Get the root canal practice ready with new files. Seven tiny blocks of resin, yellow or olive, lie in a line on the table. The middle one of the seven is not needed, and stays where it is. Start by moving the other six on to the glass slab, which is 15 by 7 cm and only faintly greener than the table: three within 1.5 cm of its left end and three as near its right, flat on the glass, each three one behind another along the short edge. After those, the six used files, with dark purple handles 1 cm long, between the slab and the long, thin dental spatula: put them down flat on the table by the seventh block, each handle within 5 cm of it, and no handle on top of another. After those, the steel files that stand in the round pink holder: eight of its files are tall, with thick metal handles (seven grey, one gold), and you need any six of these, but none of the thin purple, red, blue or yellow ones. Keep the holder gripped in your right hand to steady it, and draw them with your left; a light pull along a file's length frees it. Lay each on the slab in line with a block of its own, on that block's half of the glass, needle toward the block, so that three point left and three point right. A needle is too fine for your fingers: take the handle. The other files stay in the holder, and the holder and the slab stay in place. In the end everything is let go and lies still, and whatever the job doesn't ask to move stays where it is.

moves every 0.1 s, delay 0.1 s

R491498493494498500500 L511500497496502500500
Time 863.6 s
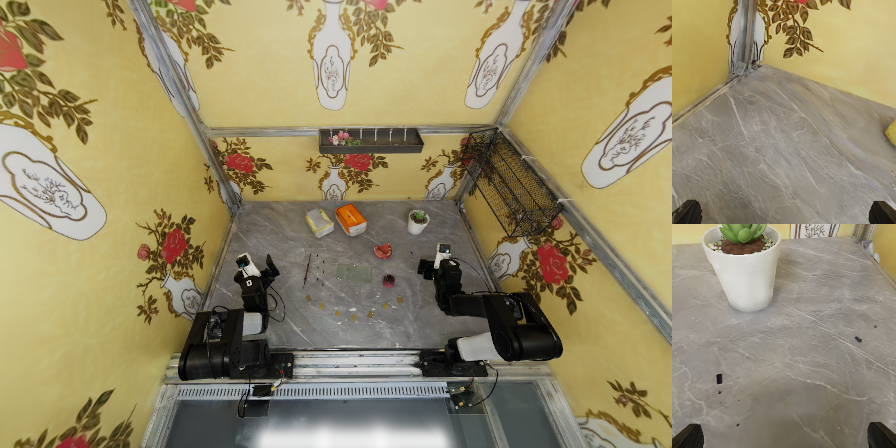C550 R593710376515544589599495485089 L423696369472518594593479531089

R483497487488496500500 L522500493493504501500
R478493484485495501500 L534498490489505501500
R478492484483496501500 L537502488485505501500
R481501480480498501500 L537509486480503502500
R483507476478498500500 L534514484477502503500
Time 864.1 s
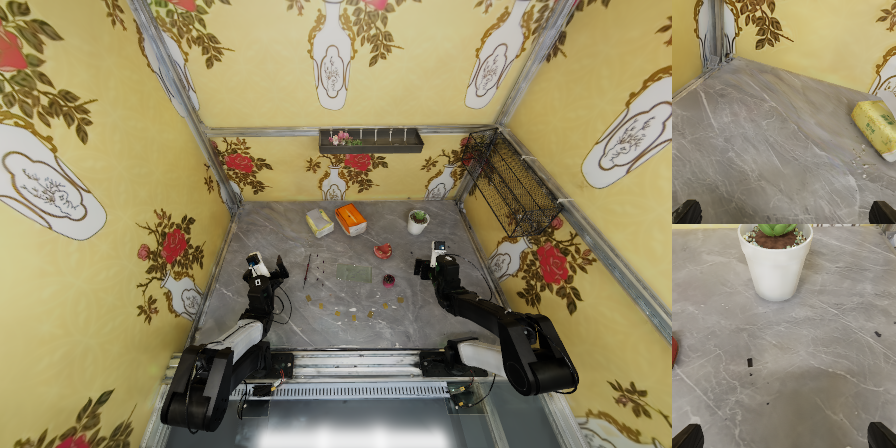C550 R584706371507557582600494495089 L440692365485527595596483520089

R484507475478498500500 L533516482476501503500
R484502476480498499500 L531514481477500504500
R490500482486500500500 L517510485484498503500
R490498482486500500500 L516507486485498503500
R489497481486500500500 L520506486485499503500
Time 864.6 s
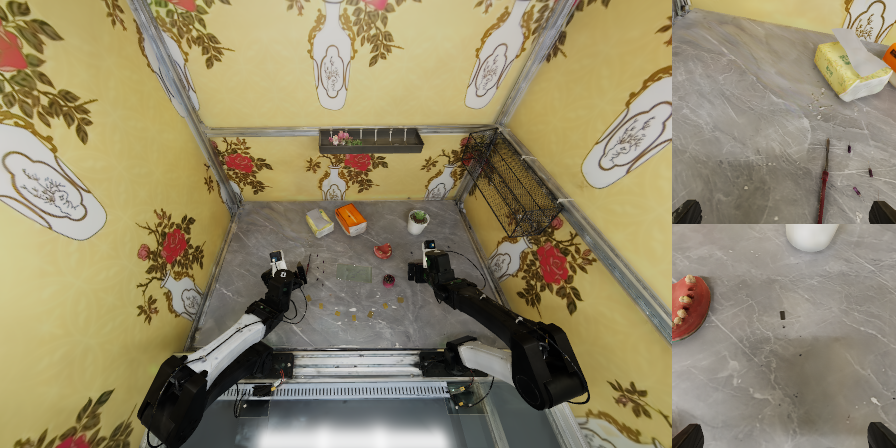C550 R578707364504573568600494501089 L454696360490547588598490516089

R483493481485498500500 L533501485484502503500
R488493486489499500500 L523498489489500501500
R489497484487499500500 L520500488488499502500
R488500482485499500500 L522501486487499503500
R482498480483497500500 L533499485485502503500
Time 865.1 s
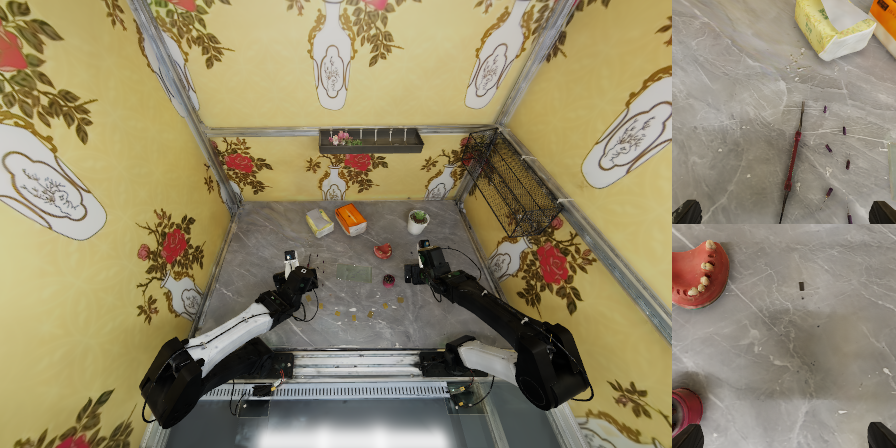C550 R572705360502582558600494505089 L467697356495560580599494510089

R486497485487498501500 L523497489490500502500
R486497483486498501500 L520498488489499502500
R485498480485498501500 L523501486487501503500
R480496478483496501500 L535499485485503503500
R485496483487498501500 L525498488489502501500
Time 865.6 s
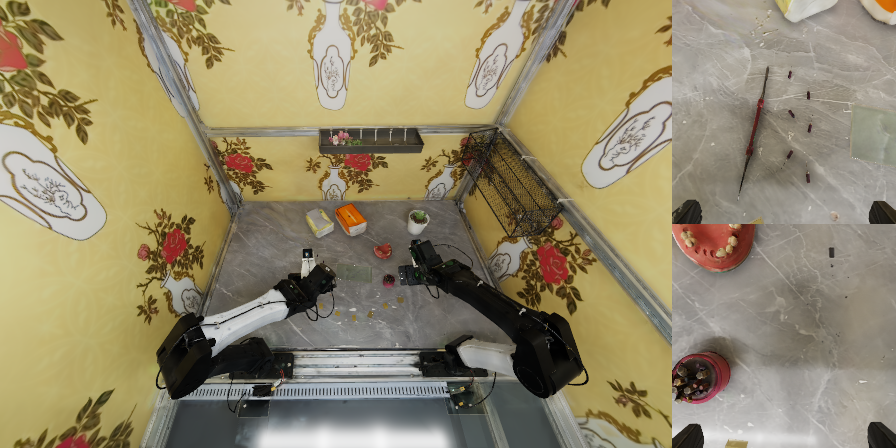C550 R565703355499590543599496512089 L482696352499572569600498504089

R486497481486498501500 L525500486488502501500
R485498479484498500500 L526501484486503502500
R482496479483497500500 L535500483484505502500
R486496482487498501500 L528499486487504501500
R494498485491499500500 L520501486488502502500
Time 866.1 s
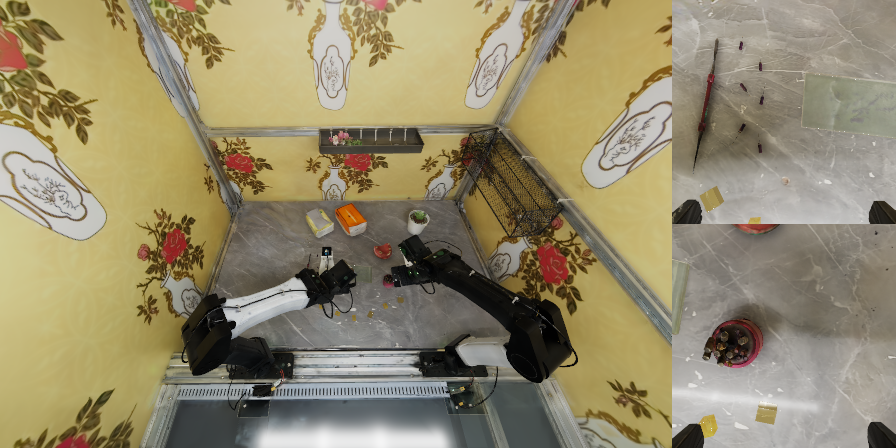C550 R559701351497595530599498516089 L495695348503581559600498498089

R499499488494500500500 L515502487489502503500
R499498493496500500500 L517501488490502503500
R498497495 L515500489492502502500
R498497497 L511500490493501502500
R498497497 L508500492494501502500
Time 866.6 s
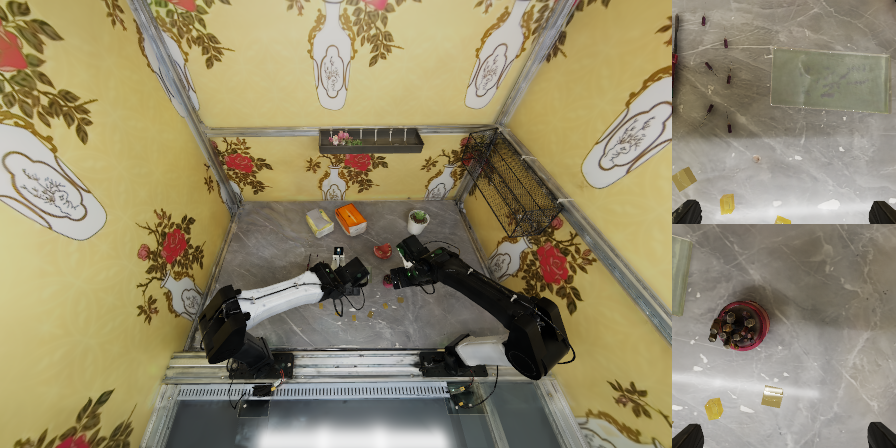C550 R559702348497597526599498517089 L501696345504586550600499494089

R498498498 L507499493494501502500
R499499498 L507499493495501502500
L508499493495501502500
L508500494495501502500
L505500495496500502500
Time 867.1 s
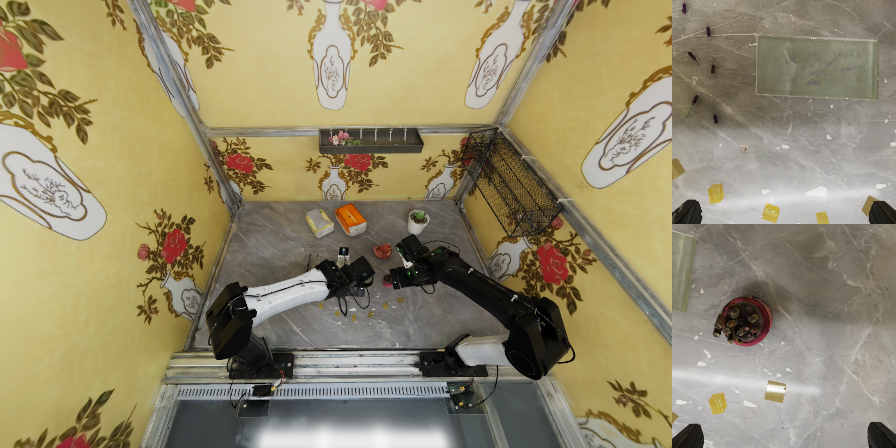C550 R559701347497597525599499516089 L505696344505589545600499492089

L502499496497499502500
L499499496
L499499497
L499499498
L499499498
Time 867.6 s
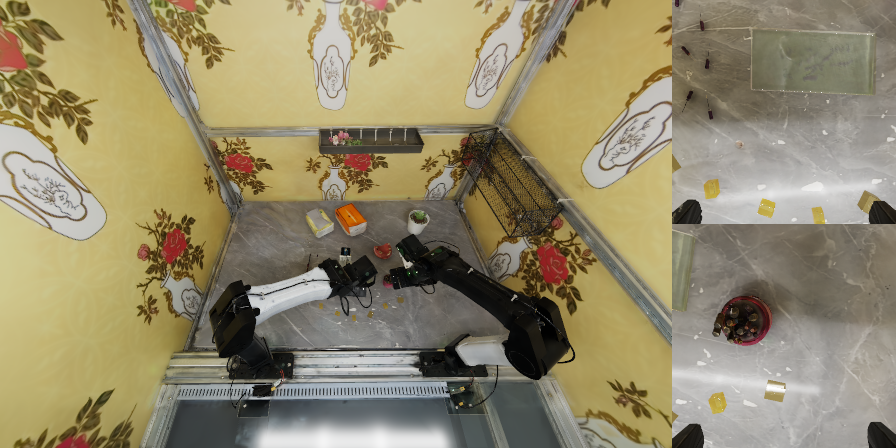C550 R559701347497597525599499516089 L505696343504590544600499493089

hold
hold
hold
hold
hold
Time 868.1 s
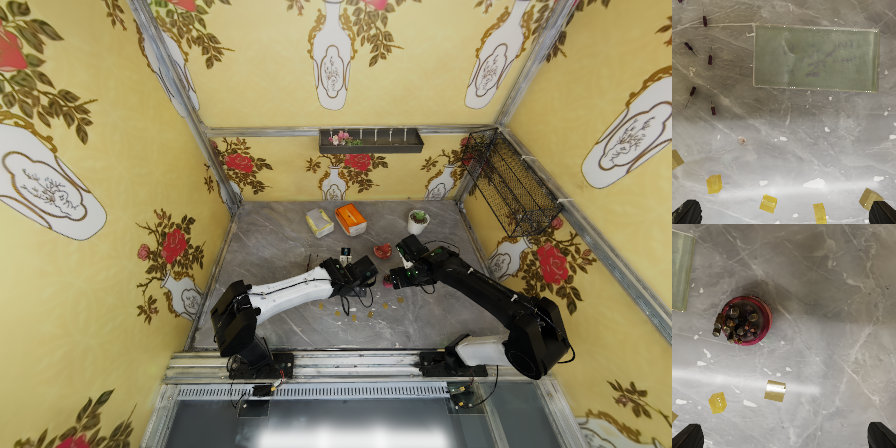C550 R559701347497597525599499516089 L505696343502590543600501493089

hold
hold
R499509497499504500489 L498509495498505500490
R498519494499508500489 L496519489495509501490
R498532488498513500477 L492531482492514502483
R500544483496517499483 L489536477490517503488
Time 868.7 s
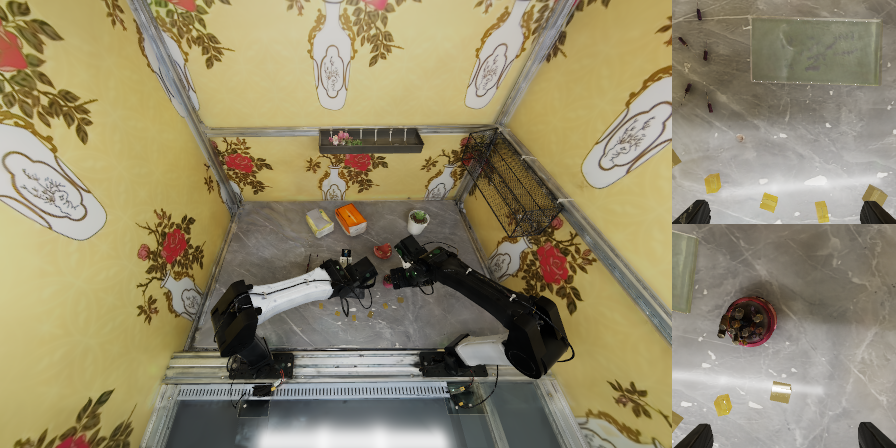C550 R557704346497597524599500512071 L504701340502592539599502488074

R503536487497515499491 L493525483492515500493
R503536492499515499488 L496522484493516498487
R502537496501514500489 L498522484493517497487
R503535496501511499494 L495521485493515498493
R504530497501508499500 L496522488494513499492
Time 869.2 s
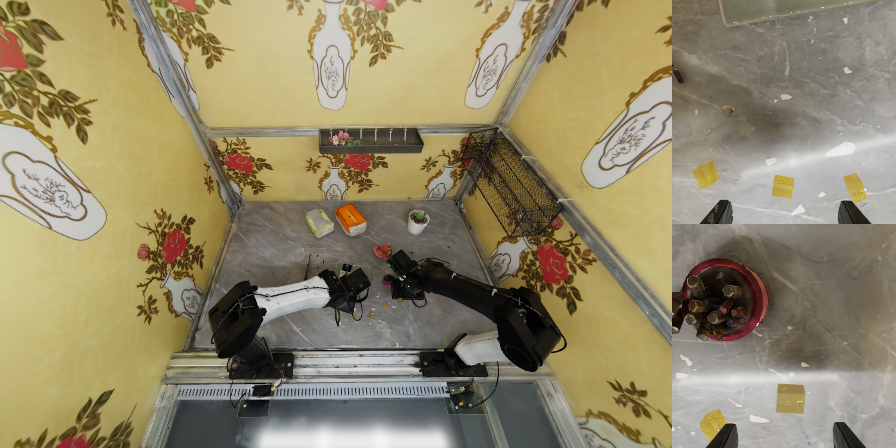C550 R557719340501598518600500497051 L501713332505596526595504470056

R503520502503505500500 L498521492495510498492
R504517502503504499500 L497522493496509498495
R505516500502502498500 L496522493496508499500
R506514499501502498500 L496520495497506499500
R507510498 L497518497498504499500
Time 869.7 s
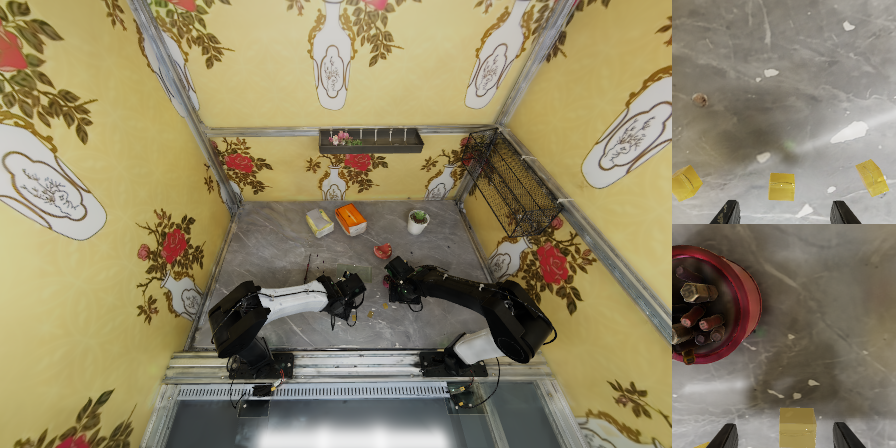C550 R555724341500598520600502494051 L501719329508598521592501461048

R507508498 L497516499499503500500
R508507497500501497500 L497515499
R509507496500501497500 L497515499
R509507495499501497500 L495515499
R509507495499501496500 L495515499
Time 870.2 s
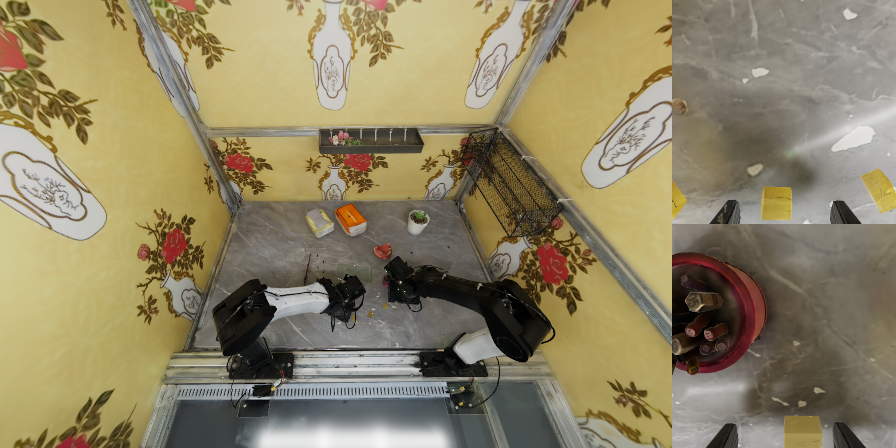C550 R555725342499598521600502494051 L501723329509598520592500460048

R508505496499501497500 L495512499
R506503498 L495509499
R504502499 L495507498
R502501500 L494507498
L495505498
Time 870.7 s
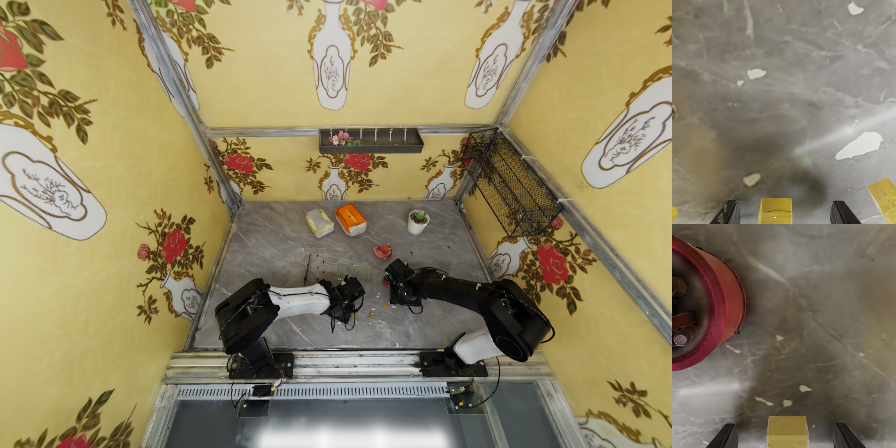C550 R557726341502598520600499493051 L500726328508598520591501459048

L497502500
hold
hold
hold
hold
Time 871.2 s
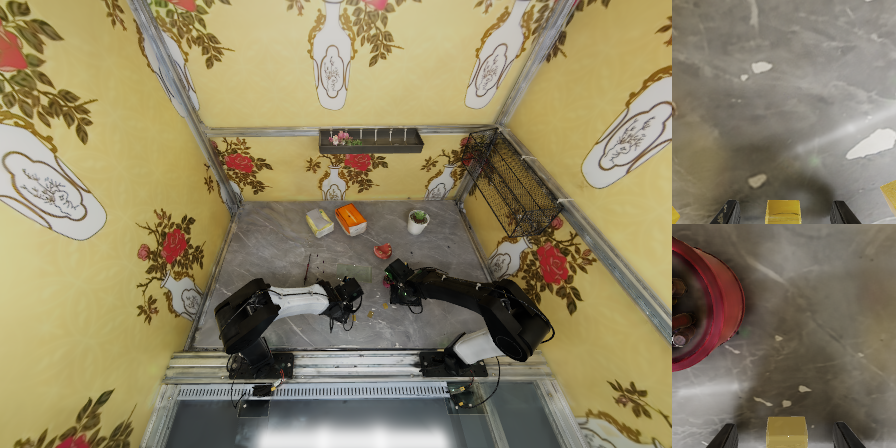C550 R557726341502598520600499493051 L500726328508598520591500459048

L500500499500500500462
L500500500500500500462
L500500500500500500480
L500499500500500499494
L500499500500500499494
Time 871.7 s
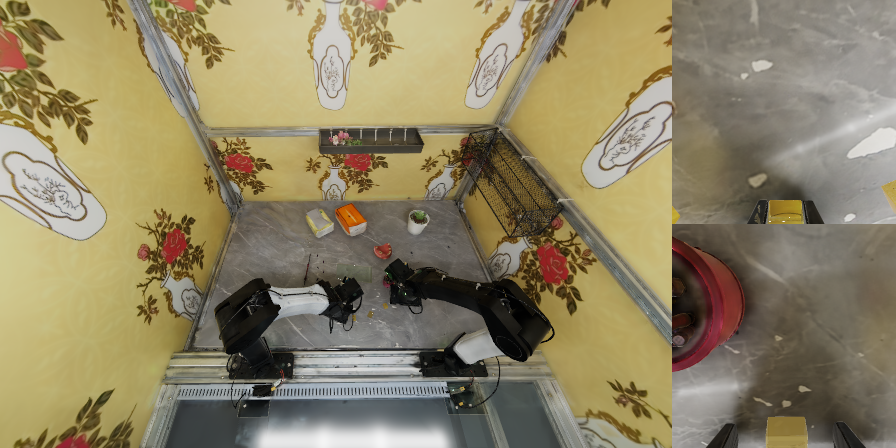C550 R557726341502598520600499493051 L500726328508598519591500459016

L500499500500500500494
L502488501
L503477502
L503466516500497500490
L505457530501494498490
L503466542501491498504
L499480543500490500500
L497495540498491502500
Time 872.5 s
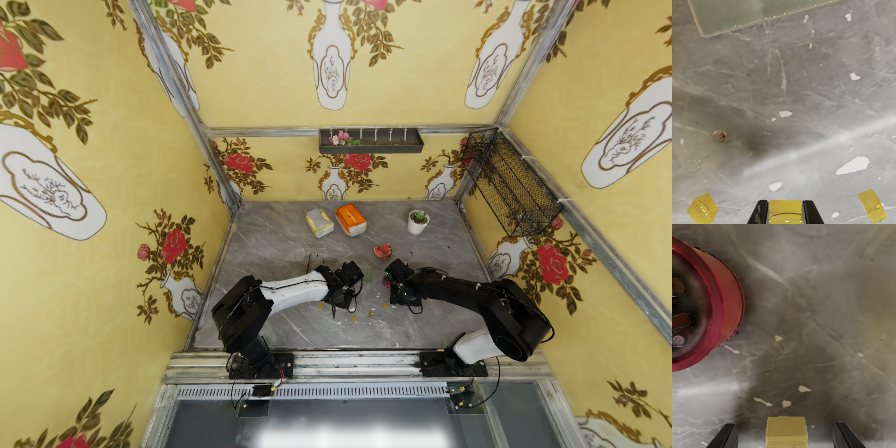C550 R557726341502598520600499493051 L501714341510597522595498468016

L497502539497491503500
L500501541498491502500
L502498543499491501500
L503497529500494500500
L502503524500495501490
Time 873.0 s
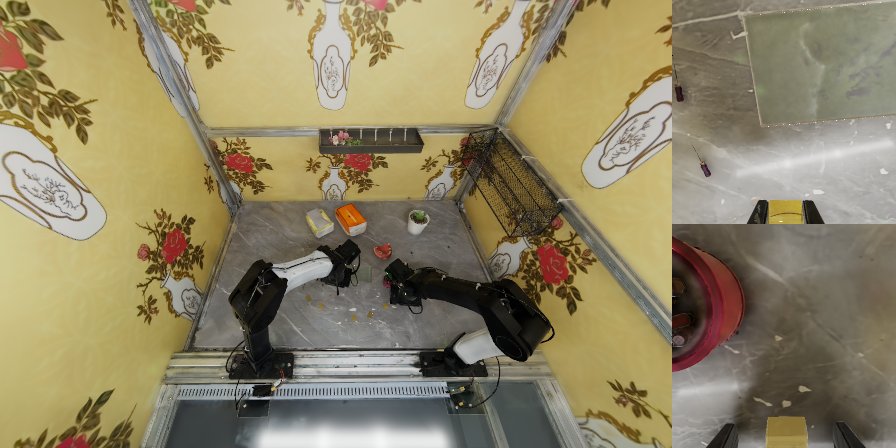C550 R557726341502598520600499493051 L500715358505598521598499481017

L501507520499496501490
L502510524499495501504
L501508525500495500500
L503505521501496500490
L505502516501497499490
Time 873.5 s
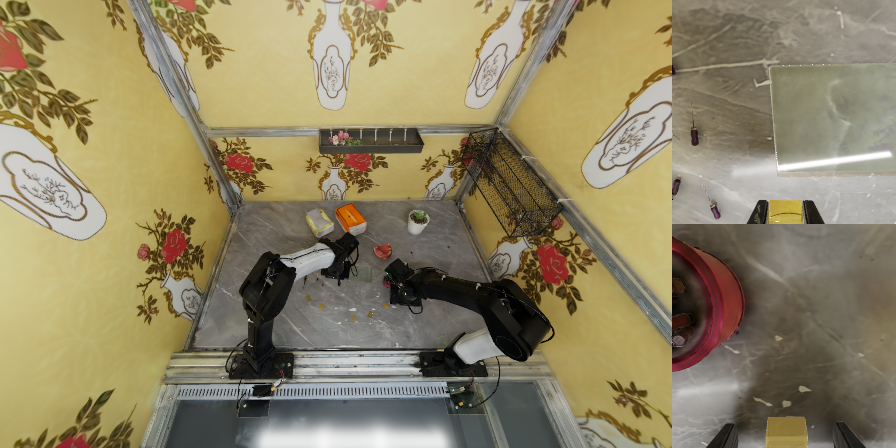C550 R557726341502598520600499493051 L498719364502598520599501486017

L506503511501498499504
L505505508
L505508507501499499490
L505509506
L504511505501499499504
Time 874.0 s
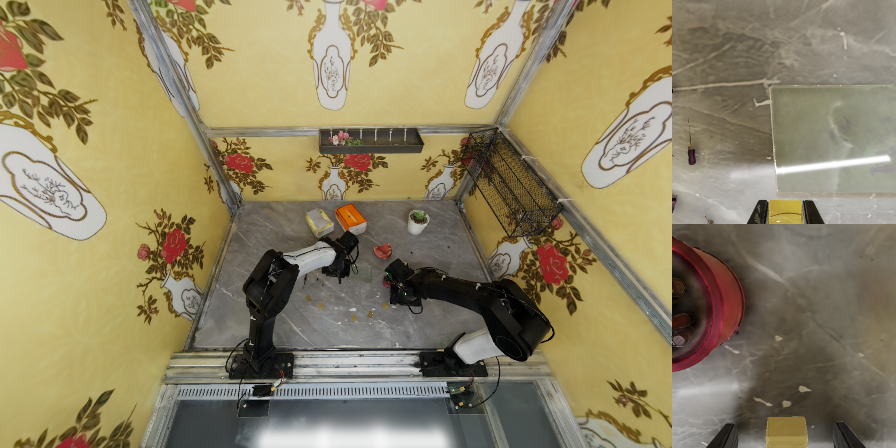C550 R557726341502598520600499493051 L499721366503598521599500487016

L502512503
L501511502500499500490
L500509501
L501507501499499501504
L500506501
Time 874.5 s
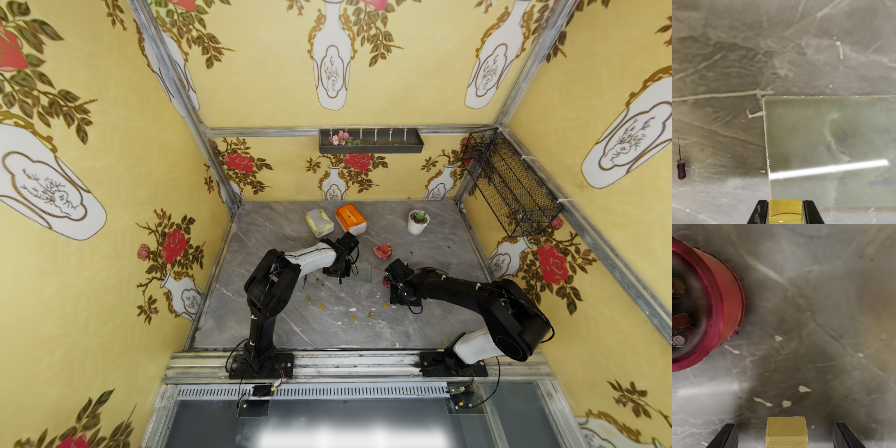C550 R557726341502598520600499493051 L500722367504598522599499487017

L500506500499499501490
L500505500
L500504501499499500504
L500502501
hold
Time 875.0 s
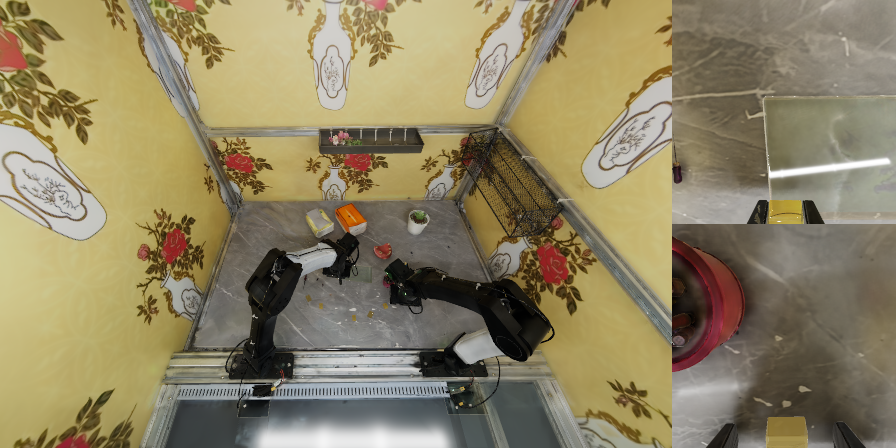C550 R557726341502598520600499493051 L499724367503598520599500487017

L501499502501499500490
L502498501
L502498501501500500504
L502498501
L501499501501500500490
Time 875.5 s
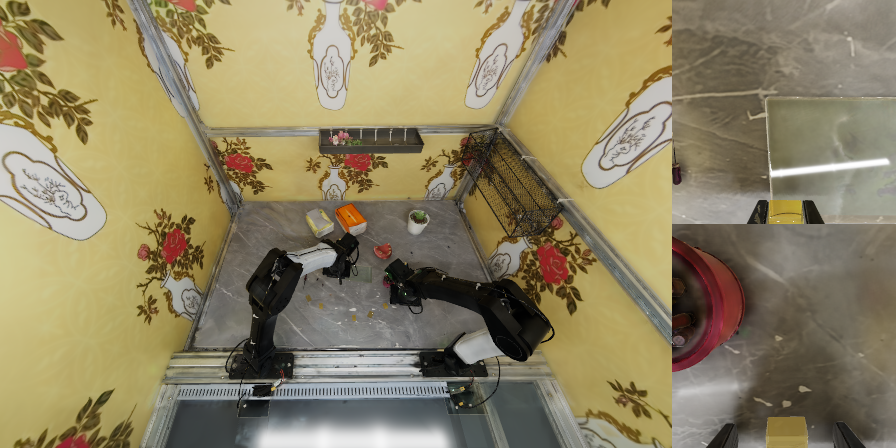C550 R557726341502598520600499493051 L499724367503598520599500488017

L501499501
L501499501501500500504
hold
hold
L499499501500500500490
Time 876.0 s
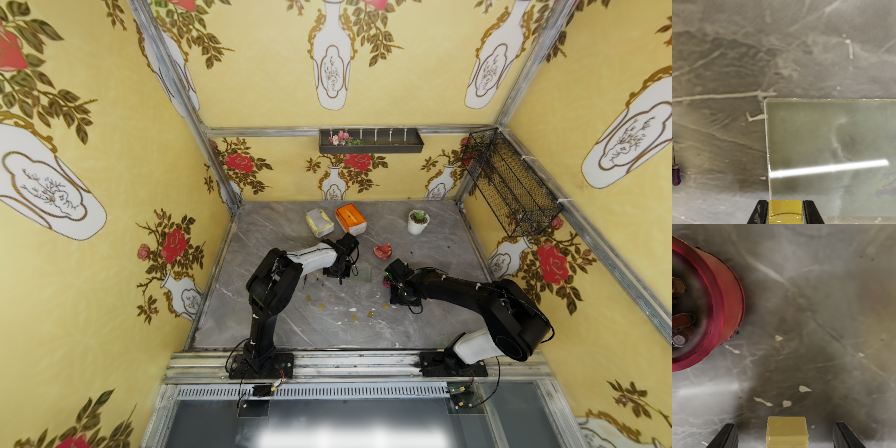C550 R557726341502598520600499493051 L500724367503598521599499488017

hold
L500499501500500500522
L501499500500501500522
L500499500500501500516
hold
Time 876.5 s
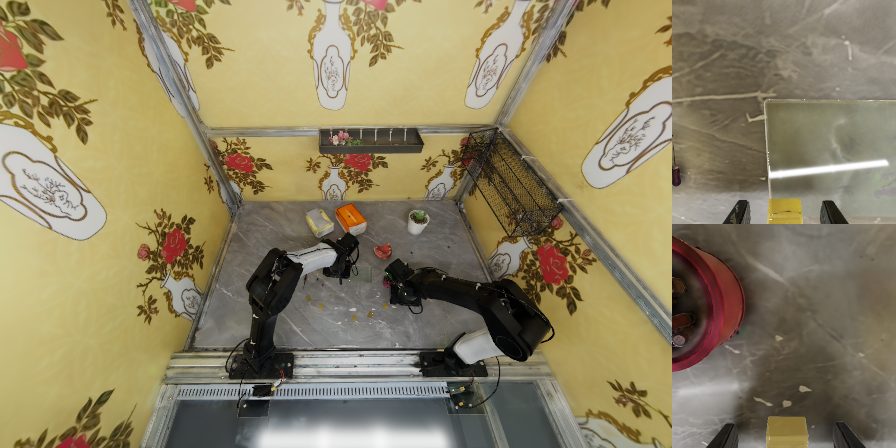C550 R557726341502598520600499493051 L500724367503598521599499488037

hold
hold
R500500500501500500461 L501487501
R500500500501500500461 L502474503
R499489501500500500479 L496467498500506500500
R499477502500500499494 L488466490500511501500
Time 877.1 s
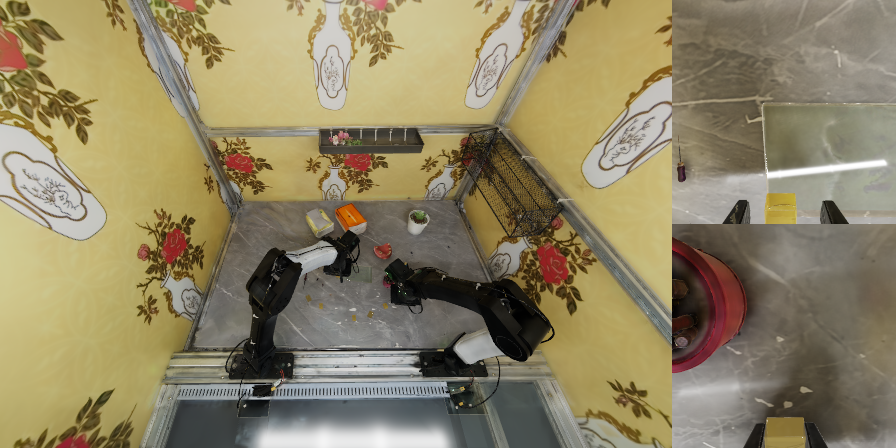C550 R557725341502598520600499493019 L501718369504597522599499486037

R497463504500500500494 L479477480499516502500
R495453505501500500494 L475486477499519501500
R496453503500500500504 L475498476497520501500
R491461504 L478504477497520501506
R486468507497501498500 L482503480499521499506
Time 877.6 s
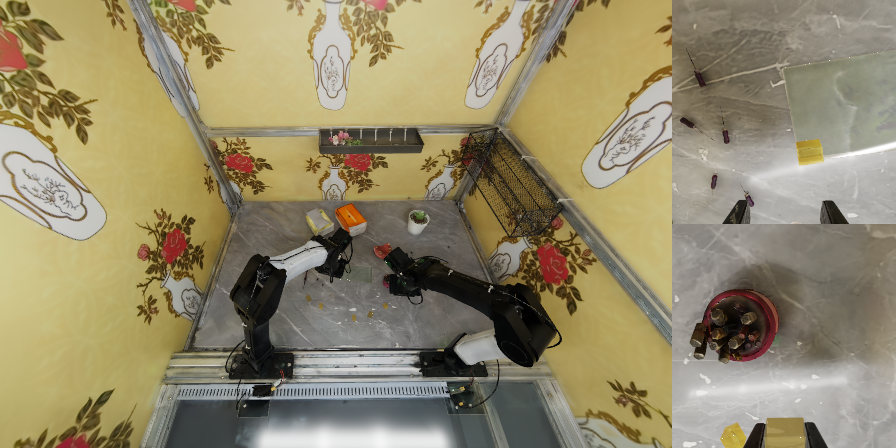C550 R552709346500597523600502493019 L492715361505598519594502466041

R480473510497502497500 L484500481500521498500
R475485514497502497500 L484498482501522497500
R473493516497503497500 L485498484501522496500
R473498518497503497500 L485500483501522497500
R472506520498503497500 L485501482500522497500
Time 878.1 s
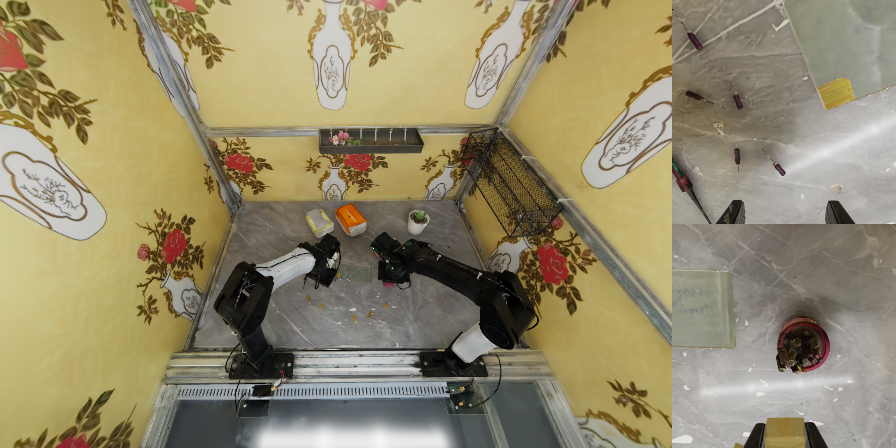C550 R541704354500598521600501492019 L484716355508598517585503447042

R472513520499503498500 L485502481500522497500
R474518519500503498500 L485502481500522497500
R480527515 L485502480500522497506
R484532514 L486502480501522497506
R488533511503501500500 L487502481500521496500
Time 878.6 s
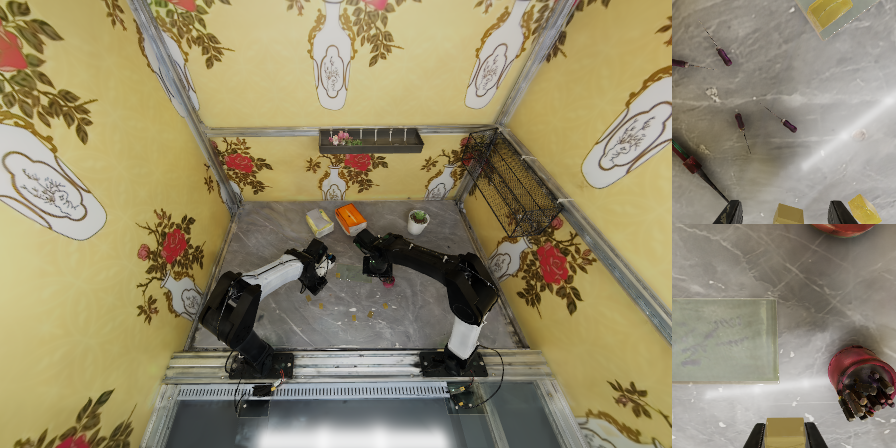C550 R532713360502598519600500490020 L477717349511598514570502429048

R492527508 L491501485500516496500
R496524504 L493506486500516496500
R498519502502501499490 L493510485500515497500
R500518501 L492513484499514497500
R501517499501500498504 L494510487500512497500
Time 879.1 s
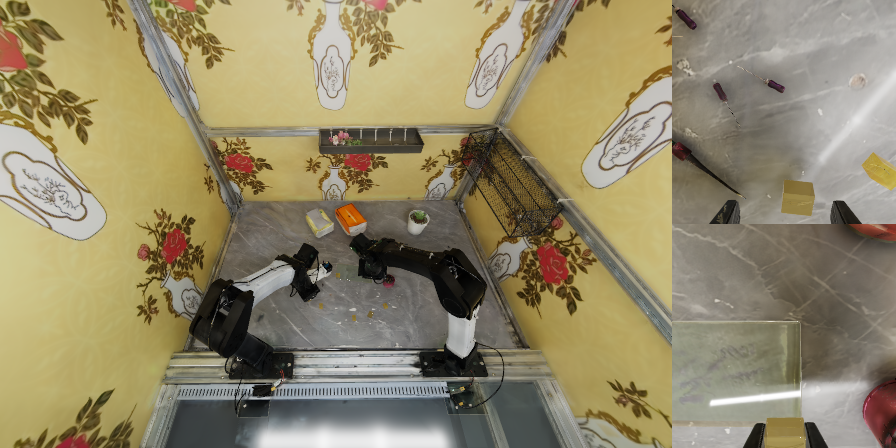C550 R529721363501598520599502490020 L471721344513599511556502417048

R502513499 L499509492501509496500
R502509499 L502508494501506495500
R502507498501500497490 L503508495501504495500
R503507497500500497490 L503509496500502496500
R504507497500500496504 L503510495499502496500
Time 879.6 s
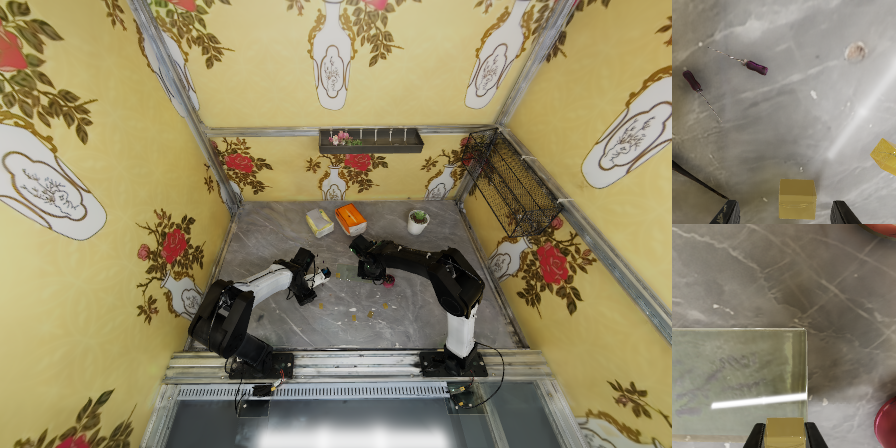C550 R529723363500598521599502490020 L470723343514598512551503414048

R504506497500501497500 L503510495499501496500
R503503498 L502510494498501497500
R502501499500501499490 L502509493497501497500
L502506493497501497500
R500499500500500500504 L502505493498501497500
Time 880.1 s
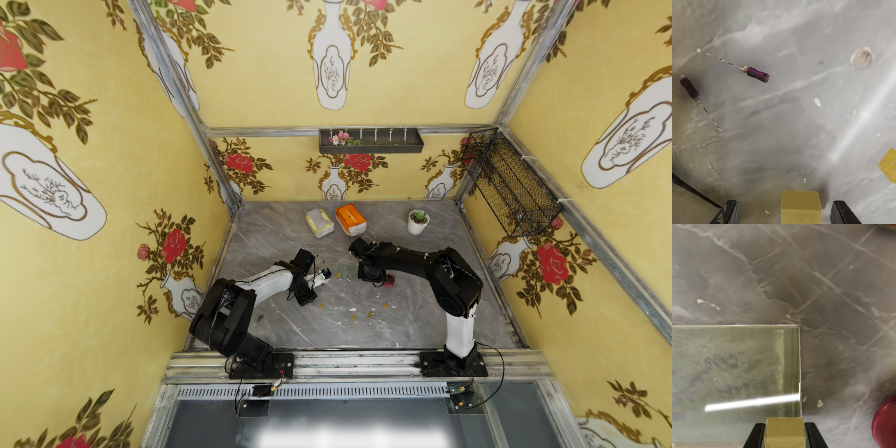C550 R530724362503598521599499489020 L471725344515598513550503414048

L501505493498501497500
L501505492498501497500
R500499500500500500490 L501504493498501498500
L502501496
R500499500500500500504 L502499499
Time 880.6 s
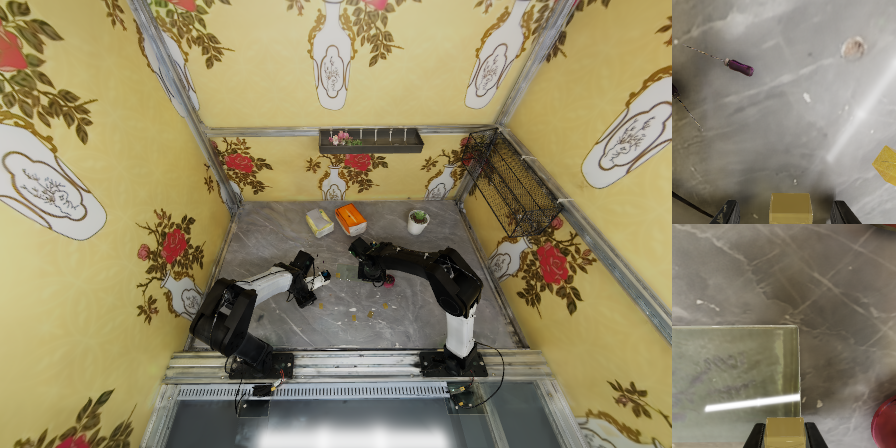C550 R530724362503598521599499489020 L471726342517598510550501413048

hold
hold
R500499500500500500490
hold
R500499500500500500522 L500499500500500500464
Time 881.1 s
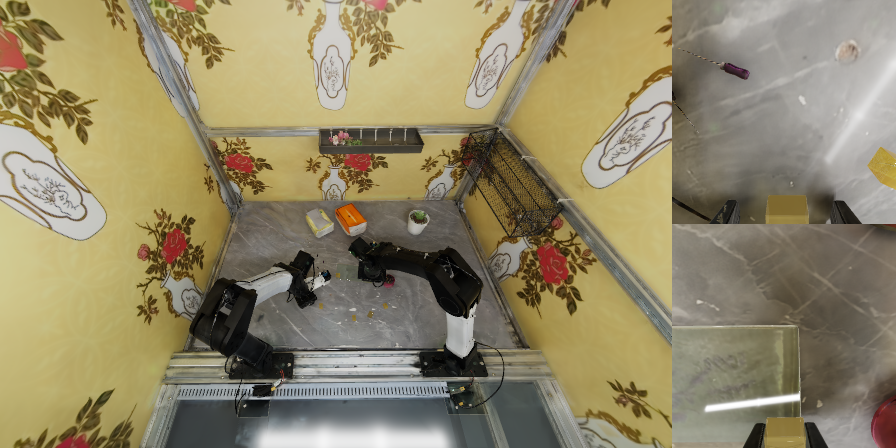C550 R530724362503598521599499489020 L471726342517598510550500413048

R500499500500500500522 L500499500500500500464
R500499500500500500515 L500499500500500500481
L500499500500500500494
L500499500500500500494
L500499500500500500494
R499487502 L501487502500499500504
R498474504 L501474503
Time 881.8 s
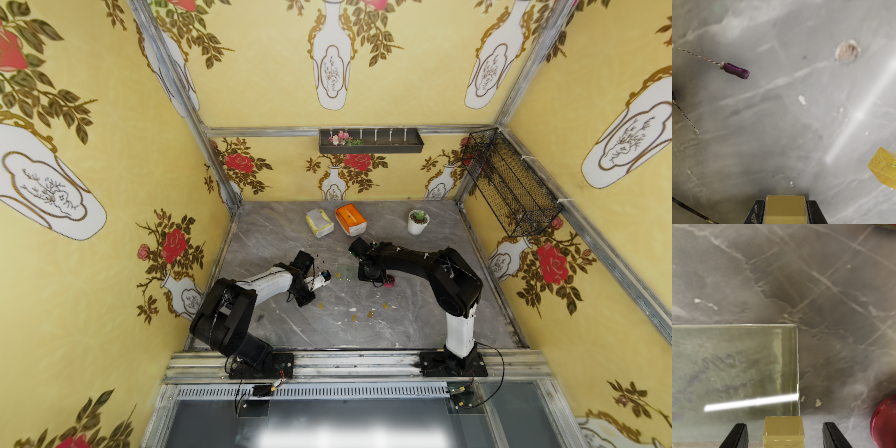C550 R530724362504598520599498489040 L471725342517598510550500413019

R500461499500498500500 L507467509500495500500
R503453493501497501500 L512466515501492500500
R507454487501496501500 L511475513499489500500
R511461476501488501500 L514487514498483501500
R513471468501481501500 L517496518497478502500
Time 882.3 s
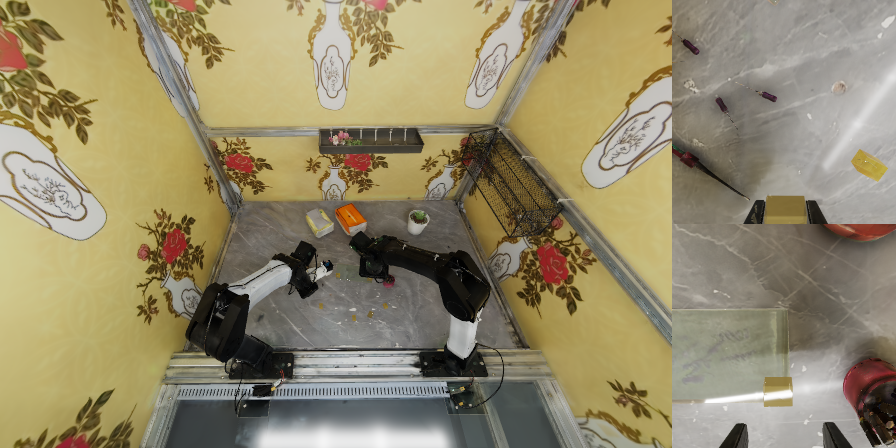C550 R532710359502598522600499494040 L476714347519597514558500418019

R512484470500482500500 L515501517497480502500
R514494465499481500500 L515503521498478502500
R512500464499479501500 L516502523499476502500
R511501465499480501500 L517501524500478502500
R507503468500477503500 L520501527501476502500
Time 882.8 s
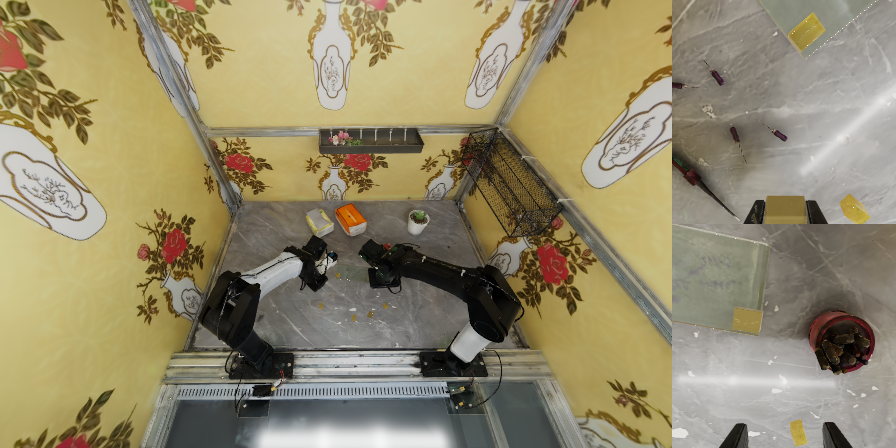C550 R539709345501598520599495516040 L483715354515598514574498433019

R505508471500475504500 L521501529501472502500
R505523473500480504500 L522501529501472502500
R501531479500486504500 L519502527500473502500
R496537486501491505500 L515503524500475502500
R492525494502495506500 L509503517500481502500
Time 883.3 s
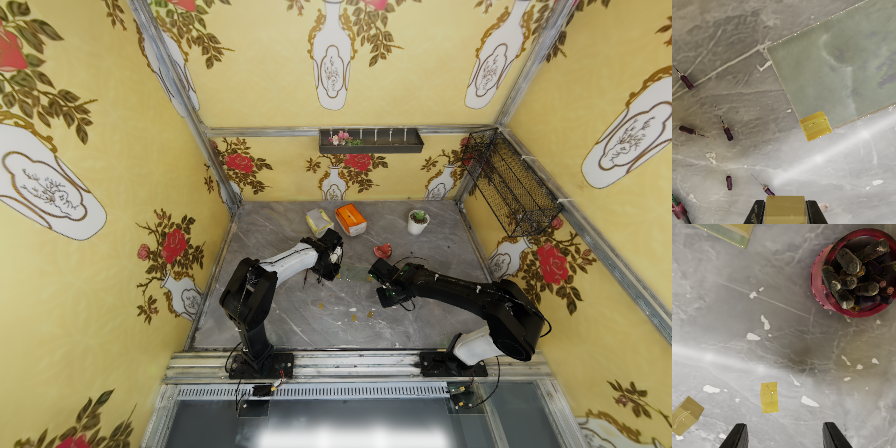C550 R545720334500598518594494533040 L492714363512598518590498456019

R490521500502496507500 L512504519500479502500
R488519504502497507500 L516504522499477503500
R490517502501498505500 L515504521500480503500
R493512501500498504500 L512511517500481503500
R492505501500498504500 L506516511500483504500
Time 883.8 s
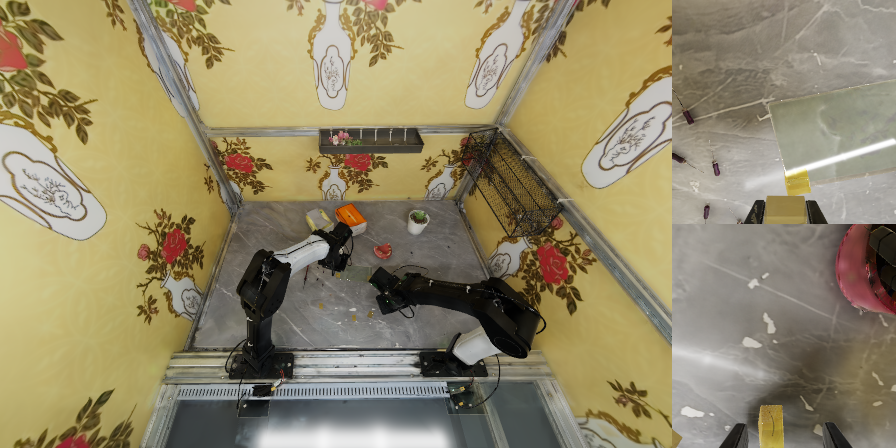C550 R544725335498598519594496534040 L498714370509598520596496473019

R493503500500498504500 L507519512500484504490
R495503499499498503500 L507517512500486503490
R496503498499498503500 L504515510501490503504
R497503497499498502500 L502512509502493502500
R498503497 L501513507502495503500
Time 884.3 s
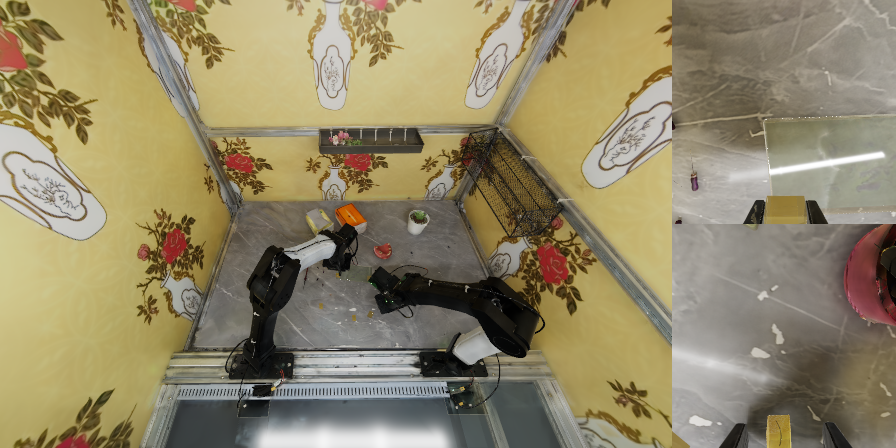C550 R543726335495598520594498534040 L500719371506598518599497485020

R498502498 L501515507502496503490
R498501499 L500517505502497503490
L499518504502497503504
L498516503502498503500
L497514502501498504500
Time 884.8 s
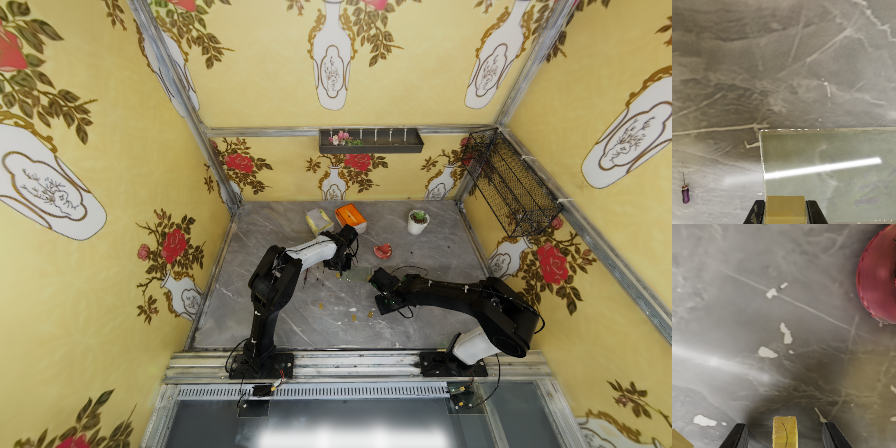C550 R542726335494598520594499535040 L501721372506598520599496487020

L498513502501498504490
L497512502501498504490
L497512502500498504504
L497512502500498504500
L497511501500498504500
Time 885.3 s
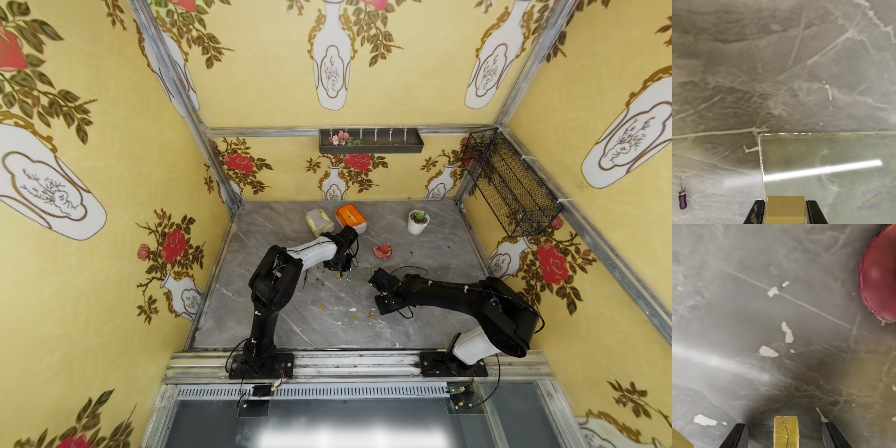C550 R542726335494598520594499535040 L501723373505598520599498487020

L498506501501499502490
hold
L500499502501499500504
hold
hold
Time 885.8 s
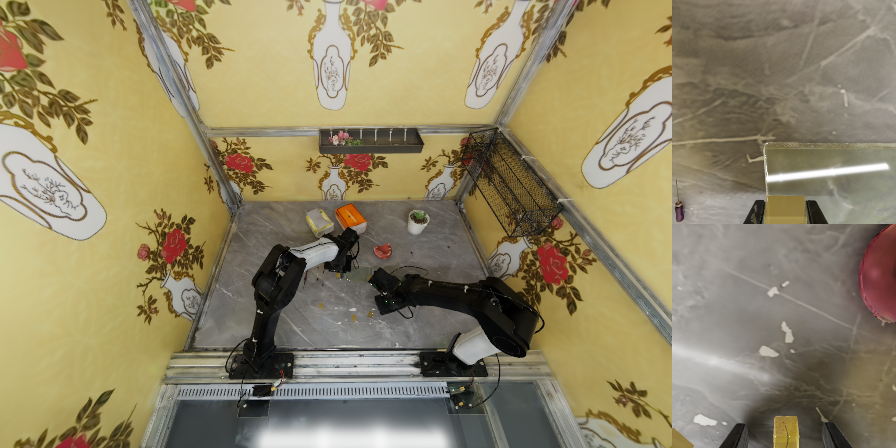C550 R542726335494598520594499535040 L500724373503598521599500489020

L500498500500500500490
hold
L500498500500500500504
L500499500500500500522
L500499500500500500521
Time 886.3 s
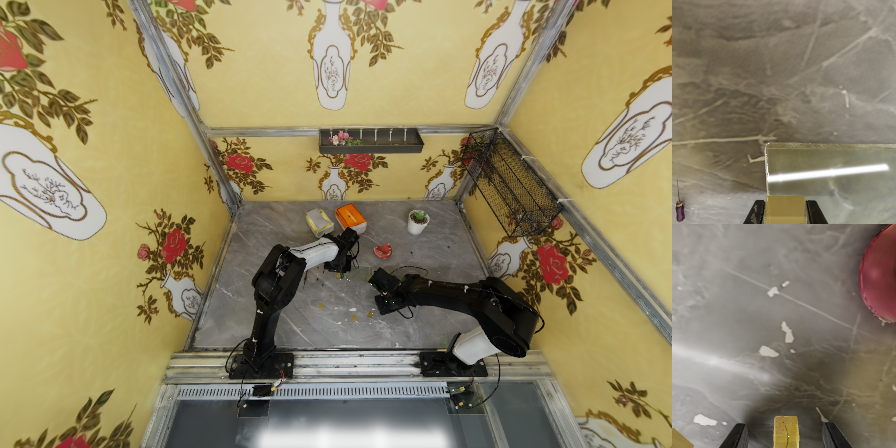C550 R542726335494598520594499535040 L500724373502598521599500489026

L500499500500500500514
hold
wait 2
L501486502
L501473504
R501500500500500500467 L496468492500498500500
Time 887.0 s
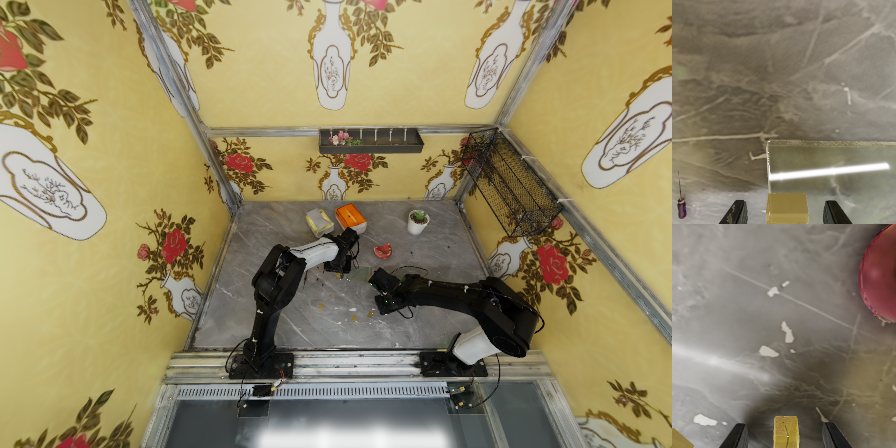C550 R542726335494598520594499535032 L501722373502598520599500489040

R501500500500500500467 L490468479500497499500
R501500500500500500483 L485474470500496500500
R500492502 L482484463500495500500
R499484502 L482495461500495500500
R499477504 L479503458500494500500
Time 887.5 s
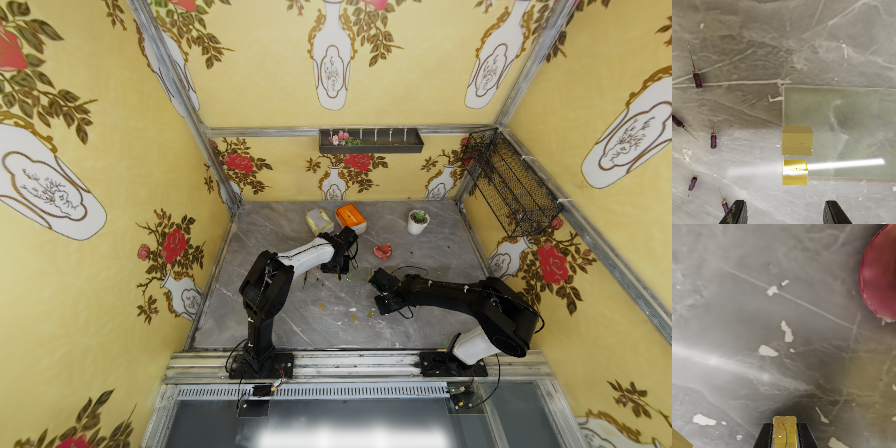C550 R543726334495598519594498535011 L496715362501598519600501492040

R496476506501500501504 L486501471501495499500
R492472515502503503500 L489498474503494497500
R491472521502506503500 L489498474504493497500
R490470526502509503500 L484501465503493497500
R492477522501508502500 L488500473502494498500
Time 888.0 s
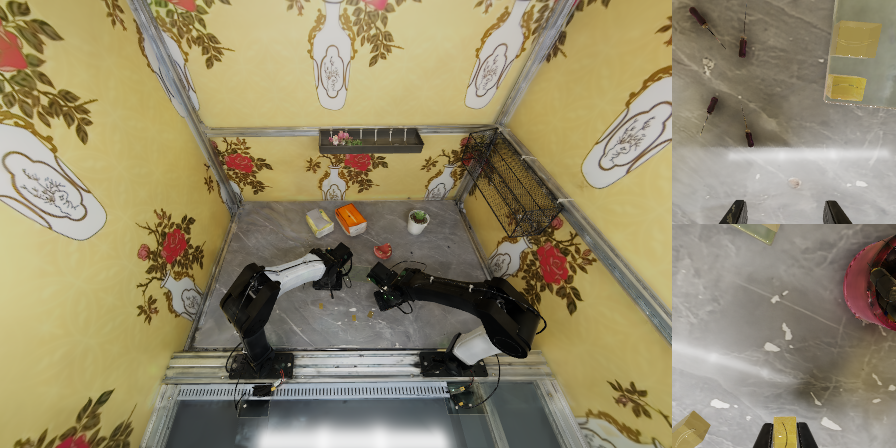C550 R540718338495598519594499533011 L489717347498598518600502498040

R493488527500511501500 L489505476502494498500
R493495533500515500500 L488511475503494498500
R490496542500518500500 L484517468502494499500
R487495547502520501500 L489516478502495498500
R486493549502520502500 L497515493503496497500
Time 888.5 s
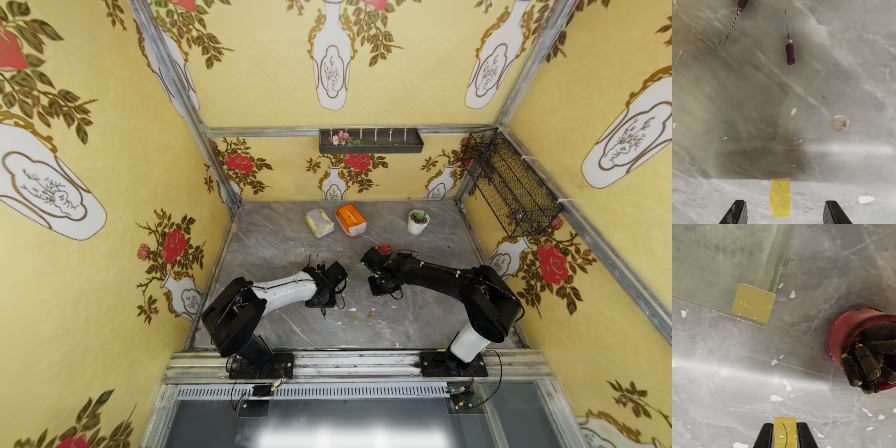C550 R535717352499598519599498516011 L483723335497598518600502504040

R488494547502520502500 L502514503503497497500
R491499541502518501500 L503510504503498498500
R493504533502516501500 L501508502
R495507526501514500500 L499506501
R496506522501512500490 L498505499
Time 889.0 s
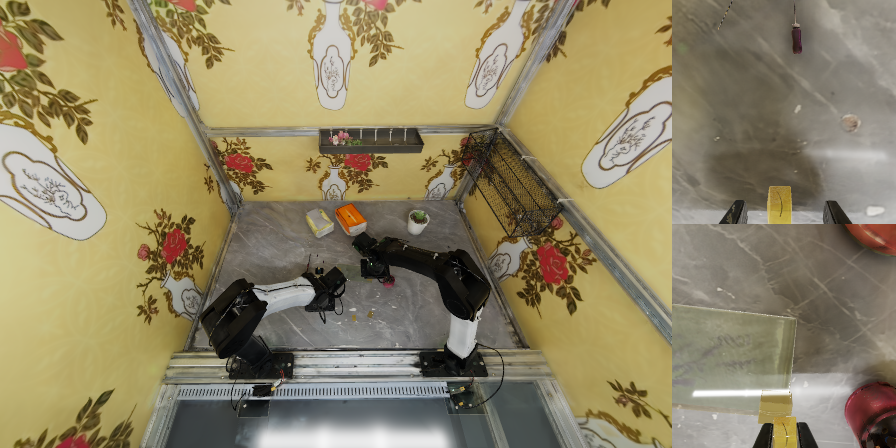C550 R531719363502598519600499499011 L484725336499598521600499506040

R497502521502510501490 L497505499
R499501516503507501504 L497505498
R500502512503505501500 L497504498
R500505510503504501500 L498503499
R499508509502503501490
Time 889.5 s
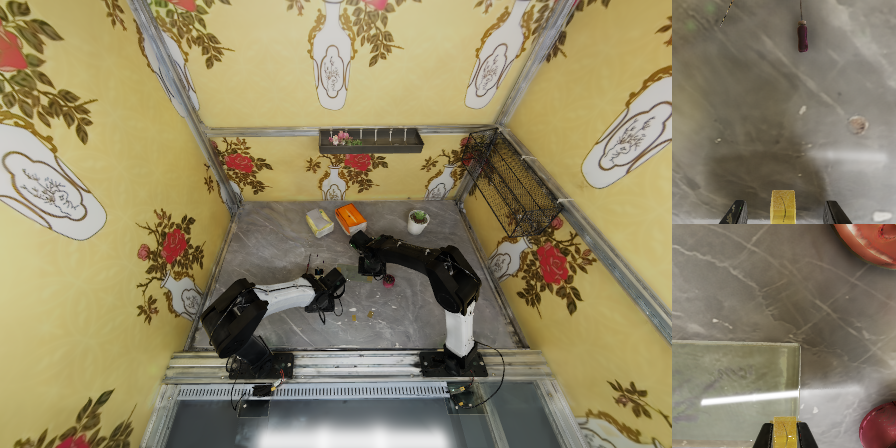C550 R530721366503598519600499493011 L484726336499598521600500506040

R500511507502503501490
R500513506501502500504
R501513505
R501513503
R502513501499502500490
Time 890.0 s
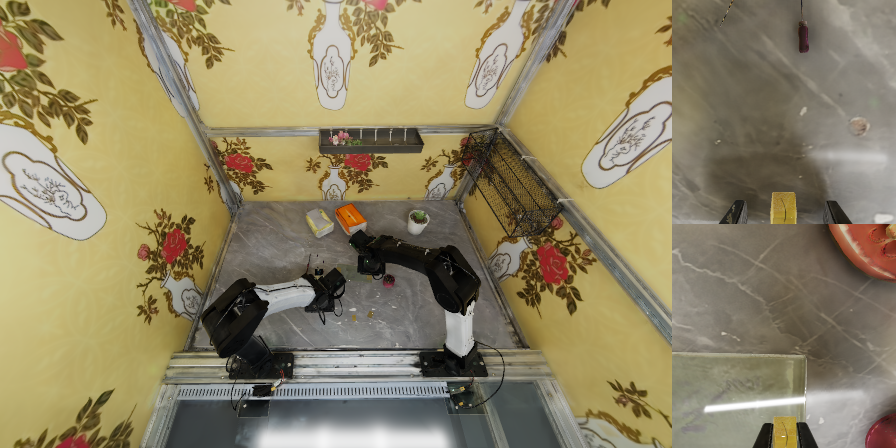C550 R529722368502598522600500492011 L484726336499598521600500506040

R503512499
R502508500499502500504
R499502504
R499501504
R499500503500501501490
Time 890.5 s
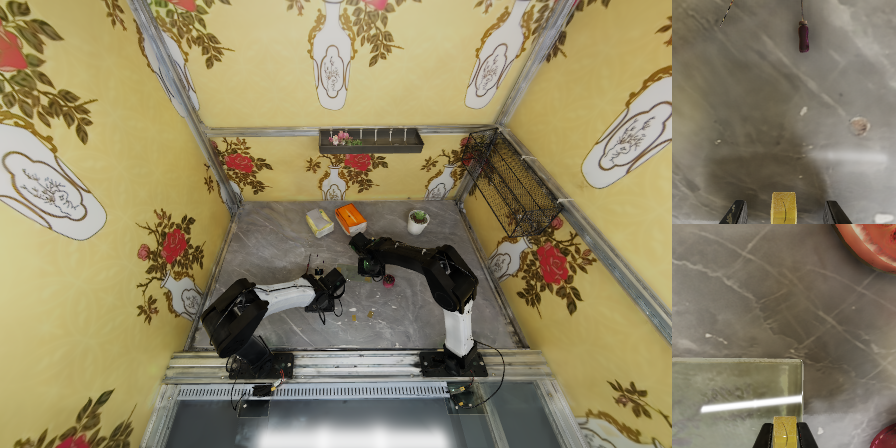C550 R530724367503598521600498492011 L484726336499598521600500506040

R500500503
R500499503500501501504
R500499502
R500500502
R499499501500500500490
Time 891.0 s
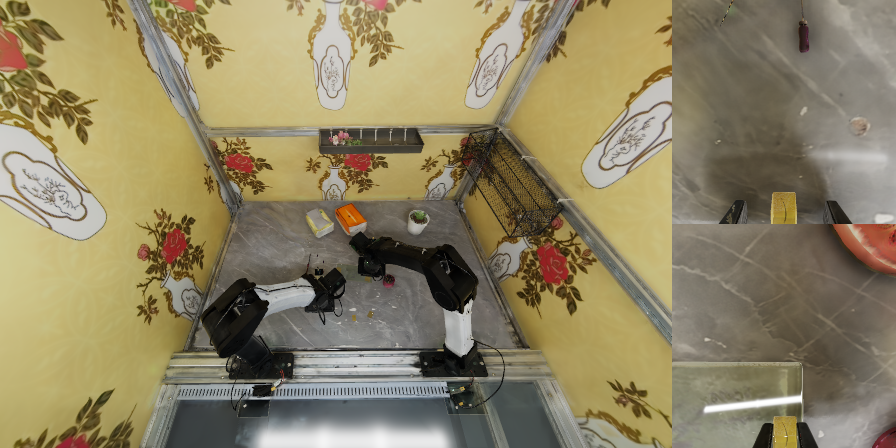C550 R530724368503598520600499490011 L484726336499598521600500506040

hold
R499499501500500500504
hold
hold
R500500500500500500490
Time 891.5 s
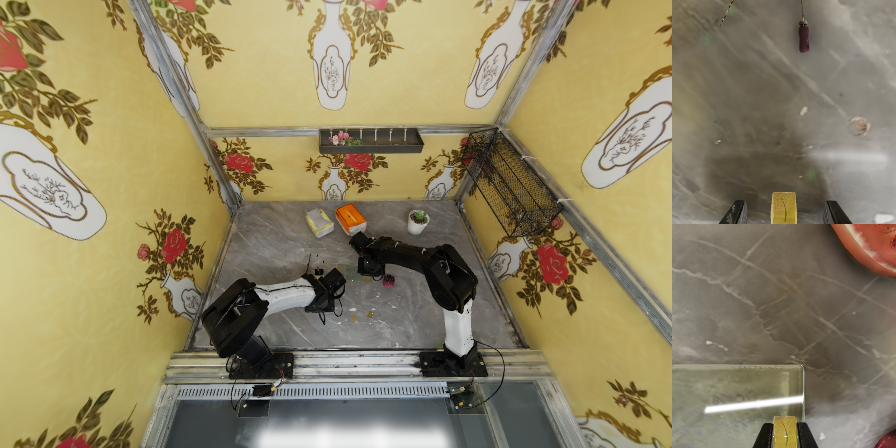C550 R530724368503598520600499490011 L484726336499598521600500506040

R500499500500500500521 L500500500500500500467
R500500500500500500522 L500500500500500500467
R500499500500500500518 L500500500500500500483
hold
hold
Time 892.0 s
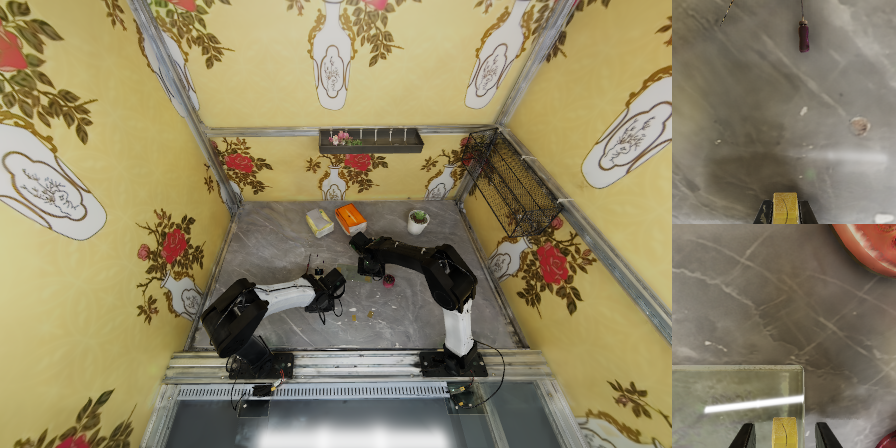C550 R530724368503598520600499490032 L483726336498598521600500506011

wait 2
R499486501 L501487501
R499473503 L502475503
R498469489500504500500 L499467516500501499490
R499471473500507500500 L499462531502502497490
R502476463499509499500 L496466535502503497504
R502484454500511499507 L494476536501506498500
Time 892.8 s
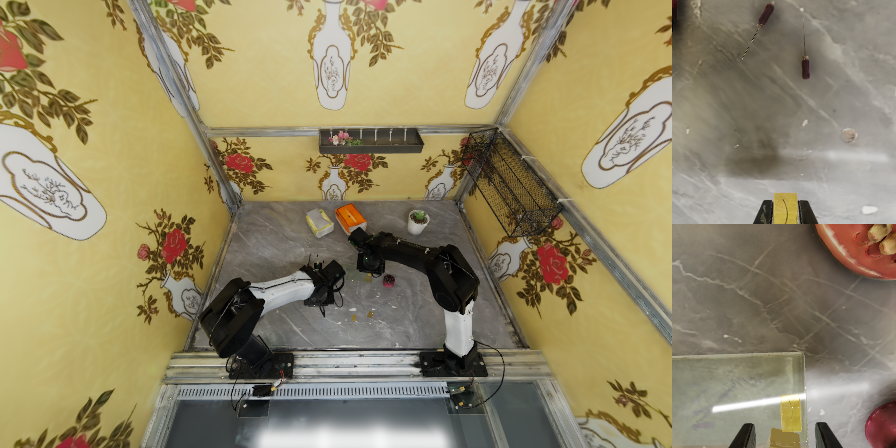C550 R528716364503598520599500484033 L481717344497598521600501507011

R503493452500513499507 L494486537500508498500
R506500449500515498500 L494493541499509499490
R505499462501513498500 L498496533499508498490
R504498463502514499500 L510494534500509497504
R504498462503515500500 L519492537501509497500
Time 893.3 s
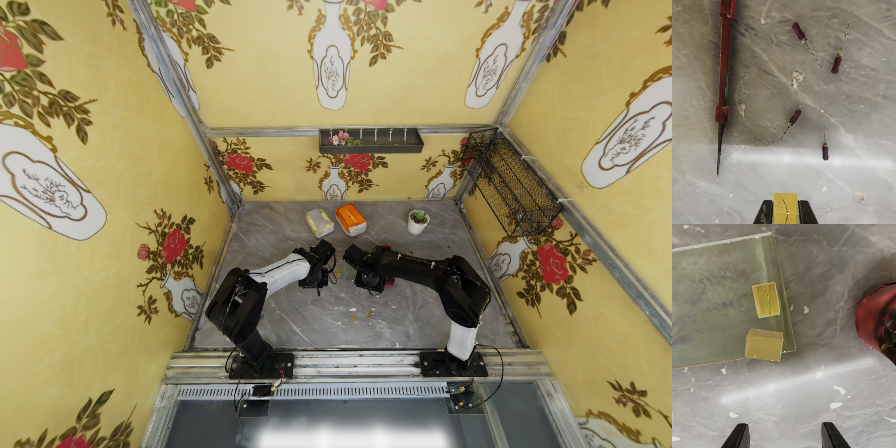C550 R527717349506598517596499472039 L478717355497598519600503502011

R505500455503516499500 L524492544501509496500
R504498465503513500500 L518493536501507497490
R504503468503513500508 L523493529501506497490
R506508468503514500508 L530493526500506497504
R506513463502514499500 L539494529500506497500
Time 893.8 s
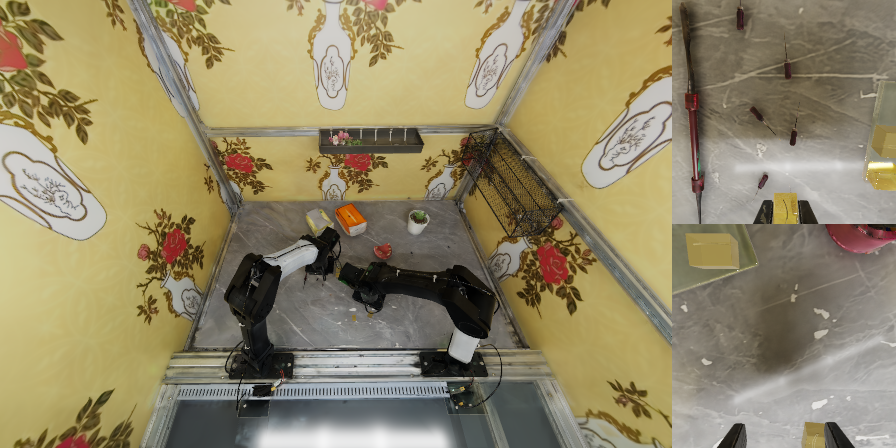C550 R527720333510598516590498456046 L486717370499598520600502495011

R504509471503511500500 L533494522500505497500
R503507486503508501500 L531499516500505497490
R504507496504506501500 L526503512499504498490
R504508499503503501500 L527505514500504498504
R505509499 L526505513500504498500
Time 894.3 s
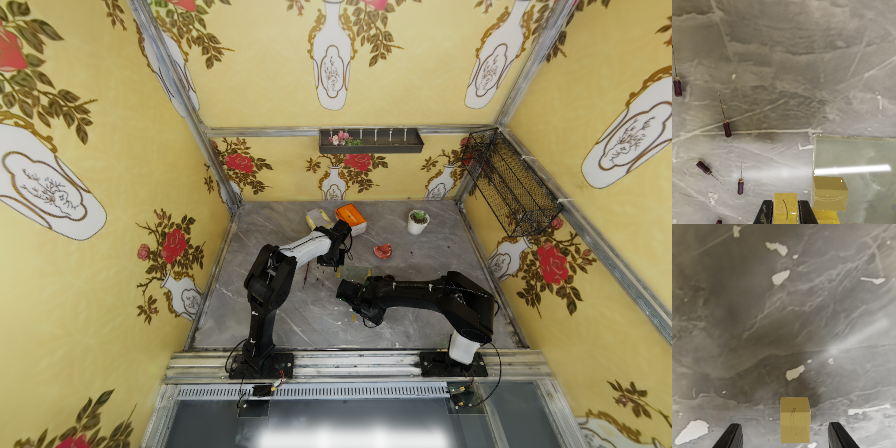C550 R526724327510598516586500449046 L496719377500598520600502491011

R506509499 L522502511500503497500
R506508499 L518498509501502497490
R507506498502499497500 L513499506501502497490
R508506498501499497500 L510501503501502497504
R509505498501499496500 L509504503501501497500
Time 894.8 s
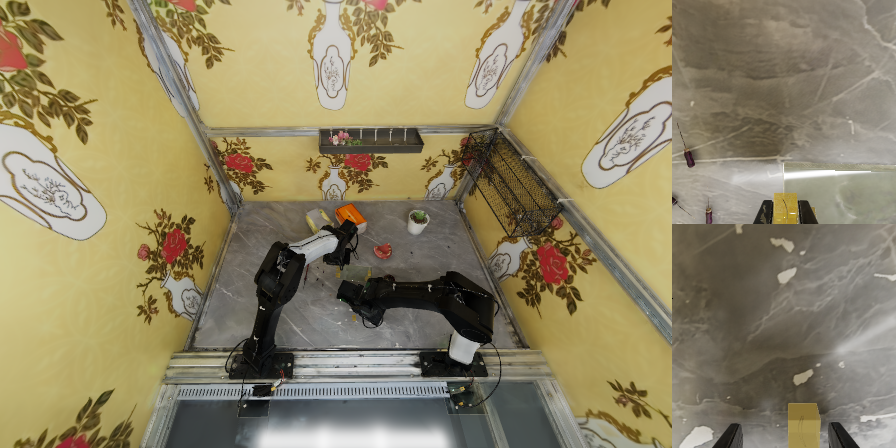C550 R525725328508598517586502448046 L499721378500598520599502489011

R510505498501499496500 L508506503501501497500
R510505497501499496500 L507509502500501497490
R509505498501499496500 L506511501
R505503499 L507508501500501498504
L507505501
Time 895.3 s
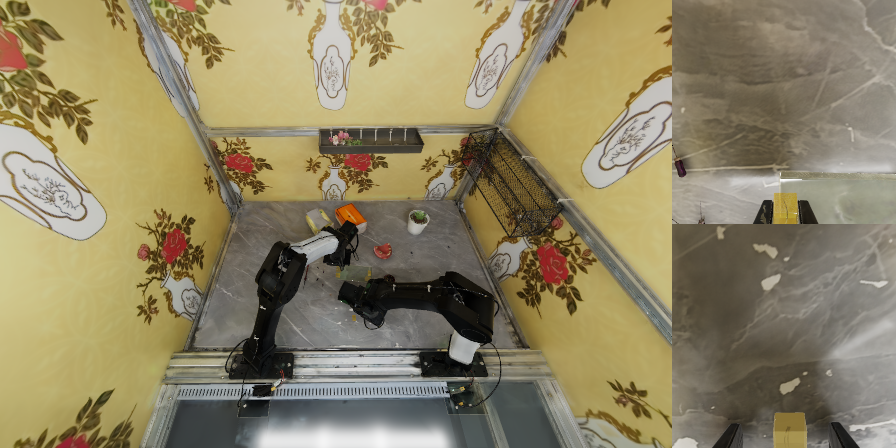C550 R527726327511598518586500449046 L500723379500598520599502489011

L507502501
L506502501500501497490
L505502500
L505502500500501498504
L505501500
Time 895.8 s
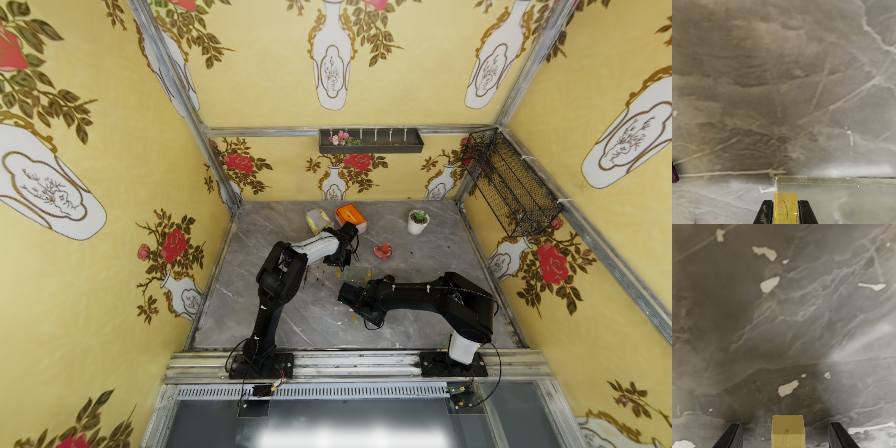C550 R527726327511598518586500449046 L500724379501598520599501489011

L504500501
L503500500500501499490
L502500501
L501499501500500499504
hold
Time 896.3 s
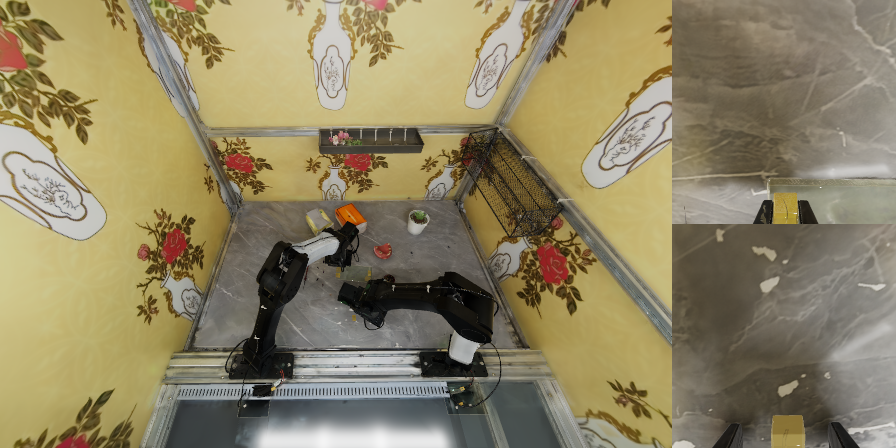C550 R527726327511598518586500449046 L501724379503598520599499489011

hold
L500499501500500500490
hold
L500499501500500500522
L500499501500500500522
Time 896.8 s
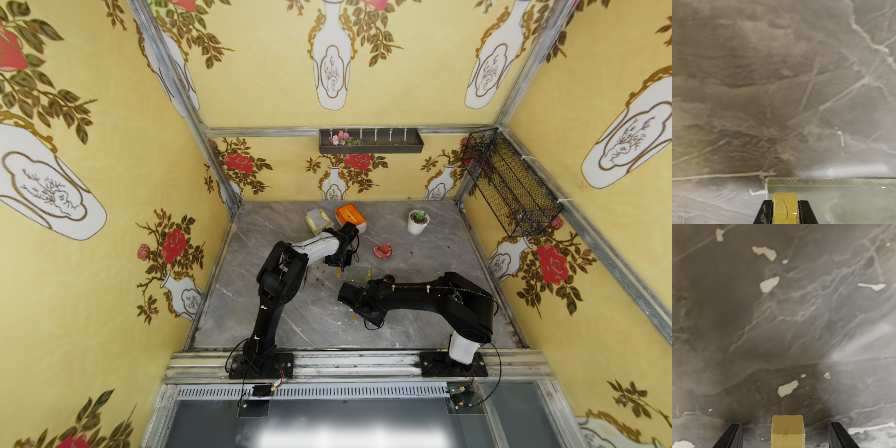C550 R527726327511598518586500449046 L501724378503598520599499488023

L500499501500500500517
hold
hold
hold
R500500499500500500463 L500487503
R500500499500500500463 L501476504
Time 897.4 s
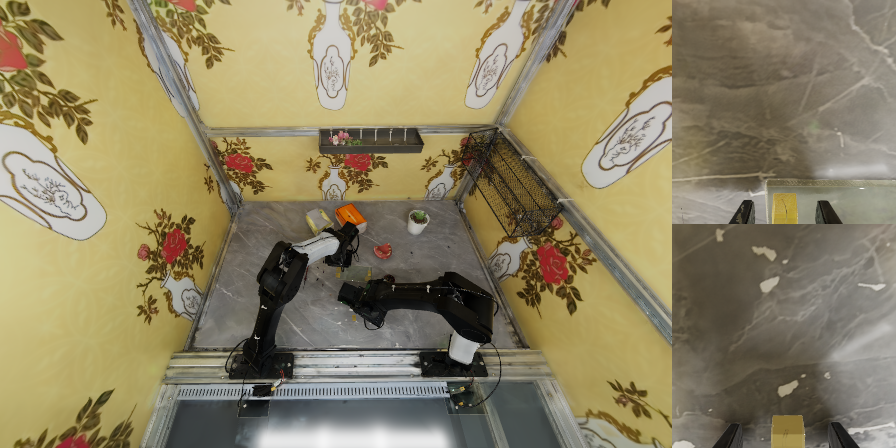C550 R527726327511598518586500449029 L501724379503598520599499488032

R499490501500500500480 L490471496500497500500
R498481502500500500494 L477472485500494501500
R498477503500501500494 L472477479499494501500
R496471513500499502494 L466479475500491500492
R497468522501496503490 L464484475502488500492
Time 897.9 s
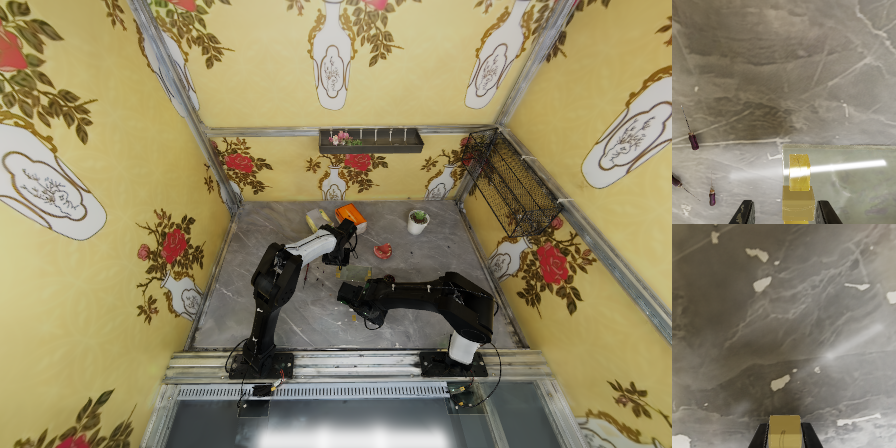C550 R527723328514598517587496450015 L495716374502598518600500492027

R498465528501494503504 L460492470501486500495
R499471537501491504500 L469493467502484500500
R500478543502488503500 L478492465504482499500
R501484546502486503500 L485492463505480499500
R500489548501485503490 L491492475505485499500
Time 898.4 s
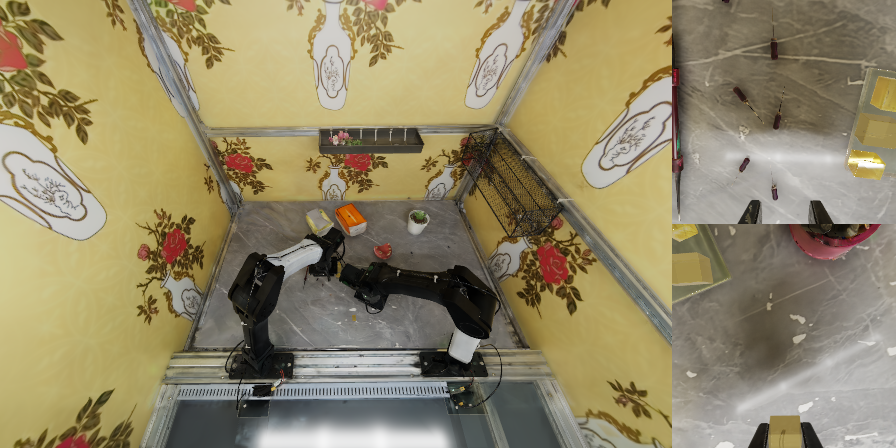C550 R530717342511598518590497457015 L485716359498599516600501508024

R498493550501483502490 L495493489505489499500
R496495550501483503504 L496494500504492499500
R493495535501487504500 L495496500504495500500
R491493521502490505500 L494496499503496500500
R489493511502494505490 L494496499503497501500
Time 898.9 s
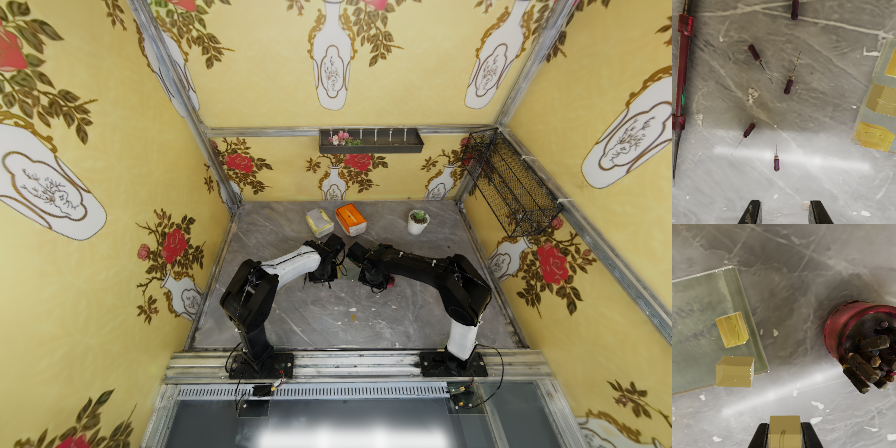C550 R532717354511598518595495468016 L486715358498598518599499514024

R489493508502496505490 L495495499503497501500
R490493508502498505504 L497496500
R490493508502499505500 L498498500
R491493508502499504500
R493494506502500503490
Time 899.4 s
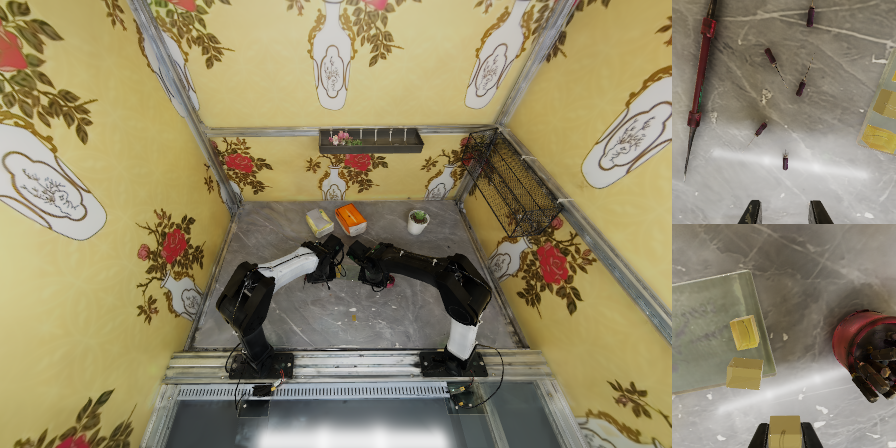C550 R530716355507598519596498472016 L484714358497598521599500517024

R496497503
R499499500500500501504
hold
hold
R501500500500500500490
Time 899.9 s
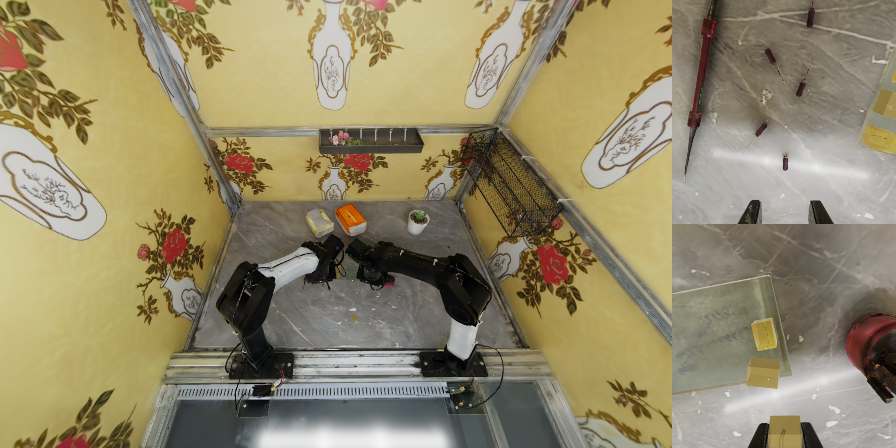C550 R529715356506598520596500472016 L484714358497598521599500517024

hold
R501500500500500500504
hold
hold
R500500499500500500490
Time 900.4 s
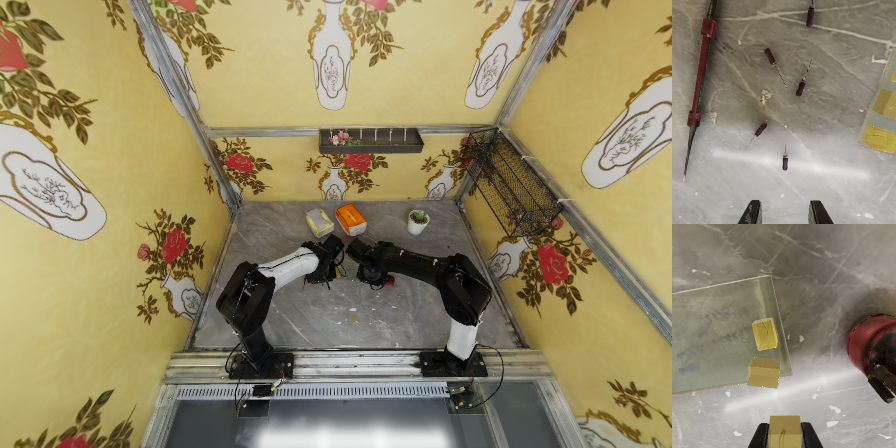C550 R529715356506598520596500472016 L484714358497598521599500517024

hold
R504500509500498500504
R508500518500495500500
R510500532500492499500
R508501540501490499490
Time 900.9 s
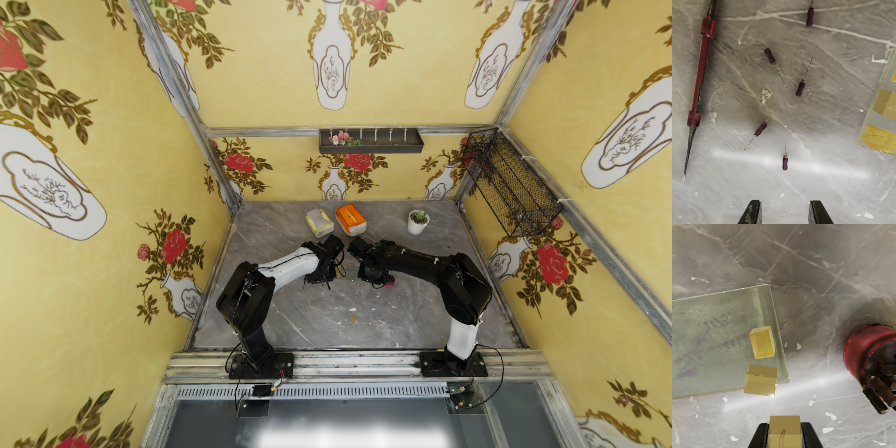C550 R531715359505598520597500475016 L484714358497598521599500517024

R504503535500489499490
R500510527499489499504
R496514521499490499500
R494515519499492500500
R494514518500493500490
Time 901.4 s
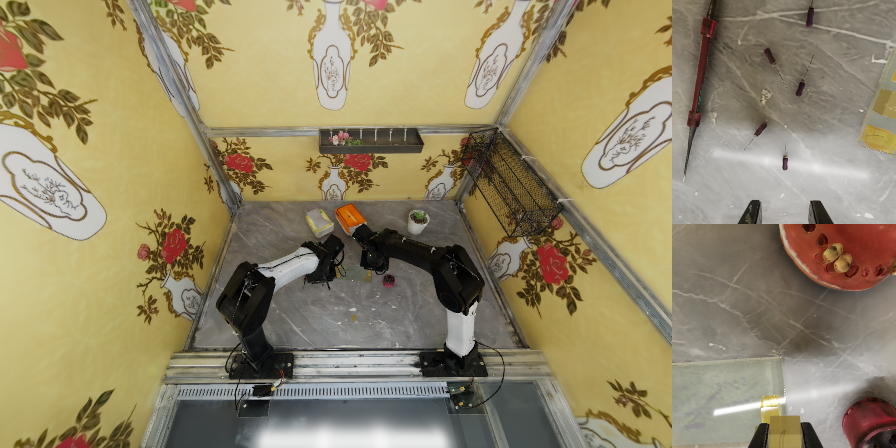C550 R532717371504598520599499485016 L484714358497598521599500517024

R495510514500495500490
R496510510500497500504
R497511506
R498512503
R498514502500500501490
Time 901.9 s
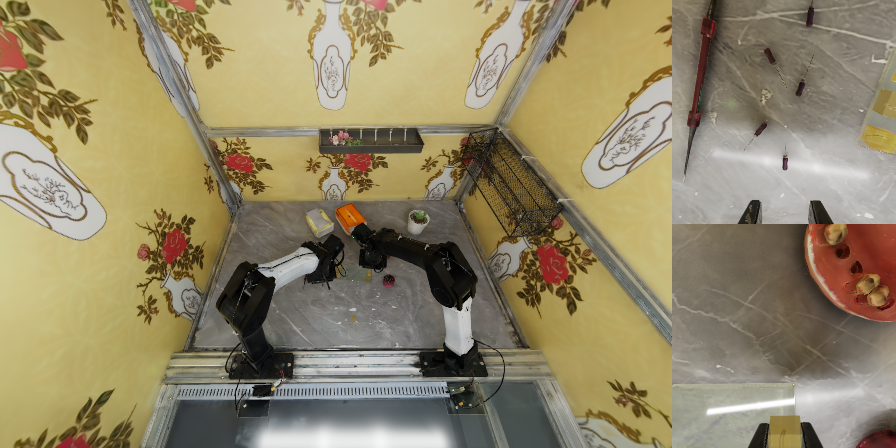C550 R531720374503598521599499490016 L484714358497598521599500517024

R499515501
R500518499499500500504
R501516497
R502514497
R502512497498500499490
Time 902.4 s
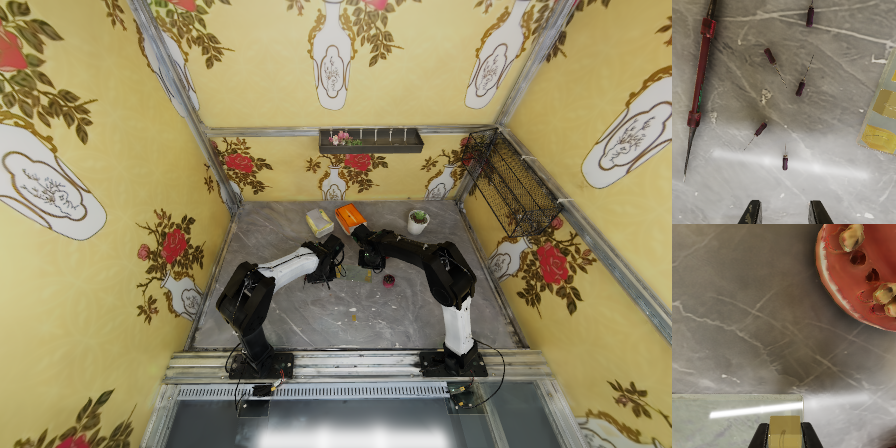C550 R530722374501597522599501490016 L484714358497598521599500517024

R502511497
R502511497498500498504
R503511496497500498500
R503510496
R502507497498500499490
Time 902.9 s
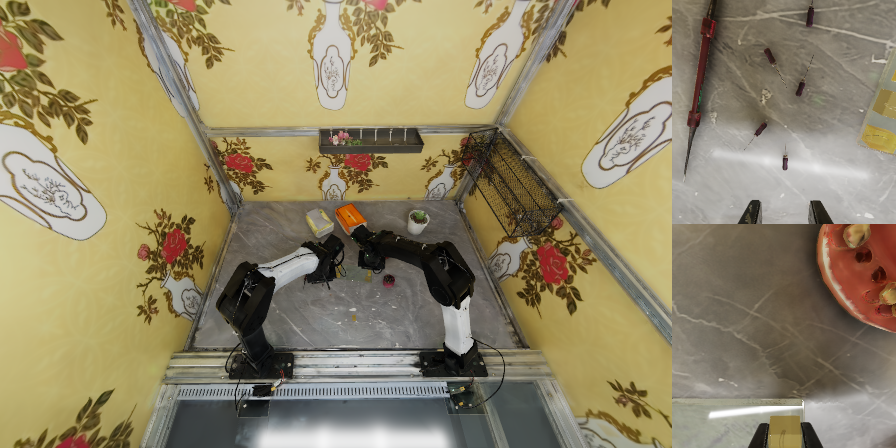C550 R531724374502598521599500490016 L484714358497598521599500517024

R501502499
R500500500500500500504
hold
hold
R500500500500500500521 L500515500499500499500
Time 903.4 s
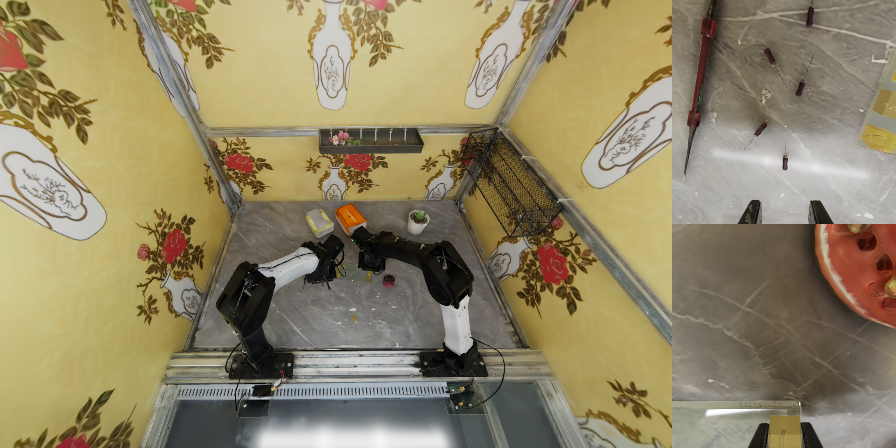C550 R531724373503598520599499490016 L484714358497598521599500517024

R500500500500500500521 L499530500
R500500500500500500514 L499532500
R499487502 L501529503
R499475504 L504522507
R503461501501499500500 L505513508502501498500
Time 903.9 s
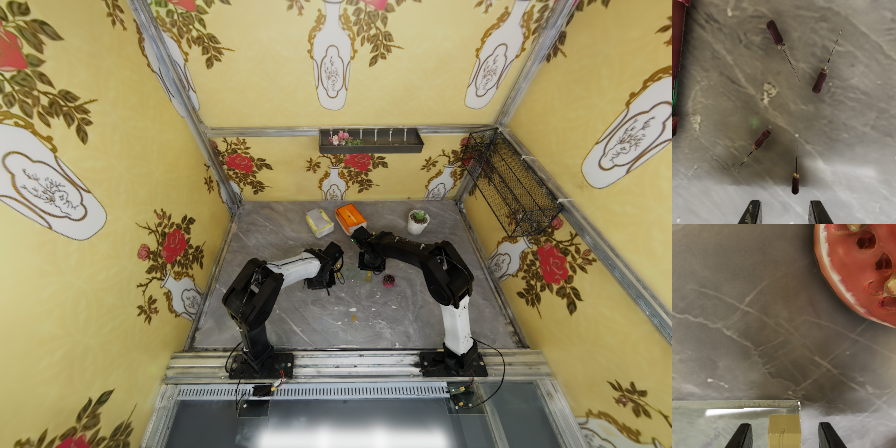C550 R531723374503598519599499490035 L484726356496598518599501516024

R507451499503498501500 L503508506
R511453496503498502500 L502502506
R512456496508492505505 L502499505
R511465496512487508505 L502499504
R513475493514482509506 L502499504
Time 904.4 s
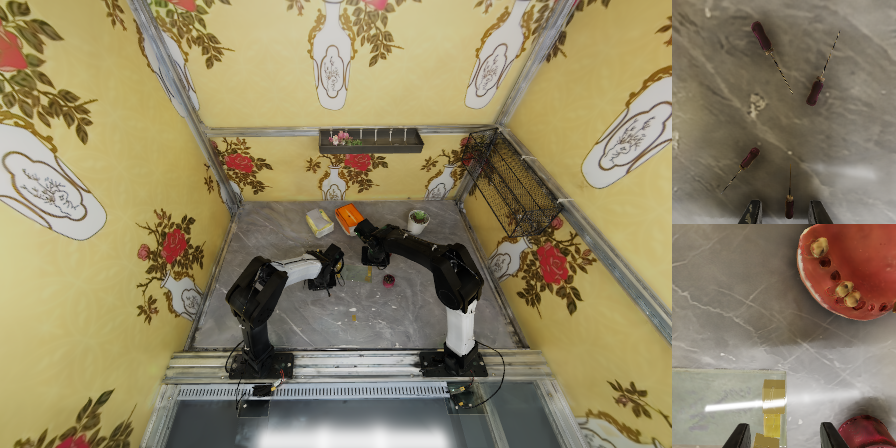C550 R535713372500597523600501496040 L484727356496598518599501516024

R510480496516479510500 L502499504
R508480501519478512506 L502499504
R506480504521477514500 L502499504
R506479504522477514505 L501499503
R504478505522476515500 L500499502
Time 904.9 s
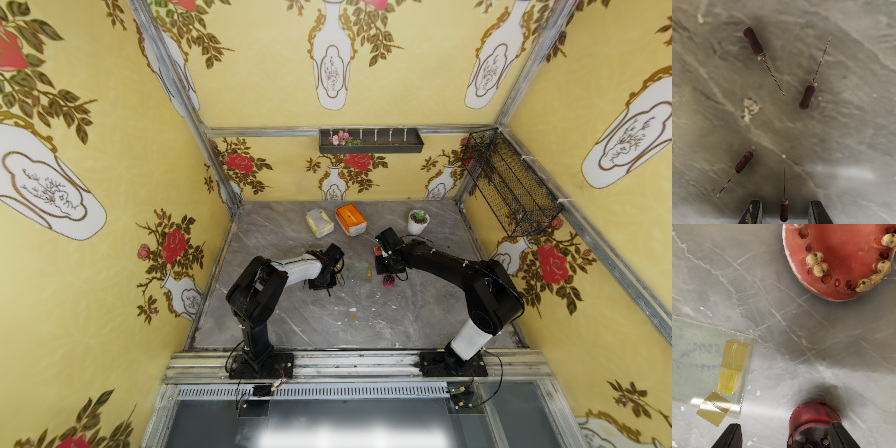C550 R545713365482592534597511522049 L484727357497598519599500515024

R503478504523475515506
R503478503523475515500
R503478502523474514506
R503477501524474514500
R503477500524473514505
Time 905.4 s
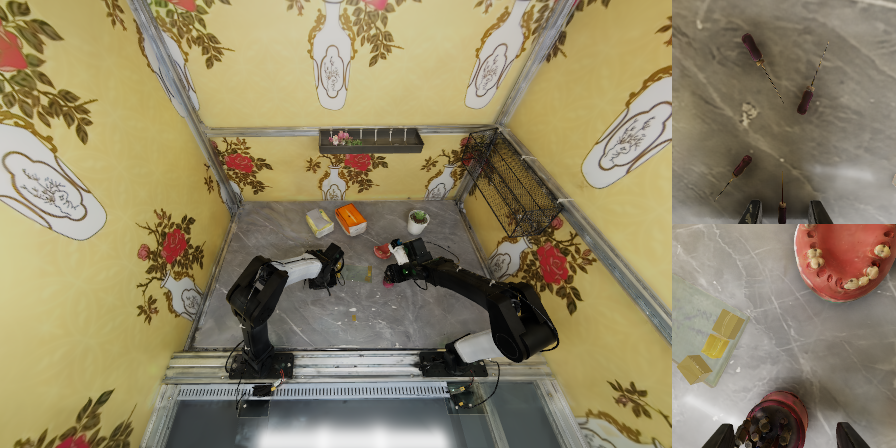C550 R553713362460582542586518547057 L485727358498598519599499515024

R503477498524473514500
R503477497524472514505
R503477496524472514500
R503477494525471514506
R503477492525471513500
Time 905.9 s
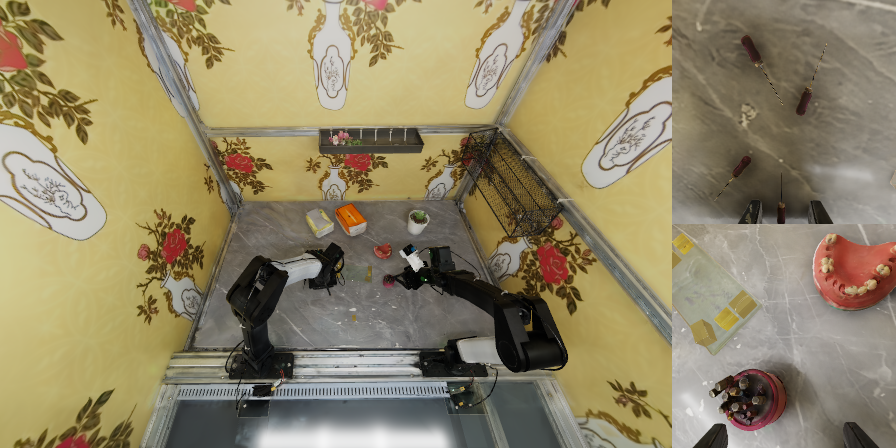C550 R559712361441568543571519568064 L485727358498598519599499515024

R503479489525471513506
R504483487523471513500
R505487484521471513505
R505488482520471513500
R504489486520474512505
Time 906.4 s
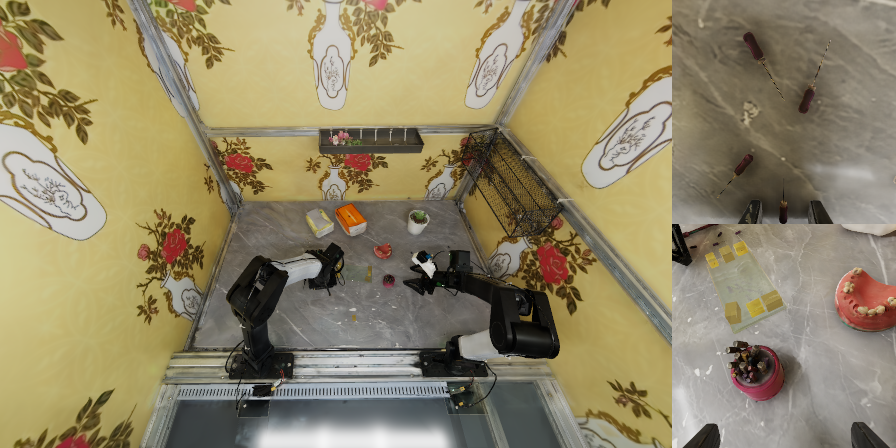C550 R566712357422551536547511587072 L484727357497598519599500515024

R502491488519478511500
R499495487515482510500
R497493489511487509500
R496492493508492508500
R496492496506496506500
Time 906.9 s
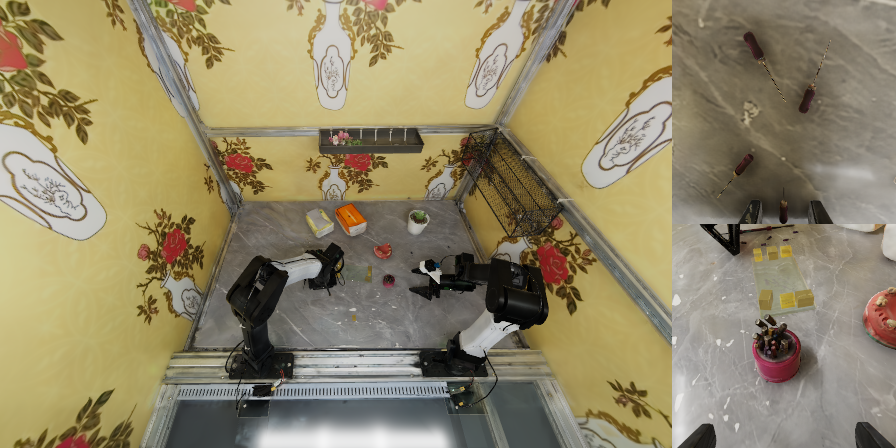C550 R568715354412541525527499596076 L484727357497598519599500515024

R497495498504498506500
R497497499502499505500
R498500500501500505500
R498499500501500505500
R498497499500500505500
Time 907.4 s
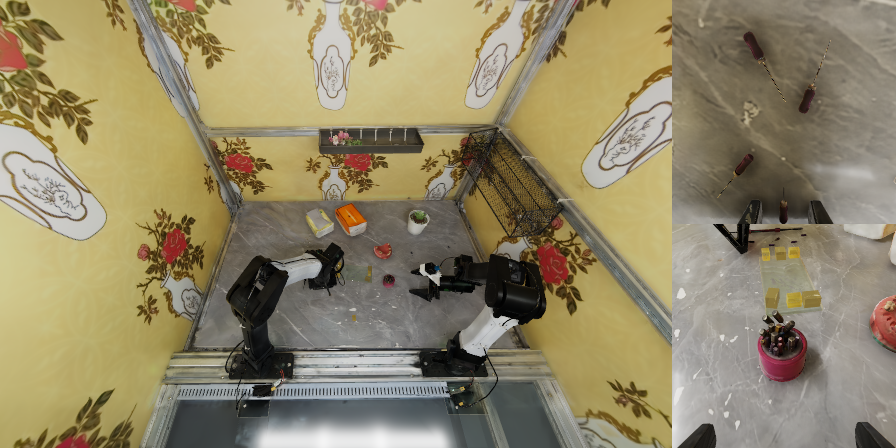C550 R568717355412540525526497597076 L484727357497598519599500515024

R497495498500500505500
R497493499500501505500
R497493499500501505500
R497493498499501506500
R497492498499501506500
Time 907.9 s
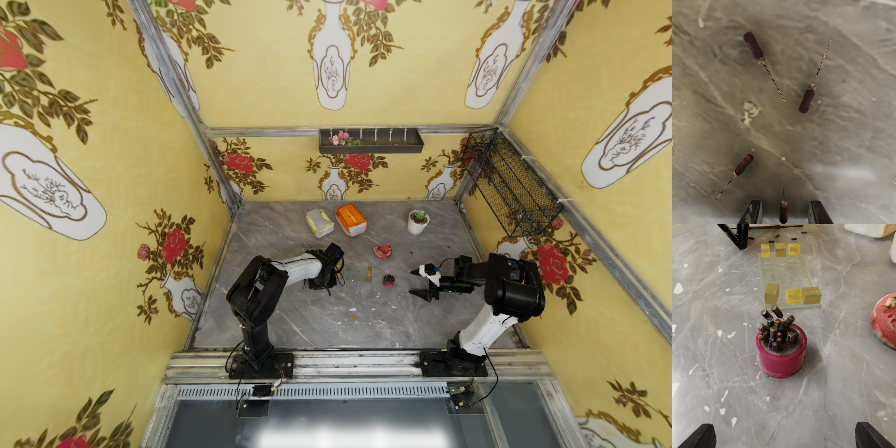C550 R568717355411539525526496597076 L484727357497598519599500515024

R497493498499501505500
R498495498498500504500
R499496499
R500497500
R501498501
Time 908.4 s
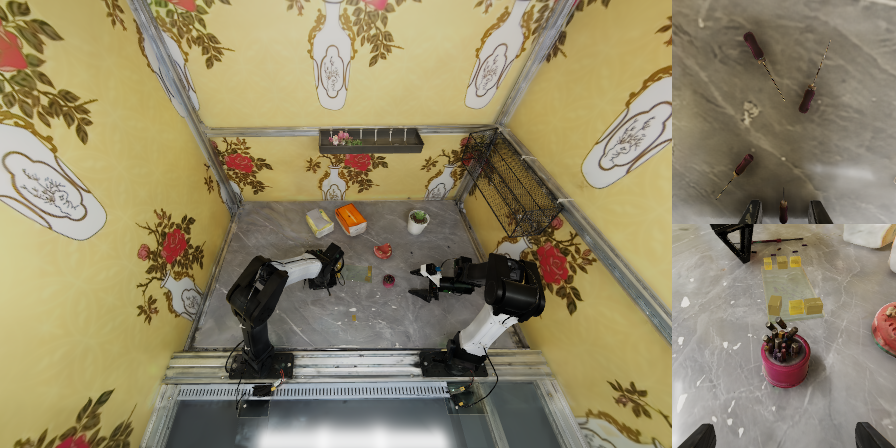C550 R567716354410535525526499596076 L484727357497598519599500515024

R501499502
R501500503
R501500502
hold
hold
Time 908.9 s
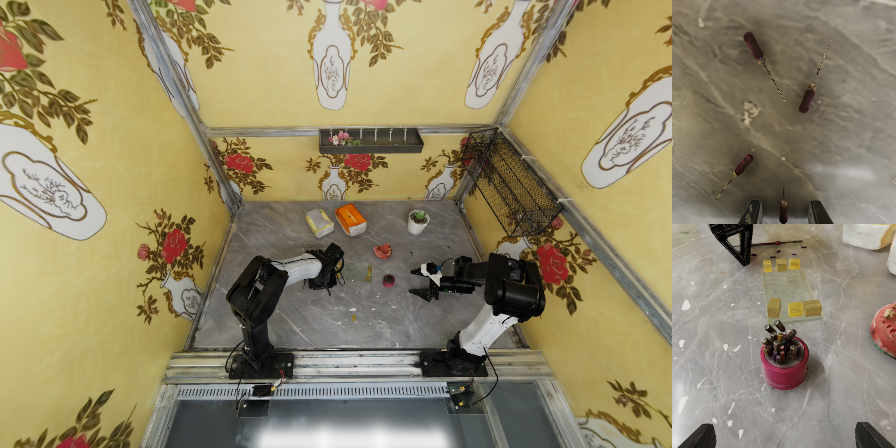C550 R567715354410535525526499596076 L484727357497598519599500515024

hold
hold
hold
hold
L500500500501500500476
L500500500501500500476
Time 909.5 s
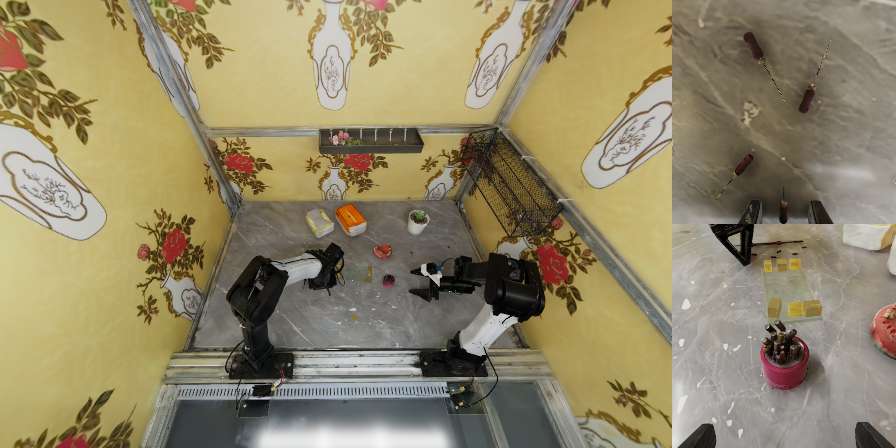C550 R567715354410535525526499597076 L484727357497598519599500515005

L500500500501500500492
hold
hold
hold
L500489500
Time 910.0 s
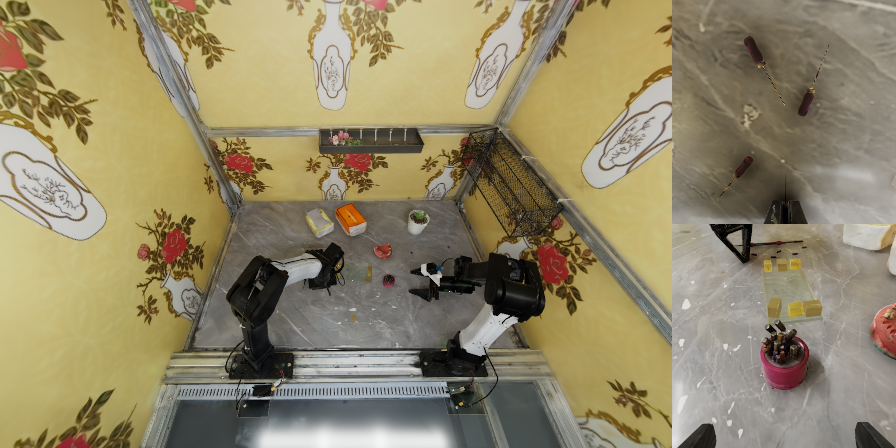C550 R567715354410535525526499597076 L485727358497598520599500515002

L501479501
L508465495499503500498
L516455489500506500498
L522466477499510500498
L527482465498513501498
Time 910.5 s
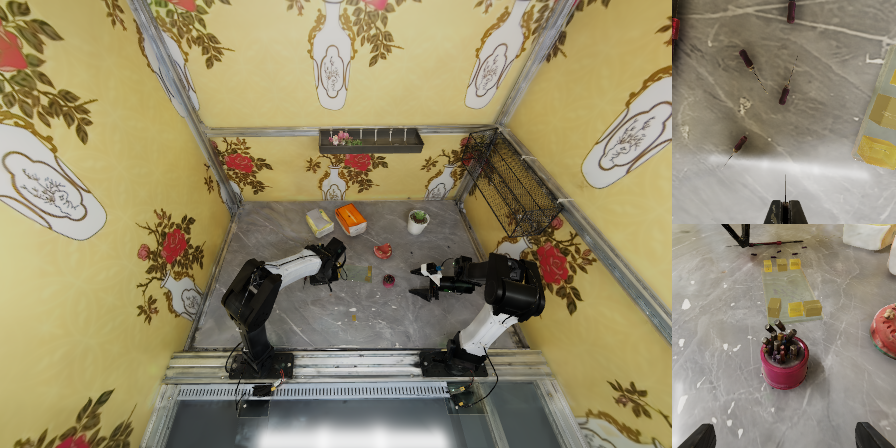C550 R567715354410535525526499597076 L489715357500597522599497511002

L526496461497513502498
L526501462497513502498
L525501464498512502498
L524501465498512502498
L525501465498512501498
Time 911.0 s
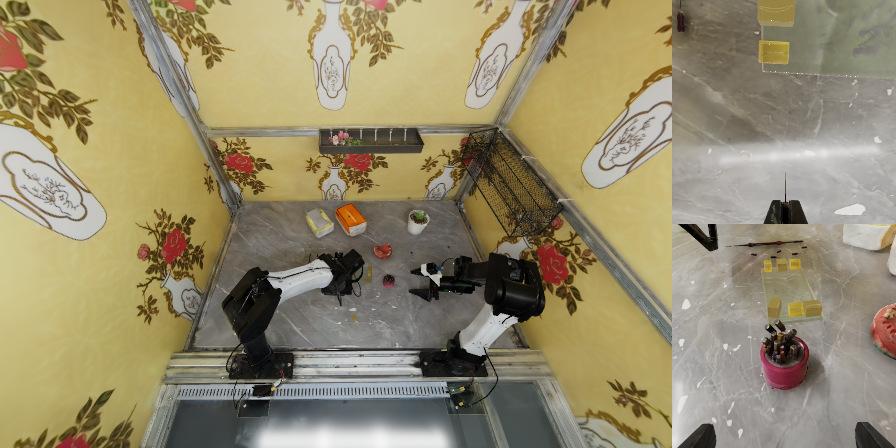C550 R567715354410535525526499597076 L503714341504598521599499487002

L526500466499512501498
L527500467499511501498
L529501467499512501498
L530501469499512501498
L529504470499512502498
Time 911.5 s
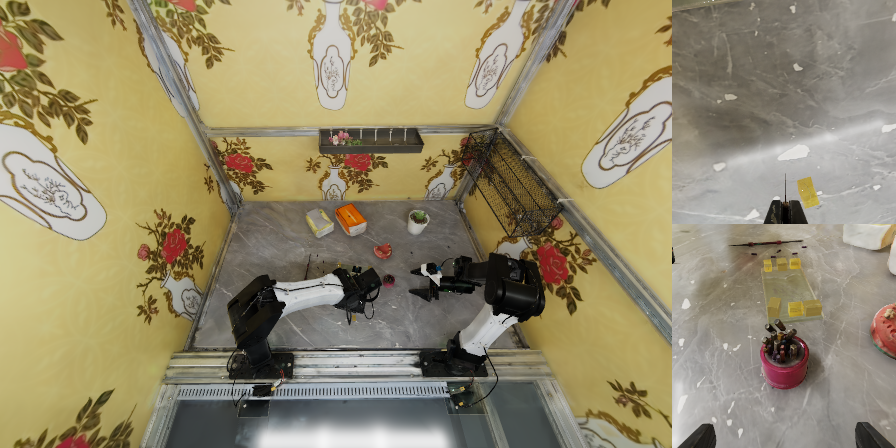C550 R567715354410535525526499597076 L514713329509598520595498470002

L523515475499509502498
L517522481499506503498
L512525488499504502498
L510525491499503502498
L508522492
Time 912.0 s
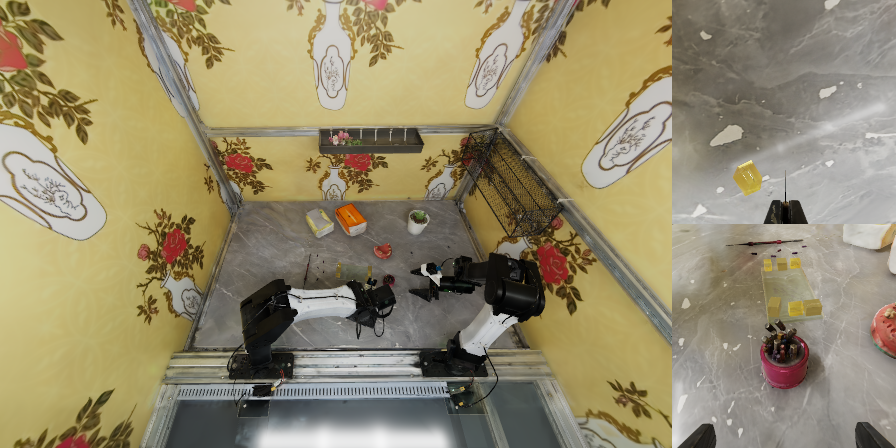C550 R567715354410535525526499597076 L522718322511598519591498460002

L504518493
L500519494
L497519496
L496521496499500503498
L496522496498500503498
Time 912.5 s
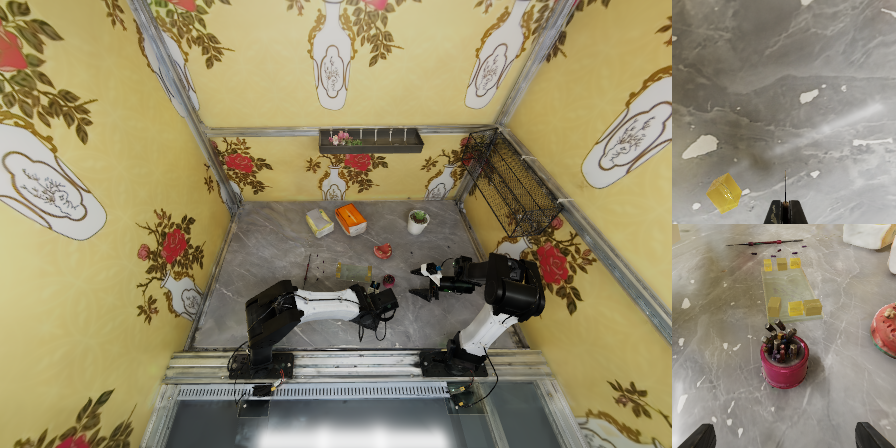C550 R567715354410535525526499597076 L523721321511597519591498458002

L497521496499500503498
L497520496499500503498
L497517496499500503498
L497515496498500503498
L496513496498500503498
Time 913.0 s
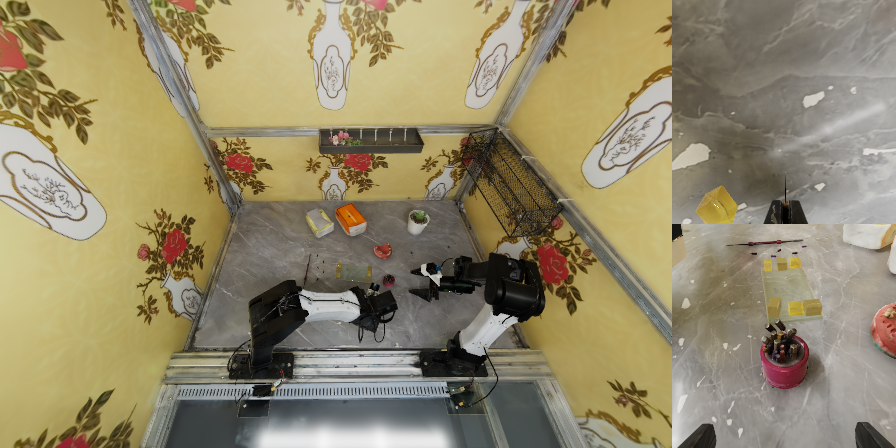C550 R567715354410535525526499597076 L524723321512597519591497458003

L496513496498500503498
L495512496498500503498
L495512496498500503498
L495511496498500503498
L497507497
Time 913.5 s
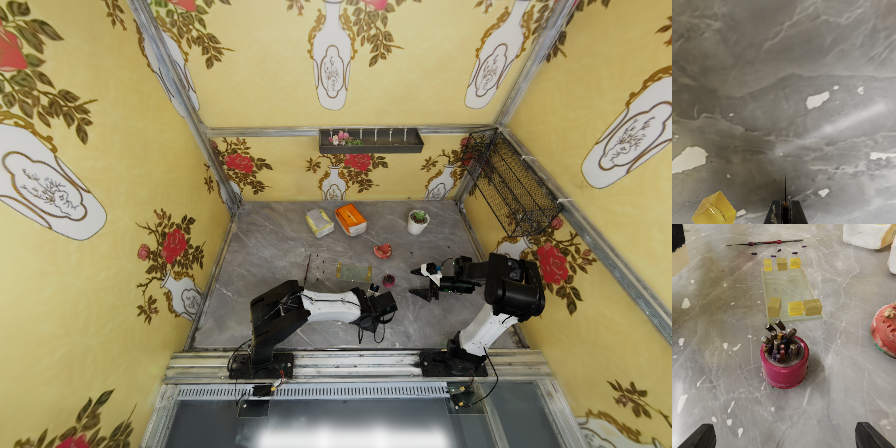C550 R567715354410535525526499597076 L523726321509598519591499458003

L500502497
L501500498
L501500498
hold
hold
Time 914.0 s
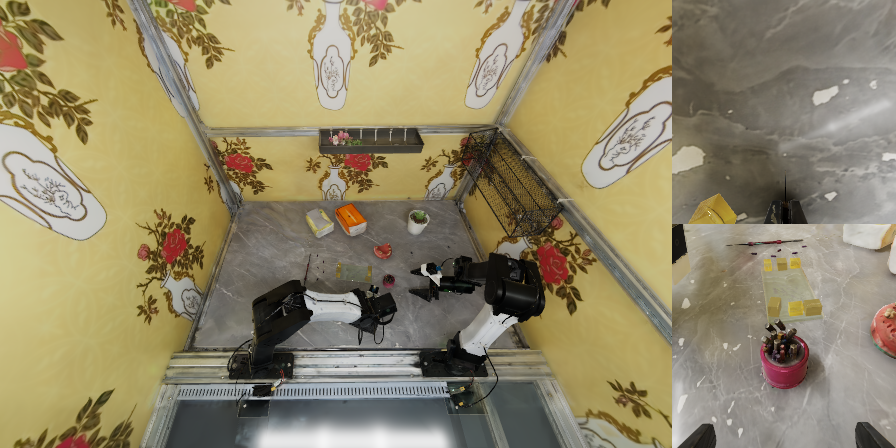C550 R567715354410535525526499597076 L523727320509598518591499458003

hold
L500499500500499500522
L500500500500500500522
L500499500500500500516
hold
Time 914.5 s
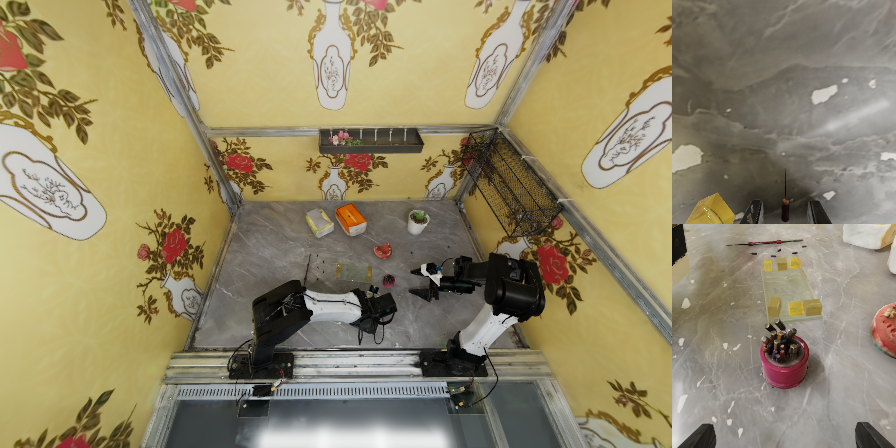C550 R567715354410535525526499597076 L523727320509598518591499459023

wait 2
L501487501
L503475503
L493463514
L484453525501501498500
L472461533501503498500
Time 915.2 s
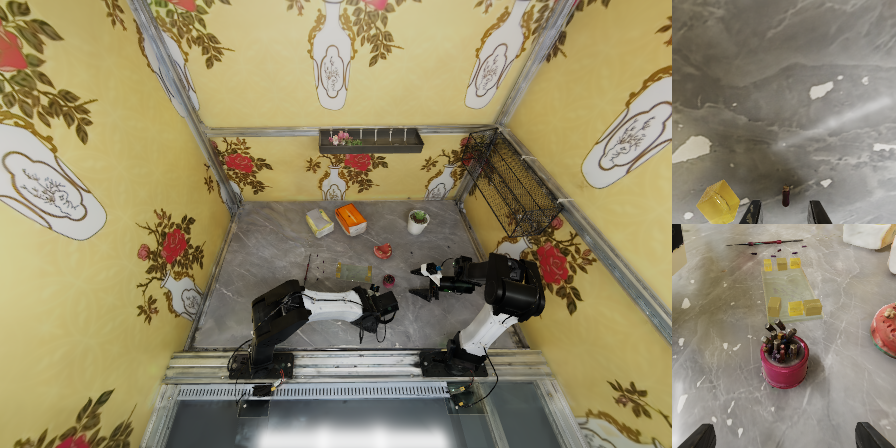C550 R567715354410535525526499597076 L520720323508598517591499459023

L467472536502504499500
L466486533501506500500
L473495520500507501500
L474495521500507500500
L475492524501507499500
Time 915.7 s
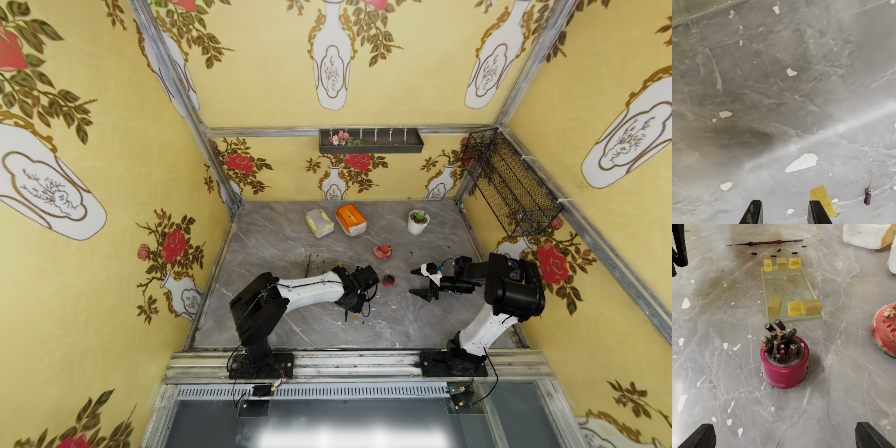C550 R567715354410535525526499597076 L509717334507598517591500458023

L471491530502507498500
L478491525503506497500
L479491525503507497500
L479491526503507497500
L474491532503507497500
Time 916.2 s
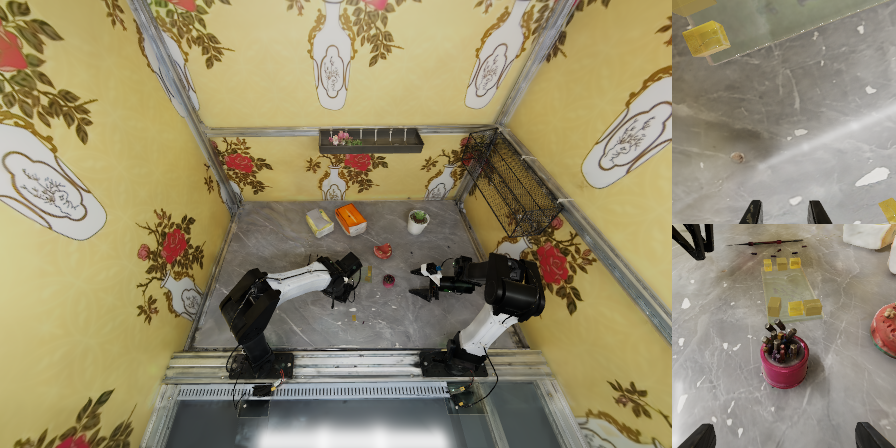C550 R567715354410535525526499597076 L497717345507599515590500455023

L479491526503506497500
L479492525503507497500
L478492526503508497500
L473492531503508497500
L478492527503506498500
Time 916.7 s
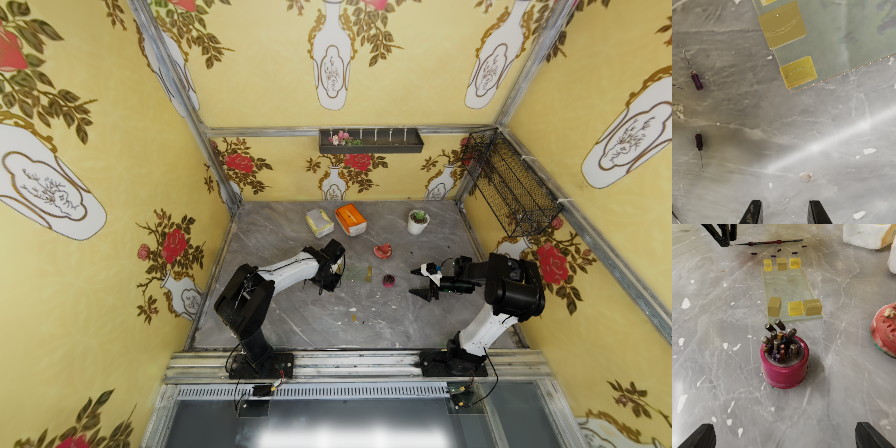C550 R567715354410535525526499597076 L485717355508599515589500454023

L485501523503506498500
L492508519503507498500
L493513519503506497500
L491515518503504498500
L492514515502504498500
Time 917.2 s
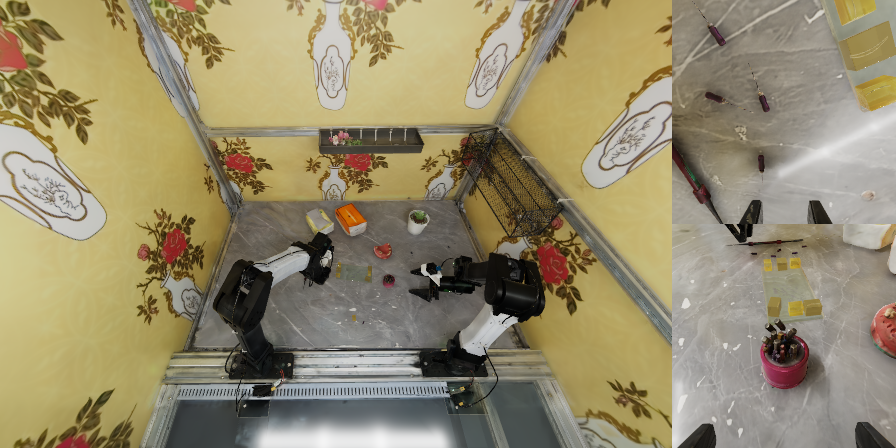C550 R567715354410535525526499597076 L480721360509598516587500450023

L496510512502504498500
L499509509502503498500
L500508506502502498500
L500509505
L500510505
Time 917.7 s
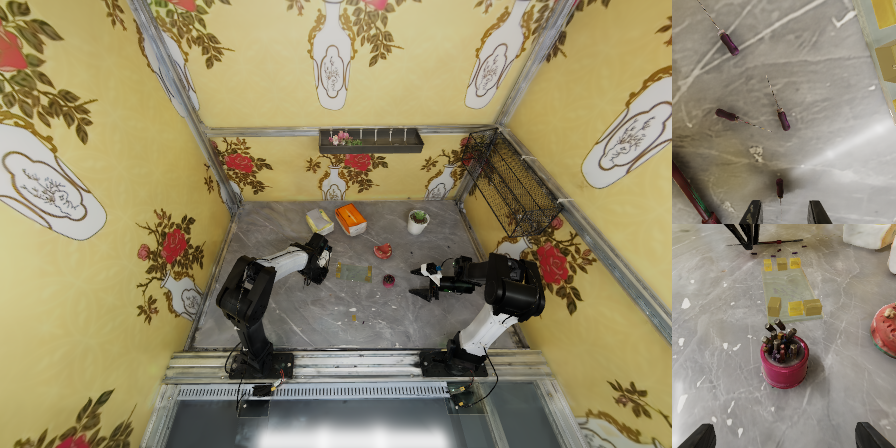C550 R567715354410535525526499597076 L479724362510598516586500449023

L500510505
L500509505
L500506504
L500503505
L500501504
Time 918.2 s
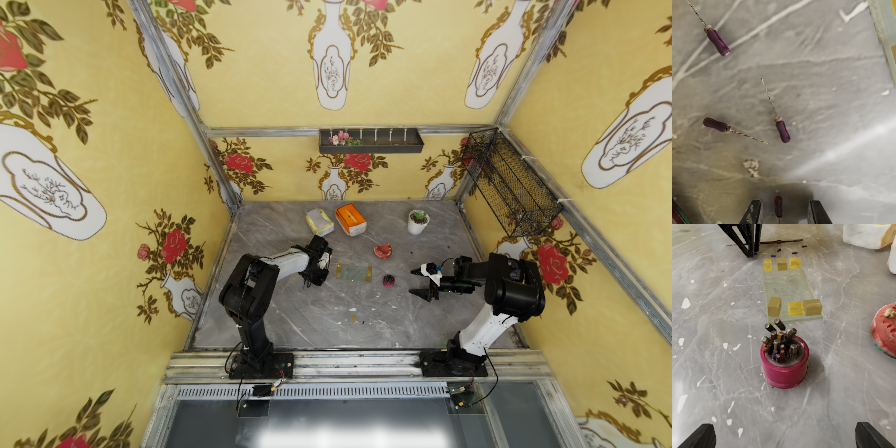C550 R567715354410535525526499597076 L479727362510598517586500449023

L499501504
L499501503
L499501503
L499501502
hold
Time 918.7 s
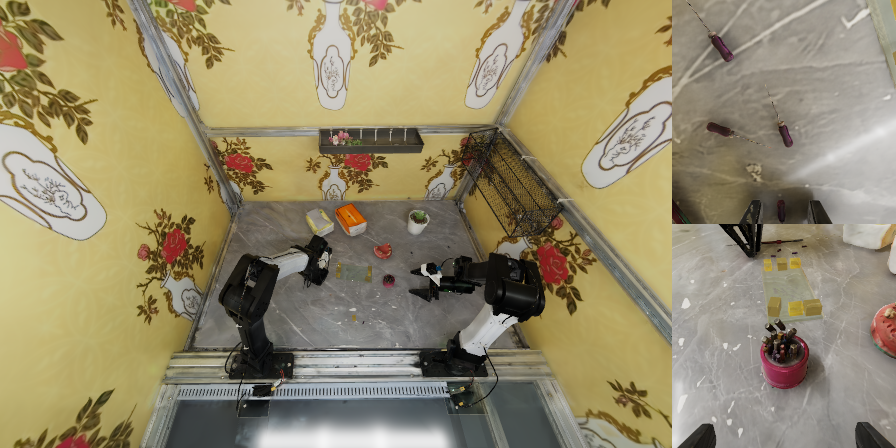C550 R567715354410535525526499597076 L479727363511598517586500448023

hold
hold
hold
L500500500500500500476
L500500500500500500476
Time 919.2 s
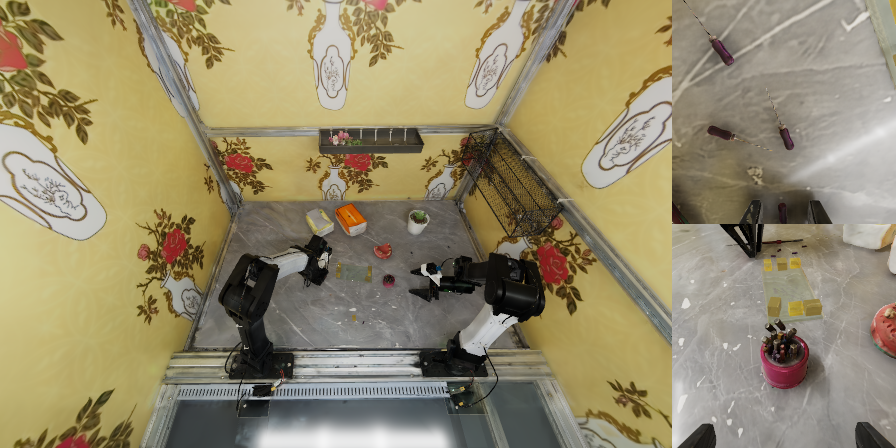C550 R567715354410535525526499597076 L479727363511598517585499448008

L500500500500500500492
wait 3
L500488502
L501476503
L510463492
L520452482501498500498
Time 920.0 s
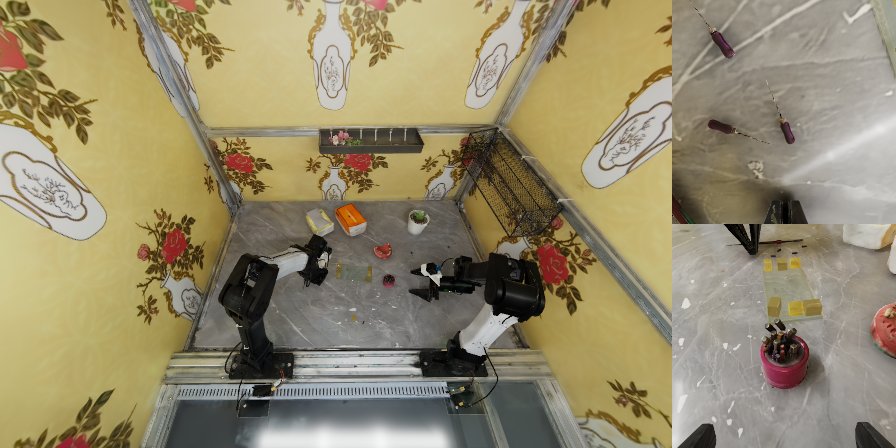C550 R567715354410535525526499597076 L479724362510598515585499448002

L526458471502497499498
L529469465502496500498
L525482463501494500498
L513491473500493501498
L511493472500492502498
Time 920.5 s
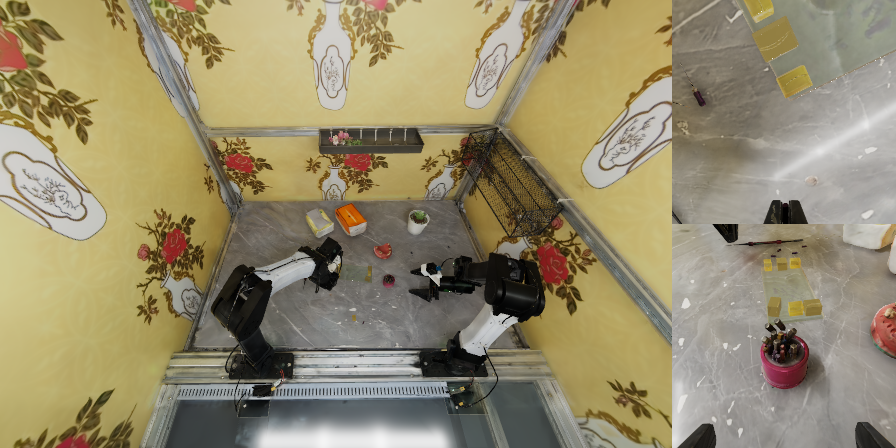C550 R567715354410535525526499597076 L491717349512598515584497447002

L514492472502492501498
L519490467503492501498
L515490474503493500498
L514490476503492500498
L515491474503491500498
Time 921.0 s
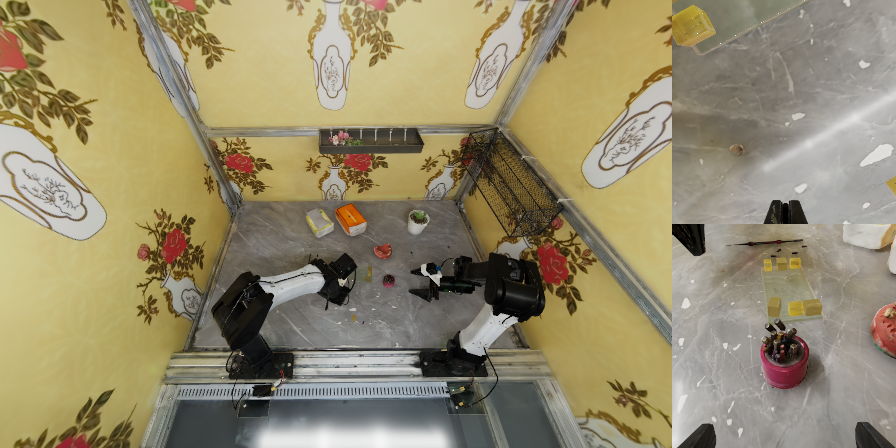C550 R567715354410535525526499597076 L499717337511598515586498450002

L519491468503492500498
L515490474502493500498
L513491476502492500498
L515491475503491500498
L520490470503492500498
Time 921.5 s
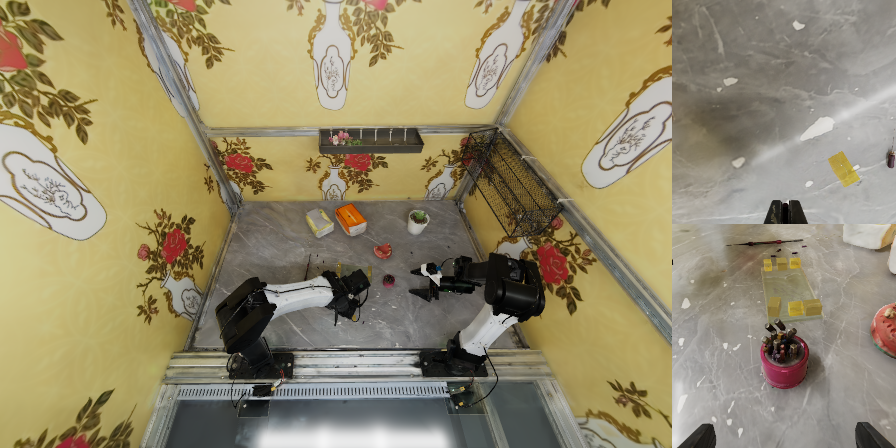C550 R567715354410535525526499597076 L507717324510598515588498452002

L517490477503494500498
L515499486503492500498
L512508491503492500498
L512512491504493500498
L513511490504495499498
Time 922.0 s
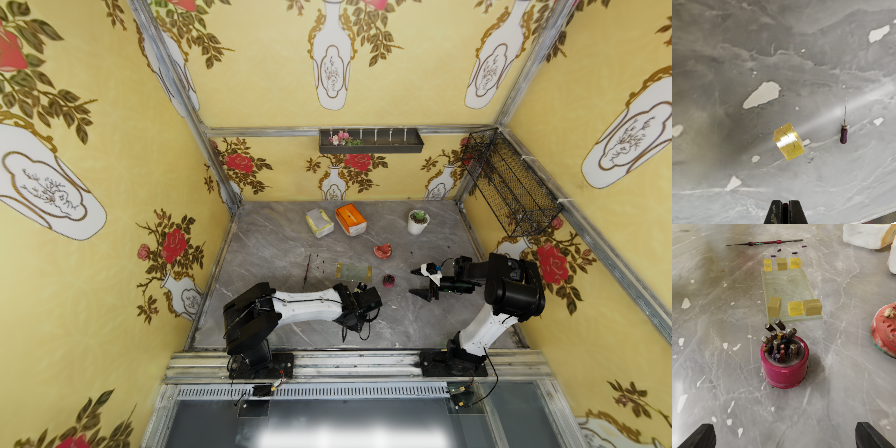C550 R567715354410535525526499597076 L512719317508599514589499455002

L510509493504496499498
L505507497503496500498
L502507500503496500498
L501506502503497500498
L500507501504498500498
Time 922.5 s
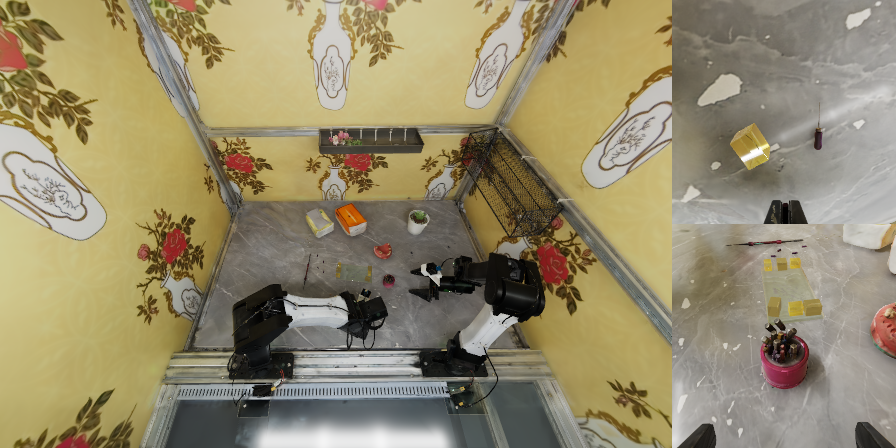C550 R567715354410535525526499597076 L515723315510598515590498457002

L500508501504498501498
L500508501503498501498
L500507502503498501498
L499504503503498500498
L499501502503499500498
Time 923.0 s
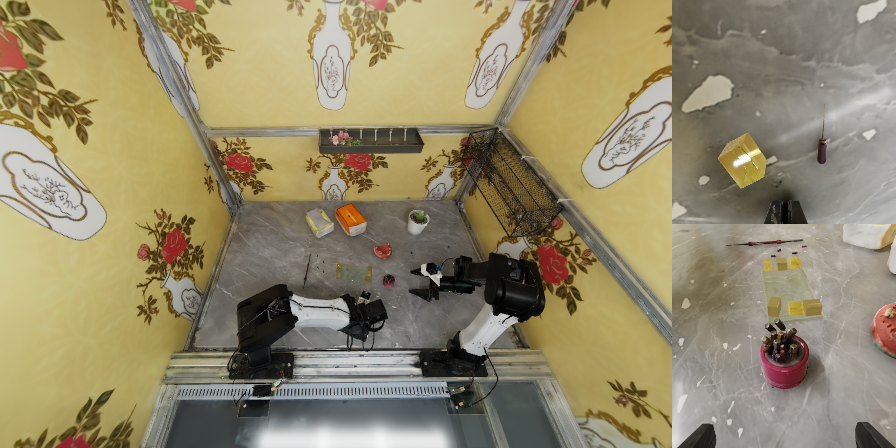C550 R567715354410535525526499597076 L515727314509598515591498458002

L499499502503499500498
L499499502503499501498
L498499502503498501498
L498499502503498501498
L498499501503499501498
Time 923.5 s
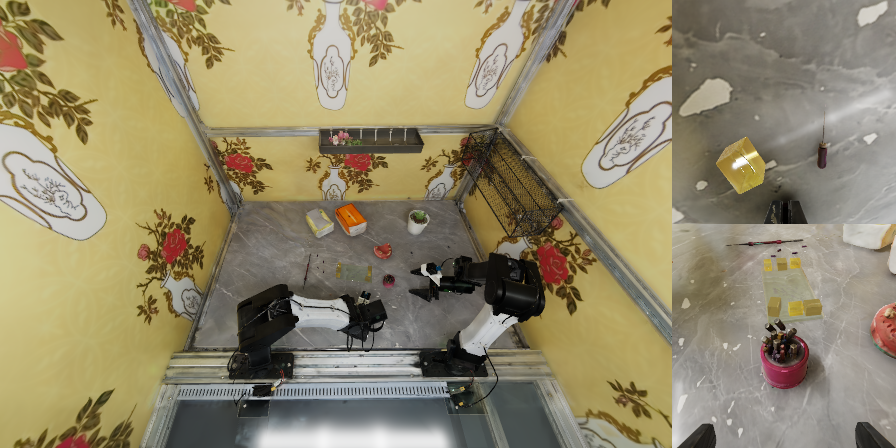C550 R567715354410535525526499597076 L515727315510598517591498458002

L498499501
hold
hold
hold
hold
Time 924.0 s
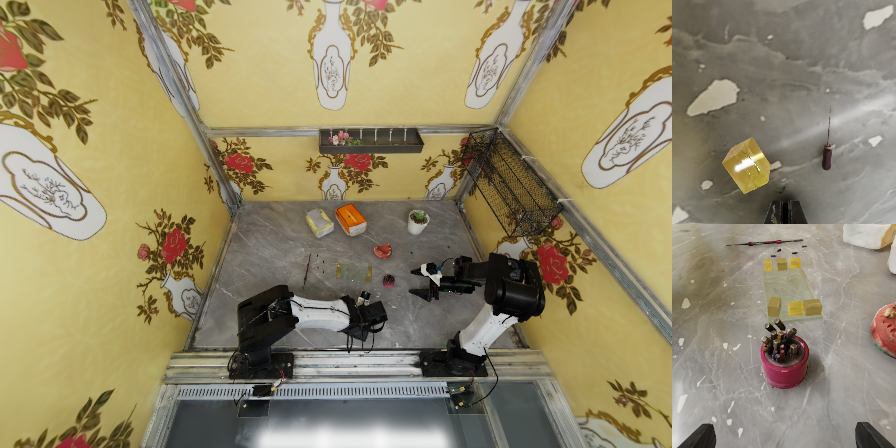C550 R567715354410535525526499597076 L515727315509598519591500459002

hold
L500499500499500500522
L500499499499500500522
L500499499499500500516
hold
hold
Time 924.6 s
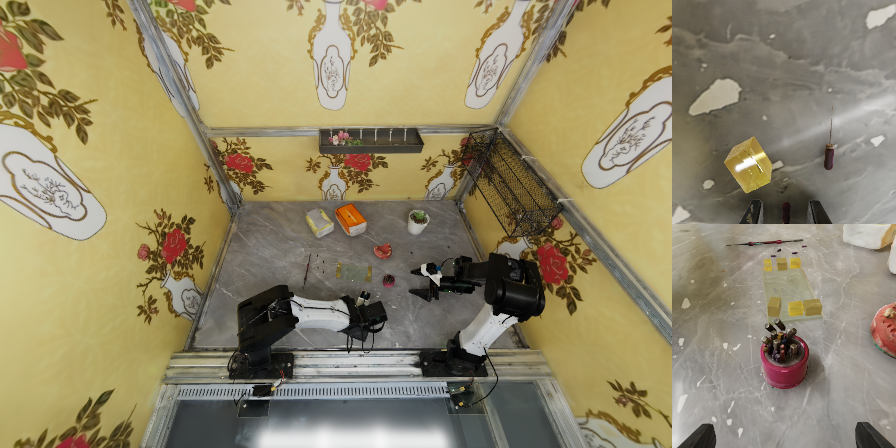C550 R567715354410535525526499597076 L514727315508598518591500459023

hold
L503486501
L504472503
L498461518500497499500
L493454532501495497500
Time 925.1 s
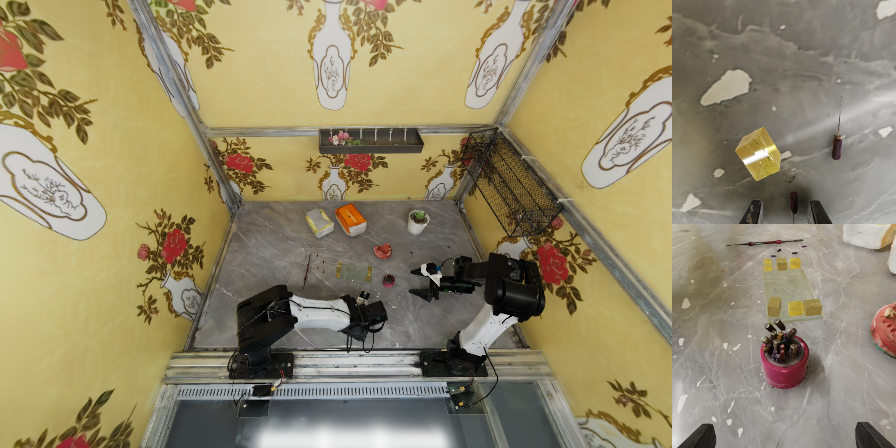C550 R567715354410535525526499597076 L514723315507598518591501459023

L483467542500493498500
L478482541500495500500
L479493537499497501500
L487495527499499500500
L489495529500499499500
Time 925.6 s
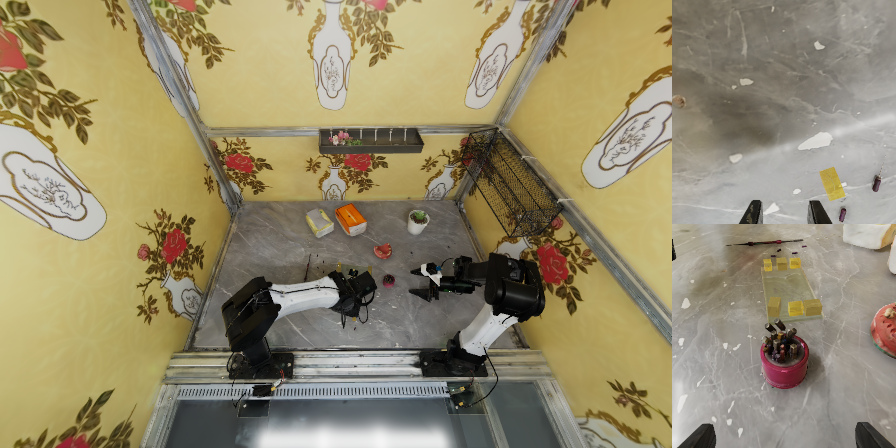C550 R567715354410535525526499597076 L505716332504598519596501472023

L490495533500499498500
L487494540500497497500
L492495533501498497500
L493497533500499498500
L492499534500499499500
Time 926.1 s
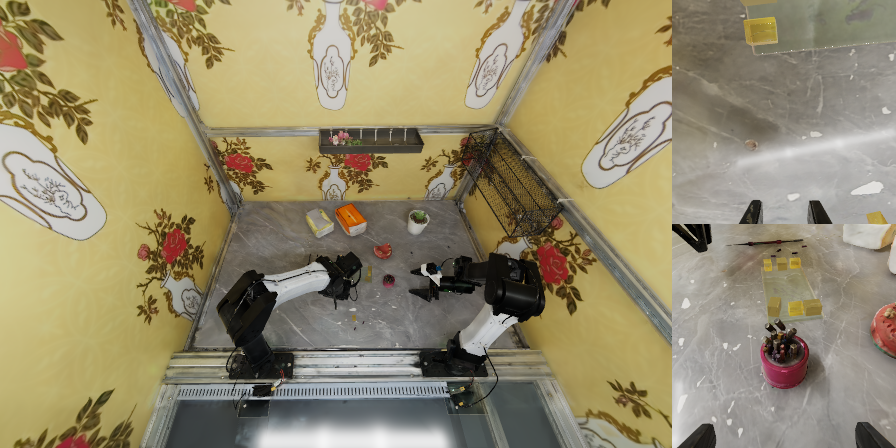C550 R567715354410535525526499597076 L497714344503598520598501479023

L490499541500498498500
L491499535
L491500534500499499500
L491500536500498499500
L488500541500497498500
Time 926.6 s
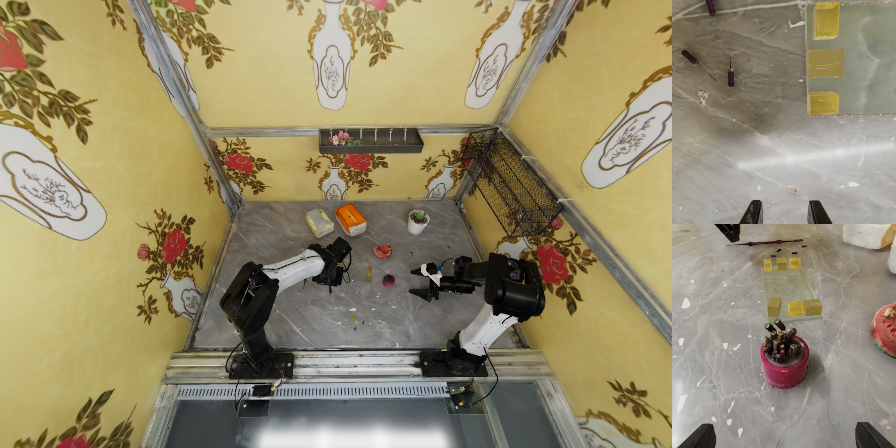C550 R567715354410535525526499597076 L491714357502598520599501486023

L489500535
L492509528500499499500
L496517522
L498521522500500499500
L499519523
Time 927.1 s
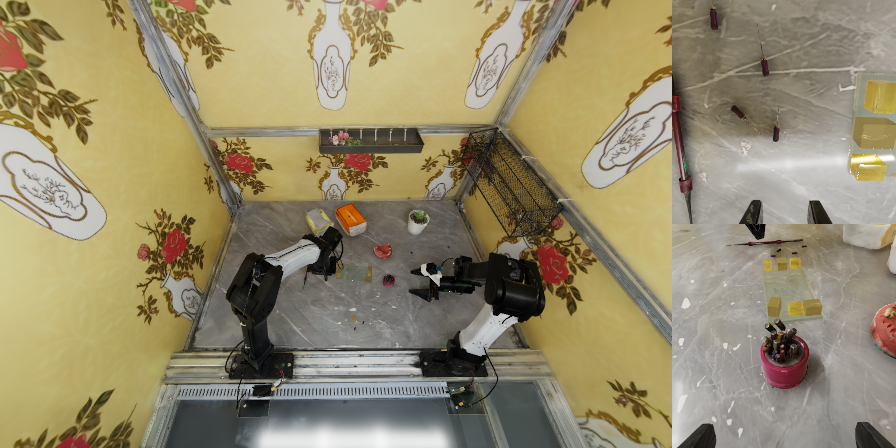C550 R567715354410535525526499597076 L485718366500598518600501492023

L500515522502500497500
L503510519503501497500
L505509515503501497500
L506510512502502497500
L505512509501502498500
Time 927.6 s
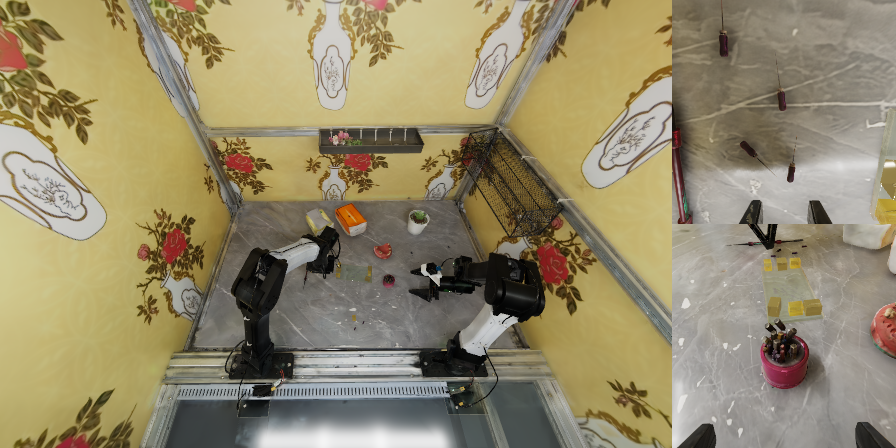C550 R567715354410535525526499597076 L484722371501598520600500493023

L504514507
L503515506
L502515505
L501513504
L501511503
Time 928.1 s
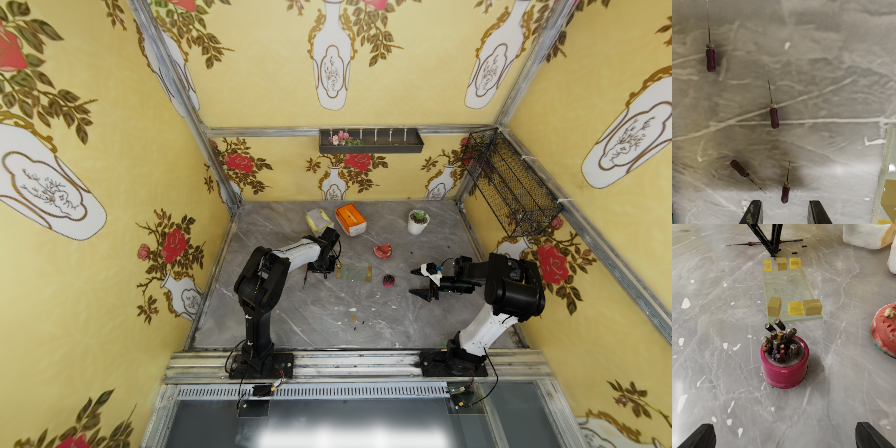C550 R567715354410535525526499597076 L484725372501598520600500493023

L501509503
L501508503
L501508502
L501508502
L501507501
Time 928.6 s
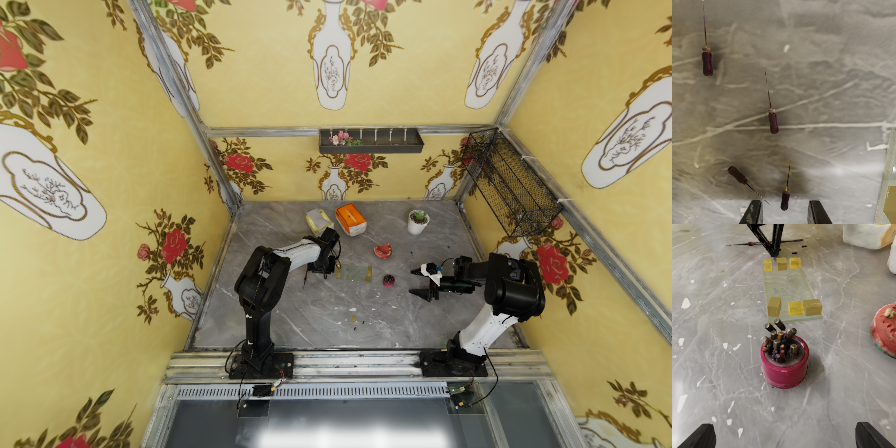C550 R567715354410535525526499597076 L485726372502598520600500493023

L501504501
hold
hold
hold
hold
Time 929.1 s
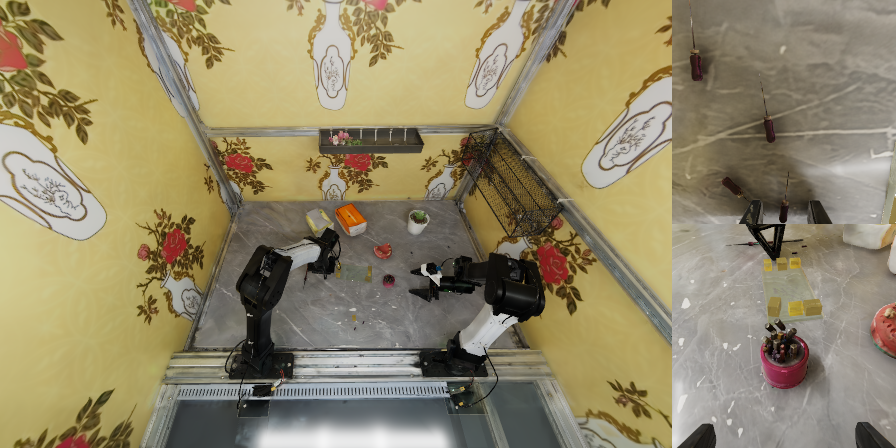C550 R567715354410535525526499597076 L485727372502598520600499492023

hold
L500500500500499500476
L500500500500499500476
L500500500500499500492
hold
hold
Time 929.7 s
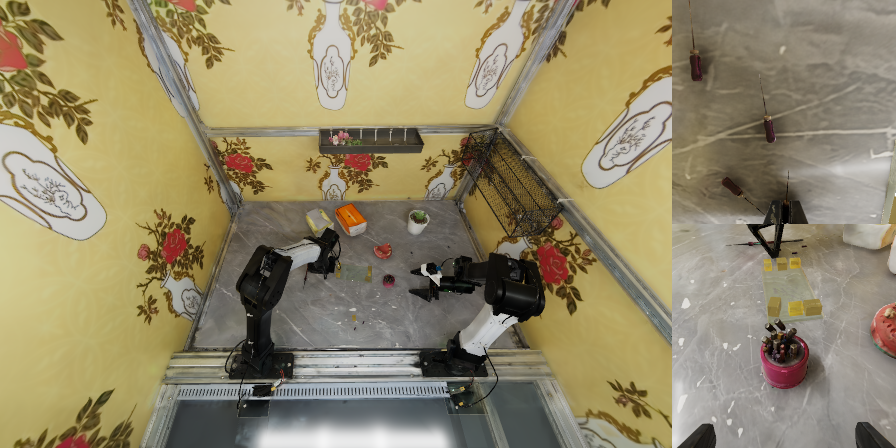C550 R567715354410535525526499597076 L485727372502598519600499492003

hold
L501488502
L501477503
L510464494501502500498
L518453486502504499498
L524459474502506499498
L530467467502508499498
L530478465502507499498
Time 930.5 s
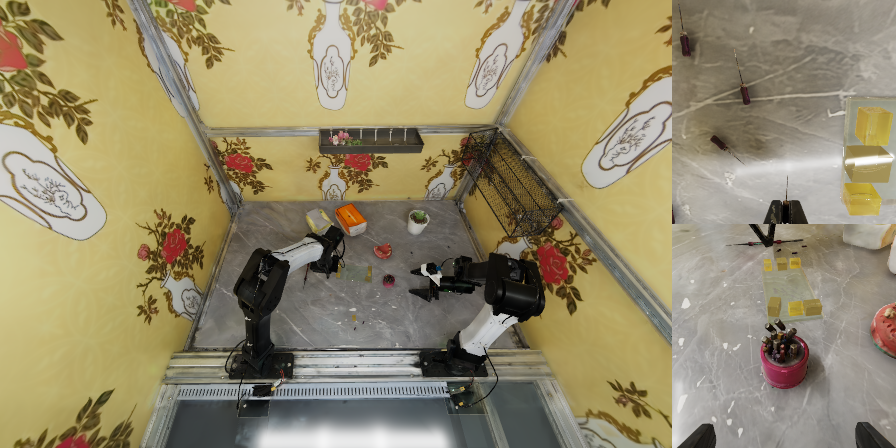C550 R567715354410535525526499597076 L493717365504598518599499484003

L527487464501506500498
L525490463501506500498
L524490463502506500498
L524488464503506500498
L524488465503506500498
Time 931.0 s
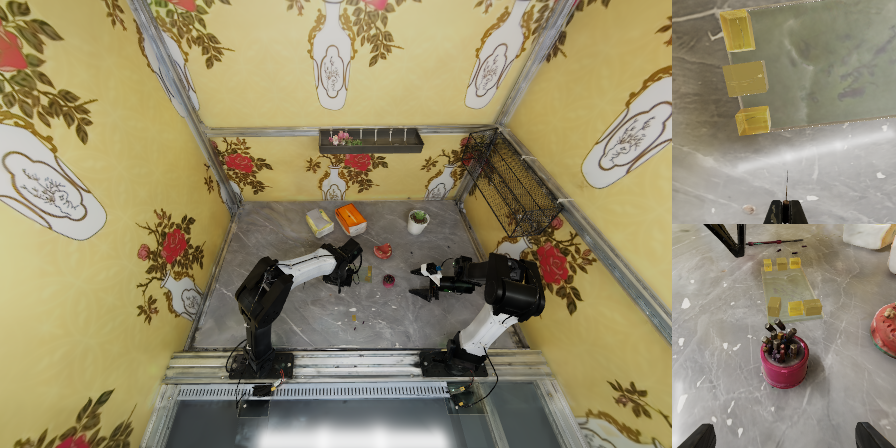C550 R567715354410535525526499597076 L505717350506598517596499472003

L524488466503505499498
L524489466503505499498
L524489466503505500498
L524489466503506500498
L520498472502504499498
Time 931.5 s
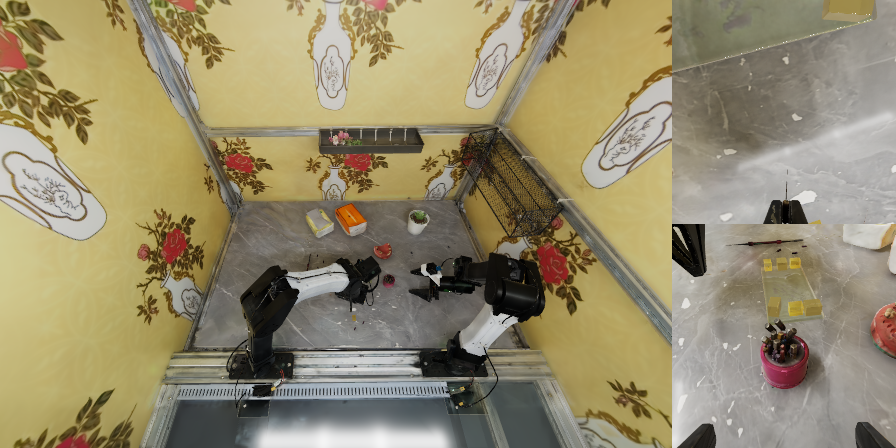C550 R567715354410535525526499597076 L515717337507598516593500463003

L517505481503503499498
L513510488503501499498
L510514491
L507515491502501501498
L505510494
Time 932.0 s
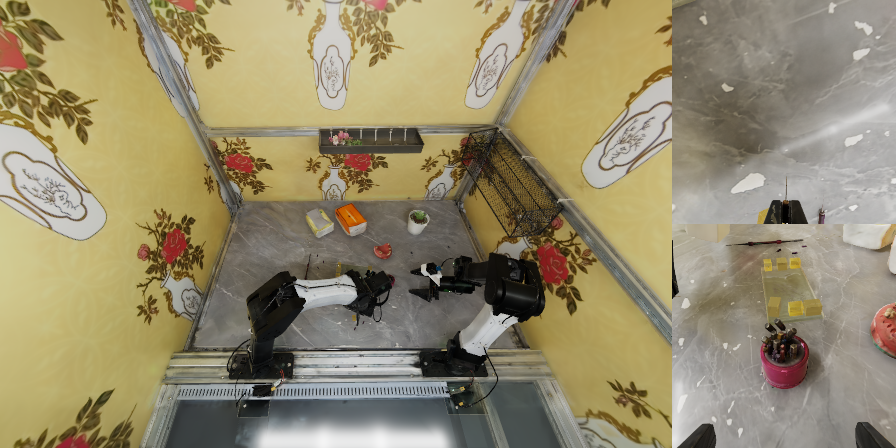C550 R567715354410535525526499597076 L521721330509598516591499459003

L503508497
L501507500
L500509500
L500510500
L500510500
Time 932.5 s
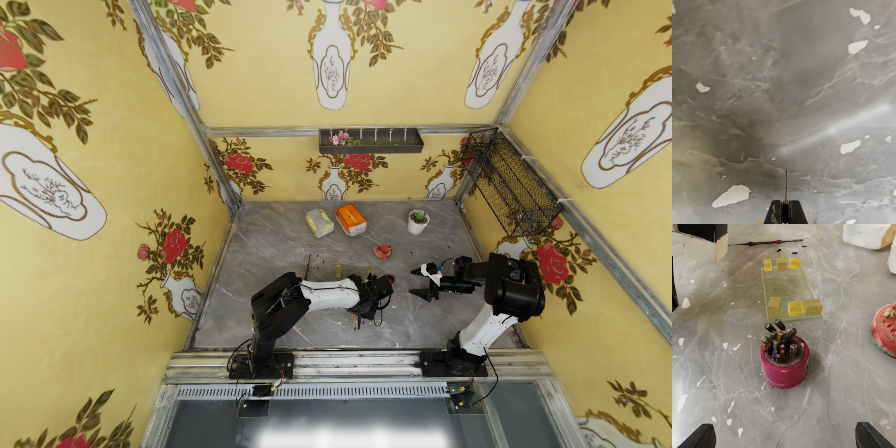C550 R567715354410535525526499597076 L521725330509598517591499459003

L500509500
L500506500
L499503499
hold
hold
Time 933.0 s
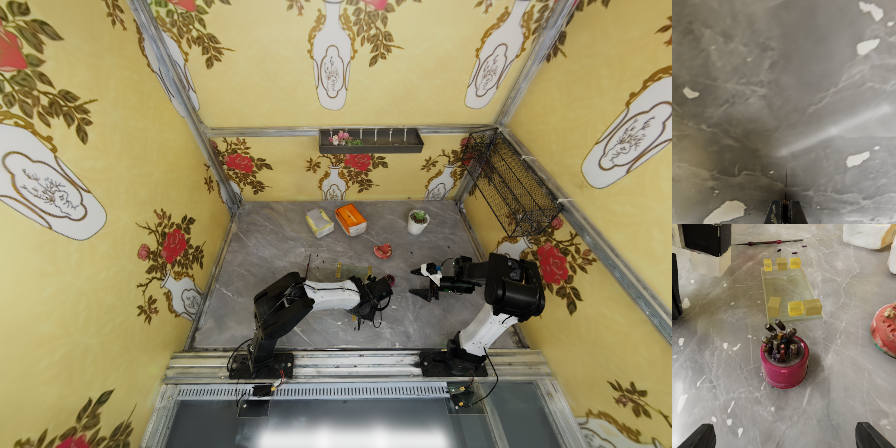C550 R567715354410535525526499597076 L522726330509598517591498459003

hold
hold
hold
hold
hold
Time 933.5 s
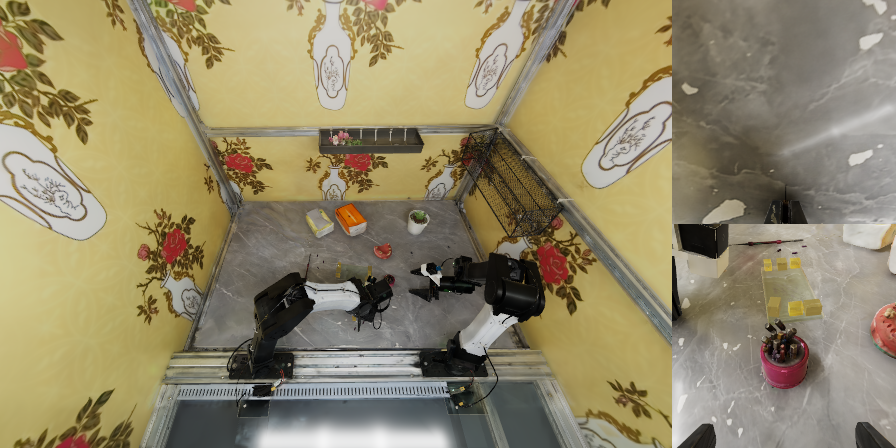C550 R567715354410535525526499597076 L521727329508598518591500458002

L500499501500500499522
L500499500500500499522
L500498500500500499516
L501498501
L501498500
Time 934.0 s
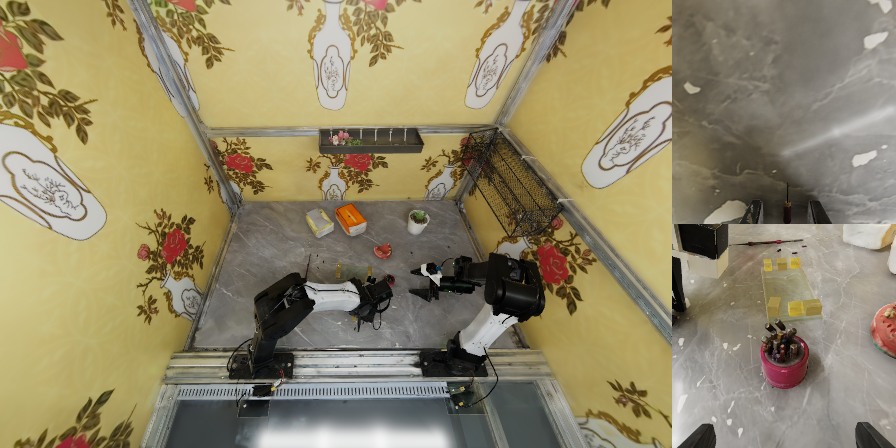C550 R567715354410535525526499597076 L521727329508598518591501459023

L501498500
L502485502
L503473503
L498462510500495499500
L495453516500491498500
L483463526500484499500
L471477531499479500500
L474490522499483502500
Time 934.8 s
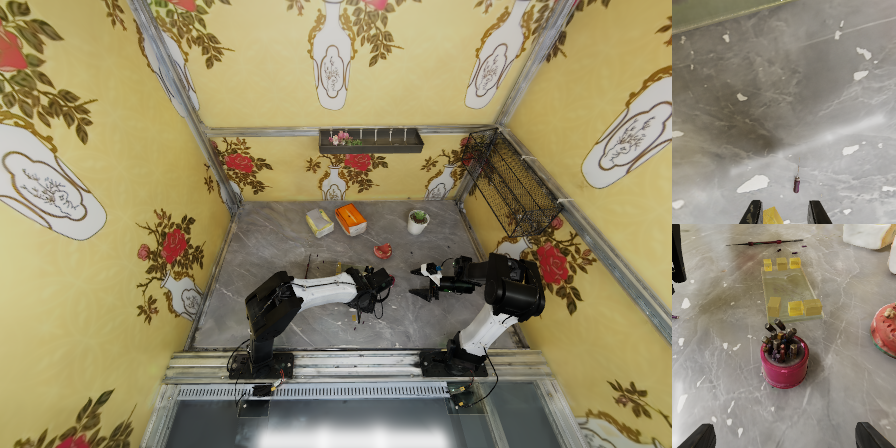C550 R567715354410535525526499597076 L516716337507598520596499473023

L474494523499482502500
L474494525500481501500
L479494521500484500500
L475494526501481500500
L473494527501480500500
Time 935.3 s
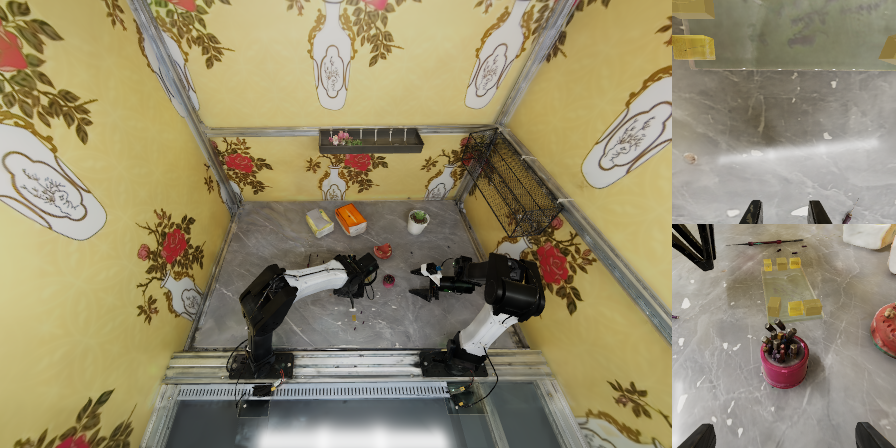C550 R567715354410535525526499597076 L508716346502598520600499493023

L478494521500484500500
L474494525500482501500
L473494527500480501500
L479493523501483501500
L477494528501481501500
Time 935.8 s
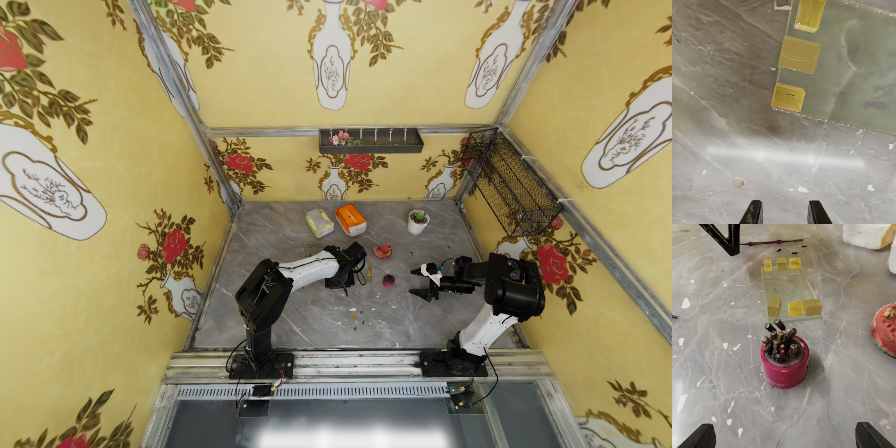C550 R567715354410535525526499597076 L498715355498598519599499517023

L476496529501480501500
L480498524500484501500
L475500527499482502500
L474502528498480502500
L479501524499483502500
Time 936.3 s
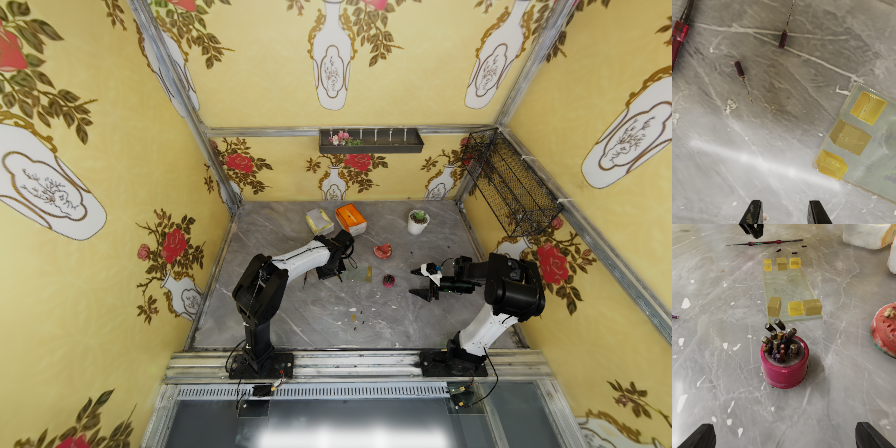C550 R567715354410535525526499597076 L489714367494598520591497541023

L476503525499481502500
L475504524498480502500
L481505520498484502500
L483513517498487502500
L487518511499491502500
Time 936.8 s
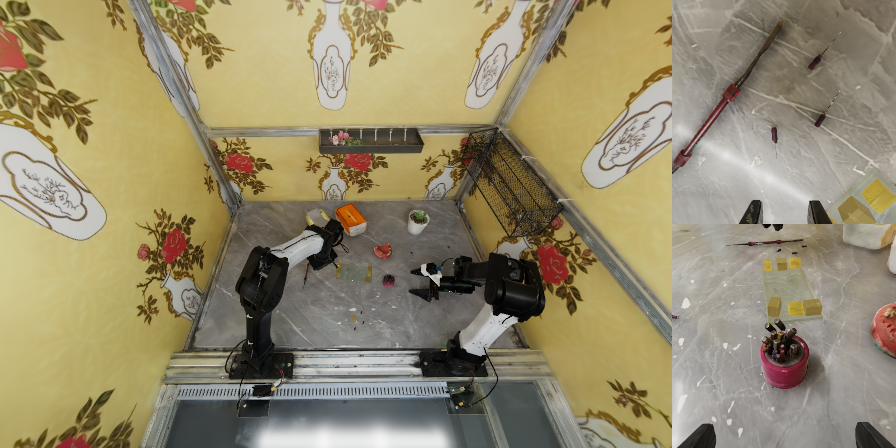C550 R567715354410535525526499597076 L481715375490598518581498558023

L489521511499492502500
L491521511499494502500
L490520509499494502500
L492519505499496502500
L494517502499498502500
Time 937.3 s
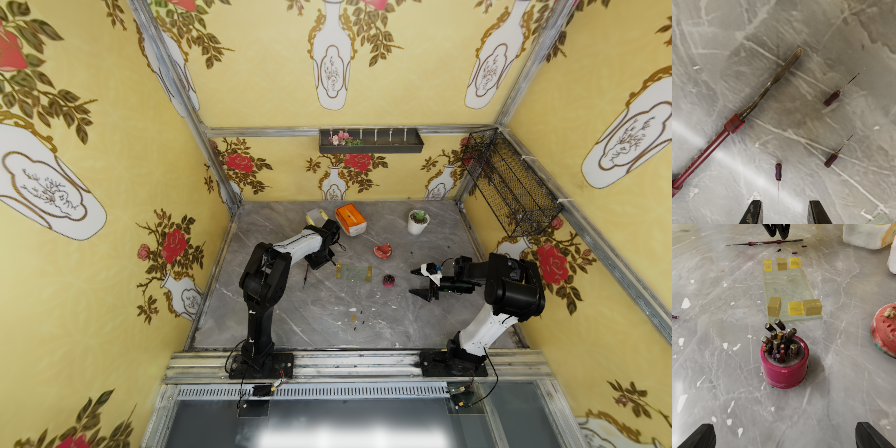C550 R567715354410535525526499597076 L479721378489598518578497563023

L495517501498498502500
L495518501498499502500
L495519500498499503500
L494518499498499503500
L494514500498499503500
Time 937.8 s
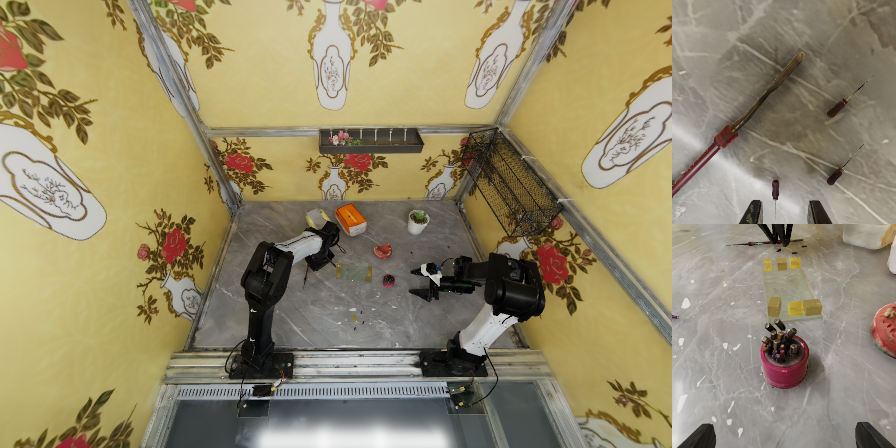C550 R567715354410535525526499597076 L479724378489598518577497563023

L495511500498499502500
L495509500498499502500
L495509499498499502500
L494509498497499503500
L494509498497499503500
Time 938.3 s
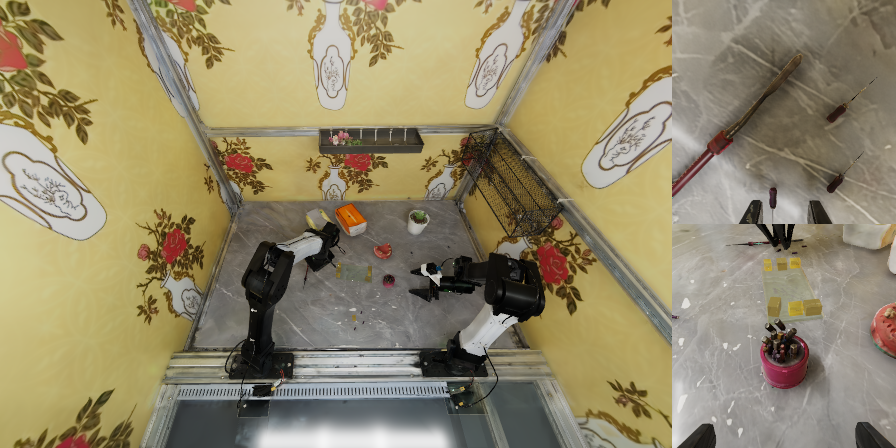C550 R567715354410535525526499597076 L479726378489598518577497563023

L495508498497499502500
L496503499
hold
hold
hold
L499499500500500501476
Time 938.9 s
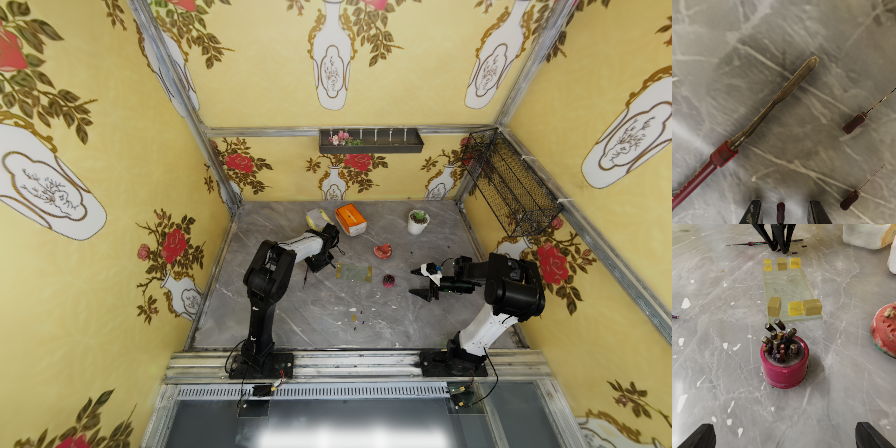C550 R567715354410535525526499597076 L478727378488598516577499564016

L501499501500500500476
L502499501501500500492
L503499501
L503499502
L503499502
L503486503
L503475505
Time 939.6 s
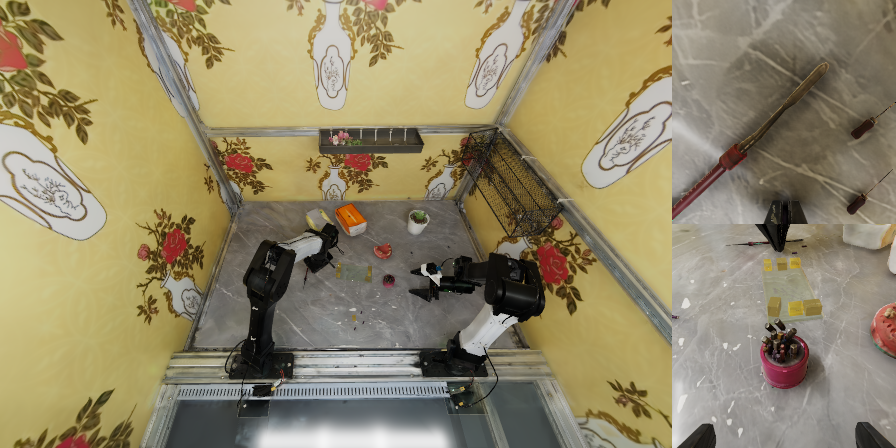C550 R567715354410535525526499597076 L478726379487598516576500565002

L506464496500505500498
L509459485500509500498
L512467468499516500498
L518473459500522500498
L513484464500519500498
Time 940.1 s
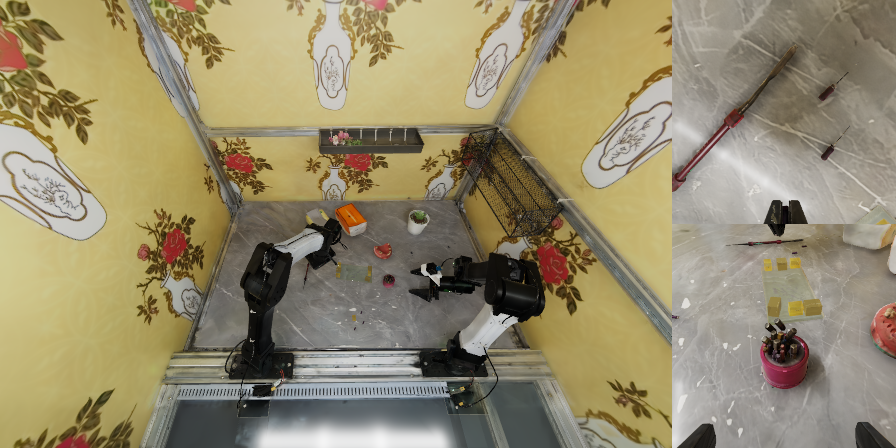C550 R567715354410535525526499597076 L483716372489598518584499554002

L513494462499520500498
L514497463499521500498
L512496468500519499498
L518492468501521497498
L520492467502522496498
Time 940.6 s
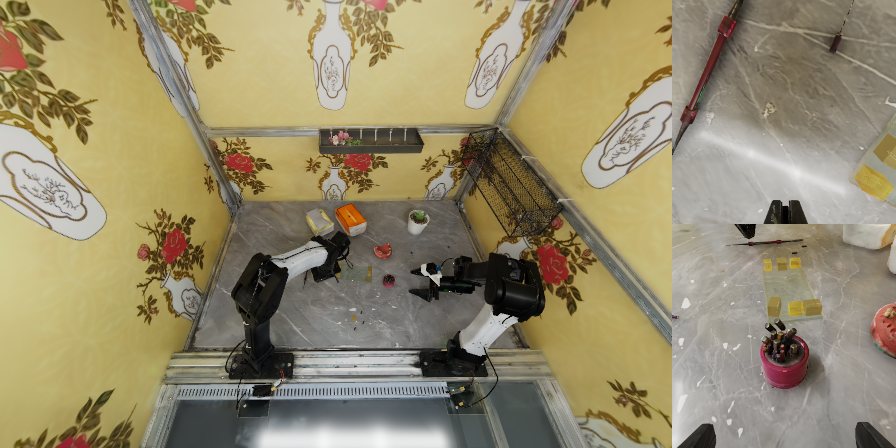C550 R567715354410535525526499597076 L487716359490598518594503534002

L516494470501519497498
L518495466501521497498
L520495465501522496498
L516496469500519496498
L519495466500520496498
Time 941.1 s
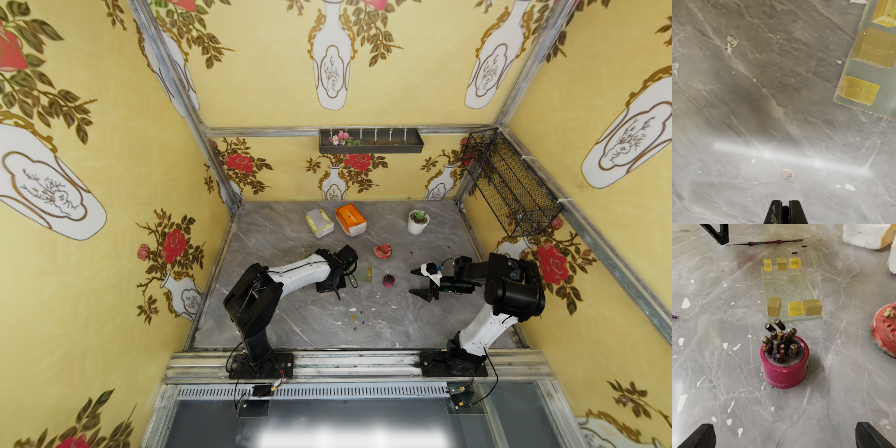C550 R567715354410535525526499597076 L493716347494598520599503512003

L519495465500521496498
L515496469500518497498
L517496465500520496498
L518496464500521496498
L514497468499519497498
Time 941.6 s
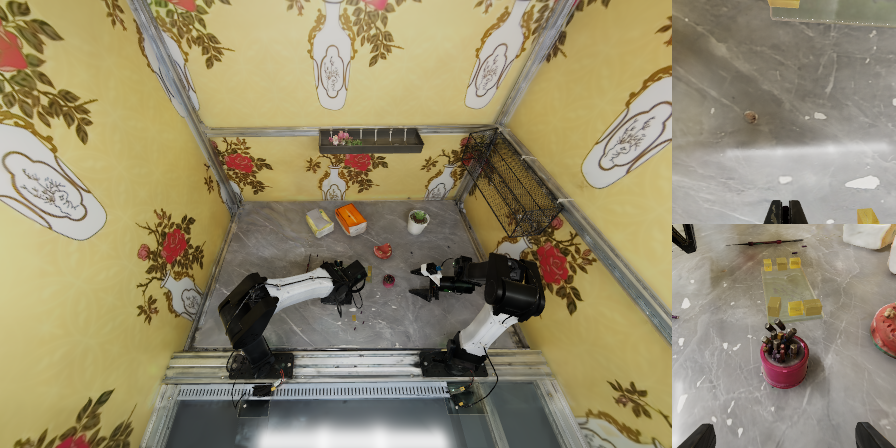C550 R567715354410535525526499597076 L500715333500598521599503487003

L517498465499521497498
L517500465499522497498
L512500471499518497498
L511507475499515496498
L508512482499511496498
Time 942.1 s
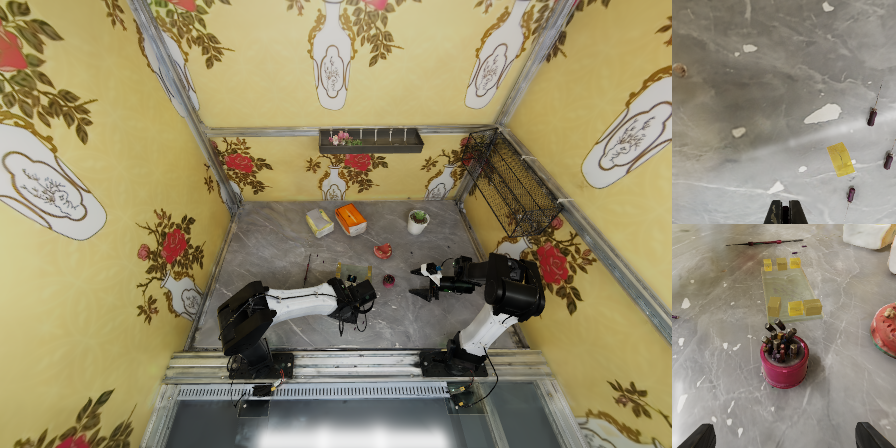C550 R567715354410535525526499597076 L505716323504598520594503467003

L507516484499509496498
L509515485499508496498
L509513487499507496498
L506513490498506497498
L503513492498504498498
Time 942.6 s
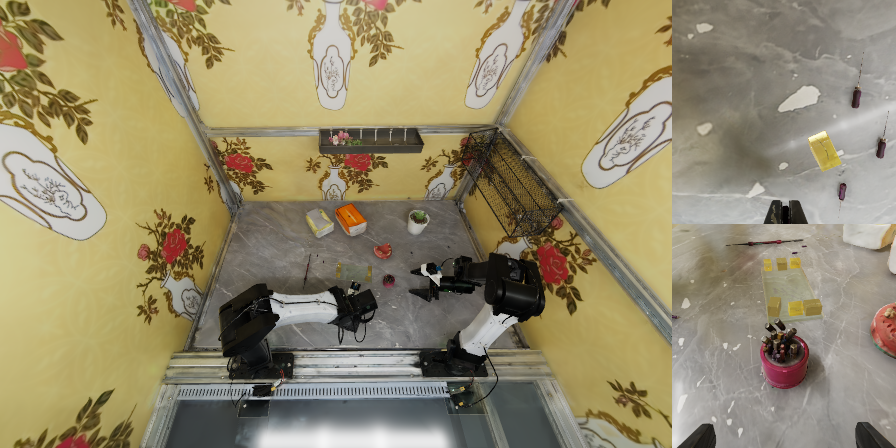C550 R567715354410535525526499597076 L507721320507598520592502462003

L502514494498504498498
L502514494498503499498
L501514494498503499498
L501513494498503499498
L500509493498503498498
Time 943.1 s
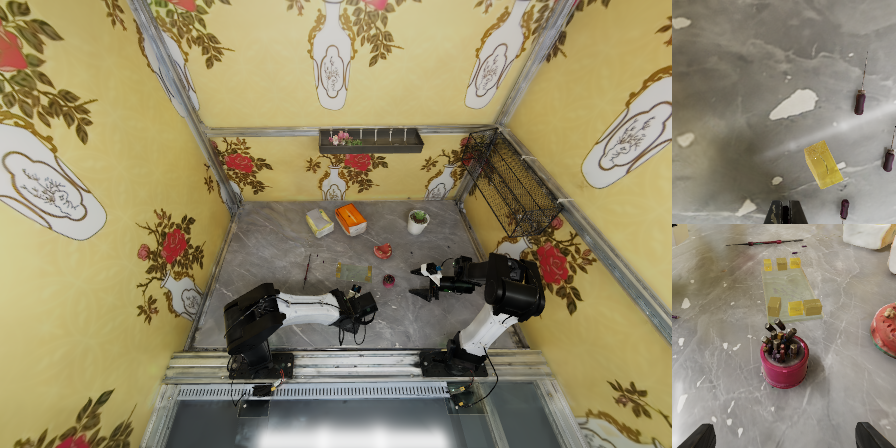C550 R567715354410535525526499597076 L507725320507598520592502461003

L501506493498503498498
L501504493498503498498
L501504493498503499498
L500504493498503499498
L499504493498503499498
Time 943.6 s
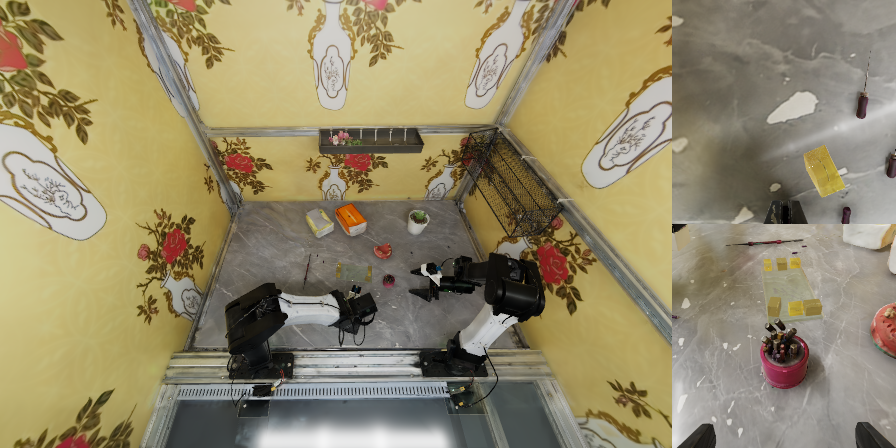C550 R567715354410535525526499597076 L507726319508598520592501461003

L499503494498503499498
L500501496
L502499499
L502498500
hold
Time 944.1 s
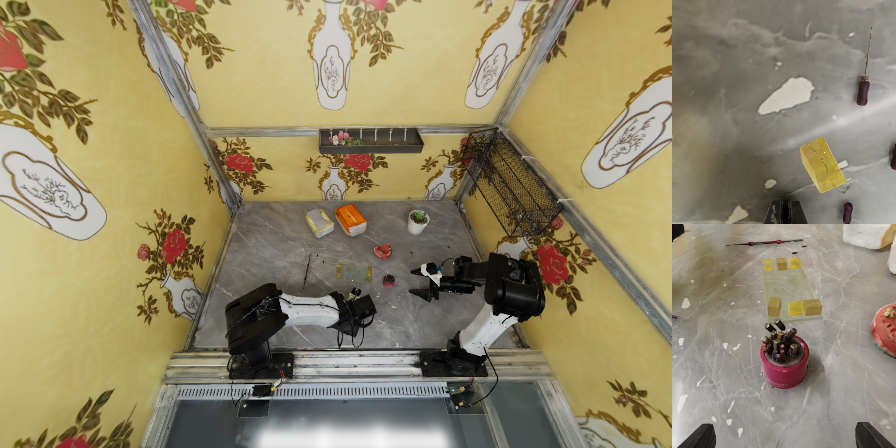C550 R567715354410535525526499597076 L507727318509598518591500459003

hold
hold
L500498500
L500498501
L500498500
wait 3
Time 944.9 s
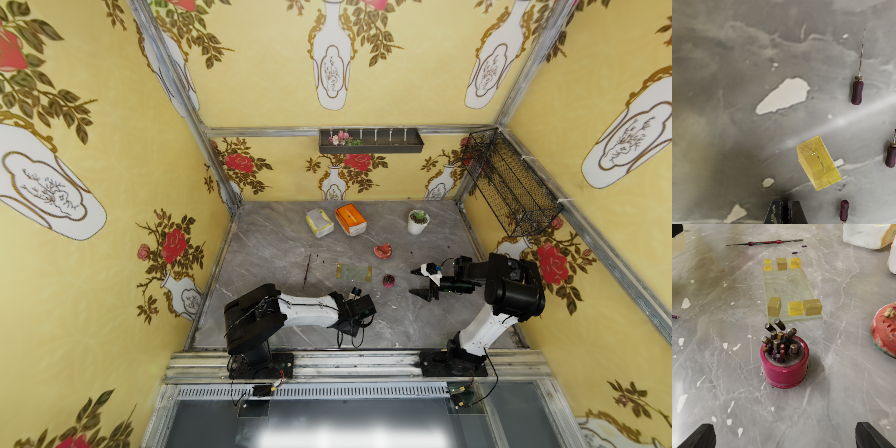C550 R567715354410535525526499597076 L507726318509598518591499458003

hold
L499500500500500501522
L499500500500500501522
L499500500500500501516
hold
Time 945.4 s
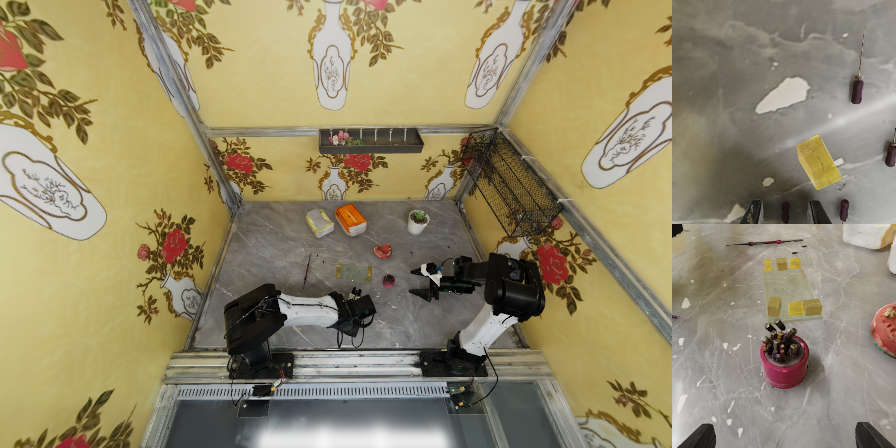C550 R567715354410535525526499597076 L507727318509598518591499458023

hold
hold
L502488503
L504477504
L501464517501496499500
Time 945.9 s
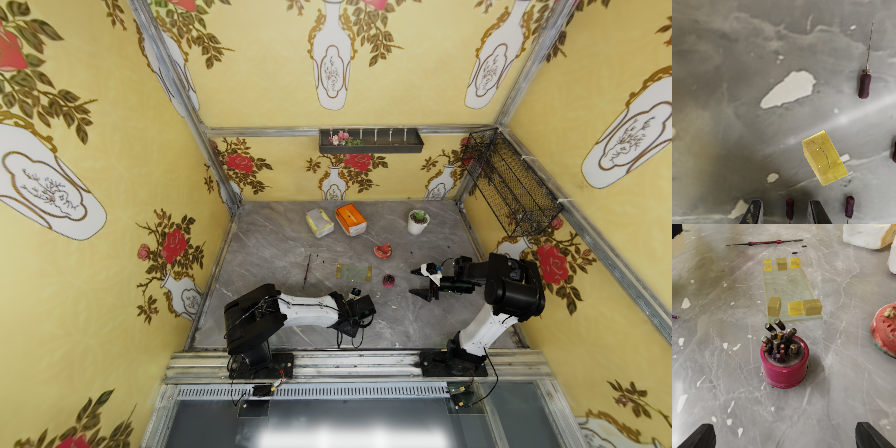C550 R567715354410535525526499597076 L507724318507598518591501458023

L497456530501493498500
L488468540501490499500
L482483543500490501500
L480496541499491502500
L488499527499495502500
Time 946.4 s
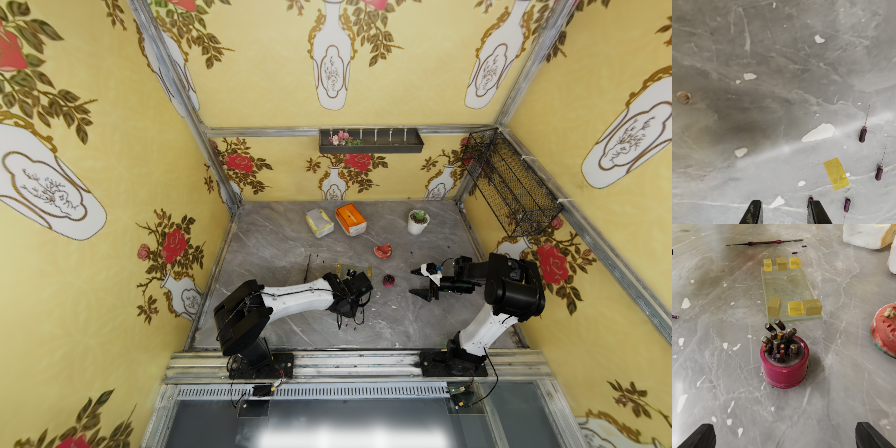C550 R567715354410535525526499597076 L503714332507598520595499470023

L492500529499495501500
L492502533499494501500
L489502542499491500500
L491502532499493500500
L492502531499494499500
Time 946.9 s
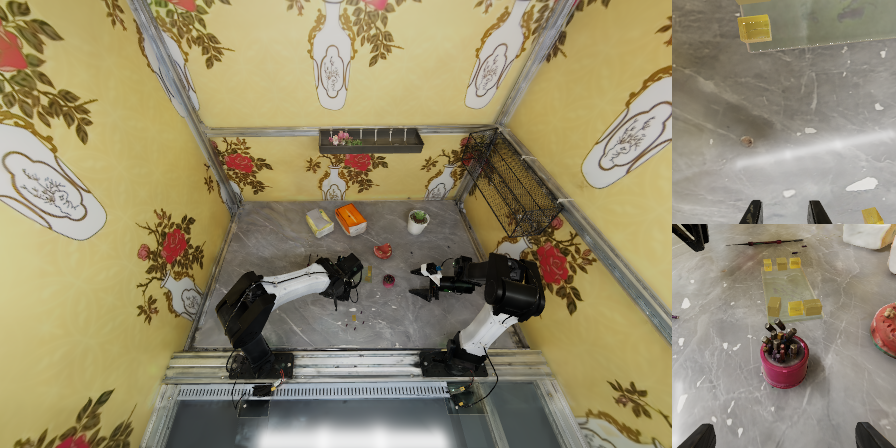C550 R567715354410535525526499597076 L497714345504598521598500482023

L492502533499494499500
L490502542498492499500
L492503533499493500500
L492503532499494500500
L491503533499493500500
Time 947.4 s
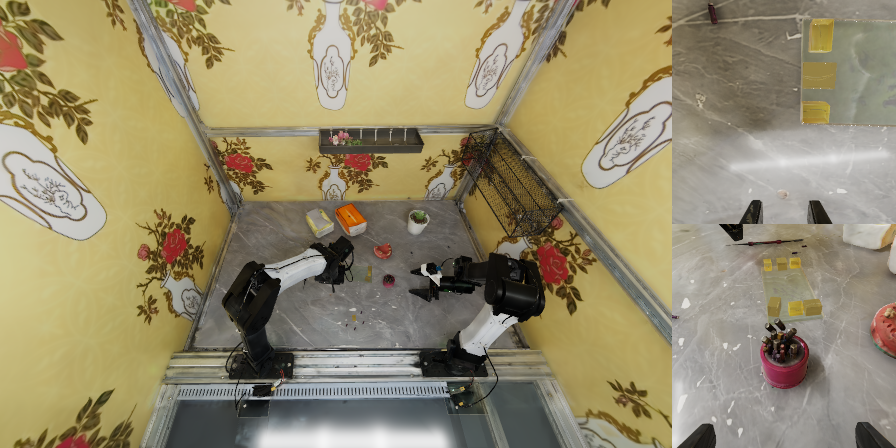C550 R567715354410535525526499597076 L493713357502598521600500491023

L488503542499491500500
L485503548499489499500
L484505546499490500500
L485506544498490500500
L490506529498494500500
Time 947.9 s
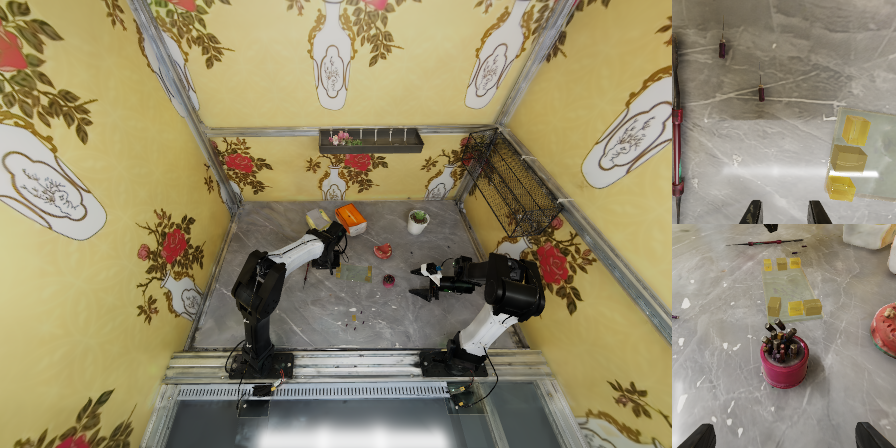C550 R567715354410535525526499597076 L487713376499598522600500506023

L492514523498495500500
L494521516498496500500
L495526518498496499500
L495525521499496499500
L497519522501496498500
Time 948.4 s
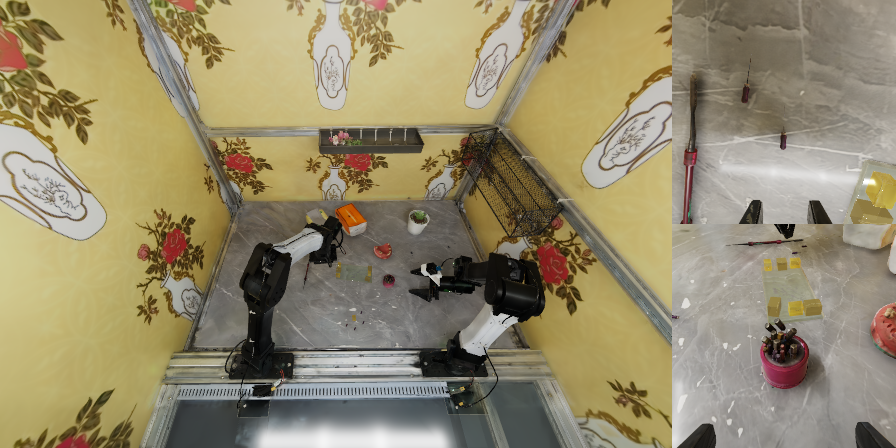C550 R567715354410535525526499597076 L484720380496598518599502511023

L500512519502497498500
L502511515502498497500
L502512512502499498500
L501514511
L500517508
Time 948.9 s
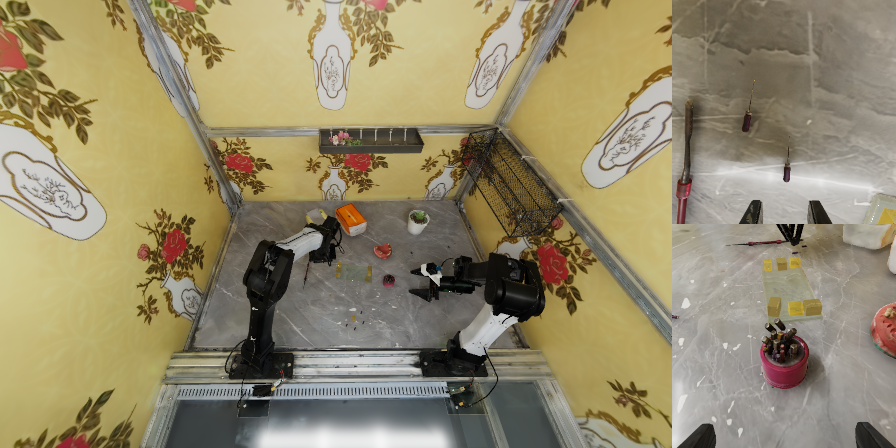C550 R567715354410535525526499597076 L484722383497598521599500512023

L499519506
L498520504
L497519503
L497516502
L497514502
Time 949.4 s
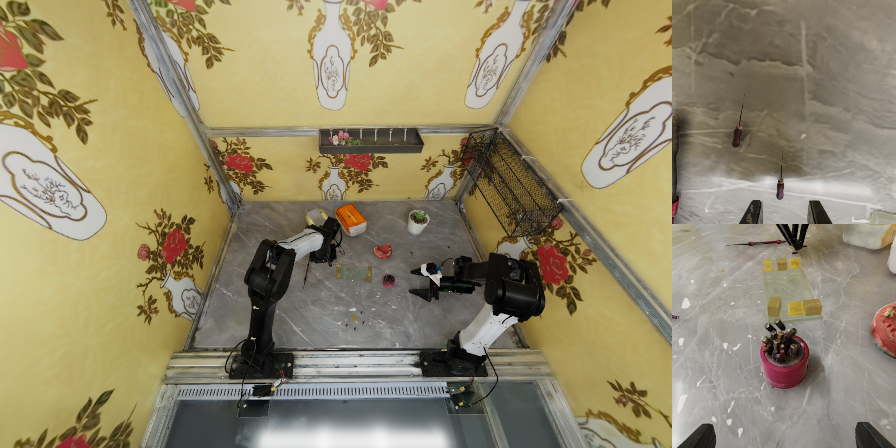C550 R567715354410535525526499597076 L485724384498598522599500512023

L497513502
L497513502
L497513502
L497512501
L498507500
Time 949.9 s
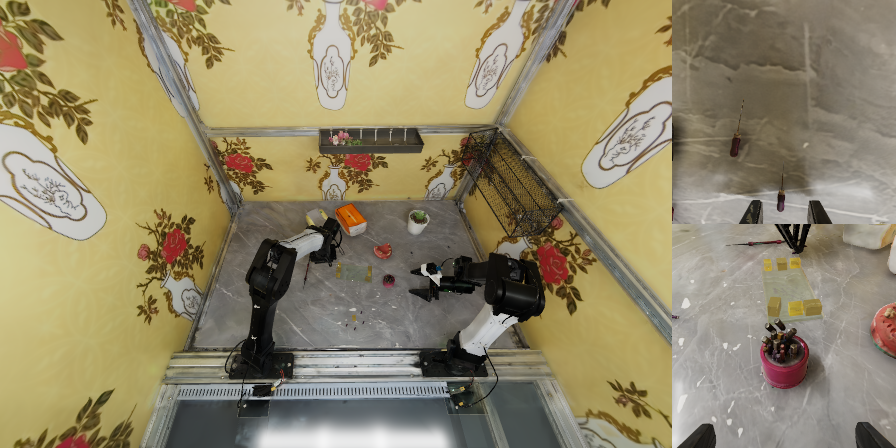C550 R567715354410535525526499597076 L484726384497598521599500513023

L500502500
hold
hold
hold
hold
L500499500500500500477
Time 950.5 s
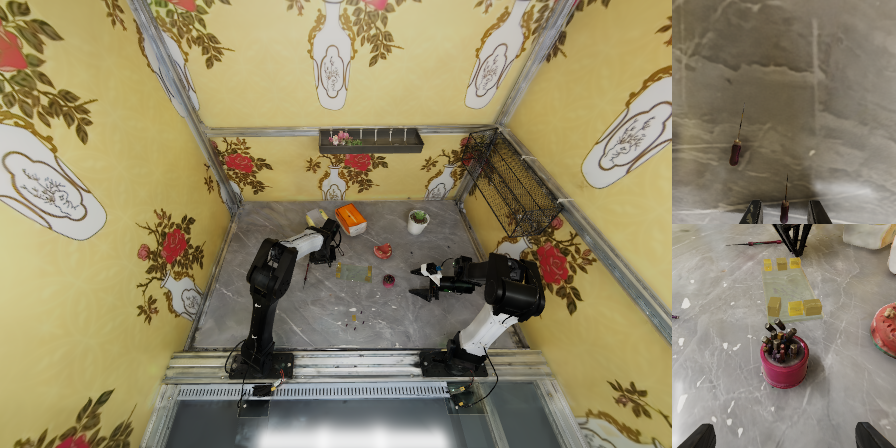C550 R567715354410535525526499597076 L484727384498598520599500513023

L500499500500500500476
L500500500500500500492
hold
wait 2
L501487502
L501475503
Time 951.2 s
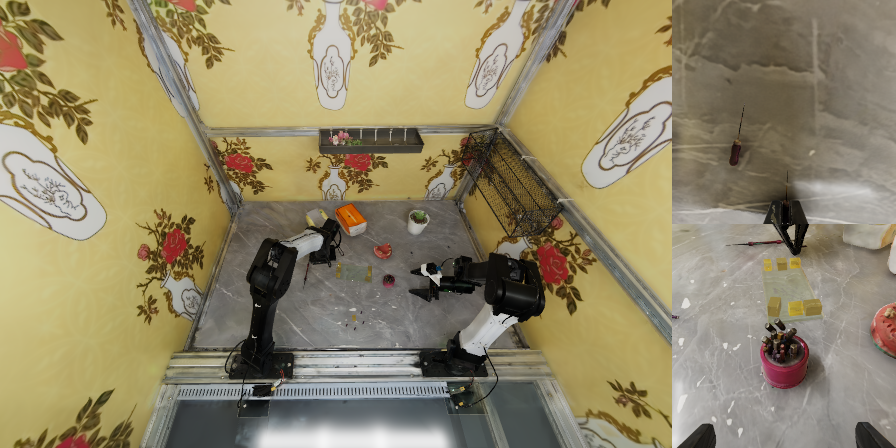C550 R567715354410535525526499597076 L484727384498598520599500513003

L509463492500504500498
L516453481501507499498
L521460467501511499498
L526467460502513499498
L526481455501514499498
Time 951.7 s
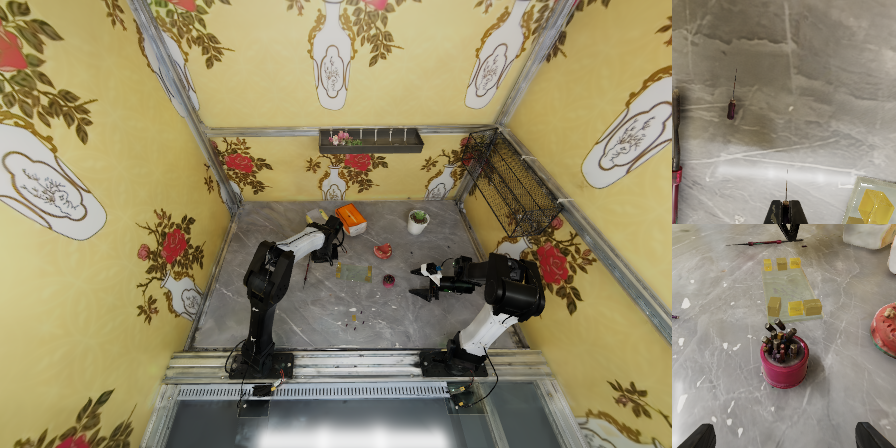C550 R567715354410535525526499597076 L490717376500598520600500503003

L516491467500510500498
L515493470500510500498
L518489470502510499498
L522487464503512498498
L520485473503510497498
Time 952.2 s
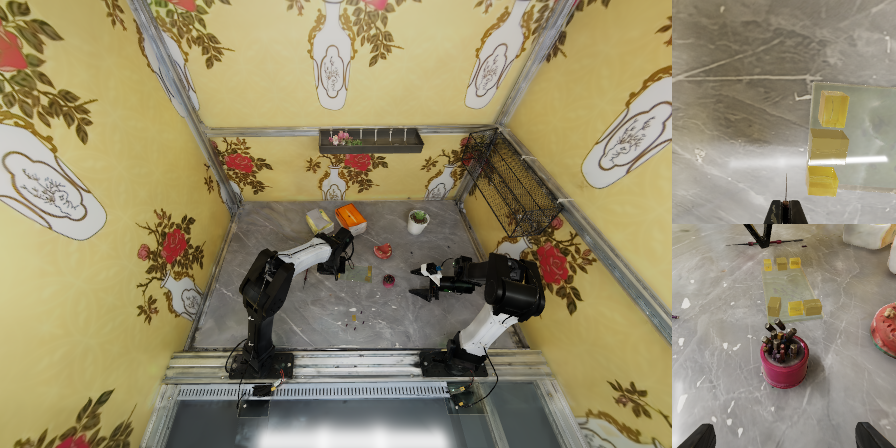C550 R567715354410535525526499597076 L496718362500599517600502491003

L520486474504510497498
L521488472503510497498
L522490465503511498498
L520489473503509498498
L519489474503509497498
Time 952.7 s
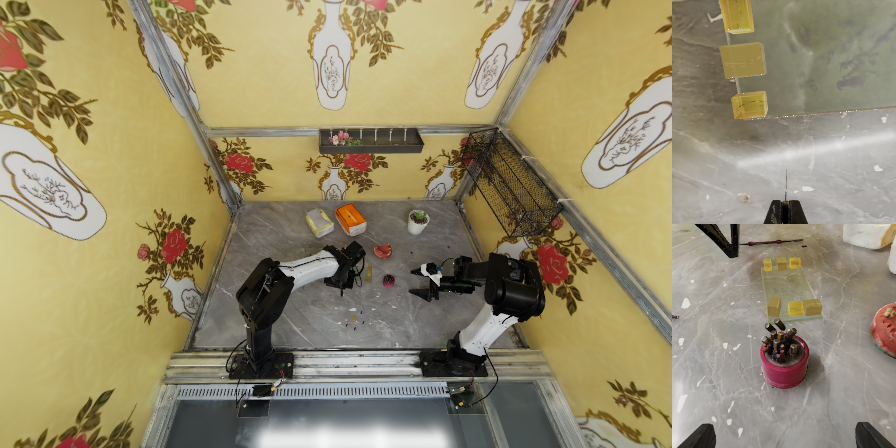C550 R567715354410535525526499597076 L505717349503599517597501474002

L519489472503509497498
L521490465503510497498
L518489472503508497498
L515497479503505497498
L511505485503503497498
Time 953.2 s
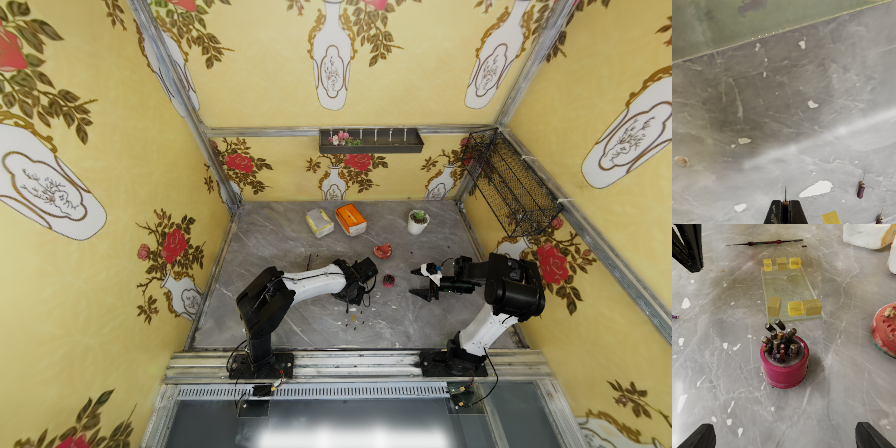C550 R567715354410535525526499597076 L511718337506599516593501462002

L510509487503503497498
L511509487503503497498
L512507490503502497498
L509505495503501498498
L506506498
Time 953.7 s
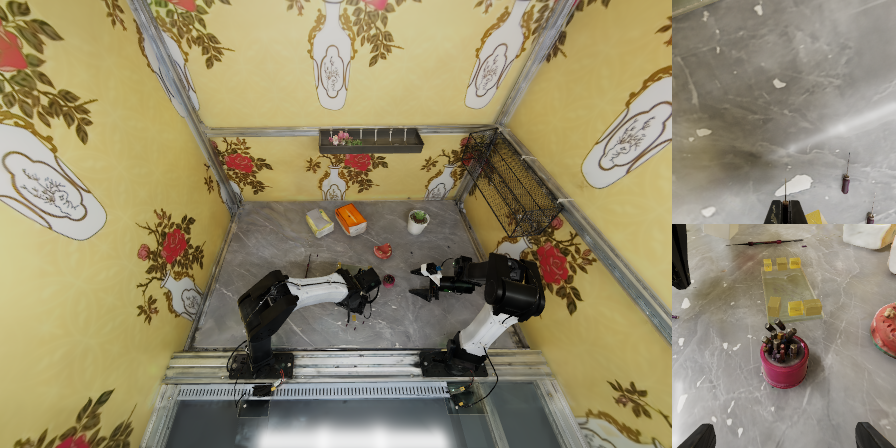C550 R567715354410535525526499597076 L513721333508598517591499458002

L503508500
L501510500
L501511499
L501510500
L502509500
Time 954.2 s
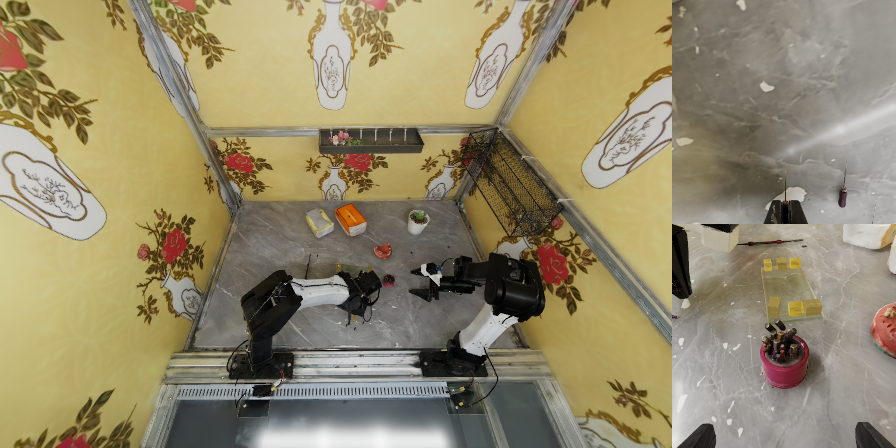C550 R567715354410535525526499597076 L514725333509598517591499458002

L501506500
L501503500
hold
hold
hold
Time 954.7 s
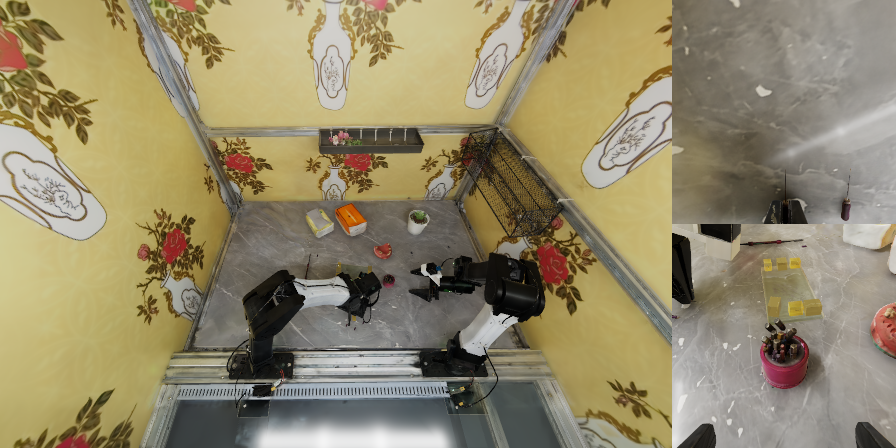C550 R567715354410535525526499597076 L514726333509598517591499458002

hold
hold
hold
hold
L500500500500499500522
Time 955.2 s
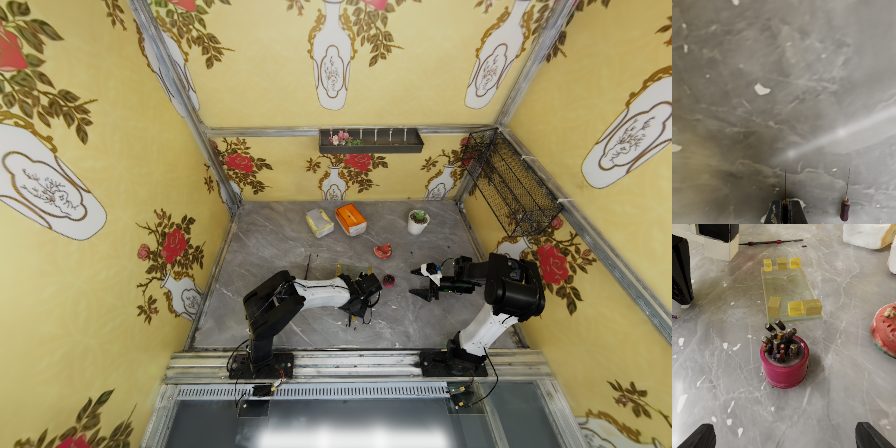C550 R567715354410535525526499597076 L514726333509598519591500459002

L500500500500500500522
L500500500500500500516
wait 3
L501489501
L502477503
L496464514500499499500
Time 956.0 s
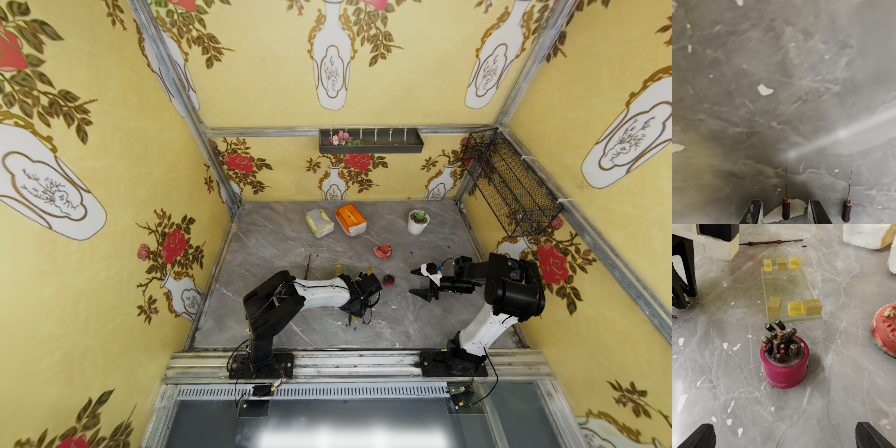C550 R567715354410535525526499597076 L513726332507598518591501459023

L491453527502498498500
L483459536503497497500
L477470540503498497500
L475482539502499498500
L477487538502500498500
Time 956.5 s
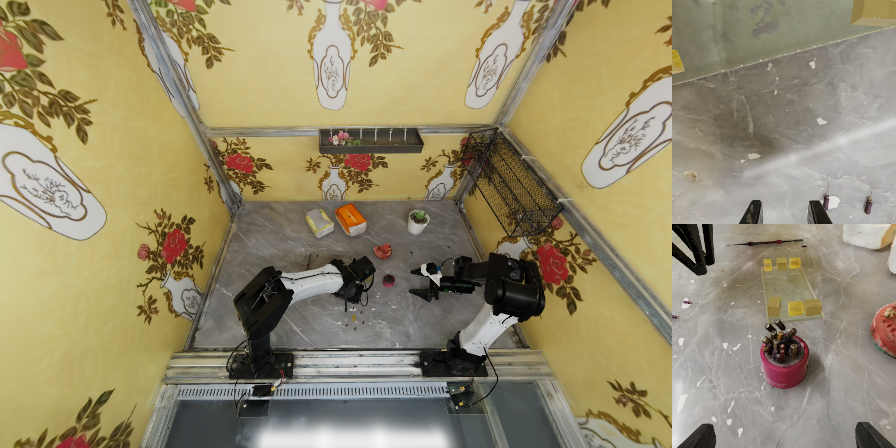C550 R567715354410535525526499597076 L507718345506598520594501465023

L479487539503501497500
L482487540503501496500
L484487542504501496500
L486487544504501495500
L486489544504501495500
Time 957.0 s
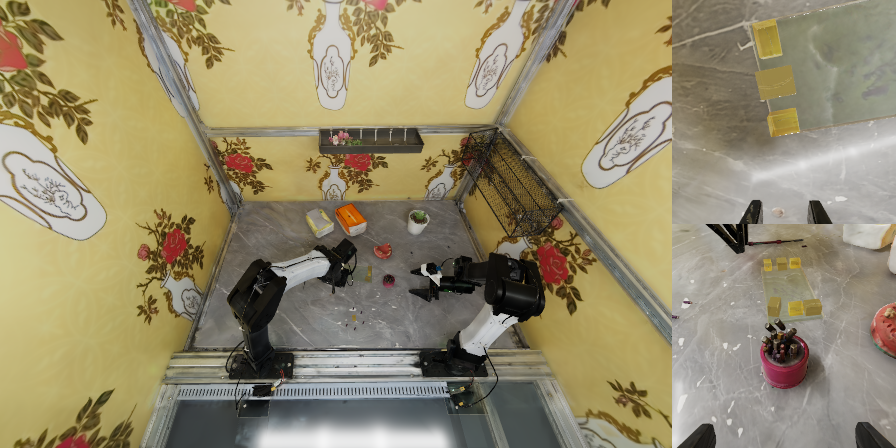C550 R567715354410535525526499597076 L494716361505597523596502471023

L485492544503501496500
L484493543503501496500
L484492544504501496500
L484492544504501496500
L483492545504501496500
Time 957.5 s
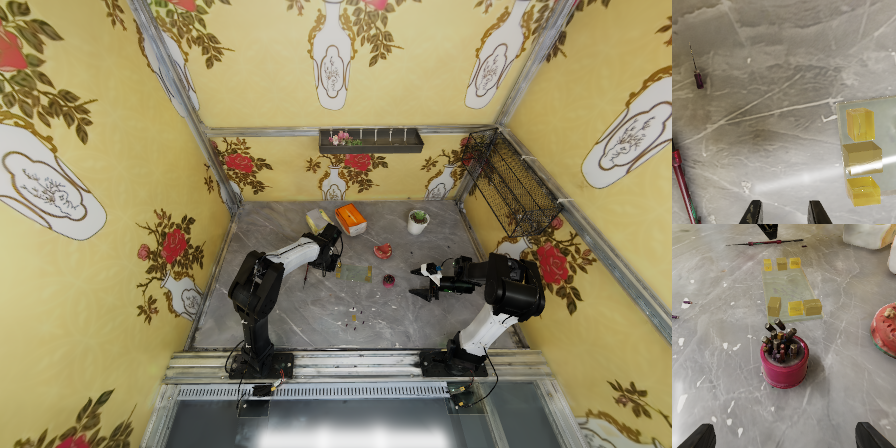C550 R567715354410535525526499597076 L485716374504597525597502475023

L484492546505501496500
L491492533504502496500
L495501527504503496500
L497508523503503496500
L497512523503502496500
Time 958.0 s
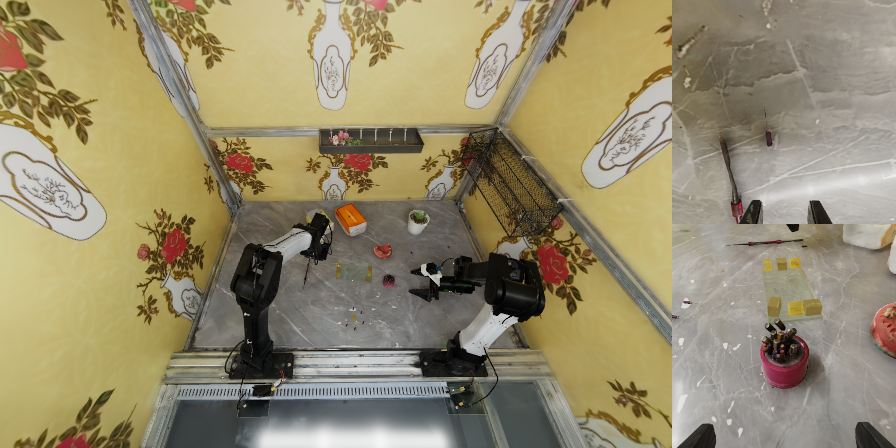C550 R567715354410535525526499597076 L479718385505596527597502477023

L496511523503501496500
L498506522504501496500
L501501519504502496500
L503501515504502497500
L504501513504502497500
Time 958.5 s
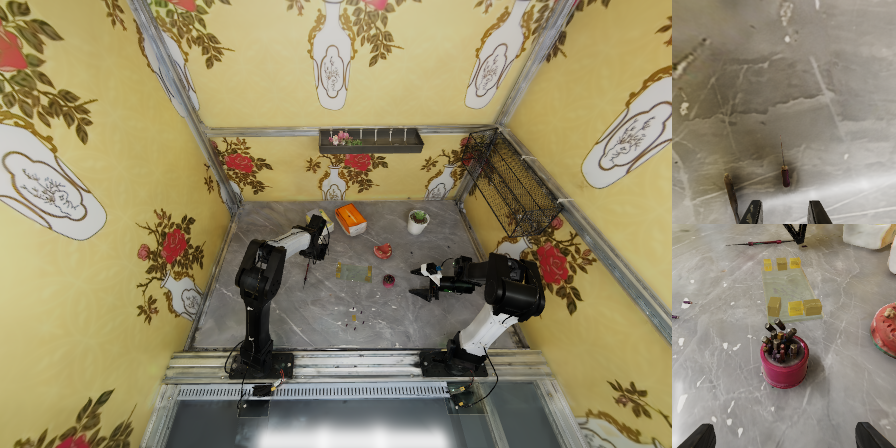C550 R567715354410535525526499597076 L477724389504596527597502478023

L504502511503502497500
L503504509502502497500
L502506507502502497500
L502507506501502497500
L501505505501502497500
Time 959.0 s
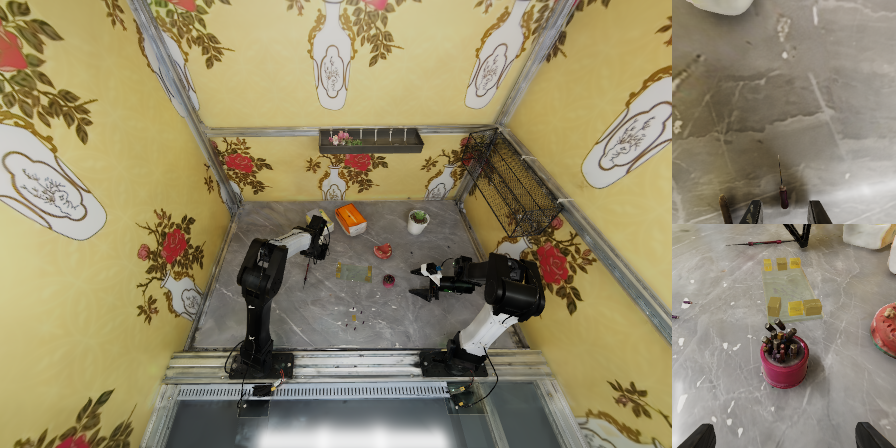C550 R567715354410535525526499597076 L477726391505595529597502477023

L501503504501502497500
L501501504501501497500
L501500504
L501499504
L500499503
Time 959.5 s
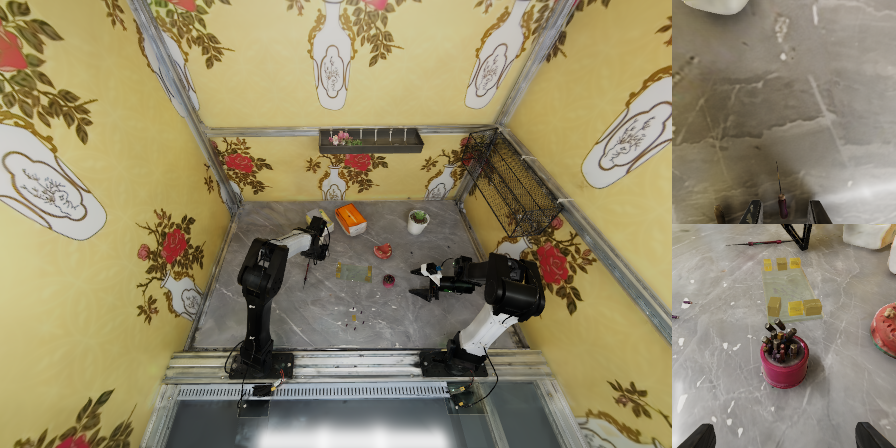C550 R567715354410535525526499597076 L477727391506595530597501477023

L500499503
hold
hold
hold
hold
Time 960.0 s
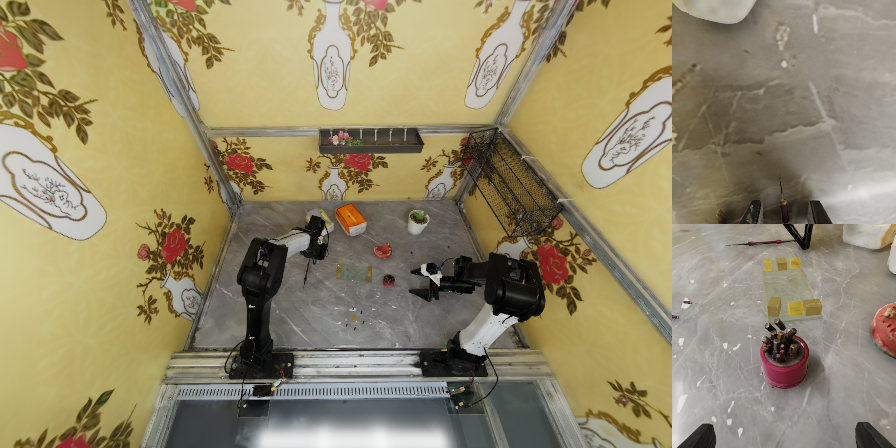C550 R567715354410535525526499597076 L477727391508595530597499476023

hold
hold
L500500500500500501476
L500500500500500501476
L500500500500500501492
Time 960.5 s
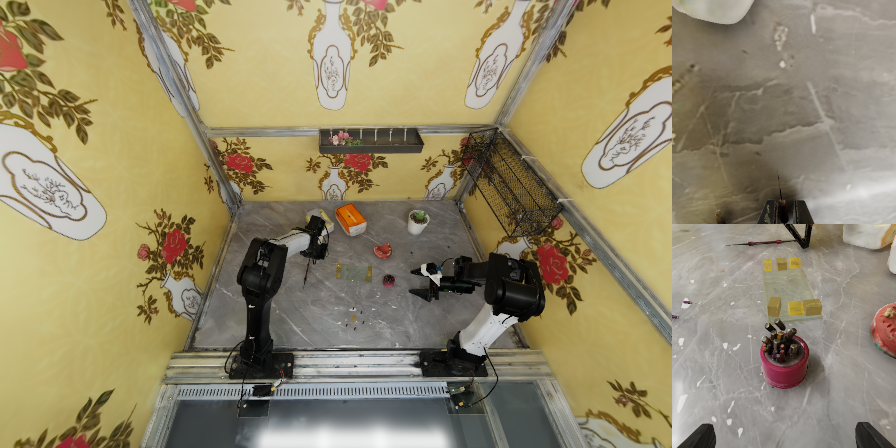C550 R567715354410535525526499597076 L477727391508595530597499476003

hold
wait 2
L501488502
L501476503
L507464492500501500498
L512455479501502500498
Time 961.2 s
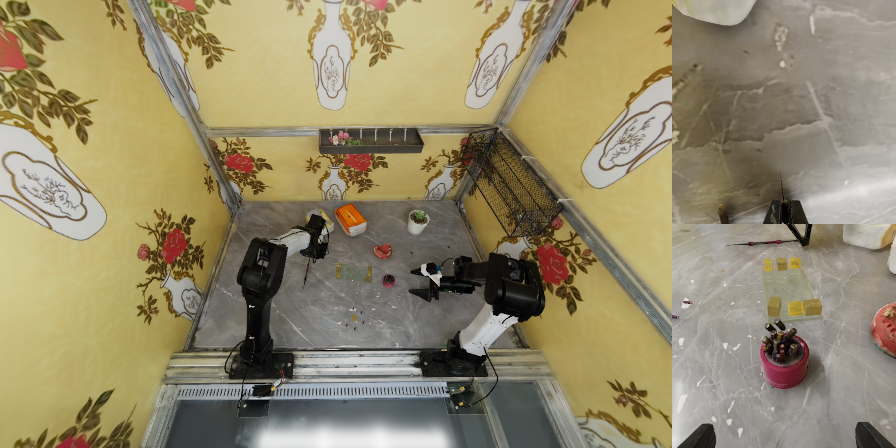C550 R567715354410535525526499597076 L478724392508595529597499476003

L516461464501503500498
L519468457502503499498
L517482453501502500498
L508492467
L508493470501499500498
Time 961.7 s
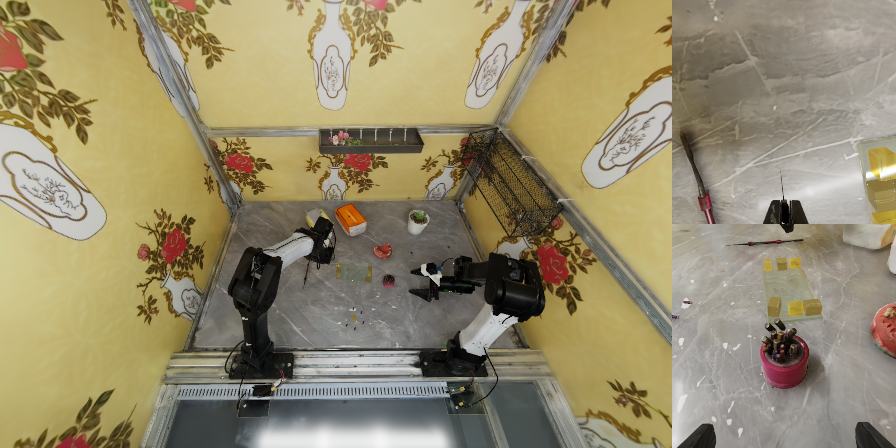C550 R567715354410535525526499597076 L486717376510596526595499468003

L510491469
L513488462503499499498
L513486474504499498498
L513486476504499498498
L512489473504499498498
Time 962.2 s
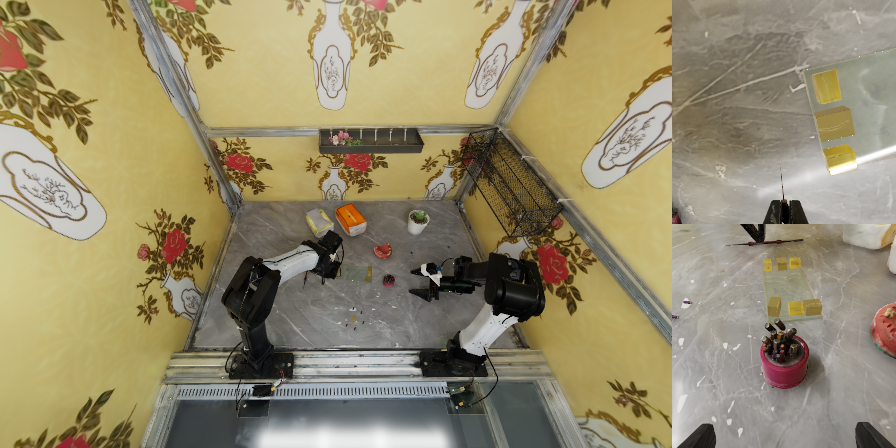C550 R567715354410535525526499597076 L491717364510596525594499465003

L513491464503499499498
L511490473503499498498
L511489475504498498498
L510490472504498498498
L512491464503498499498
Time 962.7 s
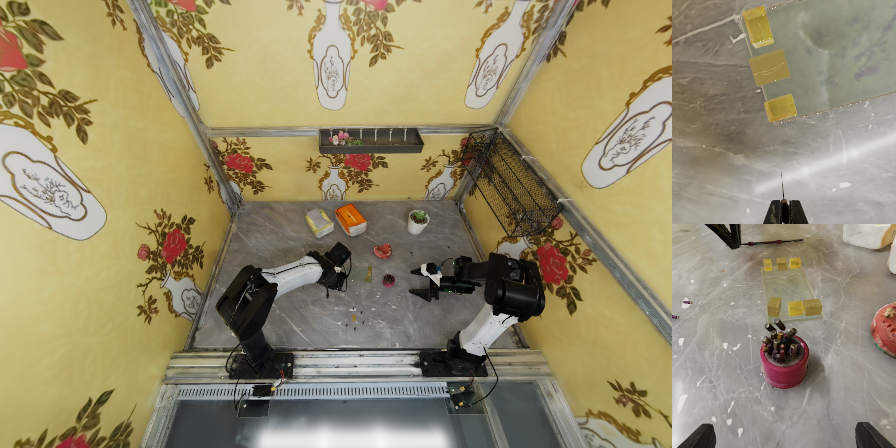C550 R567715354410535525526499597076 L497717350511596525592500461003

L511490472503499498498
L509491474503497498498
L508493471503497499498
L510494464502498499498
L508493472
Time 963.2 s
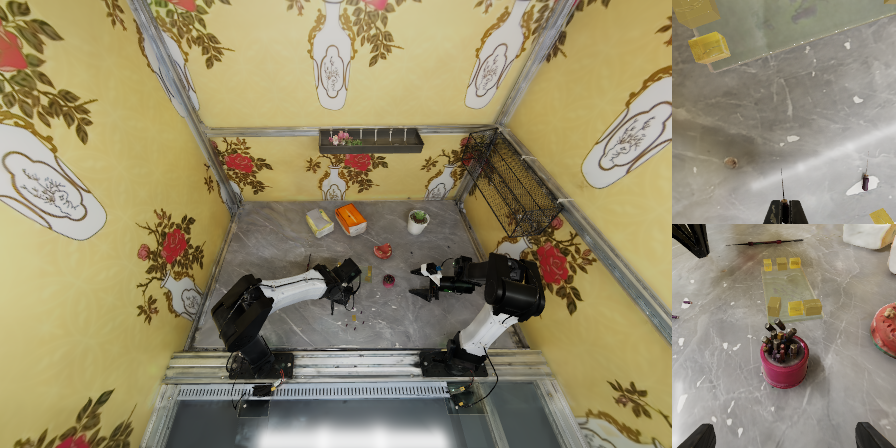C550 R567715354410535525526499597076 L503716337512596526590500457003

L503501479502497499498
L500508485502496499498
L500513485503496499498
L504511487503497498498
L505509492503497498498
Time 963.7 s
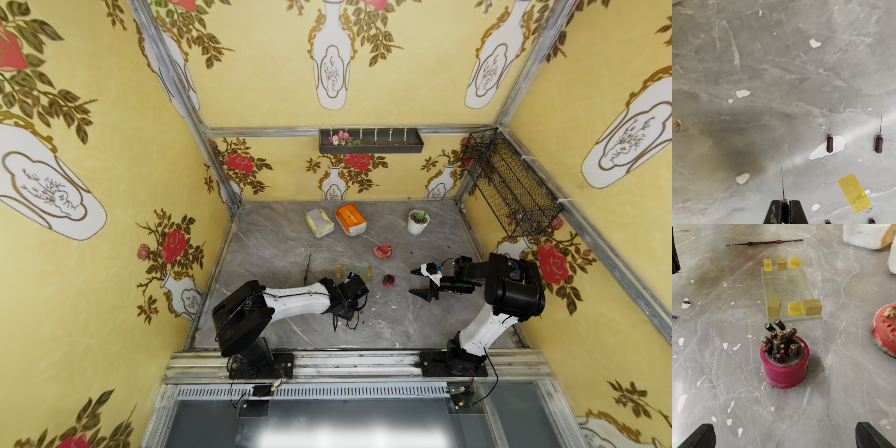C550 R567715354410535525526499597076 L505721328513596525590499456003

L504506496503497498498
L501507499503497499498
L499508500502497500498
L498509502502497500498
L498510501502497500498
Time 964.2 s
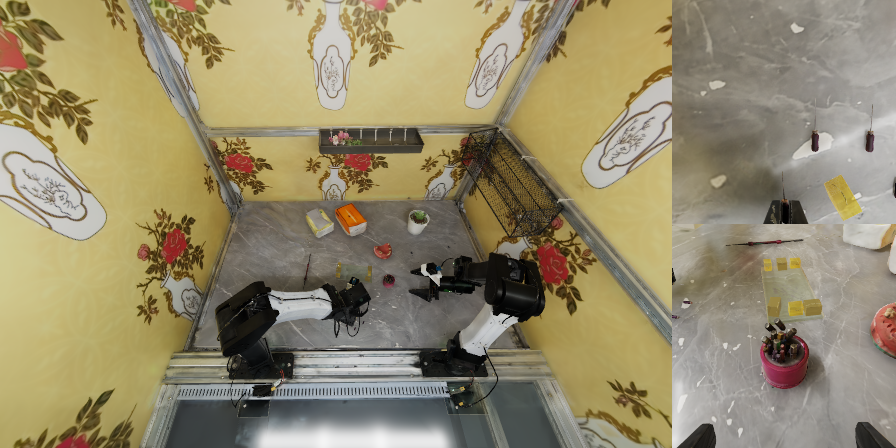C550 R567715354410535525526499597076 L507724327514596526590499457003

L498510501502498500498
L498509501502498500498
L499505501
L498502501
L498500501
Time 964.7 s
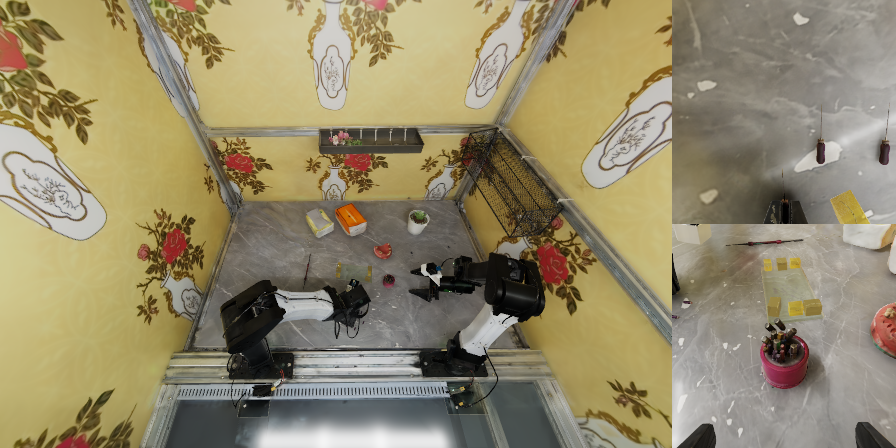C550 R567715354410535525526499597076 L507726328514596526590499457003

L497500501
L497500500
L496500500
L497500500
L498499501
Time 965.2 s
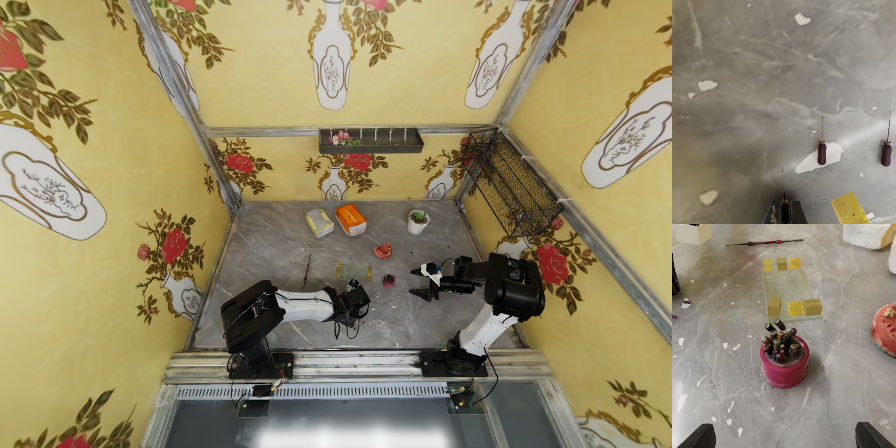C550 R567715354410535525526499597076 L506727328513595527591500458003

L499498501
hold
hold
hold
L500499500500500500514
L500499500500500500511
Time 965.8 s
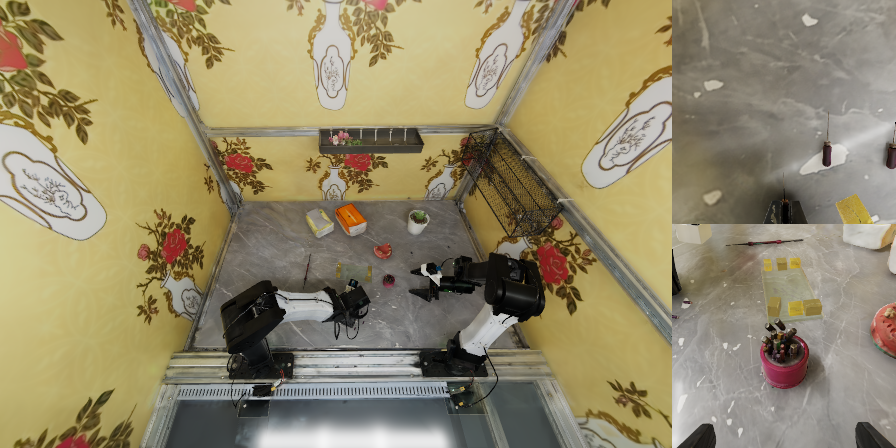C550 R567715354410535525526499597076 L506727328513595528591500459005

L500499500500500500508
hold
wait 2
L501487501
L502475503
L509468507496495498500
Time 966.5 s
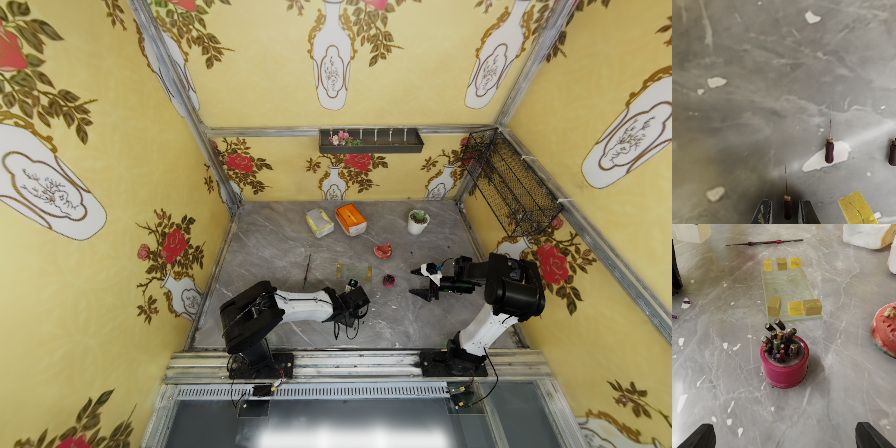C550 R567715354410535525526499597076 L505724328512596527591501459013

L516465511493491496500
L519475512488486495500
L516488510483483496500
L516499508479482497500
L517503506477481497500
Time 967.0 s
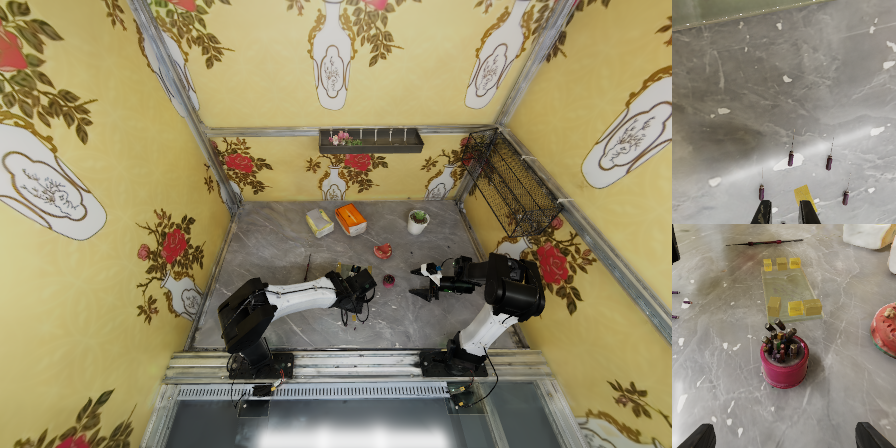C550 R567715354410535525526499597076 L513713334515597521596491474013

L520500507477481495500
L523497508478480494500
L524497508477480494500
L525498508477480495500
L526499509477480495500
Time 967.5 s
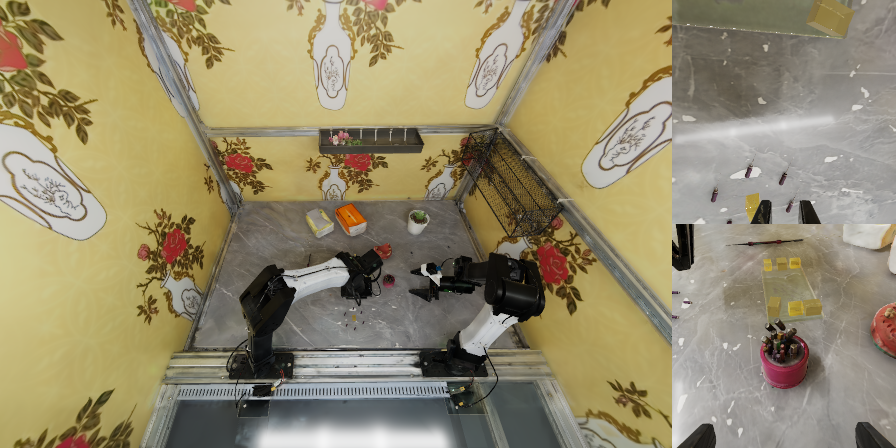C550 R567715354410535525526499597076 L521711340520598503598480501013

L526499510477480495500
L527499510476480494500
L527498511476479494500
R489505503 L528499511476479494500
R478510506 L529499511476480495500
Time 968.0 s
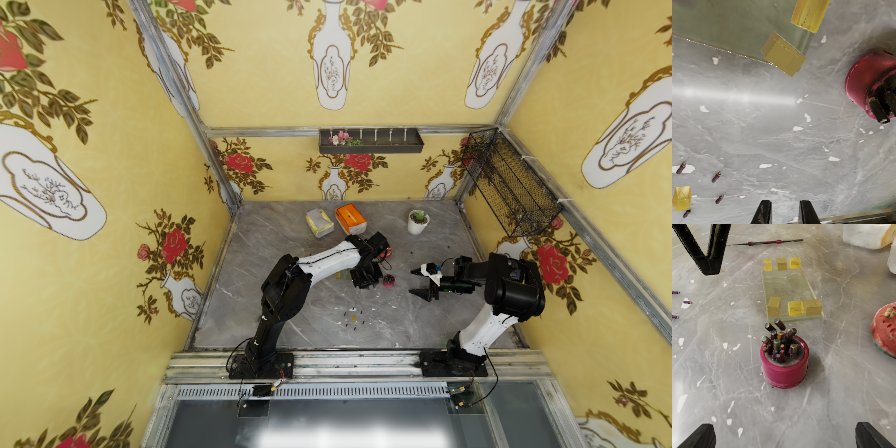C550 R566716354410536525526499596076 L533708349530595488591475533013

R469514509 L530499512475480495500
R468513514 L530500512476480495500
R481507519503503498500 L520502507480485496500
R486506521504504498500 L516504505481486497500
R488506518503504498500 L515506504482488497500
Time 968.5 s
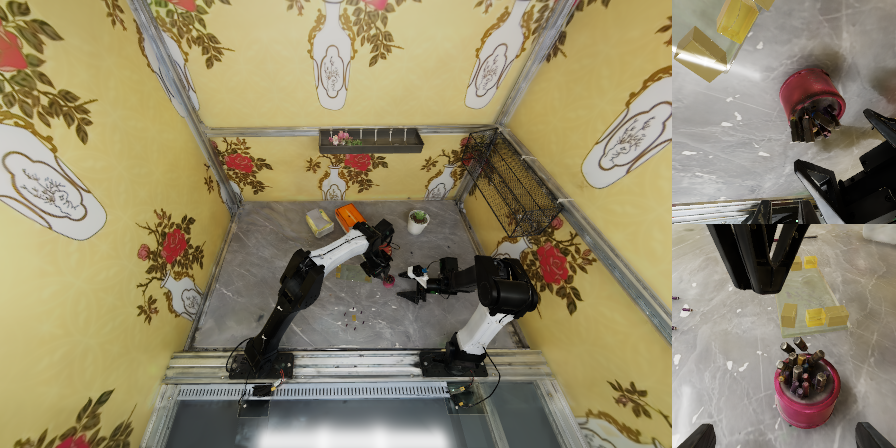C550 R556720356409535523525500597076 L543706355540589478581477555013

R486509512502503499500 L517507507483488497500
R489507510501503499500 L513509506485491497500
R491505511502503499500 L507512503488494499500
R492504511502502499500 L503513500491497499500
R491504509502502499500 L501515500493498499500
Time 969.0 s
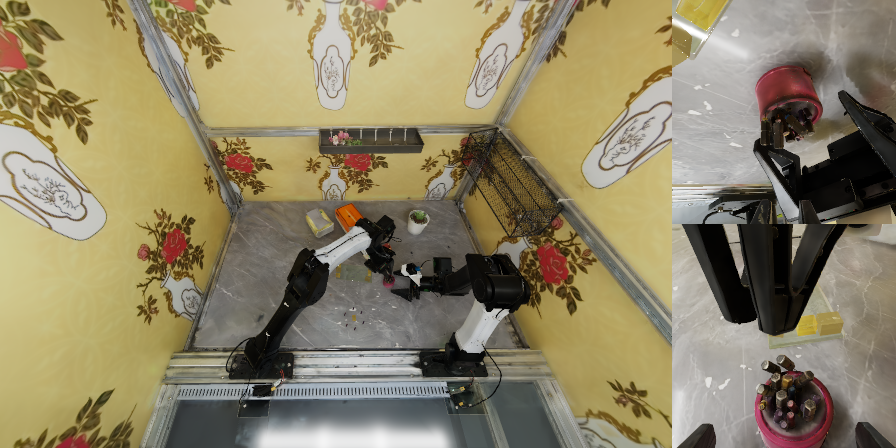C550 R551722358409535524526501597076 L547706357544586474575481563013

R492505507 L501516501493499499500
R492505507502502498500 L501519502494499499500
R492505507502502498500 L501521502494499499500
R494504506502502498500 L501520502494500499500
R496503505 L501519501494500500500
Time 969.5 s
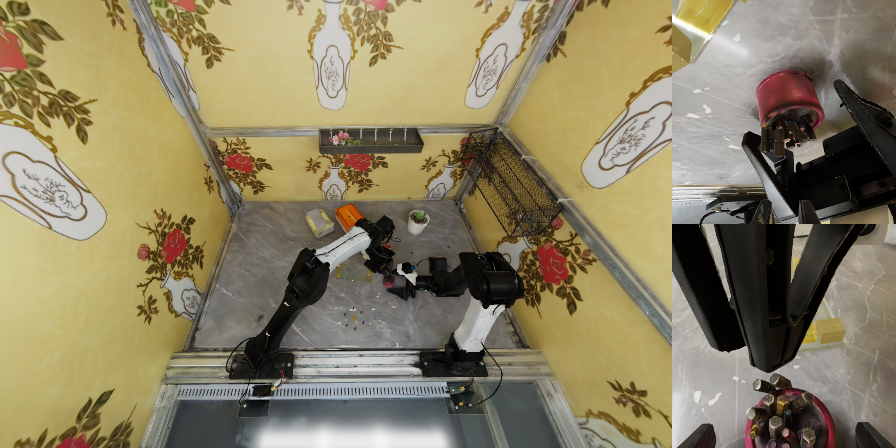C550 R548724359410536524526501597076 L547708358544586474575481564013

R499503504 L500517500494500500500
R499503503 L501513500495500499500
R499503502 L501511501495500499500
R499503502 L501510501495500499500
R499502502 L501510501496500499500
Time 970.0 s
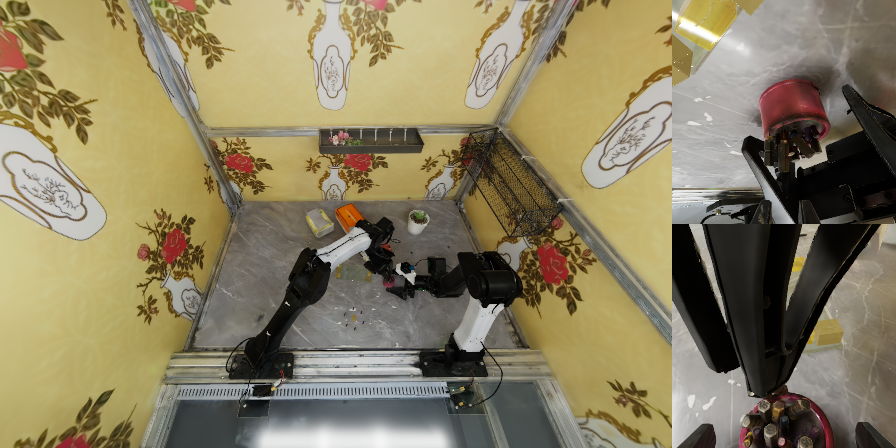C550 R548724359410536525527500596076 L547711358544585472574483565013

R500501502 L501505500
hold
L502497499
L501497500
L501498500
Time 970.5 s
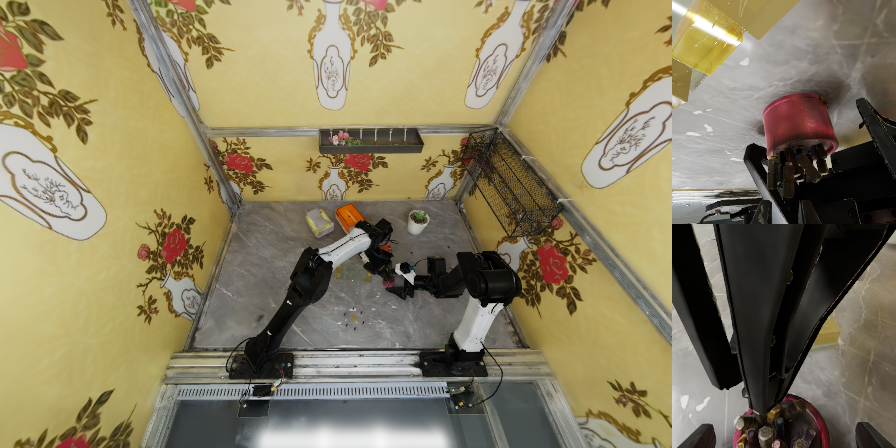C550 R548724360411536526528499596076 L547713358545584469574485565013

L501498500
L501498501
L500498501
hold
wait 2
R500500500500499501463
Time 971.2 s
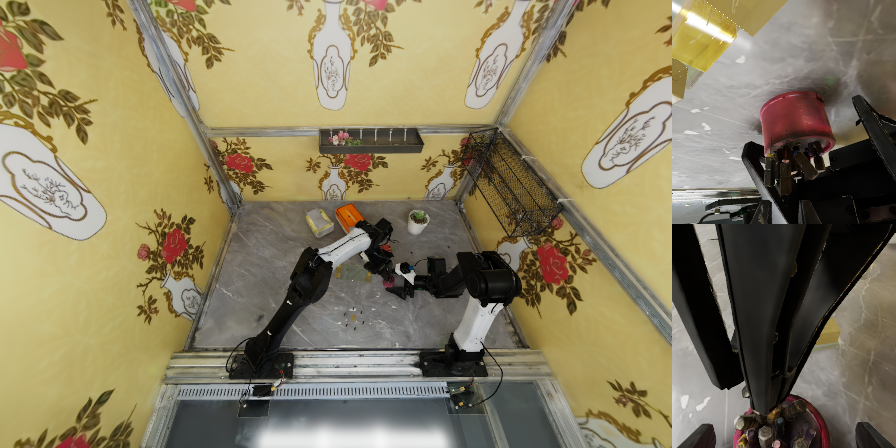C550 R548724360411537526528499596068 L547712358545584469574484565013

R500500500500499501463
R500500500500499501480
R500499500500500500495
R500499500500500500495
R500499500500500500495
R500499500500500500505
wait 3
L500502501
L500504502
L500506504
L500508505
L500508505
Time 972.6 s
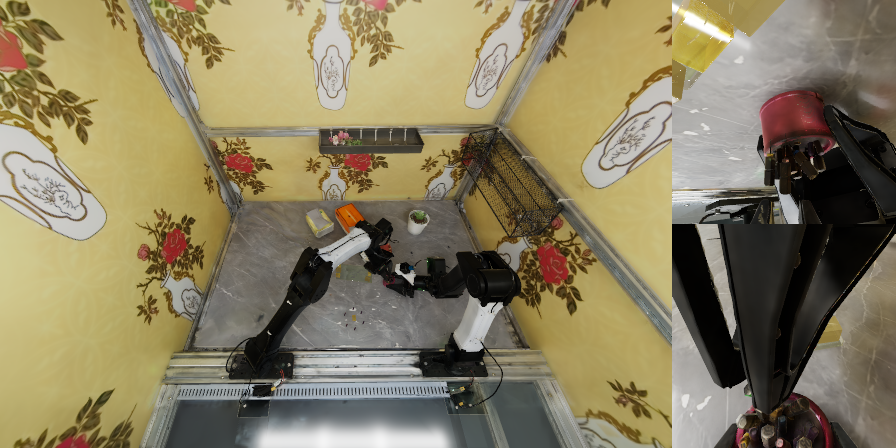C550 R548725360411537526527499596044 L547712358545584470574483565013

L500508505
L500508504
L500508503
L500508503
L500508503
L500508503
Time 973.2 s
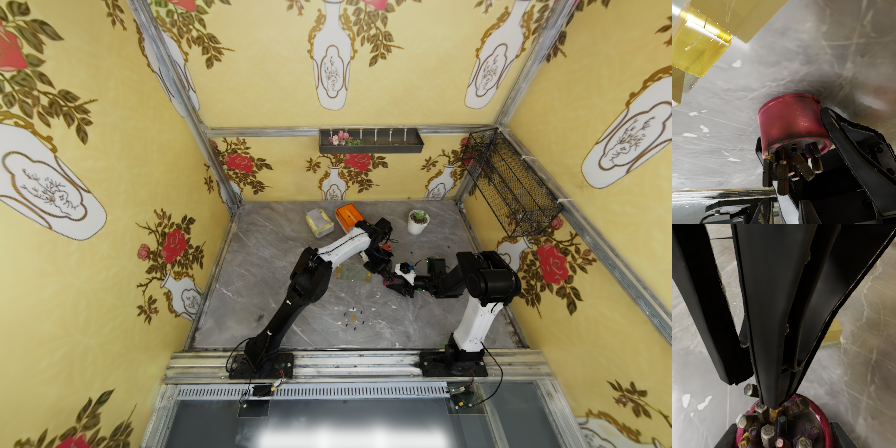C550 R548724359411537526527499596044 L547713359545584470574483565013

L500506502
L501503501
hold
L501498500
hold
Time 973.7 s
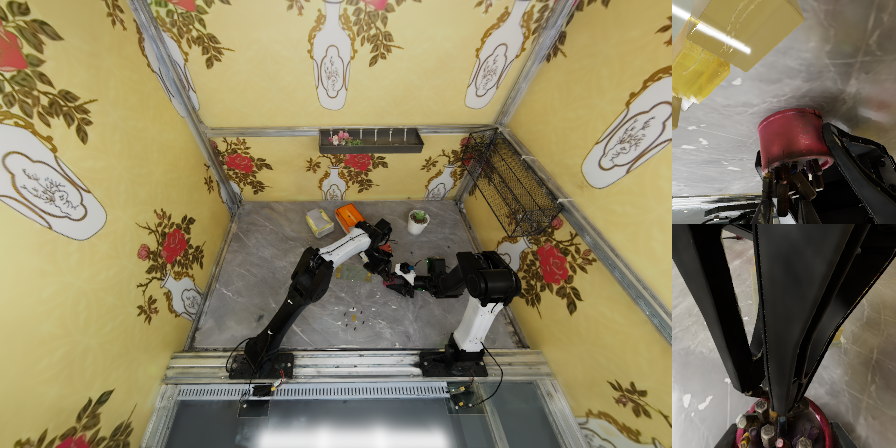C550 R548724359411537526527500596044 L547714359545584470574484565013

hold
hold
L500499499500500500486
L500499499500500500486
hold
hold
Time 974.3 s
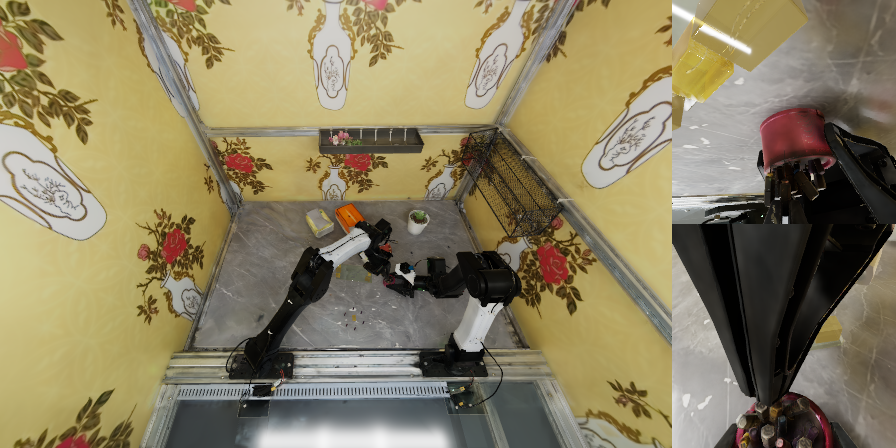C550 R548724360411537526528500596044 L547714359544584469574485565002

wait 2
L502492496
L504484492
L501480491503503499498
L498476491505506498498
L491477492509512496498
L484480495512518494498
L478485499515521494498
L477489502516523493498
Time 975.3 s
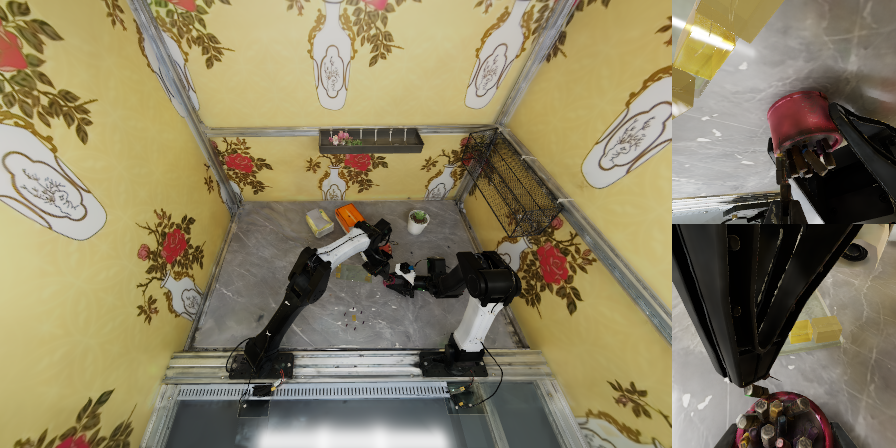C550 R548724360411537526528500596044 L544712357543586471583476550002

L475493506517523493498
L474493508518524493498
L475491508518524492498
L477490507519525492498
L480490506519525492498
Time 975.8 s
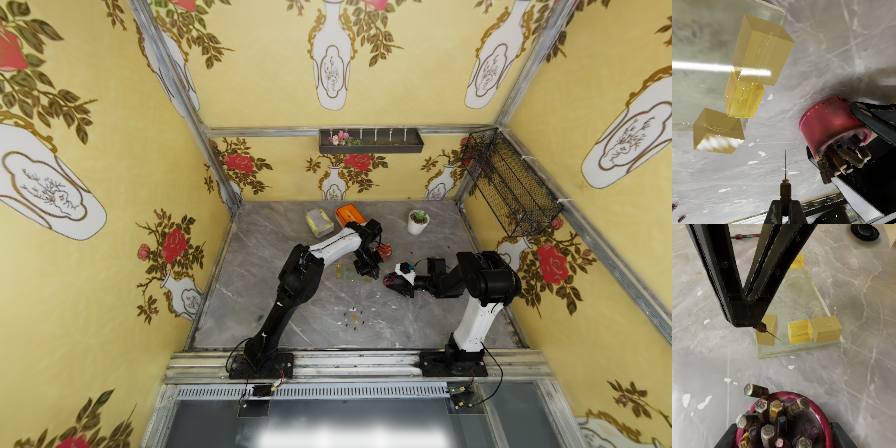C550 R548724360411537526528500596044 L534713358541588475591463521002

L482491505519525492498
L484491505519525492498
L484492505518525492498
L485492506518525492498
L485492507519525492498
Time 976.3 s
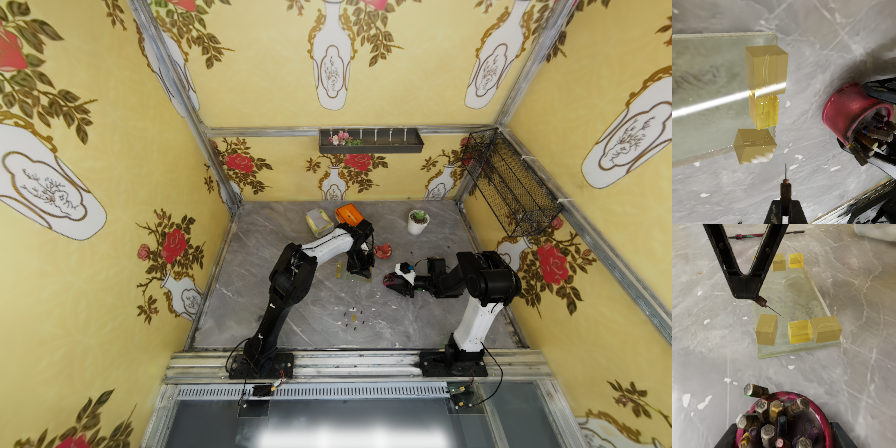C550 R548724360411537526528500596044 L528714359541589479589455487002

L486492506519525492498
L486491505519525492498
L488491506519525492498
L489492506519525492498
L490492506519525492498
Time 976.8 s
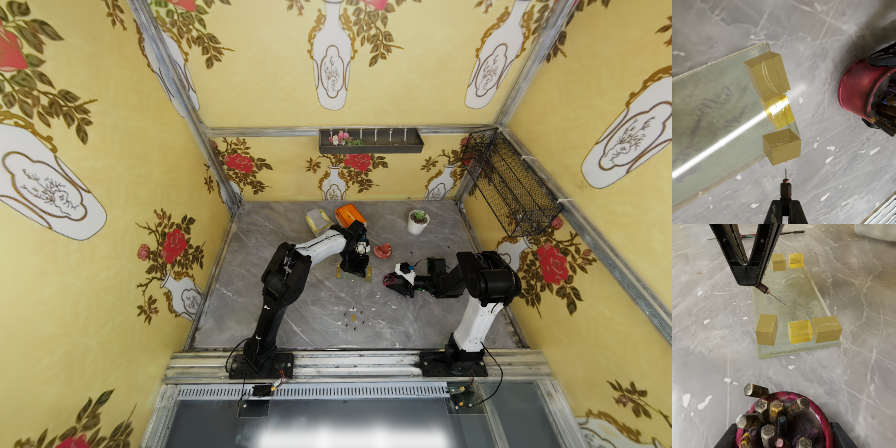C550 R548724360411537526528500596044 L523715360543589483576455454002

L490493505519525492498
L491492505519525492498
L493492506519525492498
L494491506519525492498
L495492505519525492498
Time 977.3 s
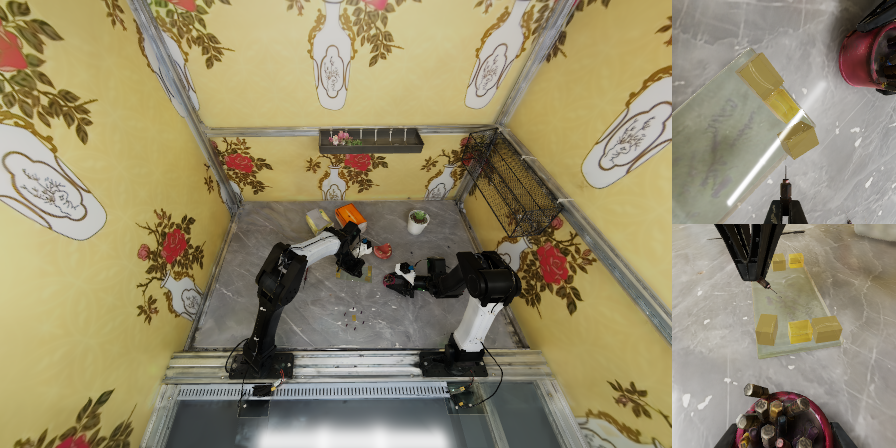C550 R548724360411537526528500596044 L520716361545588487558460429002

L495492504519525492498
L496492505519525491498
L498491505519525491498
L499491505518525491498
L500491503518525490498
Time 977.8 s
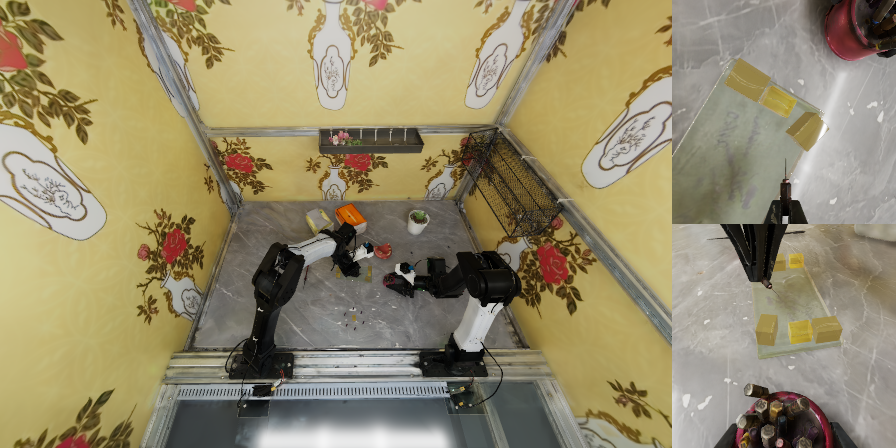C550 R548724360411537526527499596044 L518719362547588491530474408002

L501491502518526490498
L502491501517526490498
L504490502517526489498
L504495501516525489498
L503500499514522490498
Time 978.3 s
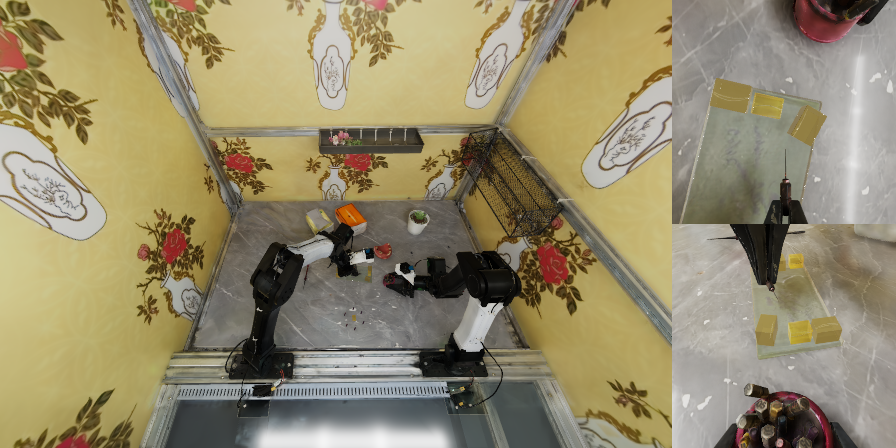C550 R548724360411537526527499596044 L517720363551586493503490401002

L503500498511517492498
L504500497507511493498
L504500497504507494498
L503502496501504495498
L503503496500503496498
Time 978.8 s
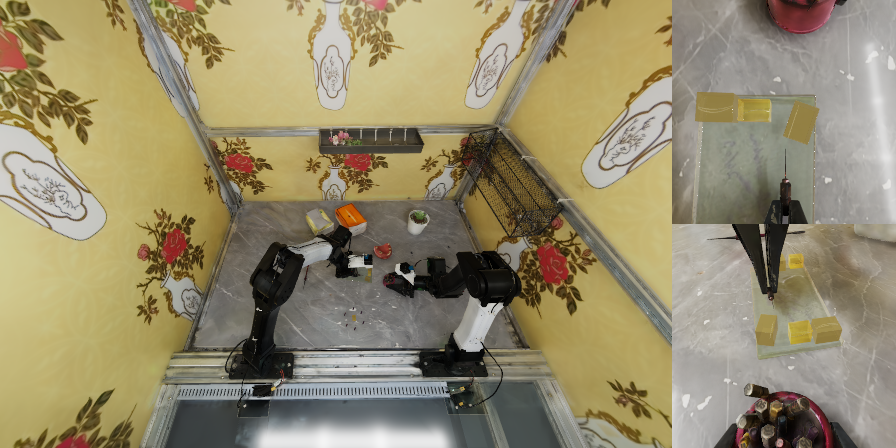C550 R548724360411537526527499596044 L517723364553584495490500401002

L503505495499502496498
L502507494498502497498
L502506493498502497498
L502505493497502497498
L502504493497502498498
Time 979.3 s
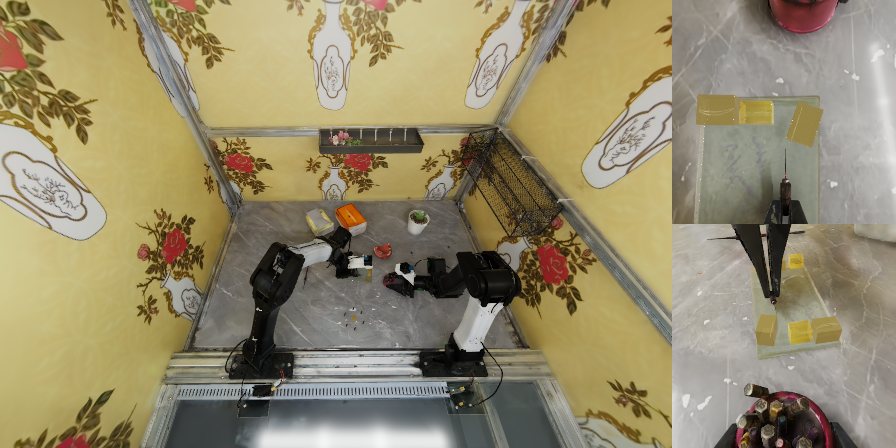C550 R548724360411537526527499596044 L517723364554584496490502401002

L501504493497502498498
L501504493497502498498
L501504493497502498498
L501504493497501498498
L501503495
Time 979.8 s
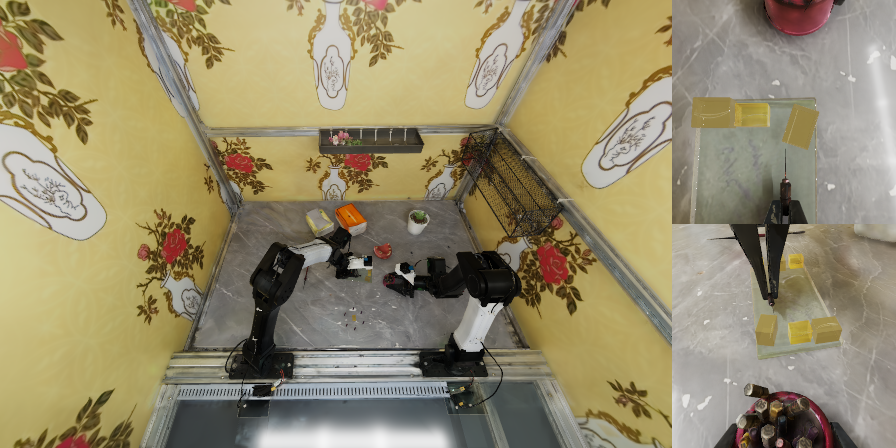C550 R548724360411537526527499596044 L518724363555583494489501401002

L500502497
hold
hold
hold
hold
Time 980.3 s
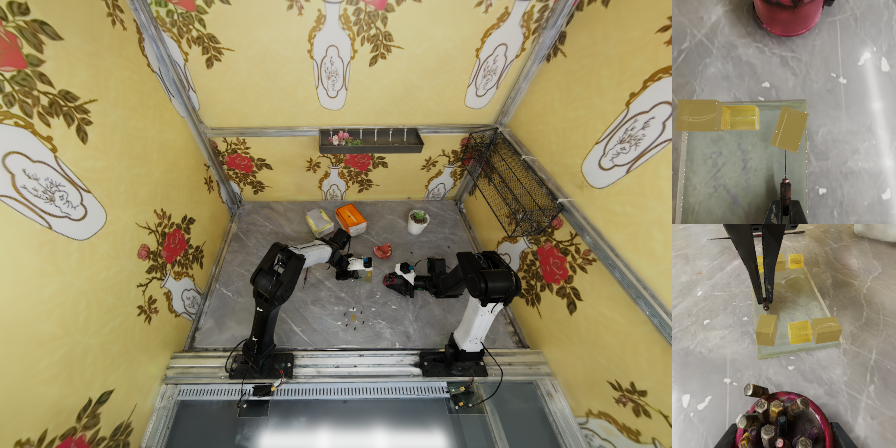C550 R548724360411537526527499596044 L518724362556582493488500401002

L497500501
L494500501
L491500502
L492499502
L494498502
L496498501
L496498501
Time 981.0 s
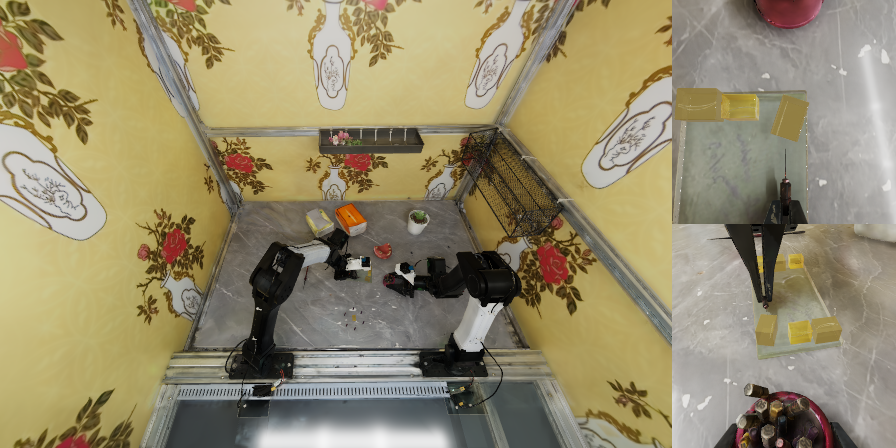C550 R548724360411537526527499596044 L516725362557582492488499401002

L496498501
L496498501
L496498501
L497498501
L497498501
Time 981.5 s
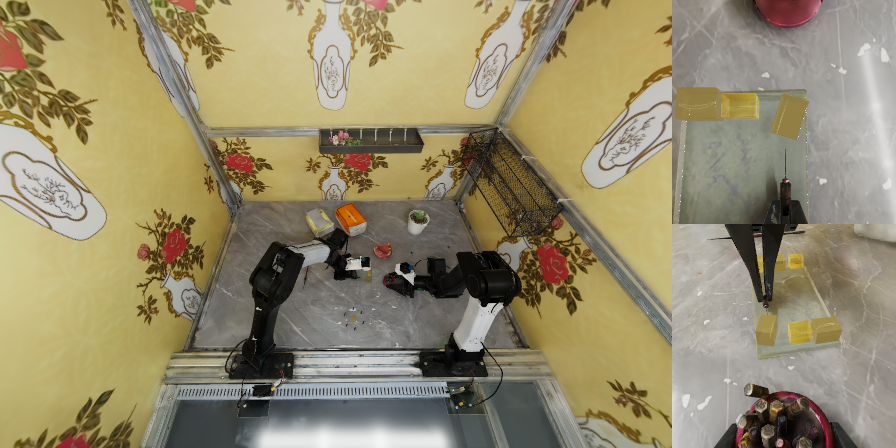C550 R548724360411537526527499596044 L516725363557582492488499401002

L497498500
L498498500
L499498500
hold
L501498500
L502498500
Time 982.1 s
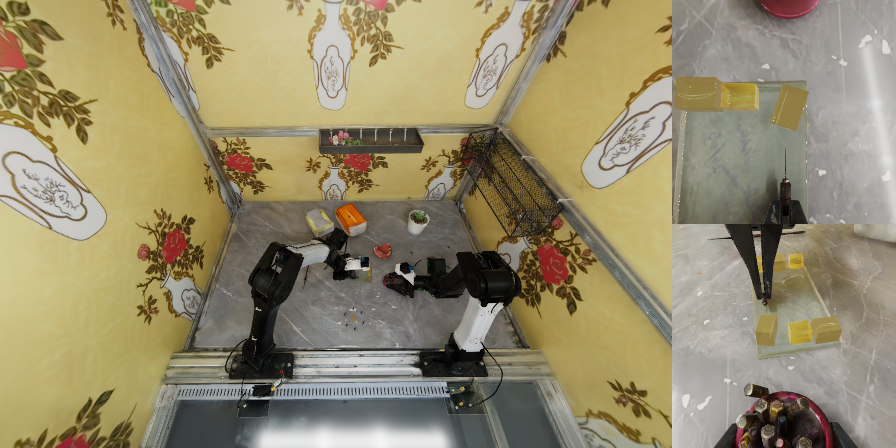C550 R548724360411537526527499596044 L515725362555583493489499401002

L502498500
L502498501
L502498501
L502498501
L502498501
L502498501
L502498501
L502499500
L502498501
L502498501
L502498501
L502499501500500500514
L502498501500500500511
L501498501500500500508
L501498502
hold
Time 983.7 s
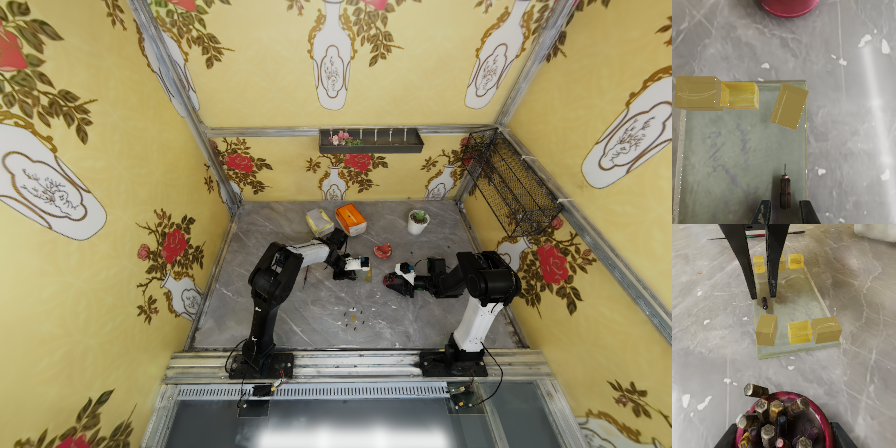C550 R548724360411537526527499596044 L515724363555583493489499401013

hold
L502488501
L504476501
L506472501499495503500
L507474500497489505500
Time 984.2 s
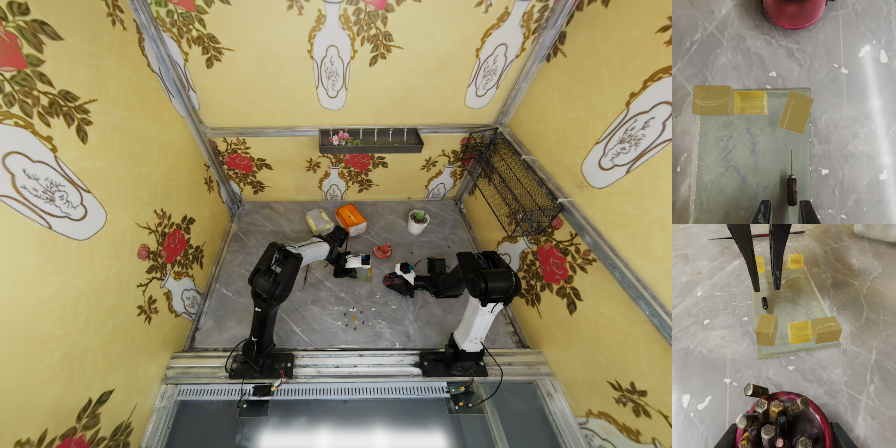C550 R548724360411537526527499596044 L516719364556583494489500401013

L506486496495482509504
L505497495492477512500
L503503496491473513505
L503503499492472513500
L503503501493471513500
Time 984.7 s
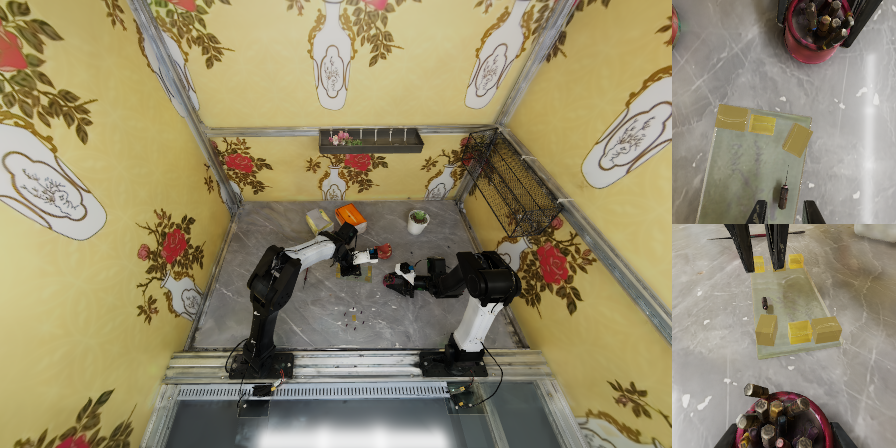C550 R548724360411537526527499596044 L520715362548588499511493401019

L503503502493470514500
L503506502493470514506
L502510501492470515506
L500517499490470516506
L498521498489470517500
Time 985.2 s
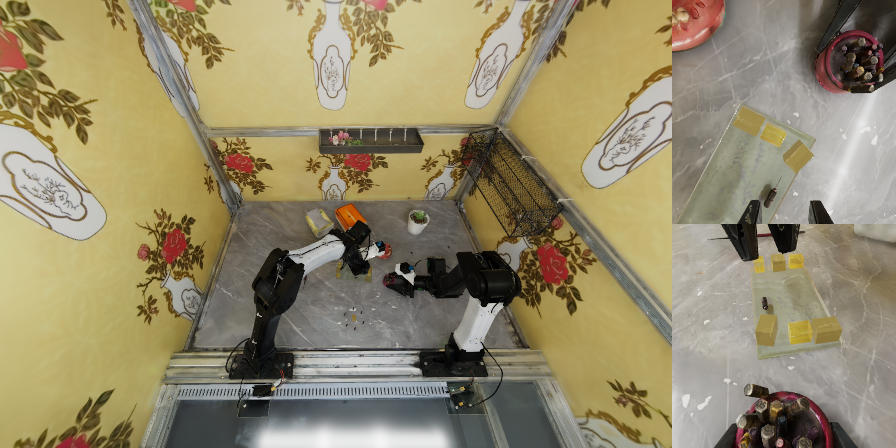C550 R548724360411537526527499596044 L526710363535593507545490411026

L497522497489470517500
L496520496490470517500
L496519496491470517505
L495520495491470518505
L495521496490470518506
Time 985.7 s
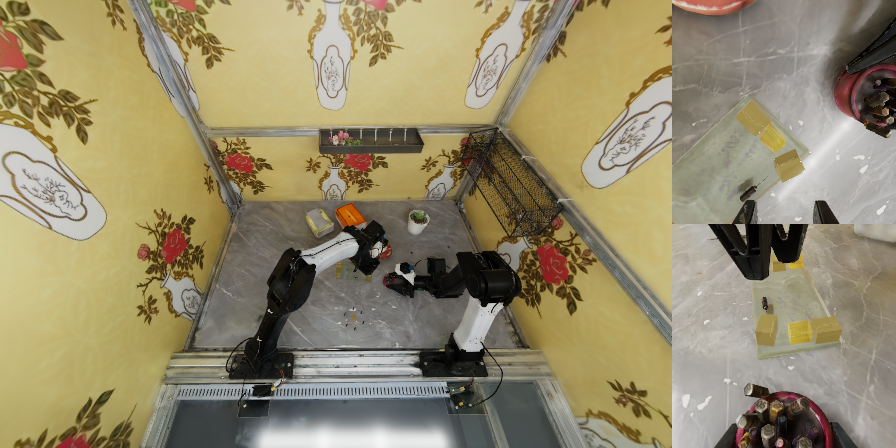C550 R548724360411537526527499596044 L529710363522597507570489429031

L493522495490470518500
L493527494491473518500
L492531492492477517500
L492532492493482515500
L490531493495487512500
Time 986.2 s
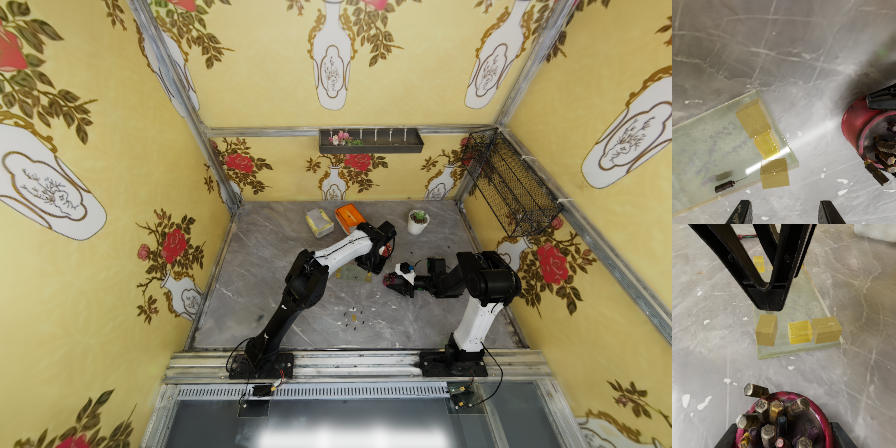C550 R548724360411537526527499596044 L532714363509600502588493452035

L489528496497492510500
L491526498498495508500
L491528498499497507500
L492531498499498507500
L492533498499498507500
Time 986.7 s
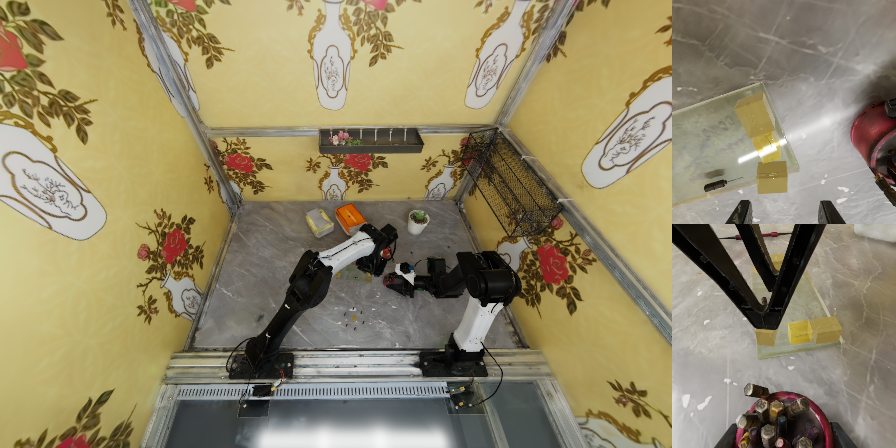C550 R548724360411537526527499596044 L532717362506600500590494457035

L493528499499498507500
L493526499499498507500
L492525498499499507500
L492524498499499507500
L492523499499499507500
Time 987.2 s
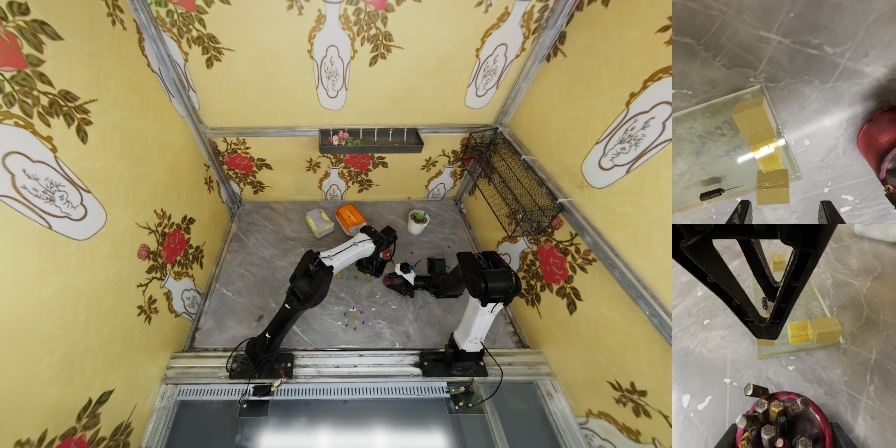C550 R548724360411537526527499596044 L532718362506600501591495458035

L492521498499499506500
L494515497499499505500
L497505498
hold
L501497501
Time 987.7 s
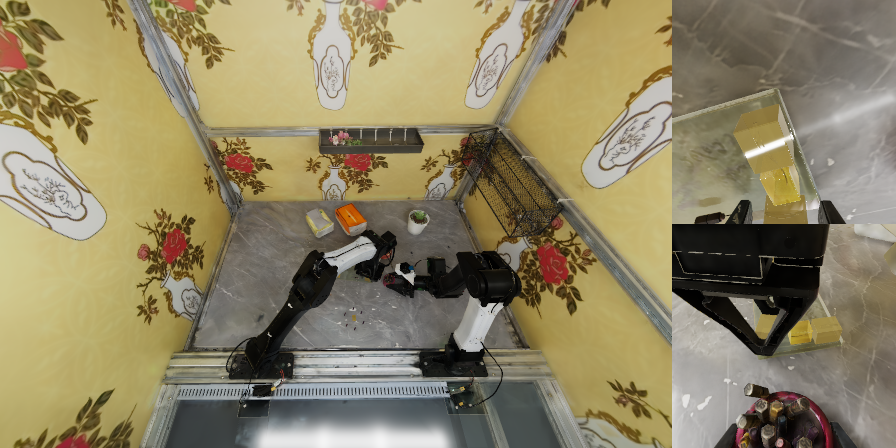C550 R548724360411537526527499596044 L529724361500600499591500459035

L501497501
L501497501
L502497502
L502497502
L502498502
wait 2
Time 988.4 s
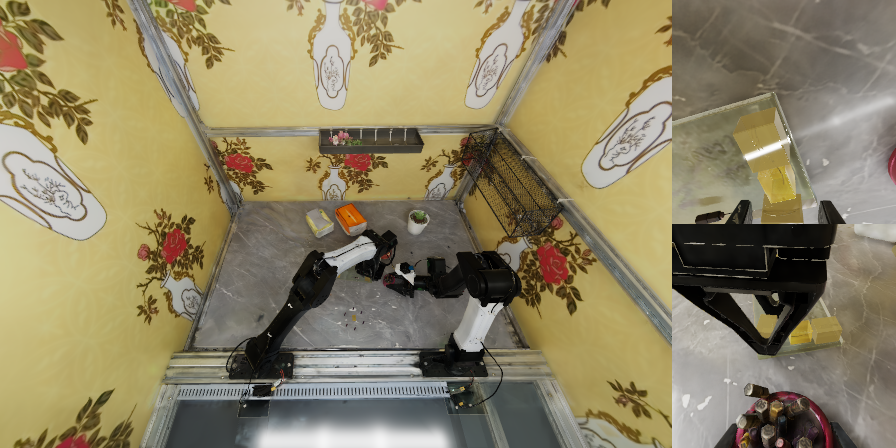C550 R548724360411537526527499596044 L530724362501600500591500459035

hold
L499501500499500500478
L499501500500500500478
L499500499500500500488
L499501499500500500494
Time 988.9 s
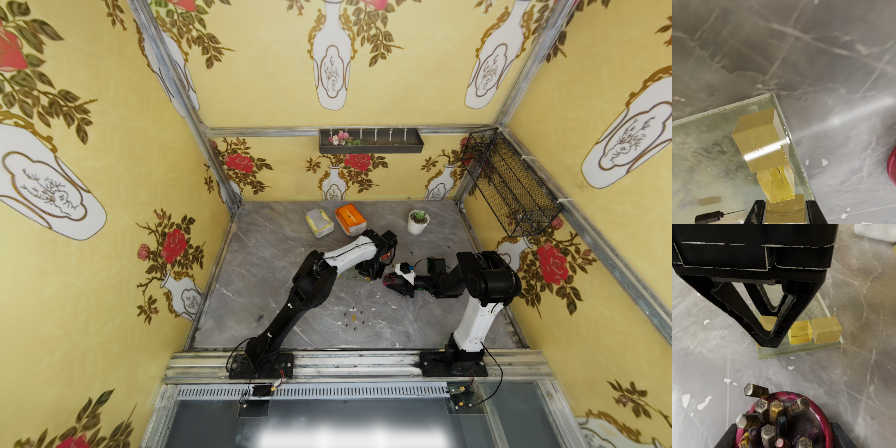C550 R548724360411537526527499596044 L530724362501600500591500459019

L499501499499500500494
L499501499499500500494
L499490499502500499504
L500479499505499497500
L500473498512497495500
L500468498519496492500
L505468501526495489500
L513469508531494486500
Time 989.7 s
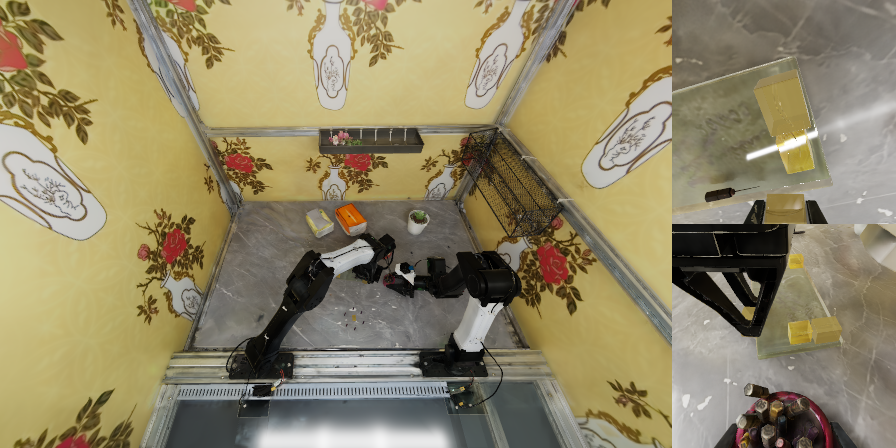C550 R548724360411537526527499596044 L526722358500600508592503461019

L516474515533493485500
L516478518533492486500
L514478518533491486500
L515475518533491485500
L515472518534491484500
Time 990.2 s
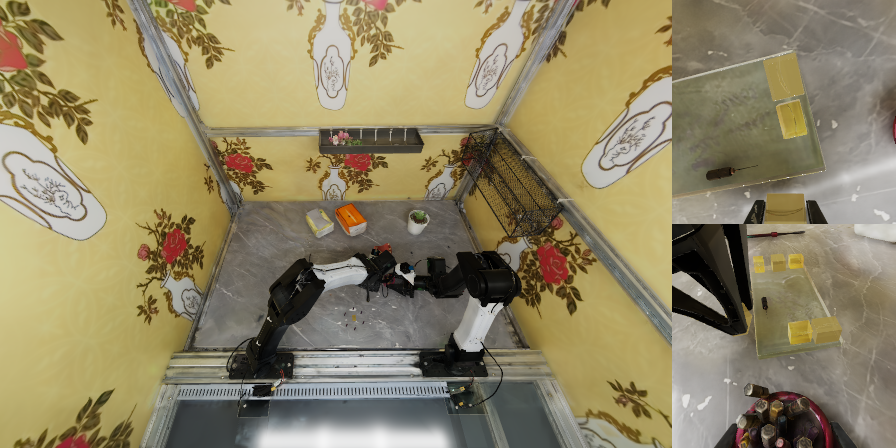C550 R548724360411537526527499596044 L527722357507590542594508468019

L515470518534491483500
L514470518534491483500
L513469517534491483500
L513468517535491483500
L513466516535491483500
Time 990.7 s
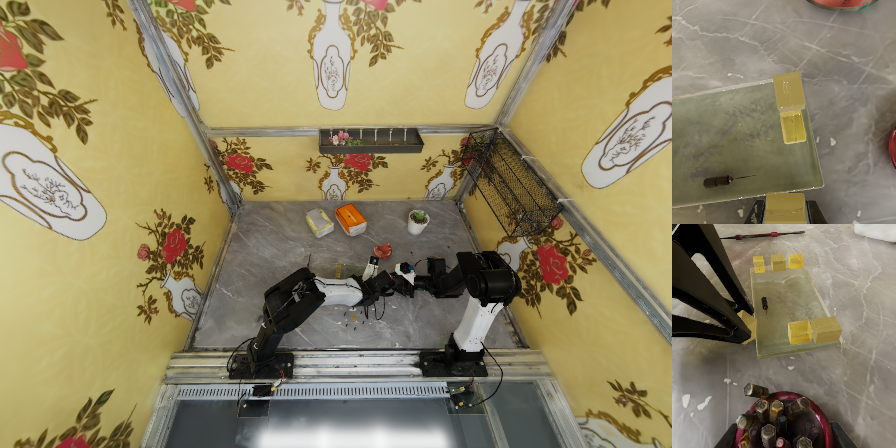C550 R548724360411537526527499596044 L528723358511571570597509475019

L512466515535491482500
L510468514534491483500
L508480513531491485500
L506490512526492488500
L504492510521493490500
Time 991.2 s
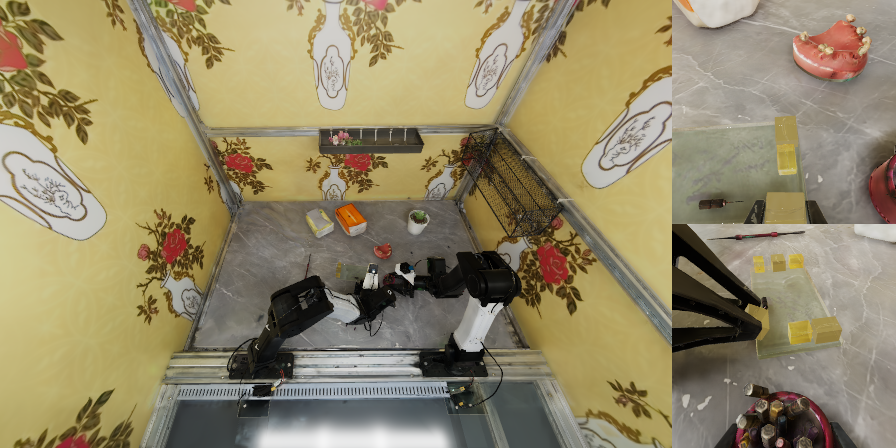C550 R548724360411537526527499596044 L531721360513546588599504484019

L503490508515495492500
L504487507511496492500
L502491506507498494500
L501496504505498496500
L500500504504498498500
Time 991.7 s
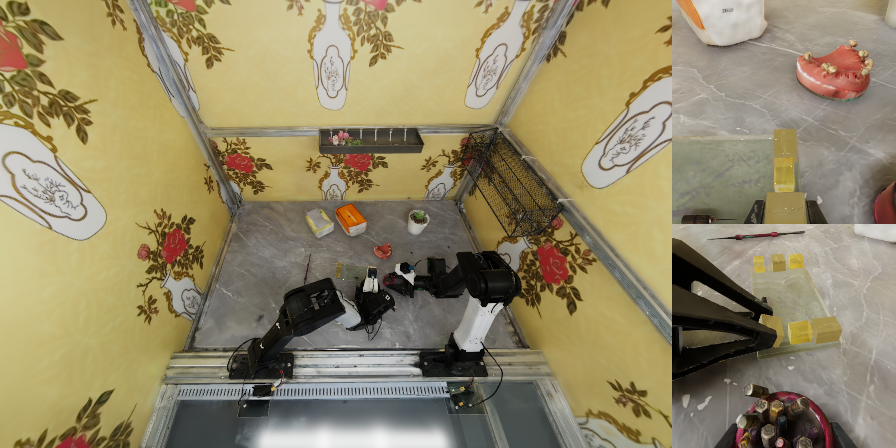C550 R548724360411537526527499596044 L531722362512536592599500487019

L499502504504498498490
L499499504504499498504
L500497503503499499500
L500497501
L500497501502500500490
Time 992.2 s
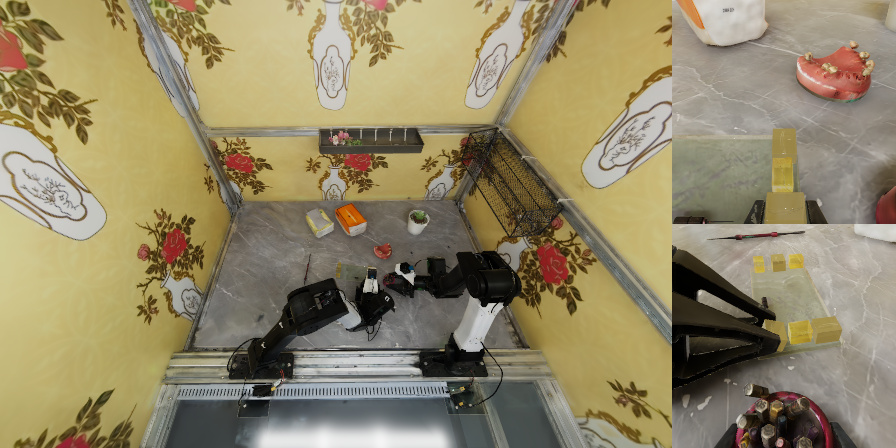C550 R548724360411537526527499596044 L532722363512534593599499488019

L500497501
L499497502502500500504
L500497501
L499497501
L499498500
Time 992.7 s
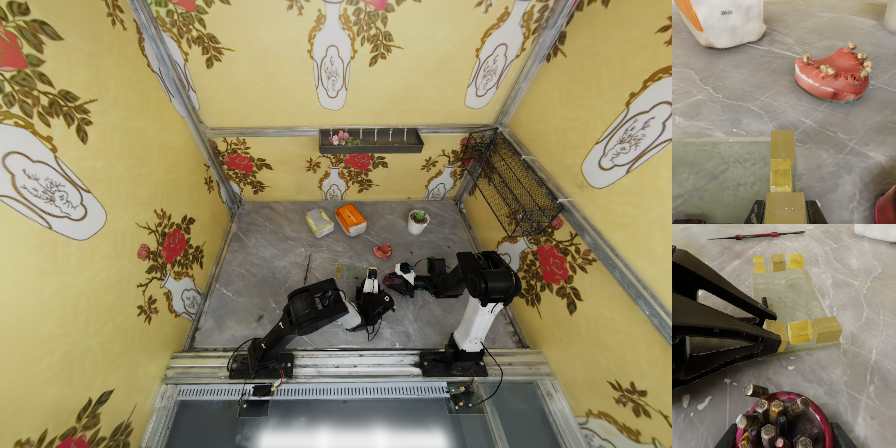C550 R548724360411537526527499596044 L532722363513533593599499487019

L499499500501499499490
hold
L499500500500499500504
hold
hold
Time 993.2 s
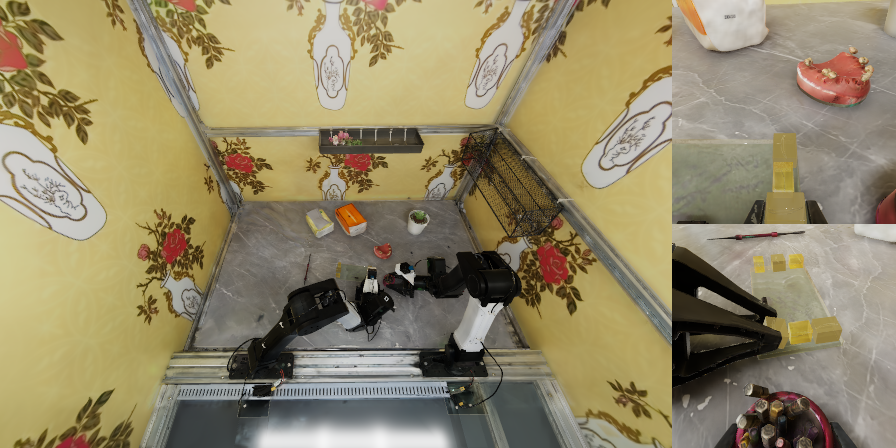C550 R548724360411537526527499596044 L531722363512532594599499488019

hold
L500500500499500500521
L500500500499500500521
L501500500500500500514
hold
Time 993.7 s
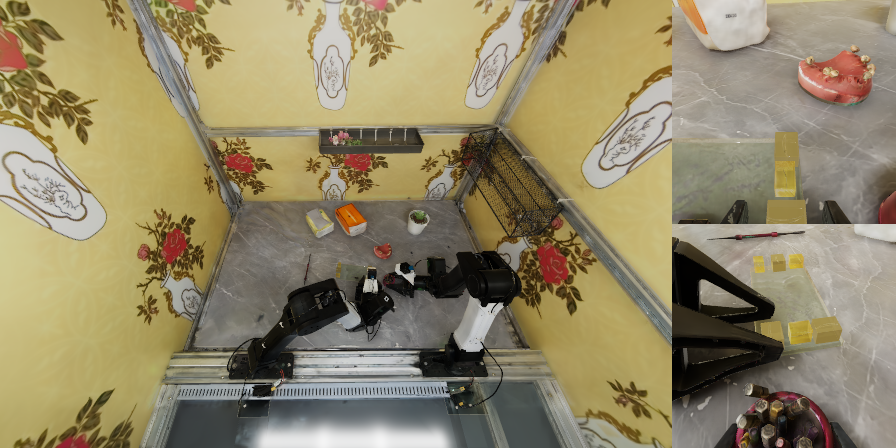C550 R548724360411537526527499596044 L531722363512533594599500488039

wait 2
L501489499
L501479497
L503470495501505500500
L505460495503510499500
L508464495505517500460
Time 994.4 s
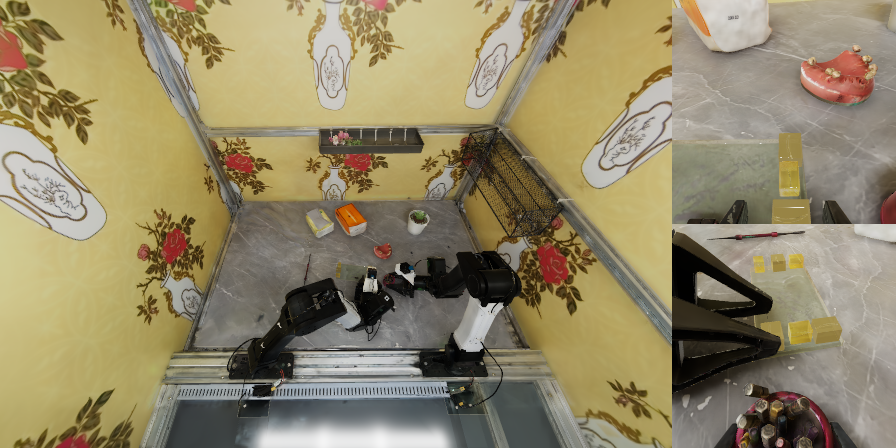C550 R548724360411537526527499596044 L530718362512533594599501486039

L511475495507523502460
L514482496508527504483
L516481498509529503500
L519475499510530501500
L522472497511532499500
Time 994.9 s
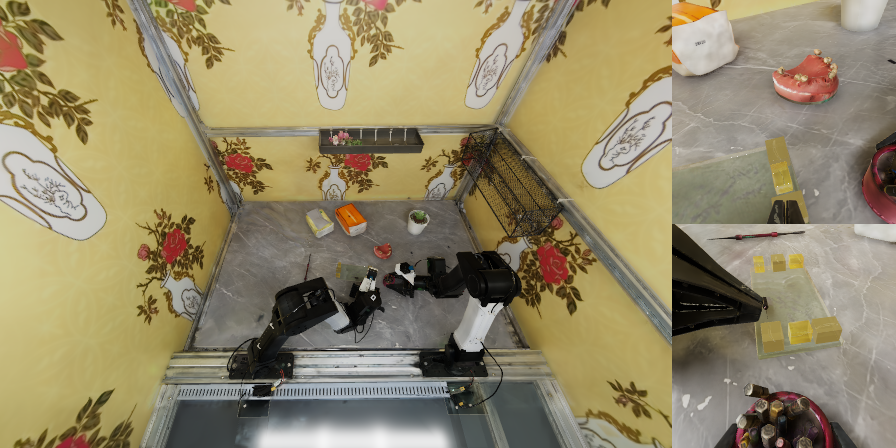C550 R548724360411537526527499596044 L531717360536532588590511458000

L523470495512532499500
L523470493512533499500
L523469492512533499500
L523470490512533499500
L522470489513533499500
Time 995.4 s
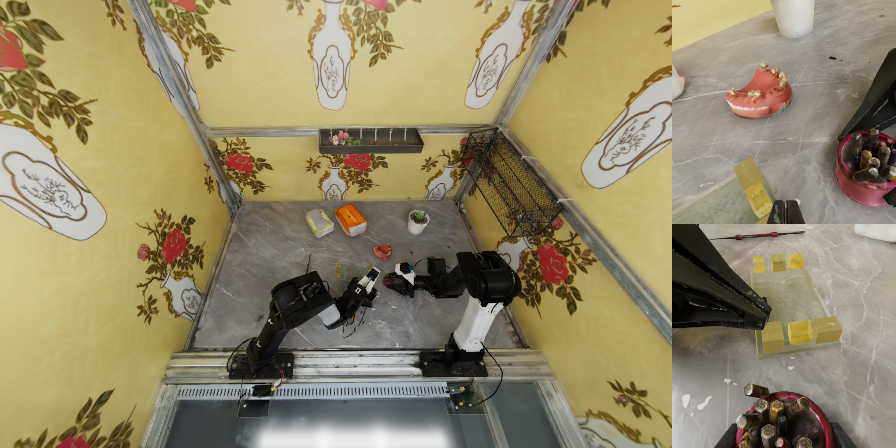C550 R548724360411537526527499596044 L535716360561529573572519433000

L521471487513534499500
L520472486513534500500
L520473485513534500500
L520473485513534500500
L521473485513534500500
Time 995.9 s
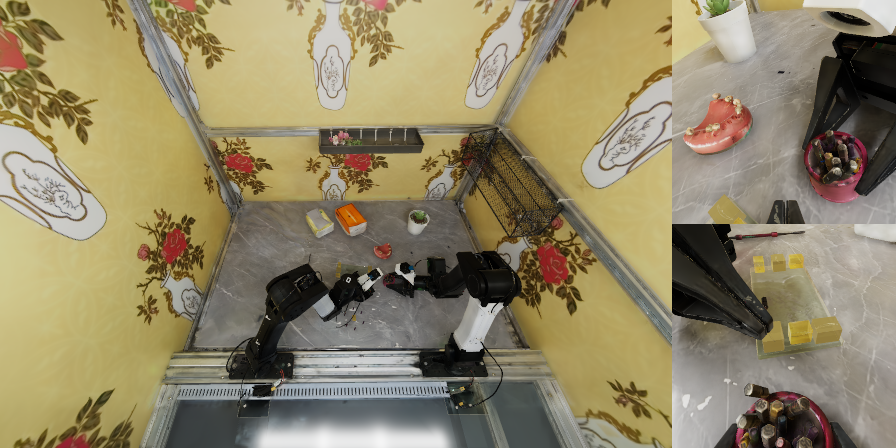C550 R548724360411537526527499596044 L538715359579529554547527416000

L522473486513534500514
L521475485512535501513
L519478484512535501510
L516482483511535502500
L512489484510528501500
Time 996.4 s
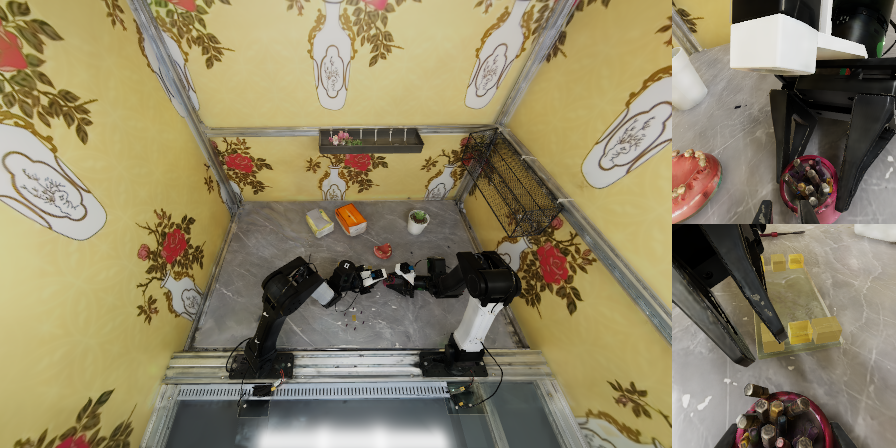C550 R548724360411537526527499596044 L544711357593528524513537408012

L508495486507522500500
L505501487505517500500
L504505491504514500500
L503506494504511499500
L503505496504510499500
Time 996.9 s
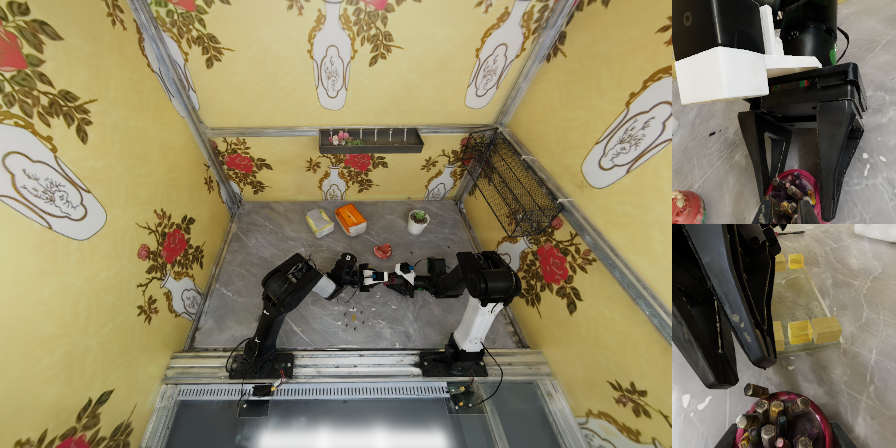C550 R548724360411537526527499596044 L545713355595530512499541409012

L503501496503509498500
L504496497503508497500
L503493497503507497500
L502493497503506497500
L502494497502505498500
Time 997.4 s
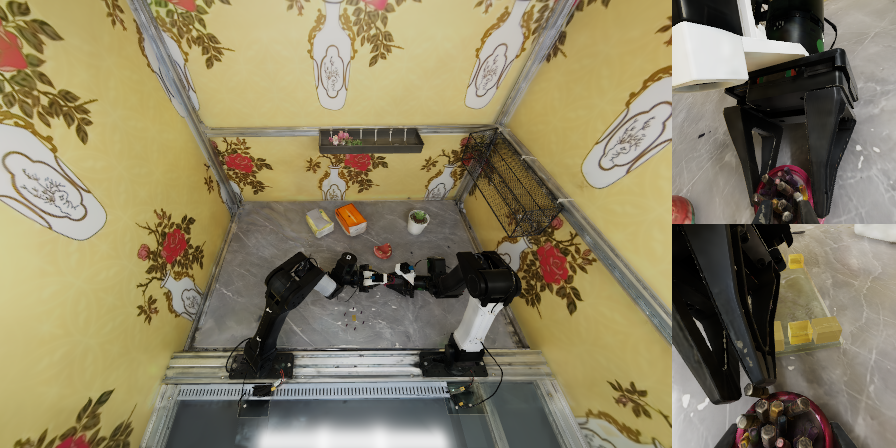C550 R548724360411537526527499596044 L545715355595530509495542409012

L502494498502505498500
L502495498502504498500
L501497499501503498500
hold
hold
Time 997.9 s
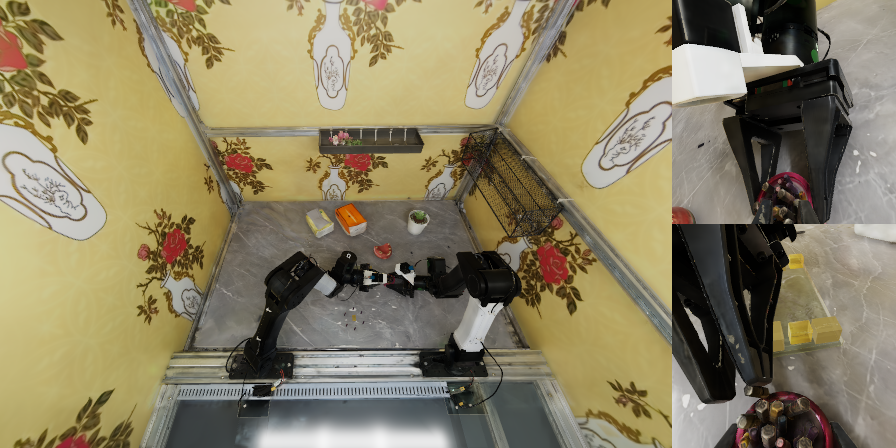C550 R548724360411537526527499596044 L545714354596529505492542410012

L501498500
L501497501
L501497501
L501498501
hold
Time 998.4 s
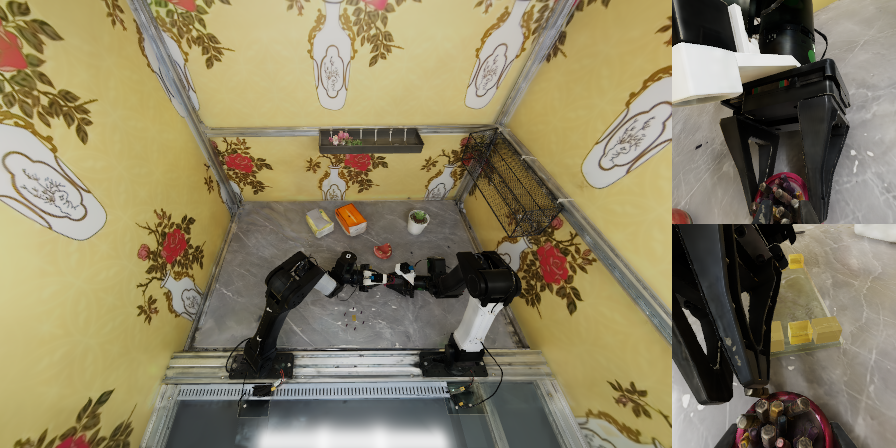C550 R548724360411537526527499596044 L545714354596528505492543410012

hold
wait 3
L499503501
L499505502
L498508503
L497509504500499501500
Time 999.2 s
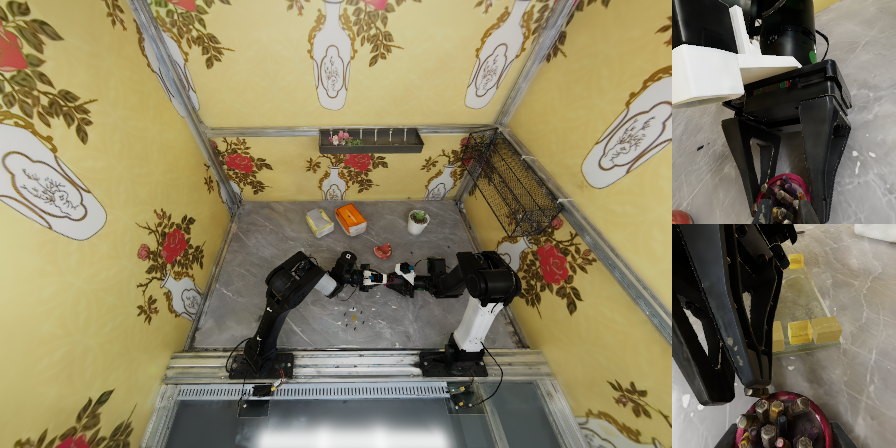C550 R548724360411537526527499596044 L545715355596528505492543410012

L497506504
L498502503
L499500502
L499500502
L499501502
L499501502
L499501502
hold
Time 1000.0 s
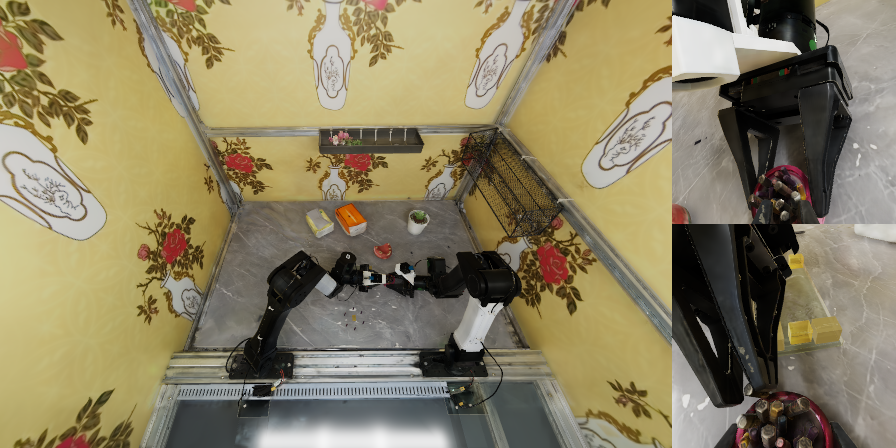C550 R548724360411537526527499596044 L545716355596528506492543410012

hold
hold
hold
L500500500500500500487
L500500500500500500487
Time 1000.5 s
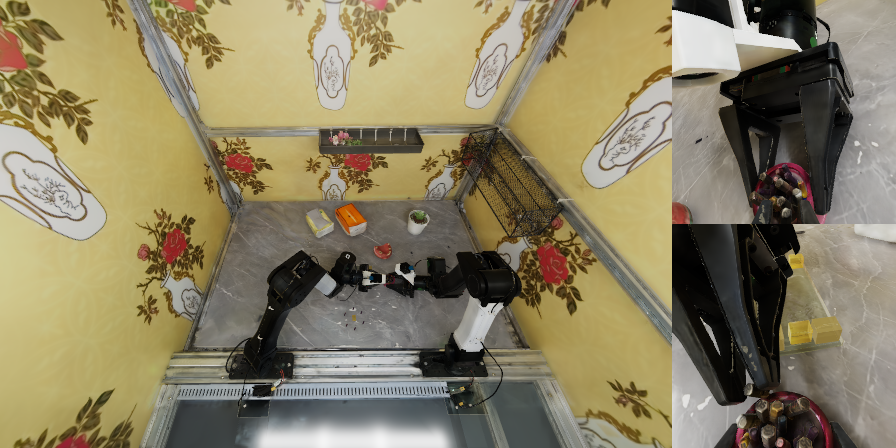C550 R548724360411537526528499596044 L545716355596528505492543410002

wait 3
L502493496
L503486492
L501482491499499504498
L497478492498498507498
L488480495498497514498
L479488501497496519498
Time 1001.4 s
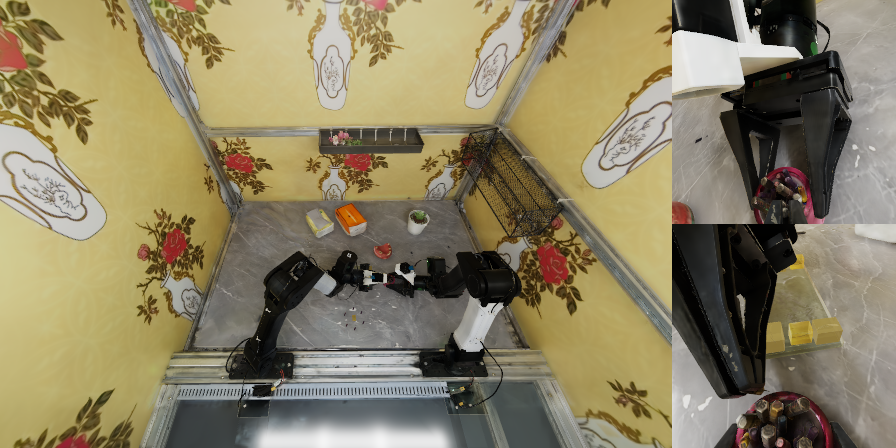C550 R548724360410536526527499596044 L544712355594533507492543410002

L473500503495495525498
L470508504493494528498
L467511504493494530498
L466510502493494530498
L466509500493495530498
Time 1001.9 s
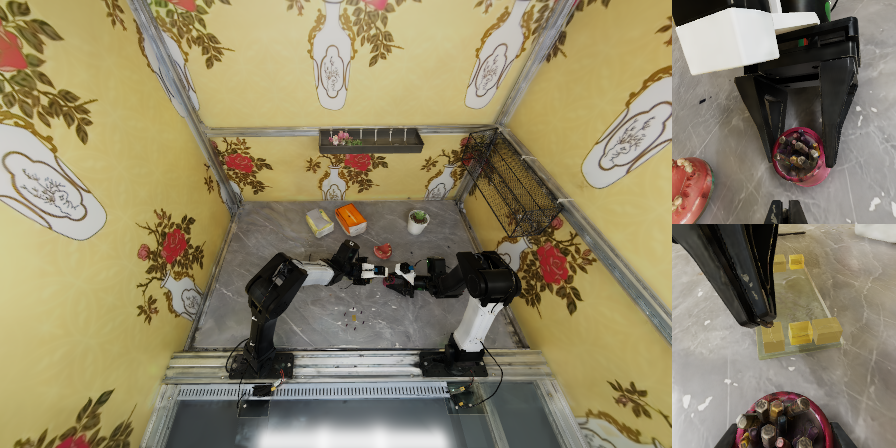C550 R548724360410536526527499596044 L536712359578561511486535407002

L466508498492495530498
L465507497492495530498
L465506496492495531498
L464509494492495531498
L464513492491494532498
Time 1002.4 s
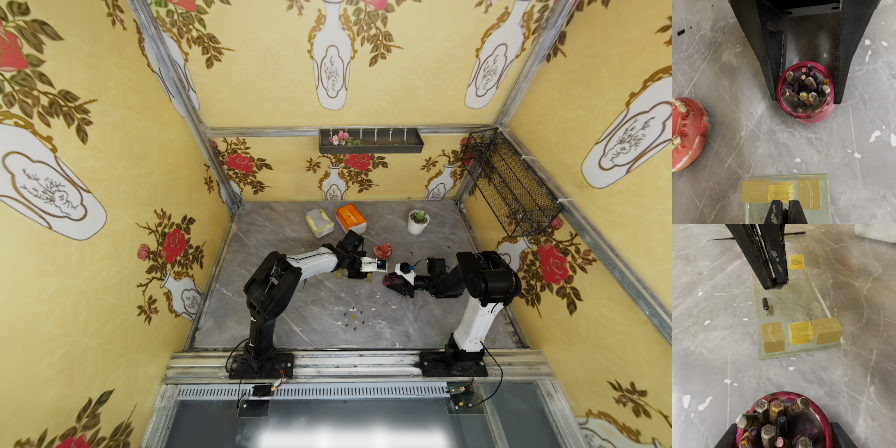C550 R548724360410536526527499596044 L529711363558580514484528405002

L463520490490494533498
L463522489489494534498
L464519488489495534498
L466514486490495533498
L466512485490495533498
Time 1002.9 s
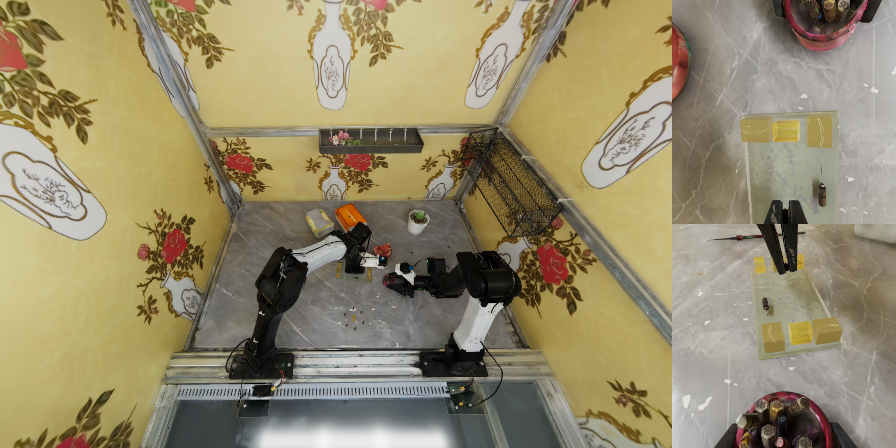C550 R548724360410536526527499596044 L520715367524596511484515403002

L465511484490494533498
L466515484490494531498
L467516483490494528498
L470515482491495524498
L476512482493496517498
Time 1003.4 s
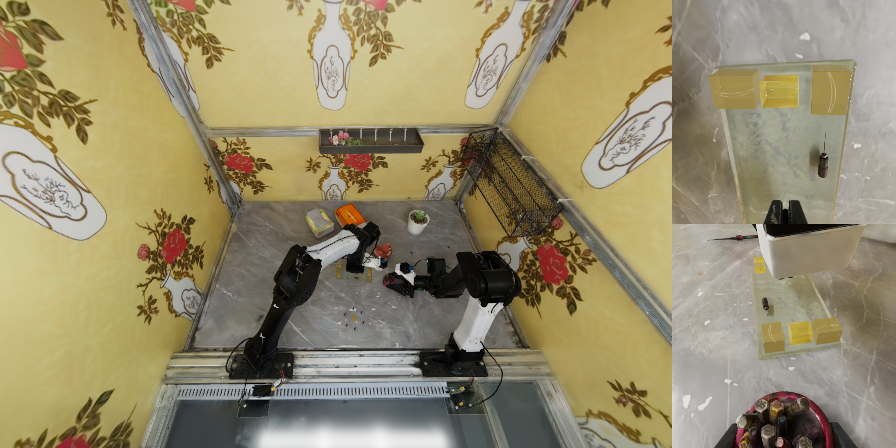C550 R548724360410536526527499596044 L514721368497600506487506401002

L482508483495497512498
L487507483495498508498
L489509483495499507498
L489512483495499506498
L489515482495499506498
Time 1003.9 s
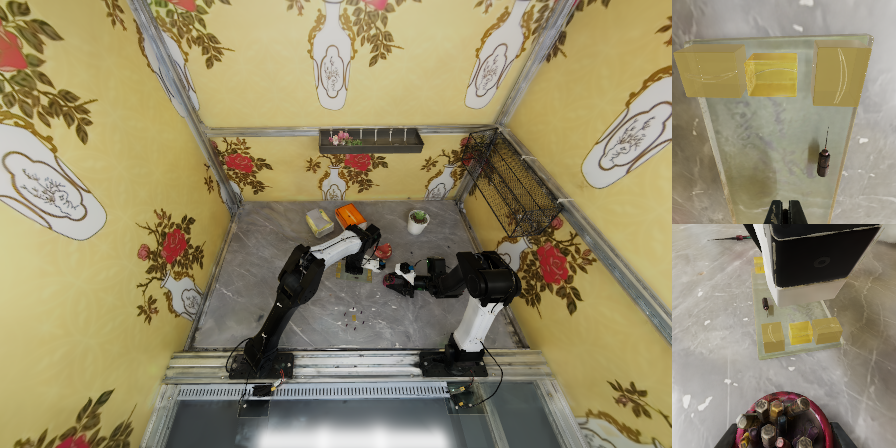C550 R548724360410536526527499596044 L512722367493600506488505401002

L490513483495499506498
L492508485495499505498
L493505485496499505498
L492505485495499505498
L491505485495500506498
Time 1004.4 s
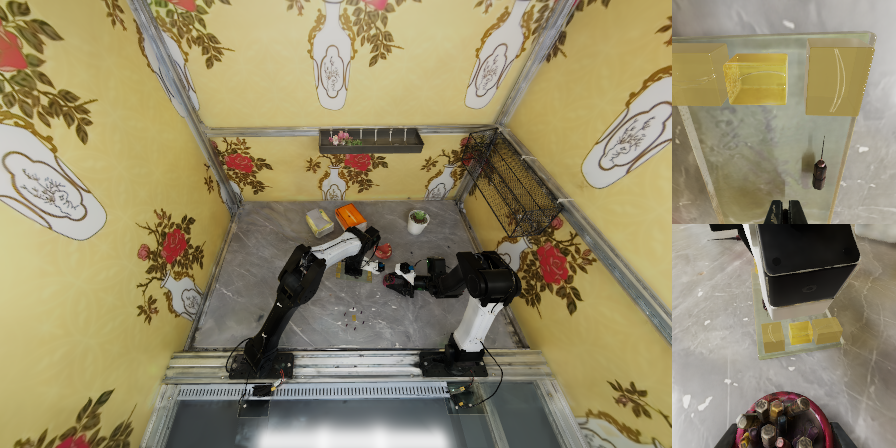C550 R548724360410536526527499596044 L512724367493600506488505401002

L491505485495500506498
L491505486496500505498
L492504488496499504498
L494502493498499503498
L497498498
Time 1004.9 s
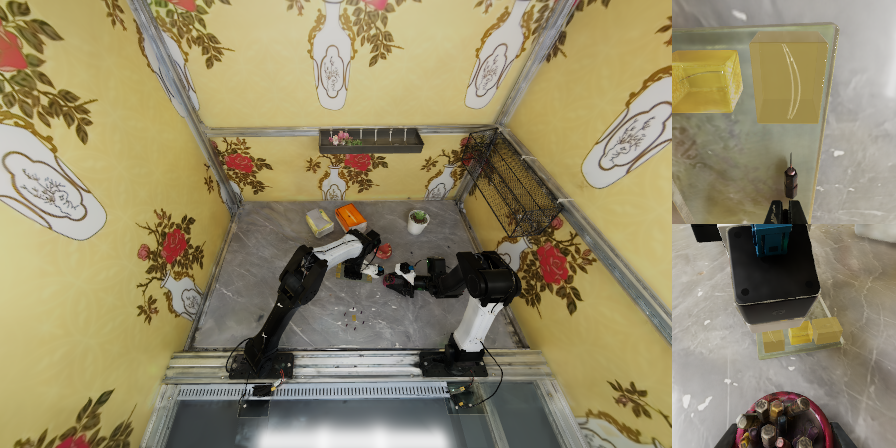C550 R548724360411537526527499596044 L511726363489599502488500401002

L499498500
hold
L501498501
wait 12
L501499501500500499514
L501499501500500499511
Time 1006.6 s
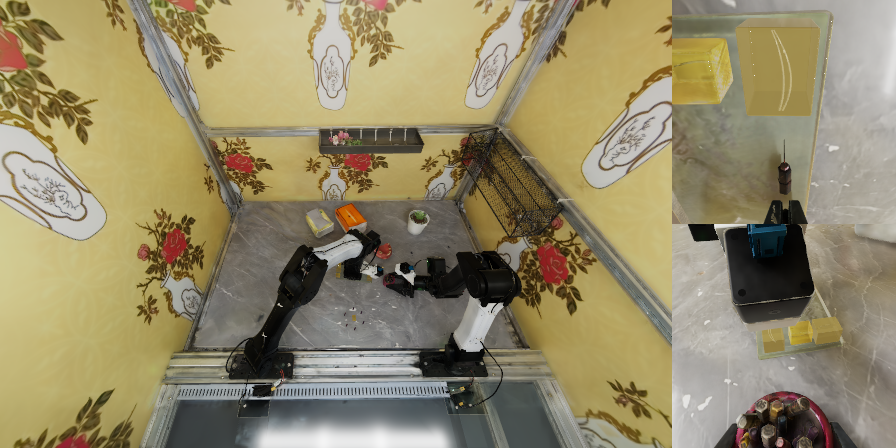C550 R548724360411537526527499596044 L510725363488599501489500401009

L501499501500500499508
hold
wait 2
L501487503
L502474504
L507468504499498494500
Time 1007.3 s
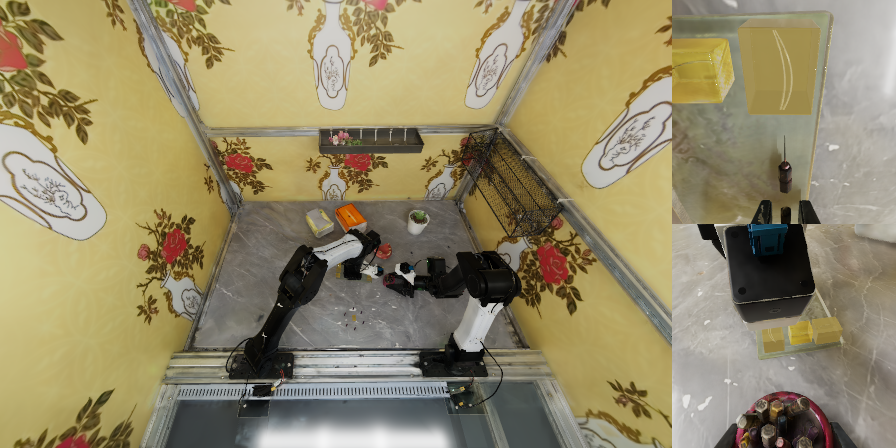C550 R548724360411537526527499596044 L511723364489599502489501401013

L509468502498496490500
L511478496495494484500
L515481496494492479500
L519484497494490475500
L523488498494490473500
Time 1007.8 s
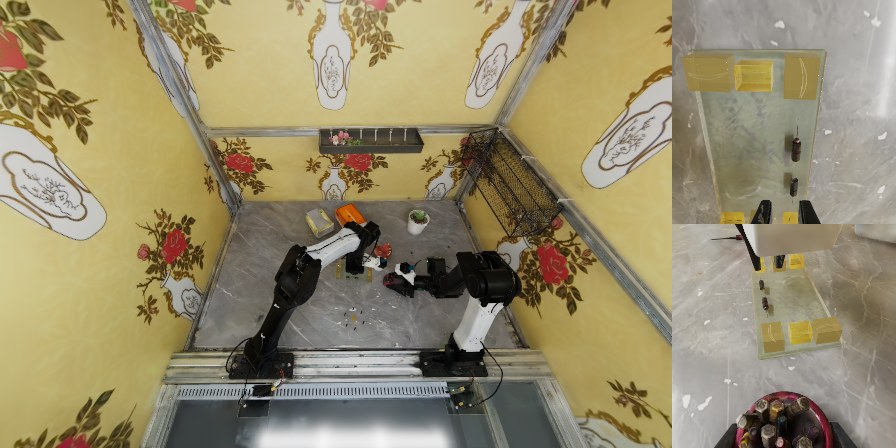C550 R548724360411537526527499596044 L515716364505600499494499400013

L528490498494490471500
L531490499494490470500
L534487500495490469500
L536485502496490468500
L537483503496490468500
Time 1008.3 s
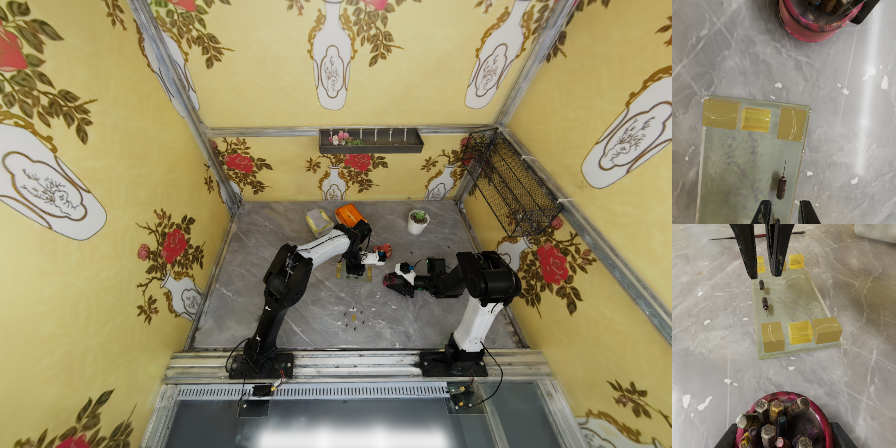C550 R548724360411537526527499596044 L523715362537593494506491401013

L538481504496491468500
L539480504496491467500
L540480504497491467500
L540478504497491467500
L542476506498491466500
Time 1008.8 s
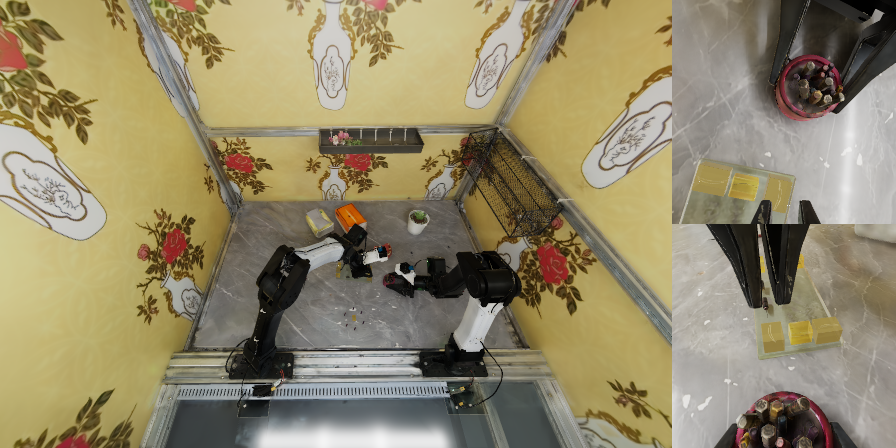C550 R548724360411537526527499596044 L534715361564577495515482403013

L544473505498491465500
L543472505498491466500
L536471504500495472500
L534473503501496474500
L529479503501496476500
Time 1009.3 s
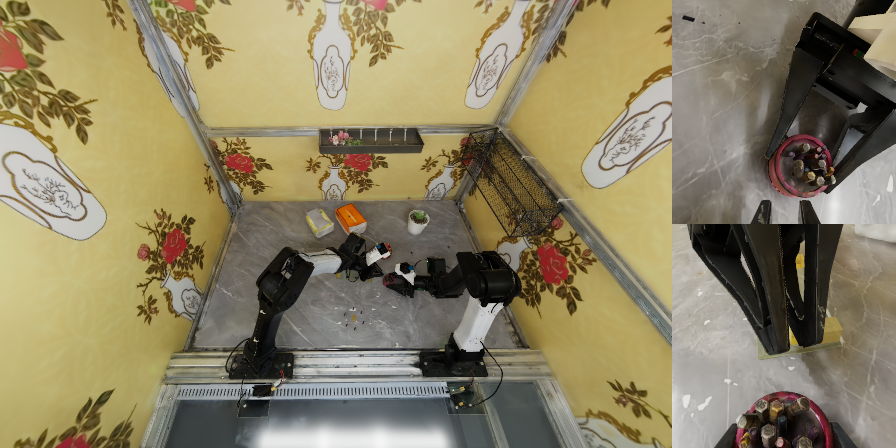C550 R548724360411537526527499596044 L544711362582557502520474406013

L525488500499496478500
L519496499499498483500
L513503499499500489500
L507506498500501493500
L505507497501501495500
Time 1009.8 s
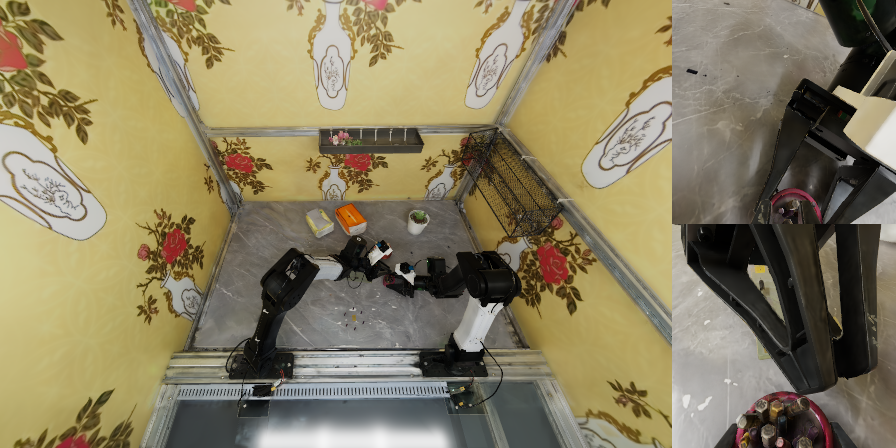C550 R548724360411537526527499596044 L549709363590544506521470407013

L503511495501502496500
L503513495500502497500
L503512495500502497500
L503509495500502497500
L503506495500502497500
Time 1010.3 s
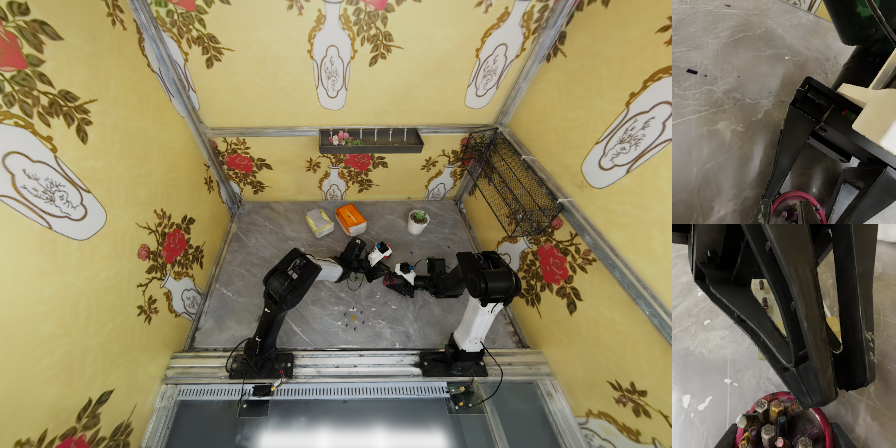C550 R548724360411537526527499596044 L549711363590542506521470407013

L502506496500502498500
L502506496500502498500
L502507495500502498500
L502506496
L501504497
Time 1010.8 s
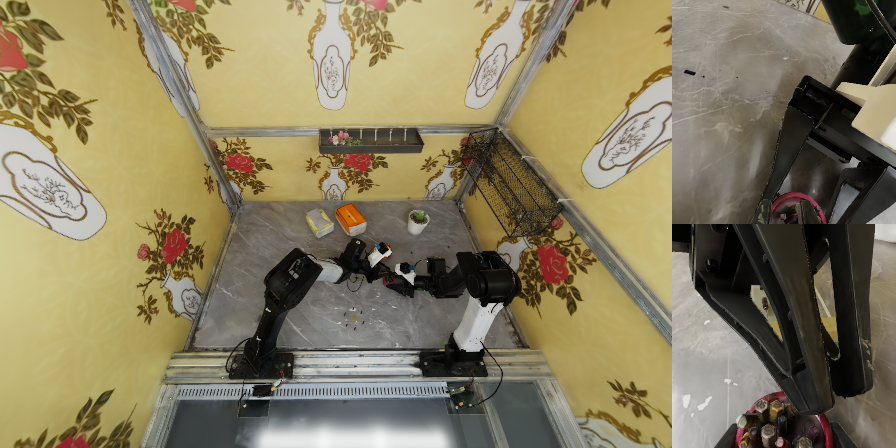C550 R548724360411537526527499596044 L549713362591541505519470407013

hold
L501497500
hold
hold
hold
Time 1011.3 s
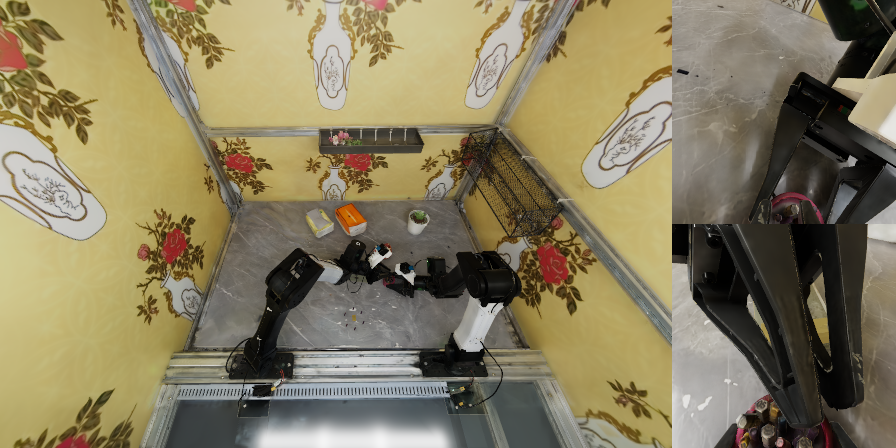C550 R548724360411537526527499596044 L550713362591540505518470406013

hold
L499503499
L498505498
L497507498
L497507498
L498505499
L499504500
L500502501
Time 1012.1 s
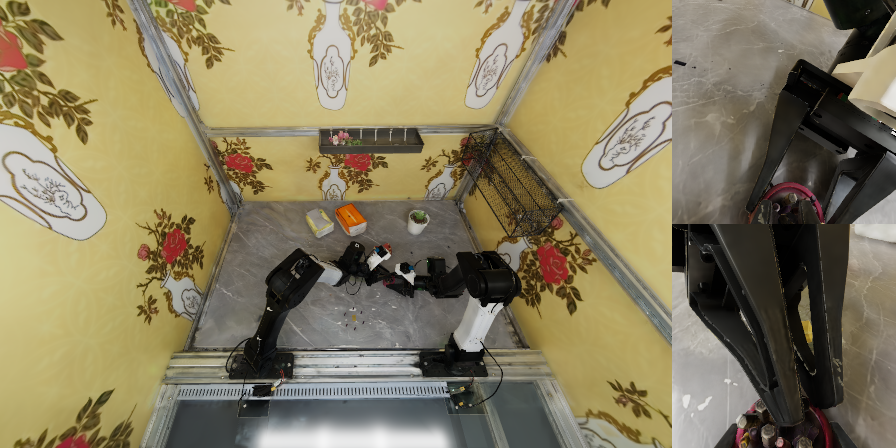C550 R548724360411537526527499596044 L549714361591540505518470406013

L500502501
L500502501
L500502501
L500502501
hold
hold
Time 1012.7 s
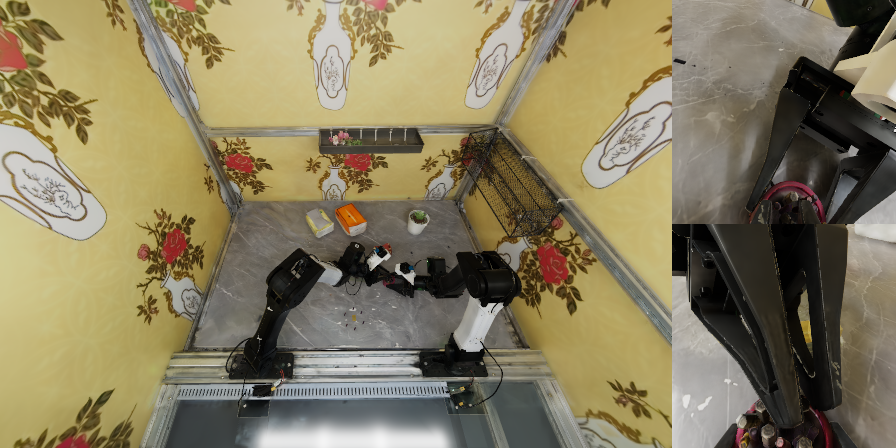C550 R548724360411537526527499596044 L549715361591541505518470406013

hold
hold
L500499501500500500487
L500499501500500500487
hold
hold
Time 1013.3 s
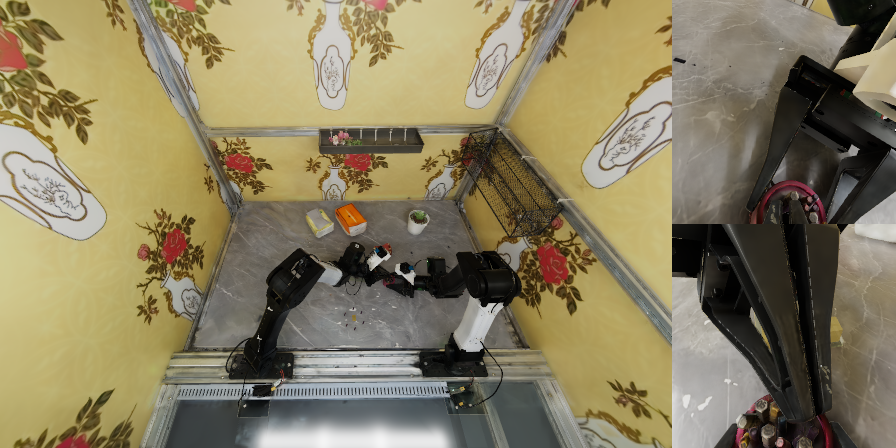C550 R548724360411537526527499596044 L549715361591541505518470406003

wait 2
L502491504
L504483507
L500480510501501504498
L496477511503503507498
L485480511505505514498
L475483512508507519498
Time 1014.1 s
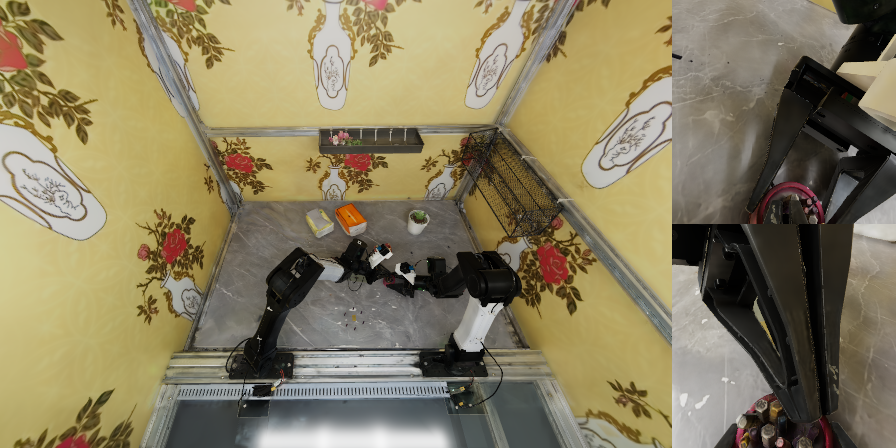C550 R548724360411537526528499596044 L549713363587548501517470406003

L466488510508508524498
L462496505507509527498
L460502500506510529498
L459504498506510530498
L459505498506510531498
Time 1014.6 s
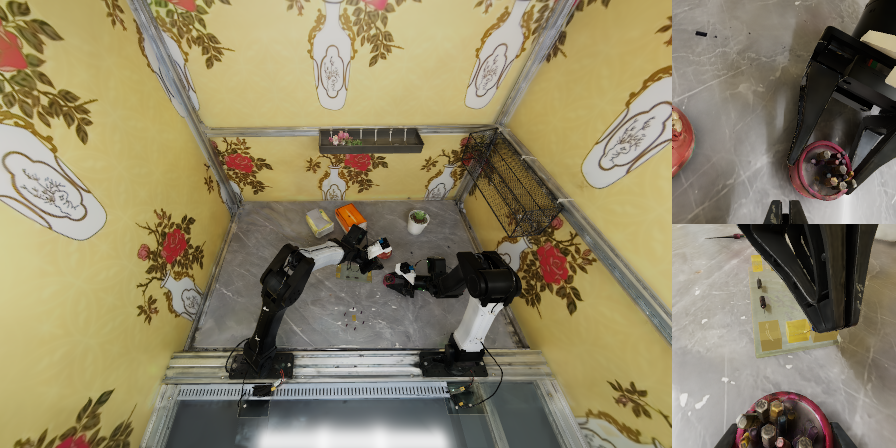C550 R548724360411537526528499596044 L540711367573569498514482403003

L458507498505510531498
L458512497504510532498
L457518496502510534498
L457521494501510535498
L457518493501511535498
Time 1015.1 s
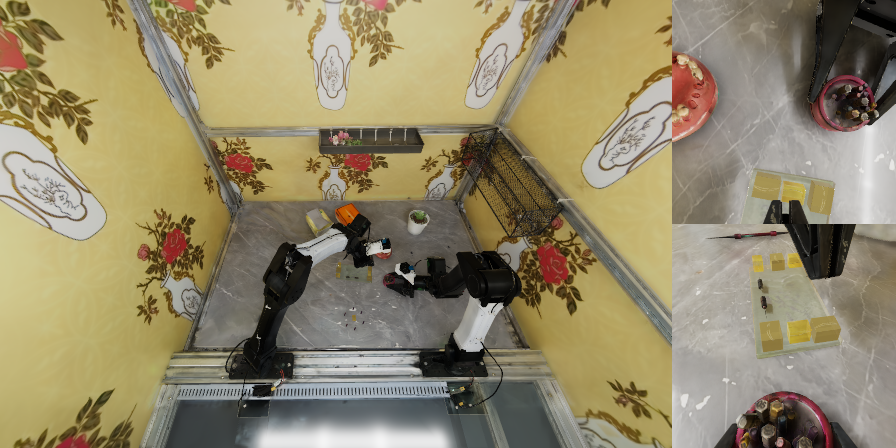C550 R548724360411537526528499596044 L530712370547588498507494400003

L458515493502511534498
L460512492502511534498
L462511491502511534498
L462511492502511534498
L463514492502510532498
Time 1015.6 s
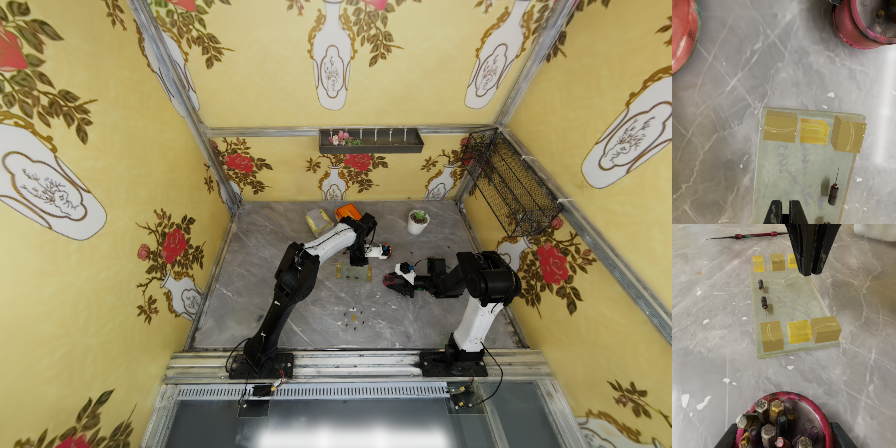C550 R548724360411537526528499596044 L521716371515599500497501400003

L465515493501509528498
L469513493501507524498
L476511493500505518498
L482507494500503512498
L486507494499502508498
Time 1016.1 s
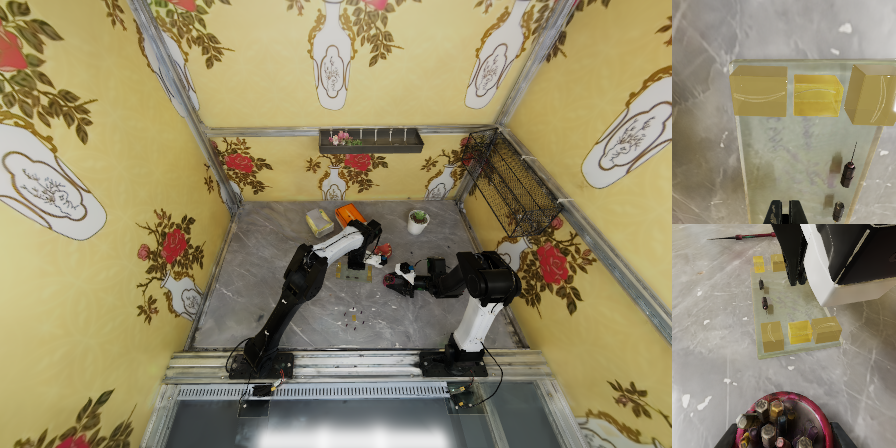C550 R548724360411537526527499596044 L515722371494600504490503401003

L488508493498502507498
L488511492498502507498
L489511492498502506498
L488511491497502506498
L489507491497502506498
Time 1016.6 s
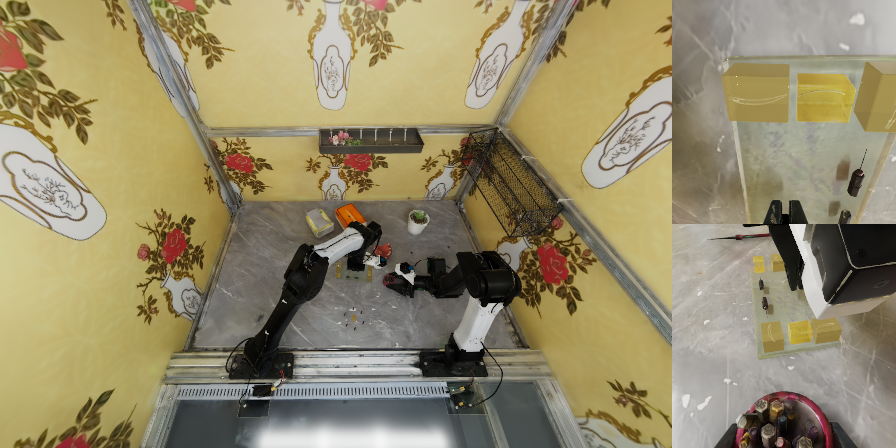C550 R548724360411537526527499596044 L514724371493600504490503401003

L490504492497502506498
L490504492497501506498
L490504492497501506498
L490503492498501506498
L491502492498501505498
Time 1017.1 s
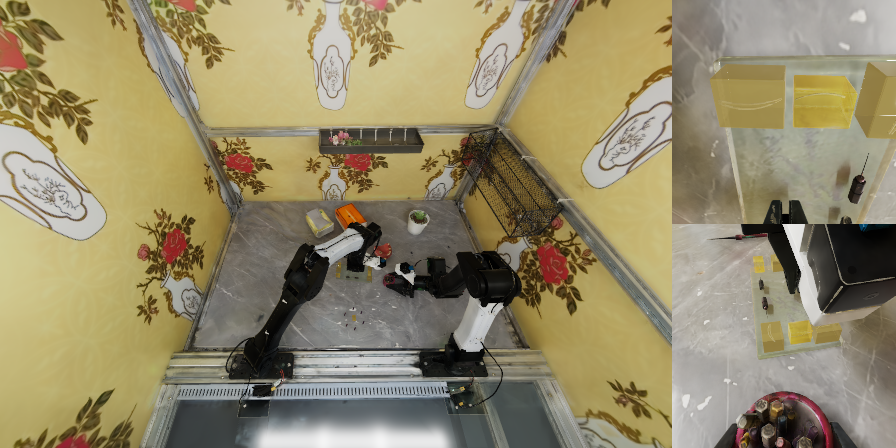C550 R548724360411537526527499596044 L514725371492600503489503401003

L492502493498501504498
L494501495498501503498
L496499497
L499499499
hold
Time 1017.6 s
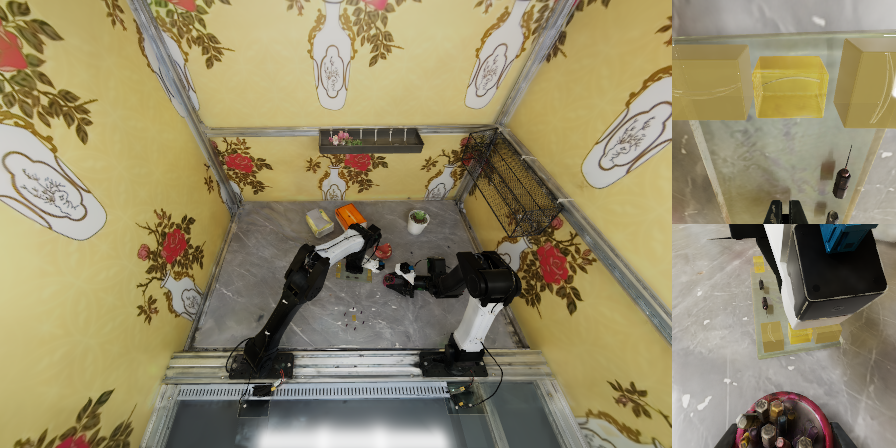C550 R548724360411537526527499596044 L512725369488599502488500401003

hold
hold
L501499501500500499514
L501499501500500499511
L501499501500500500508
hold
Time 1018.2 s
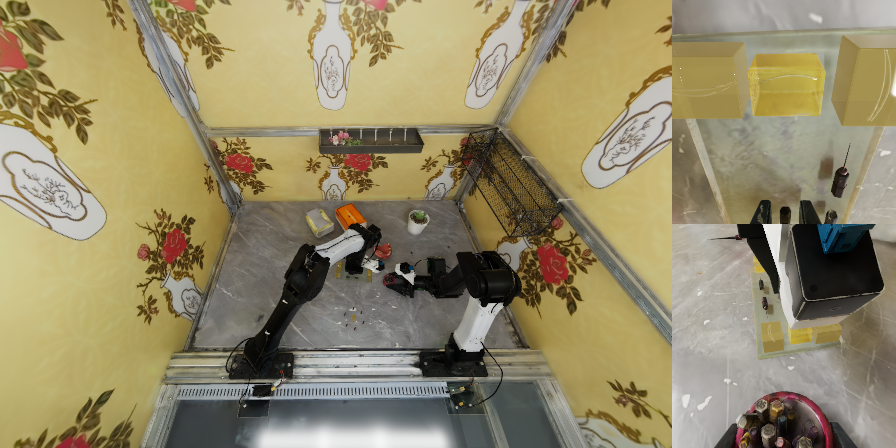C550 R548724360411537526527499596044 L512725369488599501488500401014

hold
L501499502
L502487504
L503475505
L504470504504497495500
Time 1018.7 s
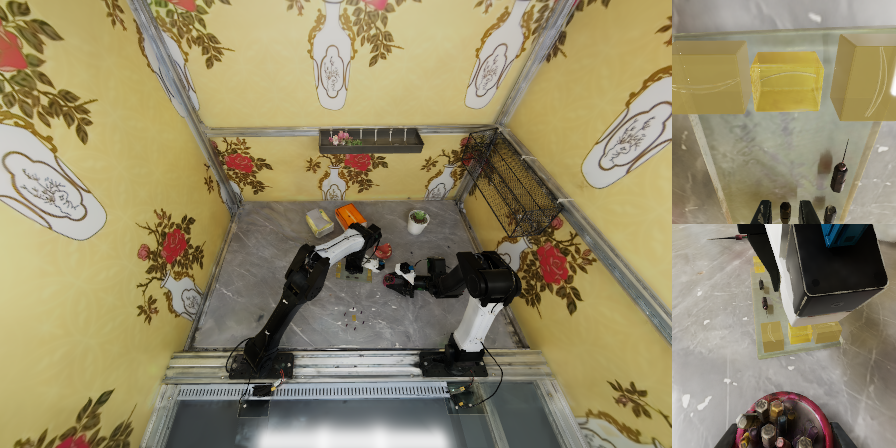C550 R548724360411537526527499596044 L513722370489599502488501401014

L504473500507495491500
L503481495509492486500
L509477499515490480500
L520474504519488474500
L527475507521488471500
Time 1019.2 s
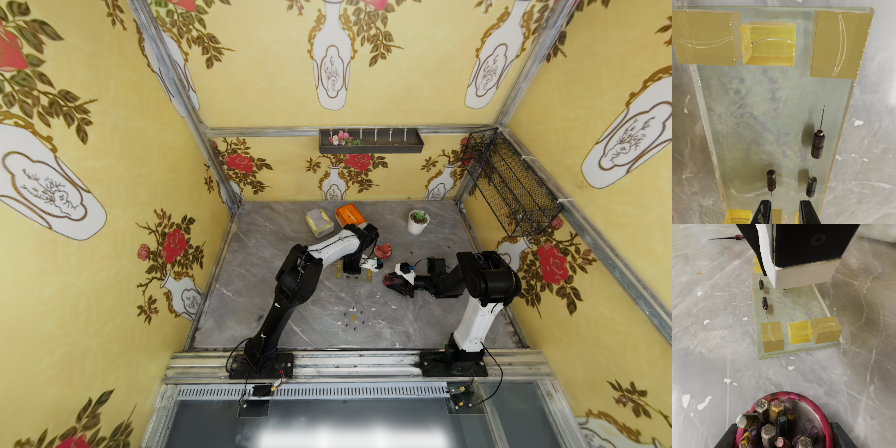C550 R548724360411537526527499596044 L510719366496600508495508400014

L534477507521488470500
L535479506521488470500
L537477506521488469500
L538474506521487469500
L541470505522487468500
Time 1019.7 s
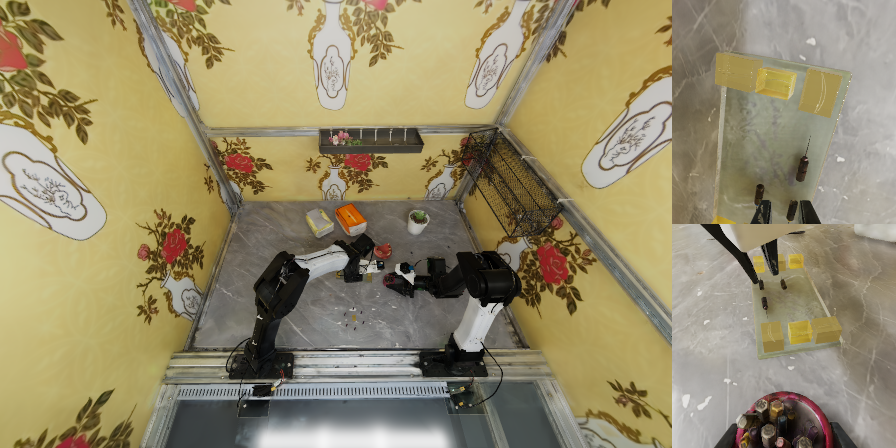C550 R548724360411537526527499596044 L518719362520593530512528405014

L543467505522486468500
L543466503522486468500
L543464503522485468500
L543462501522485467500
L543460500522484467500
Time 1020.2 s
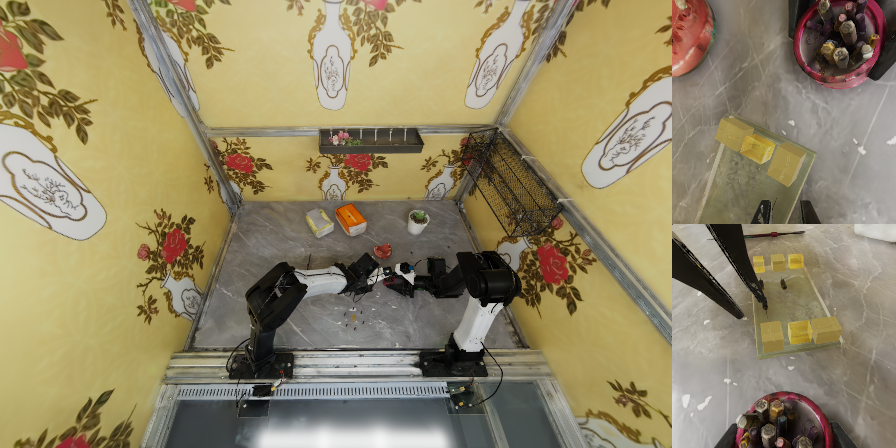C550 R548724360411537526527499596044 L531719356537578550530541414014

L545458497522484466500
L544456498521484466500
L534462502517486471500
L526473503514487475500
L520481503512488478500
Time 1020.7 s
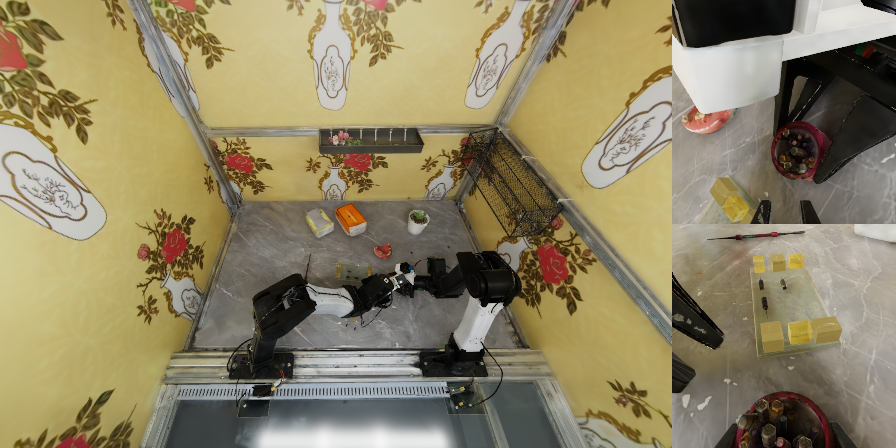C550 R548724360411537526527499596044 L545711352549556567550546426014

L517484502511489480500
L516484499510490482500
L510485503507492484500
L504487507505493487500
L501490509504495489500
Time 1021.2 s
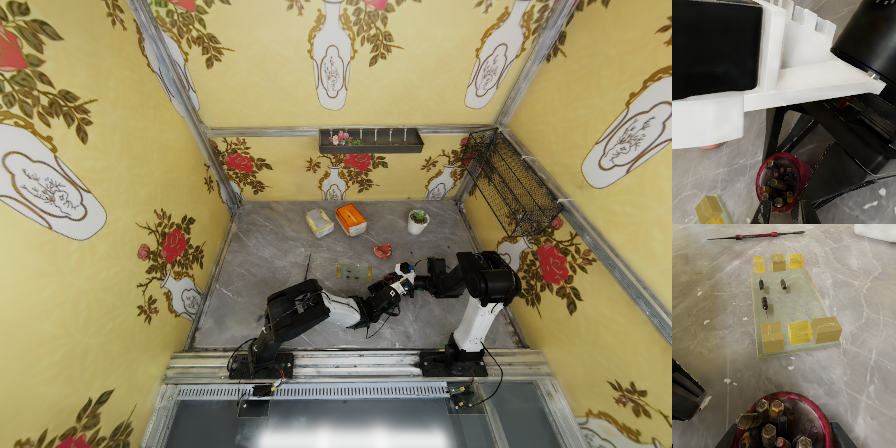C550 R548724360411537526527499596044 L550712351549546574558546433014

L500494508503496490500
L499497507503496491500
L498499507502497492500
L498496507502497492500
L498492507502497492500
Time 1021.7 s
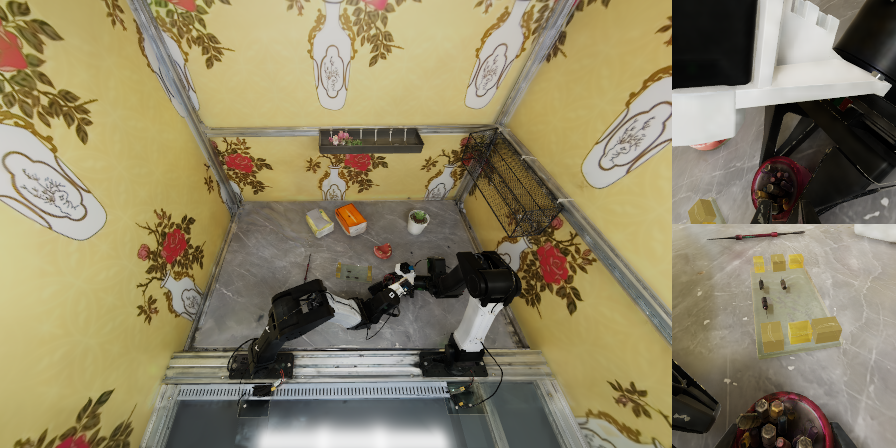C550 R548724360411537526527499596044 L550714351549544575559546434014

L499490506502497492500
L499490506502497493500
L498491506502497493500
L498491506502497493500
L498492505501497494500
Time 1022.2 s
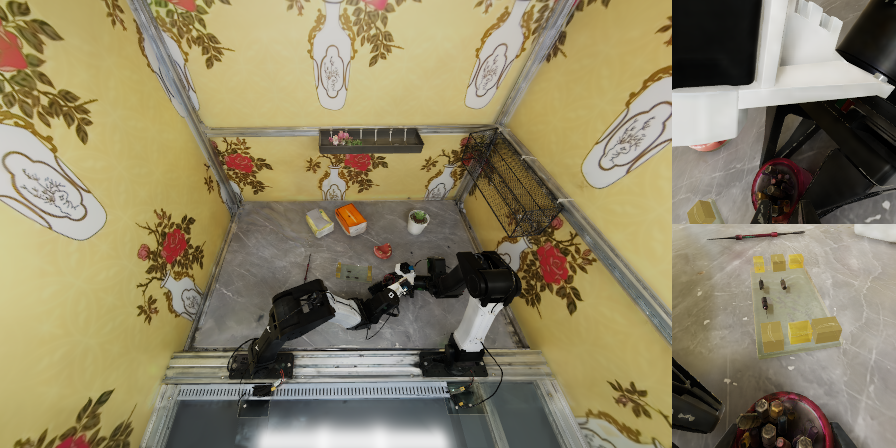C550 R548724360411537526527499596044 L550713352550543575561545434014

L499492504501498495500
L501494502501499496500
L500495501
L500497500
hold
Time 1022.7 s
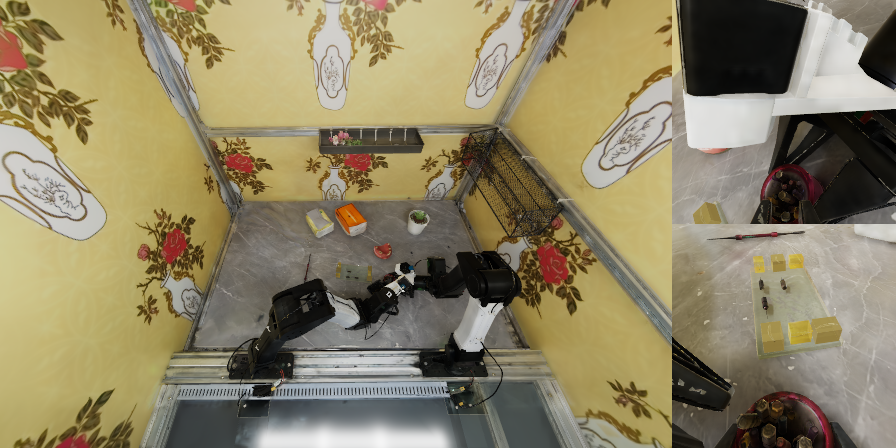C550 R548724360411537526527499596044 L550712353550540577564543436014

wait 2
L500502501
L499505502
L498506503
L498509503
L499512503
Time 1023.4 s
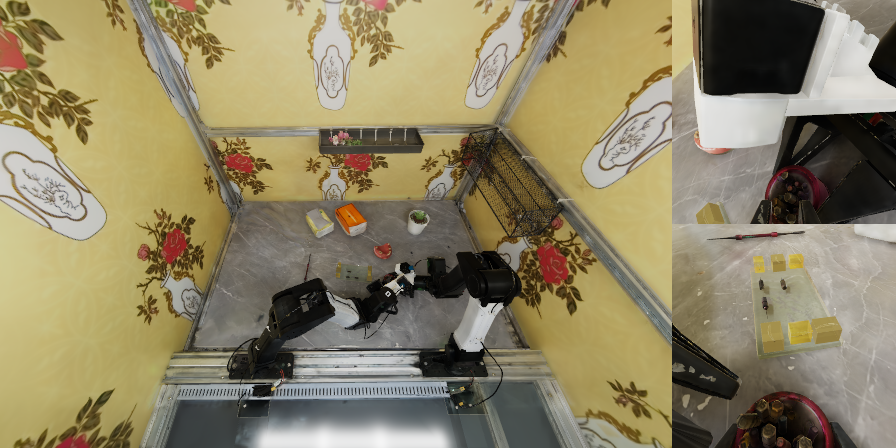C550 R548724360411537526527499596044 L549712354550538578565542437014

L500513501499501502500
L500515501499501503500
L500514501
L500514501
L500511501
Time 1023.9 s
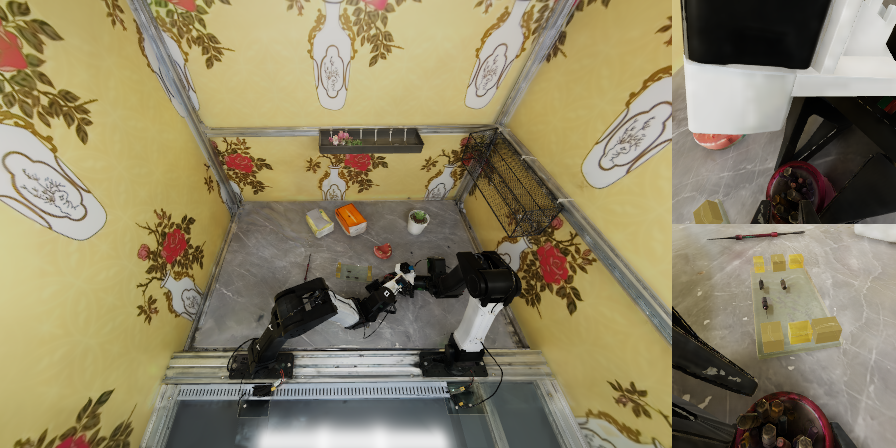C550 R548724360411537526527499596044 L548715355549539578566543438014

L501508499
L502507498
L502507498
L502507498
L502506498
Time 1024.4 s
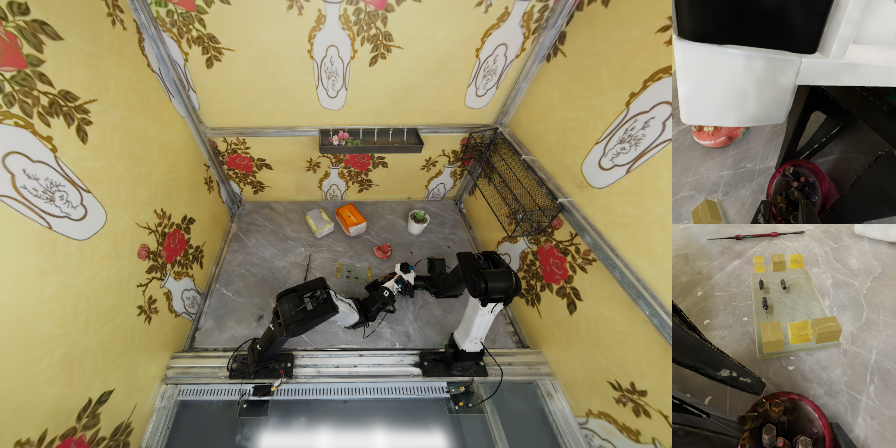C550 R548724360411537526527499596044 L548715355549539578566542437014

L501505498
L500505499
L500502499
hold
hold
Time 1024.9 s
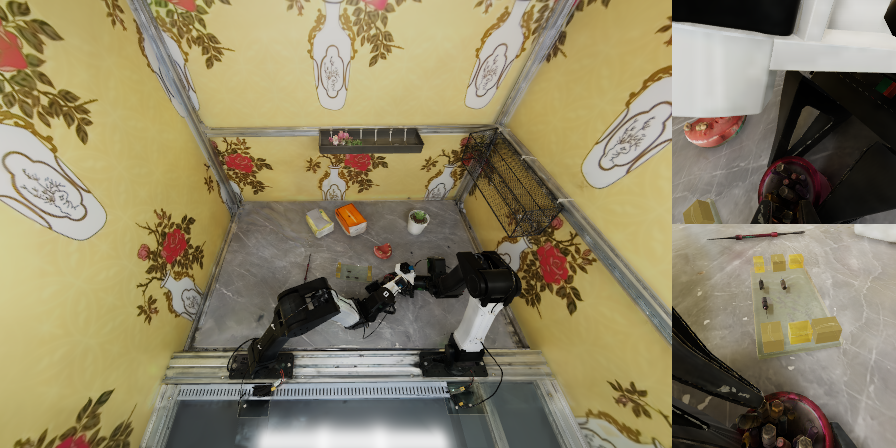C550 R548724360411537526527499596044 L548717355550540577564543436014

hold
L500500500500500500486
L500500500500500500486
hold
hold
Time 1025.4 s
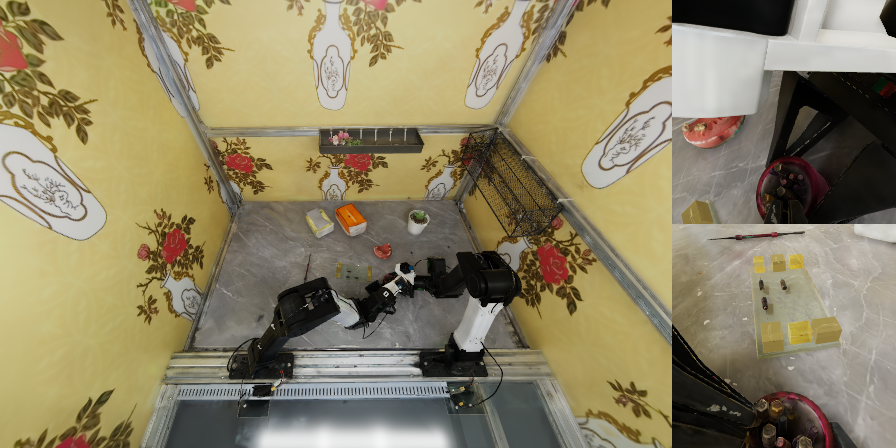C550 R548724359410536525527500596044 L548717355550541577563543436002

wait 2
L501492497
L504485493
L501479492498497498498
L497474494495494497498
R501500502 L489472500491489492498
R502501503 L483473506488484489498
R503501503 L477476511486480486498
R502501503 L475479514484478485498
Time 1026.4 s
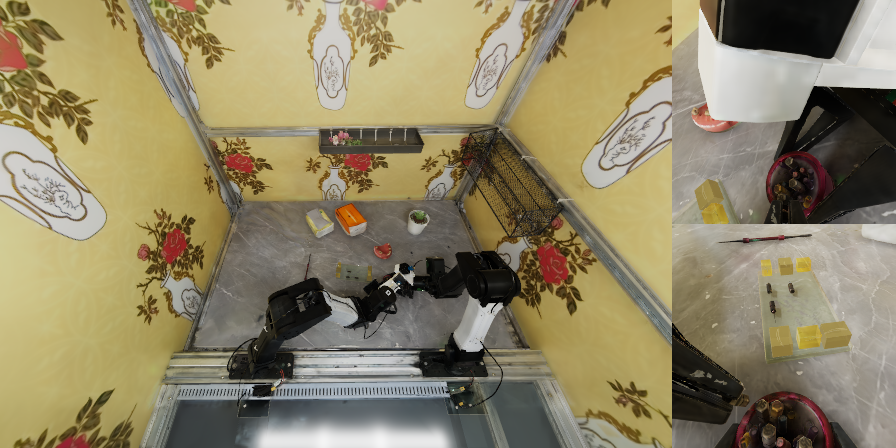C550 R547724359410536524526500597044 L543713354542548577573532440002

R501501503 L473478516483477484498
R501500502 L474476516484477483498
L475476514484478483498
L476478513484478483498
L479480511483479483498
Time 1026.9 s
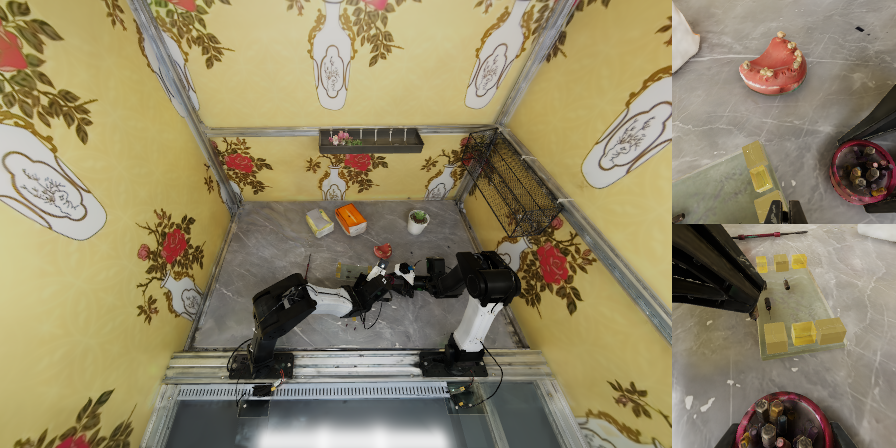C550 R547724359410537525527500596044 L532710361529559576590510459002

L482482509483479483498
L485483506483480482498
L487484505483480483498
L487485505482480483498
L487484505483479483498
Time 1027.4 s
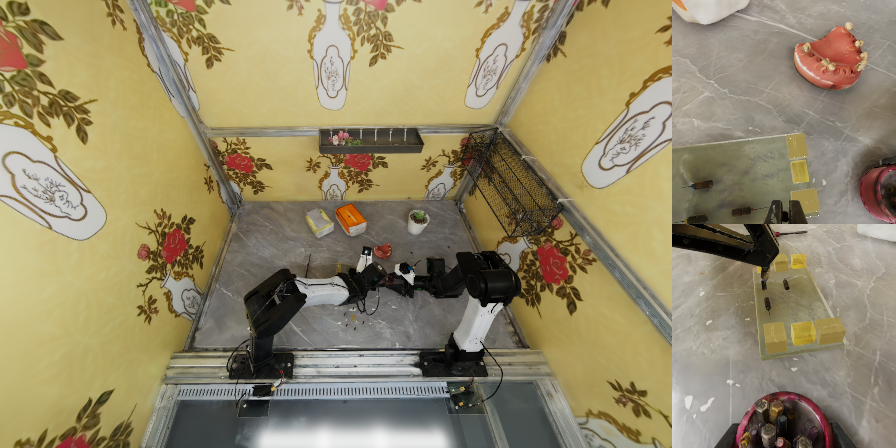C550 R548724359410537525527500596044 L525709365520570569598488483002

L487485505483479483498
L487486504483479483498
L489486503483480483498
L490486503483480483498
L492488502482480484498
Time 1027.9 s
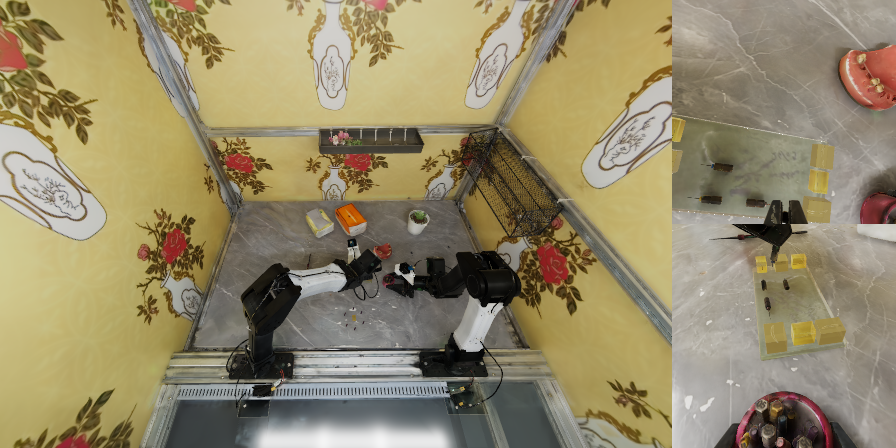C550 R548724359410537525527499596044 L519709368516580558595472512002

L494490501482480484498
L495493500482480485498
L495498499481480486498
L496503498480480487498
L497505498480479487498
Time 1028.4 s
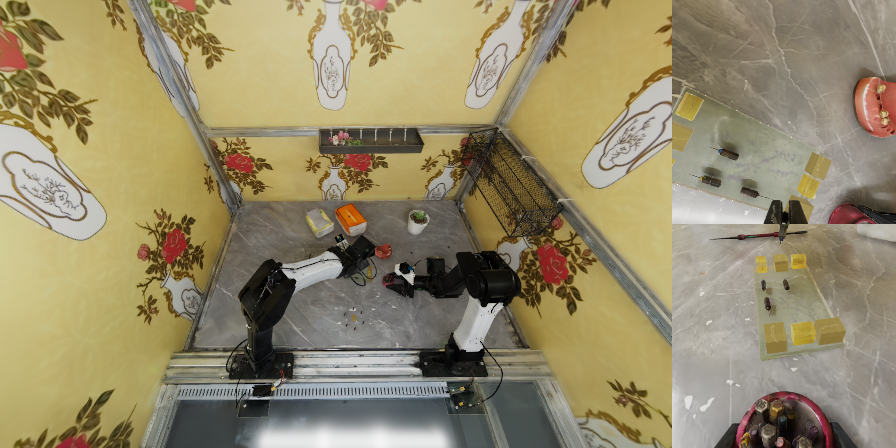C550 R548724359410537525527499596044 L517707371519586547584461538002

L498506497480479487498
L499505497480480487498
L501505497480480487498
L502505497480480487498
L504506496480480487498
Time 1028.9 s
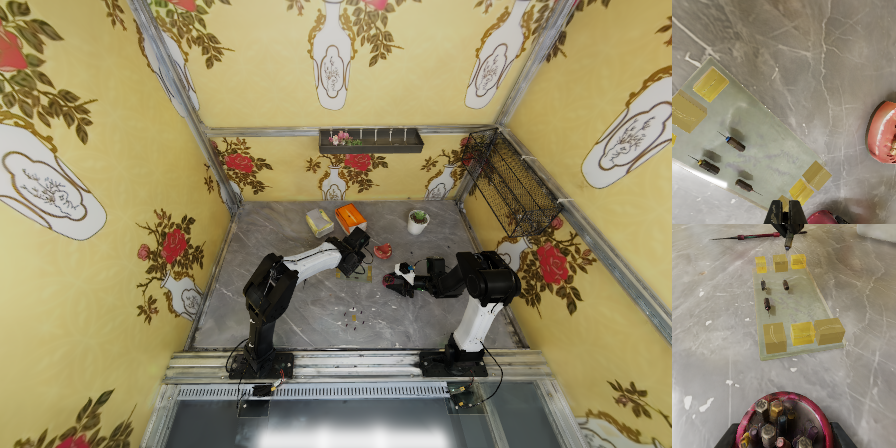C550 R548724359410537525527499596044 L515710372523592532565461565002

L505506496480480487498
L506507496480479487498
L507507496480479487498
L508507496479479486498
L508506496479479486498
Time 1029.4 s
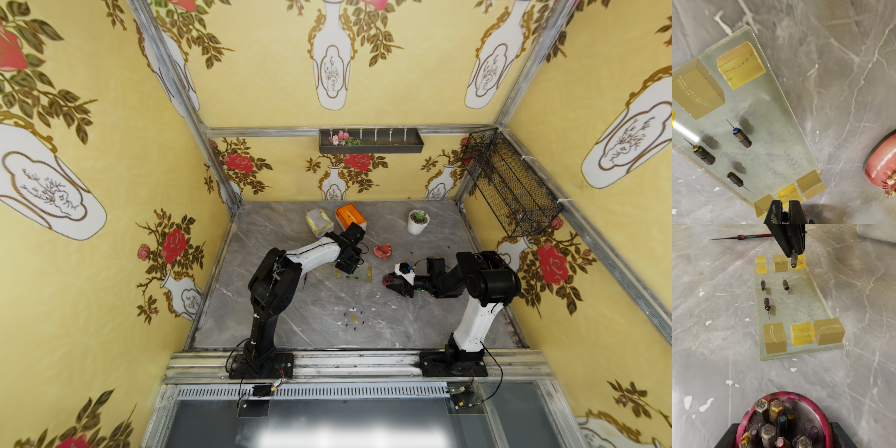C550 R548724359410537525527499596044 L516715373530593519541469586002

L509508496481481487498
L509510495484484489498
L510509496487487491498
L508509496491491493498
L505510495494494496498
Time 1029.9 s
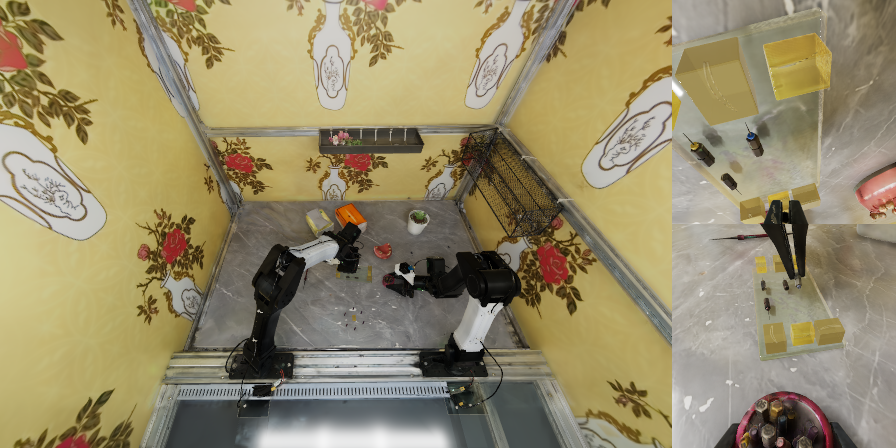C550 R548724359410537525527499596044 L518719373539592510522480596002

L502511495495497498498
L501512494496498499498
L501513494496499499498
L500512493496499500498
L500509494496499500498
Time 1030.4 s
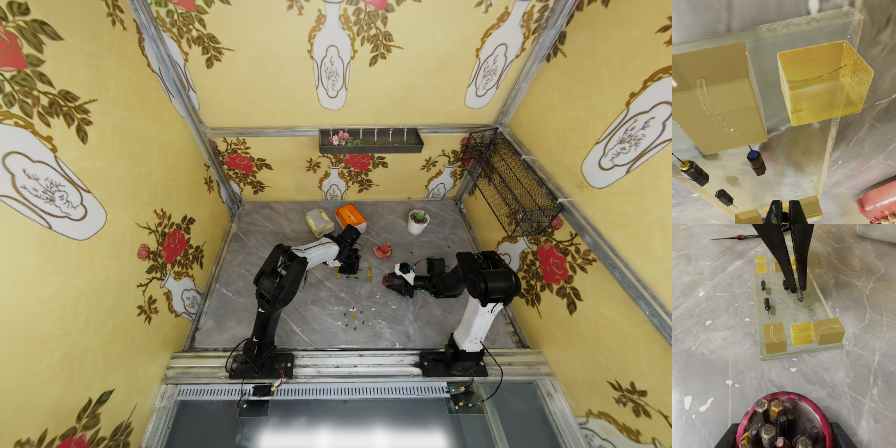C550 R548724359410537525527499596044 L518722373540591510520480596002

L500506494496499500498
L500504494496499500498
L500504493496499500498
L499505493496499500498
L499505493496499500498
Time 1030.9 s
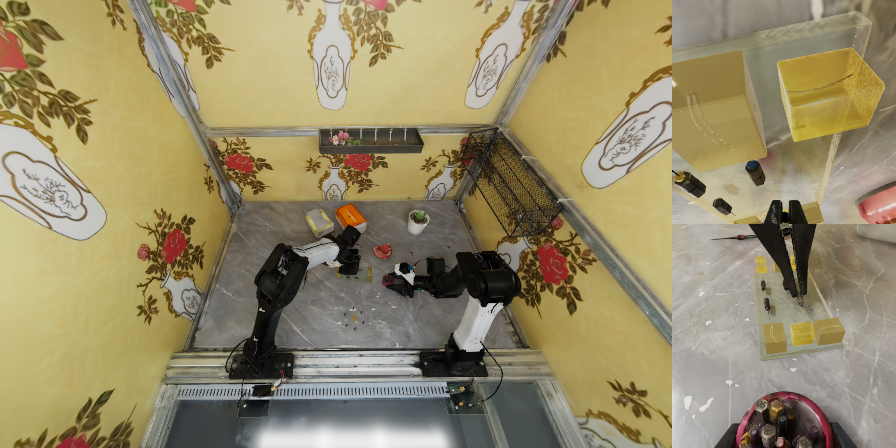C550 R548724359410537525527499596044 L518723373540591510520481596002

L499504494497499500498
L500502496
L500501497
L500500498
hold
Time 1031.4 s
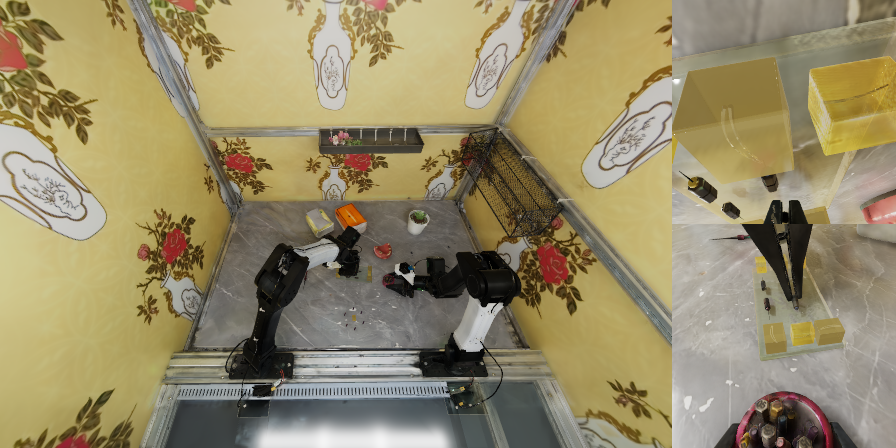C550 R548724359410537525527499596044 L518724372540591509518483597002

hold
hold
L499501499499500501514
L499501499499500501511
L500500500500500500508
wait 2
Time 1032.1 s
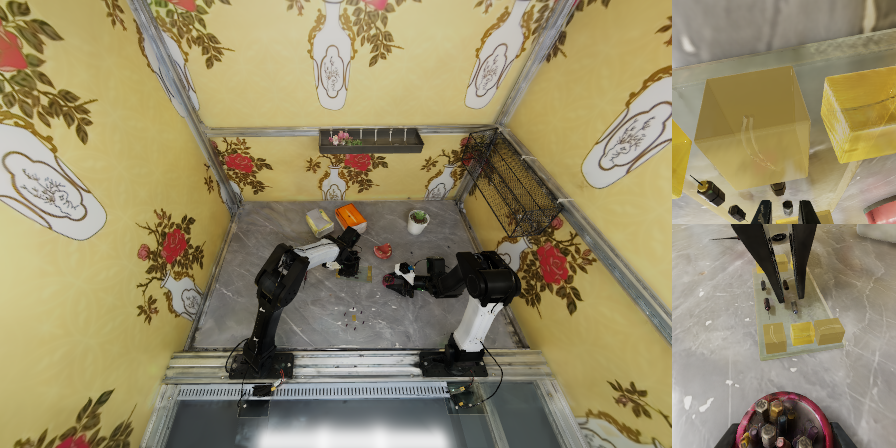C550 R548724359410537525527499596044 L518724371540591508518484597013

L501499501
L502486502
L504472504
L506467503506504502500
L510464504512508503500
L509470501518512506500
L508473500522515508500
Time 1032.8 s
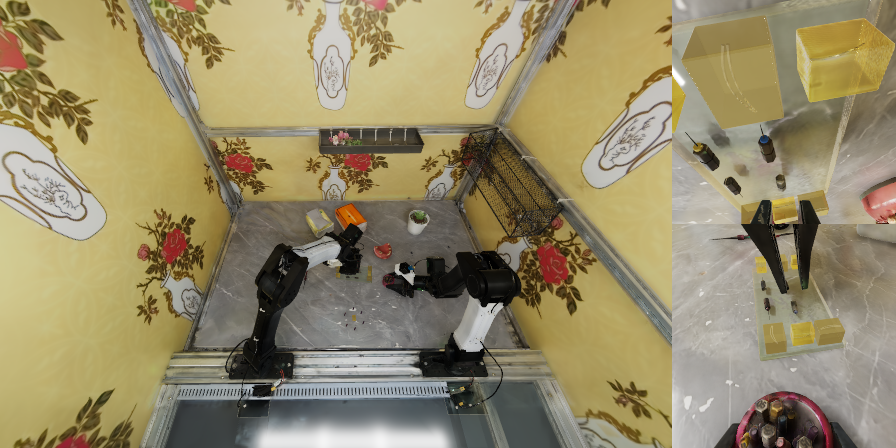C550 R548724359410537525527499596044 L520720370537593508523482596013

L508474503526516509500
L506477505527516509500
L506480505528516510500
L507480507528516509500
L508478508529517509500
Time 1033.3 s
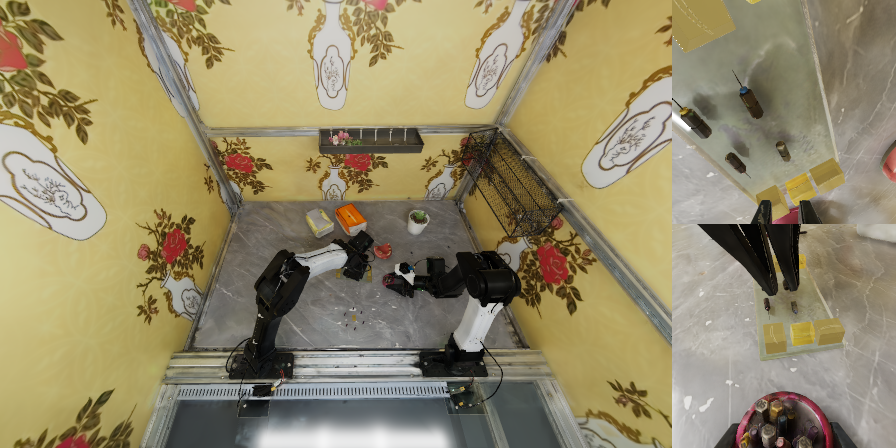C550 R548724359410537525527499596044 L523718367529593523546465582013

L509476509530517508500
L510475510531517508500
L511474510531516508500
L512473510531516507500
L512472510531516507500
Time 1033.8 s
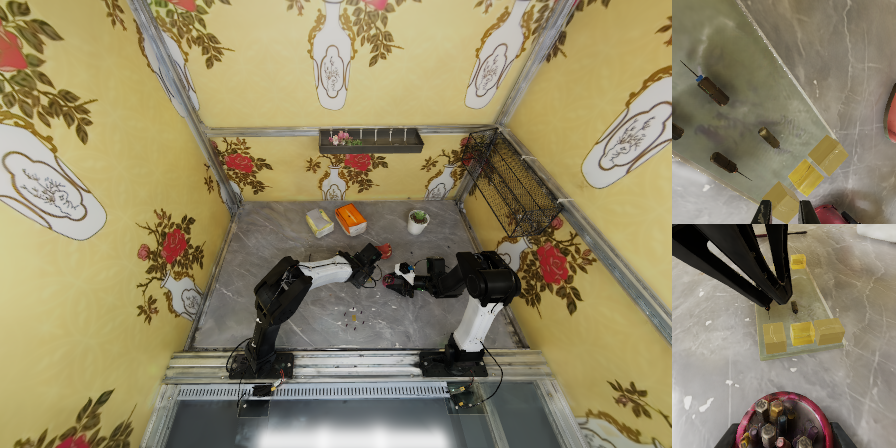C550 R548724359410537525527499596044 L526718365525588541567454559013

L513471510531516507500
L514469511531516507500
L516469510532516506500
L515468510532516506500
L516467509532516506500
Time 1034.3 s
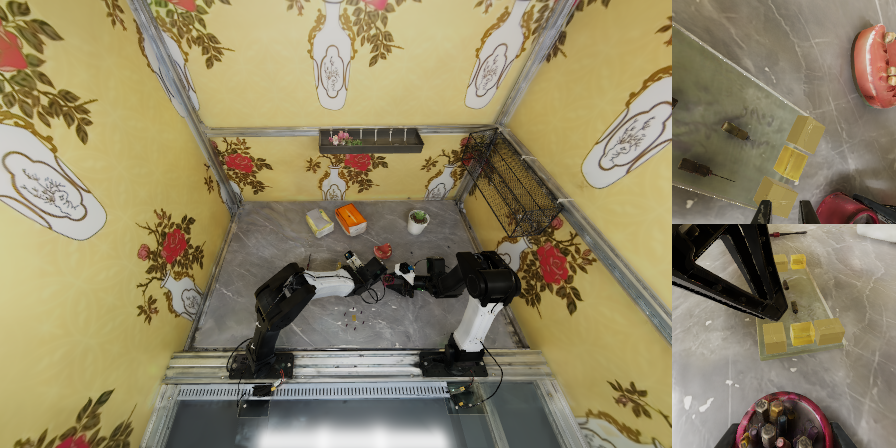C550 R548724359410537525527499596044 L530718363526578558583451529013

L517465509532516505500
L518464508532515505500
L519464507531515505500
L520464506531515505500
L519467506531515505500
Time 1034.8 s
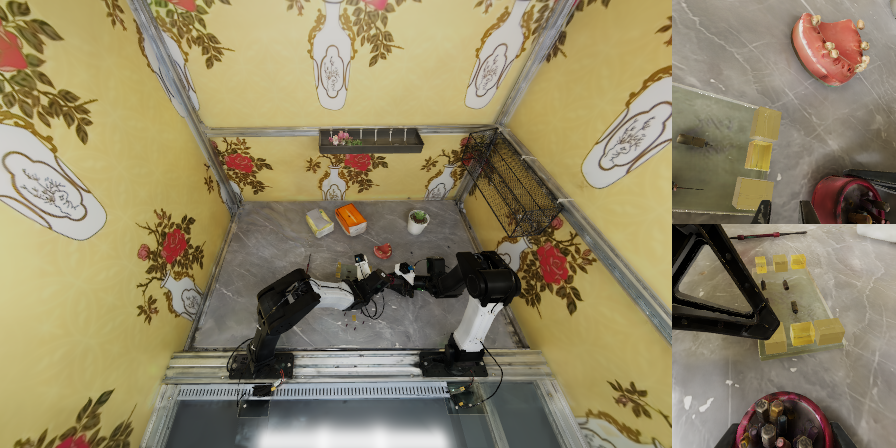C550 R548724359410537525527499596044 L536715361534561572591458493013

L518471504531515506500
L518474503530515506500
L519477502530515507500
L519478501530515507500
L519477500530515506500
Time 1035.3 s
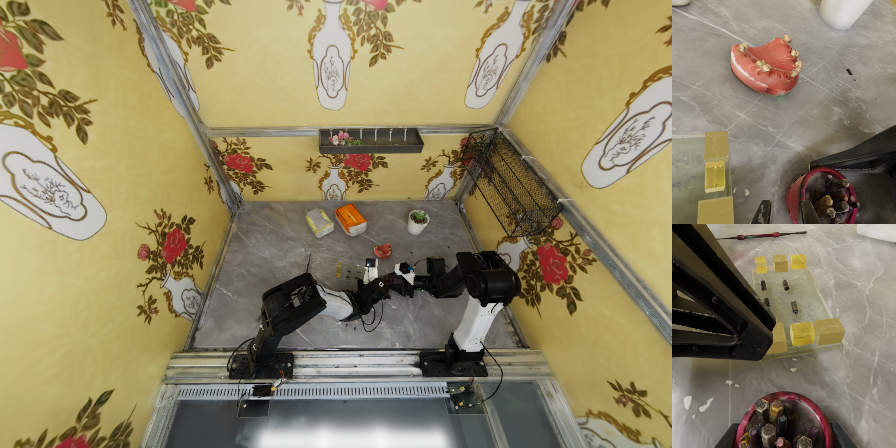C550 R548724359410537525527499596044 L541714359544544578590476463013

L519476498529515506500
L518476498529515505500
L519478497529516505500
L515483498522512502500
L512486498516507499500
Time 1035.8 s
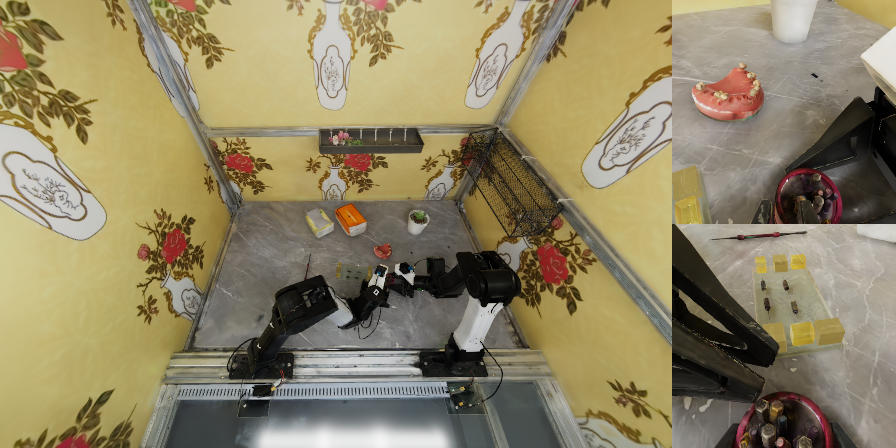C550 R548724359410537525527499596044 L545715358553532578583496445013

L509486499510504496500
L508488499508502495500
L506491499506502495500
L505493499505501496500
L505491500505501496500
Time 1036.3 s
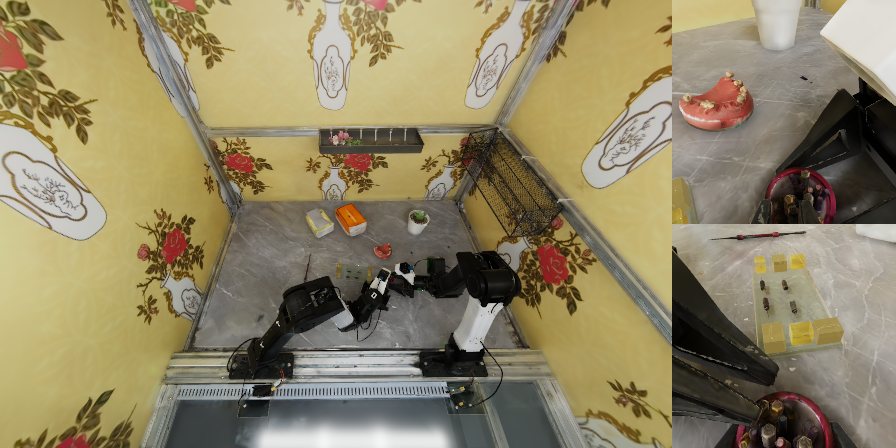C550 R548724359410537525527499596044 L546716357556528578582500442013

L505488500505501496500
L505486500504501495500
L505486500504501495500
L505486500504500495500
L504486500504500496500
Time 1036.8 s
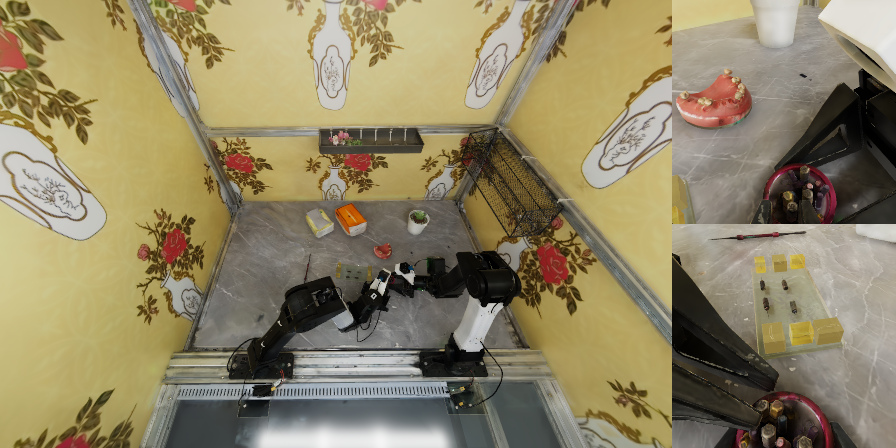C550 R548724359410537525527499596044 L546716357556527578581500442013

L504488500504500496500
L502491500503500497500
L501494501
L500498501
hold
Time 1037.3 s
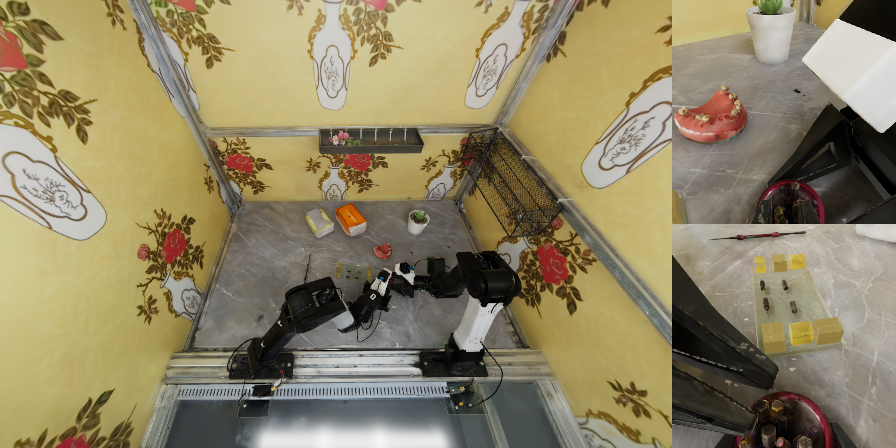C550 R548724359410537525527499596044 L548713357558522579581498441013

hold
hold
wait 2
L499503501
L499506501
L498507501
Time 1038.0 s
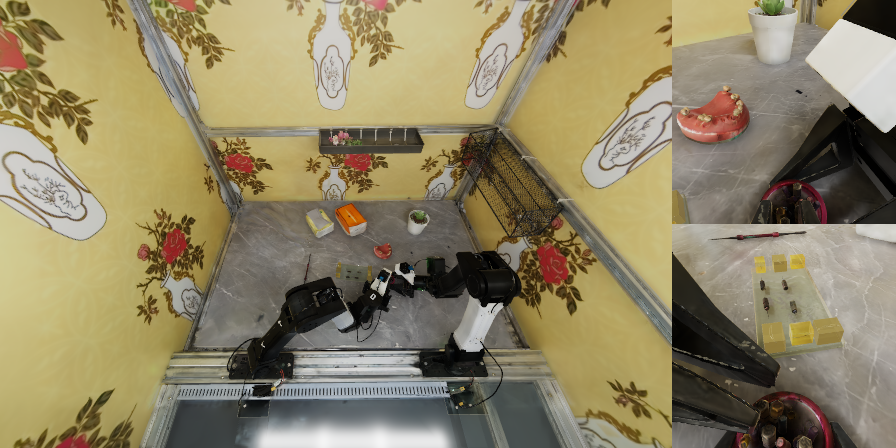C550 R548724359410537525527499596044 L547714357557522579581499442013

L498507502
L498503502
L498500502
L499499502
L499499501
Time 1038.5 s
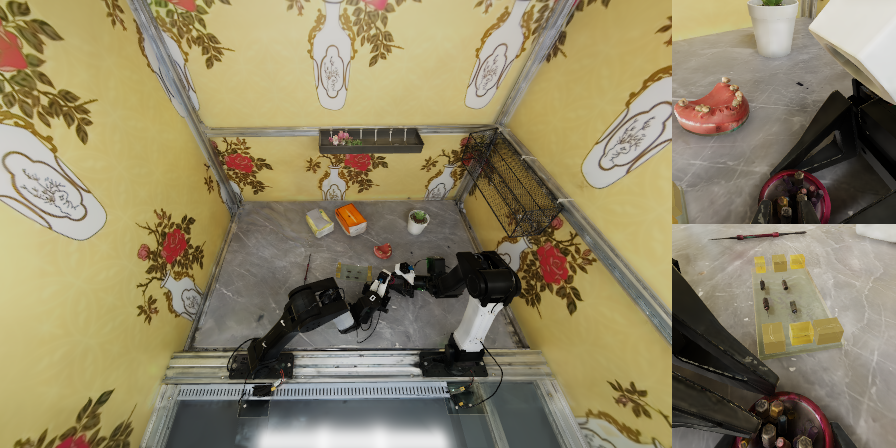C550 R548724359410537525527499596044 L547716357557523579581499442013

hold
L499500501
hold
hold
hold
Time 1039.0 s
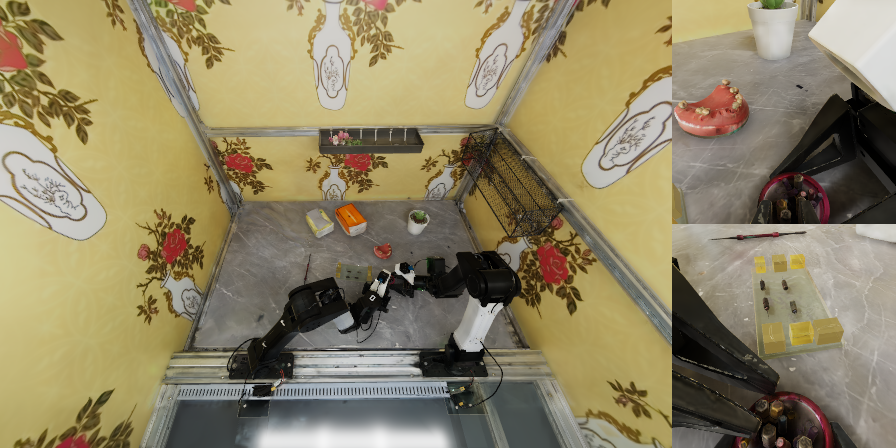C550 R548724359410537525527499596044 L547716357557522579581499442013

hold
L499501500500500501487
L499501500500500501487
hold
hold
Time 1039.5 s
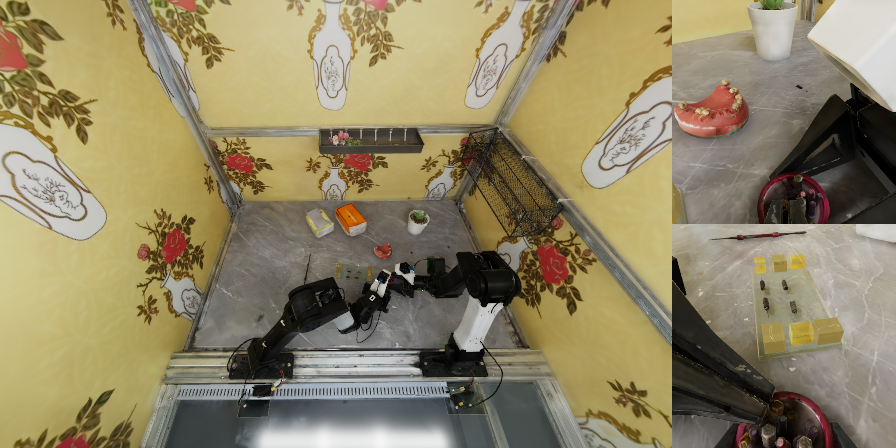C550 R548724359410537525527499596044 L547716357557522579581499441002

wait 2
L499492500
L499484500
L496480502499500505498
L493477505499501509498
L488480509498501516498
R501502501 L483487513498502521498
R501502501 L481496513497503526498
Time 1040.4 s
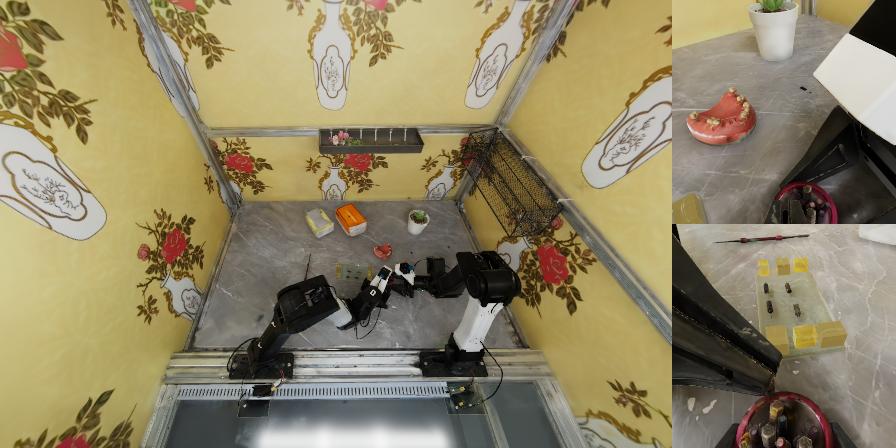C550 R547724359410536525526499597044 L543711360554532578580510440002

L481500511497504528498
L483499511497505529498
L485494511498506528498
L485491512496507527498
L484491511495508527498
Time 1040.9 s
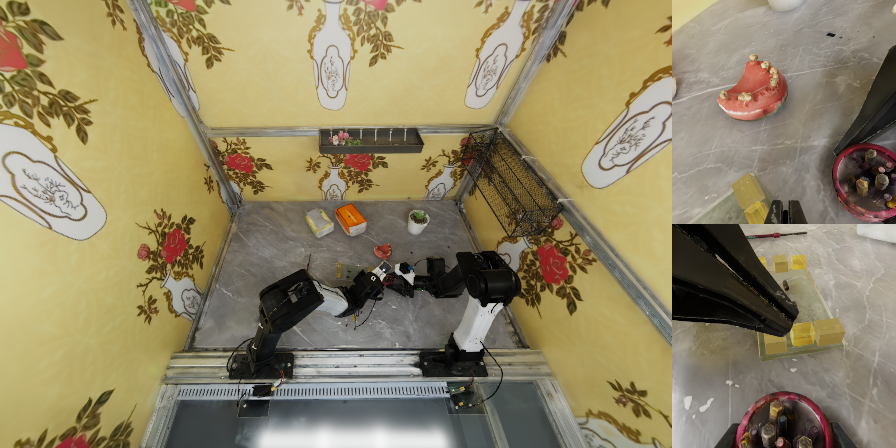C550 R548724359410537525527499596044 L536715364543554573568534435002

L483492510493508526498
L482493508492509526498
L481493507492509526498
L481492507491509526498
L481492507490510526498
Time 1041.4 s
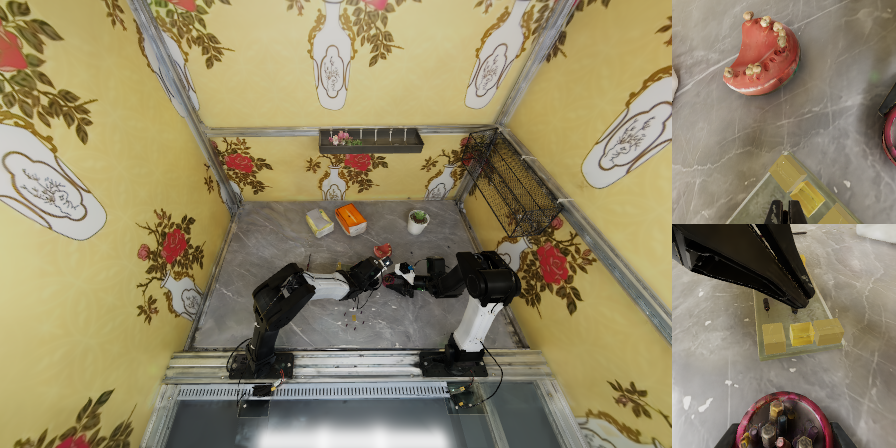C550 R548724359410537525527499596044 L529715369530572563548546425002

L480495506489510526498
L478502504486511526498
L475510501484511527498
L474512500482511527498
L475509499482511526498
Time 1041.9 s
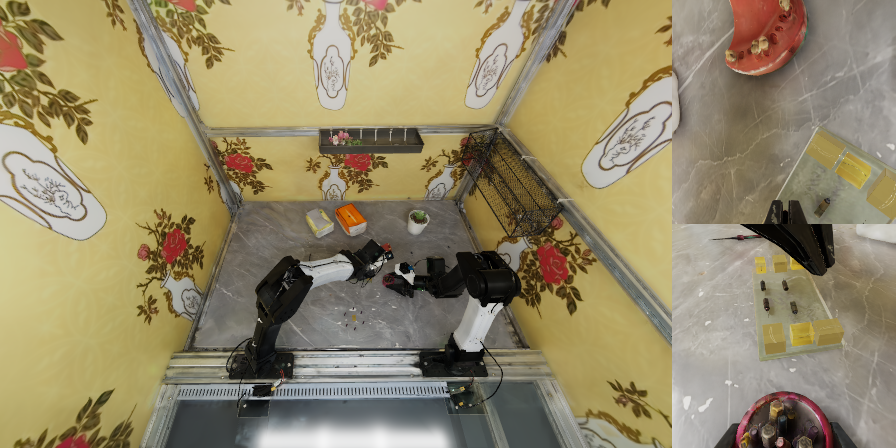C550 R548724359410537525527499596044 L524715373516585551528546416002

L476506498481512525498
L475505497480512524498
L474505496478512523498
L472505494477512522498
L472505492475512521498
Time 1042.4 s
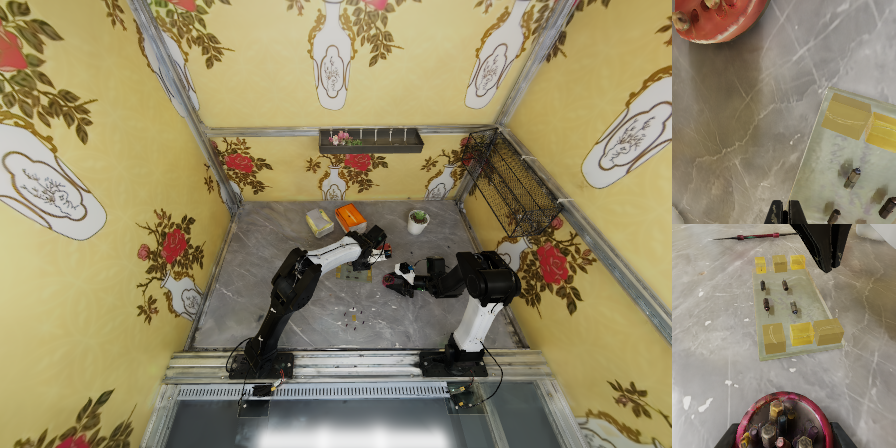C550 R548724359410537525527499596044 L518717378497595530504530405002

L472505490474512521498
L473507488475511520498
L474509485476510518498
L475508482480507515498
L479506481484505511498
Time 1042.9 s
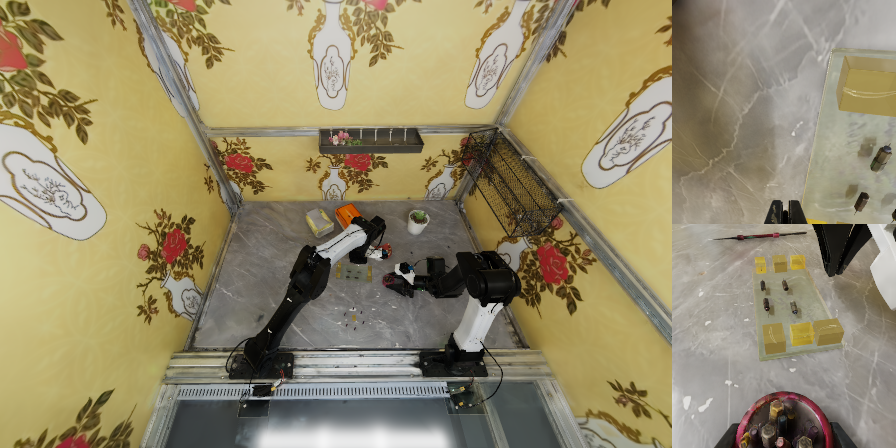C550 R548724359410537525527499596044 L514721380485598512490511401002

L483503481489502508498
L488502485493501505498
L491503489495500504498
L492505489495500503498
L495503492497500502498
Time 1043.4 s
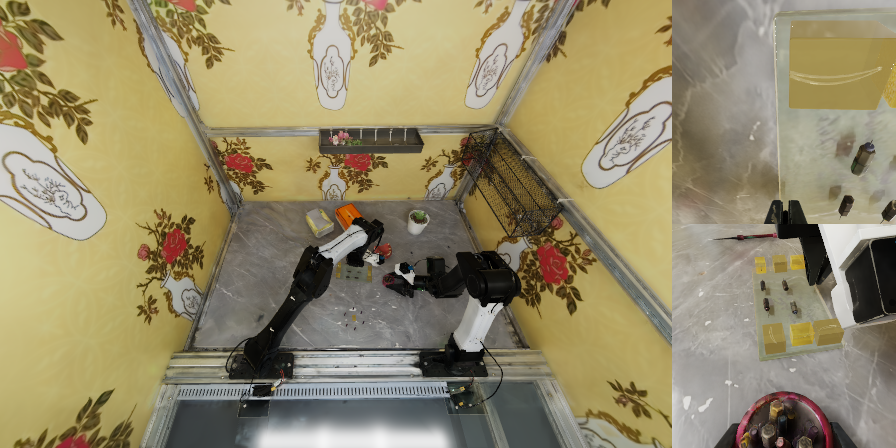C550 R548724359410537525527499596044 L511725377480598506488504401002

L495501492497500502498
L495498493497500502498
L495498493497500502498
L495498493497500502498
L495498493497500502498
L495498493497500502498
L495498493497500502498
L495498493497499502498
L495498493497499502498
L495498493497500502498
L496498494
L497498496
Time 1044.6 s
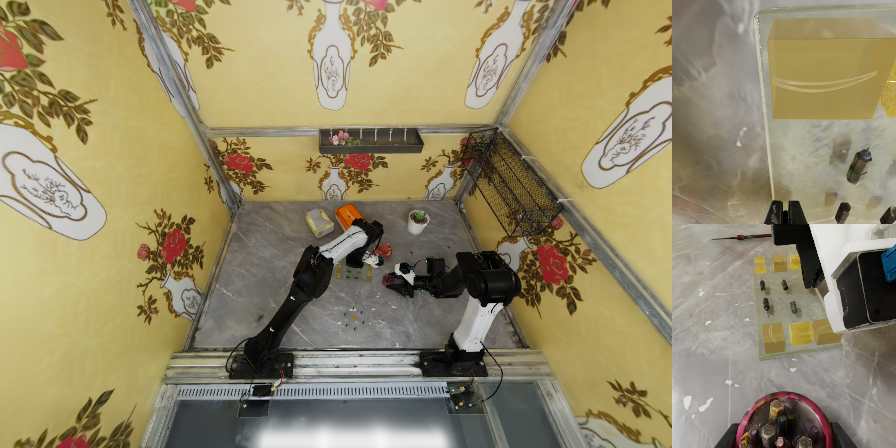C550 R548724359410537525527499596044 L510725376478597504487501401002

L499498498
L501498501
L502498502
L503498503
L503498503
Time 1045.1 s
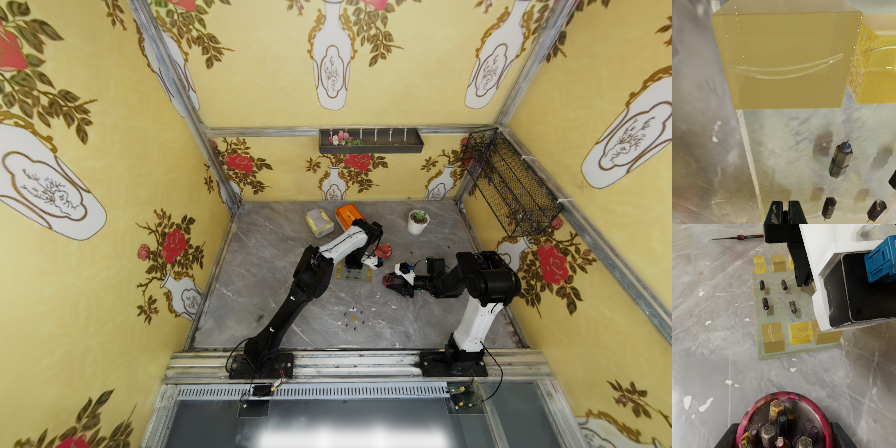C550 R548724359410537525527499596044 L509725375477597502488499401002

L502498503
L502498503
L502498503
L502498503
L502498503
L502498503
L502498503
L502498503
L502498503502500499514
L502498503502500499511
L502499503502500499508
L501499501
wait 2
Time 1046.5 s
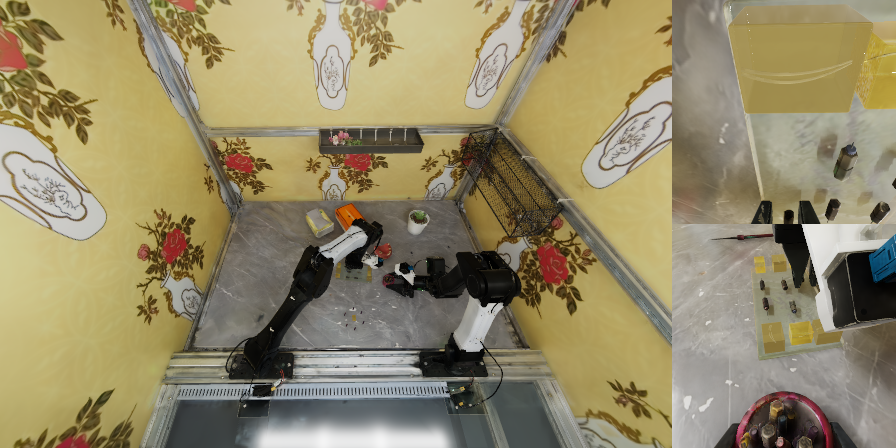C550 R548724359410537525527499596044 L510725375478597503487500401013

L500486501
L500473502
L505468499498499494500
L507473494496498489500
L505491484492498486500
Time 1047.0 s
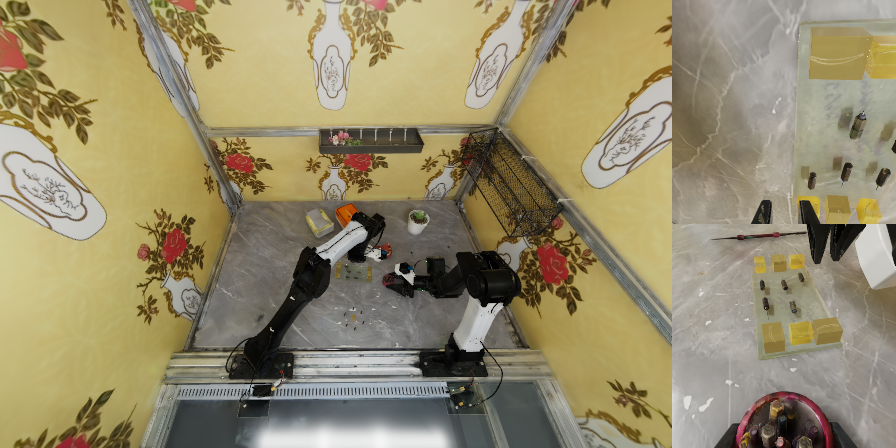C550 R548724359410537525527499596044 L514716378485599508488506401013

L509495483492498480500
L518492488494498474500
L526490493497497470500
L531491495498497469500
L533493493497498468500
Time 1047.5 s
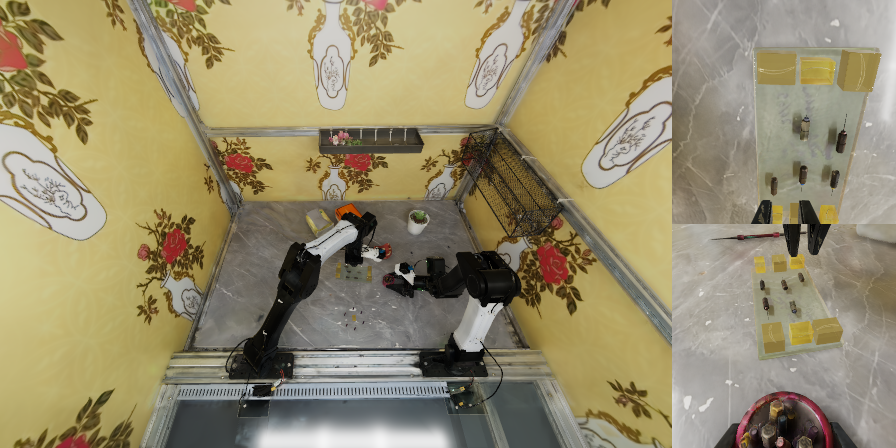C550 R548724359410537525527499596044 L516714371509600500492500400013

L534493493497497468500
L535492493497497467500
L536490492497496467500
L538488493497497467500
L540486492497497466500
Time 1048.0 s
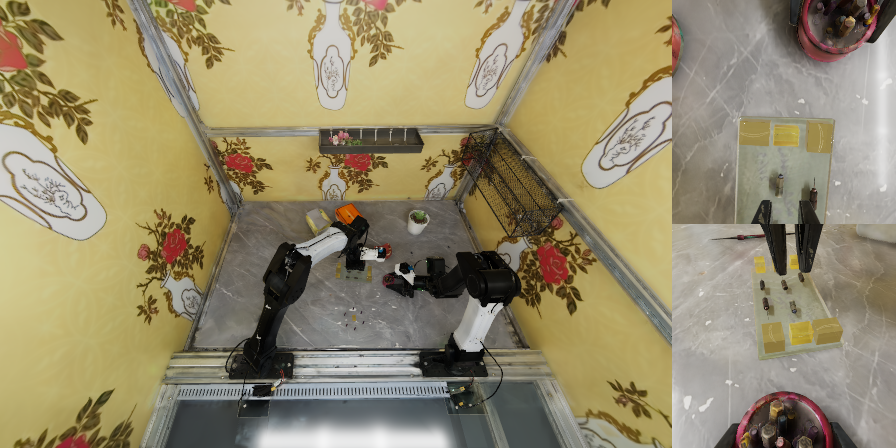C550 R548724359410537525527499596044 L526714366545589497496499400013

L540485492497497466500
L540484491497497466500
L541482491497497465500
L542480491498498465500
L542479490498498465500
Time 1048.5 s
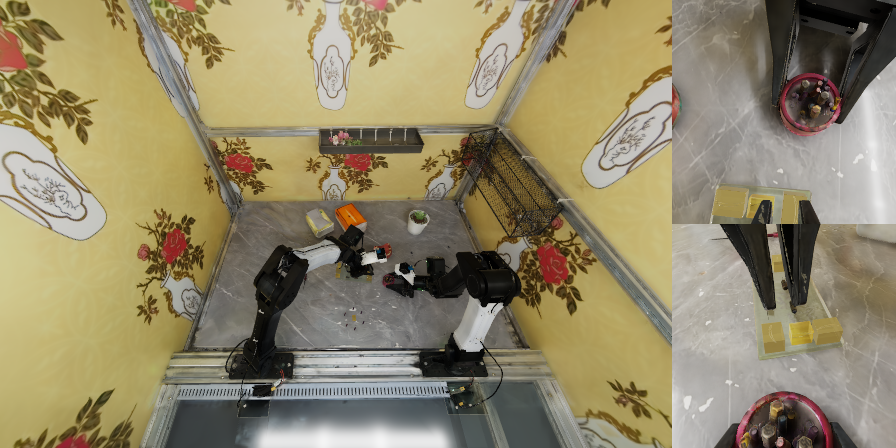C550 R548724359410537525527499596044 L535715361572569497501495400013

L536478493499500472500
L533478494500500474500
L529480496501500475500
L525488493499500477500
L519492493499501483500
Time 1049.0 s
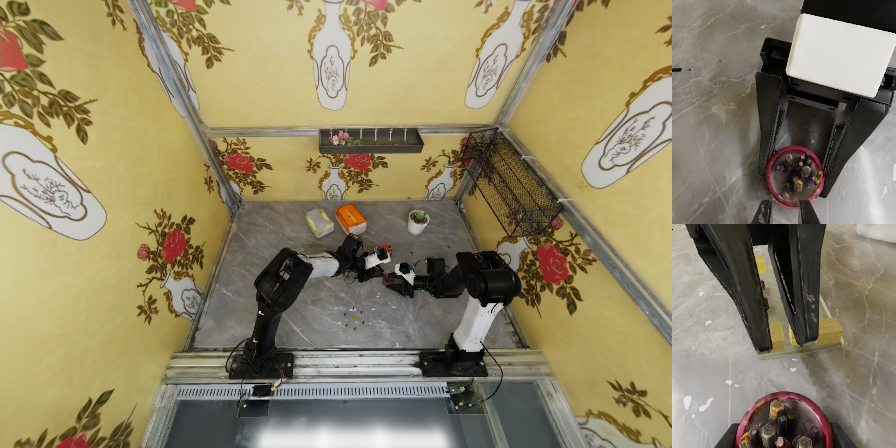C550 R548724359410537525527499596044 L543711359587550500503494400013

L514498496499501488500
L509507497499502493500
L506516496497502497500
L504521494497502499500
L503522494497502499500
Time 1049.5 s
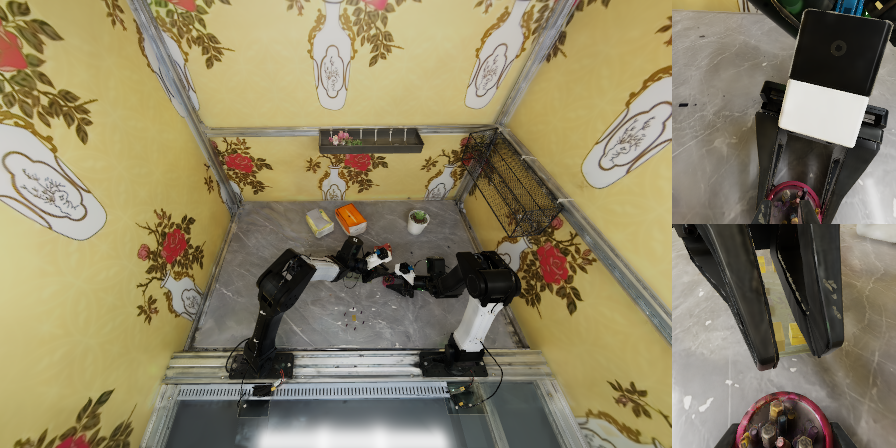C550 R548724359410537525527499596044 L546709360591541501503496400013

L503521493497502499500
L503519494497502499500
L503516494497502500500
L503514494497502500500
L503513493497502500500
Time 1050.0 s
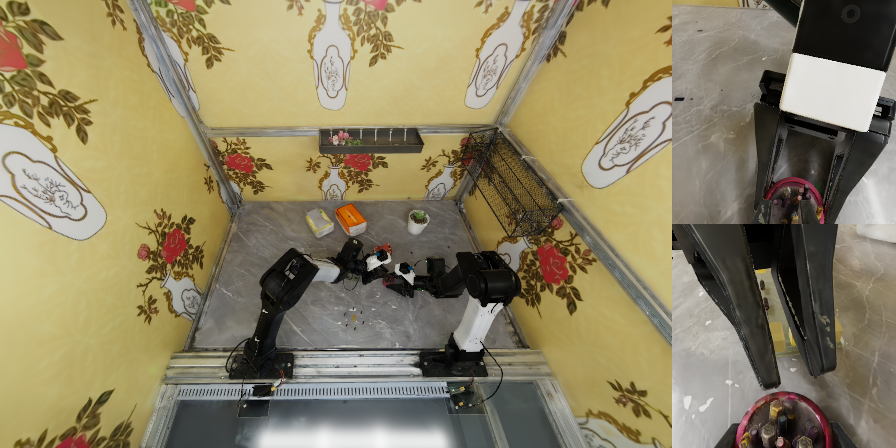C550 R548724359410537525527499596044 L547711359591541501503496400013

L502513494497502500500
L502513494497502500500
L501512495498502500500
L501508496
L501502497
hold
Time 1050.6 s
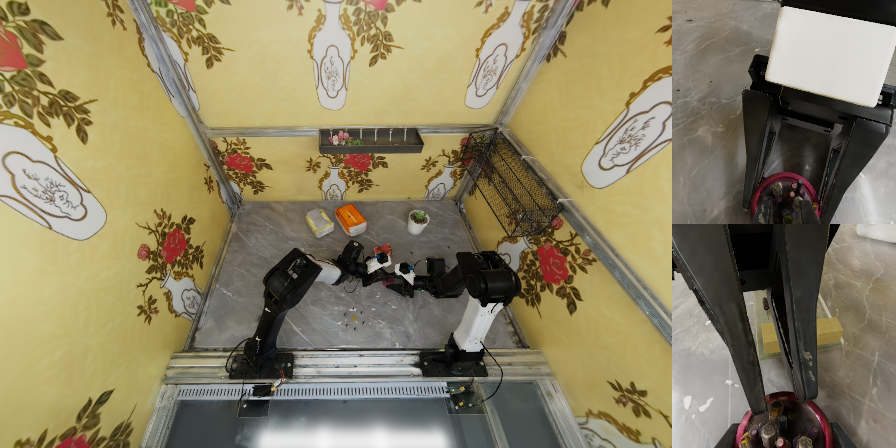C550 R548724359410537525527499596044 L547714358591541498501493400013

hold
hold
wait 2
L499503500
L498506500
L498508500
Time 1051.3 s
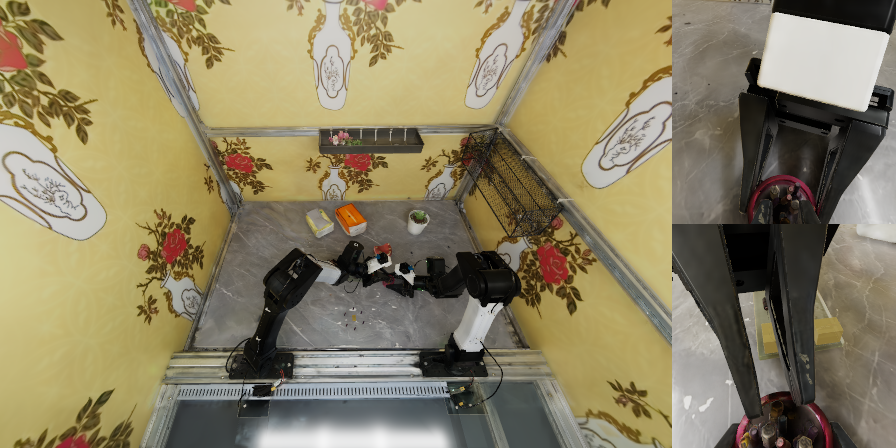C550 R548724359410537525527499596044 L547714358591541498501494400013

L499510501
L499508501
L499505501
L499502501
L500500502
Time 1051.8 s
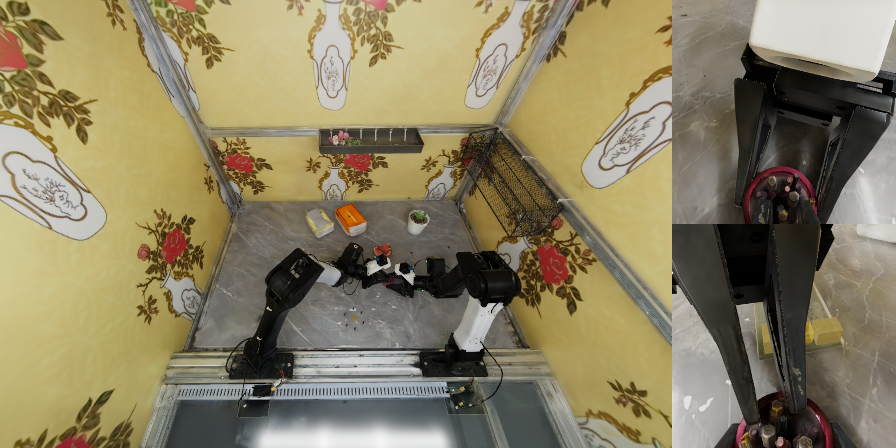C550 R548724359410537525527499596044 L547716357591541498501493400013

hold
hold
hold
hold
hold
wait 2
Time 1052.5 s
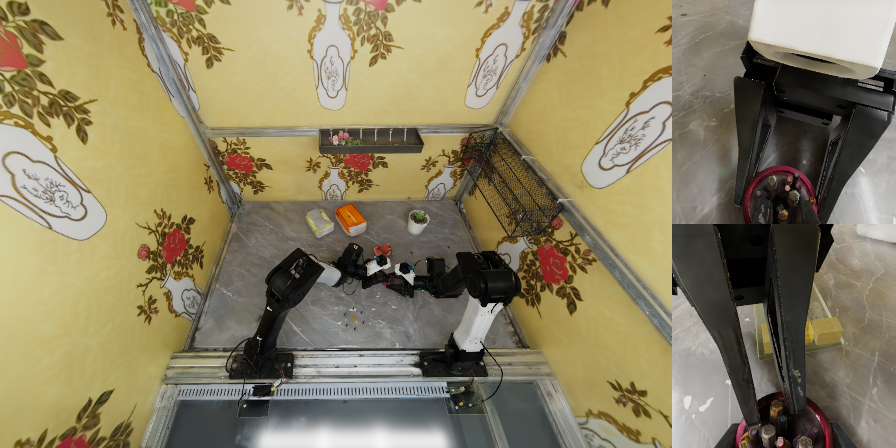C550 R548724359410537525527499596044 L547717357591541498501493400013

hold
L500499501500500500487
L500499501500500500487
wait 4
L501490501
L501482502
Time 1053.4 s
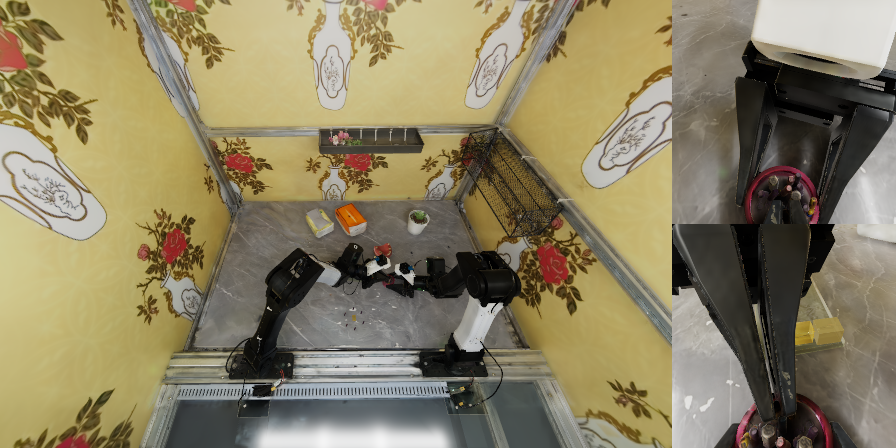C550 R548724359410537525527499596044 L547717357591541498501493400003

L498476504497497500498
L496470506495494500498
L492469508491488500498
L488471512487483500498
L484478514483479501498
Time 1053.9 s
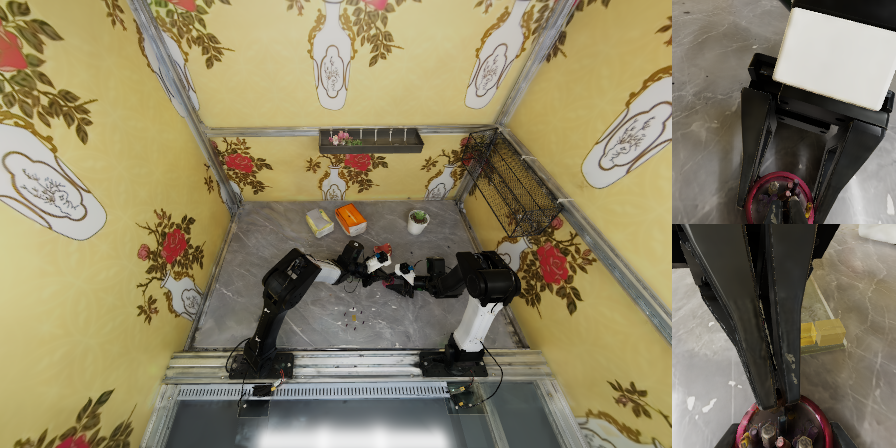C550 R547724359410536525526500597044 L546710359591541501508483402003

L480486515480476503498
L479490515479475504498
L479488515479475504498
L479487515480475503498
L478488515480475503498
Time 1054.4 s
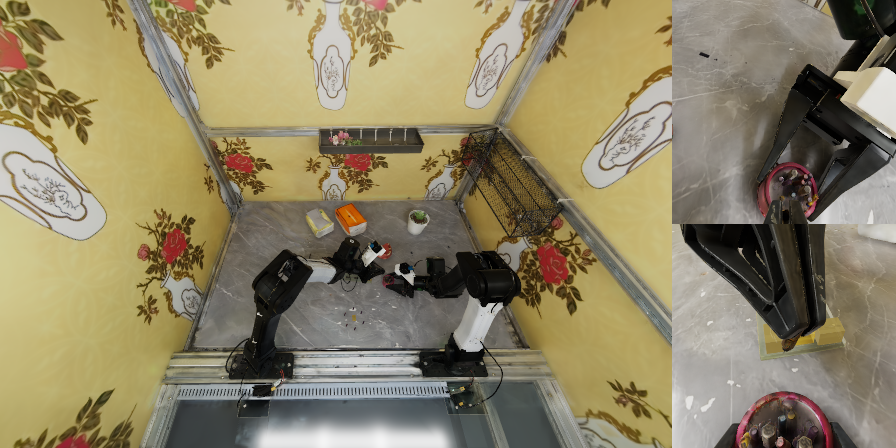C550 R547724359410536525527499596044 L542708362588546511530463412003

L478490514479474503498
L478492513479474504498
L479493512479474504498
L479494511479474504498
L480493512479474503498
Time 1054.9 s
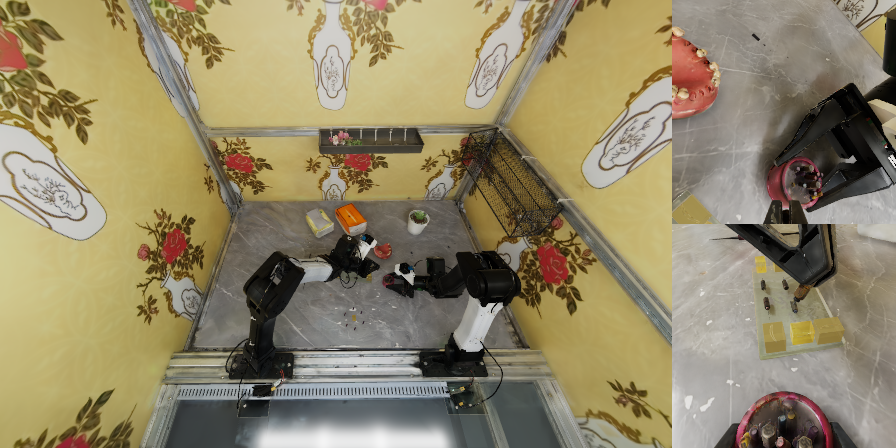C550 R548724359410537525527499596044 L537707366582554520553445435003

L480491513480474503498
L481489514481474503498
L483486515482474502498
L484484515483474502498
L483486514482474502498
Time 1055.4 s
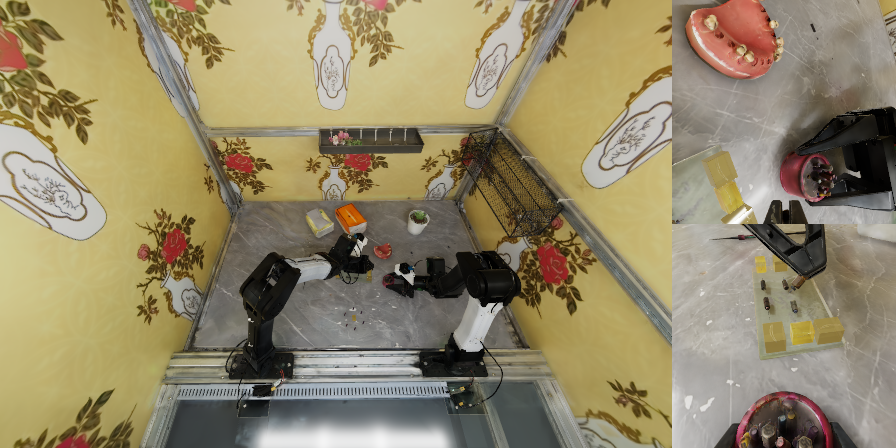C550 R548724359410537525527499596044 L532708369572565525569434471003

L483487513482474503498
L483488513482474503498
L483489512482474503498
L482492510481474504498
L482496509480474504498
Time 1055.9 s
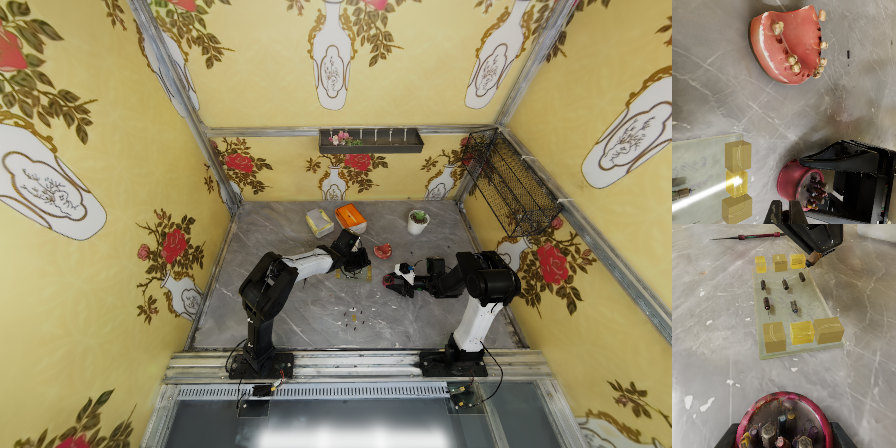C550 R548724359410537525527499596044 L529706372564572526574433506003

L482499508480475505498
L482504507479475505498
L482510506478475506498
L481514504477474507498
L481515503477475507498
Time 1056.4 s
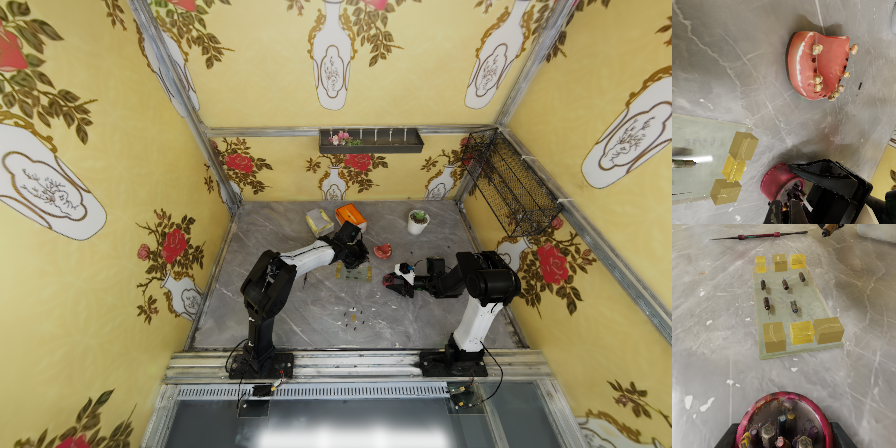C550 R548724359410537525527499596044 L527706375557579523570439537003

L482513502478475507498
L482513502478475507498
L483513501478475508498
L483514501477475508498
L483515500477475508498
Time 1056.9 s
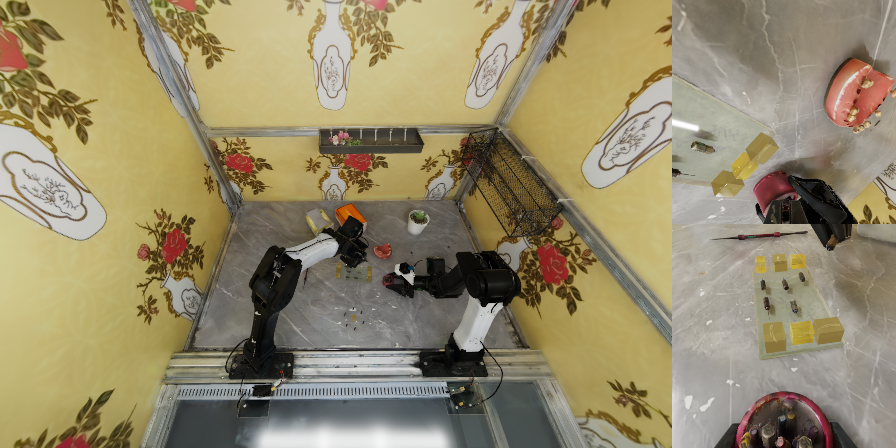C550 R548724359410537525527499596044 L525709377549586515559454567003

L482515498477475508498
L482516496476475508498
L483515495476475507498
L485515494476476507498
L486515493475476507498
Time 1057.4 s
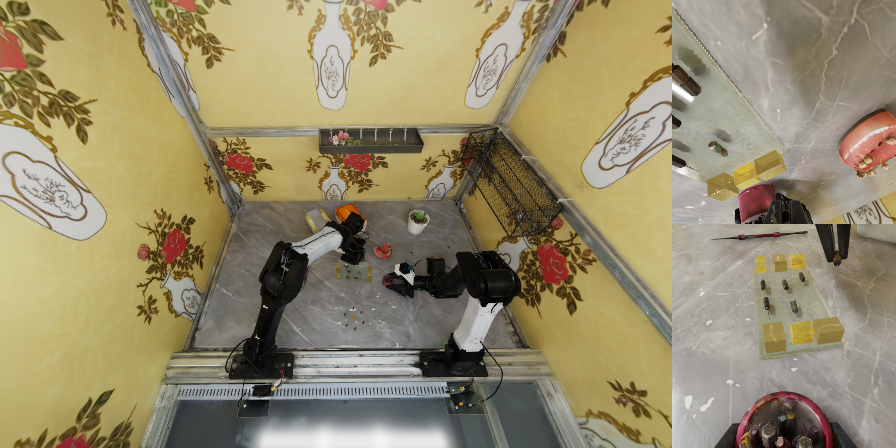C550 R548724359410537525527499596044 L523714379542590505537478590003

L487517492477478506498
L487519491479481506498
L486519490483484506498
L488517491488489505498
L490513492492493505498
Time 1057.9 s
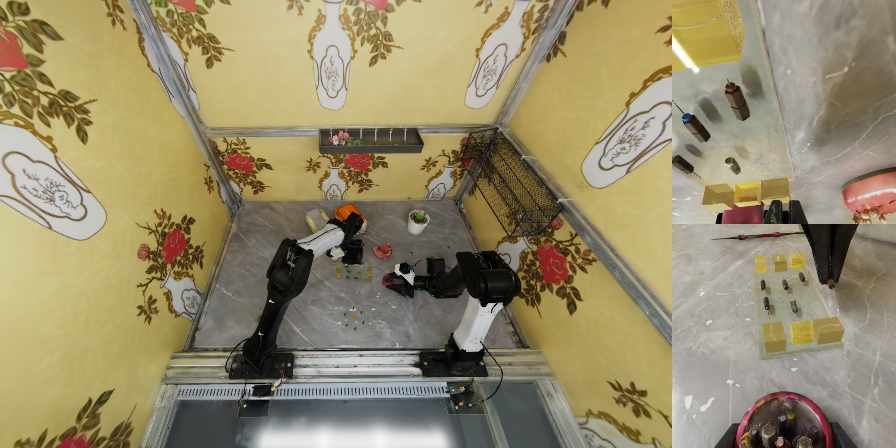C550 R548724359410537525527499596044 L522720378540591496521495598003

L491512493494495504498
L490515493495496504498
L490517493495497504498
L490519492495497505498
L489517492495497505498
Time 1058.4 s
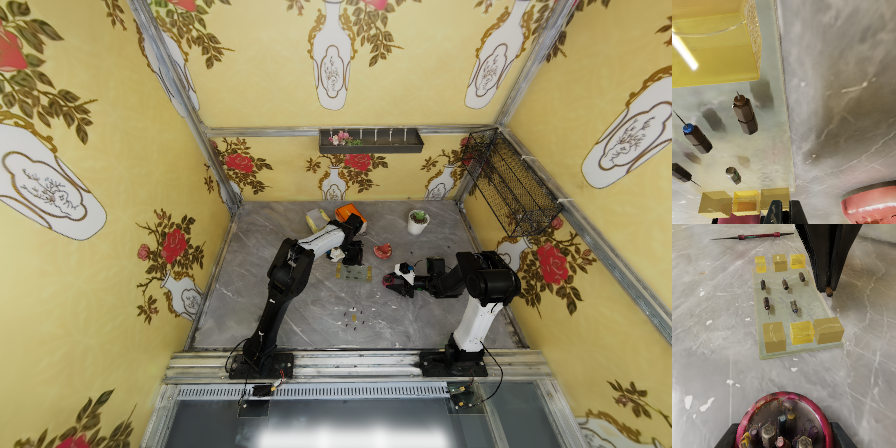C550 R548724359410537525527499596044 L522722378541591495519496598003

L489514492496498505498
L489511492496498505498
L489510492496498505498
L489510492496498505498
L489510492496498505498
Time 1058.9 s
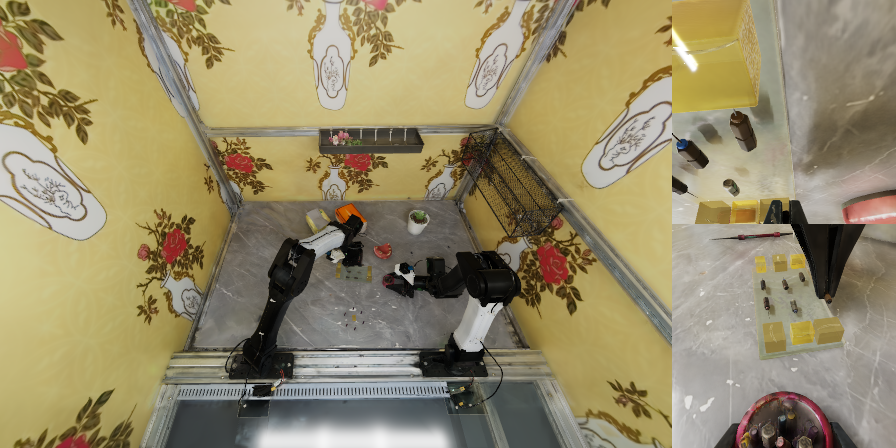C550 R548724359410537525527499596044 L522723377541591495519497598003

L490508493496498505498
L492505496497498504498
L494504498498498503498
L495503499
L497502500
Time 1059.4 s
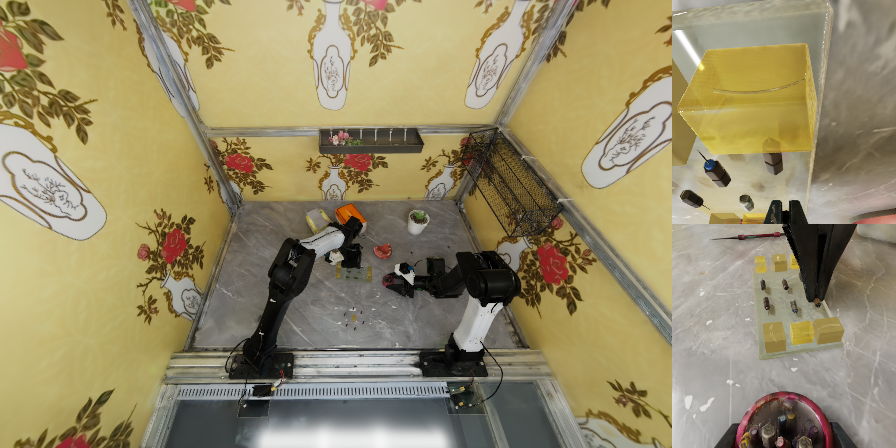C550 R548724359410537525527499596044 L520724376538592493517500598003

L498501500
hold
hold
hold
R500499500500500500532 L501500500500501500514
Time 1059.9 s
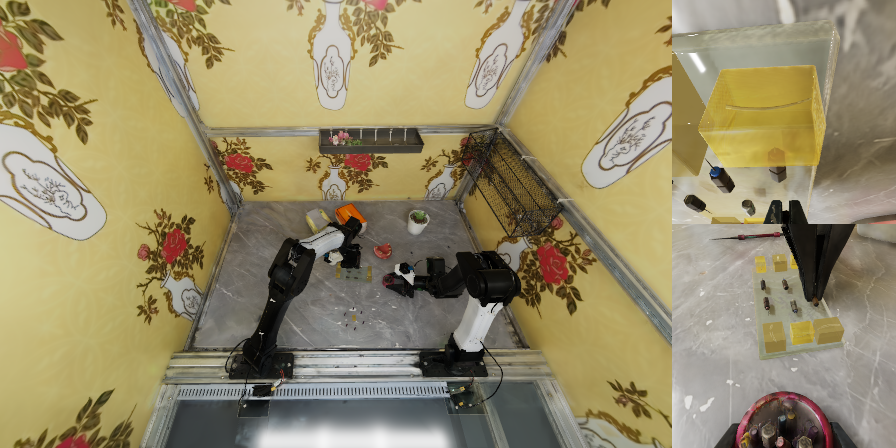C550 R548724359410537525527499596044 L519725376537593493517501599003

R500499500500500500532 L501500500500501500511
R500499500500500500519 L501500500500501500508
L501498501
L501498501
L501498501
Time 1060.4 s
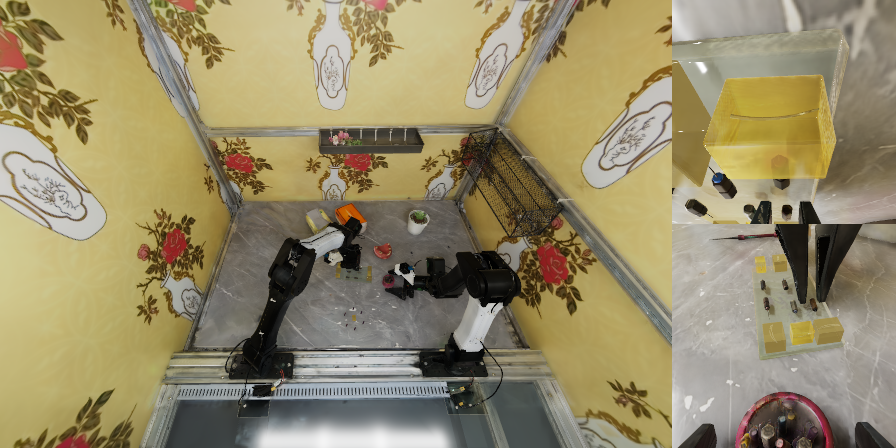C550 R548724359410536525527499596075 L519725376537593492517501599014

R509496498 L503486502
R519494495 L504475503
R525491493 L500462500502500499516
R523491488498498502500 L494456494502500499516
R517493483497496502500 L488454488501500500509
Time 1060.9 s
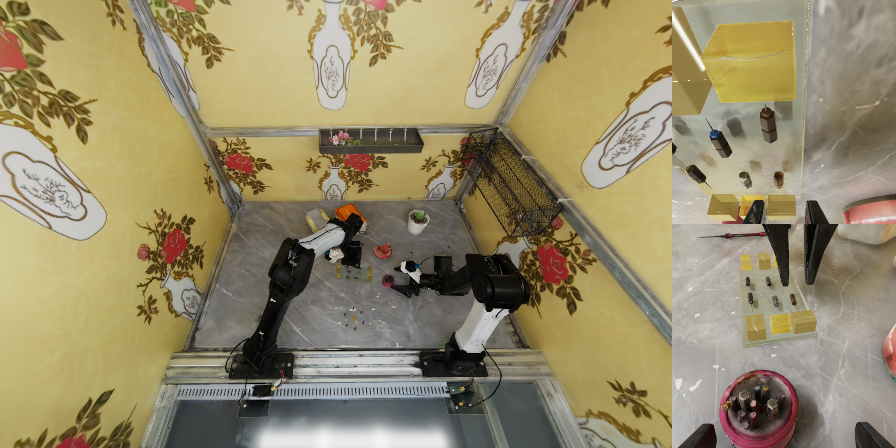C550 R556721361412538530531495595075 L519720376536593491517502599029

R516490480496496503500 L488453489502500499511
R515486480496496503500 L490458492503500498511
R514484481496496504500 L492468494503501498506
R510485481495496504500 L493476494502501498500
R506489481494496505500 L494479495
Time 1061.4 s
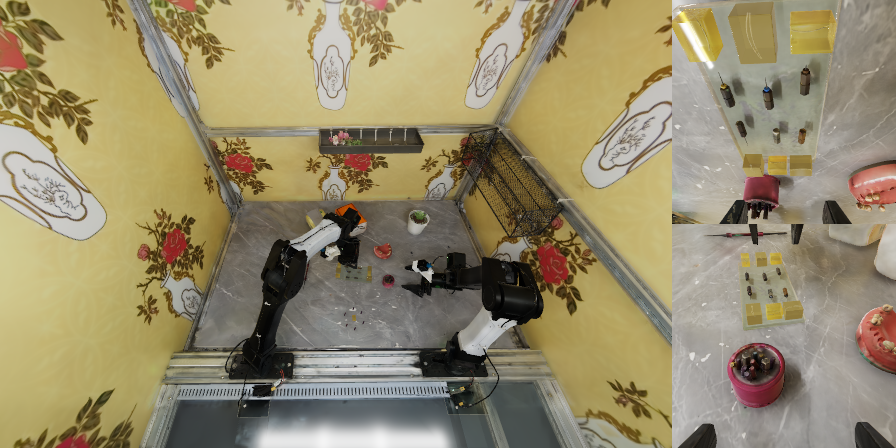C550 R565716359413539530530494595075 L516711373536593491517503599039

R502490481494496505500 L496481496503501498500
R501490484495497505500 L498481497503501498500
R501490486496497505500 L499482497503501498500
R502489488497498505500 L499483498503500498500
R502489490497499505500 L500483499504500497500
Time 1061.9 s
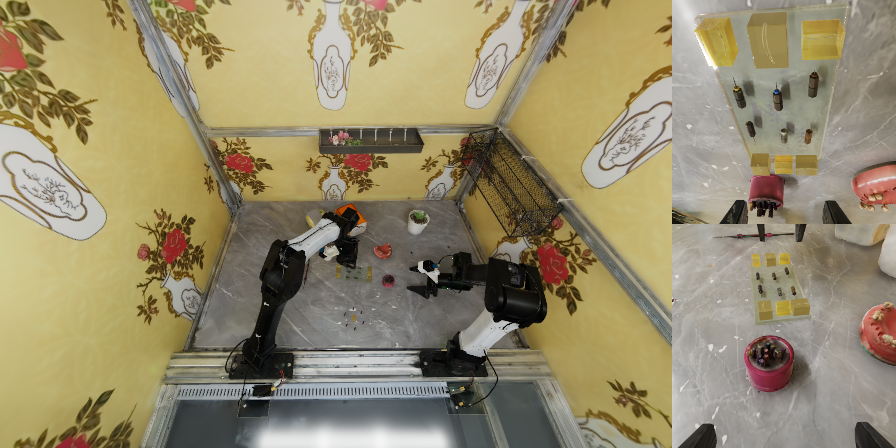C550 R567714357412540527528495596075 L515710372535593490517504599039

R501490490497499505500 L500483499504500497500
R499491491497499505500 L501485500504501497500
R498493493497499506500 L502490502503500498500
R496494493497499506500 L501498501
R496494494497499506500 L500503500
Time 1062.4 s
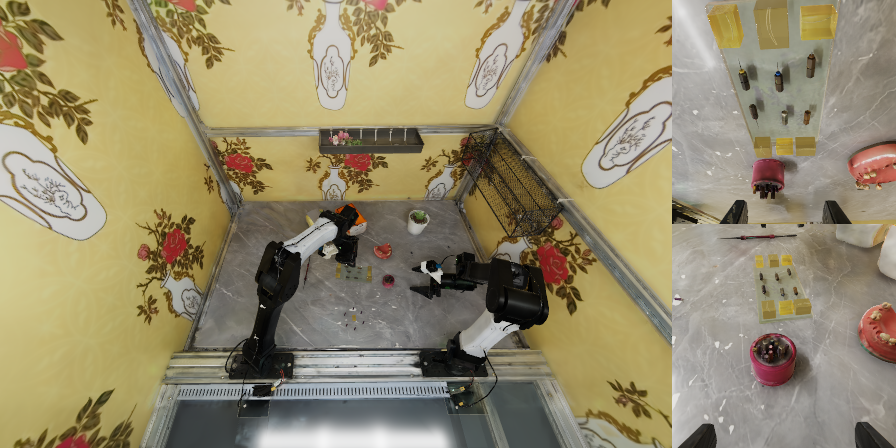C550 R568713356412539527527495596075 L515705372537593493517500599039

R496495495496499505500 L500503500
R496495495496500505500 L500502500
R497497496497500504500
R498499496497500503500
R498500497498500502500
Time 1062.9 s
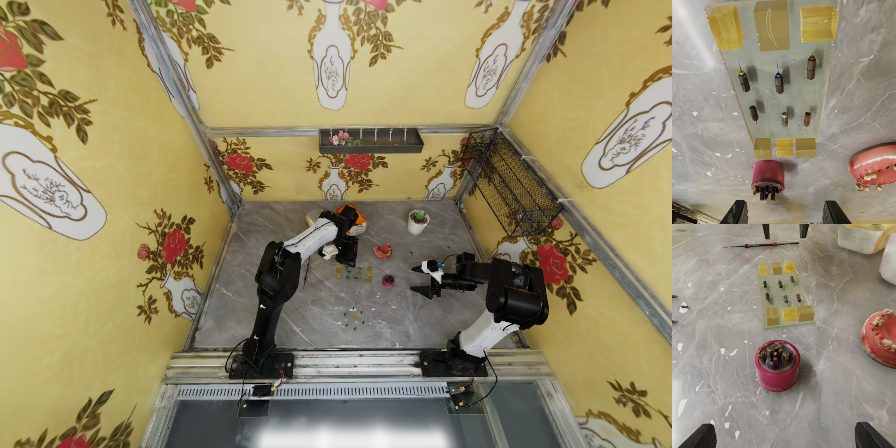C550 R568711355411537526527497596075 L515706372537593493517500599039

R499501498
R500502499
R500502499
R500502499
R500502499
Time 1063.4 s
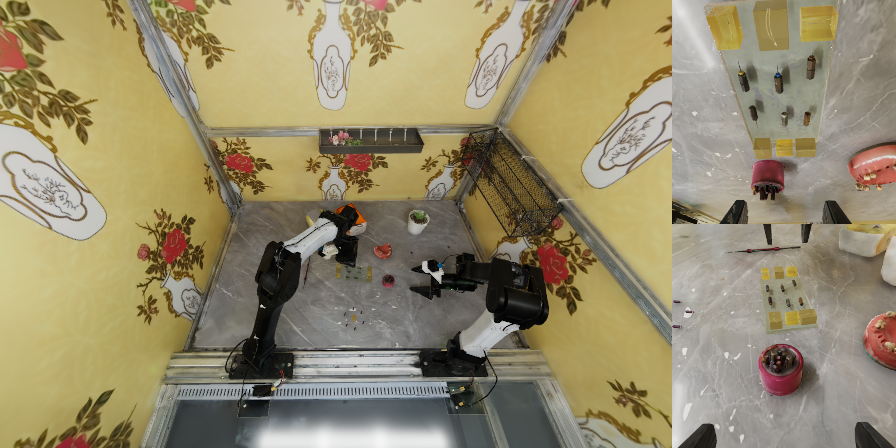C550 R567711355410536526527498596075 L515706372537593493517500599039

R500502499
R500502499
R500502499
R500502499
R500502499
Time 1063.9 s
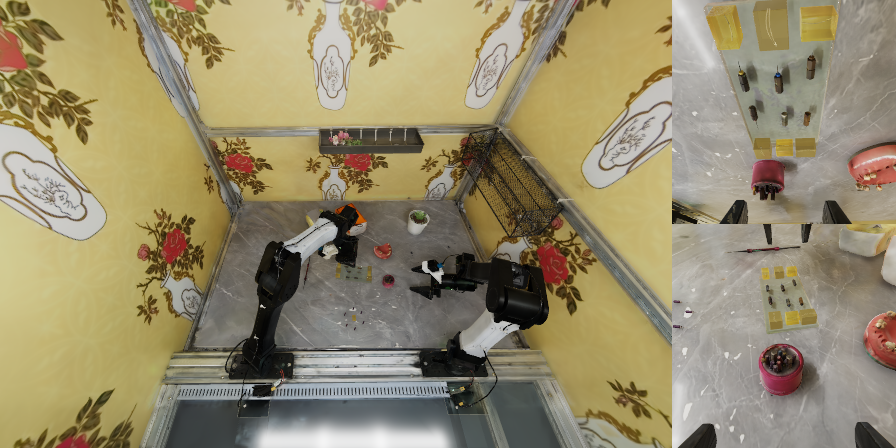C550 R567711354410536526527499596075 L515706372537593493517500599039

hold
hold
hold
hold
hold
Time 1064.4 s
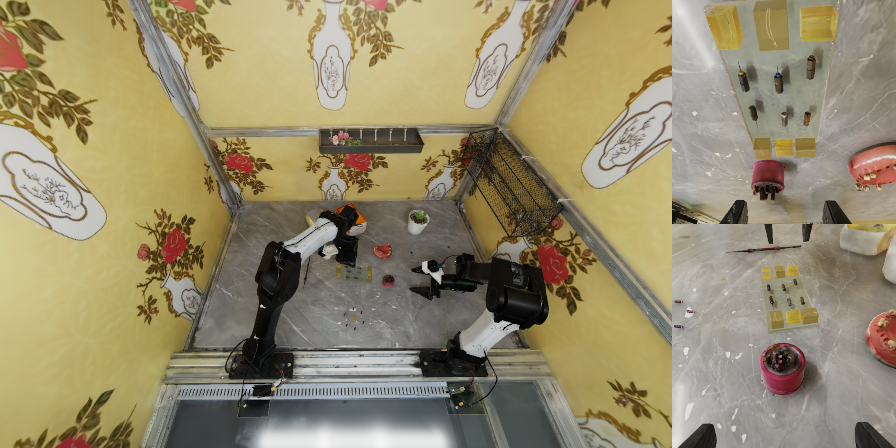C550 R567711354410536525527499596075 L515706372537593493517500599039

done
